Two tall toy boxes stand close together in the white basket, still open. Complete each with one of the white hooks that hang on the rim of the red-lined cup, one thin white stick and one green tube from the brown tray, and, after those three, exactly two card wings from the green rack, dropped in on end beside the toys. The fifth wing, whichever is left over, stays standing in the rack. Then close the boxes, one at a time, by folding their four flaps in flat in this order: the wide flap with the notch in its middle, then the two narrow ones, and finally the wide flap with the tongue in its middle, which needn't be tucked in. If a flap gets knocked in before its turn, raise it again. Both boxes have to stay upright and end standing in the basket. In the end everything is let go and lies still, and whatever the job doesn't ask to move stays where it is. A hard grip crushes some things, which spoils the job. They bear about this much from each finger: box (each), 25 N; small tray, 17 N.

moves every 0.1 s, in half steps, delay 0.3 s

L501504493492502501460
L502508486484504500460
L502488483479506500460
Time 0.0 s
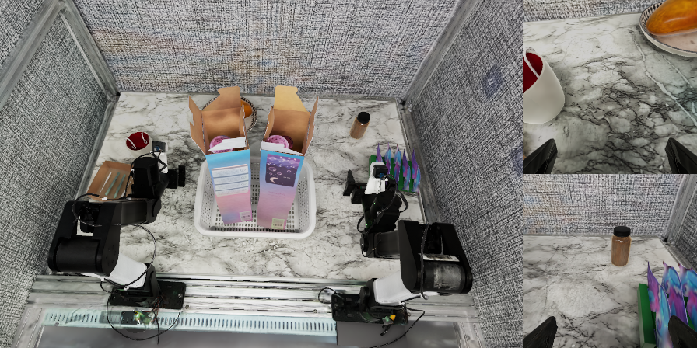C560 R583707368505520598600498495093 L428718381504551586600505492093

L504460490476510500461
L495432503477514499471
L486430507473518500490
L459452517466520499500
L439472527460524500500
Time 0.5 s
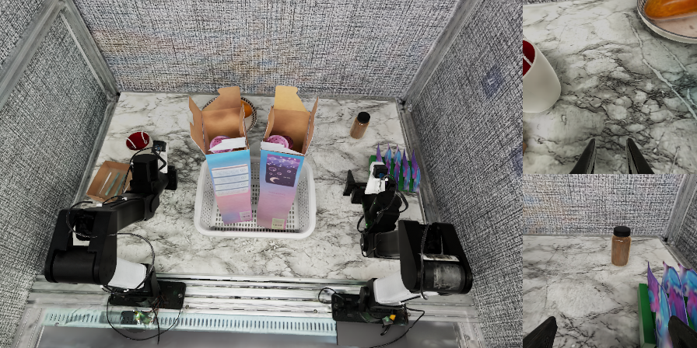C560 R583707368505520598600498495093 L428718378506560580599504490025

L416496541459522498500
L409516545460522497500
L426522539467518498500
L441516533476516497500
L466504523486512498500
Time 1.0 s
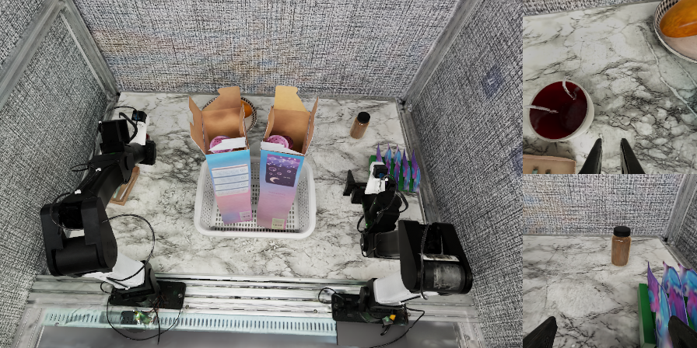C560 R583707368505520598600498495093 L413704390511571569599502483016

L476494521494510498500
L489494509497506497500
L496494505
L500496503
L499494504
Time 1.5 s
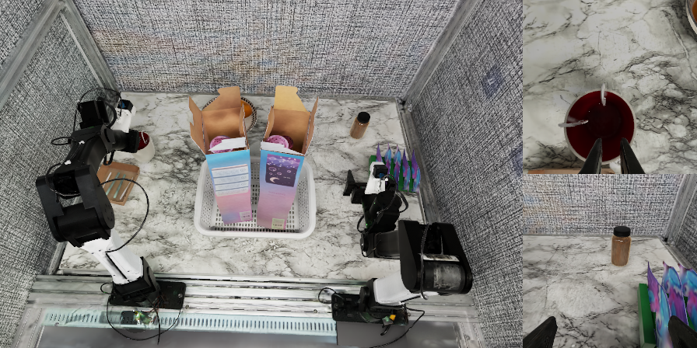C560 R583707368505520598600498495093 L402706398514579560598499479016

L499492504
L498492506
L498494506
hold
hold
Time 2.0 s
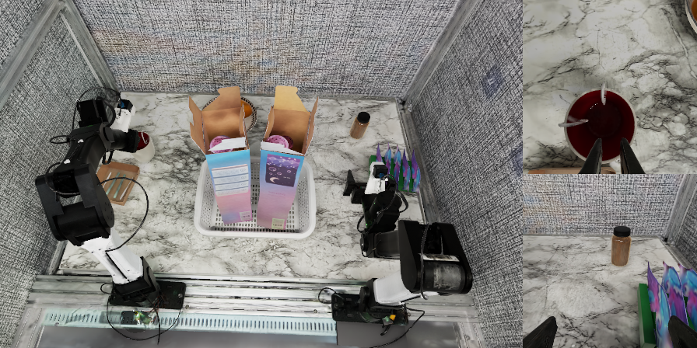C560 R583707368505520598600498495093 L402706398515579559597499478016

hold
hold
hold
L499504507502502501500
L499508513
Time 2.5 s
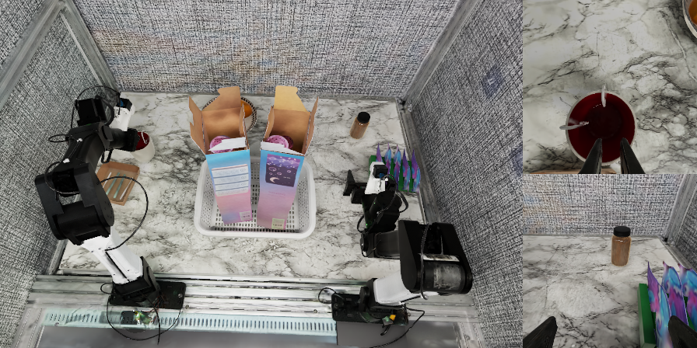C560 R583707368505520598600498495093 L402706398516579559597498477016

L499522528502508501500
L498530538502510501500
L499524537504510501500
L501520533506508502500
L502512528506508502500
L501508533506508502500
L503510530506506502500
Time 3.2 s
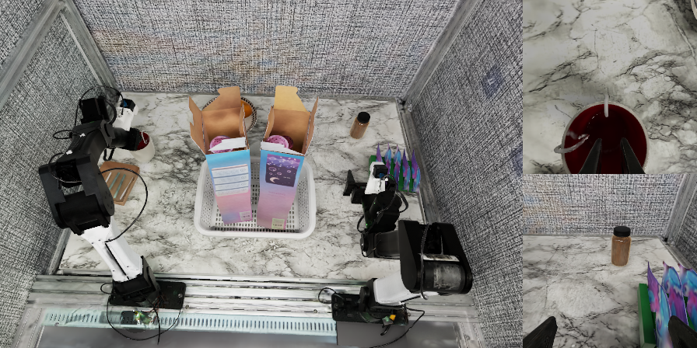C560 R583707368505520598600498495093 L401712402519580556596497473016

L506508521504504501500
L507508517
L507508517
L507508519504502501500
L507508517
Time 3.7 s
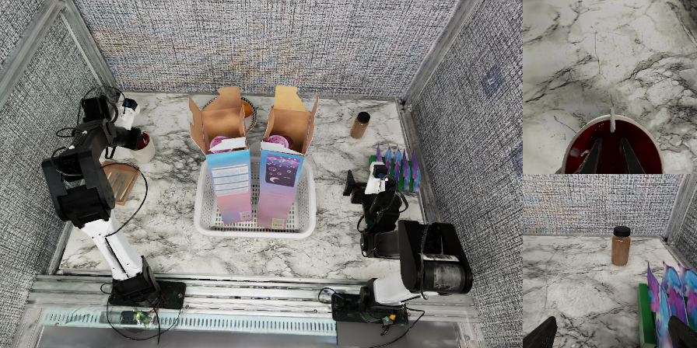C560 R583707368505520598600498495093 L401715406520580556595497470016

L508506515
L508504512
L508502512
L506502511
L508502509
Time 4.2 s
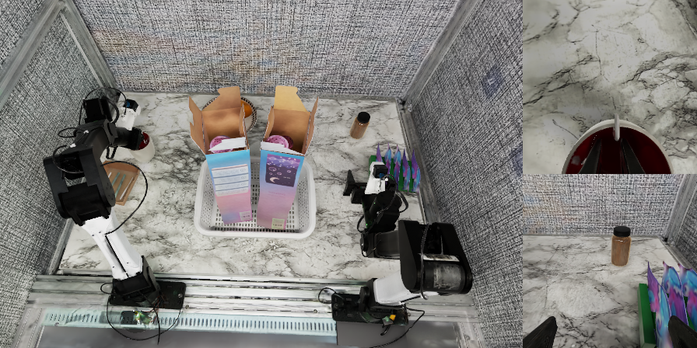C560 R583707368505520598600498495093 L400717407520580556595497470016

L508502507
L508500507
L508500507
L509500505
L507502504
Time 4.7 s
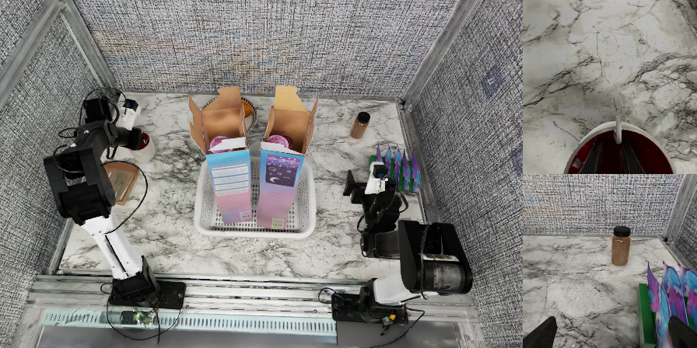C560 R583707368505520598600498495093 L400717408520580557595498470016

L504502501
hold
hold
hold
L500502500500500500484
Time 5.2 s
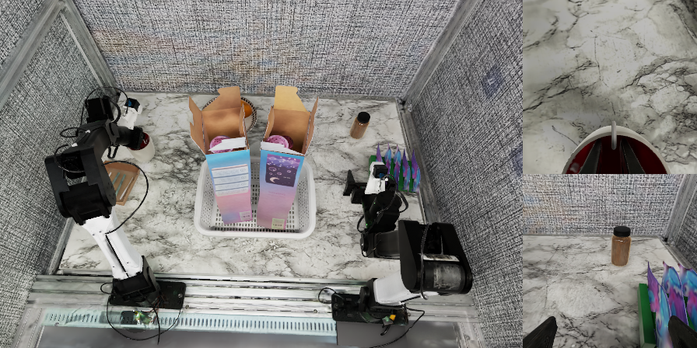C560 R583707368505520598600498495093 L401717409520579558595498469016

L500502500500500500484
L500504497
L500504497
L500504497
L500504497
L500504497
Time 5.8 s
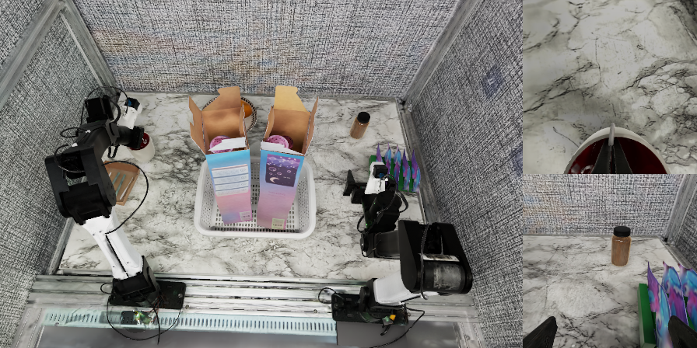C560 R583707368505520598600498495093 L401717409520579558595499469002

L500504497
L500504497
L500504497
L500504497
L500504497
L500504497
L500504497
L500502497
L500502497
hold
L500504497
L500504497
hold
L501504498
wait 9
L501500496498500499505
L502498494
L502488494
L504480493496500499500
L504470490
L503458487494500498500
L505432486494500498500
L505408486494500498500
L515356483503504497500
L523314480511508496500
L548292457522516493500
L570284436531524490500
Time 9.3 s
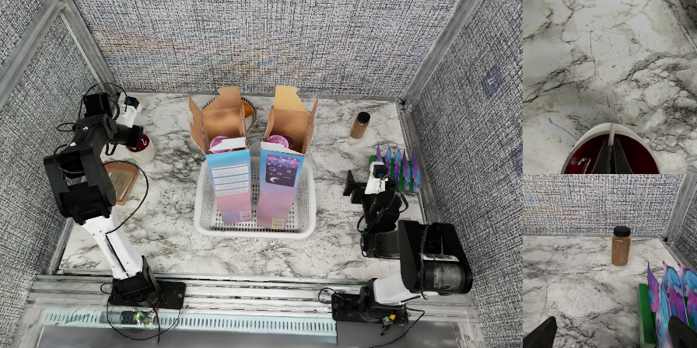C560 R583707368505520598600498495093 L402713407522582552595494470002

L587298414533528487500
L595314405532530485500
L597332399530532484500
L597342396526532483500
L597344393526532483500
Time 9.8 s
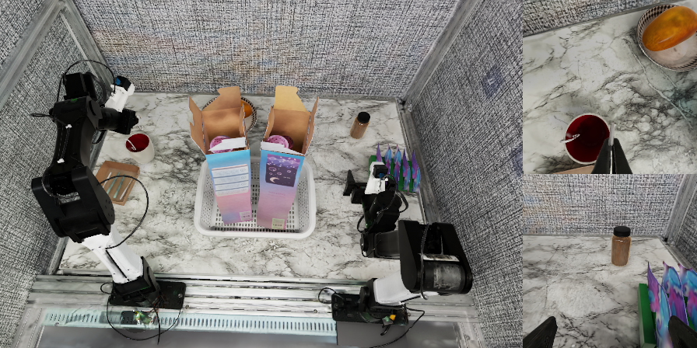C560 R583707368505520598600498495093 L410683398531575558592492461002

L598340392527532484500
L598330392532532485500
L597322390534530485500
L595326386533530484500
L593334382530530484500
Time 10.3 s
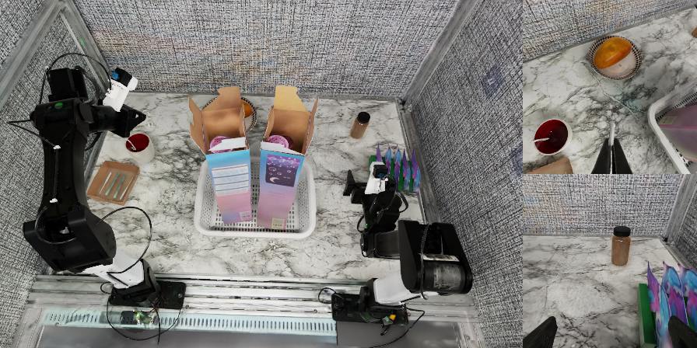C560 R583707368505520598600498495093 L426659381548564559583488446002

L592340381529528483500
L591346378526528483500
L586352381526526483500
L580358382526524483500
L568376392522520484500
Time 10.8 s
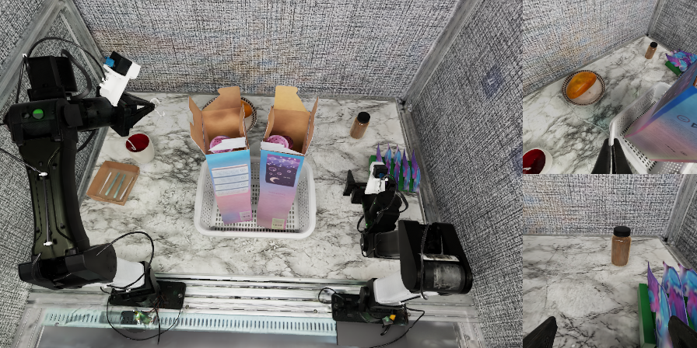C560 R583707368505520598600498495093 L442632365564549559571492430002

L559390403520518486500
L543412421516514490500
L533434438512510492500
L520454453508506494500
L514464459510504495500
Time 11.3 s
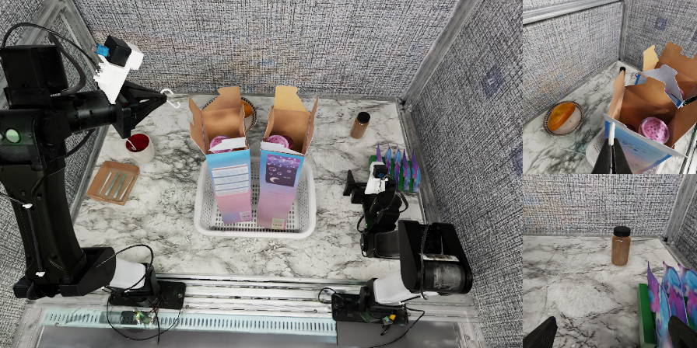C560 R583707368505520598600498495093 L456609349576536555559498420002

L506470466511502496500
L502470467513502498500
L501470469513500498500
L501470469513500498500
L500472470513500498500
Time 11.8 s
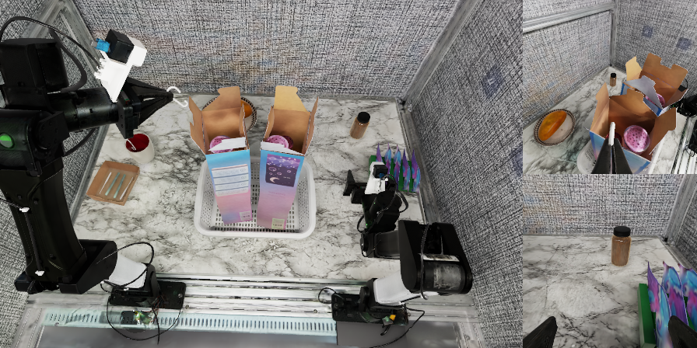C560 R583707368505520598600498495093 L460604346579533551556496417002

L500472470513500498500
L500472470514500499500
L500476476511500499500
L500484484508500499500
L501494498
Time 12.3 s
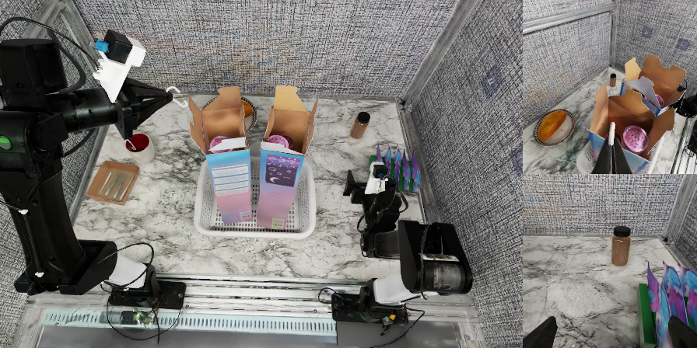C560 R583707368505520598600498495093 L459603344579532552556497417002

L501504508
L499506513
L499506513
L499506510
L498504506
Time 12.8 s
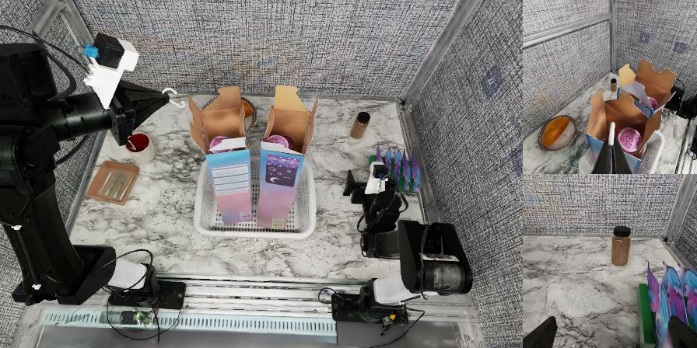C560 R583707368505520598600498495093 L460600340579529553555501417002

hold
hold
hold
L499496513502490501500
L499492526503480500500
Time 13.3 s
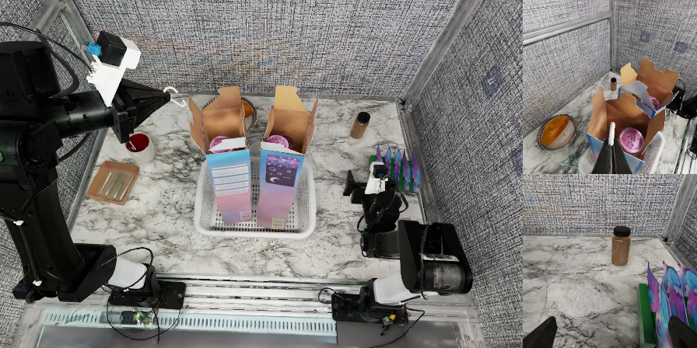C560 R583707368505520598600498495093 L460601342579530553555500417002

L509490538504468498500
L517488544504460495500
L525484544507454495500
L521480548508450494500
L522484554507446492500
L521486558504442493500
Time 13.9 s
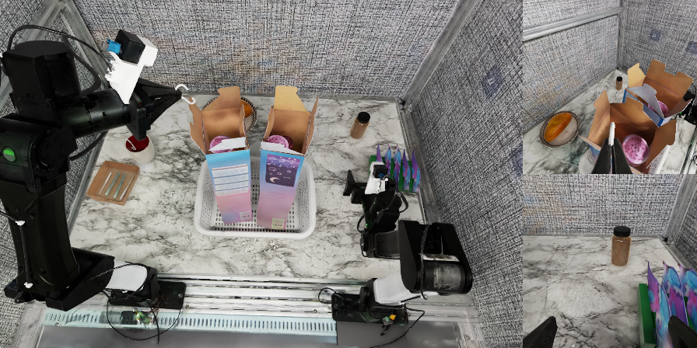C560 R583707368505520598600498495093 L465603345574532559562500422002

L531488559504444493500
L538488563504444493500
L537496554504452493500
L530500542505462491500
L506506524507474492500
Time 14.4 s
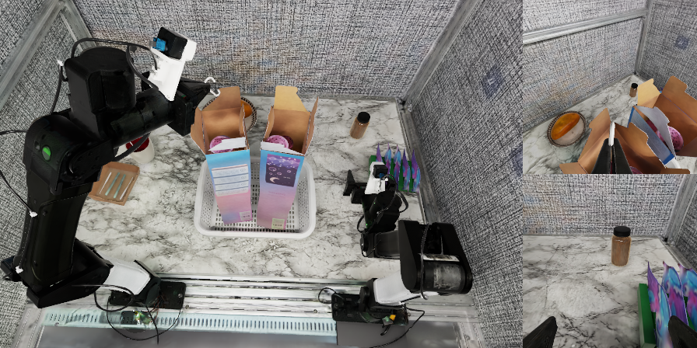C560 R583707368505520598600498495093 L477604351560532573577500436002

L497514513505484494500
L487510502504490495500
L486496495505494494500
L484480494507496492500
L488480495507496492500
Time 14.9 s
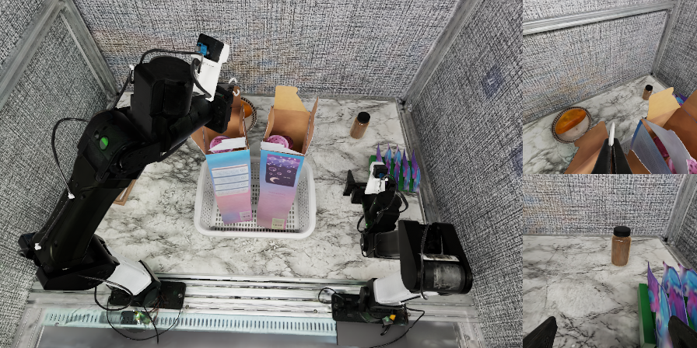C560 R583707368505520598600498495093 L485611357548535581586501448002

L491482498505498494500
L491486498504498495500
L491486498504498495500
L493486496504498495500
L493488496
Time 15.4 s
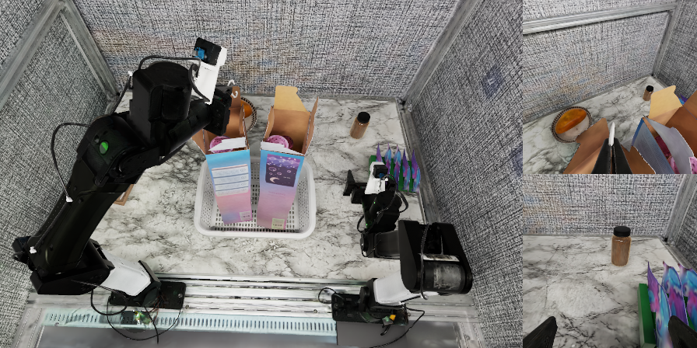C560 R583707368505520598600498495093 L485611356548533581586501449002

L493490499
L494496500
hold
hold
hold
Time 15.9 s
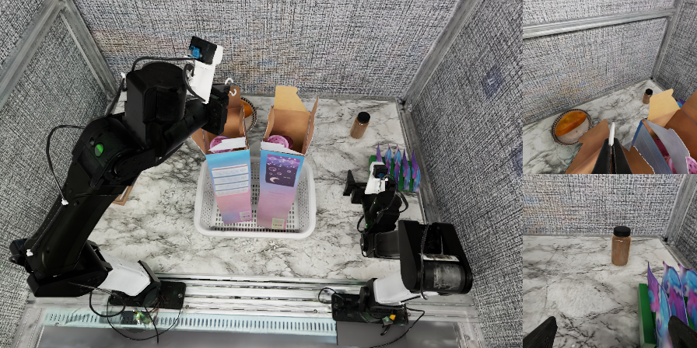C560 R583707368505520598600498495093 L484609356548531582586500449002

hold
hold
L500502500499500502514
L500500500500500500509
L500500500500500500505
hold
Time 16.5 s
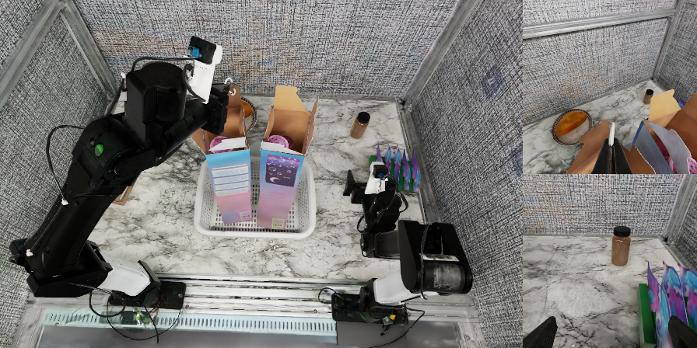C560 R583707368505520598600498495093 L484610356548531582587500450004

hold
hold
hold
hold
hold
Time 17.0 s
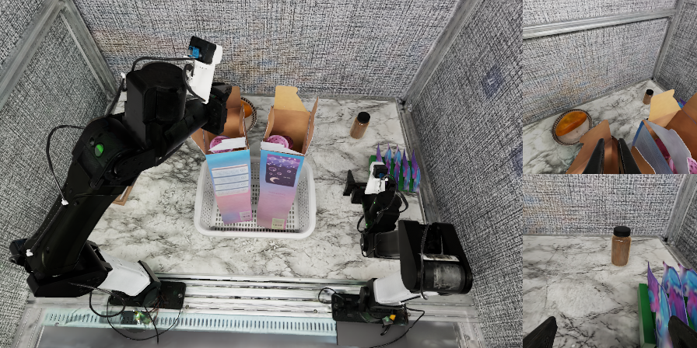C560 R583707368505520598600498495093 L484610356548531582587500450012

hold
hold
L489508488495500506507
L477516477488500511507
L455504458482502514500
L438488440479504511500
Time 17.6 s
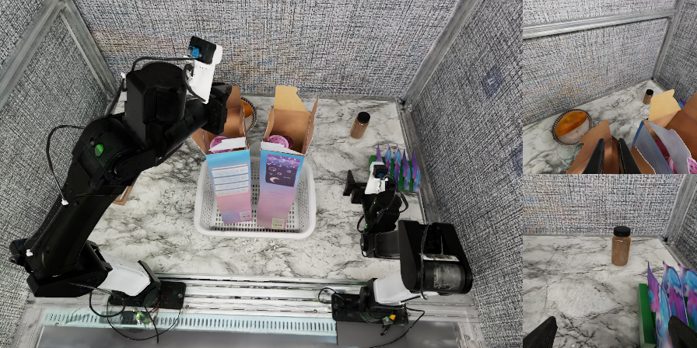C560 R583707368505520598600498495093 L484610356548531582587500450013

L421494454479508511500
L408520475477508511500
L399562499474508517500
L404578500473512519500
L406592497473514519500
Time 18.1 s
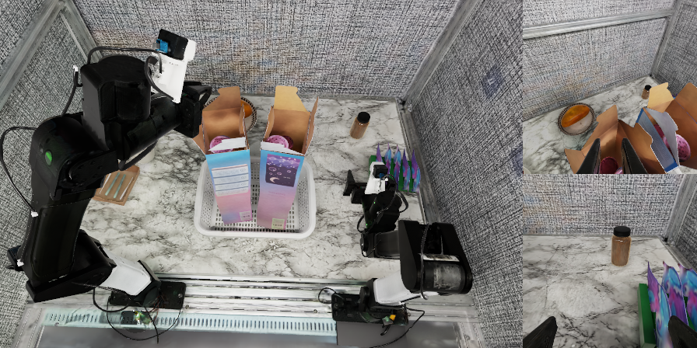C560 R583707368505520598600498495093 L472603349547535581587498451018

L409594497474516517500
L411614501470516519500
L413622508466514518500
L420634509466514518500
L421638511467512516500
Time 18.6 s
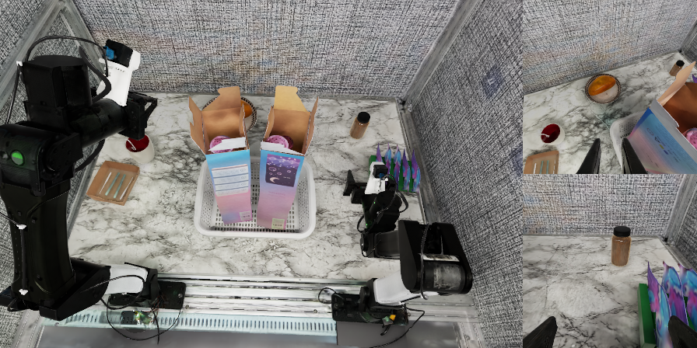C560 R583707368505520598600498495093 L444617354534552578592499460018

L425646509467512513500
L427644510470510513500
L430644510471508515500
L429644514471506515500
L423646515468504515500
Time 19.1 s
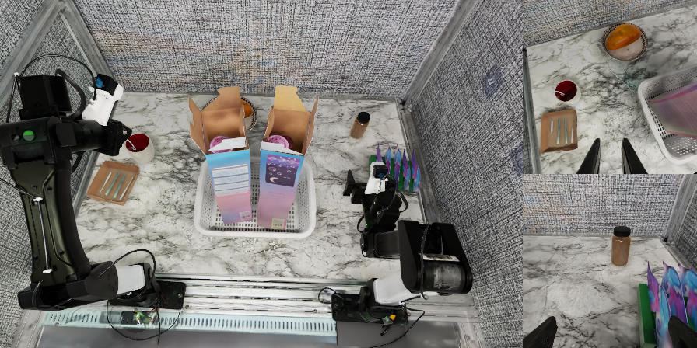C560 R583707368505520598600498495093 L423647357525575562593498465018

L416652517467502516500
L415654515467502516500
L414652512467500516500
L419642514470500516500
L423638512471500515500
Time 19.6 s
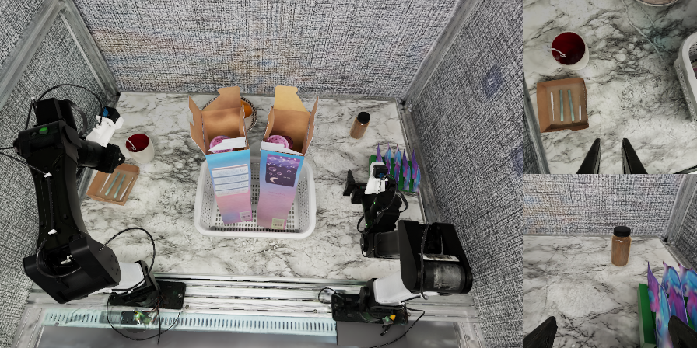C560 R583707368505520598600498495093 L408677359518589542594496467018

L438624510475500513500
L449612506478500510500
L465592501481500507500
L474578499483500504500
L484558494487500502500
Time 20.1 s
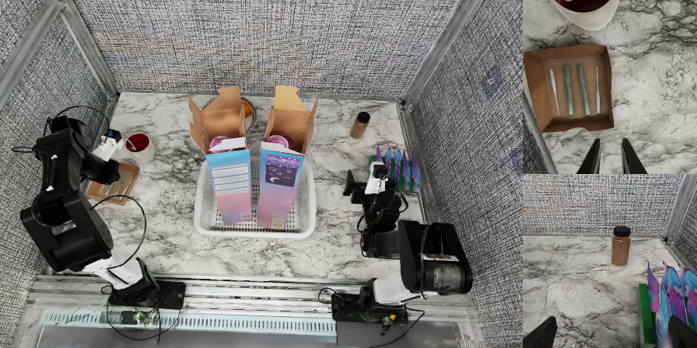C560 R583707368505520598600498495093 L394705361509597523595498469018

L494544492490500499500
L499528489491502498500
L502520489491502495500
L505518486490502494500
L506516484491502492500
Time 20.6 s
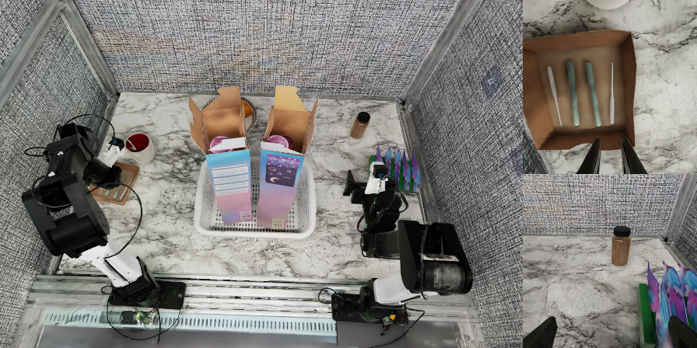C560 R583707368505520598600498495093 L389716363504598518595501470018

L506514484491502492500
L506514484492502493500
L508512485492502493500
L511508488494502495500
L509504489495500496500
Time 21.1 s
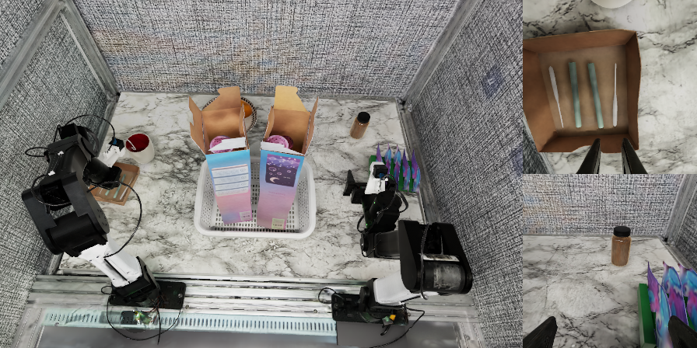C560 R583707368505520598600498495093 L389718363504598517595501470018

L508502494
L505502497
L504502498
hold
hold
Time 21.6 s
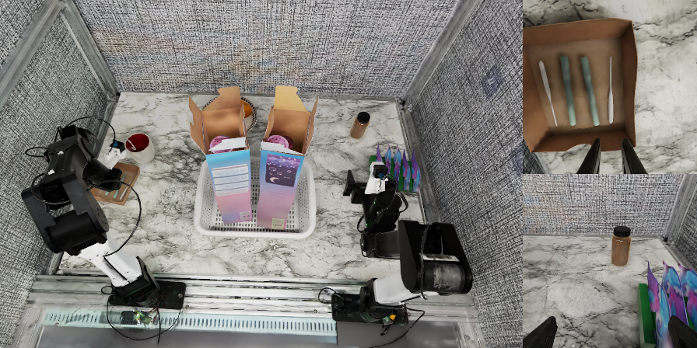C560 R583707368505520598600498495093 L389719362506599514595499470018

hold
hold
L498510509506500500500
L495520514510500498500
L494536516513500498500
L488542516514500499500
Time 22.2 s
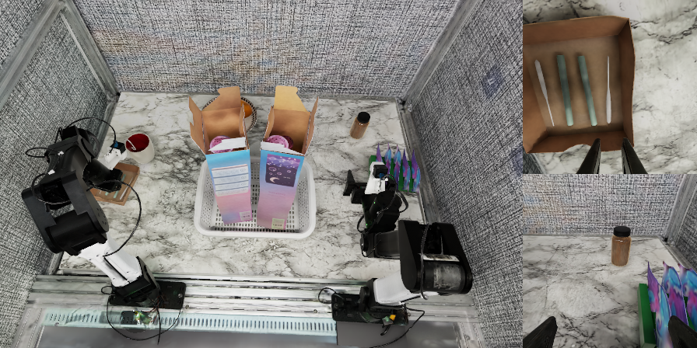C560 R583707368505520598600498495093 L390719361506599514595498470018

L488542516516500500500
L487534518516502500500
L488524519513502503500
L488518519510502504500
L491516513506502502500
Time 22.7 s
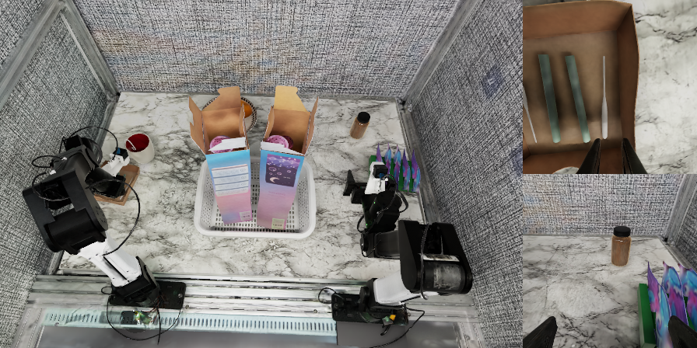C560 R583707368505520598600498495093 L390726361509598517595496470018

L494518510
L493514508
L495514506
L496514505
L496510505
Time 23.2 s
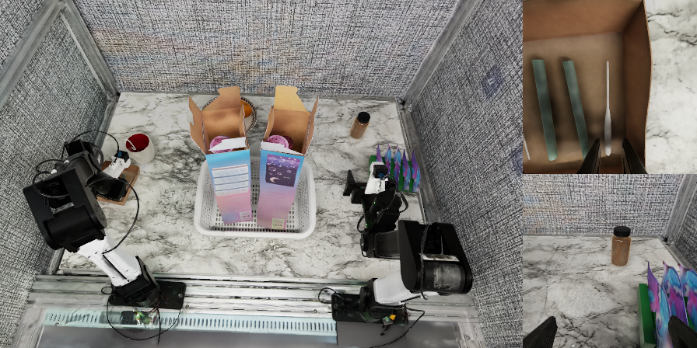C560 R583707368505520598600498495093 L390731361509598520595497470018

L495506506
L493502508
L493502508
L493502508
L495502506
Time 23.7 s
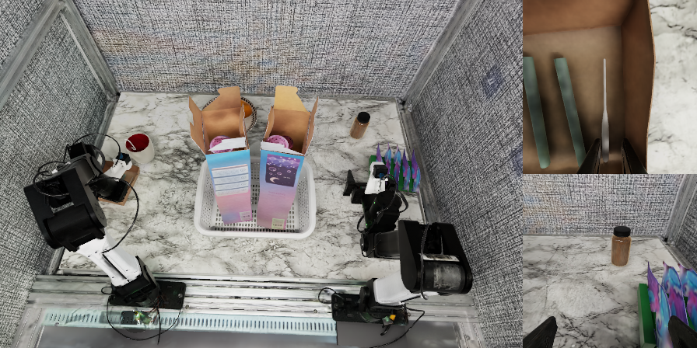C560 R583707368505520598600498495093 L390733361509598520595497470018

L493502505
L495502503
L495502503
L496502502
hold
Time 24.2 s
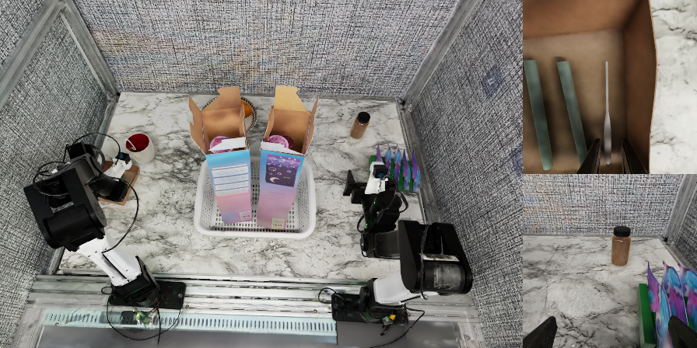C560 R583707368505520598600498495093 L390733362509597521595498469018

hold
L499500502497500500481
L497500500497500500481
L503500497496500499494
L504500495
L504500495
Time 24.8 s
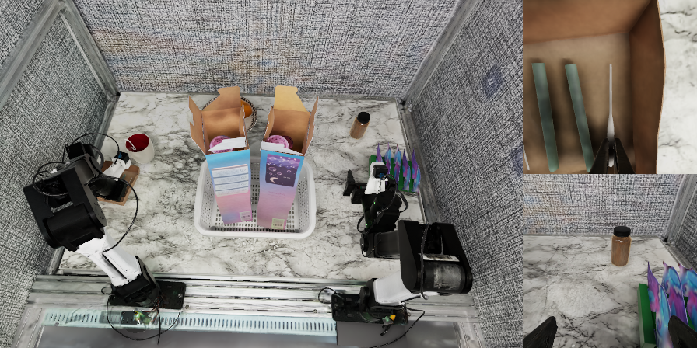C560 R583707368505520598600498495093 L389733362508597522595499469005

L503500497
L504500495
L504500495
L503500497
hold
hold
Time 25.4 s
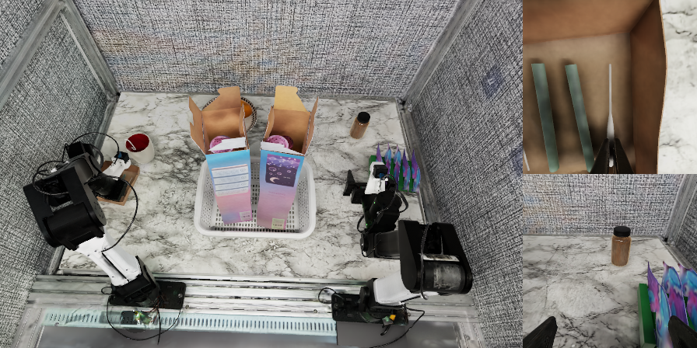C560 R583707368505520598600498495093 L389733362509597521595498469004

L505482488494498498496
L510466477491498495496
L519414479492500493496
L524364491498500493496
L543320509525504487496
L567302514546506482496
L597312502552510471496
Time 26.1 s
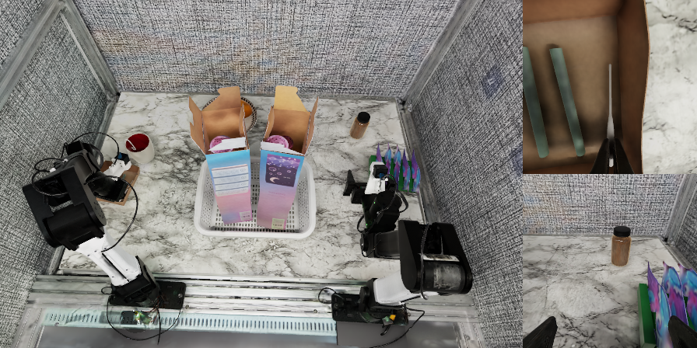C560 R583707368505520598600498495093 L390731359512598515595493470004

L613322499553512467496
L615324503554512465496
L615320505557512465496
L612312506560512465496
L611308504562512466496
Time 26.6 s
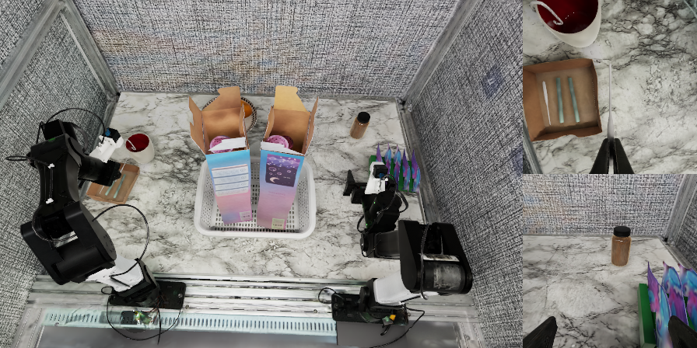C560 R583707368505520598600498495093 L401696360521591537593493465004

L611304502562512466496
L610300499563512468496
L607298496563512468496
L603296495565510469496
L600296492562508472496
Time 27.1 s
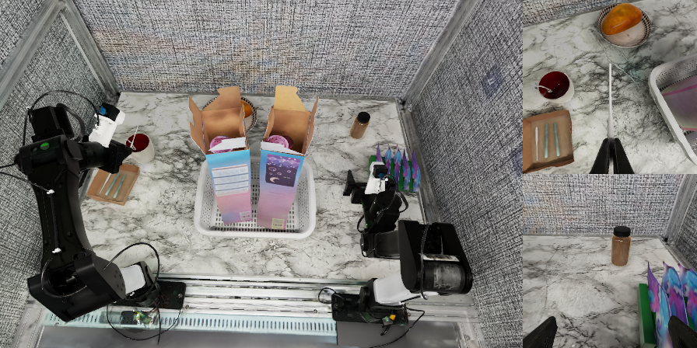C560 R583707368505520598600498495093 L419665360537570562590491457004

L599294491561506473496
L597288490562504472496
L591284490566502470496
L592282483573500466496
L592278477580502461496
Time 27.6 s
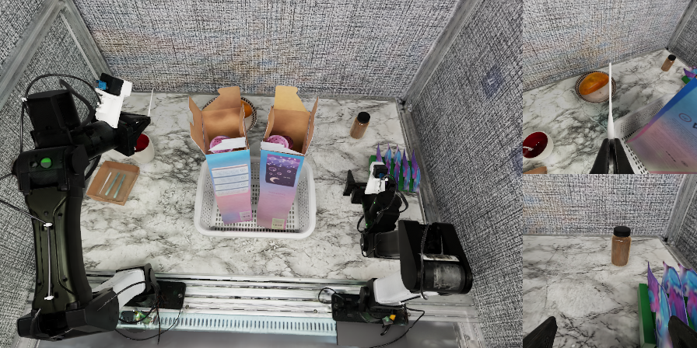C560 R583707368505520598600498495093 L440633359551542575584492447004

L592302472578502457496
L583318466578504454496
L571370480560500462496
L556420494542498470496
L542452507526496480496
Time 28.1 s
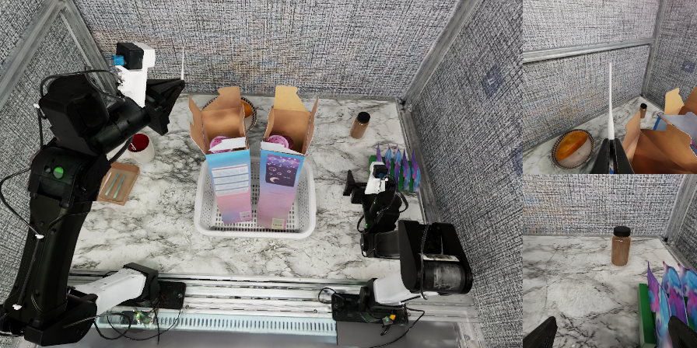C560 R583707368505520598600498495093 L465605356564506576577498436004

L535470515518496486496
L526474510515496489496
L521474503514498491496
L510472495514498491496
L502470491514500491496
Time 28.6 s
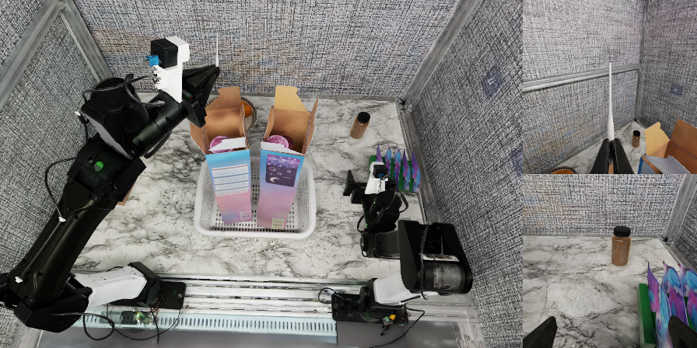C560 R583707368505520598600498495093 L480601359566492574575500434004

L496466486514500491496
L495462485514500491496
L493462483514500491496
L493462483515502489496
L492460482515502489496
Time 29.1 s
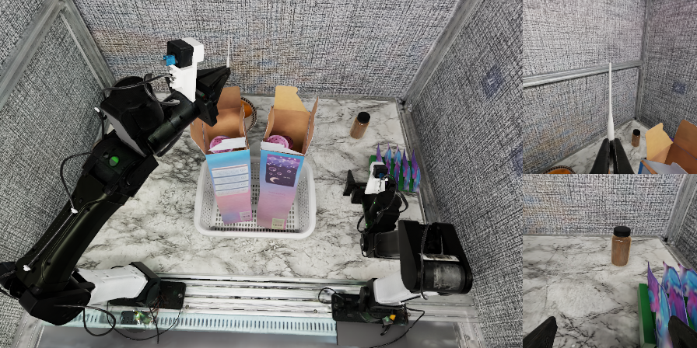C560 R583707368505520598600498495093 L484604361566493575575500434004

L492460482515502489496
L492462482514502491496
L492466482512502492496
L493476486508502494496
L497488492
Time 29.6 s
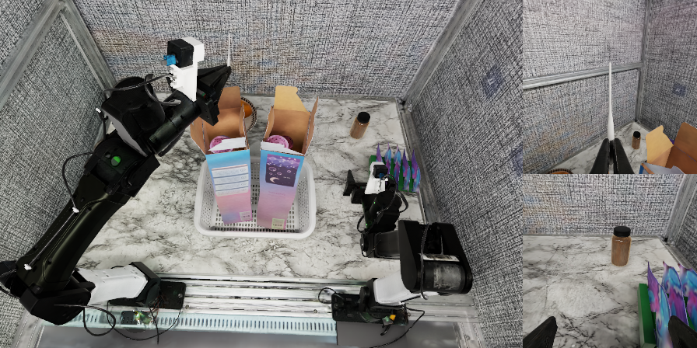C560 R583707368505520598600498495093 L484603361565491575575500434004

hold
L503508503
L505510504
L503508503
L503508503
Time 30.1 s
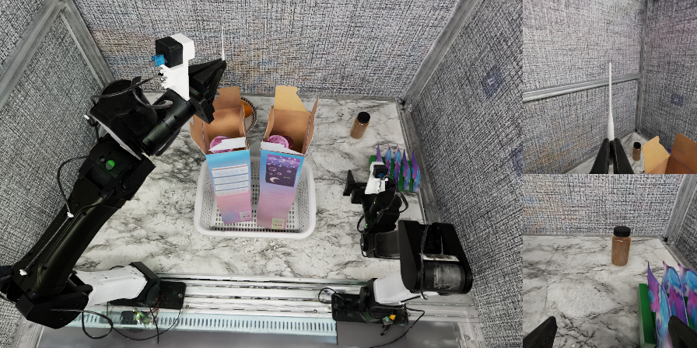C560 R583707368505520598600498495093 L483598359565484574575500434004

L503508503
L503508503
L503508503
L503506503
L503506503
L503504503
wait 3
L498496499
L498496499
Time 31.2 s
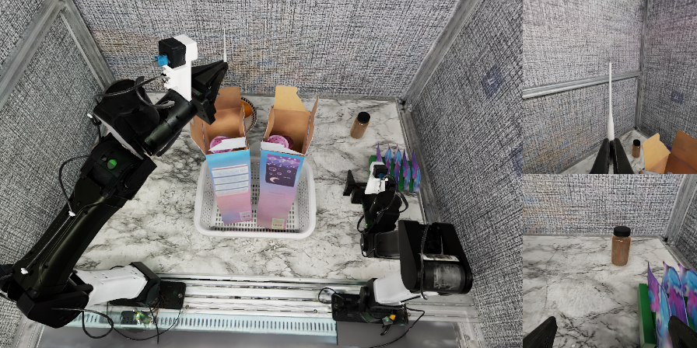C560 R583707368505520598600498495093 L483600359565486574575500434004

L498496499502500501514
L498496499502500501509
L498496499500500500506
L498494499
L498494499
L498494499
L497492497
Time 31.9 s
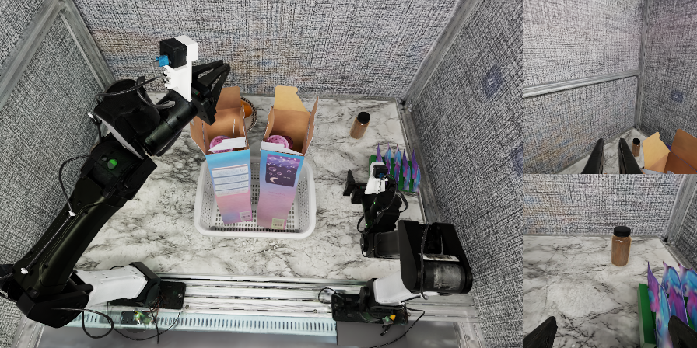C560 R583707368505520598600498495093 L483600359566487574575500434013

L497494497
L498494499
hold
hold
hold
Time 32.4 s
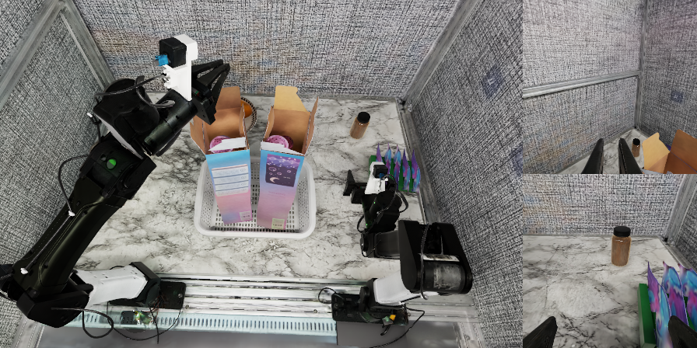C560 R583707368505520598600498495093 L483600359566486574575500434013

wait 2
L493512496493498505508
L484520491484500510508
L457510473477498514505
L432498456470498516500
L412512460466496518500
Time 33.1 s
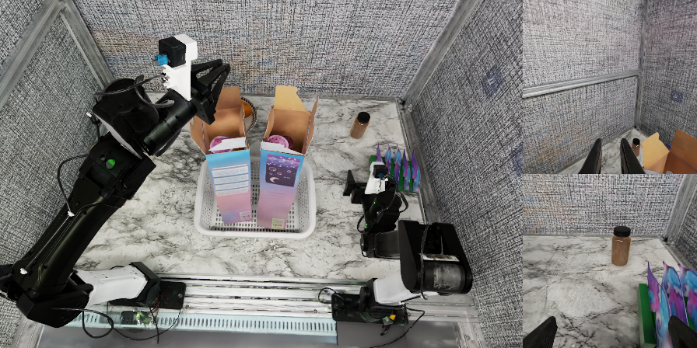C560 R583707368505520598600498495093 L483600359566488574575500434018

L406540471459496520500
L401592488449496524500
L399628499444496528500
L398652506445496526500
L402656502452500524500
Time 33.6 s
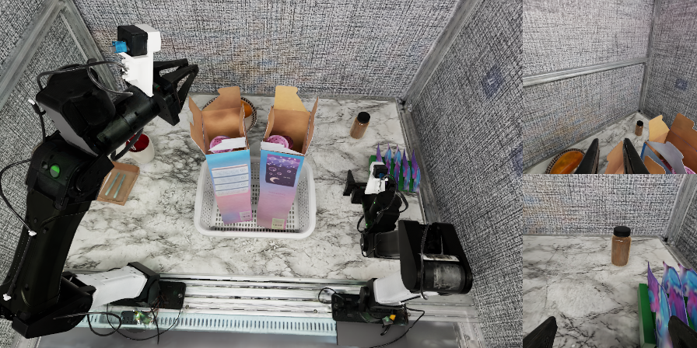C560 R583707368505520598600498495093 L467596353562503578578498438021

L408660499457502521500
L412662500462502519500
L415662500463500518500
L415660500463498518500
L409660500462496519500
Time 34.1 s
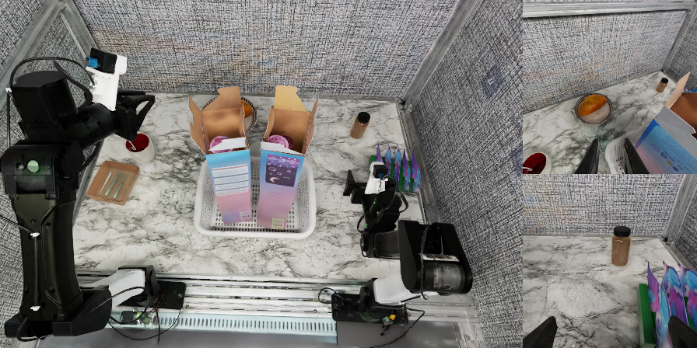C560 R583707368505520598600498495093 L442621358549536580587492451021

L407662503457494521500
L404666506455494521500
L401668503455492521500
L397668499453490523500
L394666497453488523500
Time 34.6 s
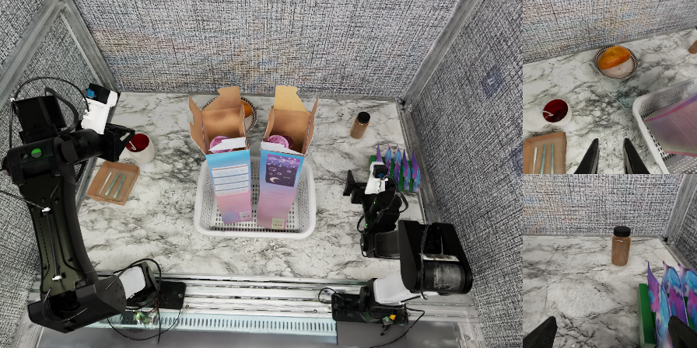C560 R583707368505520598600498495093 L422651360537561570591490460021

L392662498455488524500
L391660500456486525500
L395652501460486524500
L400644502463486524500
L416630501469488520500
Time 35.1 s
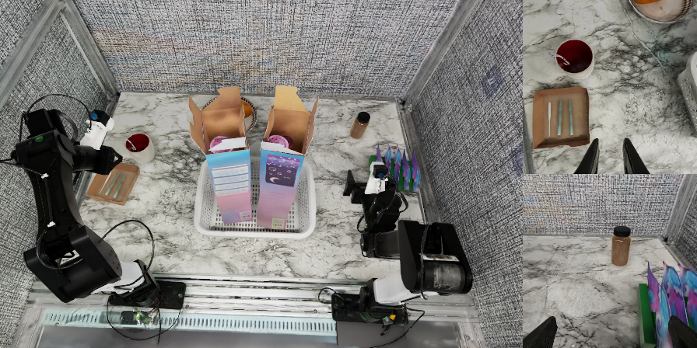C560 R583707368505520598600498495093 L403683362524583550595490471021

L432620499471488517500
L451600495477490514500
L464586492479492511500
L478564489485494508500
L489550488489496504500
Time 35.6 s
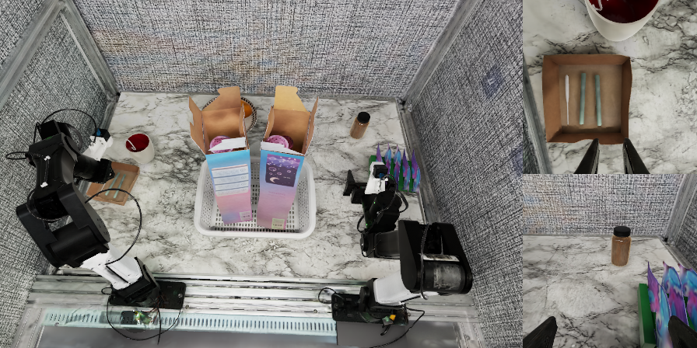C560 R583707368505520598600498495093 L388708365511594531598496479021

L498534485492496501500
L500526484491496498500
L503522481491496498500
L504522480491496495500
L506522481491496495500
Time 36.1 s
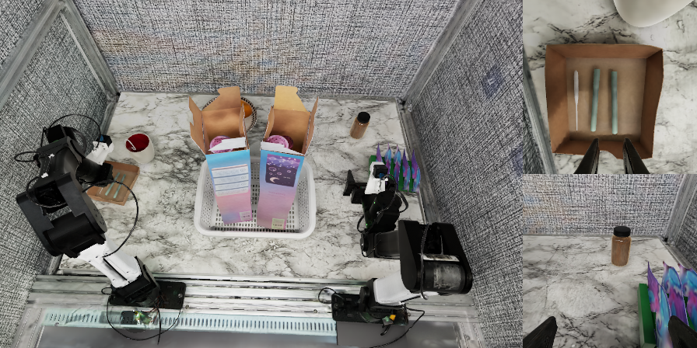C560 R583707368505520598600498495093 L384716366505596527598500480021

L506522481491496495500
L507520483491498495500
L506514487493498496500
L502506491
L502502494
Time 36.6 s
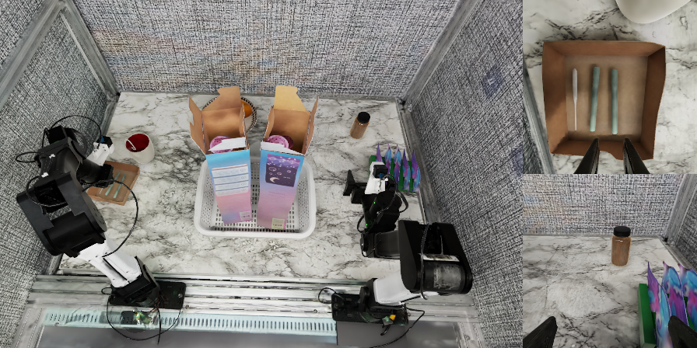C560 R583707368505520598600498495093 L384717365505597526598500481021

L502502494
hold
hold
hold
hold
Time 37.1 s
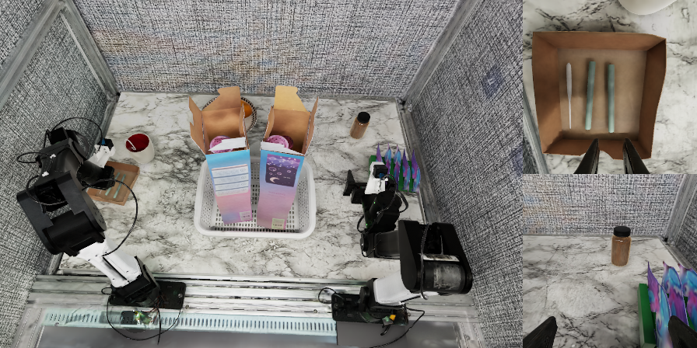C560 R583707368505520598600498495093 L384719364506597523598498482021

hold
L497510503502500501500
L495522503503500503500
L493538505
L492542506
L488540511506502502500
L487530512507502504500
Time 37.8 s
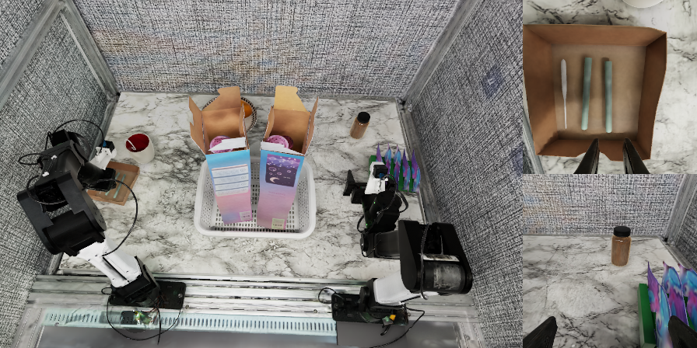C560 R583707368505520598600498495093 L385721363507597522598497482021

L487522515509502505500
L491516513507502504500
L492514512507502504500
L492514512506502502500
L494512510
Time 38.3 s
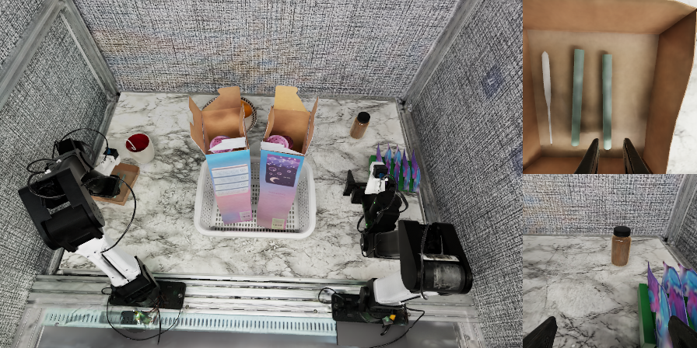C560 R583707368505520598600498495093 L385729362507597521598497482021

L495510509
L495510506
L495508506
L493504508
L494500510
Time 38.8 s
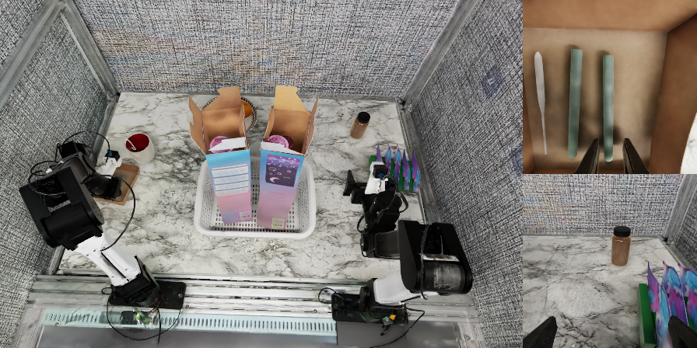C560 R583707368505520598600498495093 L385732362507597522598497482021

L495498509
L496498507
L496498505
L497500503
hold
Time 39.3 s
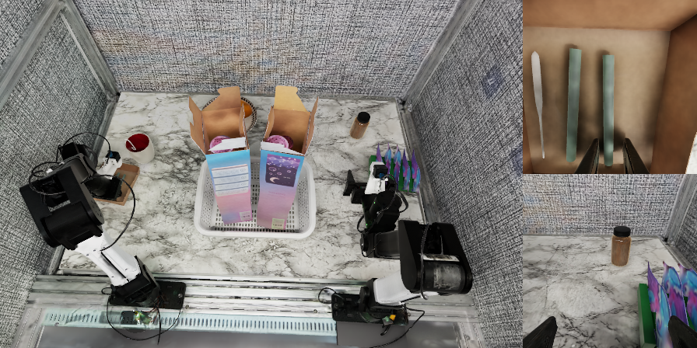C560 R583707368505520598600498495093 L385733362506597523598498482021

hold
hold
L503500500498500499479
L503500500498500499479
L503500500498500499493
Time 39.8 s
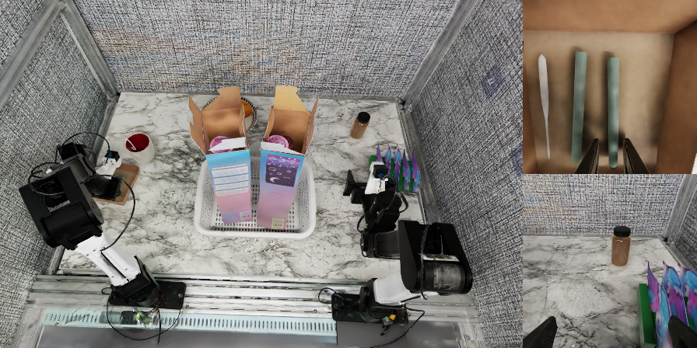C560 R583707368505520598600498495093 L384733363506597524598499482021

L502498501498500499494
L502500501498500499494
L502498501498500499494
hold
hold
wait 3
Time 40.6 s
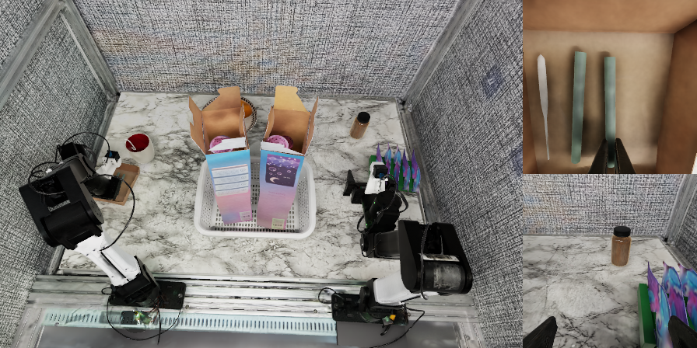C560 R583707368505520598600498495093 L384733363506597523598498481006

L506482490495500496494
L513464479491500495494
L519412485495500493494
L524364494500500494494
L544322507525506490494
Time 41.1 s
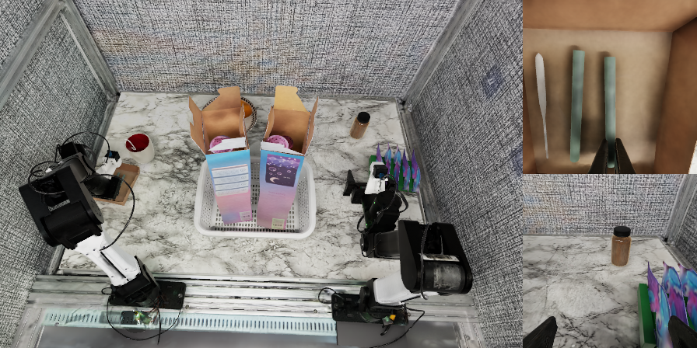C560 R583707368505520598600498495093 L384732362508597521598496481006

L570306508544510483494
L599318494550512477494
L611330492549514474494
L613332496552516474494
L612330500554514473494
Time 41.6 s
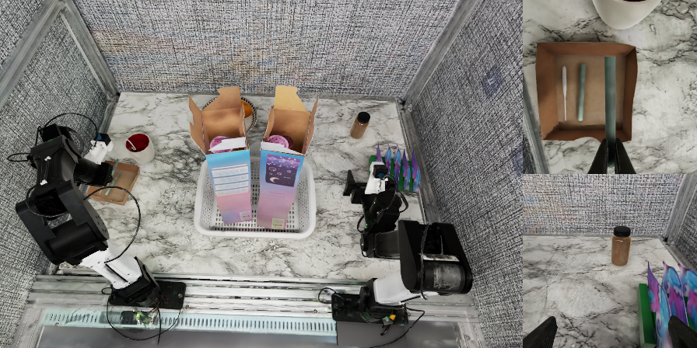C560 R583707368505520598600498495093 L390707362513594531598493479006

L609324500555514474494
L608318499558514474494
L607316496559514475494
L607314493559512475494
L606312492561512476494
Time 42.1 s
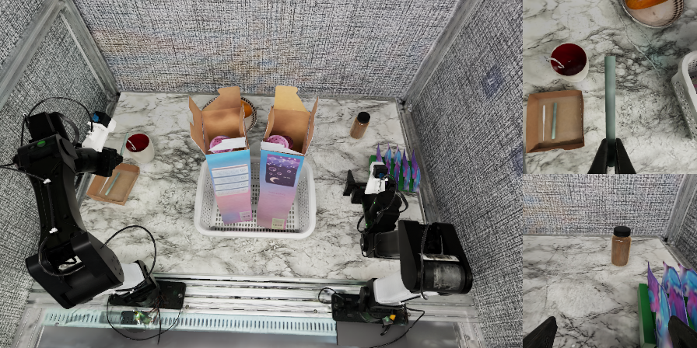C560 R583707368505520598600498495093 L409676361530577556594488467006

L600308495561510476494
L596308497560506478494
L592306496557504481494
L593302494560502478494
L586298493562498478494
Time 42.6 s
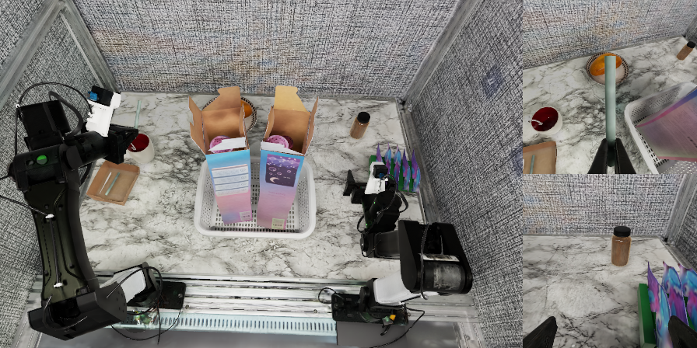C560 R583707368505520598600498495093 L430644359545550574588488454006

L588296487570498471494
L590290483576498468494
L589310480577500461494
L585326476577500458494
L569378491560496465494
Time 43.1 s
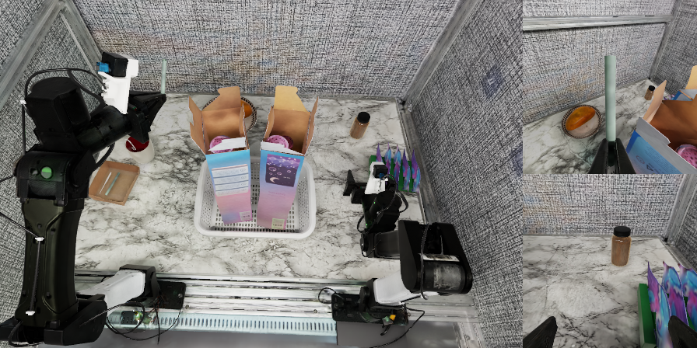C560 R583707368505520598600498495093 L454614357560521578580493440006

L557428505539494473494
L541462520524490481494
L533480526515490486494
L523482520512490489494
L515482516511492491494
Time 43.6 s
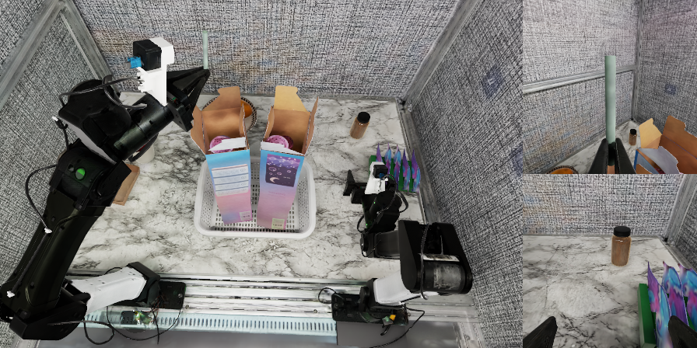C560 R583707368505520598600498495093 L477598354569491572572501431006

L505480507511492491494
L500480503509494492494
L494476498512494492494
L490472496512494492494
L487470494512494492494
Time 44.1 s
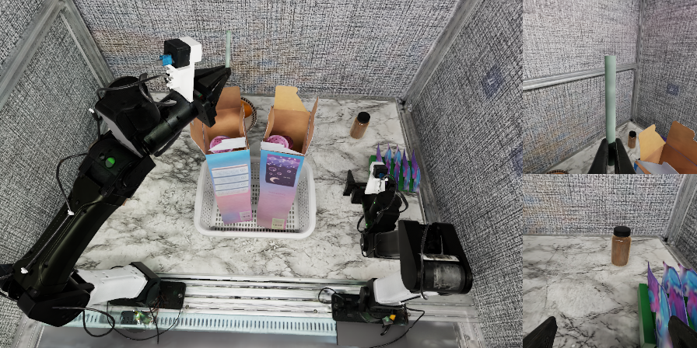C560 R583707368505520598600498495093 L484602359568492573573500432006

L487470494512494492494
L487470494512494492494
L488470492512494492494
L490472494512496492494
L491476492509496492494
L491480492508498494494
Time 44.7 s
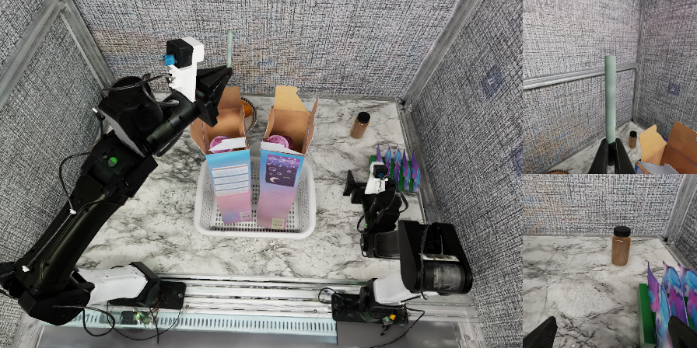C560 R583707368505520598600498495093 L485602359567491573574500432006

L492486493
L495494496
hold
L503508503
L503508503
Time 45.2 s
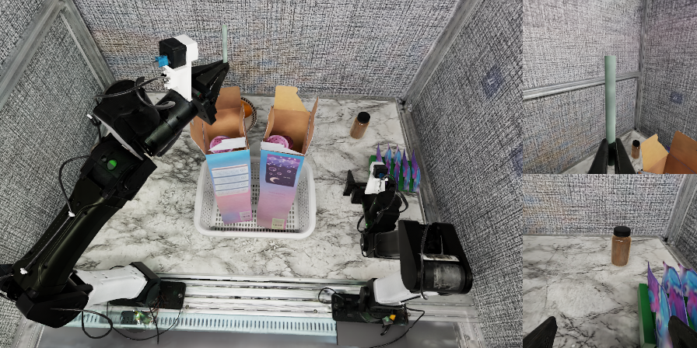C560 R583707368505520598600498495093 L483599358566485574575501434006

L503506503
L503506503
L503506503
L502506501
L502506501
L502506501
L502506501
L502504501
L500504503
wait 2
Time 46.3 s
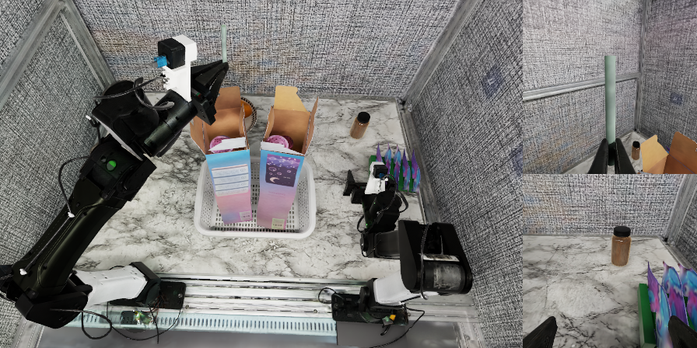C560 R583707368505520598600498495093 L483599358566484574575501434006

hold
hold
L502500501500500500514
L500500500500500500509
L500498500500500500507
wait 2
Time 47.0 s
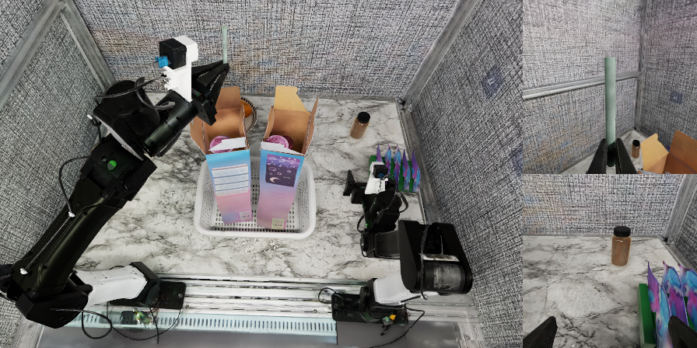C560 R583707368505520598600498495093 L484599358566485574575501434012

hold
L500496497
L500496497
L498496499
L498496499
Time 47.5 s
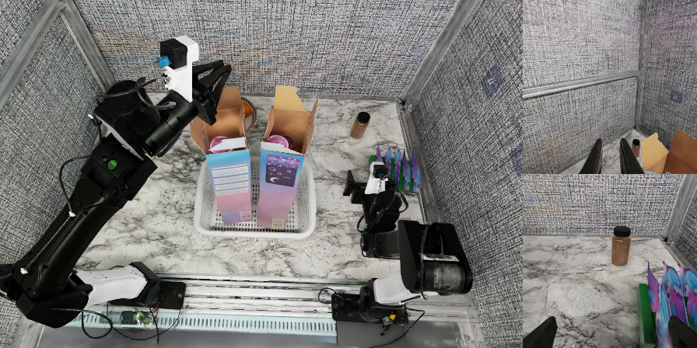C560 R583707368505520598600498495093 L484600359566486574575501434015

L498496499
L498496499
L498496499
L498496499
L498496499
L498496499
L498496499
L500496497
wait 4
L483504498492492501500
L466508496483482501500
L433500486476470497500
L406492473470462492500
L383516482468454488500
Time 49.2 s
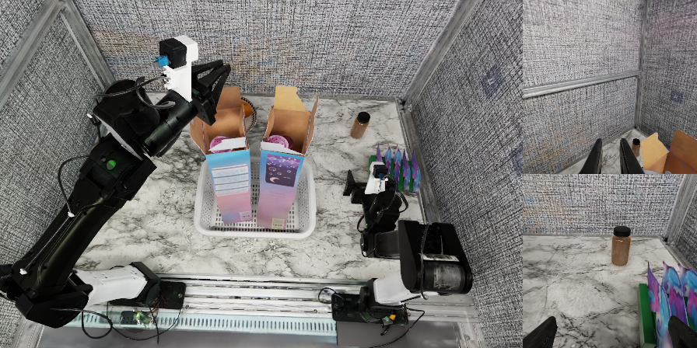C560 R583707368505520598600498495093 L483599359565487575576500435015

L372546497466450484500
L371590522461448487500
L372620545454444489500
L379634553451444489500
L383632549454446489500
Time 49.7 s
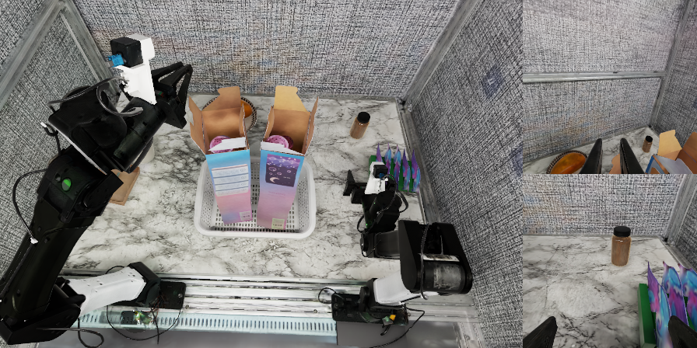C560 R583707368505520598600498495093 L465597353545494589588487455015

L387634547455446487500
L390632547457444486500
L395630546461442484500
L398632549461442484500
L403644553459440486500
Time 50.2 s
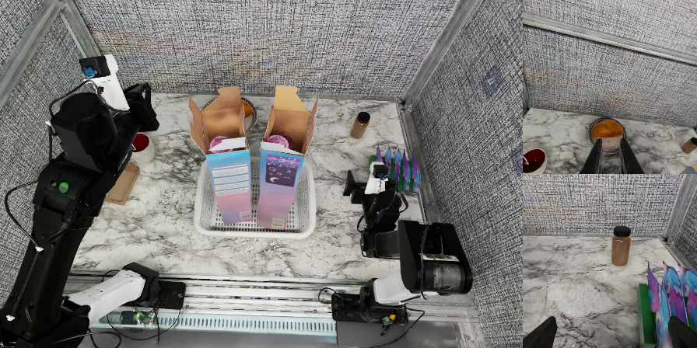C560 R583707368505520598600498495093 L440617362510517598597475495015

L407646551459438486500
L415652551459438486500
L418656548461436487500
L425662546460436488500
L429666541458434490500
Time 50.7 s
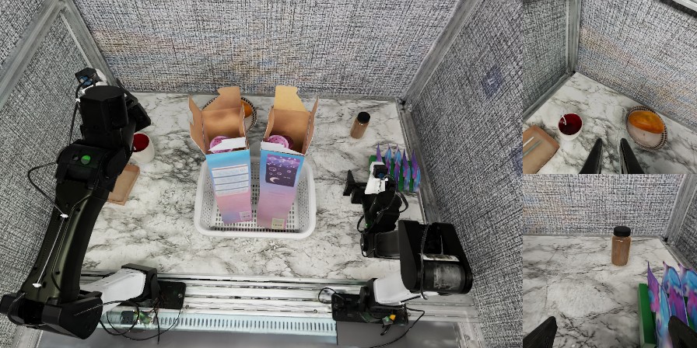C560 R583707368505520598600498495093 L423641373478541588589472535015

L436666539458434490500
L439658536460434491500
L443634535466438494500
L447622530467440495500
L452604524473448497500
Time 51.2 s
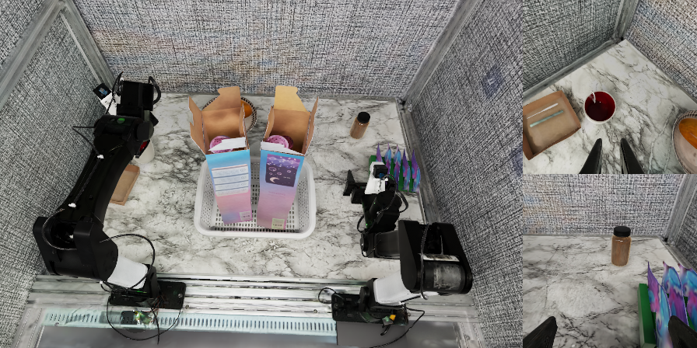C560 R583707368505520598600498495093 L412673386454566559568484571015

L457592518474454499500
L462574509477462501500
L466558508482468503500
L473540500488476505500
L474528496490484505500
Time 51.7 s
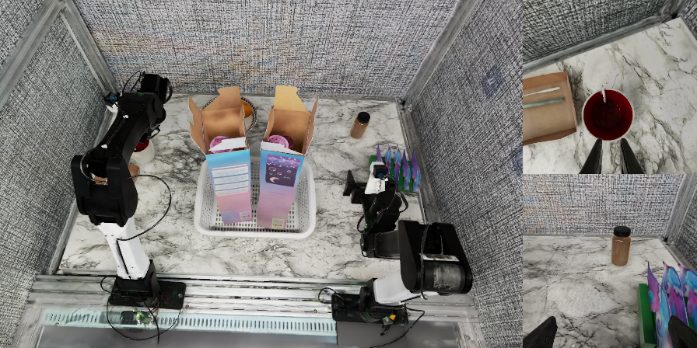C560 R583707368505520598600498495093 L406696398445578531544495590015

L478518489492488506500
L479514484491490508500
L480514483491492508500
L482516481489492506500
L483516483489494506500
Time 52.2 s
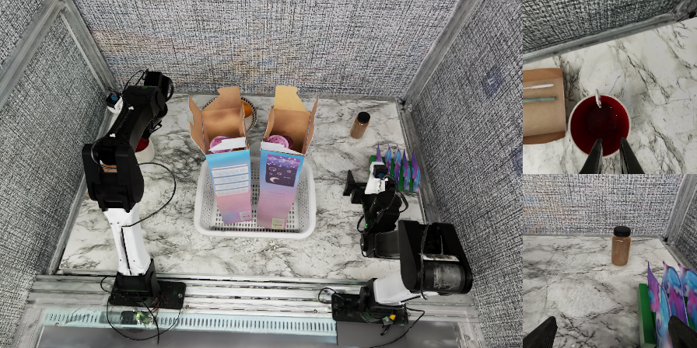C560 R583707368505520598600498495093 L404701402444579524536496593015

L483516483489494506500
L485514484492494506500
L489510488493496505500
L494504492
L498504496
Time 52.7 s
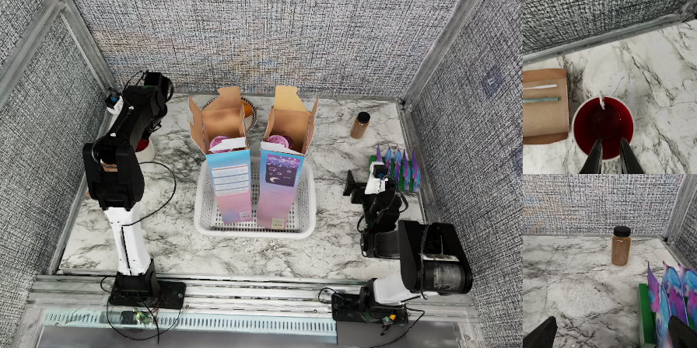C560 R583707368505520598600498495093 L403702401443579521534499594015

L500504497
hold
hold
L496508502500498500500
L492516503503498500500
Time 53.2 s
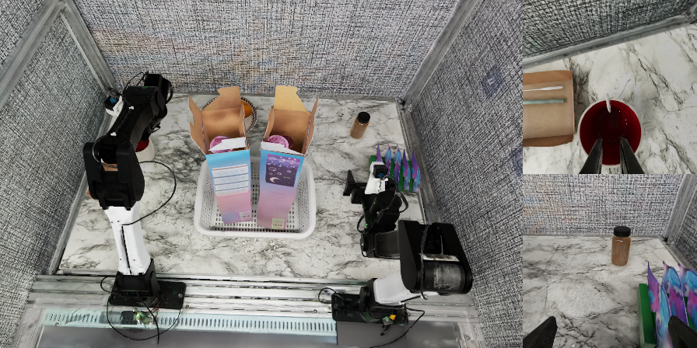C560 R583707368505520598600498495093 L402702400441578519532501595015

L481534507503494500500
L474548509503492500500
L478542510503492500500
L481540510503494500500
L486532509503494500500
L486530509
L486530507
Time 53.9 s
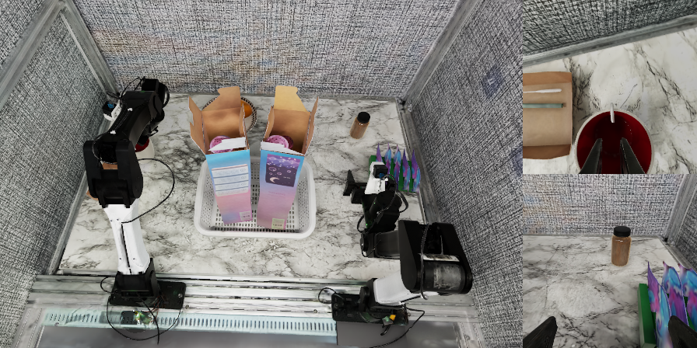C560 R583707368505520598600498495093 L398709401440578516528502596015

L490524505503496500500
L492520503
L492518506
L490520505
L492520503
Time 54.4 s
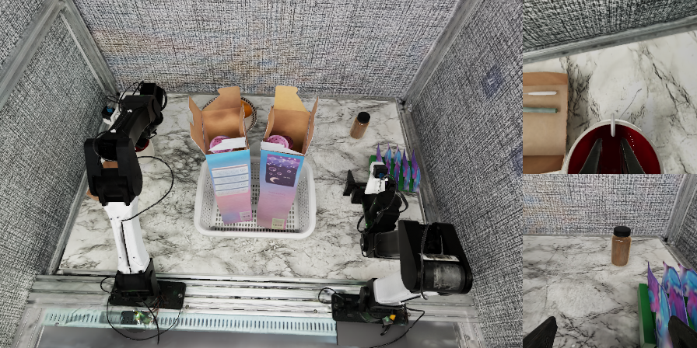C560 R583707368505520598600498495093 L395713401440578515525502597015

L494518500497502500500
L496516502
L499512502
L499510502
L499508502
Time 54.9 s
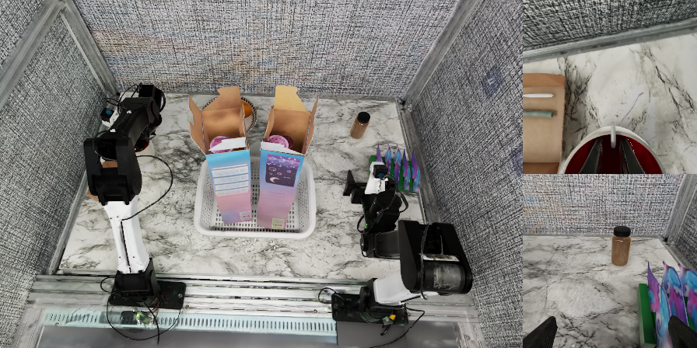C560 R583707368505520598600498495093 L393716402439578514524501597015

L500508500
L500508500
L500508500
L500506500
L500506500
hold
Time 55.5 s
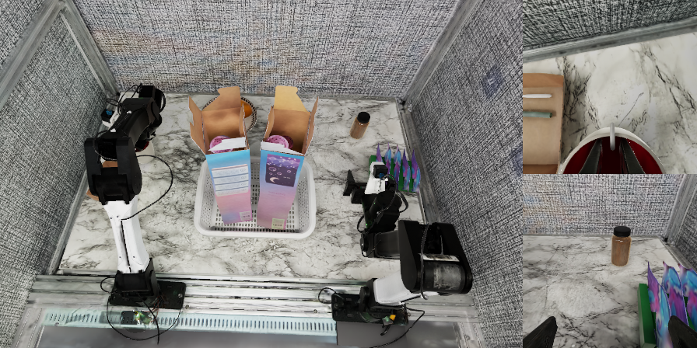C560 R583707368505520598600498495093 L393716402439578514524501597015

hold
L500500500500500500484
L500500500501498498484
hold
hold
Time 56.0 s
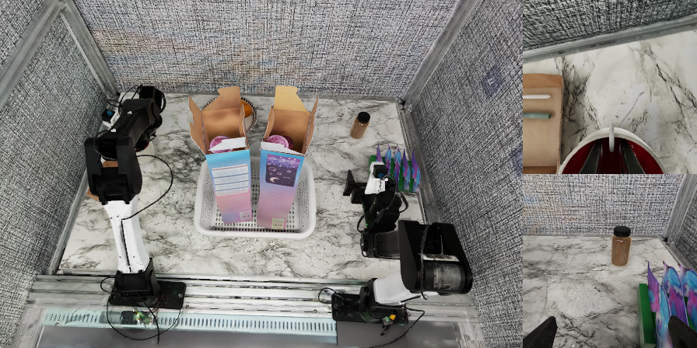C560 R583707368505520598600498495093 L393717402439578514525502597009

hold
hold
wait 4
L501496498500500500505
L501492498
L501484498
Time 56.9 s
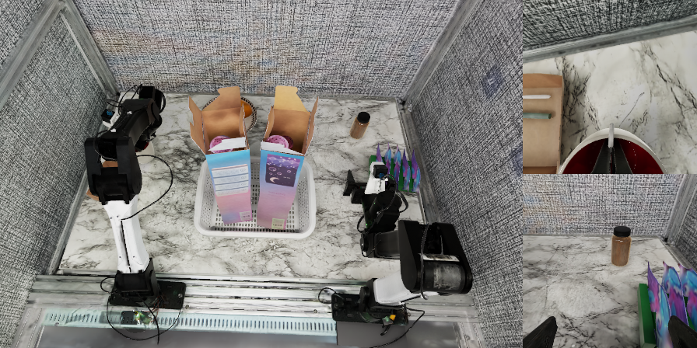C560 R583707368505520598600498495093 L393717402439578514525501597002

L500474500
L500466500
L499456502500500500500
L501438498
L502422494497500500500
L508390494497504500500
L511360494499506502500
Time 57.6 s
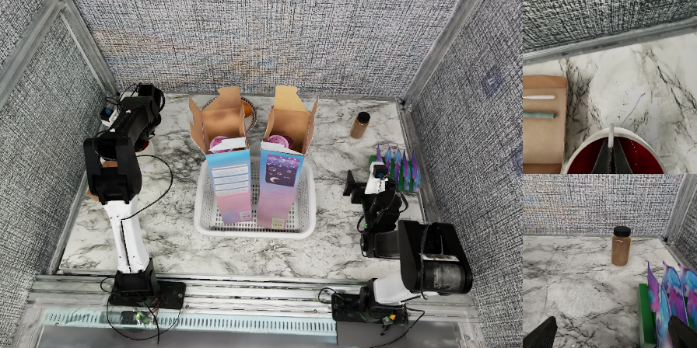C560 R583707368505520598600498495093 L393715402439578513525503597002

L535338494512530505500
L560332486520552507500
L580326467523566510500
L599302470536574510500
L602294472542576510500
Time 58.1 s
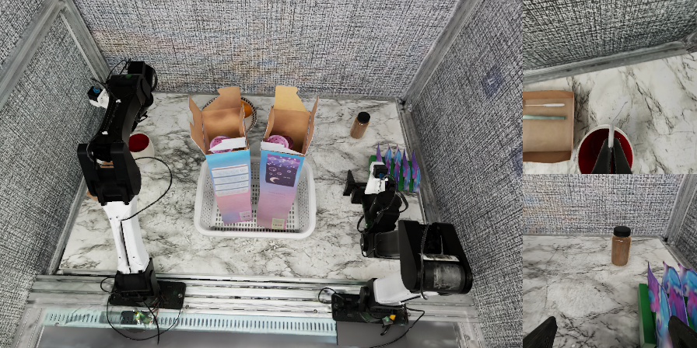C560 R583707368505520598600498495093 L394694403439577519528499596002

L602304470540576512500
L599316470538574512500
L601324467535574512500
L604328464536574513500
L609322460540576512500
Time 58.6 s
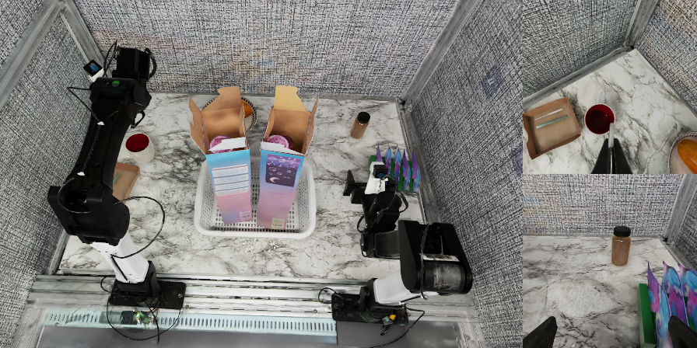C560 R583707368505520598600498495093 L408662394449569552562486578002

L616322450543576511500
L620324443547574510500
L626340435545574510500
L629352430543572509500
L638366422540572509500
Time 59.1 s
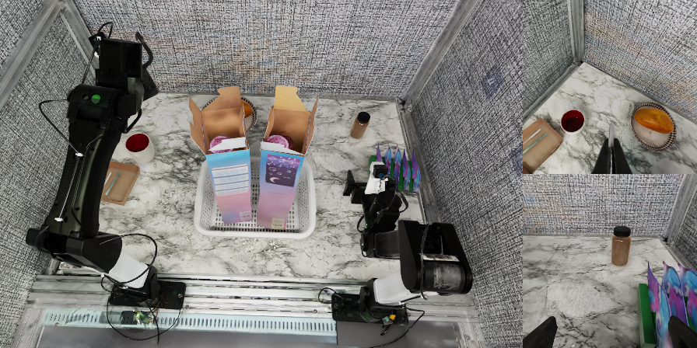C560 R583707368505520598600498495093 L428633385478553582590480537002

L645374414537572509500
L650386406536572508500
L650396403536570508500
L653420403532568507500
L656434405530568508500
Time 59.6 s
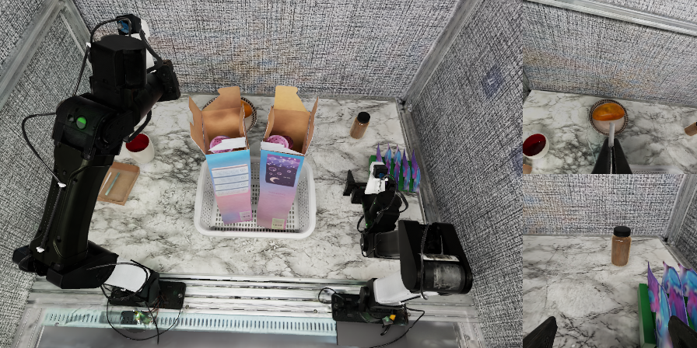C560 R583707368505520598600498495093 L455612373516537592598482491002

L658440405530566505500
L660440406531566504500
L656440416531562498500
L650438427529558494500
L628450461525538490500
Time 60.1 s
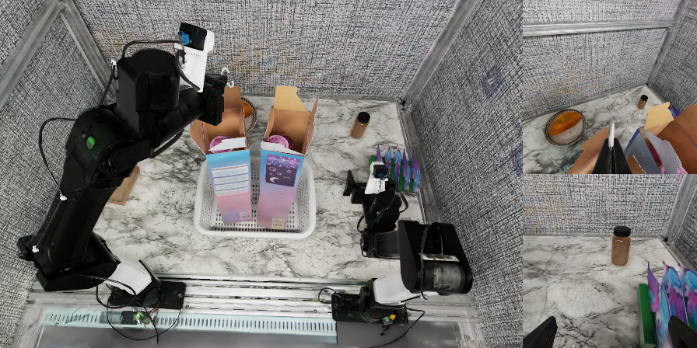C560 R583707368505520598600498495093 L486605355552530580585492448002

L607460488519522485500
L568478496515512486500
L538484493513508485500
L510484485513506485500
L497476479513506485500
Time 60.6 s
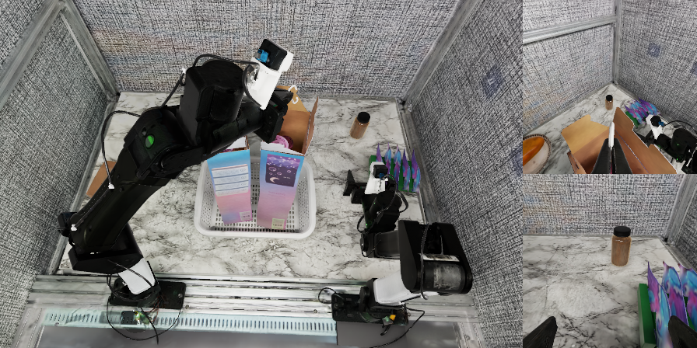C560 R583707368505520598600498495093 L514607349570529565568499427002

L488456474515506483500
L484444473516506482500
L487440475515506483500
L491442476515506483500
L493442478515506483500
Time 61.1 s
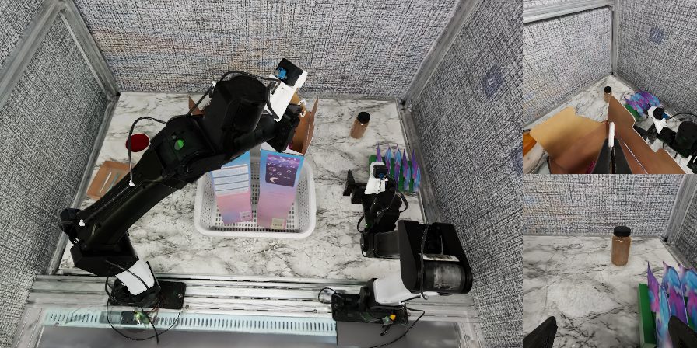C560 R583707368505520598600498495093 L518617350569534564568500426002

L494444479513506485500
L493444478513506485500
L493442478513506485500
L493446481512504484500
L493458486508504488500
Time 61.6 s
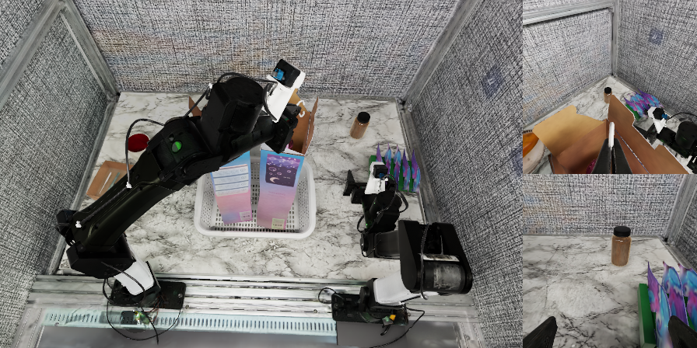C560 R583707368505520598600498495093 L518617350570533564568500426002

L498478493504502493500
L504498501
L507508501
L507508501
L506508502
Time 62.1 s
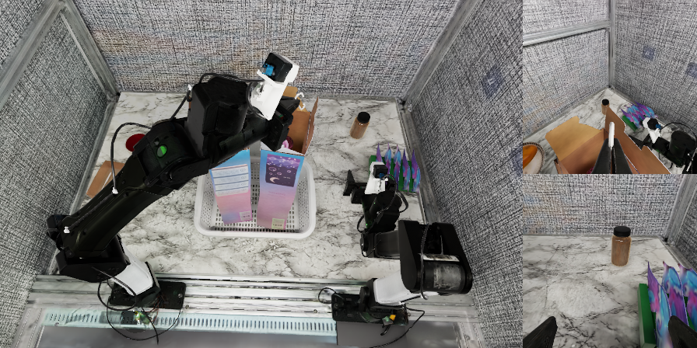C560 R583707368505520598600498495093 L516609347573523564566500425002

L506508502
L506508502
L505508504
L502504501
hold
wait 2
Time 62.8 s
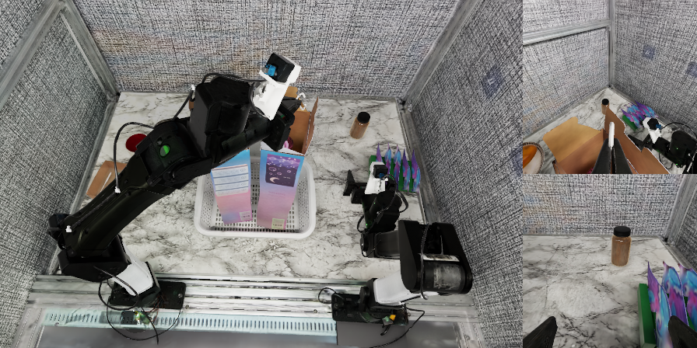C560 R583707368505520598600498495093 L517610347573524564566500425002

hold
hold
hold
hold
hold
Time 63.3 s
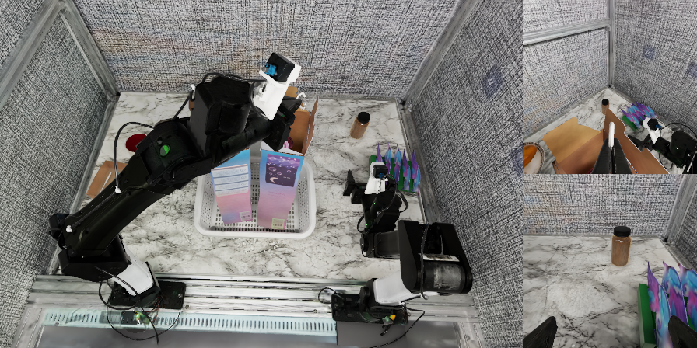C560 R583707368505520598600498495093 L517610347573524564566500425002

hold
hold
L500500500500500500514
L500500500500500500509
hold
hold
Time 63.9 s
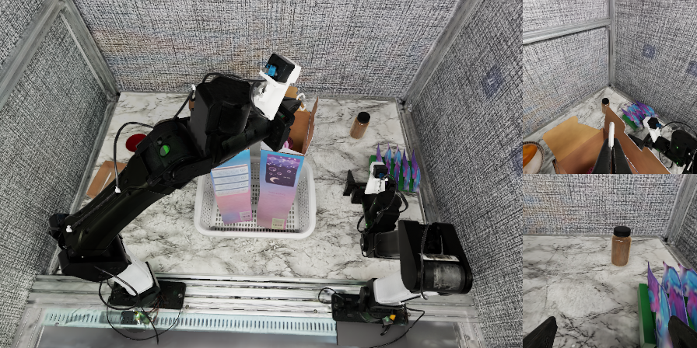C560 R583707368505520598600498495093 L517610347573525564566500425004

hold
hold
hold
hold
hold
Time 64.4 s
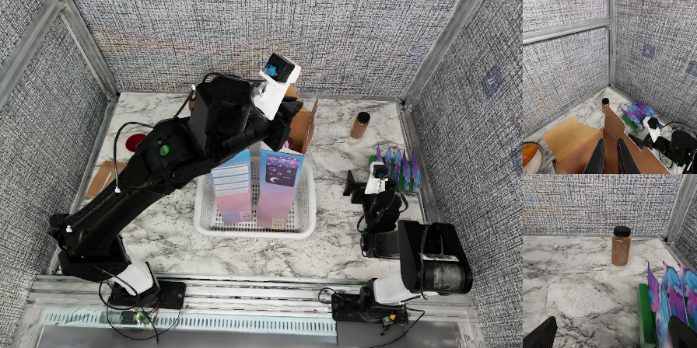C560 R583707368505520598600498495093 L517610347573525564566500425011

hold
hold
hold
L481502494497498503504
L462504485493496508500
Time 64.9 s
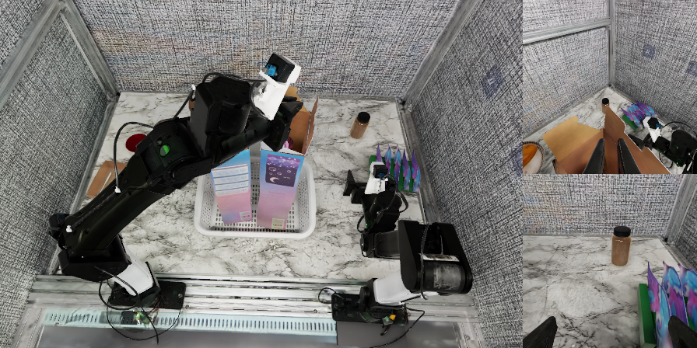C560 R583707368505520598600498495093 L517610347573525564566500425011

L416490471489492509500
L373470457489490506500
L335464451487490502500
L314472456489488501500
L315498465487490502500
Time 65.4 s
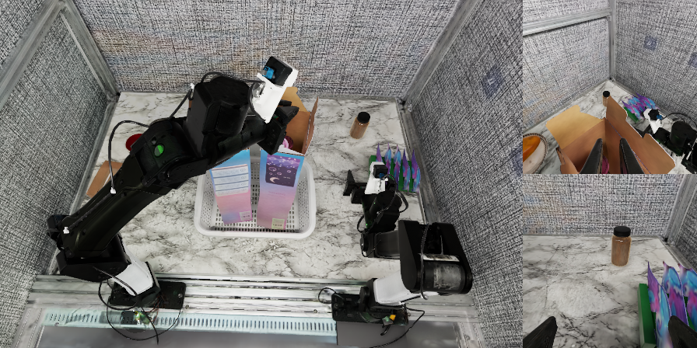C560 R583707368505520598600498495093 L513611345571530563566500425015

L332522469485494505500
L363550478484498510500
L387564483482502511500
L411576489480506514500
L424576489480508514500
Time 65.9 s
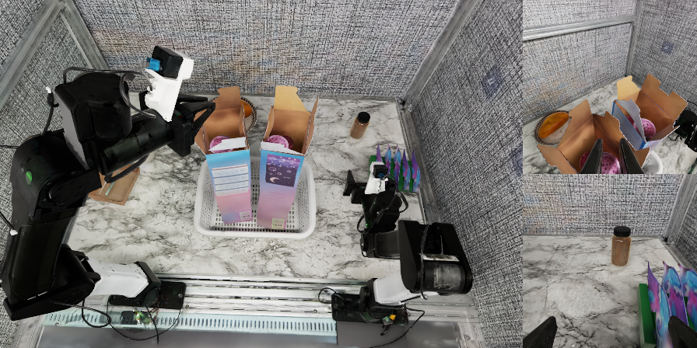C560 R583707368505520598600498495093 L474602339564529571575495434015

L433580489474510517500
L433584489470512519500
L418588508472508523500
L404590527475504526500
L397614532470500525500
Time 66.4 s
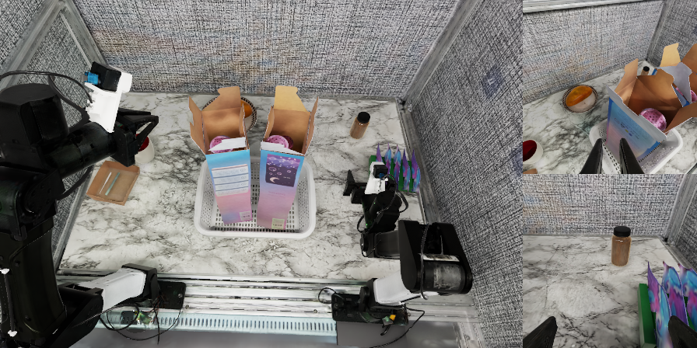C560 R583707368505520598600498495093 L451611339554539574582494443015

L397630529466498523500
L401650527456496520500
L402650526452496521500
L400652529450494523500
L393656531450492523500
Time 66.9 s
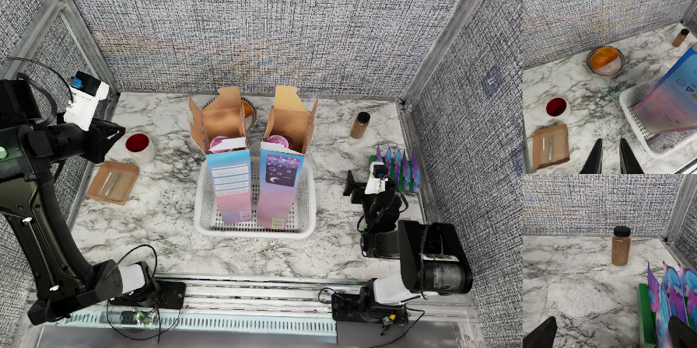C560 R583707368505520598600498495093 L426633348539563567588495454015

L390656531453490523500
L386650533456490525500
L385648534458490527500
L385648534458488527500
L386648530459488525500
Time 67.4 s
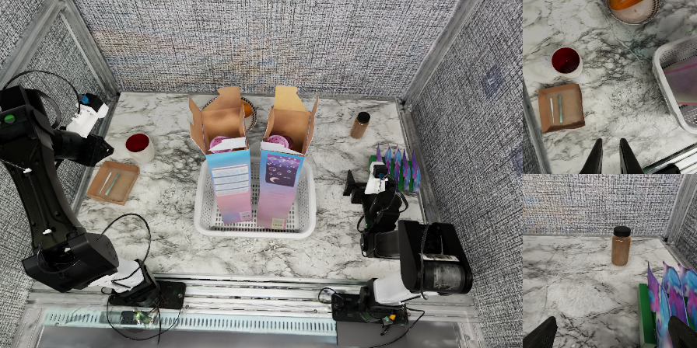C560 R583707368505520598600498495093 L407662356528585544592490461015

L386646527458488524500
L391642524460488524500
L398636522462488525500
L415620518469490523500
L427606513473490522500
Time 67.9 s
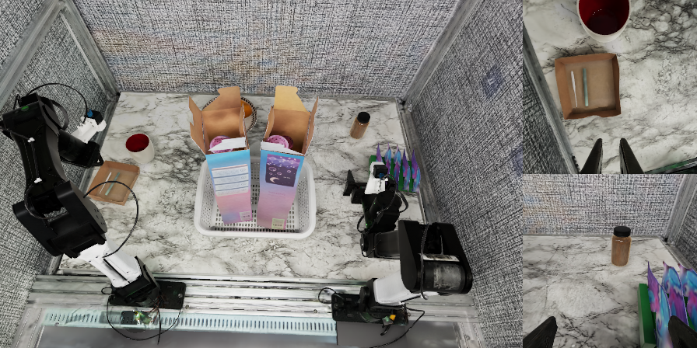C560 R583707368505520598600498495093 L387690365514597521595493470015

L445584508480490517500
L459570504482490514500
L474550499488492508500
L486538495490494505500
L494524492492496503500
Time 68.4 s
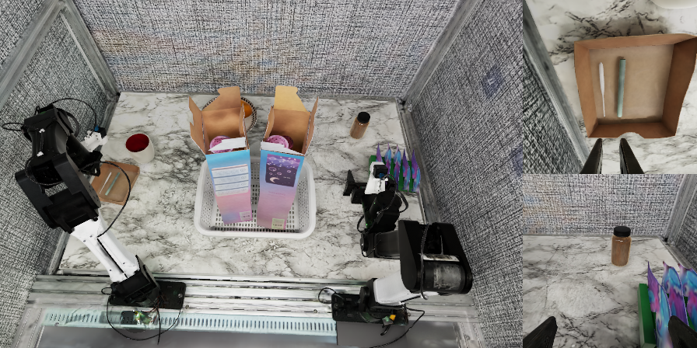C560 R583707368505520598600498495093 L374714370502600503597499474015

L498516487492498501500
L502516483491498498500
L503516481490498496500
L506516481490498496500
L506518481490498496500
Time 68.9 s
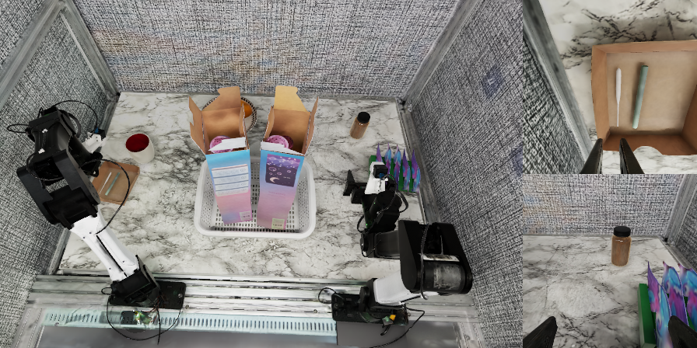C560 R583707368505520598600498495093 L371717372497600503597503476015

L505516483490498496500
L505512486493498496500
L506508487494498498500
L505504491
L504502493
L503500497
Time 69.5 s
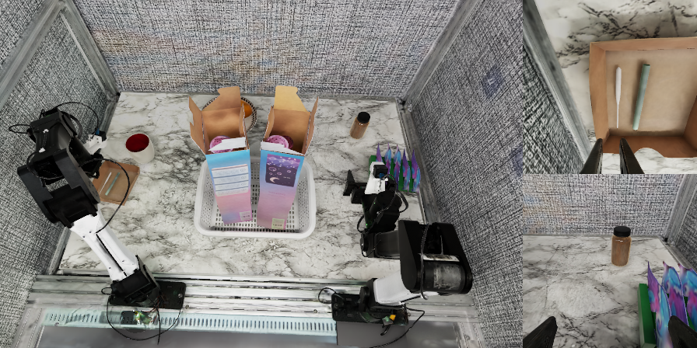C560 R583707368505520598600498495093 L371719371498600500597502476015

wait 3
L503500508
L508504515500500497500
L512514535500500494500
L516524551501502493500
L513516549502502494500
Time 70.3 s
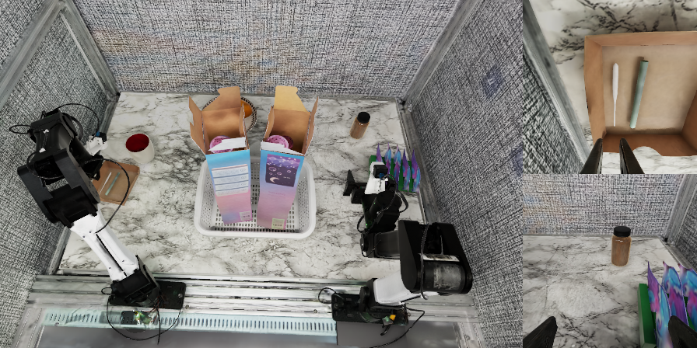C560 R583707368505520598600498495093 L371720370498600499597501477015

L511516536504502495500
L504514525507500498500
L500520521508500499500
L500530521508500499500
L502528515
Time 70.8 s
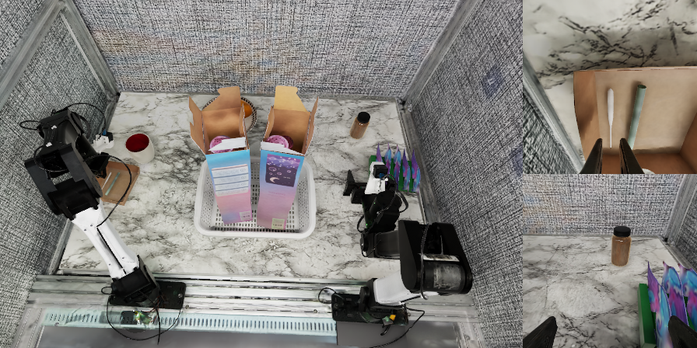C560 R583707368505520598600498495093 L373725375501600496597498477015

L502528515
L502524515
L502524515
L502520513
L504520511
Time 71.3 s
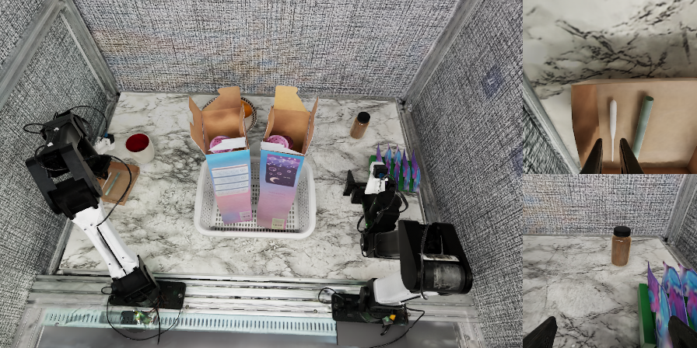C560 R583707368505520598600498495093 L373729376501600497597499477015

L504522511
L504520511503502497500
L504516511
L504514511
L502508513
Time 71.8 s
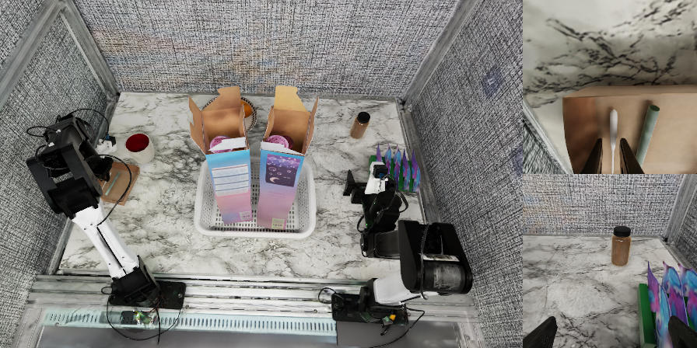C560 R583707368505520598600498495093 L373732376500600497597499477015

L502506513
L504506511
L504506511
L504506511
L503506508
L503506508
L505506507
L503506505
L503506505
L503506505
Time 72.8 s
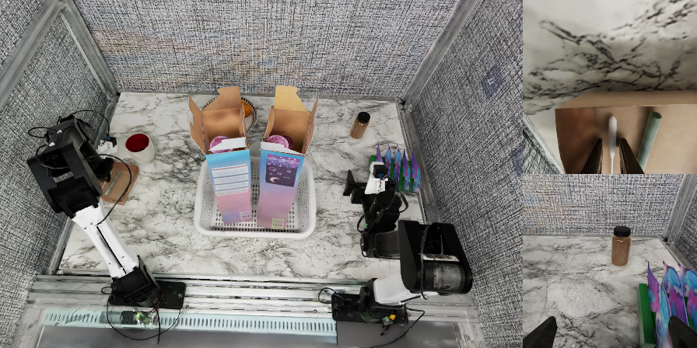C560 R583707368505520598600498495093 L373733376501600497597498477015

L503506505501500498484
L503506505501500498484
L504506501
L503506500
L503504500
L503504500
L503504500
L503506500
L503506500
L503504500
L503504500
L503504500
L503504500
L504486495497500497496
L505466491494500498496
L508416488494500495496
L508364485495500496496
L525322484508502494496
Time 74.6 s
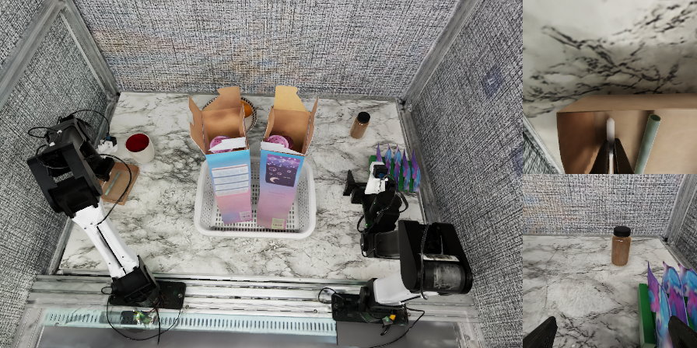C560 R583707368505520598600498495093 L373733377502600498597498477004

L545304479519504487496
L576298468533508481496
L593294470545508479496
L603298468551510478496
L610310463550510477496
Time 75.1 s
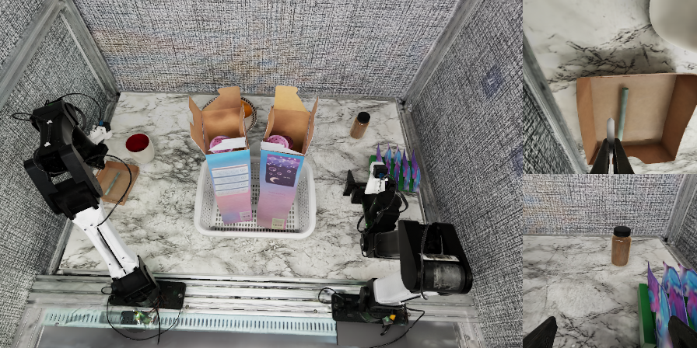C560 R583707368505520598600498495093 L376714378509600503597492476004

L611320462547510474496
L611326462548510473496
L610320463549508474496
L607310464555506477496
L608302462558506476496
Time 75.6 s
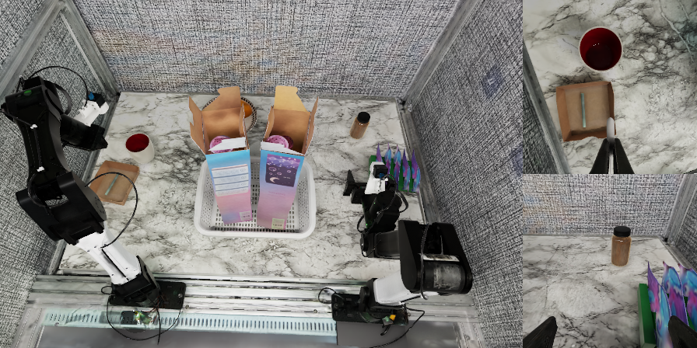C560 R583707368505520598600498495093 L394680375523592531594487467004

L608302459558506476496
L605304459557506475496
L604310458555504474496
L602310457556504472496
L599306460561502473496
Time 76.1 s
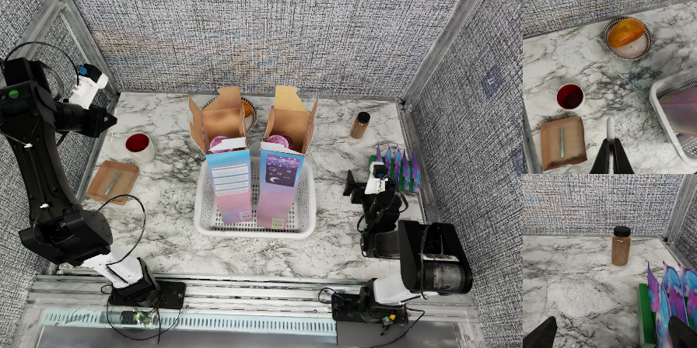C560 R583707368505520598600498495093 L413649371538573557589486457004

L599298460568500474496
L598292458573498474496
L599300451573496471496
L596312449575494470496
L596350451560492471496
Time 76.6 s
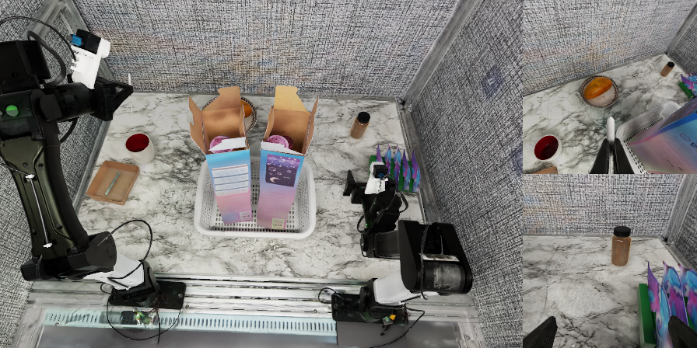C560 R583707368505520598600498495093 L434619367553545572584487447004

L595374456551492473496
L602398457536496484496
L605414459524500491496
L609424460519502493496
L611438462517502493496
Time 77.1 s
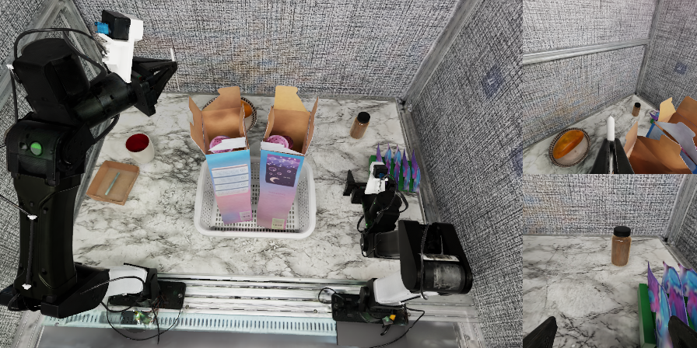C560 R583707368505520598600498495093 L464598358568514572574493433004

L611462459512504495496
L608468462512504495496
L588476476512500492496
L569476489512496489496
L537472503512490489496
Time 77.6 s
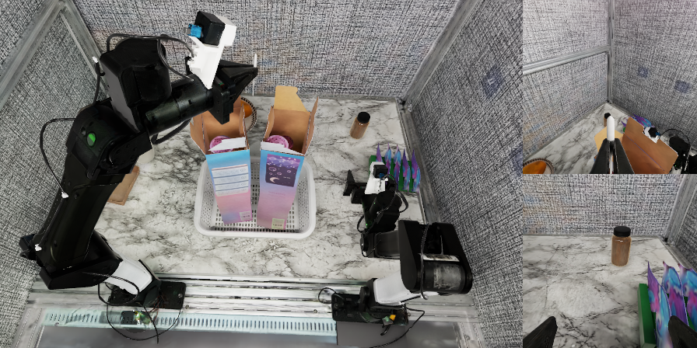C560 R583707368505520598600498495093 L500594348581512558559498419004

L520470510511488488496
L505468512509488489496
L495462509511488488496
L483456507511488488496
L476452503511488488496
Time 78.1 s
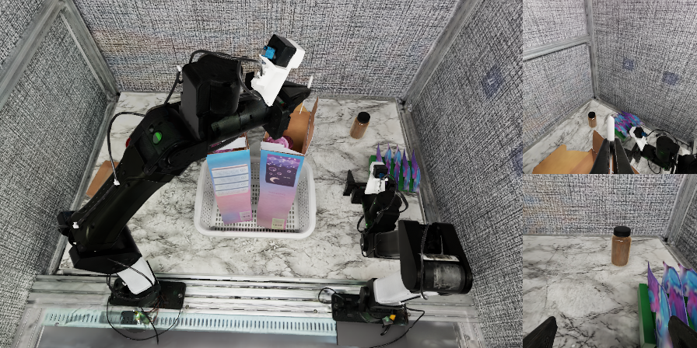C560 R583707368505520598600498495093 L520602346583518552553499415004

L472448502511490488496
L469446502510490485496
L466444499510490485496
L464444498510490485496
L463444499510490485496
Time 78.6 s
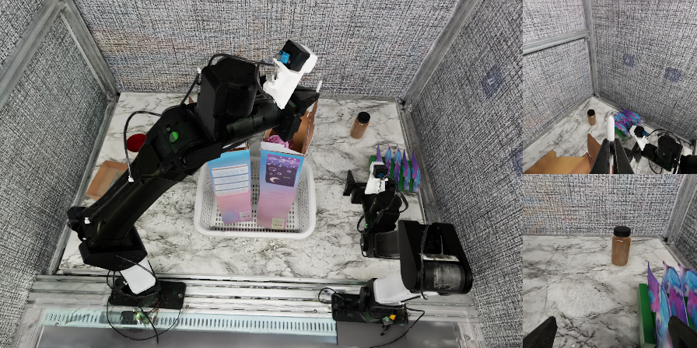C560 R583707368505520598600498495093 L524605347583520553554500416004

L464444498510490485496
L466448496509492487496
L469454496508494488496
L476464494507496492496
L487480497504498495496
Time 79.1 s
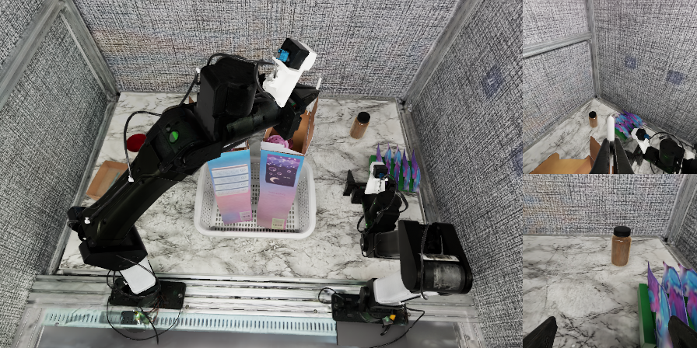C560 R583707368505520598600498495093 L523604348582518555555500417004

L497496500
L503508503
L506510502
L506510502
L506510502
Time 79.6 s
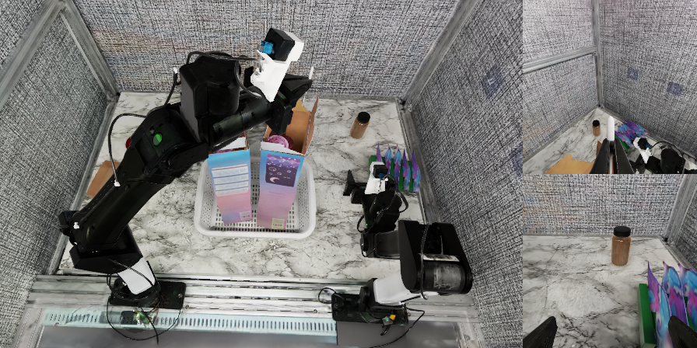C560 R583707368505520598600498495093 L519597347581511557557500418004

L506510502
L506510500
L504510501
L504510501
L504510501
L504510501
L503508503
L503508503
L504508501
L504506501
L502504501
hold
L502502501500500500514
L502500501500500500509
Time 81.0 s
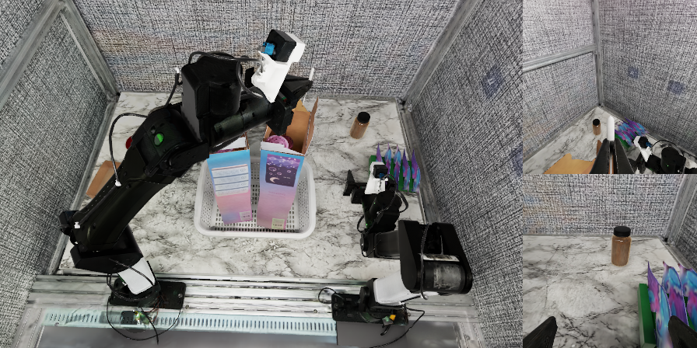C560 R583707368505520598600498495093 L520598347581512557557500418004

L500498500500500500506
hold
hold
L498494499
L497492497
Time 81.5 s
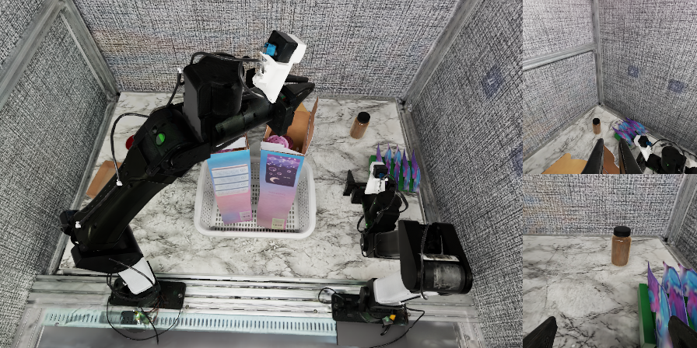C560 R583707368505520598600498495093 L520599347581513557557500418013

L497492497
L497494497
L497494500
hold
hold
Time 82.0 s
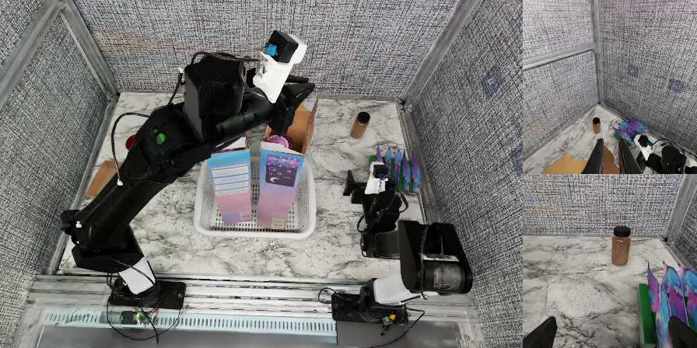C560 R583707368505520598600498495093 L520599347581513557557500418013

hold
hold
hold
L484502494496498502508
L468504488493498505508
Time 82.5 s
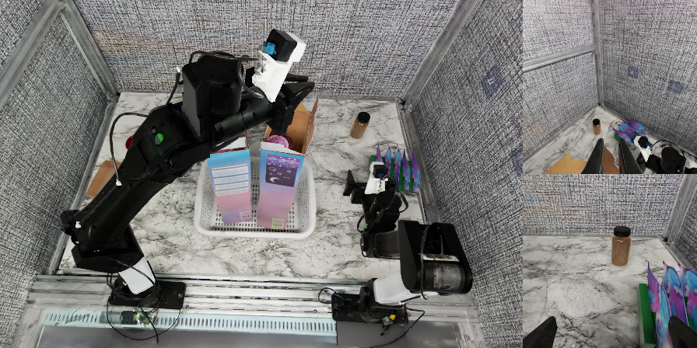C560 R583707368505520598600498495093 L520598347581512557557500418013

L422492479488496505505
L378474472487496502500
L334472479487492499500
L316482482486492498500
L324514488485492502500
L345546497479496508500
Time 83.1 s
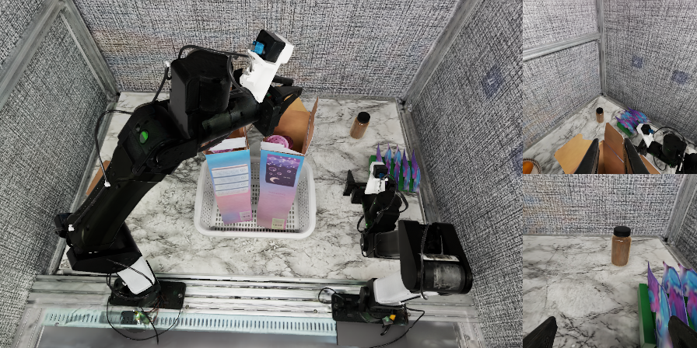C560 R583707368505520598600498495093 L511599347579519558560499420021

L367584506474498514500
L376600508473500516500
L382616500466502521500
L383612493465504522500
L390614491465504522500
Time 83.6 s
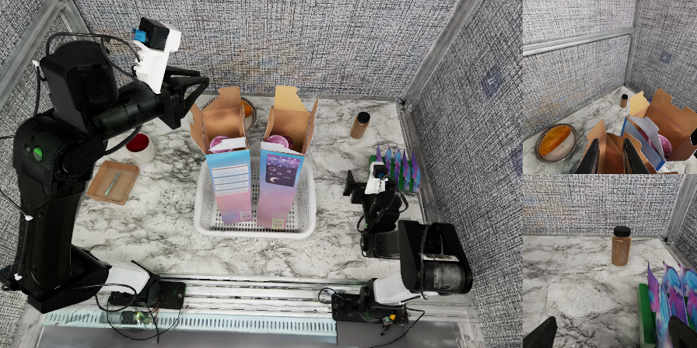C560 R583707368505520598600498495093 L474598350570522568571495429021

L394626497460502524500
L400640502460502524500
L401646506460500524500
L404652506459498522500
L405646505462498522500
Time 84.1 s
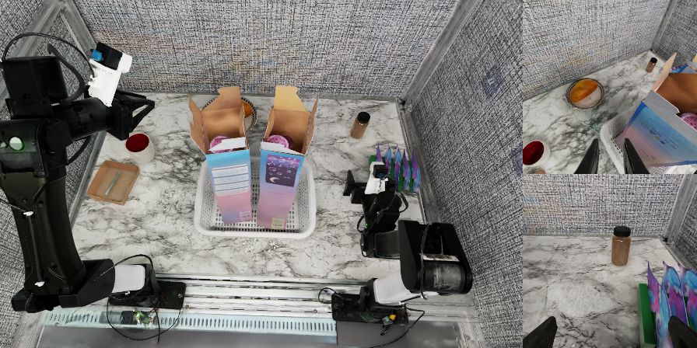C560 R583707368505520598600498495093 L442621355554549568581492442021

L403648505463496524500
L398652506463492524500
L396652507462490525500
L392648511463490526500
L387646513463490526500
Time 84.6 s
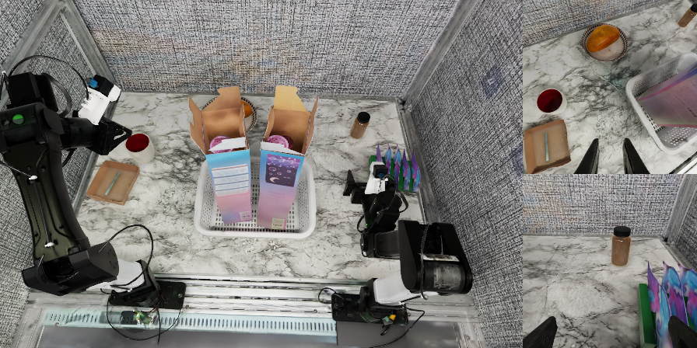C560 R583707368505520598600498495093 L423646359543570556585489449021

L386648511463490526500
L387648507465488525500
L388646506466488526500
L394638505468488525500
L400632508469488526500
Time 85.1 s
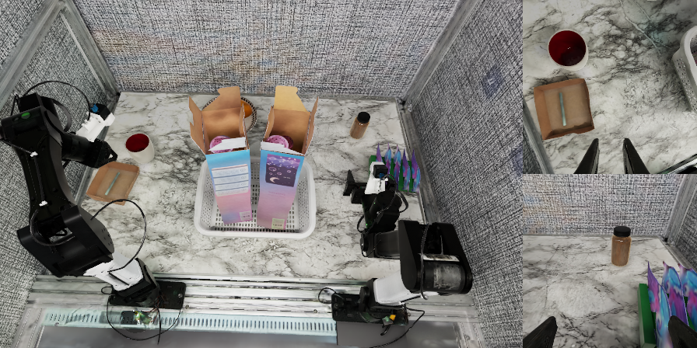C560 R583707368505520598600498495093 L401679362527589536591488460021

L418622505473490522500
L435612501476490519500
L453594496481492515500
L466580494484492512500
L481558491486492507500
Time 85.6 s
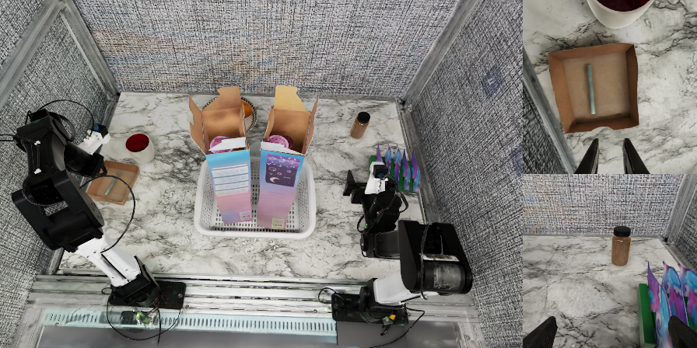C560 R583707368505520598600498495093 L383706366512598518594494467021

L489544491489492504500
L499528489492494501500
L506520484491496498500
L507516483493496496500
L509516481491496495500
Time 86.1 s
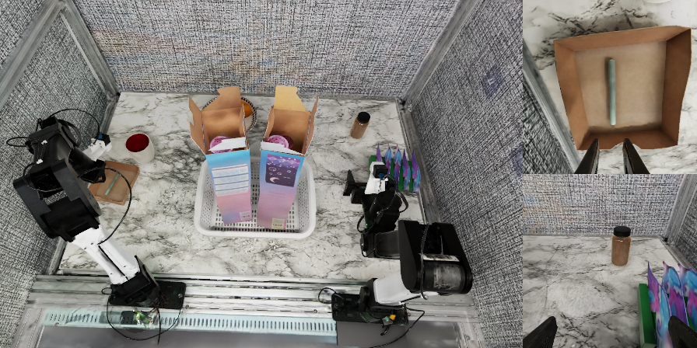C560 R583707368505520598600498495093 L377717367504599512595500469021

L510516480491496495500
L513516479491496495500
L512516481492496493500
L508510485494498495500
L504504493
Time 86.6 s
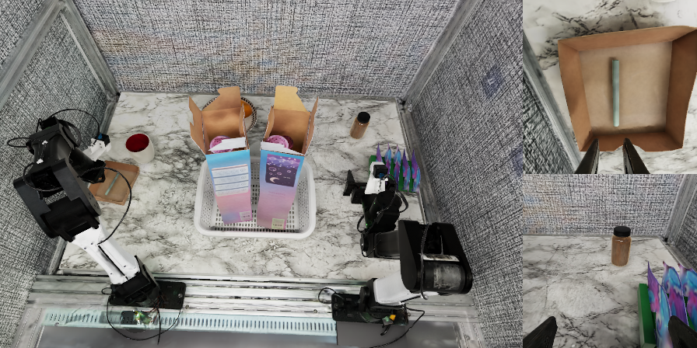C560 R583707368505520598600498495093 L376718367503599512595501470021

L504502495
hold
hold
hold
hold
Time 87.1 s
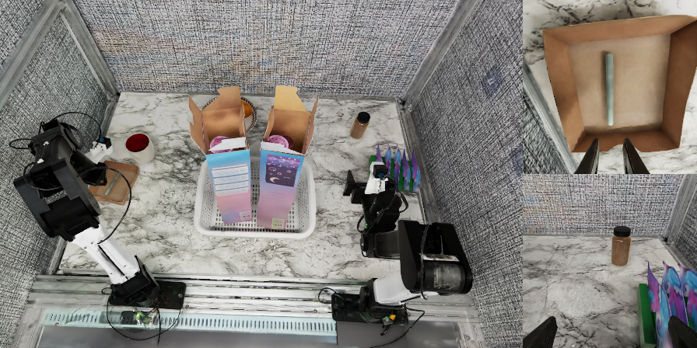C560 R583707368505520598600498495093 L377719366505599510596498471021

L499510504
L496520507504498501500
L496538507
L495544509
L492542512
L490532515506500502500
L491524513506500502500
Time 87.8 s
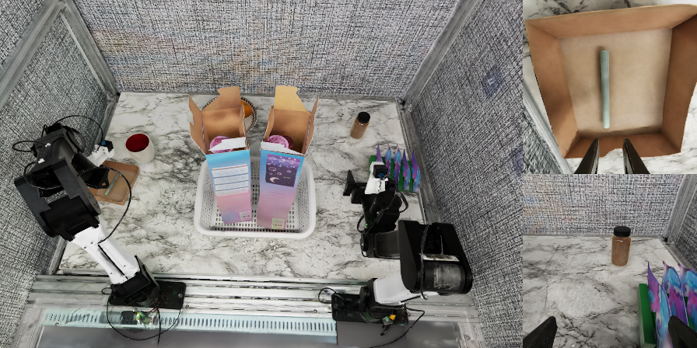C560 R583707368505520598600498495093 L378723364506600508596497471021

L492520512
L495520509
L495520506
L493514508
L495512506
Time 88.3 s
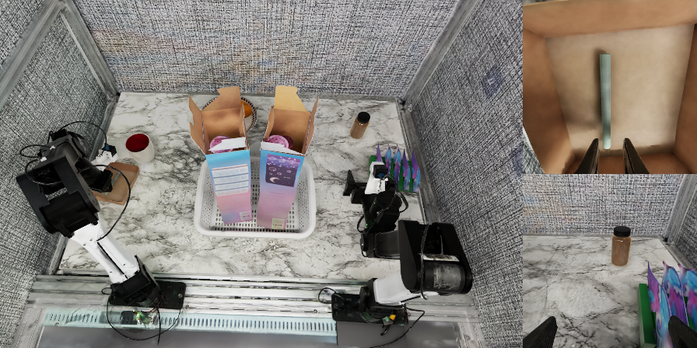C560 R583707368505520598600498495093 L378729365506599508596497471021

L495512506503500500500
L496510505
L496508505
L496504505
L496500505
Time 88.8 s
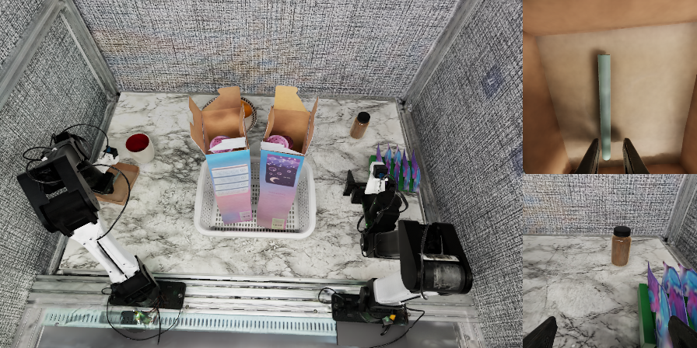C560 R583707368505520598600498495093 L378732365506599508596497471021

L496502505
L496500505
L496502505
hold
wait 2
L501500498500500500479
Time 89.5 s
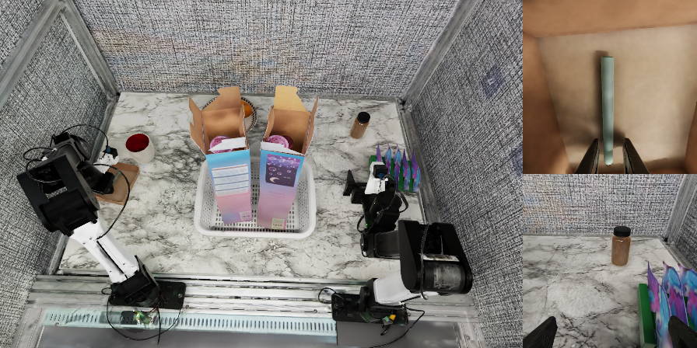C560 R583707368505520598600498495093 L377733365506599509596497472021

L501500498499500502479
L501500498499500502493
L501500498499500502494
L500500500499500502494
L500498500499500502494
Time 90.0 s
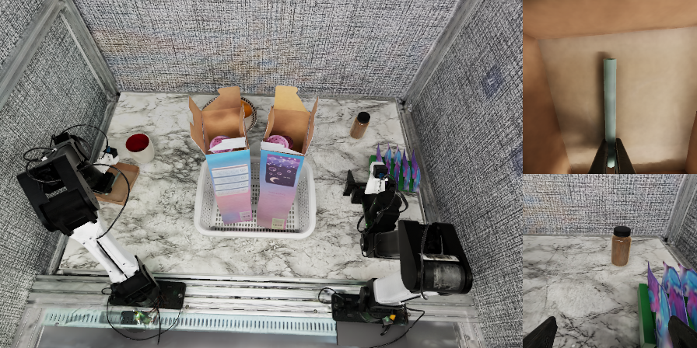C560 R583707368505520598600498495093 L377733365506599510596497472006

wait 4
L500480494497500500494
L502462491
L506412490495500496494
L511364491497500495494
L530320497511504491494
L556304494520506486494
L590314483528510477494
L609330482535512469494
L624340484538514466494
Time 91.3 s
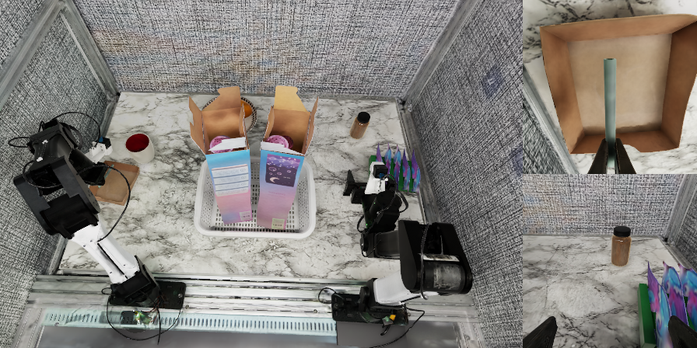C560 R583707368505520598600498495093 L378716366507599509596496472006

L627340486540516466494
L624334489545516467494
L624330489548516467494
L624328487548514467494
L625328485548514467494
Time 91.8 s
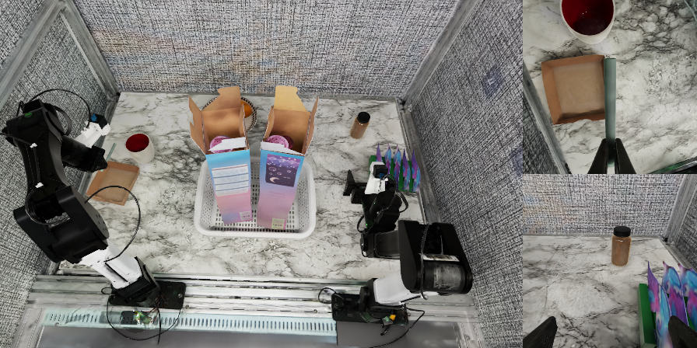C560 R583707368505520598600498495093 L394686362521594527593489465006

L624328484548514467494
L622328482548514467494
L619326483548514467494
L617326483548514467494
L617326483550512467494
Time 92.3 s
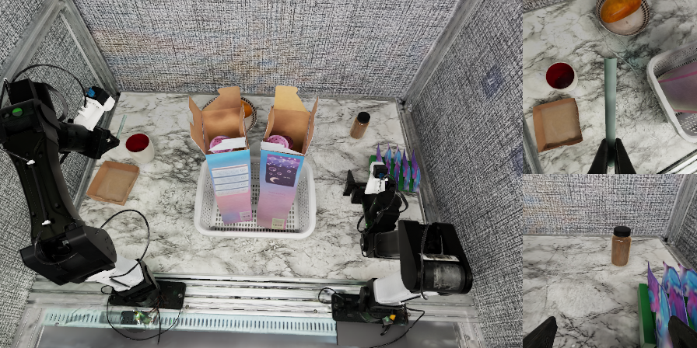C560 R583707368505520598600498495093 L412659361535581548589488455006

L617326483552512468494
L622326482557510468494
L624322484562508466494
L626334481563506465494
L622346482560504465494
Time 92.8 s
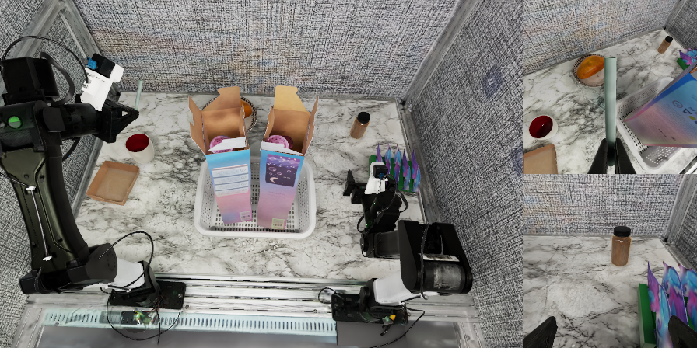C560 R583707368505520598600498495093 L436628358552556564582488444006

L622368485552504466494
L621378492548502467494
L628392490545504467494
L634400487543504466494
L638418486540504466494
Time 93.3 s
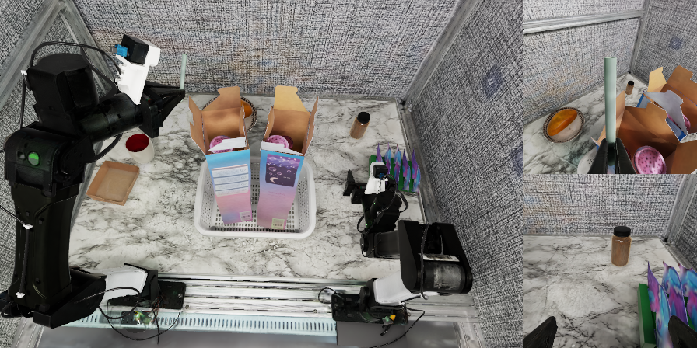C560 R583707368505520598600498495093 L466607351569527567571493430006

L641432485538506466494
L624452492529504473494
L606464500523502477494
L573470508516498482494
L552474508512498486494
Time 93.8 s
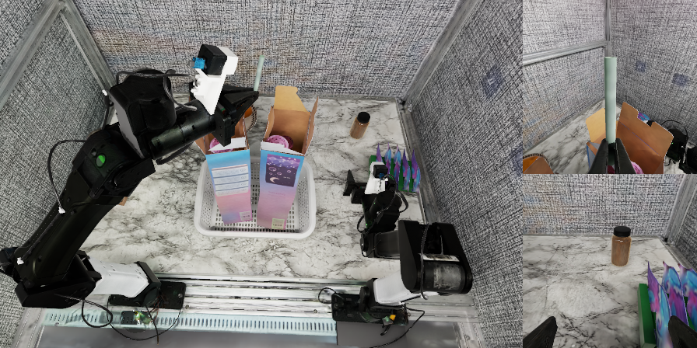C560 R583707368505520598600498495093 L500603345581510558559498419006

L533474508511498488494
L526474504509498489494
L516470500509498489494
L511466496509500489494
L501458496511500488494
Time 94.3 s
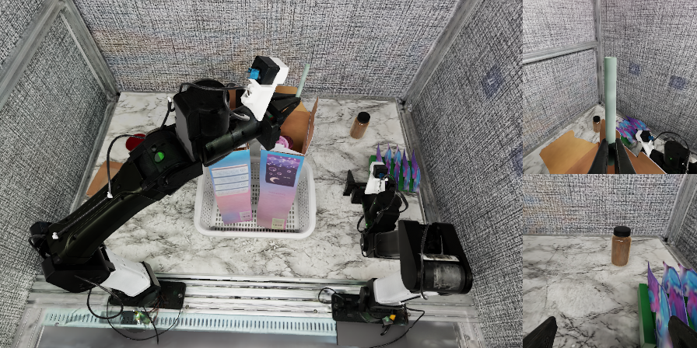C560 R583707368505520598600498495093 L516608347582509557557499418006

L497454495511500488494
L494450492512500486494
L494450492510500485494
L494450492510500485494
L495450490512502486494
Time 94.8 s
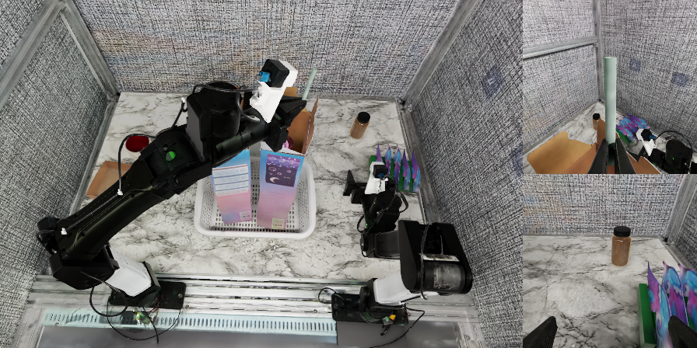C560 R583707368505520598600498495093 L519610348581511558558500418006

L494454492511502488494
L494462492509500489494
L495476493505500494494
L495490496
L496496499
L496498499
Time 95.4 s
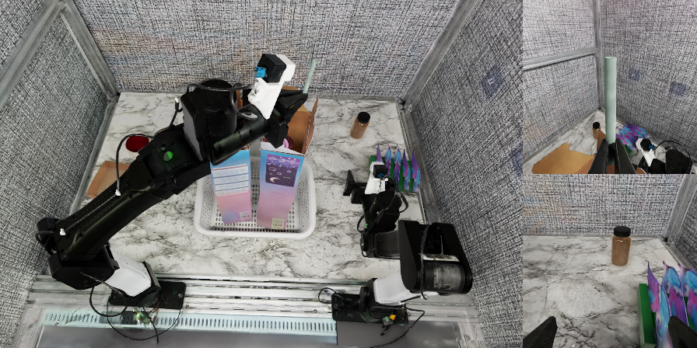C560 R583707368505520598600498495093 L519605347582505558558500418006

L496498499
L496498499
L496498499
L496500499
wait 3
L502506501
L502506501
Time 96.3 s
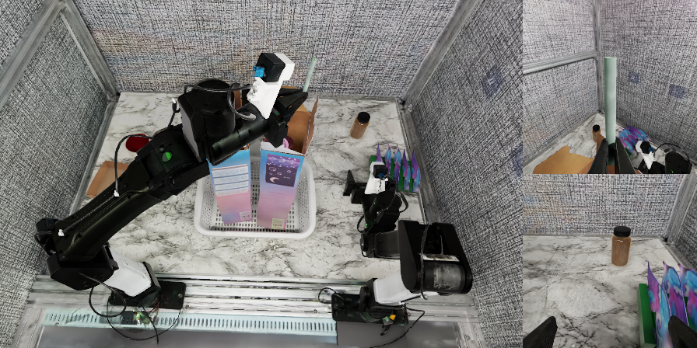C560 R583707368505520598600498495093 L518604346582503558558500418006

L502506501
L502506501
L502506501
L502506501
L502504501
L502504501
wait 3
L502502501500502500514
L502502501500502500509
L503502500500502500507
L504502498
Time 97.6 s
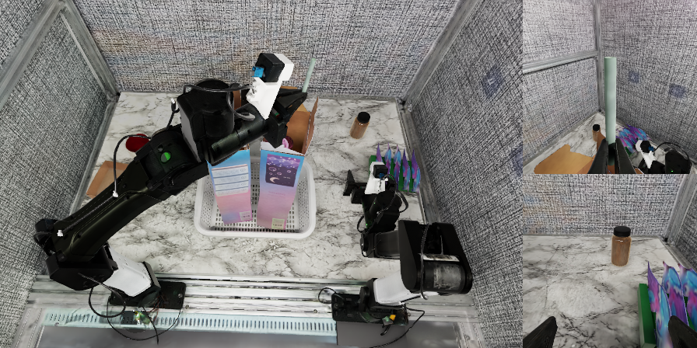C560 R583707368505520598600498495093 L518604346582503558558500418007

hold
hold
hold
hold
hold
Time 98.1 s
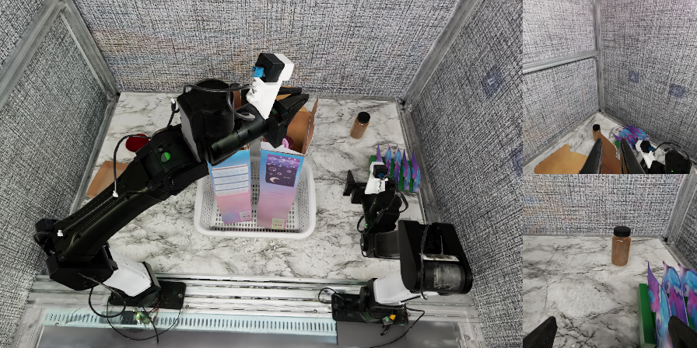C560 R583707368505520598600498495093 L518604346582503558558500418015

hold
hold
hold
R500510497492500501460 L487500494499502502484
R500520494483502501460 L472496486496504505484
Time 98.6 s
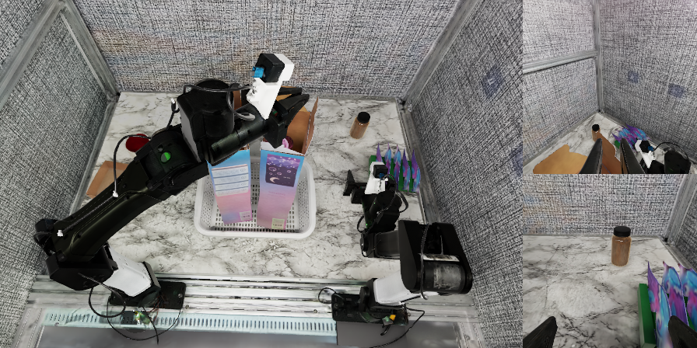C560 R583707368505520598600498495093 L518604346582503557557500418015

R499516492476502503460 L427486468496508505500
R501506493473502503471 L382474455497508503500
R502494494470504503481 L343480442501510498500
R502494494468504503495 L334498431501514498500
R502500491461504505500 L346530433500516503500
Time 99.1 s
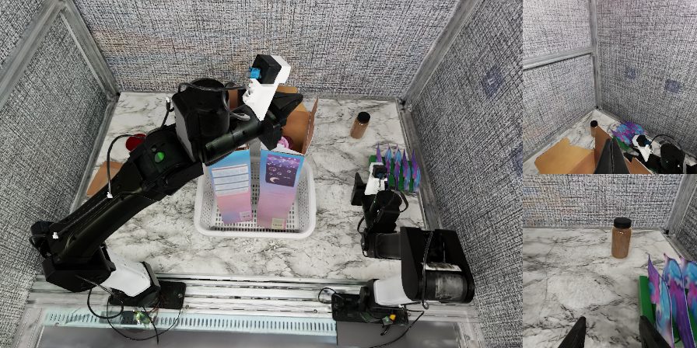C560 R583709367505527596600498495037 L514604345583506555555500417000

R502504491455504506500 L366546438498518506500
R505504491452504506500 L395556447495520509500
R506502490449506506500 L415554452493520508500
R512506492444506506500 L433544455495520506500
R515508495440508508500 L445544462493520505500
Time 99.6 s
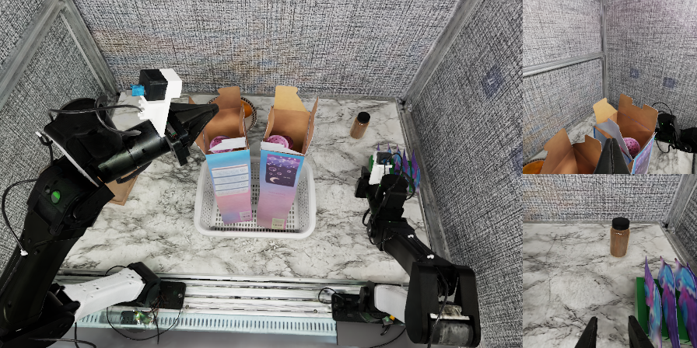C560 R583701368506539592600499494026 L477602335583500556556501417000

R524520506434508508500 L457540467495518503500
R533536508427508510500 L465534470495516503500
R540550512424508510500 L477526472496514502500
R541552514427508510500 L480522477497510503500
R536552513430506510500 L486520485497506500500
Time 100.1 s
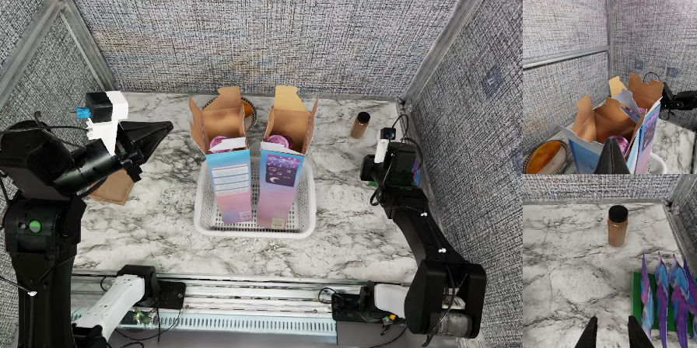C560 R585695374507563578600500492026 L460609331583502556556502417000

R533550511433504510500 L489516491497502500500
R530544505435502510500 L495512493
R528538501441502509500 L497506495
R525532498447502509500 L498506496
R523530499452502509500 L500506497
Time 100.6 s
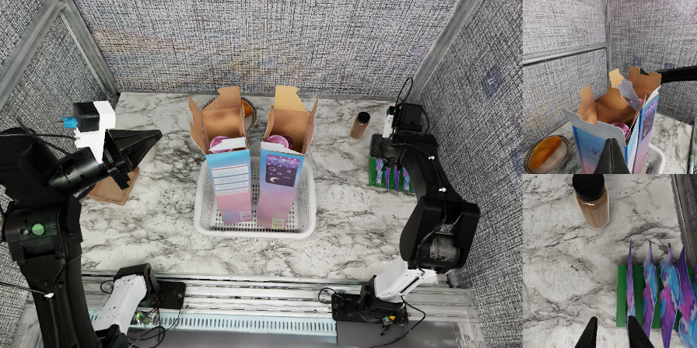C560 R595700385507587549599500485026 L455611330584502555555502416000

R518526497461502505500 L500506497
R515524495466502505500 L500506497
R511522491473500503500 L500504497
R512518492479500503500 L498504499
R512516492483500501500 L499504502
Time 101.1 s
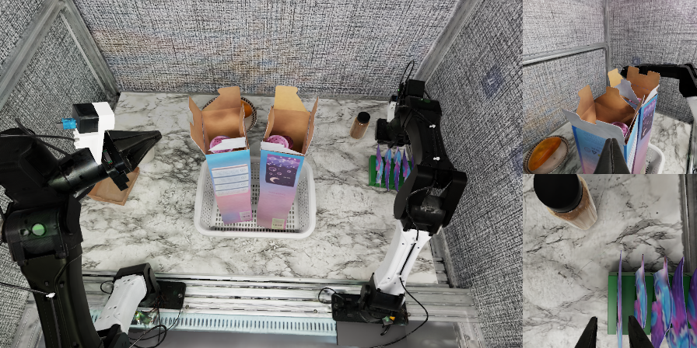C560 R600703394505595529598500483026 L455611329584502554554503416000

R511514494487500499500
R508514491489500501500
R505516486489500501500
R505516486489500501500
R506516484489500501500
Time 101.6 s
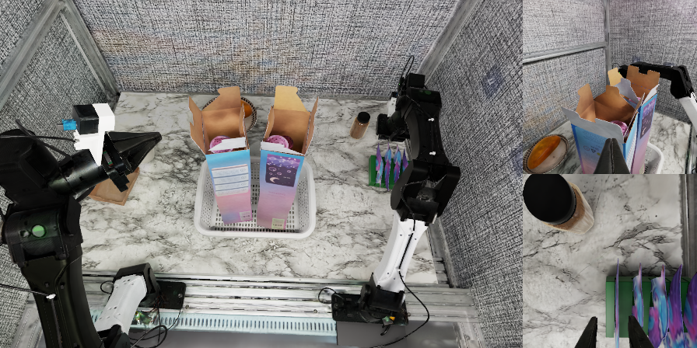C560 R602703397504597525598500482026 L455612329584503554554502416000

R505516486489500501500
R505516486489500501500
R503514487492500501500
R502508489494500500500
R501502493
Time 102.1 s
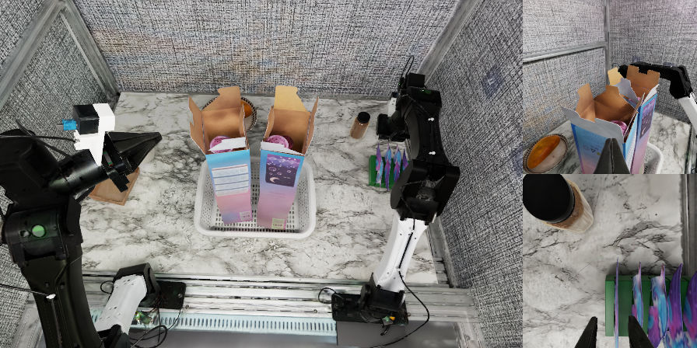C560 R602703397504597524598500482026 L455612329584503554554502416000

R501502496
hold
hold
hold
hold
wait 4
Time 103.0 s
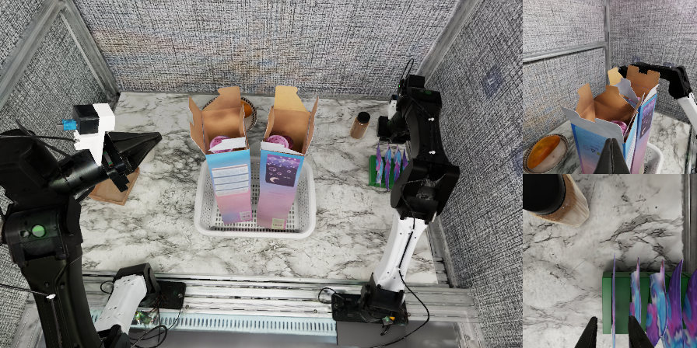C560 R602705395504598521598499482026 L455612329584503554554502416000

hold
R500506506499500502500
R501516508
R506542524493500502500
R511566539490500502500
R511580542490500502500
R507582528490500502500
R504564514493500502500
R504548517497502500500
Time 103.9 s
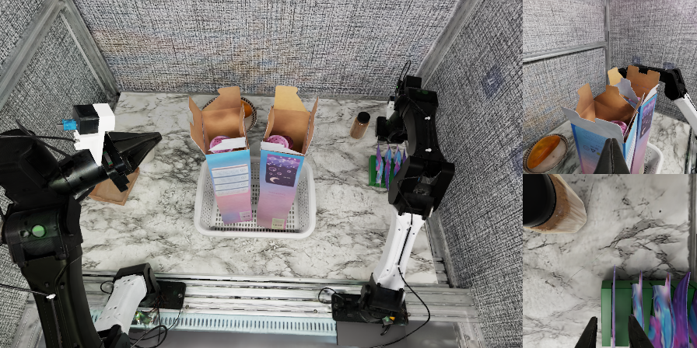C560 R603711399504598518598500482026 L455612329584503554554502416000

R505534515
R504532514500502500500
R504522511
R502518510
R502514507
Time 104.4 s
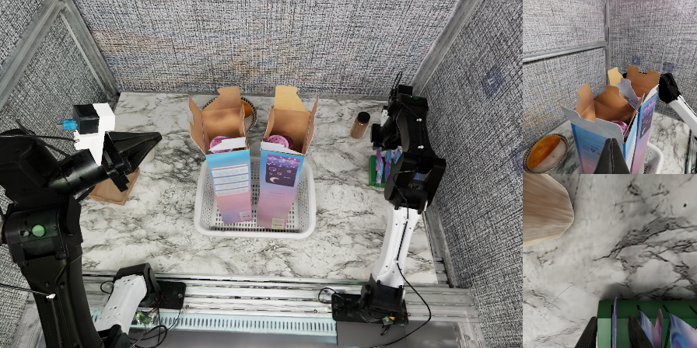C560 R604722401502599512598500482026 L455612329584503554554502416000

R502514507
R502514507
R502514507
R502512507
R500504506
R502494507
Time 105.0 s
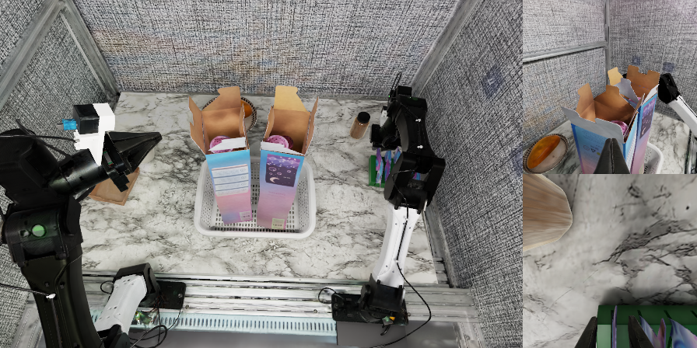C560 R604724401502599512598500482026 L455612329584503554554502416000

R500490506
R502492504
hold
R500498497500500500475
R500498497500500500475
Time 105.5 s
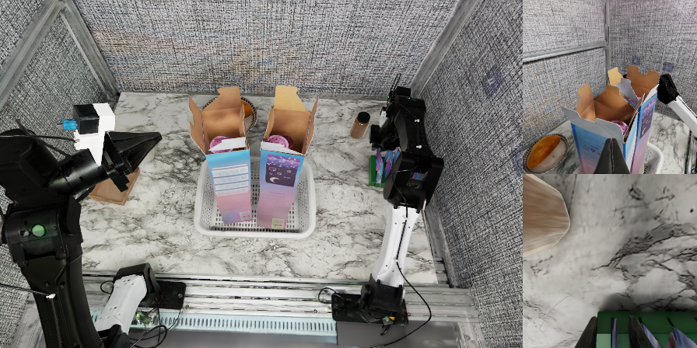C560 R604725402502599512598500482026 L455612329584503554554502416000

R500498497500500500492
hold
hold
hold
hold
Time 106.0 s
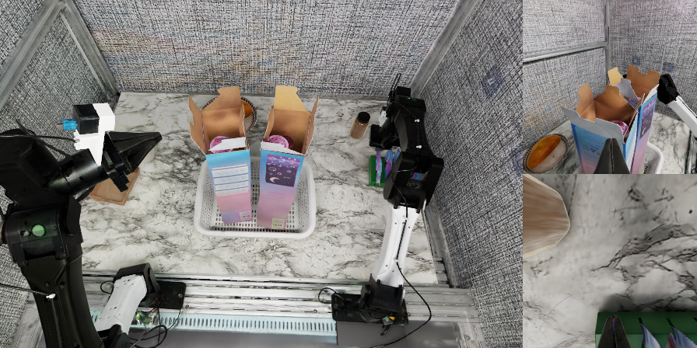C560 R604725402503599512598500481000 L455612329584503554554502416000

hold
R498496499
R498494499
R498494499
R498494499
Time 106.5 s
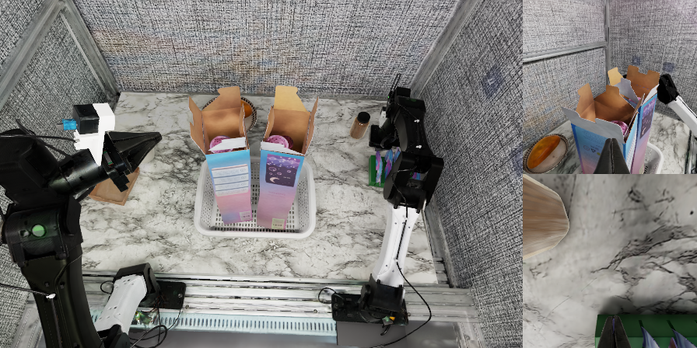C560 R604726402503599513598500481000 L455612329584503554554502416000

R498494499
R498494499
R498496499
R500494500
R500496500
R500496500
R500496500
R500496500
hold
R500496500
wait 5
R502488501
R502478501504500498500
R497446497510500498500
R495418496517500496500
R480378483524500494500
R469354475529502494500
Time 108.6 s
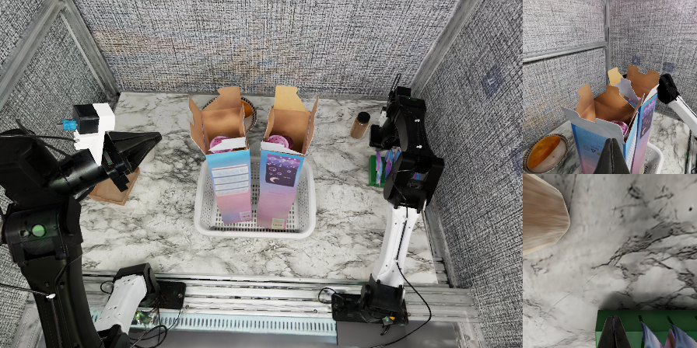C560 R604724402503599512598500481000 L455612329584503554554502416000

R462342474535500491500
R456340483539498489500
R453356490544490475500
R453374496547482462500
R448384492548480454500
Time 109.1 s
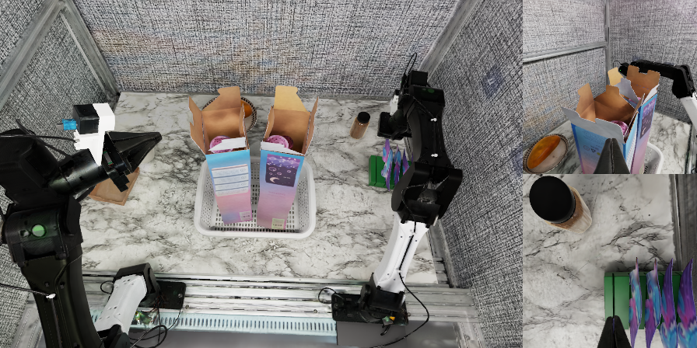C560 R601695395507595529598499480000 L455612329584503554554502416000

R447376496554478451500
R449364498559478451500
R449354495562480451500
R447346491565484453500
R442340487567488458500
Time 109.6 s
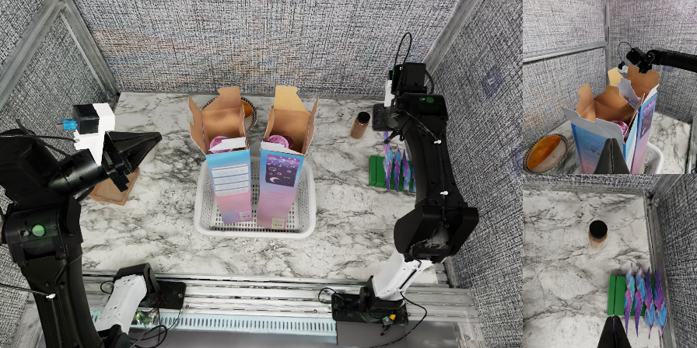C560 R588668387520580556598482490000 L455612329584503554554502416000

R439338481568492462500
R436336479569494467500
R437336474568498474500
R437336471568502480500
R437342469563504489500
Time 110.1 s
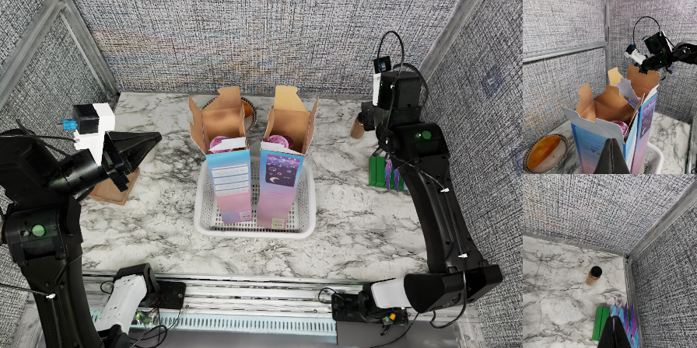C560 R574638377526546585592462493000 L455612329584503554554502416000

R435346464561506495500
R434346463553506504500
R435336459550504510500
R432334453548504518500
R426350456543504524500
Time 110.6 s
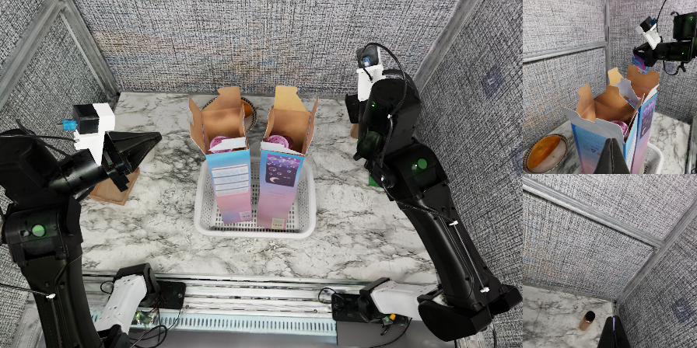C560 R558610368523510597589457483000 L455612329584503554554502416000

R414382459534504528500
R408404462526504531500
R407434463519504533500
R411452465512502535500
R422478474506502532500
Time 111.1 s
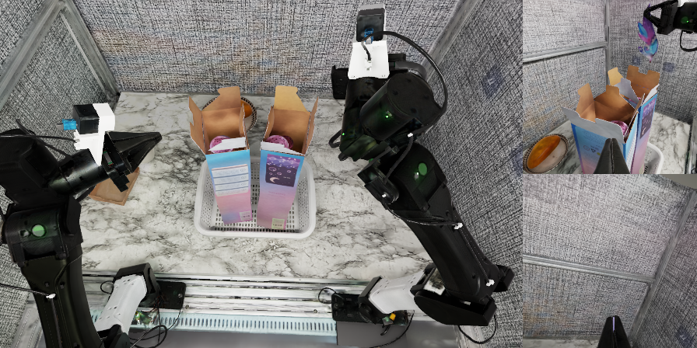C560 R543579355520485597594476477000 L455612329584503554554502416000

R428492479503502527500
R440504490501502517500
R446510498499500510500
R459512504
R466510508
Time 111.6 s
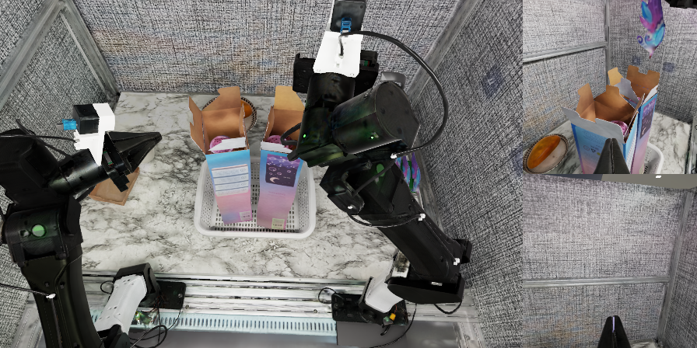C560 R528570346521482596598497479000 L455612329584503554554502416000

R468510509
R467510511
R464512511
R461514511
R464512511
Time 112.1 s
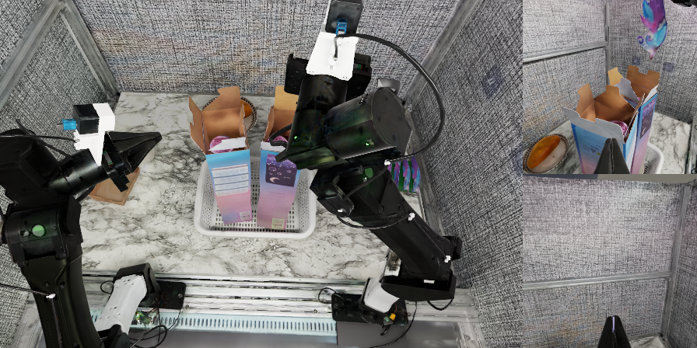C560 R527570345522483596597502478000 L455612329584503554554502416000

R475508507
R492502503
R504496498
R507494495
R505494497
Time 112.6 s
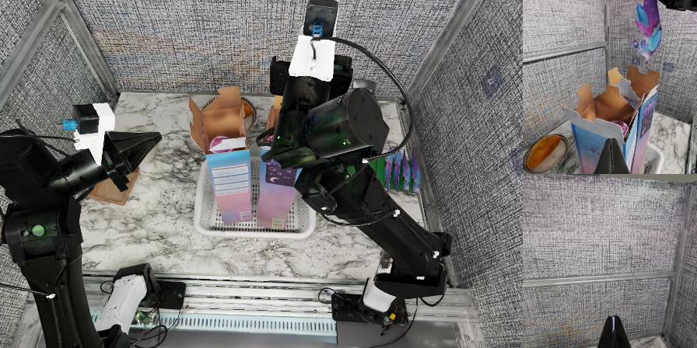C560 R522573347522484596598499478000 L455612329584503554554502416000

R505494497
R505496497
R505496497
R504496498
R504496498
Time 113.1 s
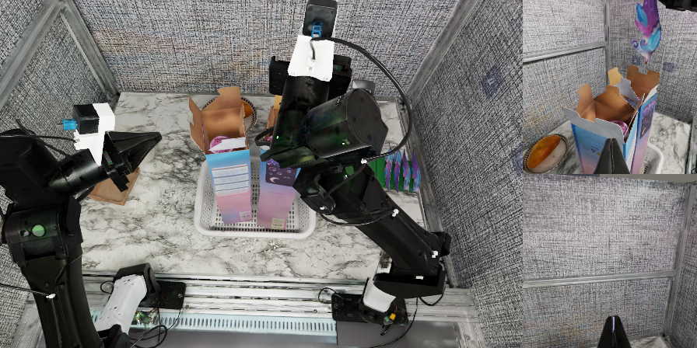C560 R522572347522483596598500478000 L455612329584503554554502416000

hold
hold
hold
hold
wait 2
R498512506497500500500
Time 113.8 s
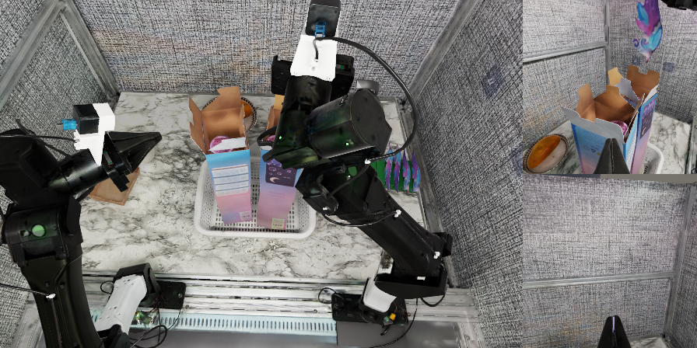C560 R522572346521483596598500478000 L455612329584503554554502416000

R496526510493500502500
R498544517488498505500
R499562526482498505500
R500574530482500505500
R500582530482502505500
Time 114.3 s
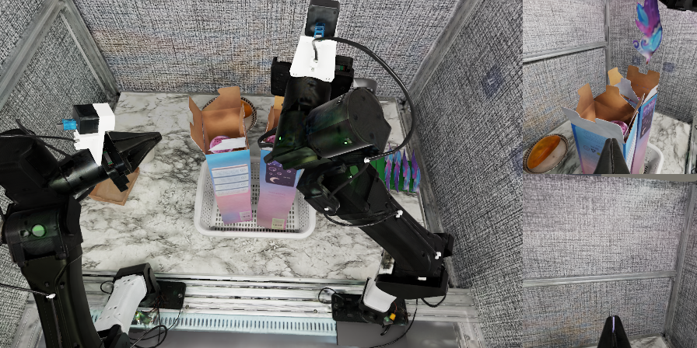C560 R522573346520484597598500480000 L455612329584503554554502416000

R497586524485502508500
R498586520486502509500
R500586516489502509500
R502582513492502509500
R506574508496504507500
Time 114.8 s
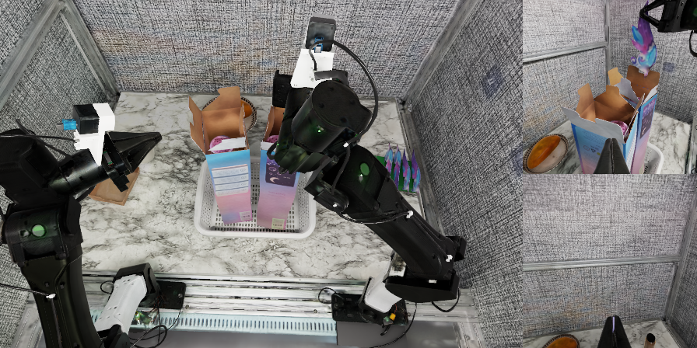C560 R523585350520494598598500480000 L455612329584503554554502416000

R509564502499504507500
R508550499501506508500
R510538498502506510500
R510528498502506510500
R508526497503506508500
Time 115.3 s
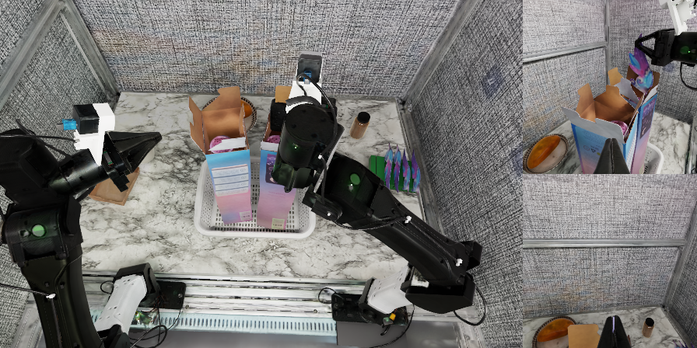C560 R522602352519501598598496481000 L455612329584503554554502416000

R508518497502506507500
R507514498502506507500
R506506500502506507500
R506506500502506507500
R507504501503506505500
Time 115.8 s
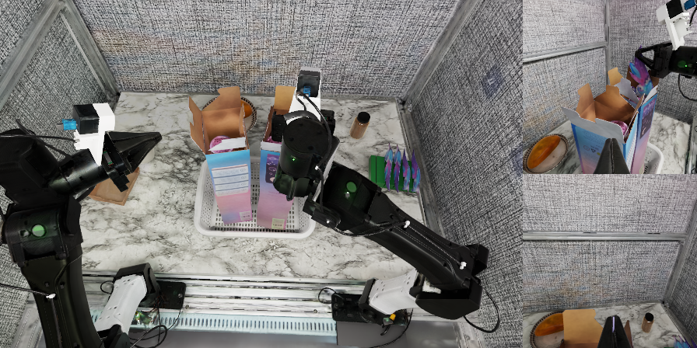C560 R523607351519502598598496481000 L455612329584503554554502416000

R507504501502506504500
R506504500502506504500
R506502500502506504500
R506502500502506504500
R504502501502504504500
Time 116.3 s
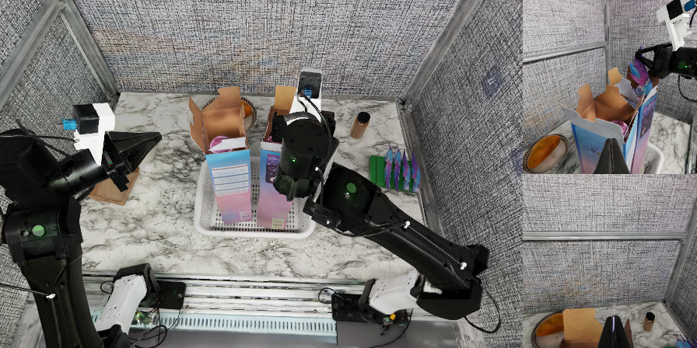C560 R523608351519502598598497481000 L455612329584503554554502416000

R504502501
hold
hold
hold
hold
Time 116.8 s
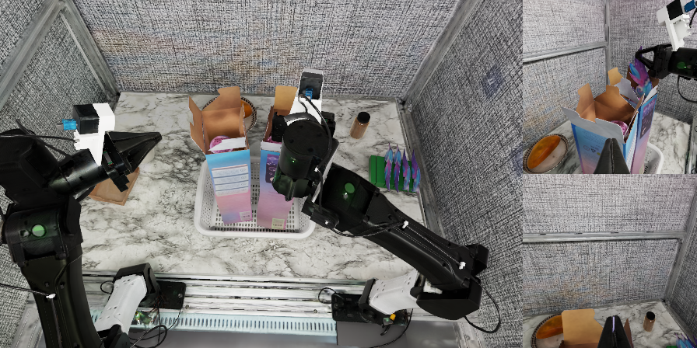C560 R524608351521501598598499479000 L455612329584503554554502416000

R500500500500500500525
R498500499498500499525
R498500499498500499516
hold
hold
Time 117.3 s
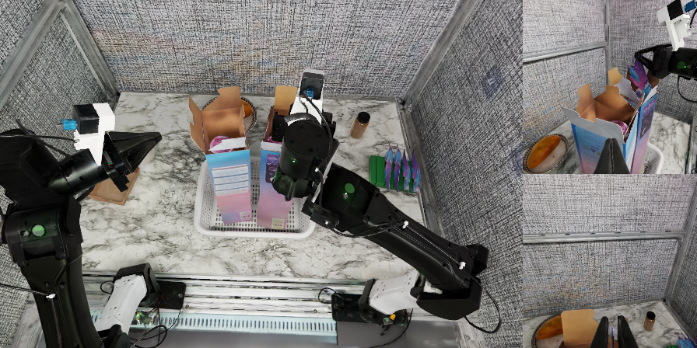C560 R524608351521501598598500479016 L455612329584503554554502416000

hold
hold
hold
hold
hold
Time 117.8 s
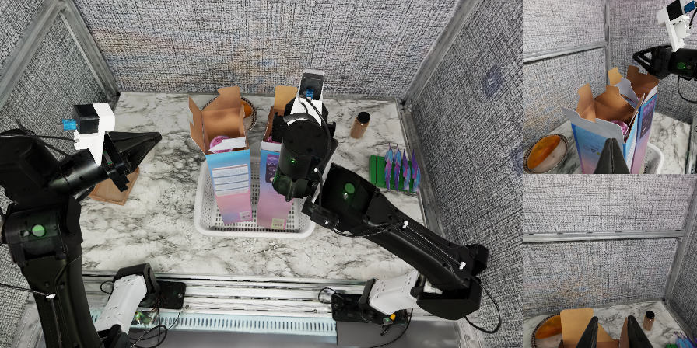C560 R524608351521502598598499479024 L455612329584503554554502416000

hold
R497502503
R497502503
R497502503
R496502502
R496502502
R496502502
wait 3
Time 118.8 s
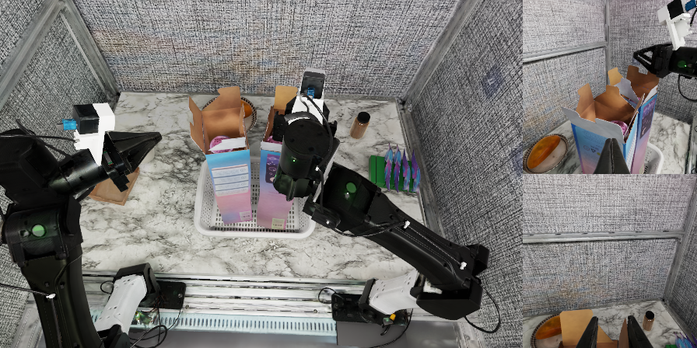C560 R524608351521501598598500479024 L455612329584503554554502416000

hold
R497496497497494492500
R494492495492490485500
R498476487490482478500
R499462480486476474500
R528488477481472467500
R555520477475472462500
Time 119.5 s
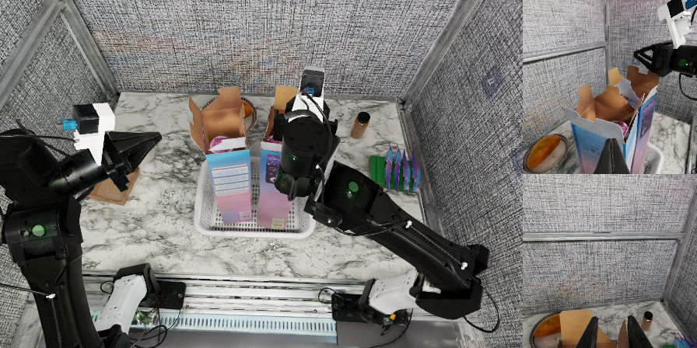C560 R524606351520502598598497480024 L455612329584503554554502416000

R588572487465478455500
R619594495457488455500
R623610512455498460500
R611622526453504466500
R592634544452508476500
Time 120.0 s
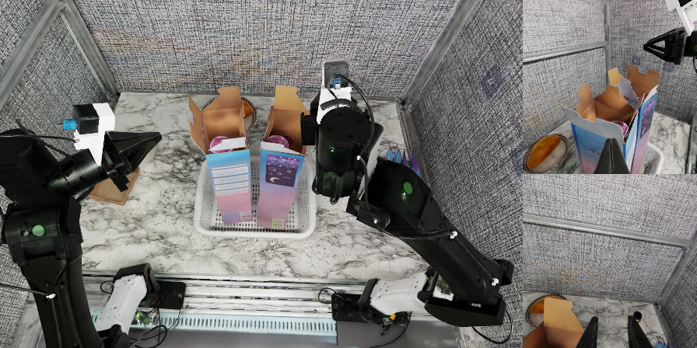C560 R535604348509512599598481493024 L455612329584503554554502416000

R580638554452510482500
R573638559453510490500
R568636565456512496500
R564642570452510500500
R561648573448508505500
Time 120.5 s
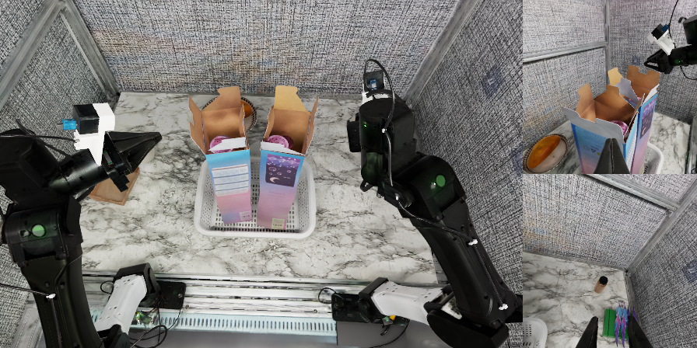C560 R561624356525536590593464488024 L455612329584503554554502416000

R563648571447506512500
R565648568446504519500
R564642564446504525500
R562634563451504529500
R559626560454504534500
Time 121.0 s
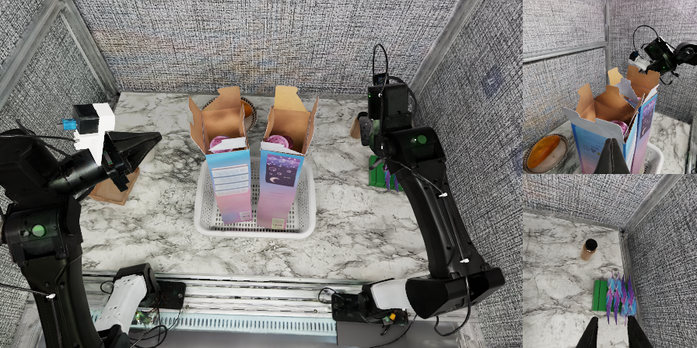C560 R579652371536563569592462487024 L455612329584503554554502416000

R559628554456504538500
R558622549460504539500
R555618543463506542500
R547606528470504537500
R541594517474504536500
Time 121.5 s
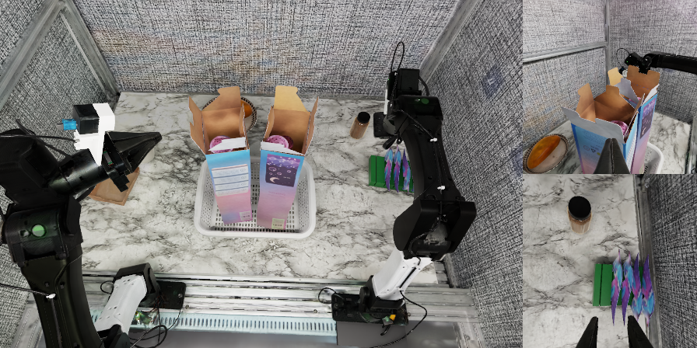C560 R596679386527587541596476487024 L455612329584503554554502416000

R528578501479502530500
R523562499486502525500
R514546493490500518500
R510532495492498512500
R503520497495496509500
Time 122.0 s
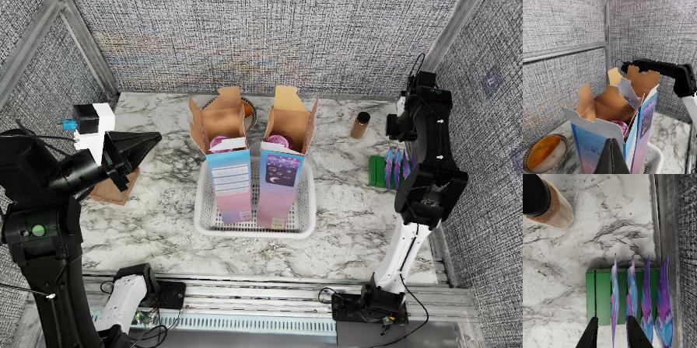C560 R608699393511596524598493481024 L455612329584503554554502416000

R498512496495496506500
R498512493496496505500
R498512493496496505500
R497512492495496503500
R497514492495496503500
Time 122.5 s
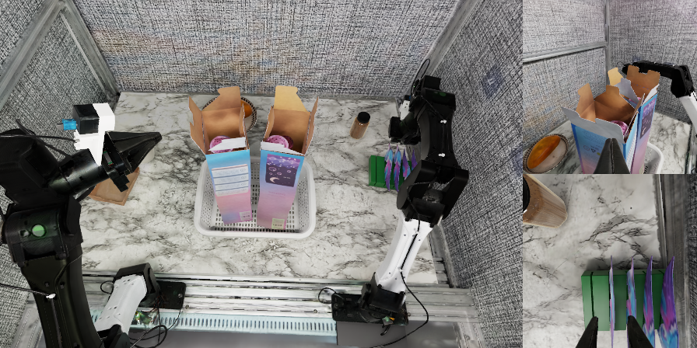C560 R611703393507597522598498480024 L455612329584503554554502416000

R499512492495496503500
R498512493495498503500
R500510494
R498506496
hold
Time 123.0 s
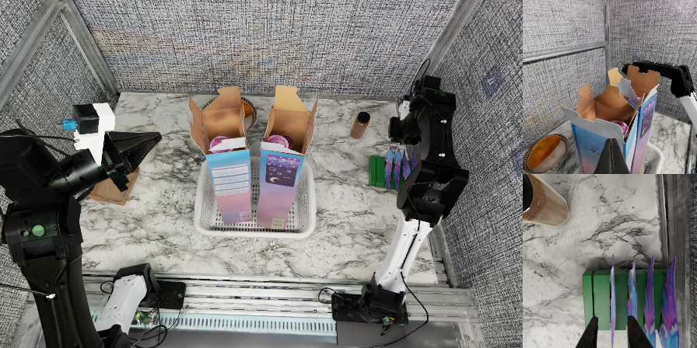C560 R610703393506597522598499481024 L455612329584503554554502416000

hold
R500496500
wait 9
R502506504
R501514508497500500500
R504538522494500500500
R508562536490500502500
R508578536490500502500
R504582525489500501500
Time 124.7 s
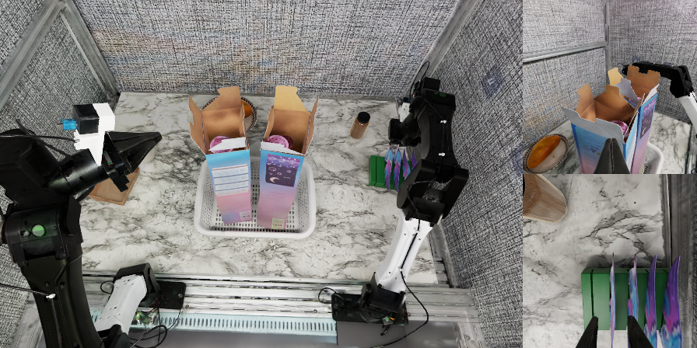C560 R610704393504598520598499481024 L455612329584503554554502416000

R501570511489500501500
R501556511493500499500
R501544511
R501534511498500499500
R501526508
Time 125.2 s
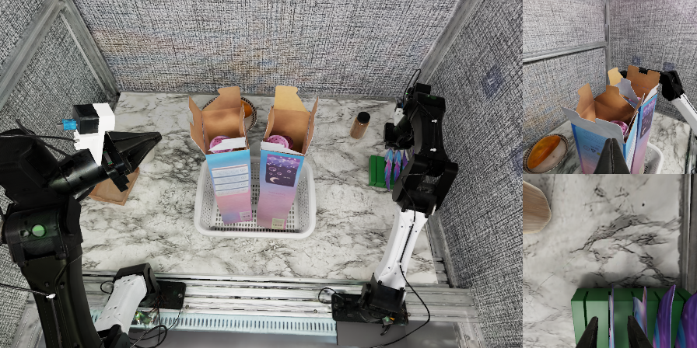C560 R612717397503599514598500481024 L455612329584503554554502416000

R500524503
R499526502
R500526500
R500526500
R498524499
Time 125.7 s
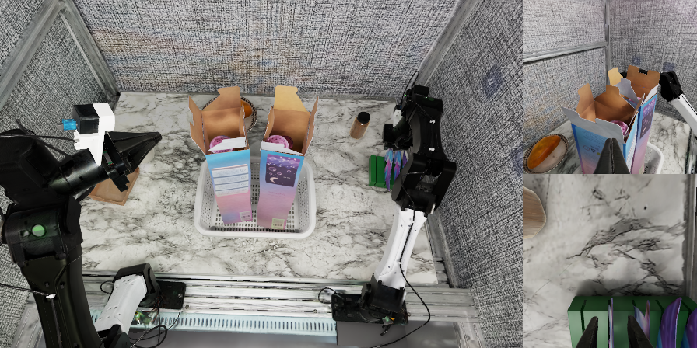C560 R612719399503599514598500481024 L455612329584503554554502416000

R498522499
R498516499
R500506500
hold
hold
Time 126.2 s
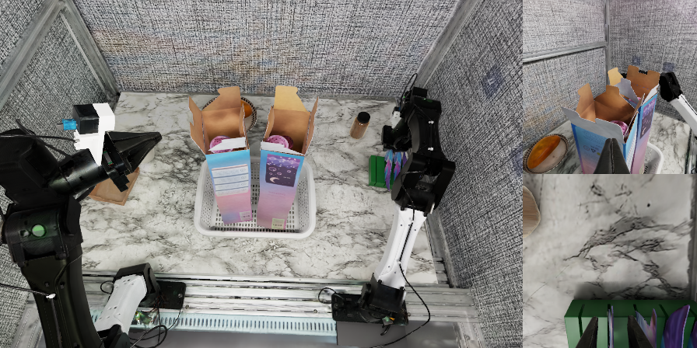C560 R612722399502599513598500481024 L455612329584503554554502416000

hold
R499498502500500500476
R499498502500500500476
R499498502500500500492
hold
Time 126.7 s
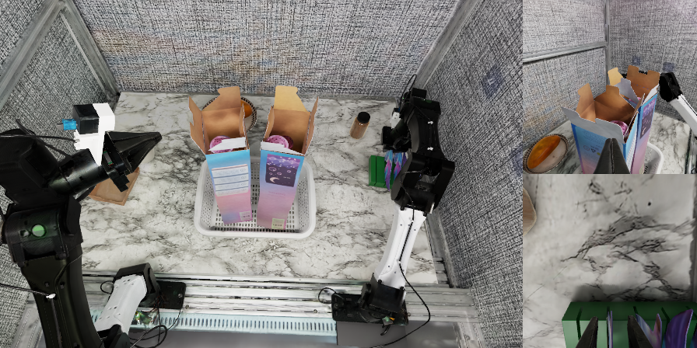C560 R612723399503599512598500481016 L455612329584503554554502416000

R503498503
R503498503
R503498503
R502498501
hold
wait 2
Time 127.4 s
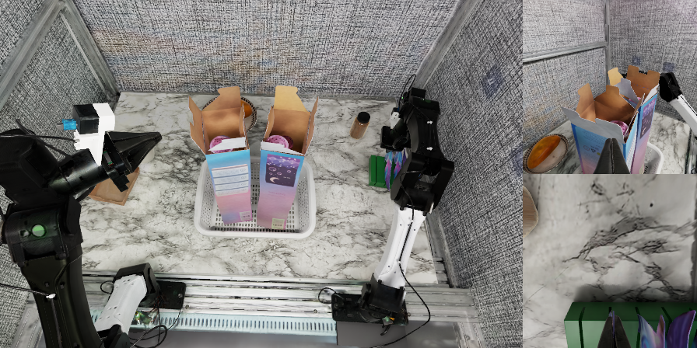C560 R612723399503599512598500482000 L455612329584503554554502416000

R500488500
R500478500503500500500
R497450497510500498500
R494426489513500498500
R479376476522502496500
R468324469532502494500
R462290467540502490500
R459284474546500487500
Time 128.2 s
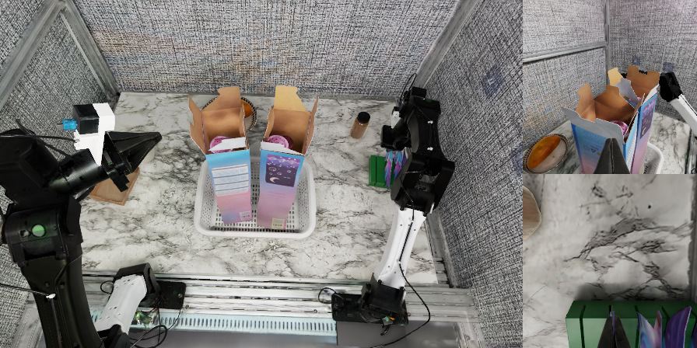C560 R612721398503599513598499482000 L455612329584503554554502416000

R457310473545492476500
R460336473545486465500
R456348472547484456500
R456342474552482450500
R456326474559482448500
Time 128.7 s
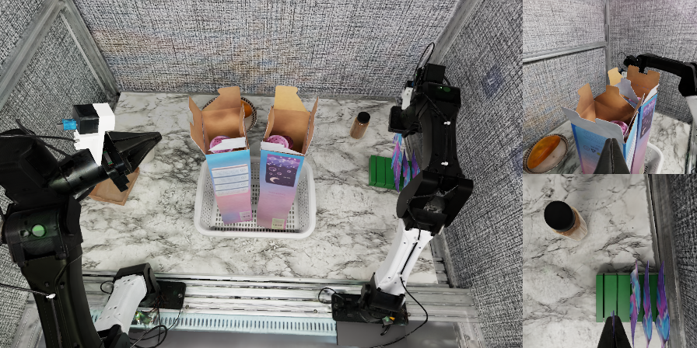C560 R605685393511592537598495482000 L455612329584503554554502416000

R457316473563484446500
R457310470566488449500
R455312466566492452500
R451312459570494457500
R449314452570496460500
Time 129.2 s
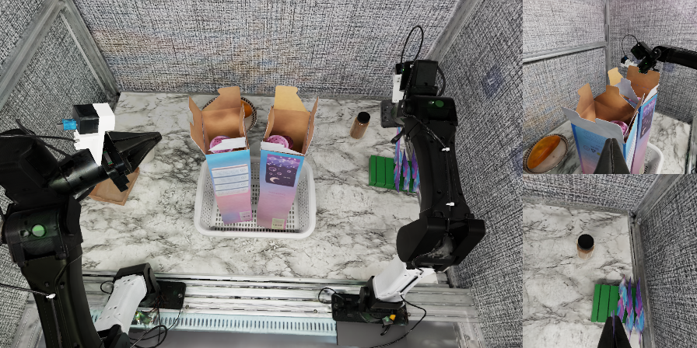C560 R592658386527572564596473491000 L455612329584503554554502416000

R444316443572500467500
R441314437573502474500
R439322430573502484500
R439330425572502494500
R438340419568502504500
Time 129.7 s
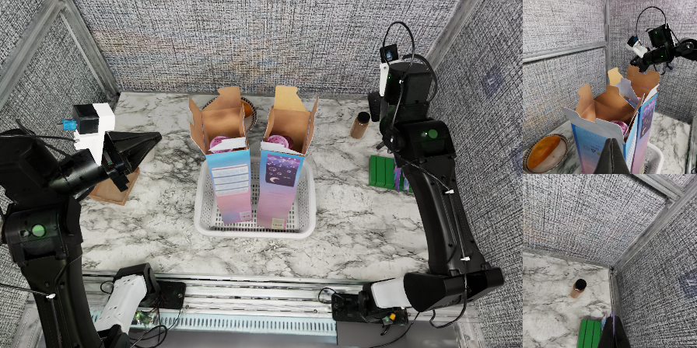C560 R578631379532540586589456487000 L455612329584503554554502416000

R437348415564502512500
R434356412559502520500
R435364411553502528500
R433370409545500537500
R432376411538498542500
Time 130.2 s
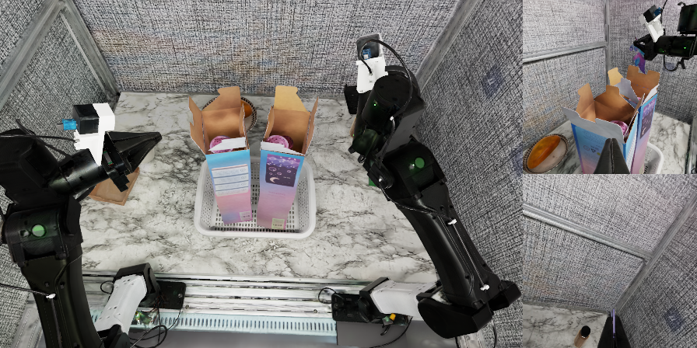C560 R556603367525500597589459477000 L455612329584503554554502416000

R430396419527496542500
R430412428515494540500
R444428443508496534500
R457442452505498528500
R478458465501500520500
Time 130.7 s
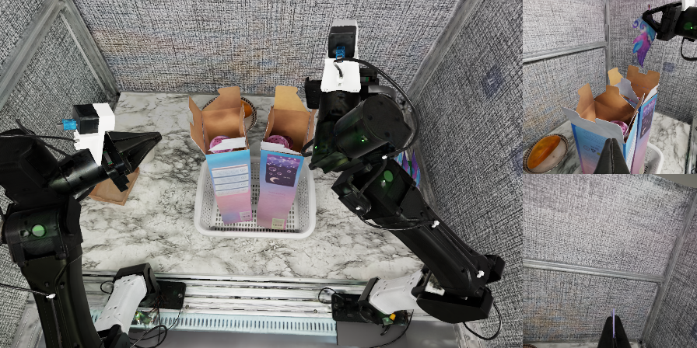C560 R533582352518482597596483479000 L455612329584503554554502416000

R490468472501500514500
R499476480501500508500
R503482484500500506500
R508486488
R508490491
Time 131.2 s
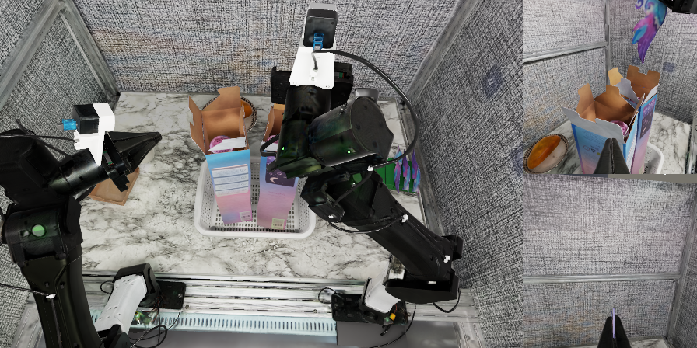C560 R521573344517483597599498483000 L455612329584503554554502416000

R508494494
R508494494
R508492494
R508492494
R508492494
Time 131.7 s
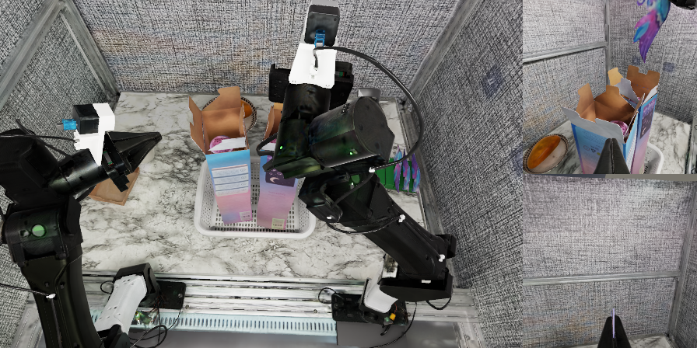C560 R520572343517484597598500482000 L455612329584503554554502416000

R508494494
R507494495
R507494495
R508494497
R505494497
R504496498
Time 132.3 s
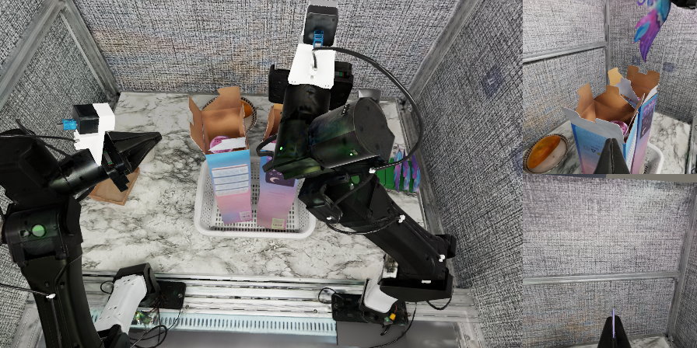C560 R520572343517484597598499482000 L455612329584503554554502416000

hold
R496500502
R496502502
R496502502
R496502502
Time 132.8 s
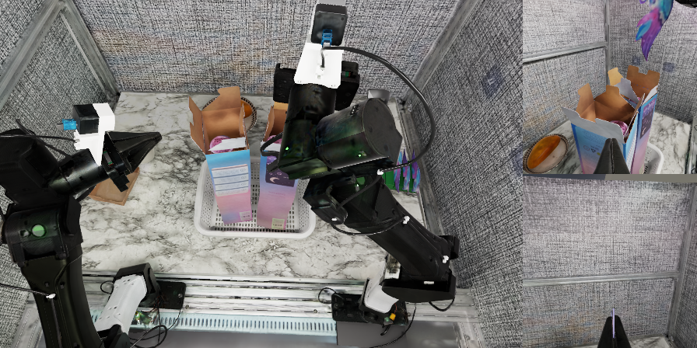C560 R522571343517483597598501482000 L455612329584503554554502416000

hold
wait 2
R498514506496498502500
R494528510493498502500
R495548517487498502500
R500562521483498504500
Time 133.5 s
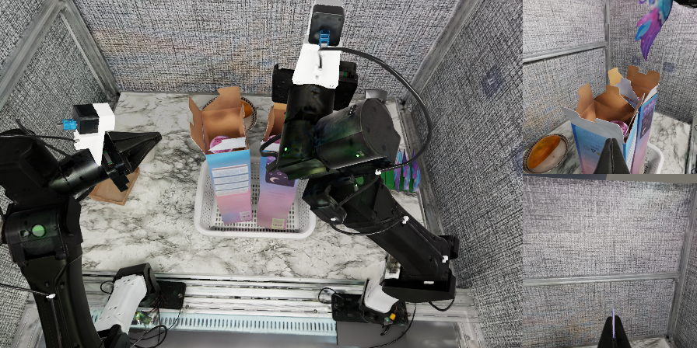C560 R521572343517483597599500483000 L455612329584503554554502416000

R506568524482500508500
R511572523484500510500
R510576519485500508500
R508580515486502509500
R508580512489502509500
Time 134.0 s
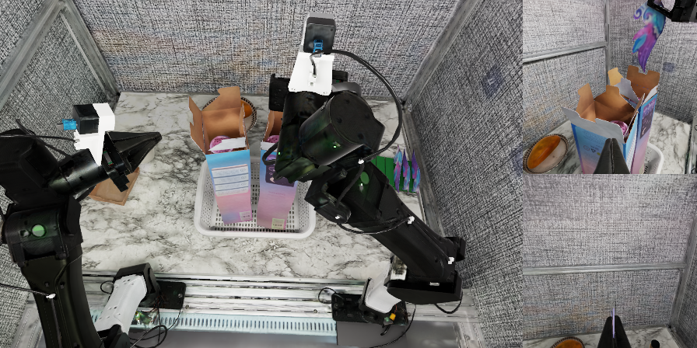C560 R520580345515490598599501485000 L455612329584503554554502416000

R508580509492502509500
R512572508496504507500
R516562503498504509500
R520544502501506511500
R521530500501506511500
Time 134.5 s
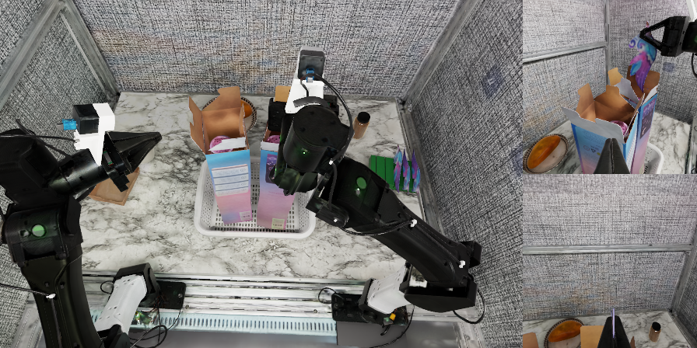C560 R520597348514499599599499486000 L455612329584503554554502416000

R523520501504506511500
R521518500503506508500
R518512500503506508500
R516504500502506507500
R514496502502506507500
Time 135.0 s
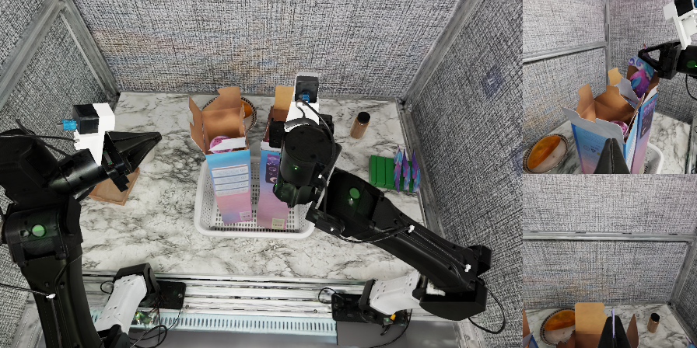C560 R521607348513502599599497487000 L455612329584503554554502416000

R514496502502506507500
R516496500502506507500
R516496500502506507500
R516496500502506507500
R516496500503506505500
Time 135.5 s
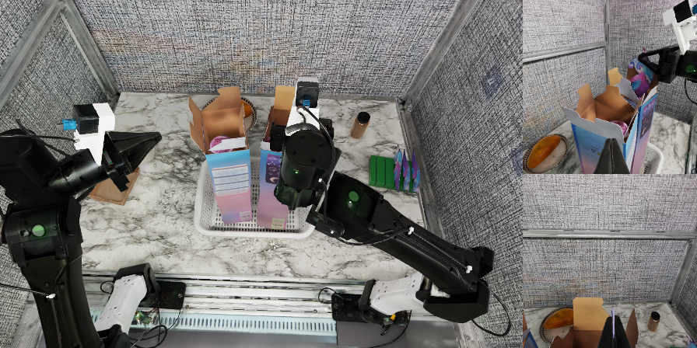C560 R521609348513502599599497487000 L455612329584503554554502416000

R514496502502506504500
R510498501500506503500
R506496500
R503496500
R502496501
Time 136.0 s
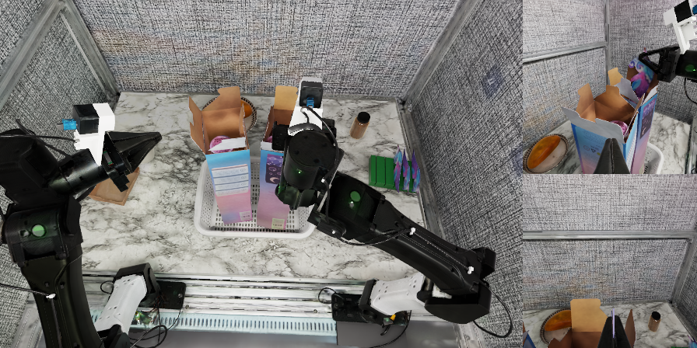C560 R522609348514501599599499486000 L455612329584503554554502416000

hold
hold
R496504502
R495506503
R495506503
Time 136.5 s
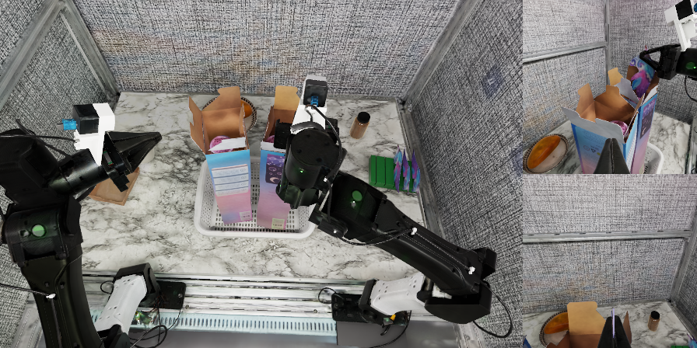C560 R524608348516501599599501484000 L455612329584503554554502416000

R496504502
hold
hold
hold
R500498500502498501525
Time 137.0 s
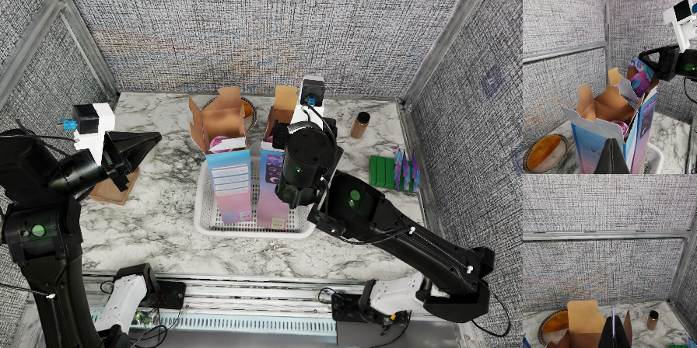C560 R523609348516501599599499484000 L455612329584503554554502416000

R500498500502498501525
R500498500502498501517
hold
hold
hold
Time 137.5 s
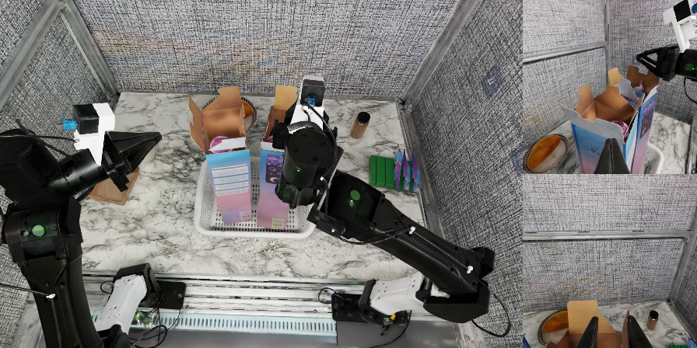C560 R523609348516501599599499484024 L455612329584503554554502416000

hold
hold
hold
hold
hold
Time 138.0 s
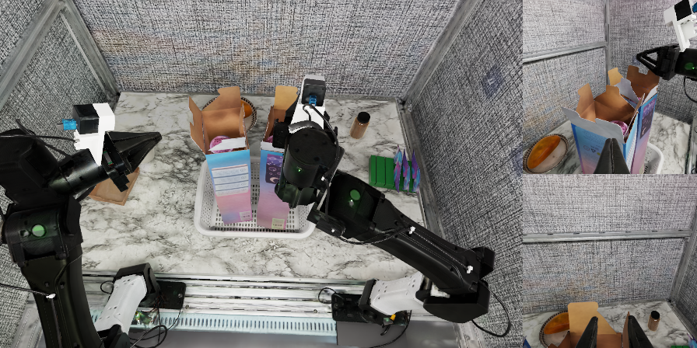C560 R523608348516501599599501484025 L455612329584503554554502416000

hold
hold
hold
hold
hold
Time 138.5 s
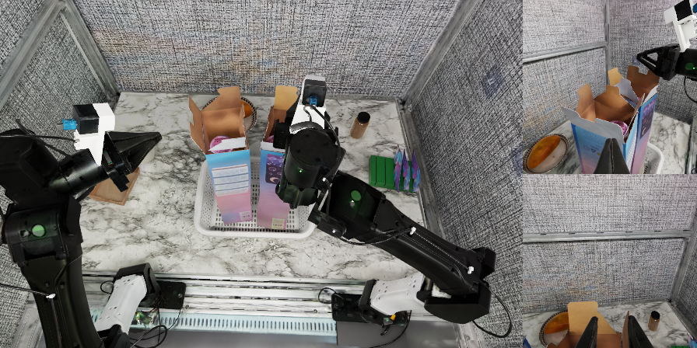C560 R523608348516501599599501484025 L455612329584503554554502416000

R497498497497496492500
R494494495493492483500
R496478486489482477500
R503458479487476475500
R530488475483474471500
R551536476478474465500
R581594486467482455500
R599618494462488453500
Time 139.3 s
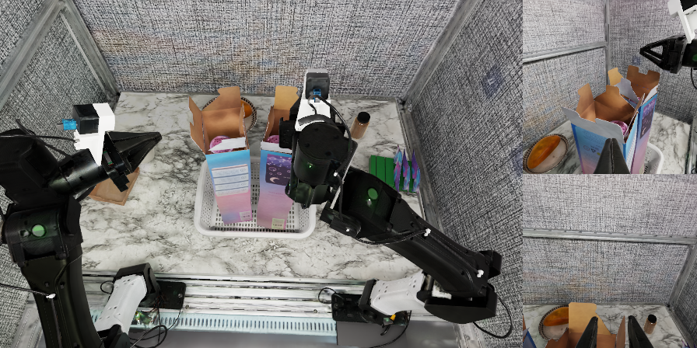C560 R525603346508503600599493492025 L455612329584503554554502416000

R604628512456498459500
R598632522454504465500
R590634537450510472500
R585634548449514479500
R583632557450518488500
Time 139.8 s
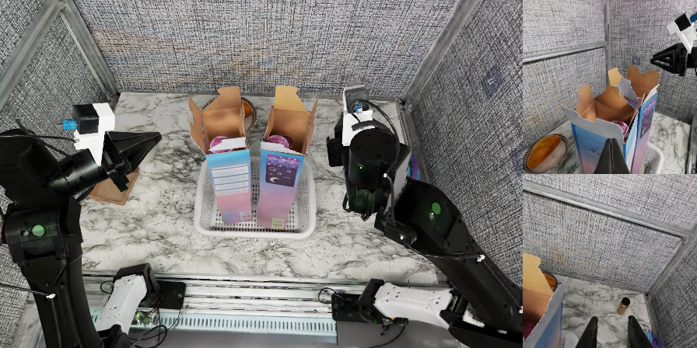C560 R547617346507520598596472498025 L455612329584503554554502416000

R581630566450520493500
R576634575448518499500
R574636579445516505500
R573636578444514512500
R571632576444512518500
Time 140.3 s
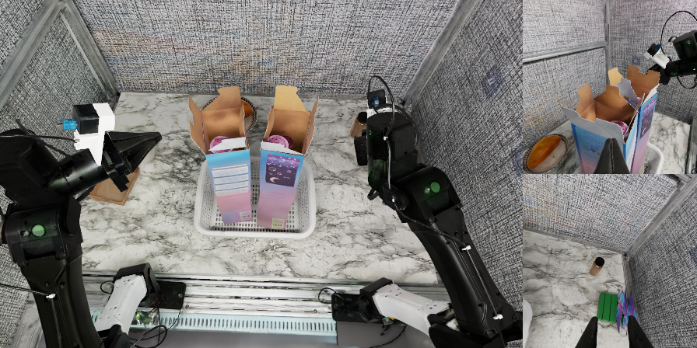C560 R569640357528546584592461491025 L455612329584503554554502416000

R571620573449510524500
R573612572452510530500
R572612569453510536500
R571614568454510540500
R566614558457508542500
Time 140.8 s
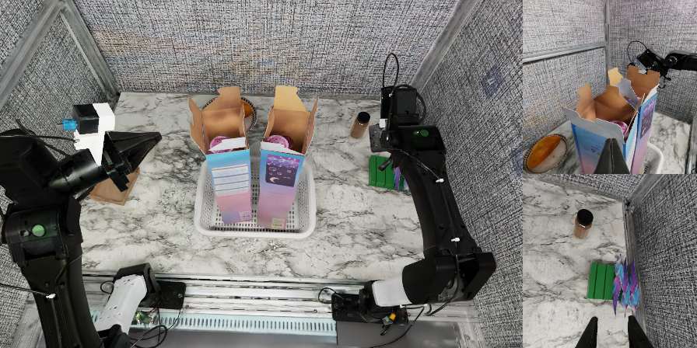C560 R589667373534575557593465490025 L455612329584503554554502416000

R561612551460508542500
R552602535467506540500
R543594524473506537500
R529582504478504531500
R521570500482504527500
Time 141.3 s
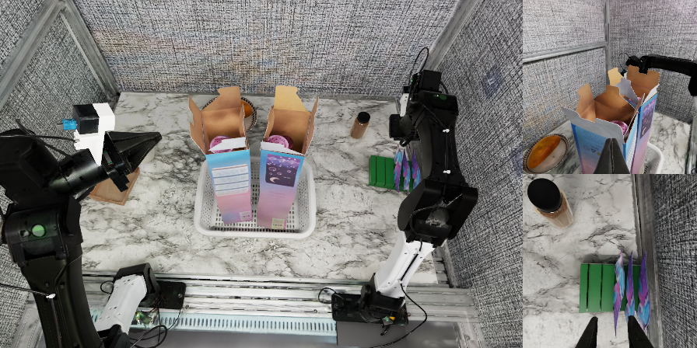C560 R609688389520592533598484485025 L455612329584503554554502416000

R510554495486502519500
R506540500489502512500
R497528497492500509500
R494520498492498506500
R494518498493498505500
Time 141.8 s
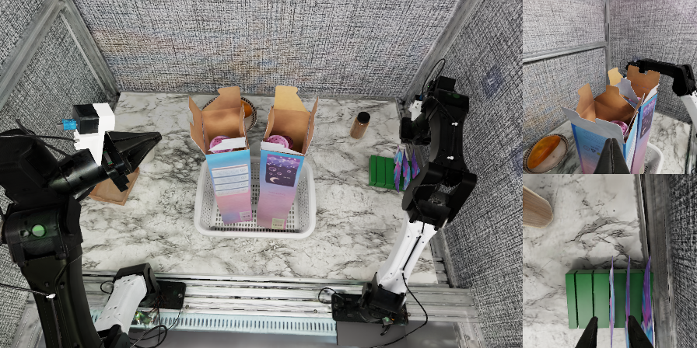C560 R617700392508597524598497481025 L455612329584503554554502416000

R495518496493500505500
R495520496492500506500
R495520496492500506500
R495518496492500503500
R497514495493500502500
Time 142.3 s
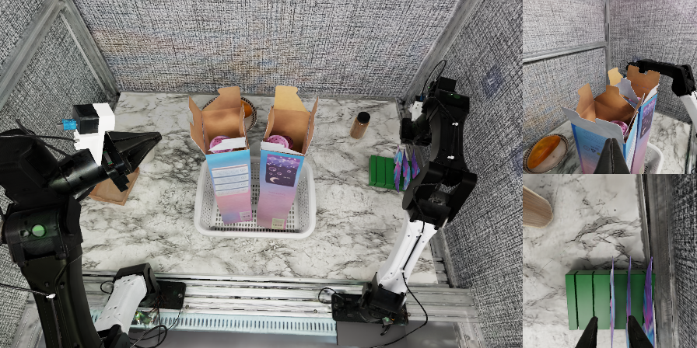C560 R618702392506597524598498481025 L455612329584503554554502416000

R497504495
hold
hold
hold
hold
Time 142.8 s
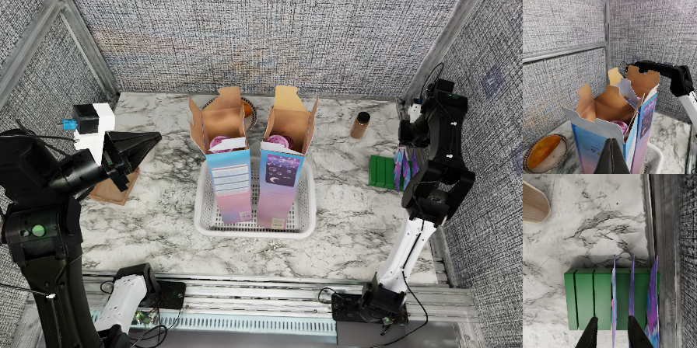C560 R617704391504598521598500481025 L455612329584503554554502416000

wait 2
R502508504
R503516508497500500500
R506542521494500500500
R509564532490500502500
R509576529489500501500
R508574521490502502500
R502562507490502502500
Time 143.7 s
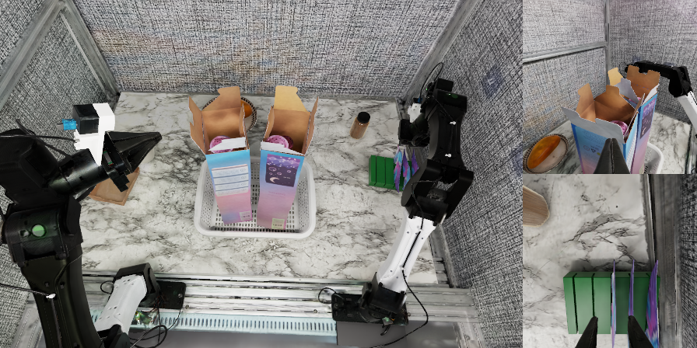C560 R618706394504598520598500481025 L455612329584503554554502416000

R502548507494502500500
R502536507
R500528506498500499500
R499522504
R497522500
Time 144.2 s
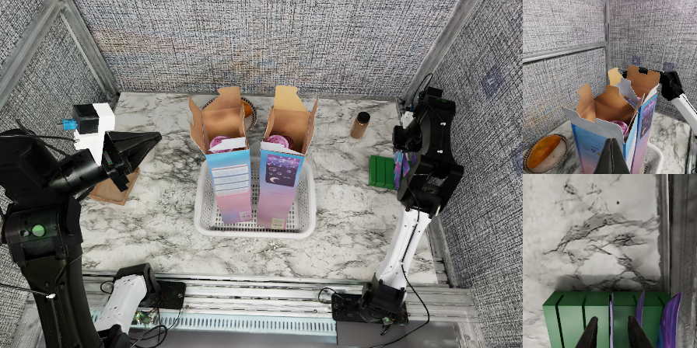C560 R619719396502599513598501481025 L455612329584503554554502416000

R497522497
R497522497
R495522496
R495518496
R497512497
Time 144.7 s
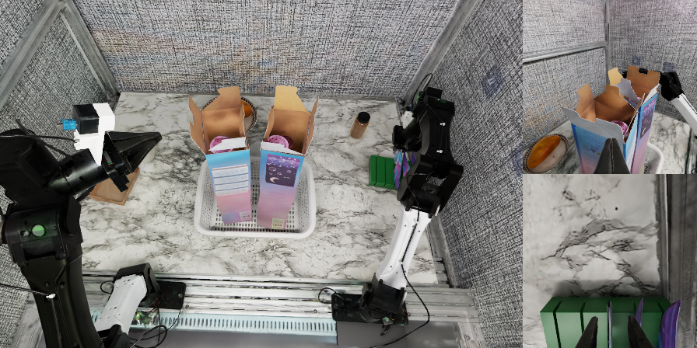C560 R620720397503599515598500481025 L455612329584503554554502416000

hold
hold
hold
R500500500499502502475
R500498500499502502475
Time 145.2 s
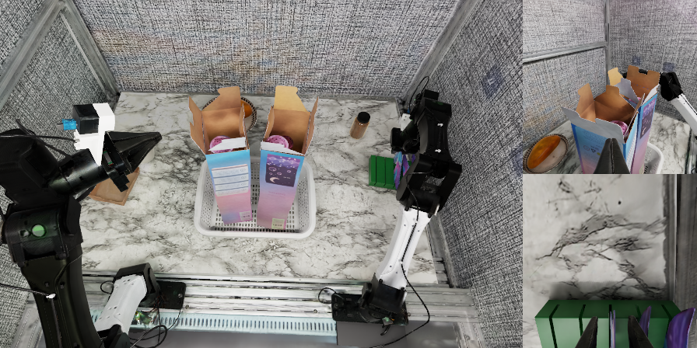C560 R619723397503599513598500481025 L455612329584503554554502416000

R500498500500502500492
R502496501
R502496501
hold
hold
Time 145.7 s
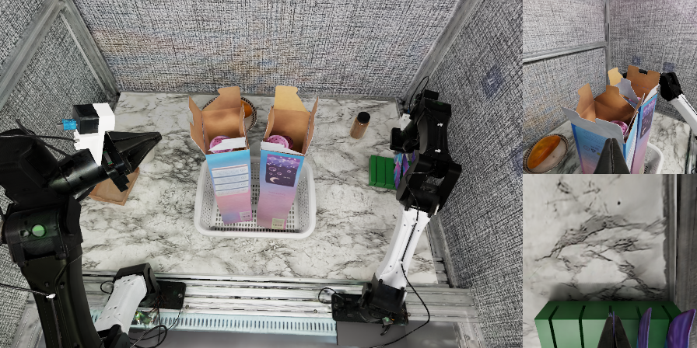C560 R619723397502599513598500481000 L455612329584503554554502416000

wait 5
R500488500
R500478500503500500500
R497444497510500498500
R494410492517500496500
R479358479527500494500
R467310474538500493500
R453282477548500491500
R444282485552500492500
R426298493559494499500
R413314498564488506500
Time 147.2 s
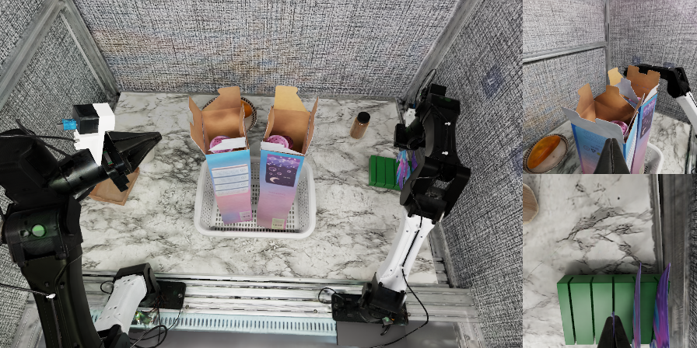C560 R617707392505598520598499480000 L455612329584503554554502416000

R403320498570486508500
R399312499574486509500
R395304498577484509500
R395296498580484509500
R396300494580484509500
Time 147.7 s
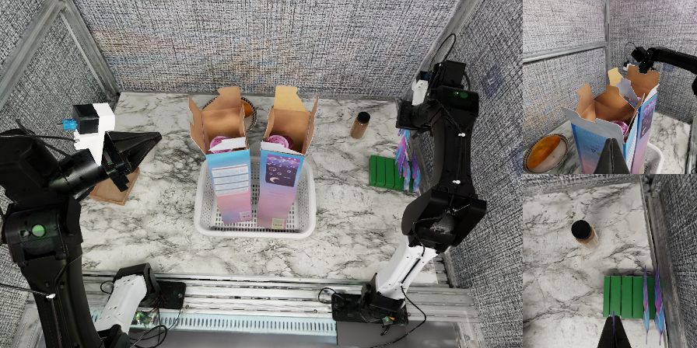C560 R602671389505585553599504485000 L455612329584503554554502416000

R399304491577484509500
R401304488577486509500
R401302485577486509500
R405300480579488511500
R411296474580488509500
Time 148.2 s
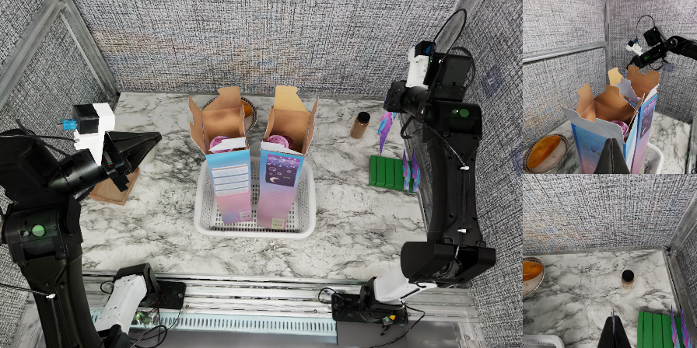C560 R581638386495554584599511499000 L455612329584503554554502416000

R416290468581490510500
R418280463584492510500
R417272449590492513500
R418270439594494514500
R416300432589496514500
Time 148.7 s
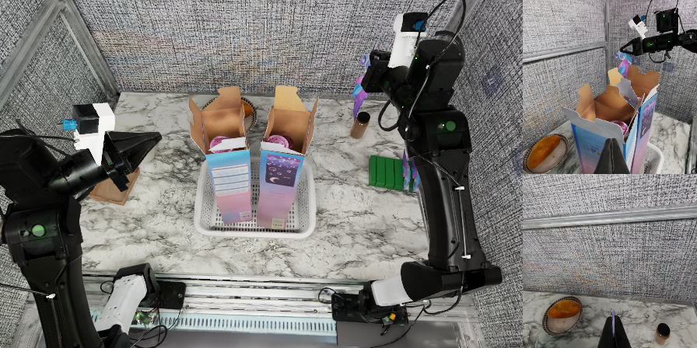C560 R559610385481518597598513516000 L455612329584503554554502416000

R416326426586498512500
R412366428566504507500
R409404433546510503500
R402434427523516499500
R401446416508520497500
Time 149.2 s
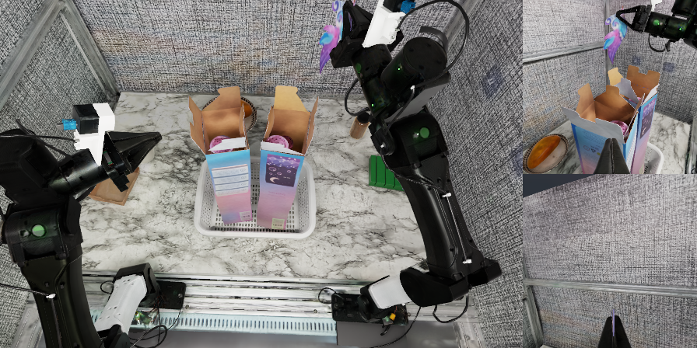C560 R536579375471472592594509532000 L455612329584503554554502416000

R410456405503520497500
R420474406497520497500
R433500425494520495500
R435514437494518492500
R447516454497514492500
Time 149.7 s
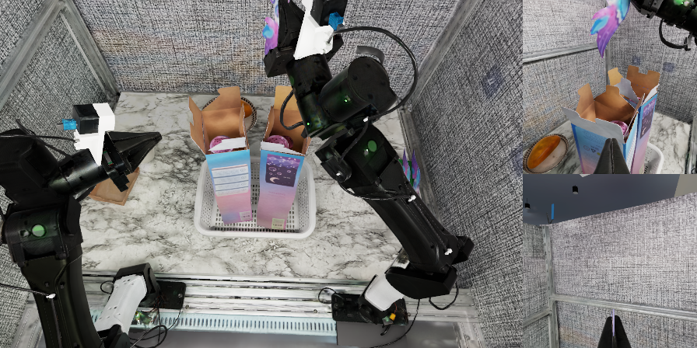C560 R507569357469462587593505536000 L455612329584503554554502416000

R461506460498512496500
R482492469502508501500
R496482475503506503500
R510478485505504504500
R516476490506504505500
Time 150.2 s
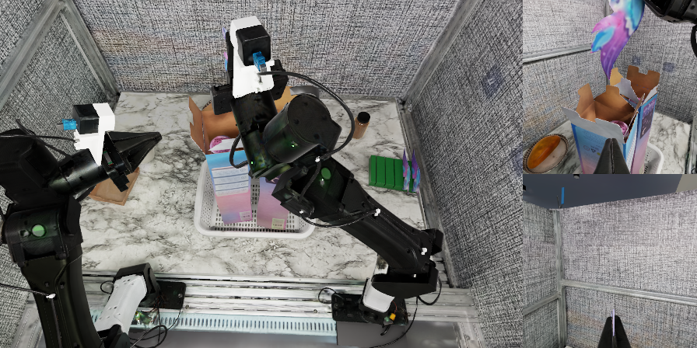C560 R489575345469469590595500532000 L455612329584503554554502416000

R514480493506502505500
R512482495506500505500
R511482494505500504500
R510484495
R510486495
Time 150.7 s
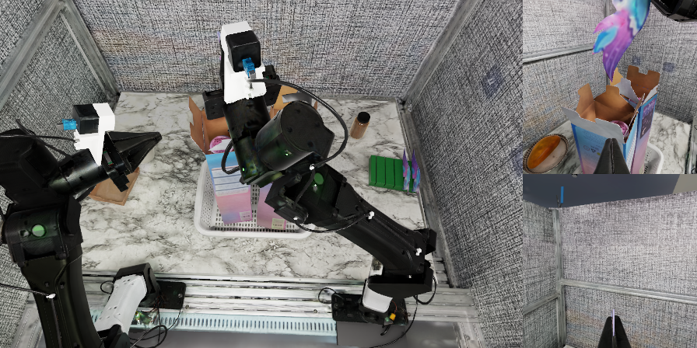C560 R488574343471469591595499530000 L455612329584503554554502416000

R508486494
R508488494
R507490495
R505492497
R505492497
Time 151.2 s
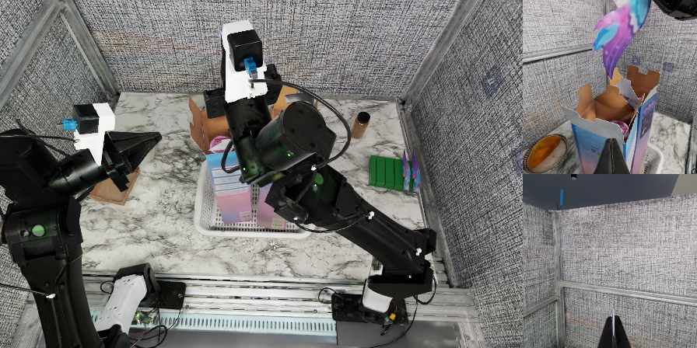C560 R489573343472468590595500530000 L455612329584503554554502416000

R504494495
R503496497
hold
hold
R496514505494498498500
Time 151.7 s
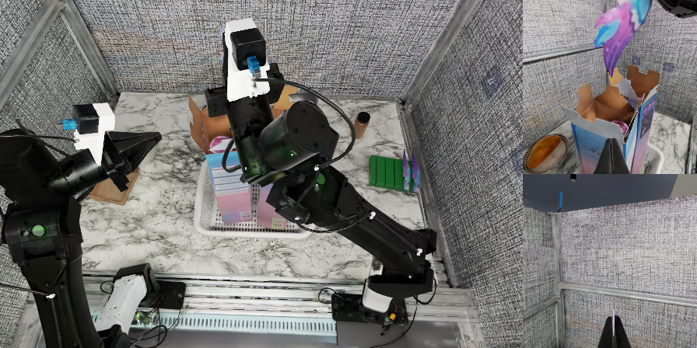C560 R489573343472467590595500530000 L455612329584503554554502416000

R492528512487498497500
R489554525477498493500
R487572536470498492500
R487588542465500491500
R490594547465502491500
R493598544467502492500
R496600541470502495500
R495602533476502494500
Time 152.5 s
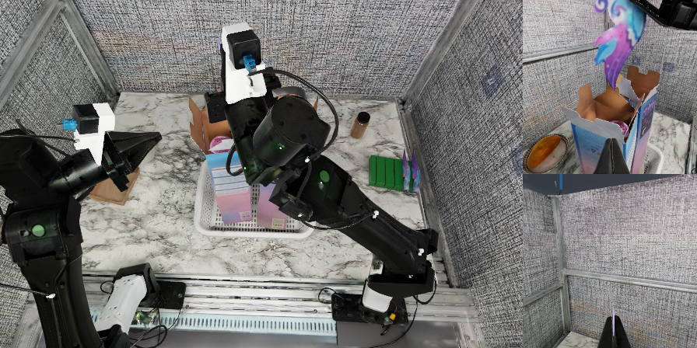C560 R488580345469479593595501532000 L455612329584503554554502416000

R503594524481502497500
R508574515487502499500
R512552511493502505500
R513532509496504507500
R512526508498504509500
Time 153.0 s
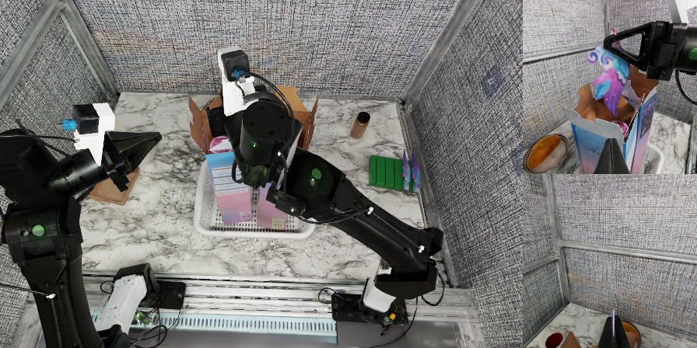C560 R486598351468496595595498532000 L455612329584503554554502416000

R512518508499504507500
R511518509499504504500
R511508509500504506500
R512502508499506507500
R512500508499506507500
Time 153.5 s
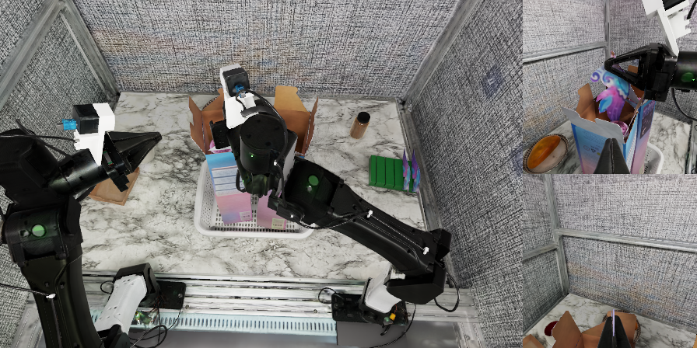C560 R486606351467500594594497533000 L455612329584503554554502416000

R512500508499506507500
R512500508500506506500
R512500508500506506500
R512502508499504504500
R510502506
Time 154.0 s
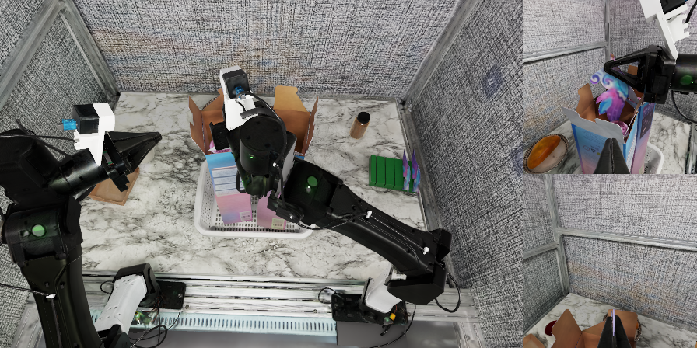C560 R486607351467500594594498533000 L455612329584503554554502416000

R507502504
R504502501
hold
hold
hold
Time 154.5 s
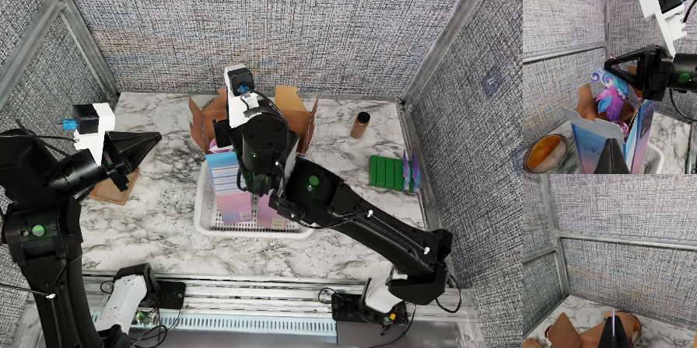C560 R487607352468499595595500532000 L455612329584503554554502416000

R500502500501500498525
R499502502501500498525
R499500502500500500517
R500496500
hold
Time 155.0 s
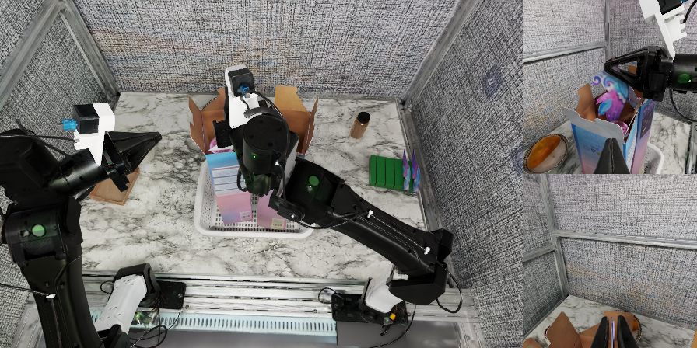C560 R488607352469499595595500531016 L455612329584503554554502416000

hold
hold
hold
hold
hold
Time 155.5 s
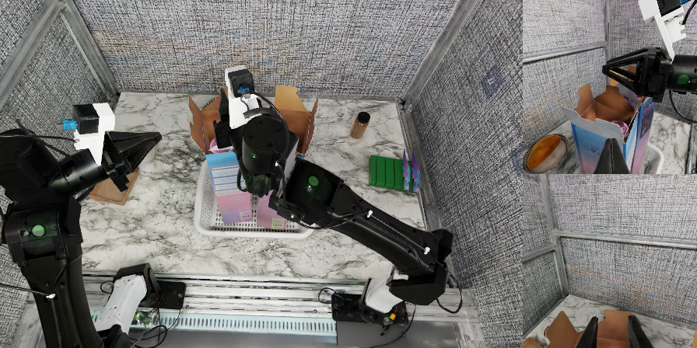C560 R488607352469499595595500531025 L455612329584503554554502416000

hold
hold
R497506500
R497504500
R497504500
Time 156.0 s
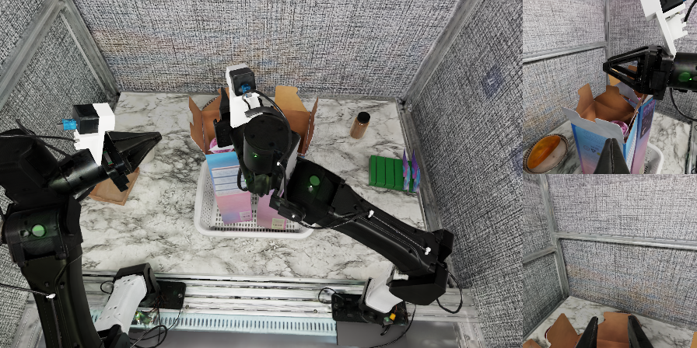C560 R488606352469499595595501531025 L455612329584503554554502416000

R497504500
R497504500
R497504500
R497504500
R497504500
R497504500
R497504500
R497504500
R497504500
R497504500
R497504500
R497504500
hold
R497504500
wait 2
R500504500495502493500
R501508498491502489500
R509492492485504490500
R518476486481504491500
R553478483476504497500
R584496481470502498500
R625528485463504494500
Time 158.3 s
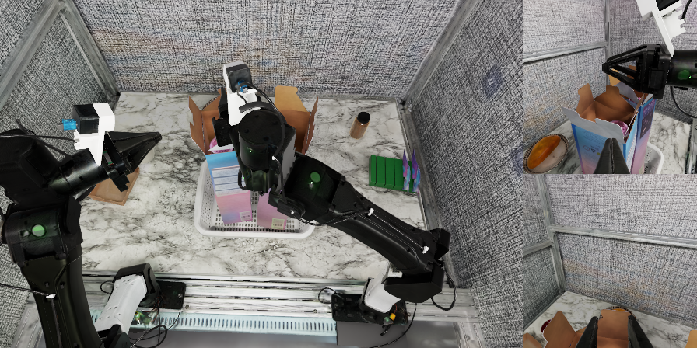C560 R488605352471503595596498530025 L455612329584503554554502416000

R658536487461504495500
R680534486460504500500
R682534481462500504500
R662552488460498502500
R640576498457494500500
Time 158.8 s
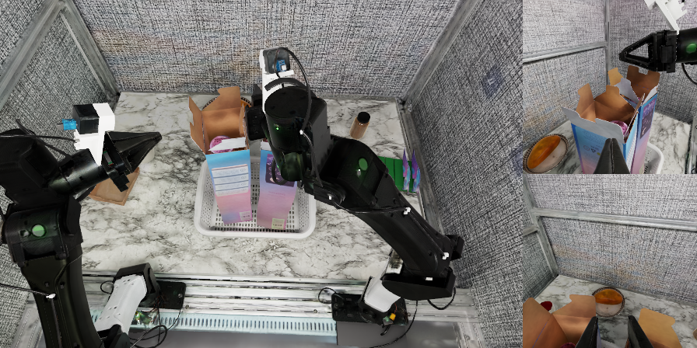C560 R507604352475521595597501525025 L455612329584503554554502416000

R621594511456492499500
R613602517456492499500
R608606523457492497500
R602602526462492498500
R596608534464492498500
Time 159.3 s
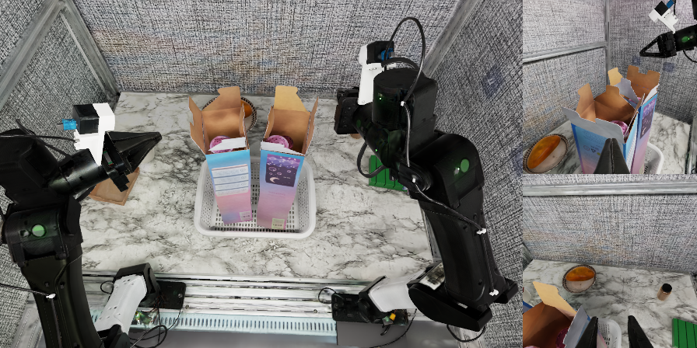C560 R545613356485541590599508513025 L455612329584503554554502416000

R590612540464494498500
R585624548463496499500
R586632557462496498500
R587636558462498498500
R590632558462500498500
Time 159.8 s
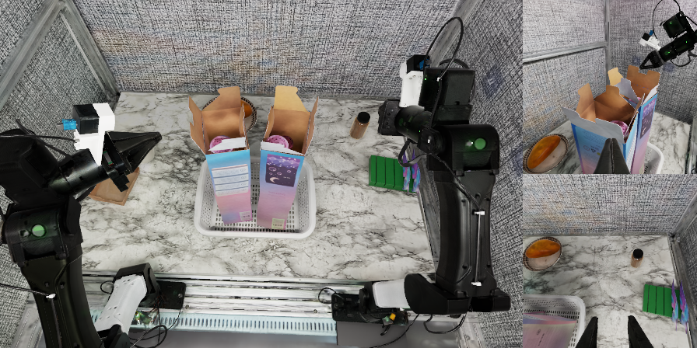C560 R573635364495564577600508500025 L455612329584503554554502416000

R591630554463500499500
R594630551463502499500
R595626549463502499500
R595620549463504499500
R592610544466504499500
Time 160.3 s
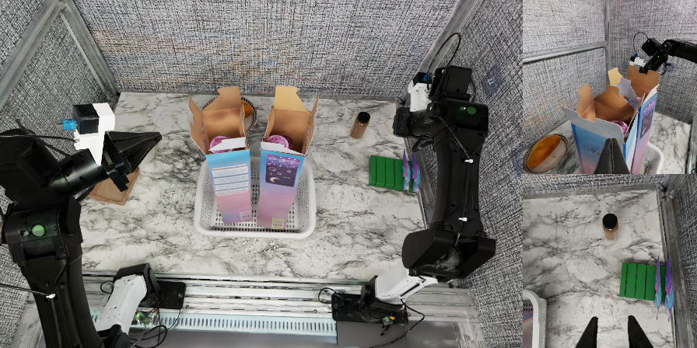C560 R594664376500584554599506491025 L455612329584503554554502416000

R590604537467504498500
R578594521470504498500
R569586513476504497500
R551570500480504498500
R541558496483502498500
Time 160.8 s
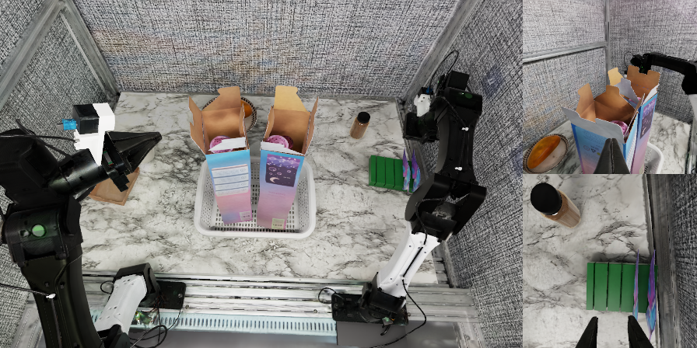C560 R614690388502595532599503484025 L455612329584503554554502416000

R528538495489500501500
R518526495492500501500
R508514494
R504506493
R502504494
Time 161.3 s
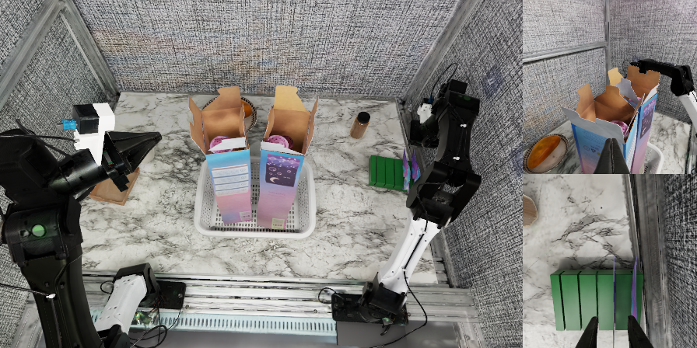C560 R624703391505597522598500481025 L455612329584503554554502416000

R501504493
R500504494
R500504494
R499506492
R499506492
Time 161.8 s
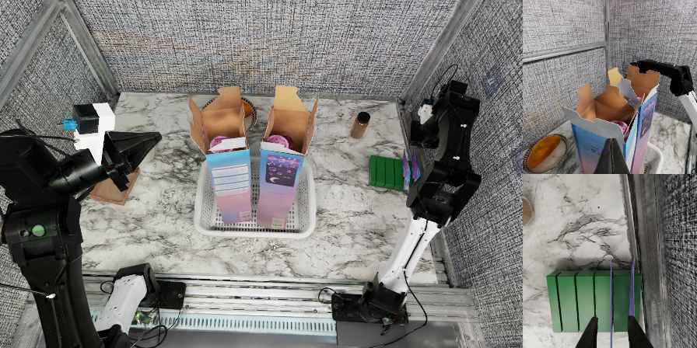C560 R625704391505597522598499480025 L455612329584503554554502416000

R500504494
R498504496
hold
hold
hold
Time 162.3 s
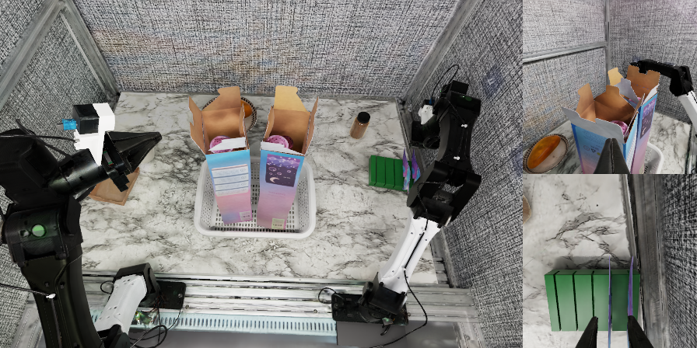C560 R625704390505598521598499481025 L455612329584503554554502416000

R500512506
R501522511
R501546523496500502500
R504568535494500500500
R504572538496500499500
R504566535498500499500
R502548528501500498500
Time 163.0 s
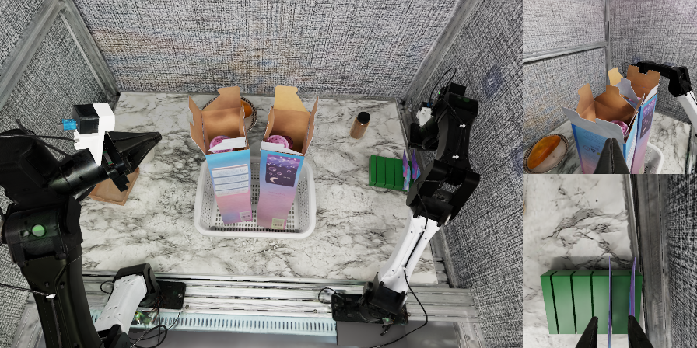C560 R625709391503598518598500481025 L455612329584503554554502416000

R499538526503500497500
R497526521
R494522516501502498500
R494516510
R493512508
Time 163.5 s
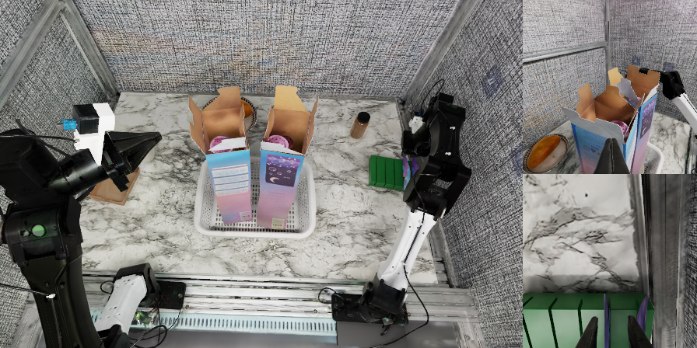C560 R627722394502599513598501481025 L455612329584503554554502416000

R493506508
R495502509
R495500509
R495500509
R495500509
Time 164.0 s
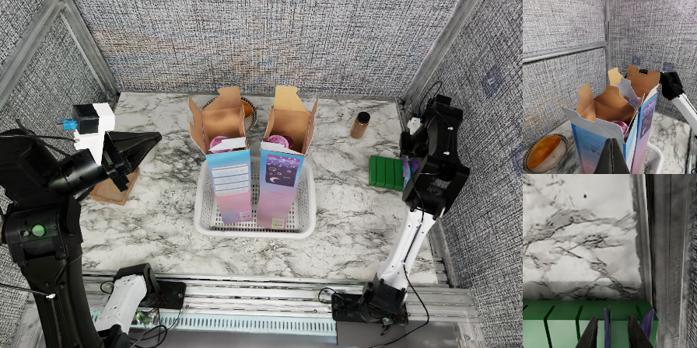C560 R627724394502599513598500481025 L455612329584503554554502416000

R496500507
R499500504
hold
hold
hold
hold
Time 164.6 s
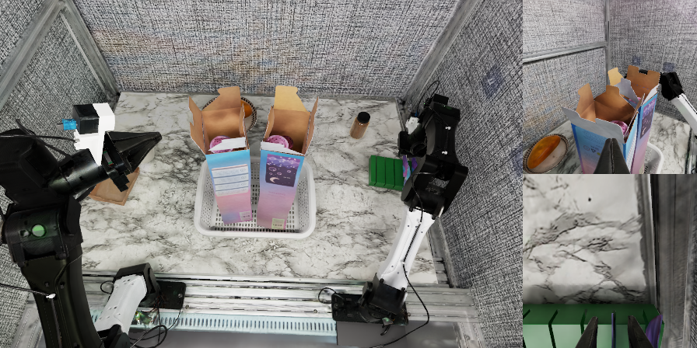C560 R626725395502599513598500481025 L455612329584503554554502416000

R501498498500500500475
R501498498500500500475
R501498498500498500493
hold
hold
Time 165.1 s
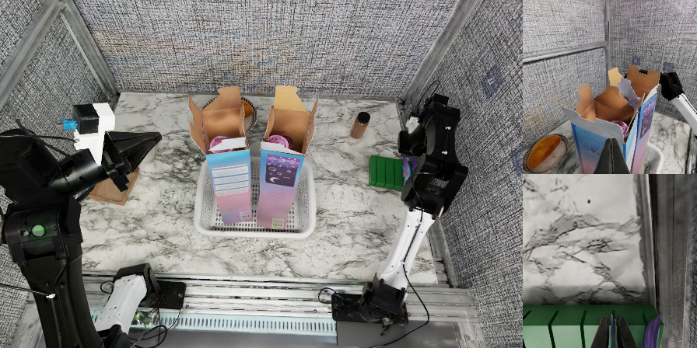C560 R626725396503599514598500480008 L455612329584503554554502416000

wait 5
R500488500503500500500
R500478500504500498500
R497446497510500498500
R492416493517500496500
R480364480527500494500
R467318474536500492500
R457292476545500492500
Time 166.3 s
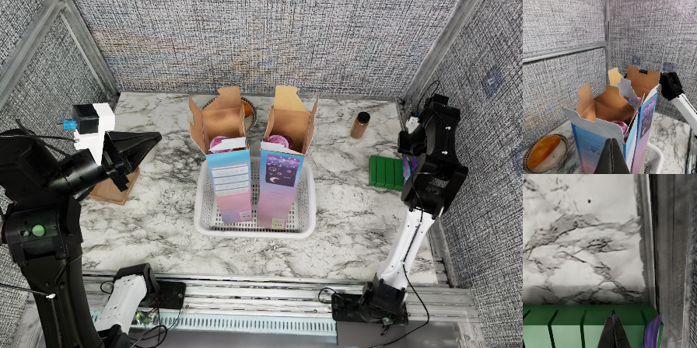C560 R626724395503599514598500481000 L455612329584503554554502416000

R450292478548500494500
R433310476551496500500
R422330471553492507500
R413338463554490508500
R410332463559490509500
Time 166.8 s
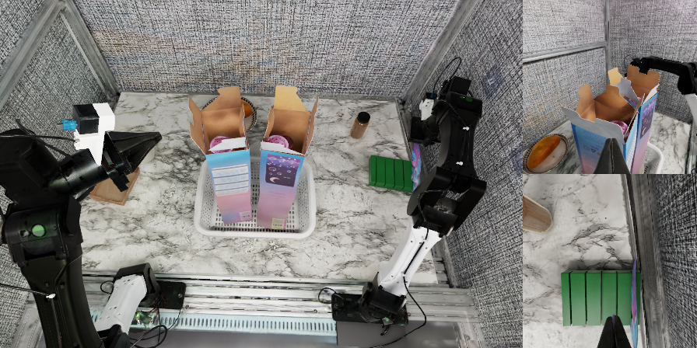C560 R620692389508594534598498482000 L455612329584503554554502416000

R407324461563490507500
R407322461564490509500
R407326458563488510500
R409330458563488510500
R411334456560488510500
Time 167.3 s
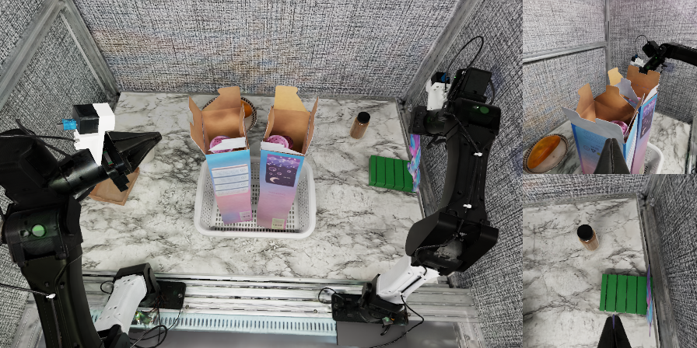C560 R604661380504578562599504489000 L455612329584503554554502416000

R409336455560488510500
R412332455560490510500
R416324450563490510500
R420314446564494509500
R427308441566496510500
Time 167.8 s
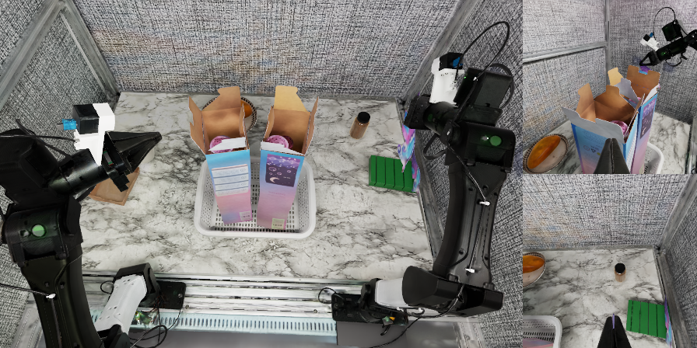C560 R587632370495552585600509500000 L455612329584503554554502416000

R431306436569498510500
R439308436570500511500
R435312435573502514500
R433310433576502516500
R426332435572504518500
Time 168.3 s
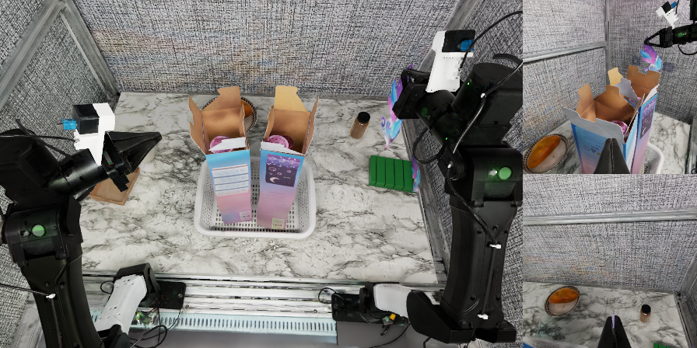C560 R568602361484520597598510514000 L455612329584503554554502416000

R427348438571506520500
R416380450555510516500
R411406465539514513500
R395432477528516511500
R384448483520516510500
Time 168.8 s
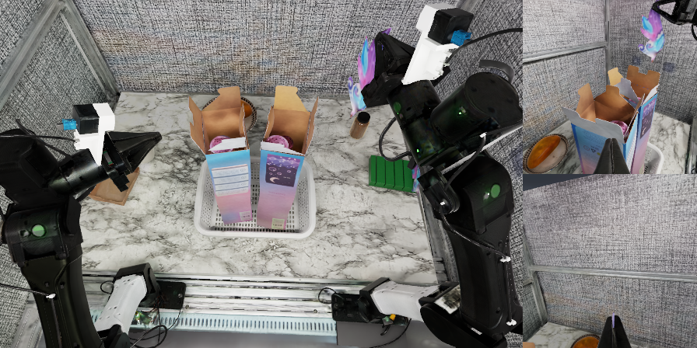C560 R543576350473481594595507529000 L455612329584503554554502416000

R384468486518514510500
R390478489516512509500
R409486492513510509500
R420486491513508509500
R441486491511506509500
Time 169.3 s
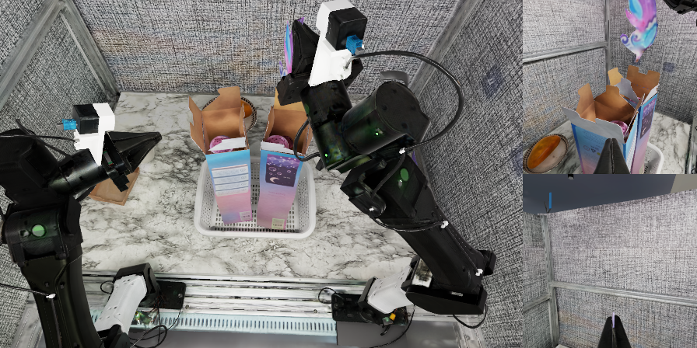C560 R510570346470470590595502532000 L455612329584503554554502416000

R455486490511504509500
R475484492508502509500
R488484492505502510500
R502480491505500510500
R509480492505500510500
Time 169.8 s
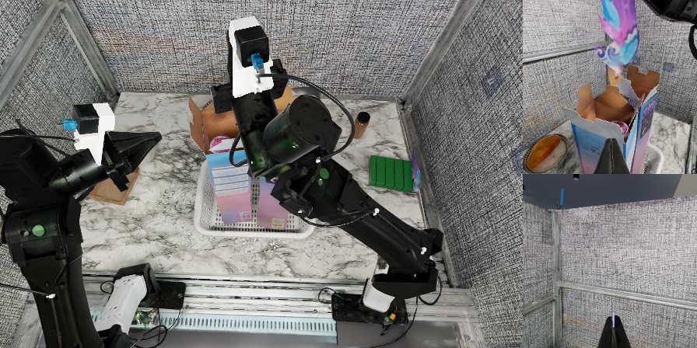C560 R490574346470467590595497530000 L455612329584503554554502416000

R511482494503500508500
R511482494503500508500
R511484494503500508500
R508488494502500507500
R507490495502500507500
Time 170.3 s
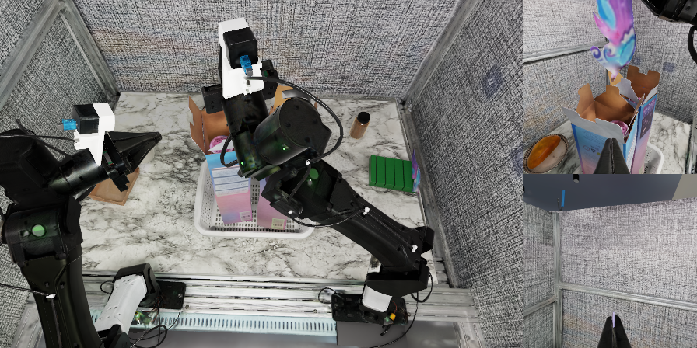C560 R488574346471466589595497530000 L455612329584503554554502416000

R504492495
R504494495
R503496497
hold
hold
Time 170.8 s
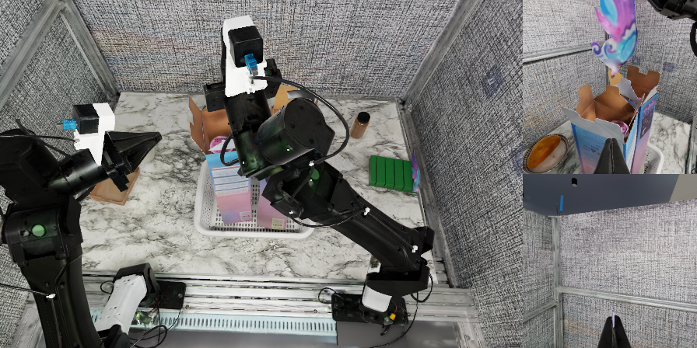C560 R489572345472464589596500530000 L455612329584503554554502416000

hold
R496516507493498496500
R491530513487498494500
R487556526475498489500
R485576538467498489500
R484590545462498488500
R486602552461498487500
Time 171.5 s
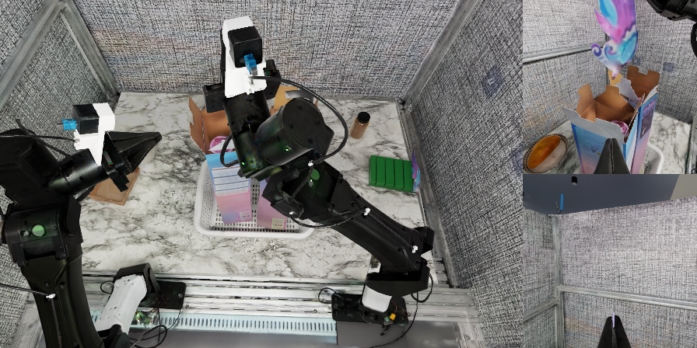C560 R488573345472466590595500530000 L455612329584503554554502416000

R489606549462500488500
R491606543464500490500
R491602532470498492500
R493600526475498492500
R501584514484498494500
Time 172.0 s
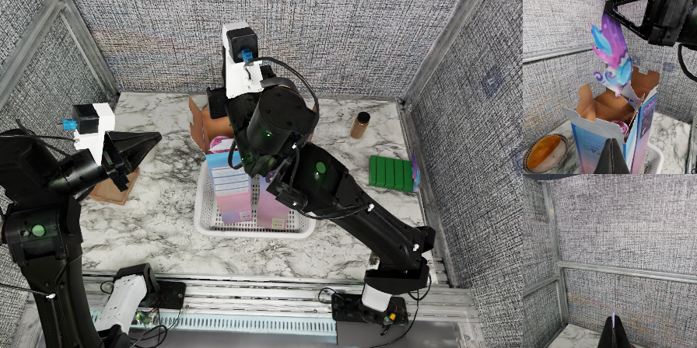C560 R488585351470485594595502531000 L455612329584503555554502416000

R513552503492500501500
R522522496496500507500
R527502494501500511500
R524496494501500511500
R520496496501500508500
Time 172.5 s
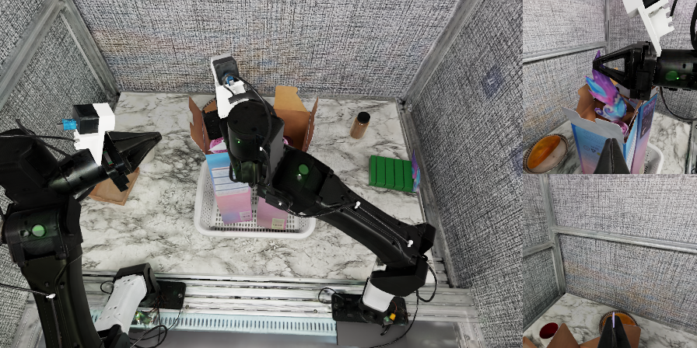C560 R484606356469502595595495531000 L455612329584503555554502416000

R517492496501500508500
R515492498501500508500
R518490497501500508500
R518486497501500508500
R518484497502500507500
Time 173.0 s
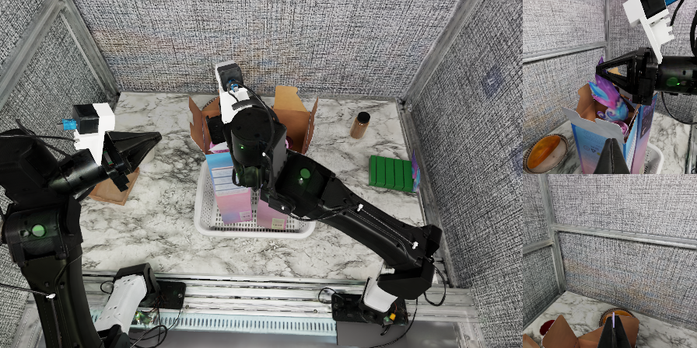C560 R485609355469502595595496531000 L455612329584503555554502416000

R518484497502500507500
R515488498502500507500
R510492501
hold
R497504503
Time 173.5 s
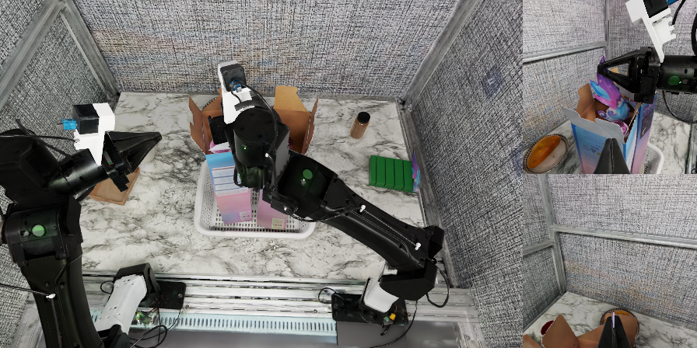C560 R486608355469502595595498531000 L455612329584503555554502416000

R496506502
R496508502
R496506502
R496506502
hold
hold
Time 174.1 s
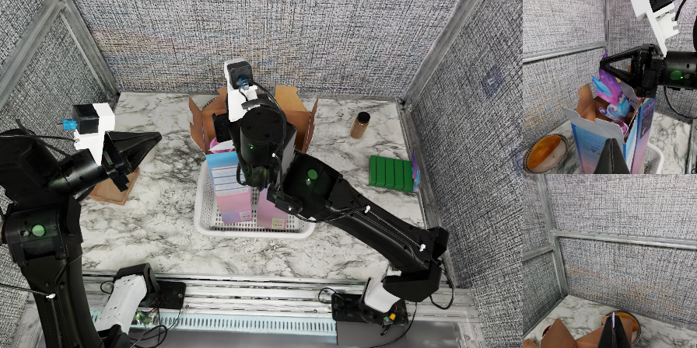C560 R487606355469500595595500531000 L455612329584503555554502416000

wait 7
R499502502498500499525
R499502502498500499525
R499502502498500499516
hold
hold
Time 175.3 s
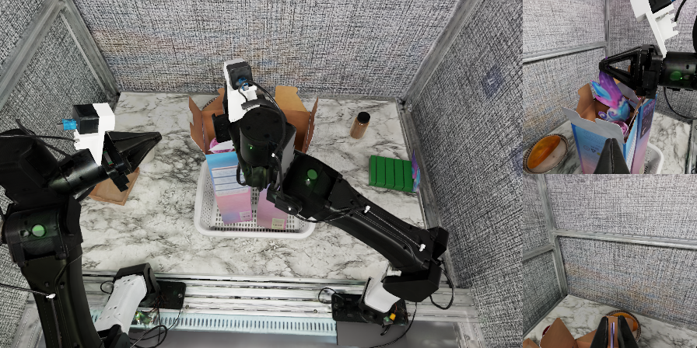C560 R487607355469500595595500531016 L455612329584503555554502416000

hold
R501496498
hold
hold
hold
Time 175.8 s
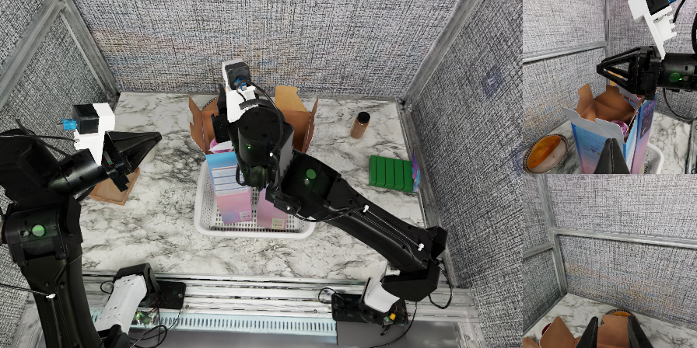C560 R487607355469501595595499531025 L455612329584503555554502416000

hold
R501504493498498496476
R502506486495496493476
R507502471492490491491
R516492458488484489500
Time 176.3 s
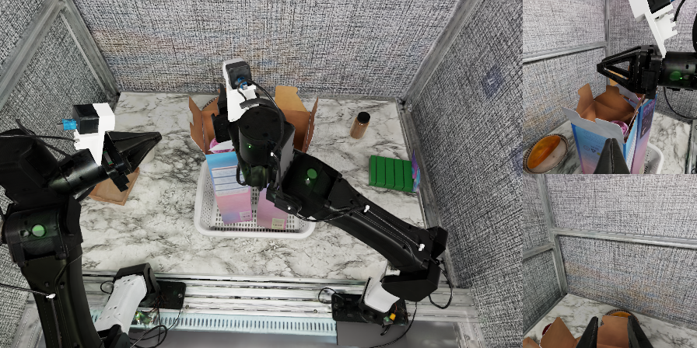C560 R487607355469501595595500531017 L455612329584503555554502416000

R534486450487478491500
R549480442485472492500
R568486448485468492500
R578492454485464492500
R596508467482462490500
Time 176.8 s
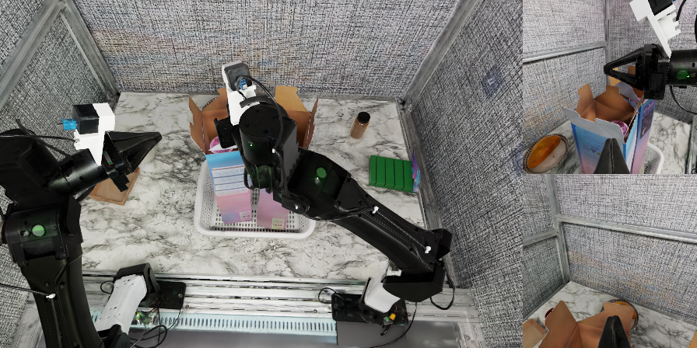C560 R488608352463510592593495537000 L455612329584503555554502416000

R600530468479458484500
R597544468477456480500
R587550465477452477500
R578550462477452477500
R574548461479452479500
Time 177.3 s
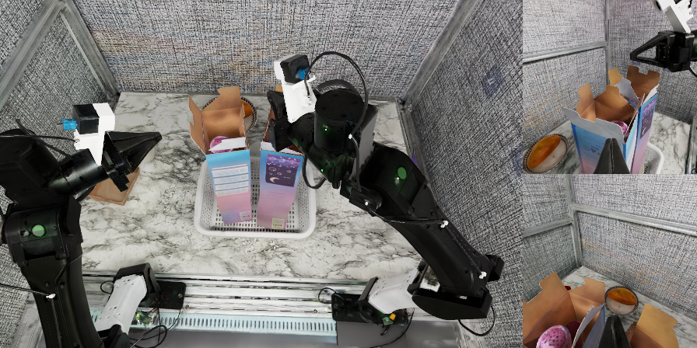C560 R509606348449520584585497553000 L455612329584503555554502416000

R567538460482454481500
R564526458486458485500
R544526462489460488500
R529536473488464487500
R505548483488468487500
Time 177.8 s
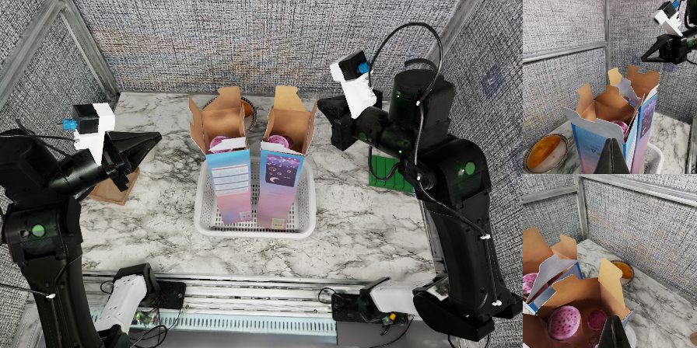C560 R531612349441537572576497565000 L455612329584503555554502416000

R492550488488470487500
R472552486488474489500
R464554490489476491500
R458550493491482492500
R456542496491486492500
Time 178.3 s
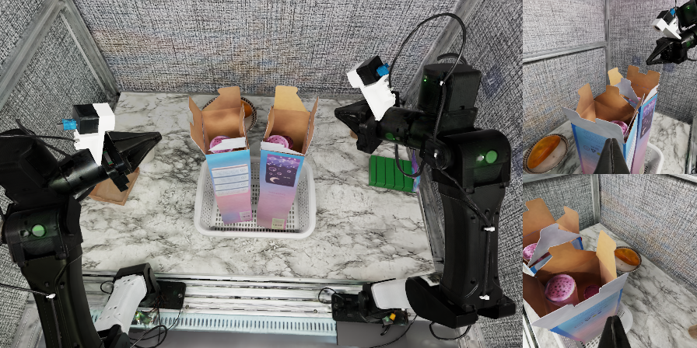C560 R538617348434546560566498575000 L455612329584503555554502416000

R455522503497492495500
R454508513
R452506519
R450502520
R456508517506502500500
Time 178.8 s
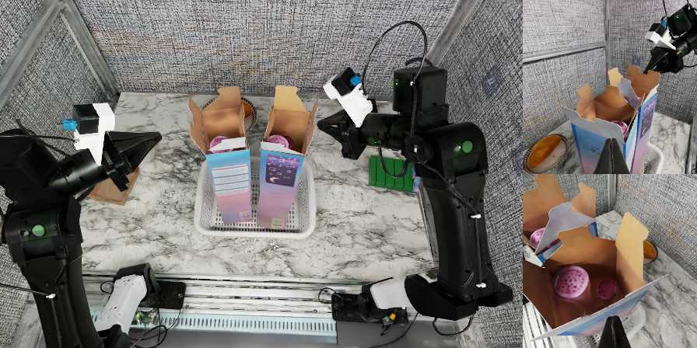C560 R530625347431553550559501581000 L455612329584503555554502416000

R461516514506502500500
R474526512
R481526507503500500500
R492510501
R495494493507500501500
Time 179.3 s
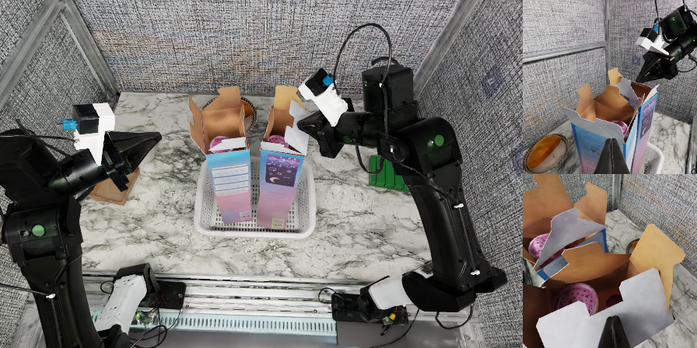C560 R521629350431555548558500582000 L455612329584503555554502416000

R498488490509498502500
R498488490507498501500
R499488489507498501500
R499488489507498501500
R499490489506498502500
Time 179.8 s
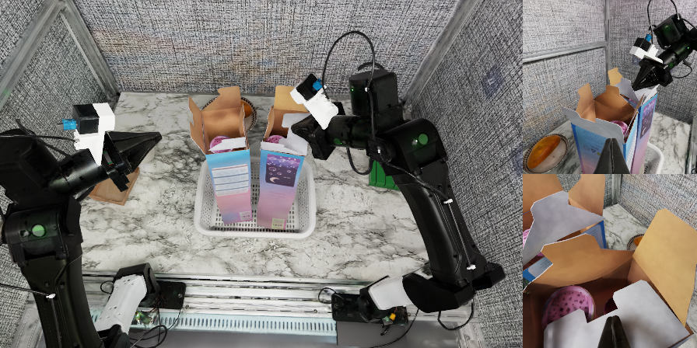C560 R519633351432556547558501581000 L455612329584503555554502416000

R499490492506498502500
R500494494
hold
R499504502
R499504502
hold
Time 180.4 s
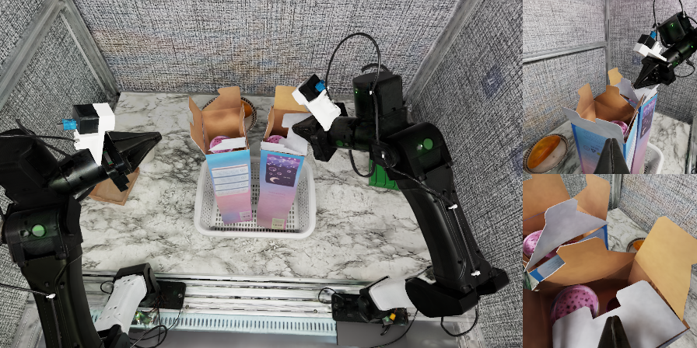C560 R519631350432554549558499582000 L455612329584503555554502416000

hold
R499498502
R497492500502498501500
R500478503503496505500
R503464505506494508500
R514444523509492514500
R527434542511492515500
R536436559511494515500
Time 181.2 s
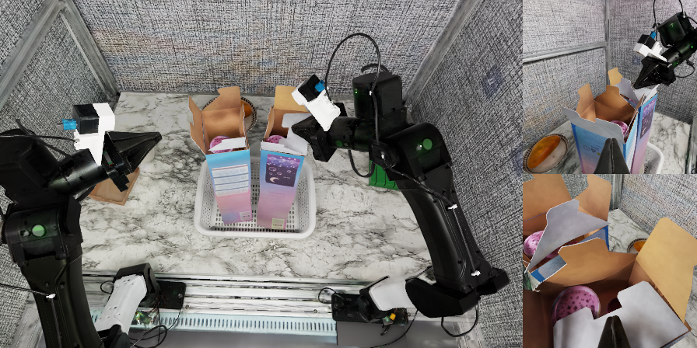C560 R519630350431553549557499582000 L455612329584503555554502416000

R536444561511494515500
R529462552507494514500
R520474547507494514500
R504492541503492508500
R493500542502490504500
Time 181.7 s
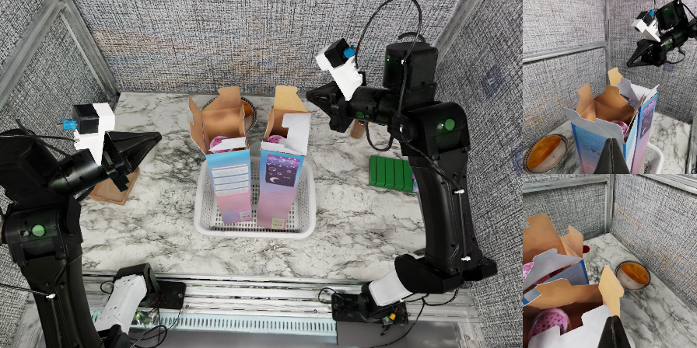C560 R526616361426540554558496581000 L455612329584503555554502416000

R474514544500488500500
R462528544498488499500
R454542537494488498500
R451542531494488498500
R460540521493490496500
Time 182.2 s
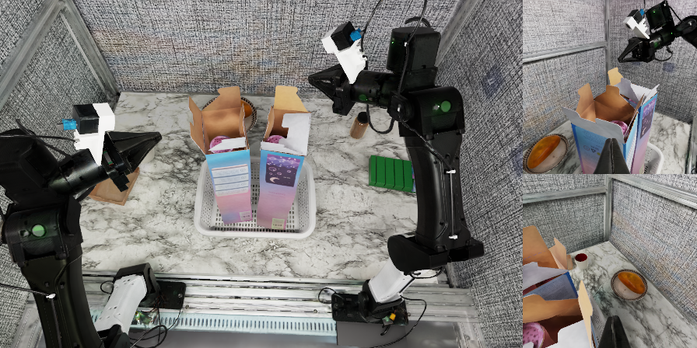C560 R526615369423536553555497583000 L455612329584503555554502416000

R471538515492494493500
R483530493491498492500
R487524475492502491500
R492520461491504489500
R495508448491506489500
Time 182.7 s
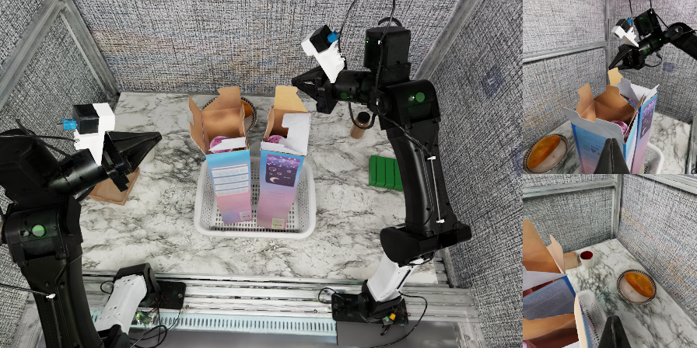C560 R519620372420538547550498587000 L455612329584503555554502416000

R501498442495506490500
R502502440497506492500
R504520447494506492500
R503534457491508492500
R501538472491508492500
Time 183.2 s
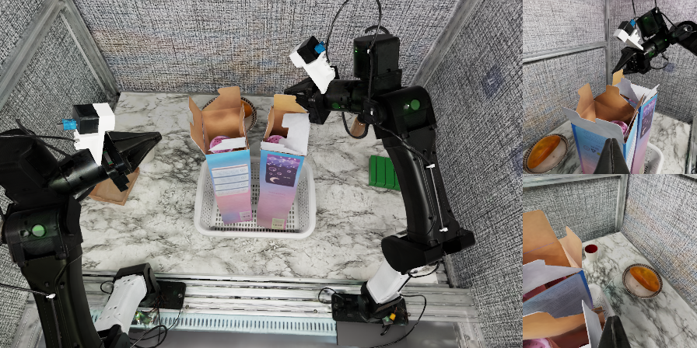C560 R515622367422543545549498587000 L455612329584503555554502416000

R500534482495506493500
R502526489497506495500
R504522493498506496500
R504510493
R502506494498504499500
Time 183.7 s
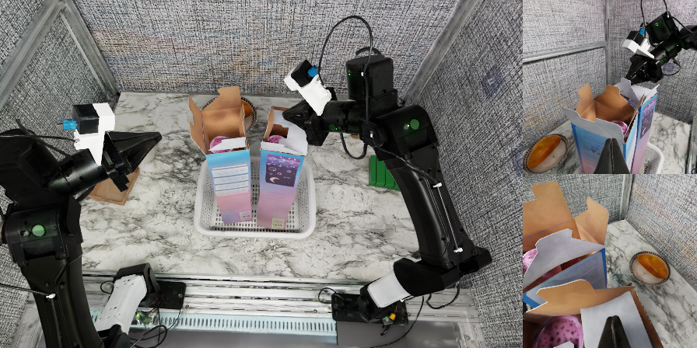C560 R514629357425550544550499587000 L455612329584503555554502416000

R503498497
R504496498
R504496498
R504496498
R503496497
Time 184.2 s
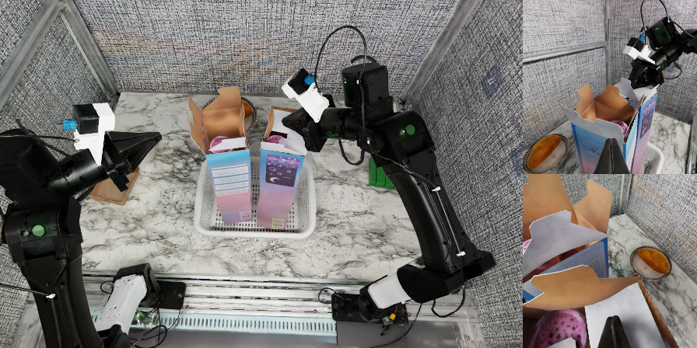C560 R514632356427552544551499586000 L455612329584503555554502416000

R503496497
R503496497
R503496497
R503496497
R501496496
R501496496
R500496497
hold
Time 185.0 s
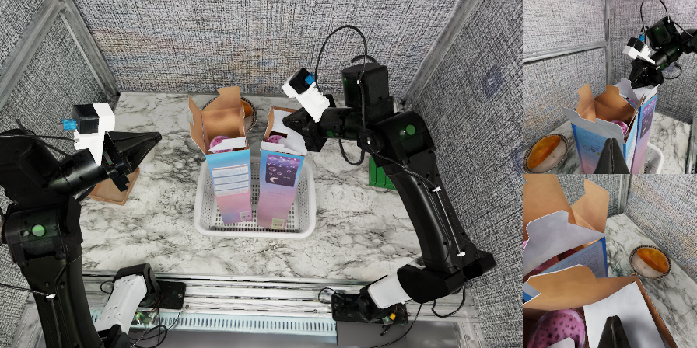C560 R515632356427552545552499585000 L455612329584503555554502416000

hold
hold
hold
hold
R507500498
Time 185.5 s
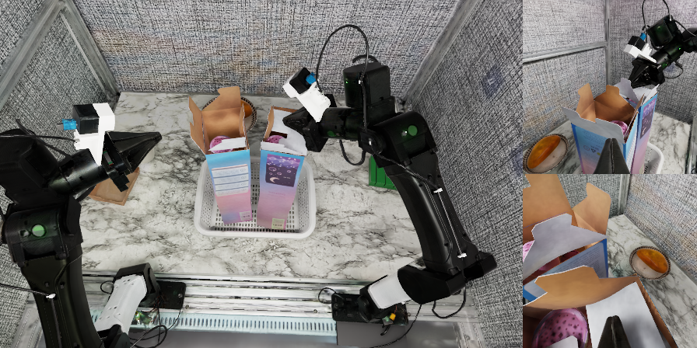C560 R515632355427552545552499585000 L455612329584503555554502416000

R514500493497504500500
R529490483497508500500
R541482469499514502500
R548474454500520500500
R549472447500526500500
R537482434497528500500
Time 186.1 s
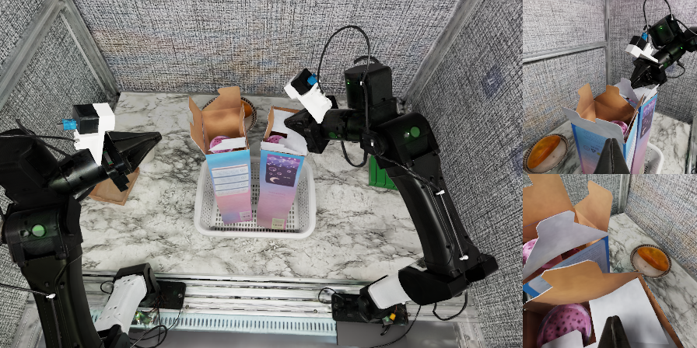C560 R516631353428552545553500585000 L455612329584503555554502416000

R524492428493530499500
R514498427493530499500
R513498434493532499500
R508502451494530500500
R504504466494530500500
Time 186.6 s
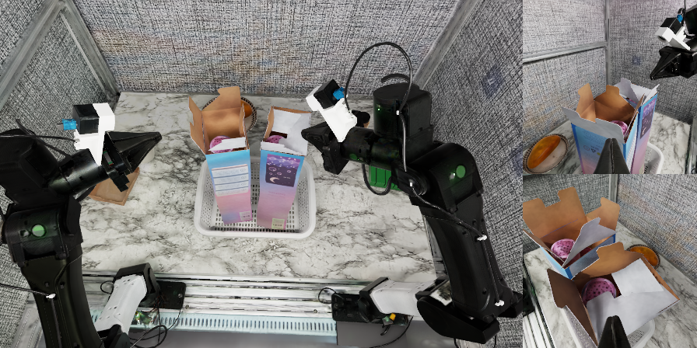C560 R522621338432548556563498578000 L455612329584503555554502416000

R494508489497528500500
R482508503499526502500
R469512523500526503500
R454520537500524503500
R444530549502522501500
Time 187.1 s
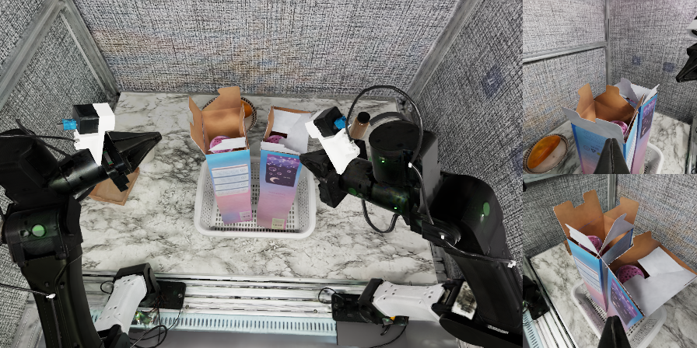C560 R520619324435547560568500574000 L455612329584503555554502416000

R438534552500518500500
R449526549500514500500
R462514544502510501500
R477502547502508501500
R488494553504506501500
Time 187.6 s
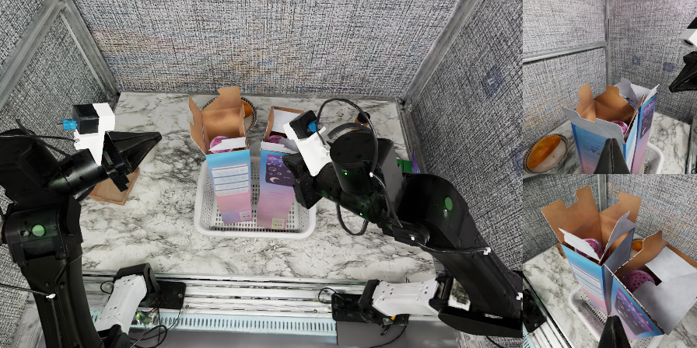C560 R512623326442549565575500567000 L455612329584503555554502416000

R493490563505506504500
R494488564505504504500
R492498560507502504500
R491506559507500504500
R492522552507500501500
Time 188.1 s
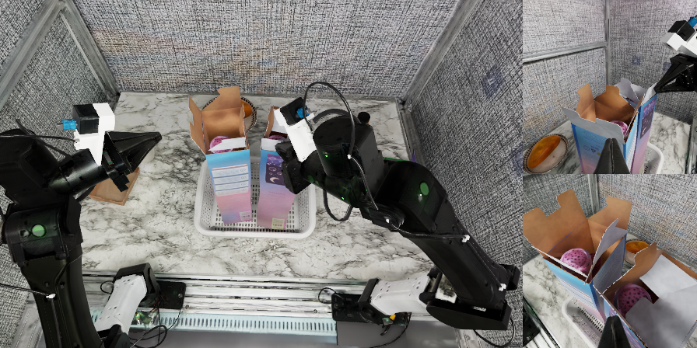C560 R510624334446549568578501562000 L455612329584503555554502416000

R493532547504502498500
R492532533
R496522526
R498514517504500501500
R501506514
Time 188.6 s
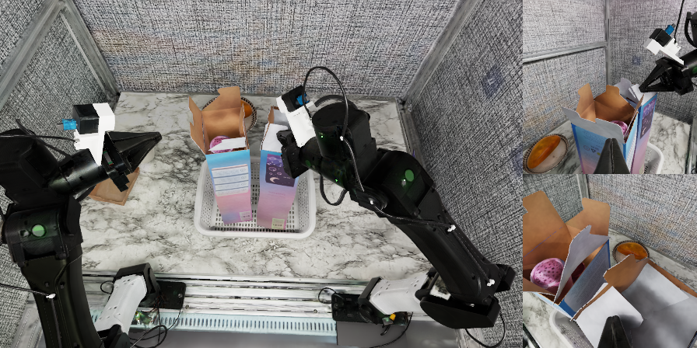C560 R511628343448549570581501559000 L455612329584503555554502416000

R499500513
R501502511
R499502510
R499502510
R499502510
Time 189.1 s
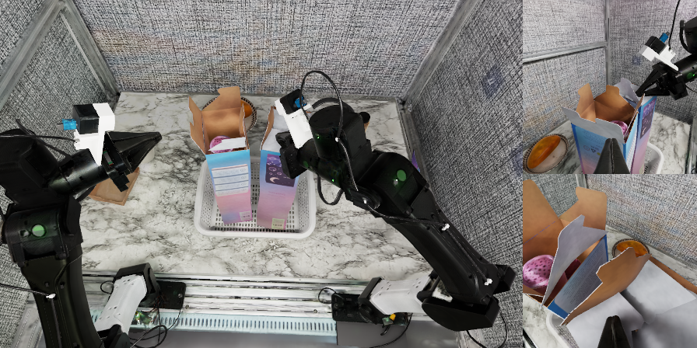C560 R511631344448549570581501559000 L455612329584503555554502416000

R499500510
R499500510
R499498507
hold
hold
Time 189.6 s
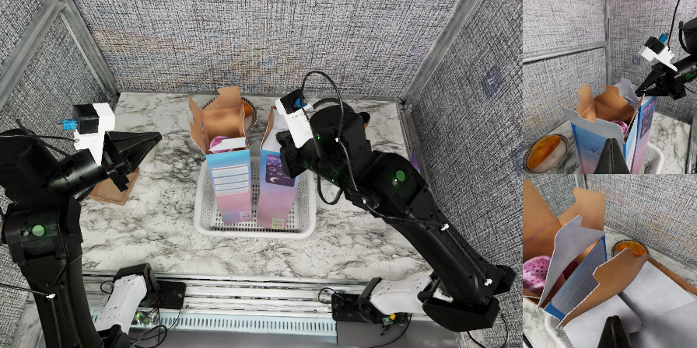C560 R511631345448549570581501559000 L455612329584503555554502416000

hold
hold
hold
R507500498500506497500
R514496496498512496500
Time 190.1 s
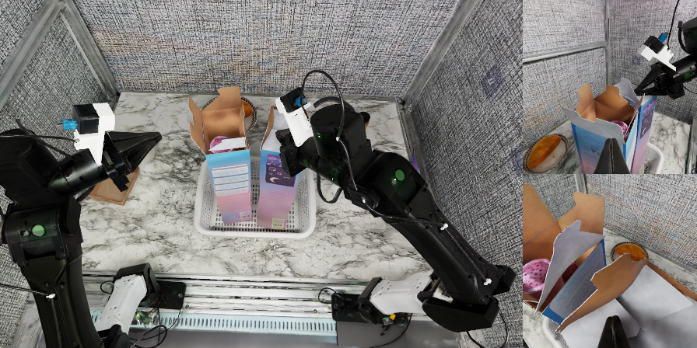C560 R511631346448547571581500559000 L455612329584503555554502416000

R521482489500520497500
R527466481501526498500
R517452478502530501500
R509452484502536501500
R488462492501538498500
R474474499500538497500
R466484508500534497500
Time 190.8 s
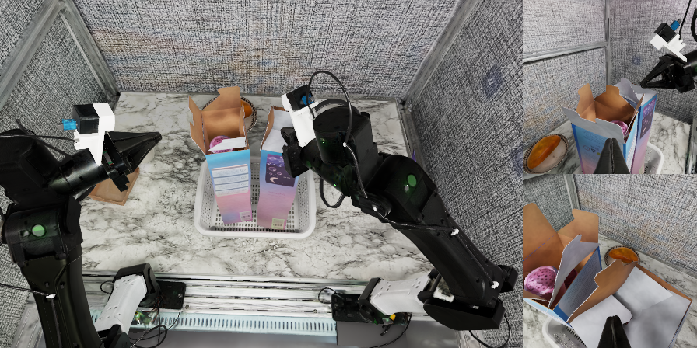C560 R513623342454544577586499552000 L455612329584503555554502416000

R464490514501530498500
R470502522500522500500
R471510527500512500500
R479520532500508500500
R480520535
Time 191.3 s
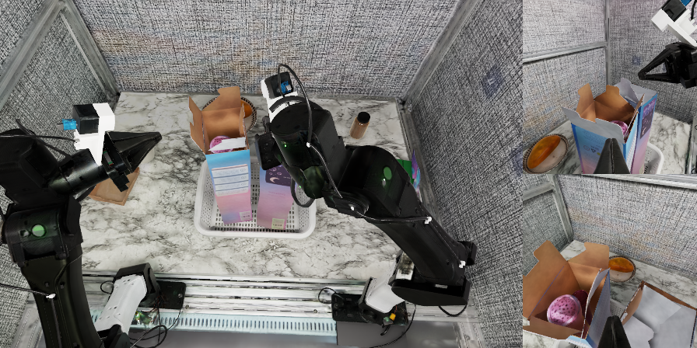C560 R503615342464540584592500539000 L455612329584503555554502416000

R483526541
R483530538498502499500
R492528527
R504520517497498497500
R522516506495498496500
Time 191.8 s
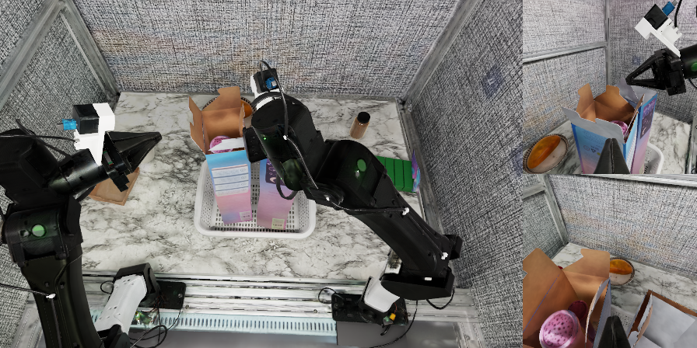C560 R500619347468540586594500535000 L455612329584503555554502416000

R541502496496498499500
R553494491
R557494489496498502500
R549506493
R538520496493498499500
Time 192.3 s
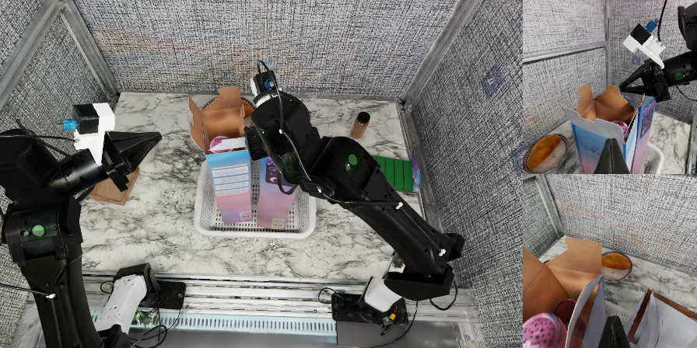C560 R502624351469544584594499535000 L455612329584503555554502416000

R525536496491498495500
R517538496491500498500
R512534495494500498500
R512524495496500499500
R510510498
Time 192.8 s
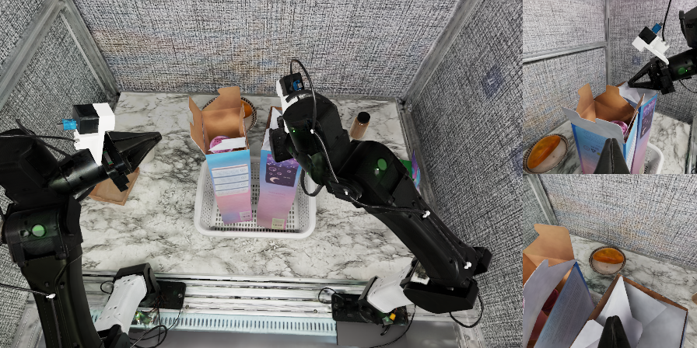C560 R512627350469547583594500535000 L455612329584503555554502416000

R507502498
R504498498
R503498497
R503496497
R504498498
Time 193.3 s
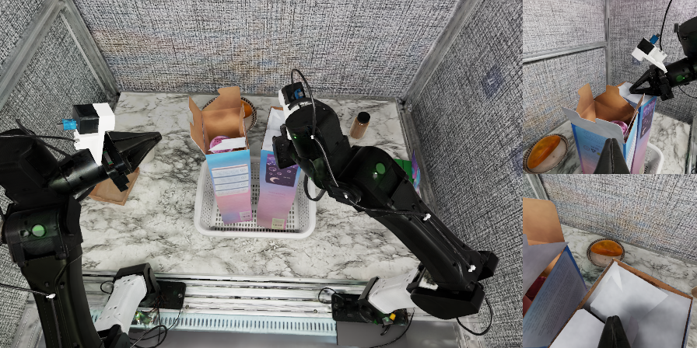C560 R513632350470550581594499535000 L455612329584503555554502416000

R504496498
R504498498
R501498498
hold
hold
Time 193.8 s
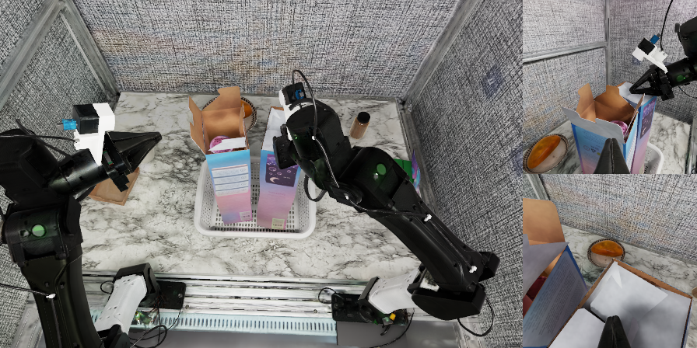C560 R514632350469550581594499535000 L455612329584503555554502416000

hold
R498490496500496500500 L499502502494498500500
R495480493503490500500 L496502505492494501500
R496452483509478505500 L495498509489490504500
R497426473516468509500 L495494514486486507500
R529410443525456514540 L496498526484484510500
R556402416534448519540 L497508537481484513500
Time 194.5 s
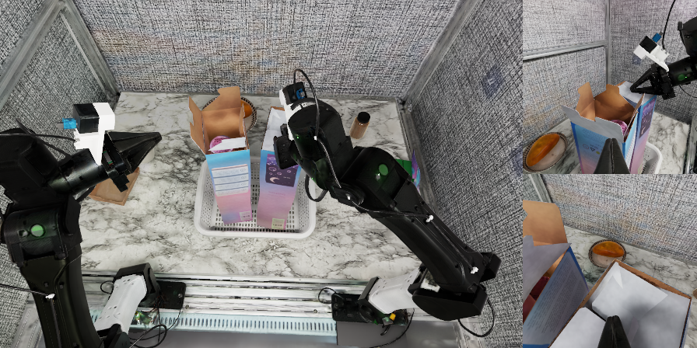C560 R513631349468549581593500537000 L455612329583504555556500417000

R579418402534448519540 L496532553476484519500
R579436402534448516521 L497548564472482526500
R551462427523458510513 L505566563470486535500
R527486452516466503500 L512576559471488541500
R504498474508474499500 L515574543476492543500
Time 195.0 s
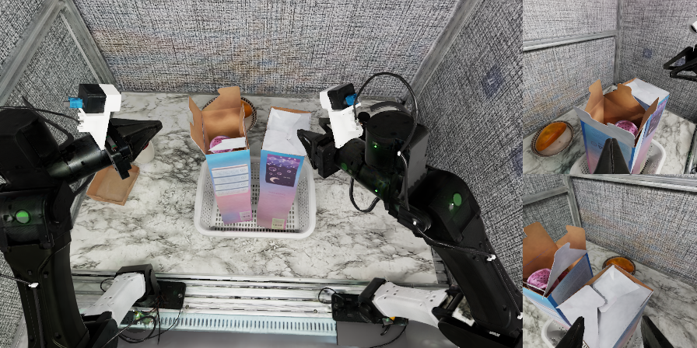C560 R528616338447532579583502555052 L455611335578515560561496421000

R498510493503484497500 L516568530480496541500
R491508498500488497500 L513550522487498533500
R489504498500490497500 L512530511493500526500
R489504501500492497500 L517508507498498517500
R492502501498494499500 L527494508501498508500
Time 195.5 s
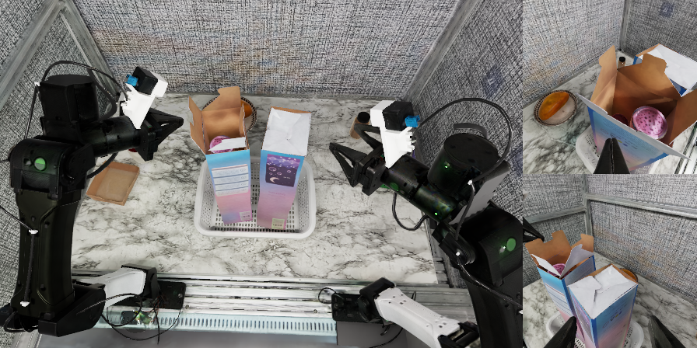C560 R538612330438521575577500564060 L461623347571543555563495423000

R494502500 L536488510502500504500
R494502500 L541486514
R496502502 L545492516
R496502502 L545498516503498500500
R497502503 L538506515504500498500
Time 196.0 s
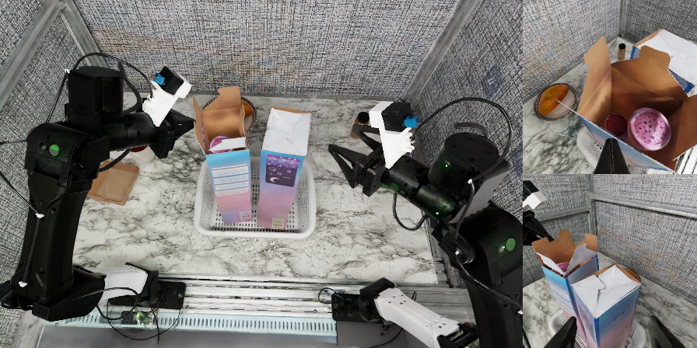C560 R537612329436521574575500566060 L467625348568551553561500421000

L532518515
L525526514498500499500
L517518507
L510502504
L507500501503500497500
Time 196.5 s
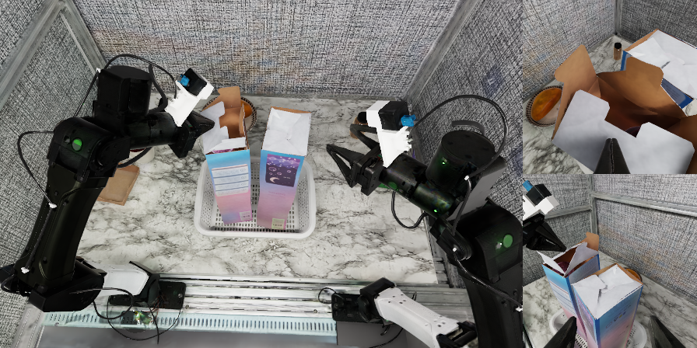C560 R537612330435522573574500567060 L476629349568554550560500420000

L504494498
L503492500
L503492500
L503492500
L504492498
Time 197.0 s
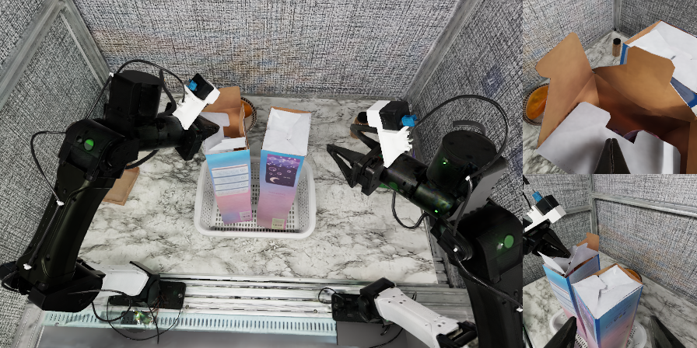C560 R537612330435522573574500567060 L477632350567555550560499420000

L504492498
L503492500
L500492500
L500494500
L498496499
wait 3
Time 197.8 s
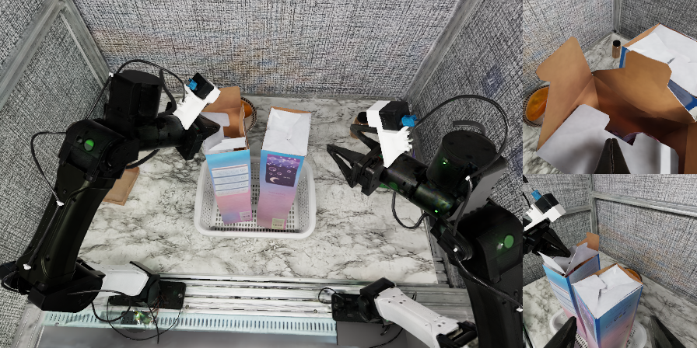C560 R537612330435522573574500567060 L477631350568554550560499420000

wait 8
L504498498501502498500
L504494495501504498500
L501480498504510495500
L500464500507512492500
L493446517509516489500
L482436535511518488500
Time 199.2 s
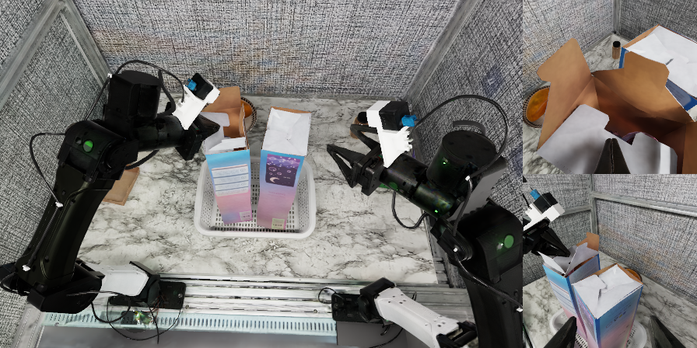C560 R537612330435522573574500567060 L477631349569553550559499419000

L473436551511516488500
L471444554511518488500
L477458547509518489500
L484466542508516491500
L501484533505518494500
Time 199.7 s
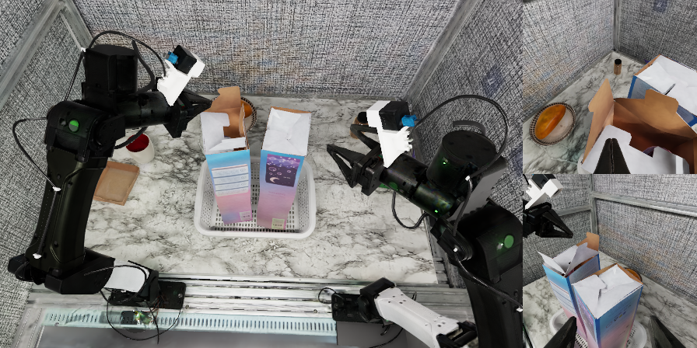C560 R537612330435522573574500567060 L473620358574543551556501417000

L510496528503518497500
L526516525499520502500
L537526527497520503500
L545538524496520505500
L552544519493520505500
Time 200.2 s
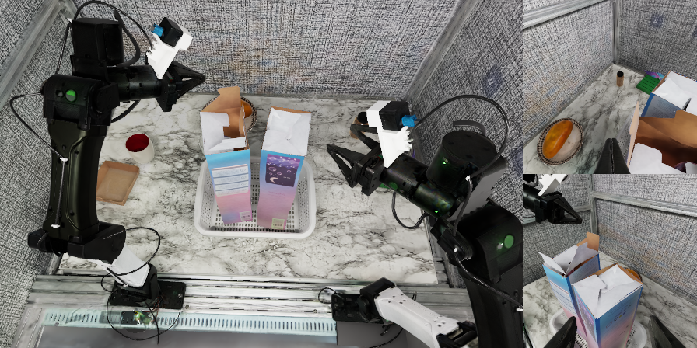C560 R537612330435522573574500567060 L471615368580537547550502413000

L547536507496518505500
L537530503496514505500
L523520489496506505500
L517512475495502506500
L512506462496500507500
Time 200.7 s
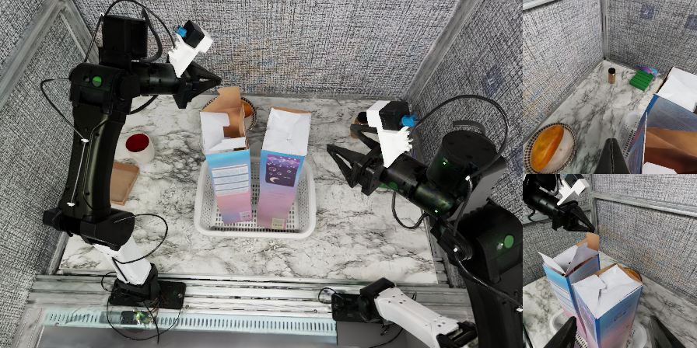C560 R537612330435522573574500567060 L478621373583541538542500409000

L505490449499498507500
L501492442499496507500
L500500439499494507500
L499518446496494507500
L500528457498494506500
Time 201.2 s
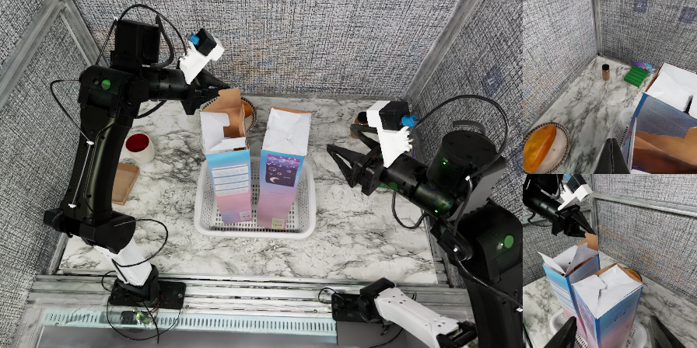C560 R537612330435522573574500567060 L482623368583544535539500408000

L498532472500494506500
L500532482500496506500
L501522490
L501518493502498504500
L500512494
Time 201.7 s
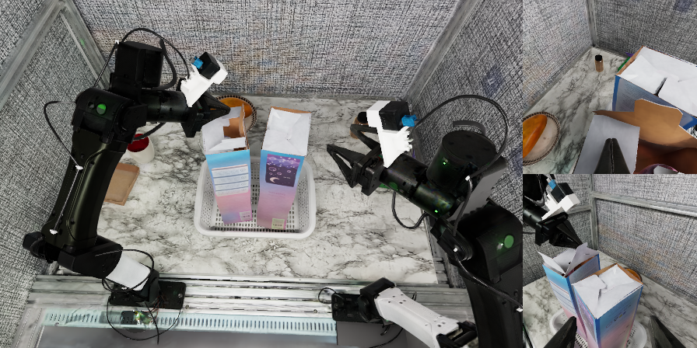C560 R537612330435522573574500567060 L483628357580549535540499408000

L501506493
L500500494
L500496494
L500494497
L500494497
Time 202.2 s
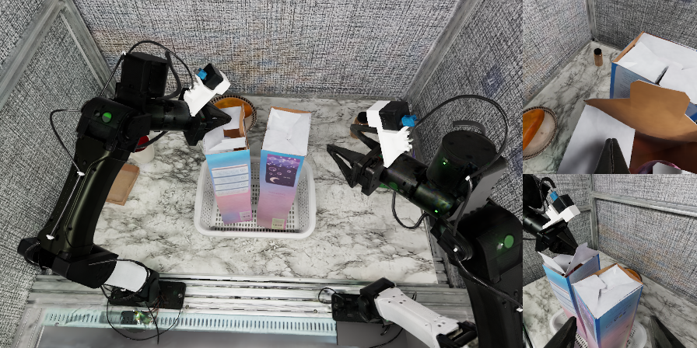C560 R537612330435522573574500567060 L483632356579551535541499409000

L500496497
L500496497
L500496497
L500496497
L498496499
hold
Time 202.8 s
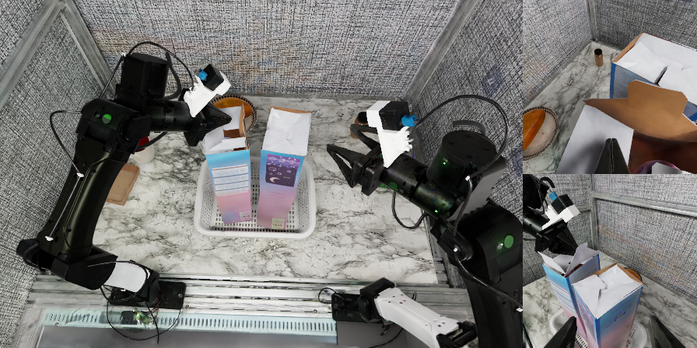C560 R537612330435522573574500567060 L483632356579550535541500409000

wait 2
L493496496497496500500
L485492492496492502500
L469474486494486500500
L459458480494480500500
L453446469497474500500
L450448464497468500500
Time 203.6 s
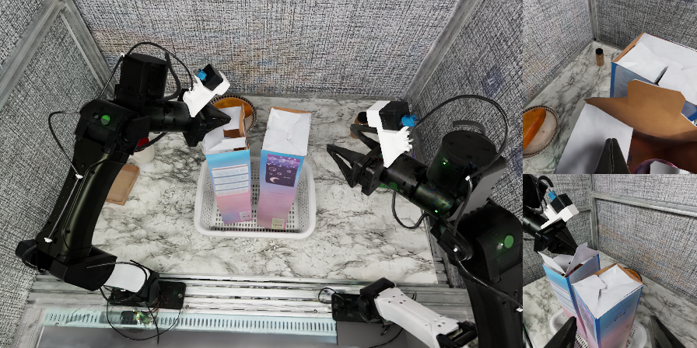C560 R537612330435522573574500567060 L482631355578551537543499410000

L453460453494462500500
L460470443494458500500
L469480430492458501500
L470484425494454500500
L470486431494454500500
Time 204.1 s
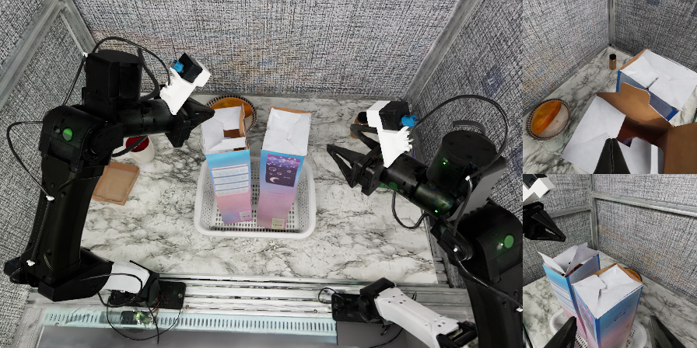C560 R537612330435522573574500567060 L476619348572548550556501417000

L469490441494454500500
L473494461496456499500
L483500474496458499500
L498510493497462500500
L510512506498464499500
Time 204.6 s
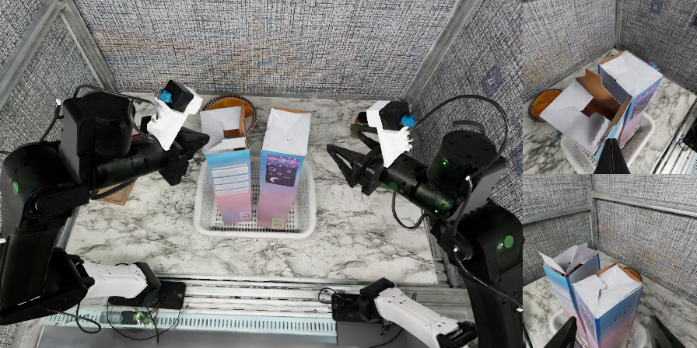C560 R537612330435522573574500567060 L476613328567546559567499425000

L524526527498466499500
L538536539500468500500
L547546547500470503500
L553542546503474500500
L544532544503480500500
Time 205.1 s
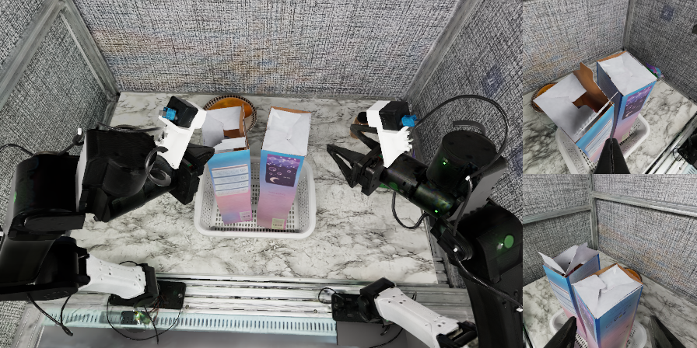C560 R537612330435522573574500567060 L479614323559545567576497435000

L535526539502486501500
L520508544503490500500
L510502552503492503500
L504504559503494503500
L509508559503498503500
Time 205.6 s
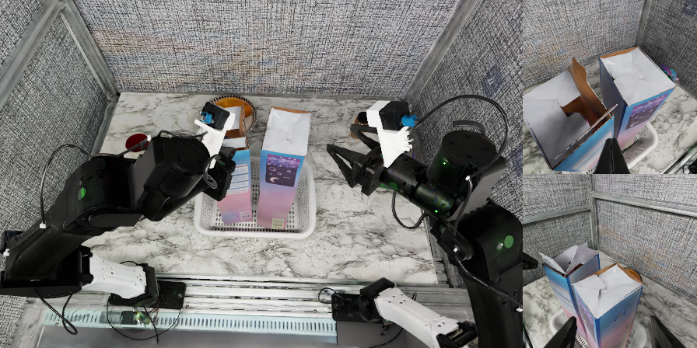C560 R537612330435522573574500567060 L487622329551547573583498444000

L509518556503498503500
L510528552
L507536541502500504500
L502532531503498503500
L500524518
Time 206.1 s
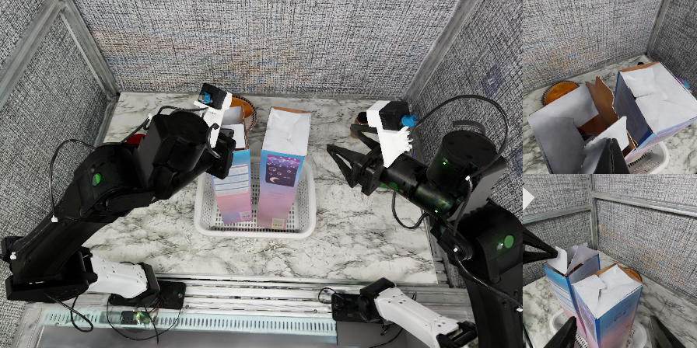C560 R537612330435522573574500567060 L486623340546545576586497450000

L498520517503498500500
L498516514
L498514511500498503500
L499510510
L498508509
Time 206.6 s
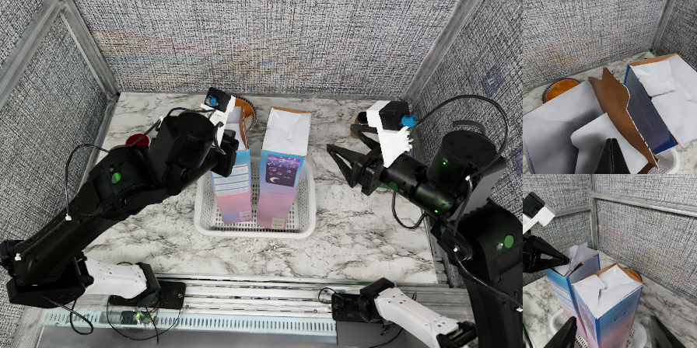C560 R537612330435522573574500567060 L486629344544546577587498451000

L498508509
L499508507
L499508507
L499508507
L499506507
L499504504
L500502503
hold
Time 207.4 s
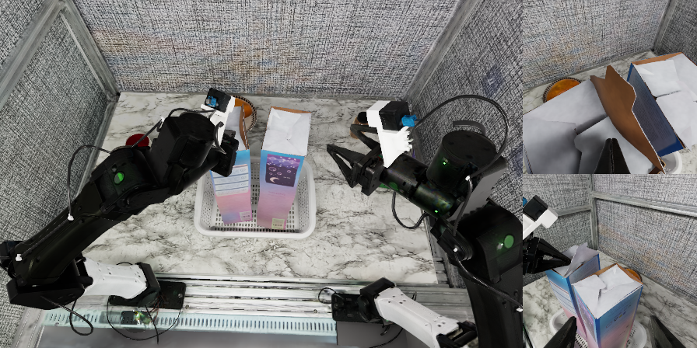C560 R537612330435522573574500567060 L486630345544546577587498451000

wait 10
L494496498502496501500
L487494494500492503500
L482478487502488501500
L476464482503484503500
L486450477506480500500
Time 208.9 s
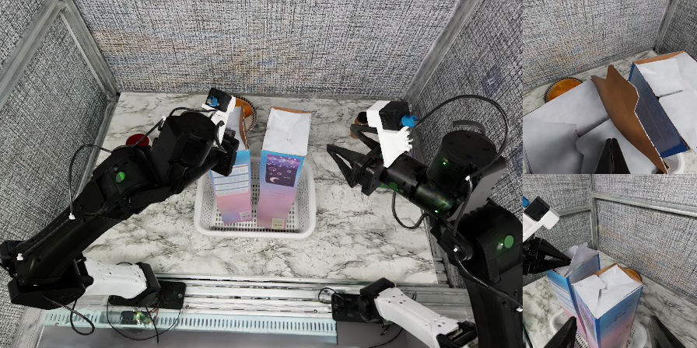C560 R537612330435522573574500567060 L486631345543547577588499452000

L491448476506478500500
L512458484506476500500
L524464491504476501500
L535474499506478500500
L539478505506480500500
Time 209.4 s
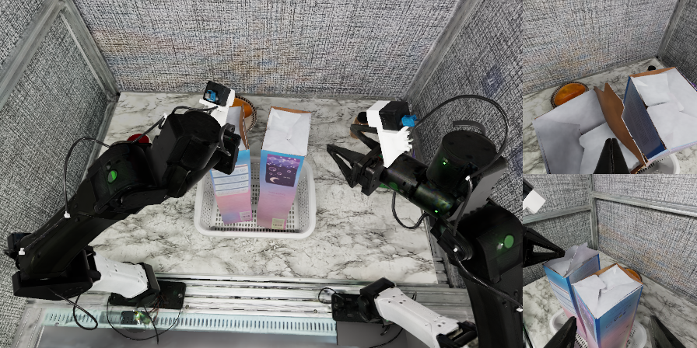C560 R537612330435522573574500567060 L487622342539543581590499457000

L532488512506486500500
L527490521505492497500
L516504530504494498500
L512506537504498495500
L507518543
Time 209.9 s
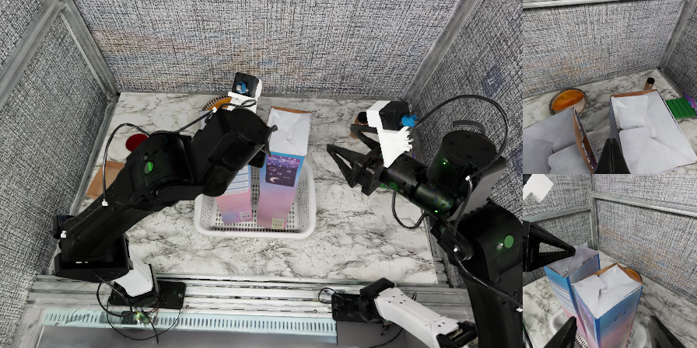C560 R537612330435522573574500567060 L498617343533540585593499464000

L504522538502500501500
L487508518500502500500
L472492502500504497500
L454488492
L442488487497504497500
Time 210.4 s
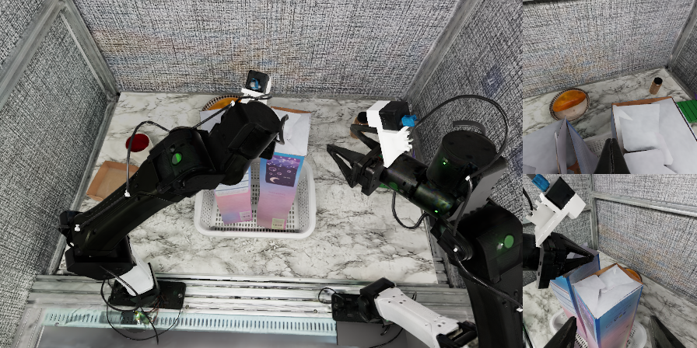C560 R537612330435522573574500567060 L501624351529542586594502467000

L441488488
L443494489496504499500
L451514489493504502500
L458526490492504503500
L467534489490504505500
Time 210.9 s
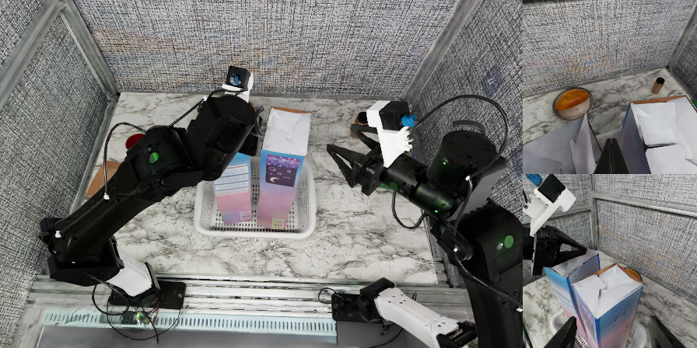C560 R537612330435522573574500567060 L493622352531542585594499466000

L473536492493504505500
L478530491495502503500
L483522493
L488508492
L490502494
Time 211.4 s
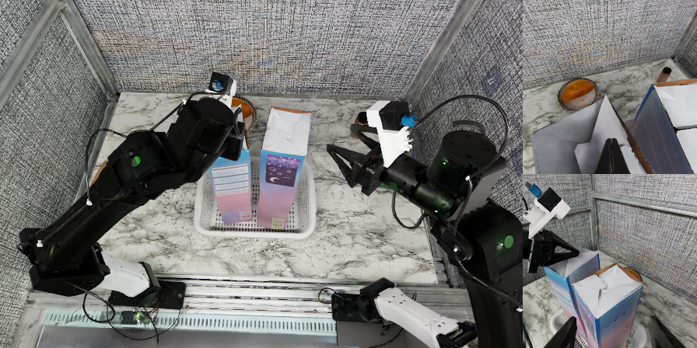C560 R537612330435522573574500567060 L485629351530547583594500466000

L491496495
L493492496
L493492496
L493492496
L493494496
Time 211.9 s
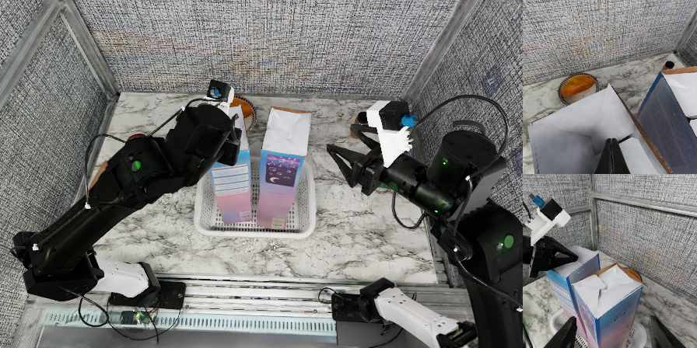C560 R537612330435522573574500567060 L484632351530549582594500465000

L493494496
L495496496
hold
hold
hold
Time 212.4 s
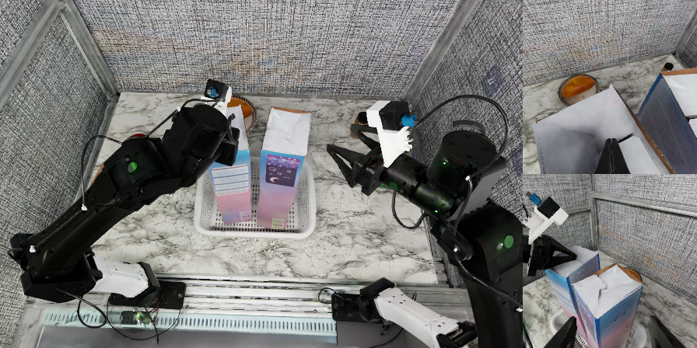C560 R537612330435522573574500567060 L483631350531548582594499465000

hold
L501492498502504501500
L503482497504506501500
L502456489511514496500
L502432483516520490500
L482410466525530484540
L463398451531536480540
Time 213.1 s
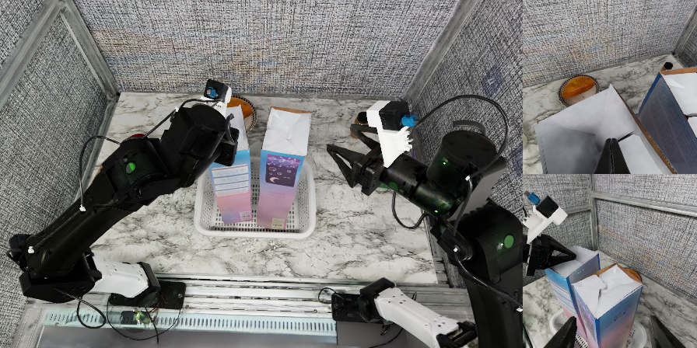C560 R537612330435522573574500567060 L483631350532548582593501464000

L432408432535540478540
L420428421538542481521
L432454435530534487513
L454466449524528491500
L481476473515520495500
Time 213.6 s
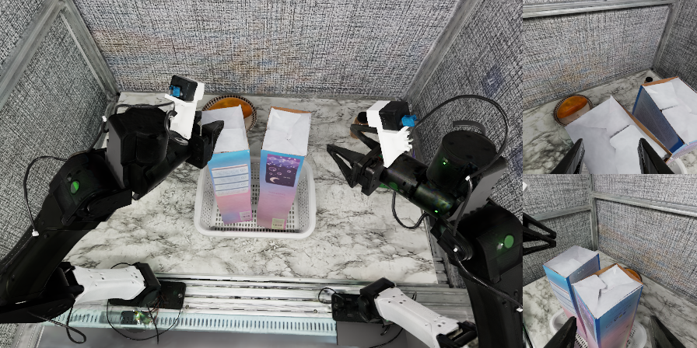C560 R537612330435522573574500567060 L473617342549531582586498449051

L497498492506514500500
L508504497502510501500
L510498495502508501500
L511494494503508500500
L508494497501506498500
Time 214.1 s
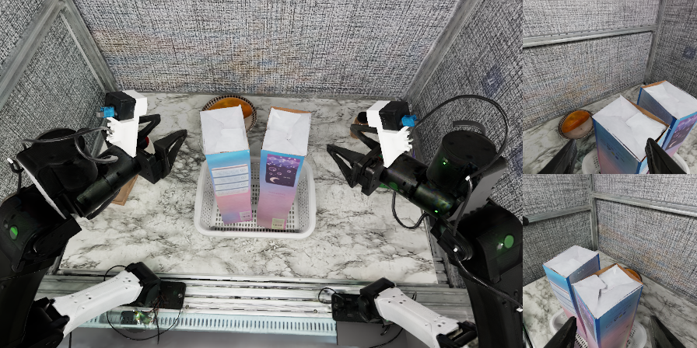C560 R537612330435522573574500567060 L460612335556517581582500443059

L508494497
L507494495
L505494497
L504494498
L503494500
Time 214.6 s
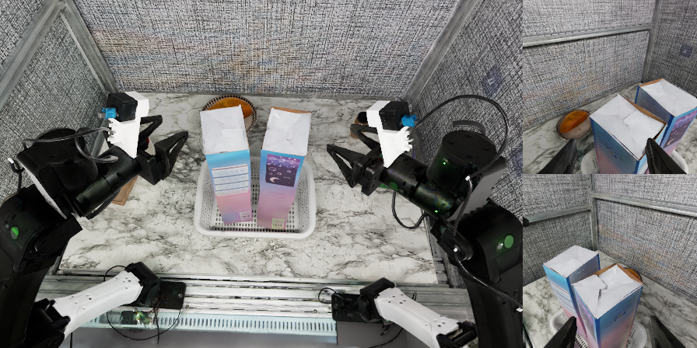C560 R537612330435522573574500567060 L461612334558517579581500441059

L500496500
hold
hold
hold
hold
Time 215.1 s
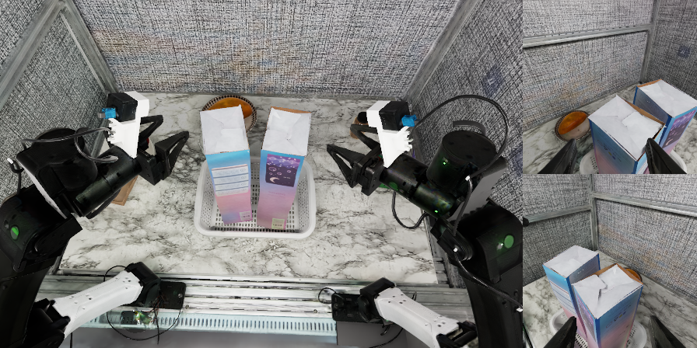C560 R537612330435522573574500567060 L461612334559517579580500440059

hold
hold
hold
hold
hold
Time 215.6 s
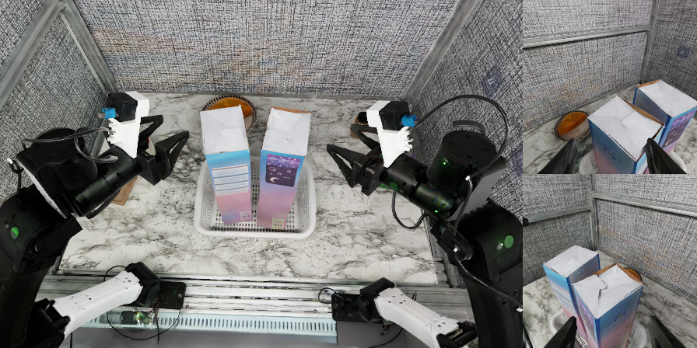C560 R537612330435522573574500567060 L461612334559517579580500440059

hold
hold
hold
hold
hold
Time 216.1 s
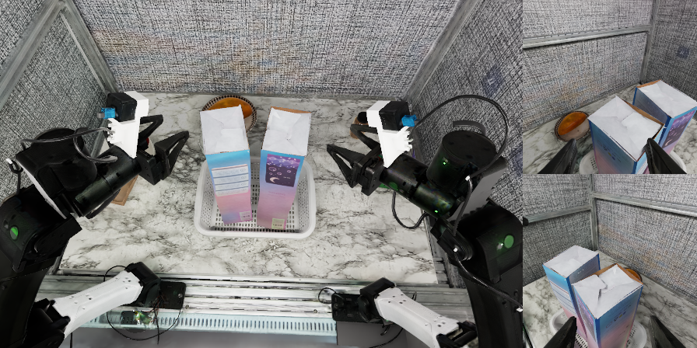C560 R537612330435522573574500567060 L461611334559516579580500440059

done
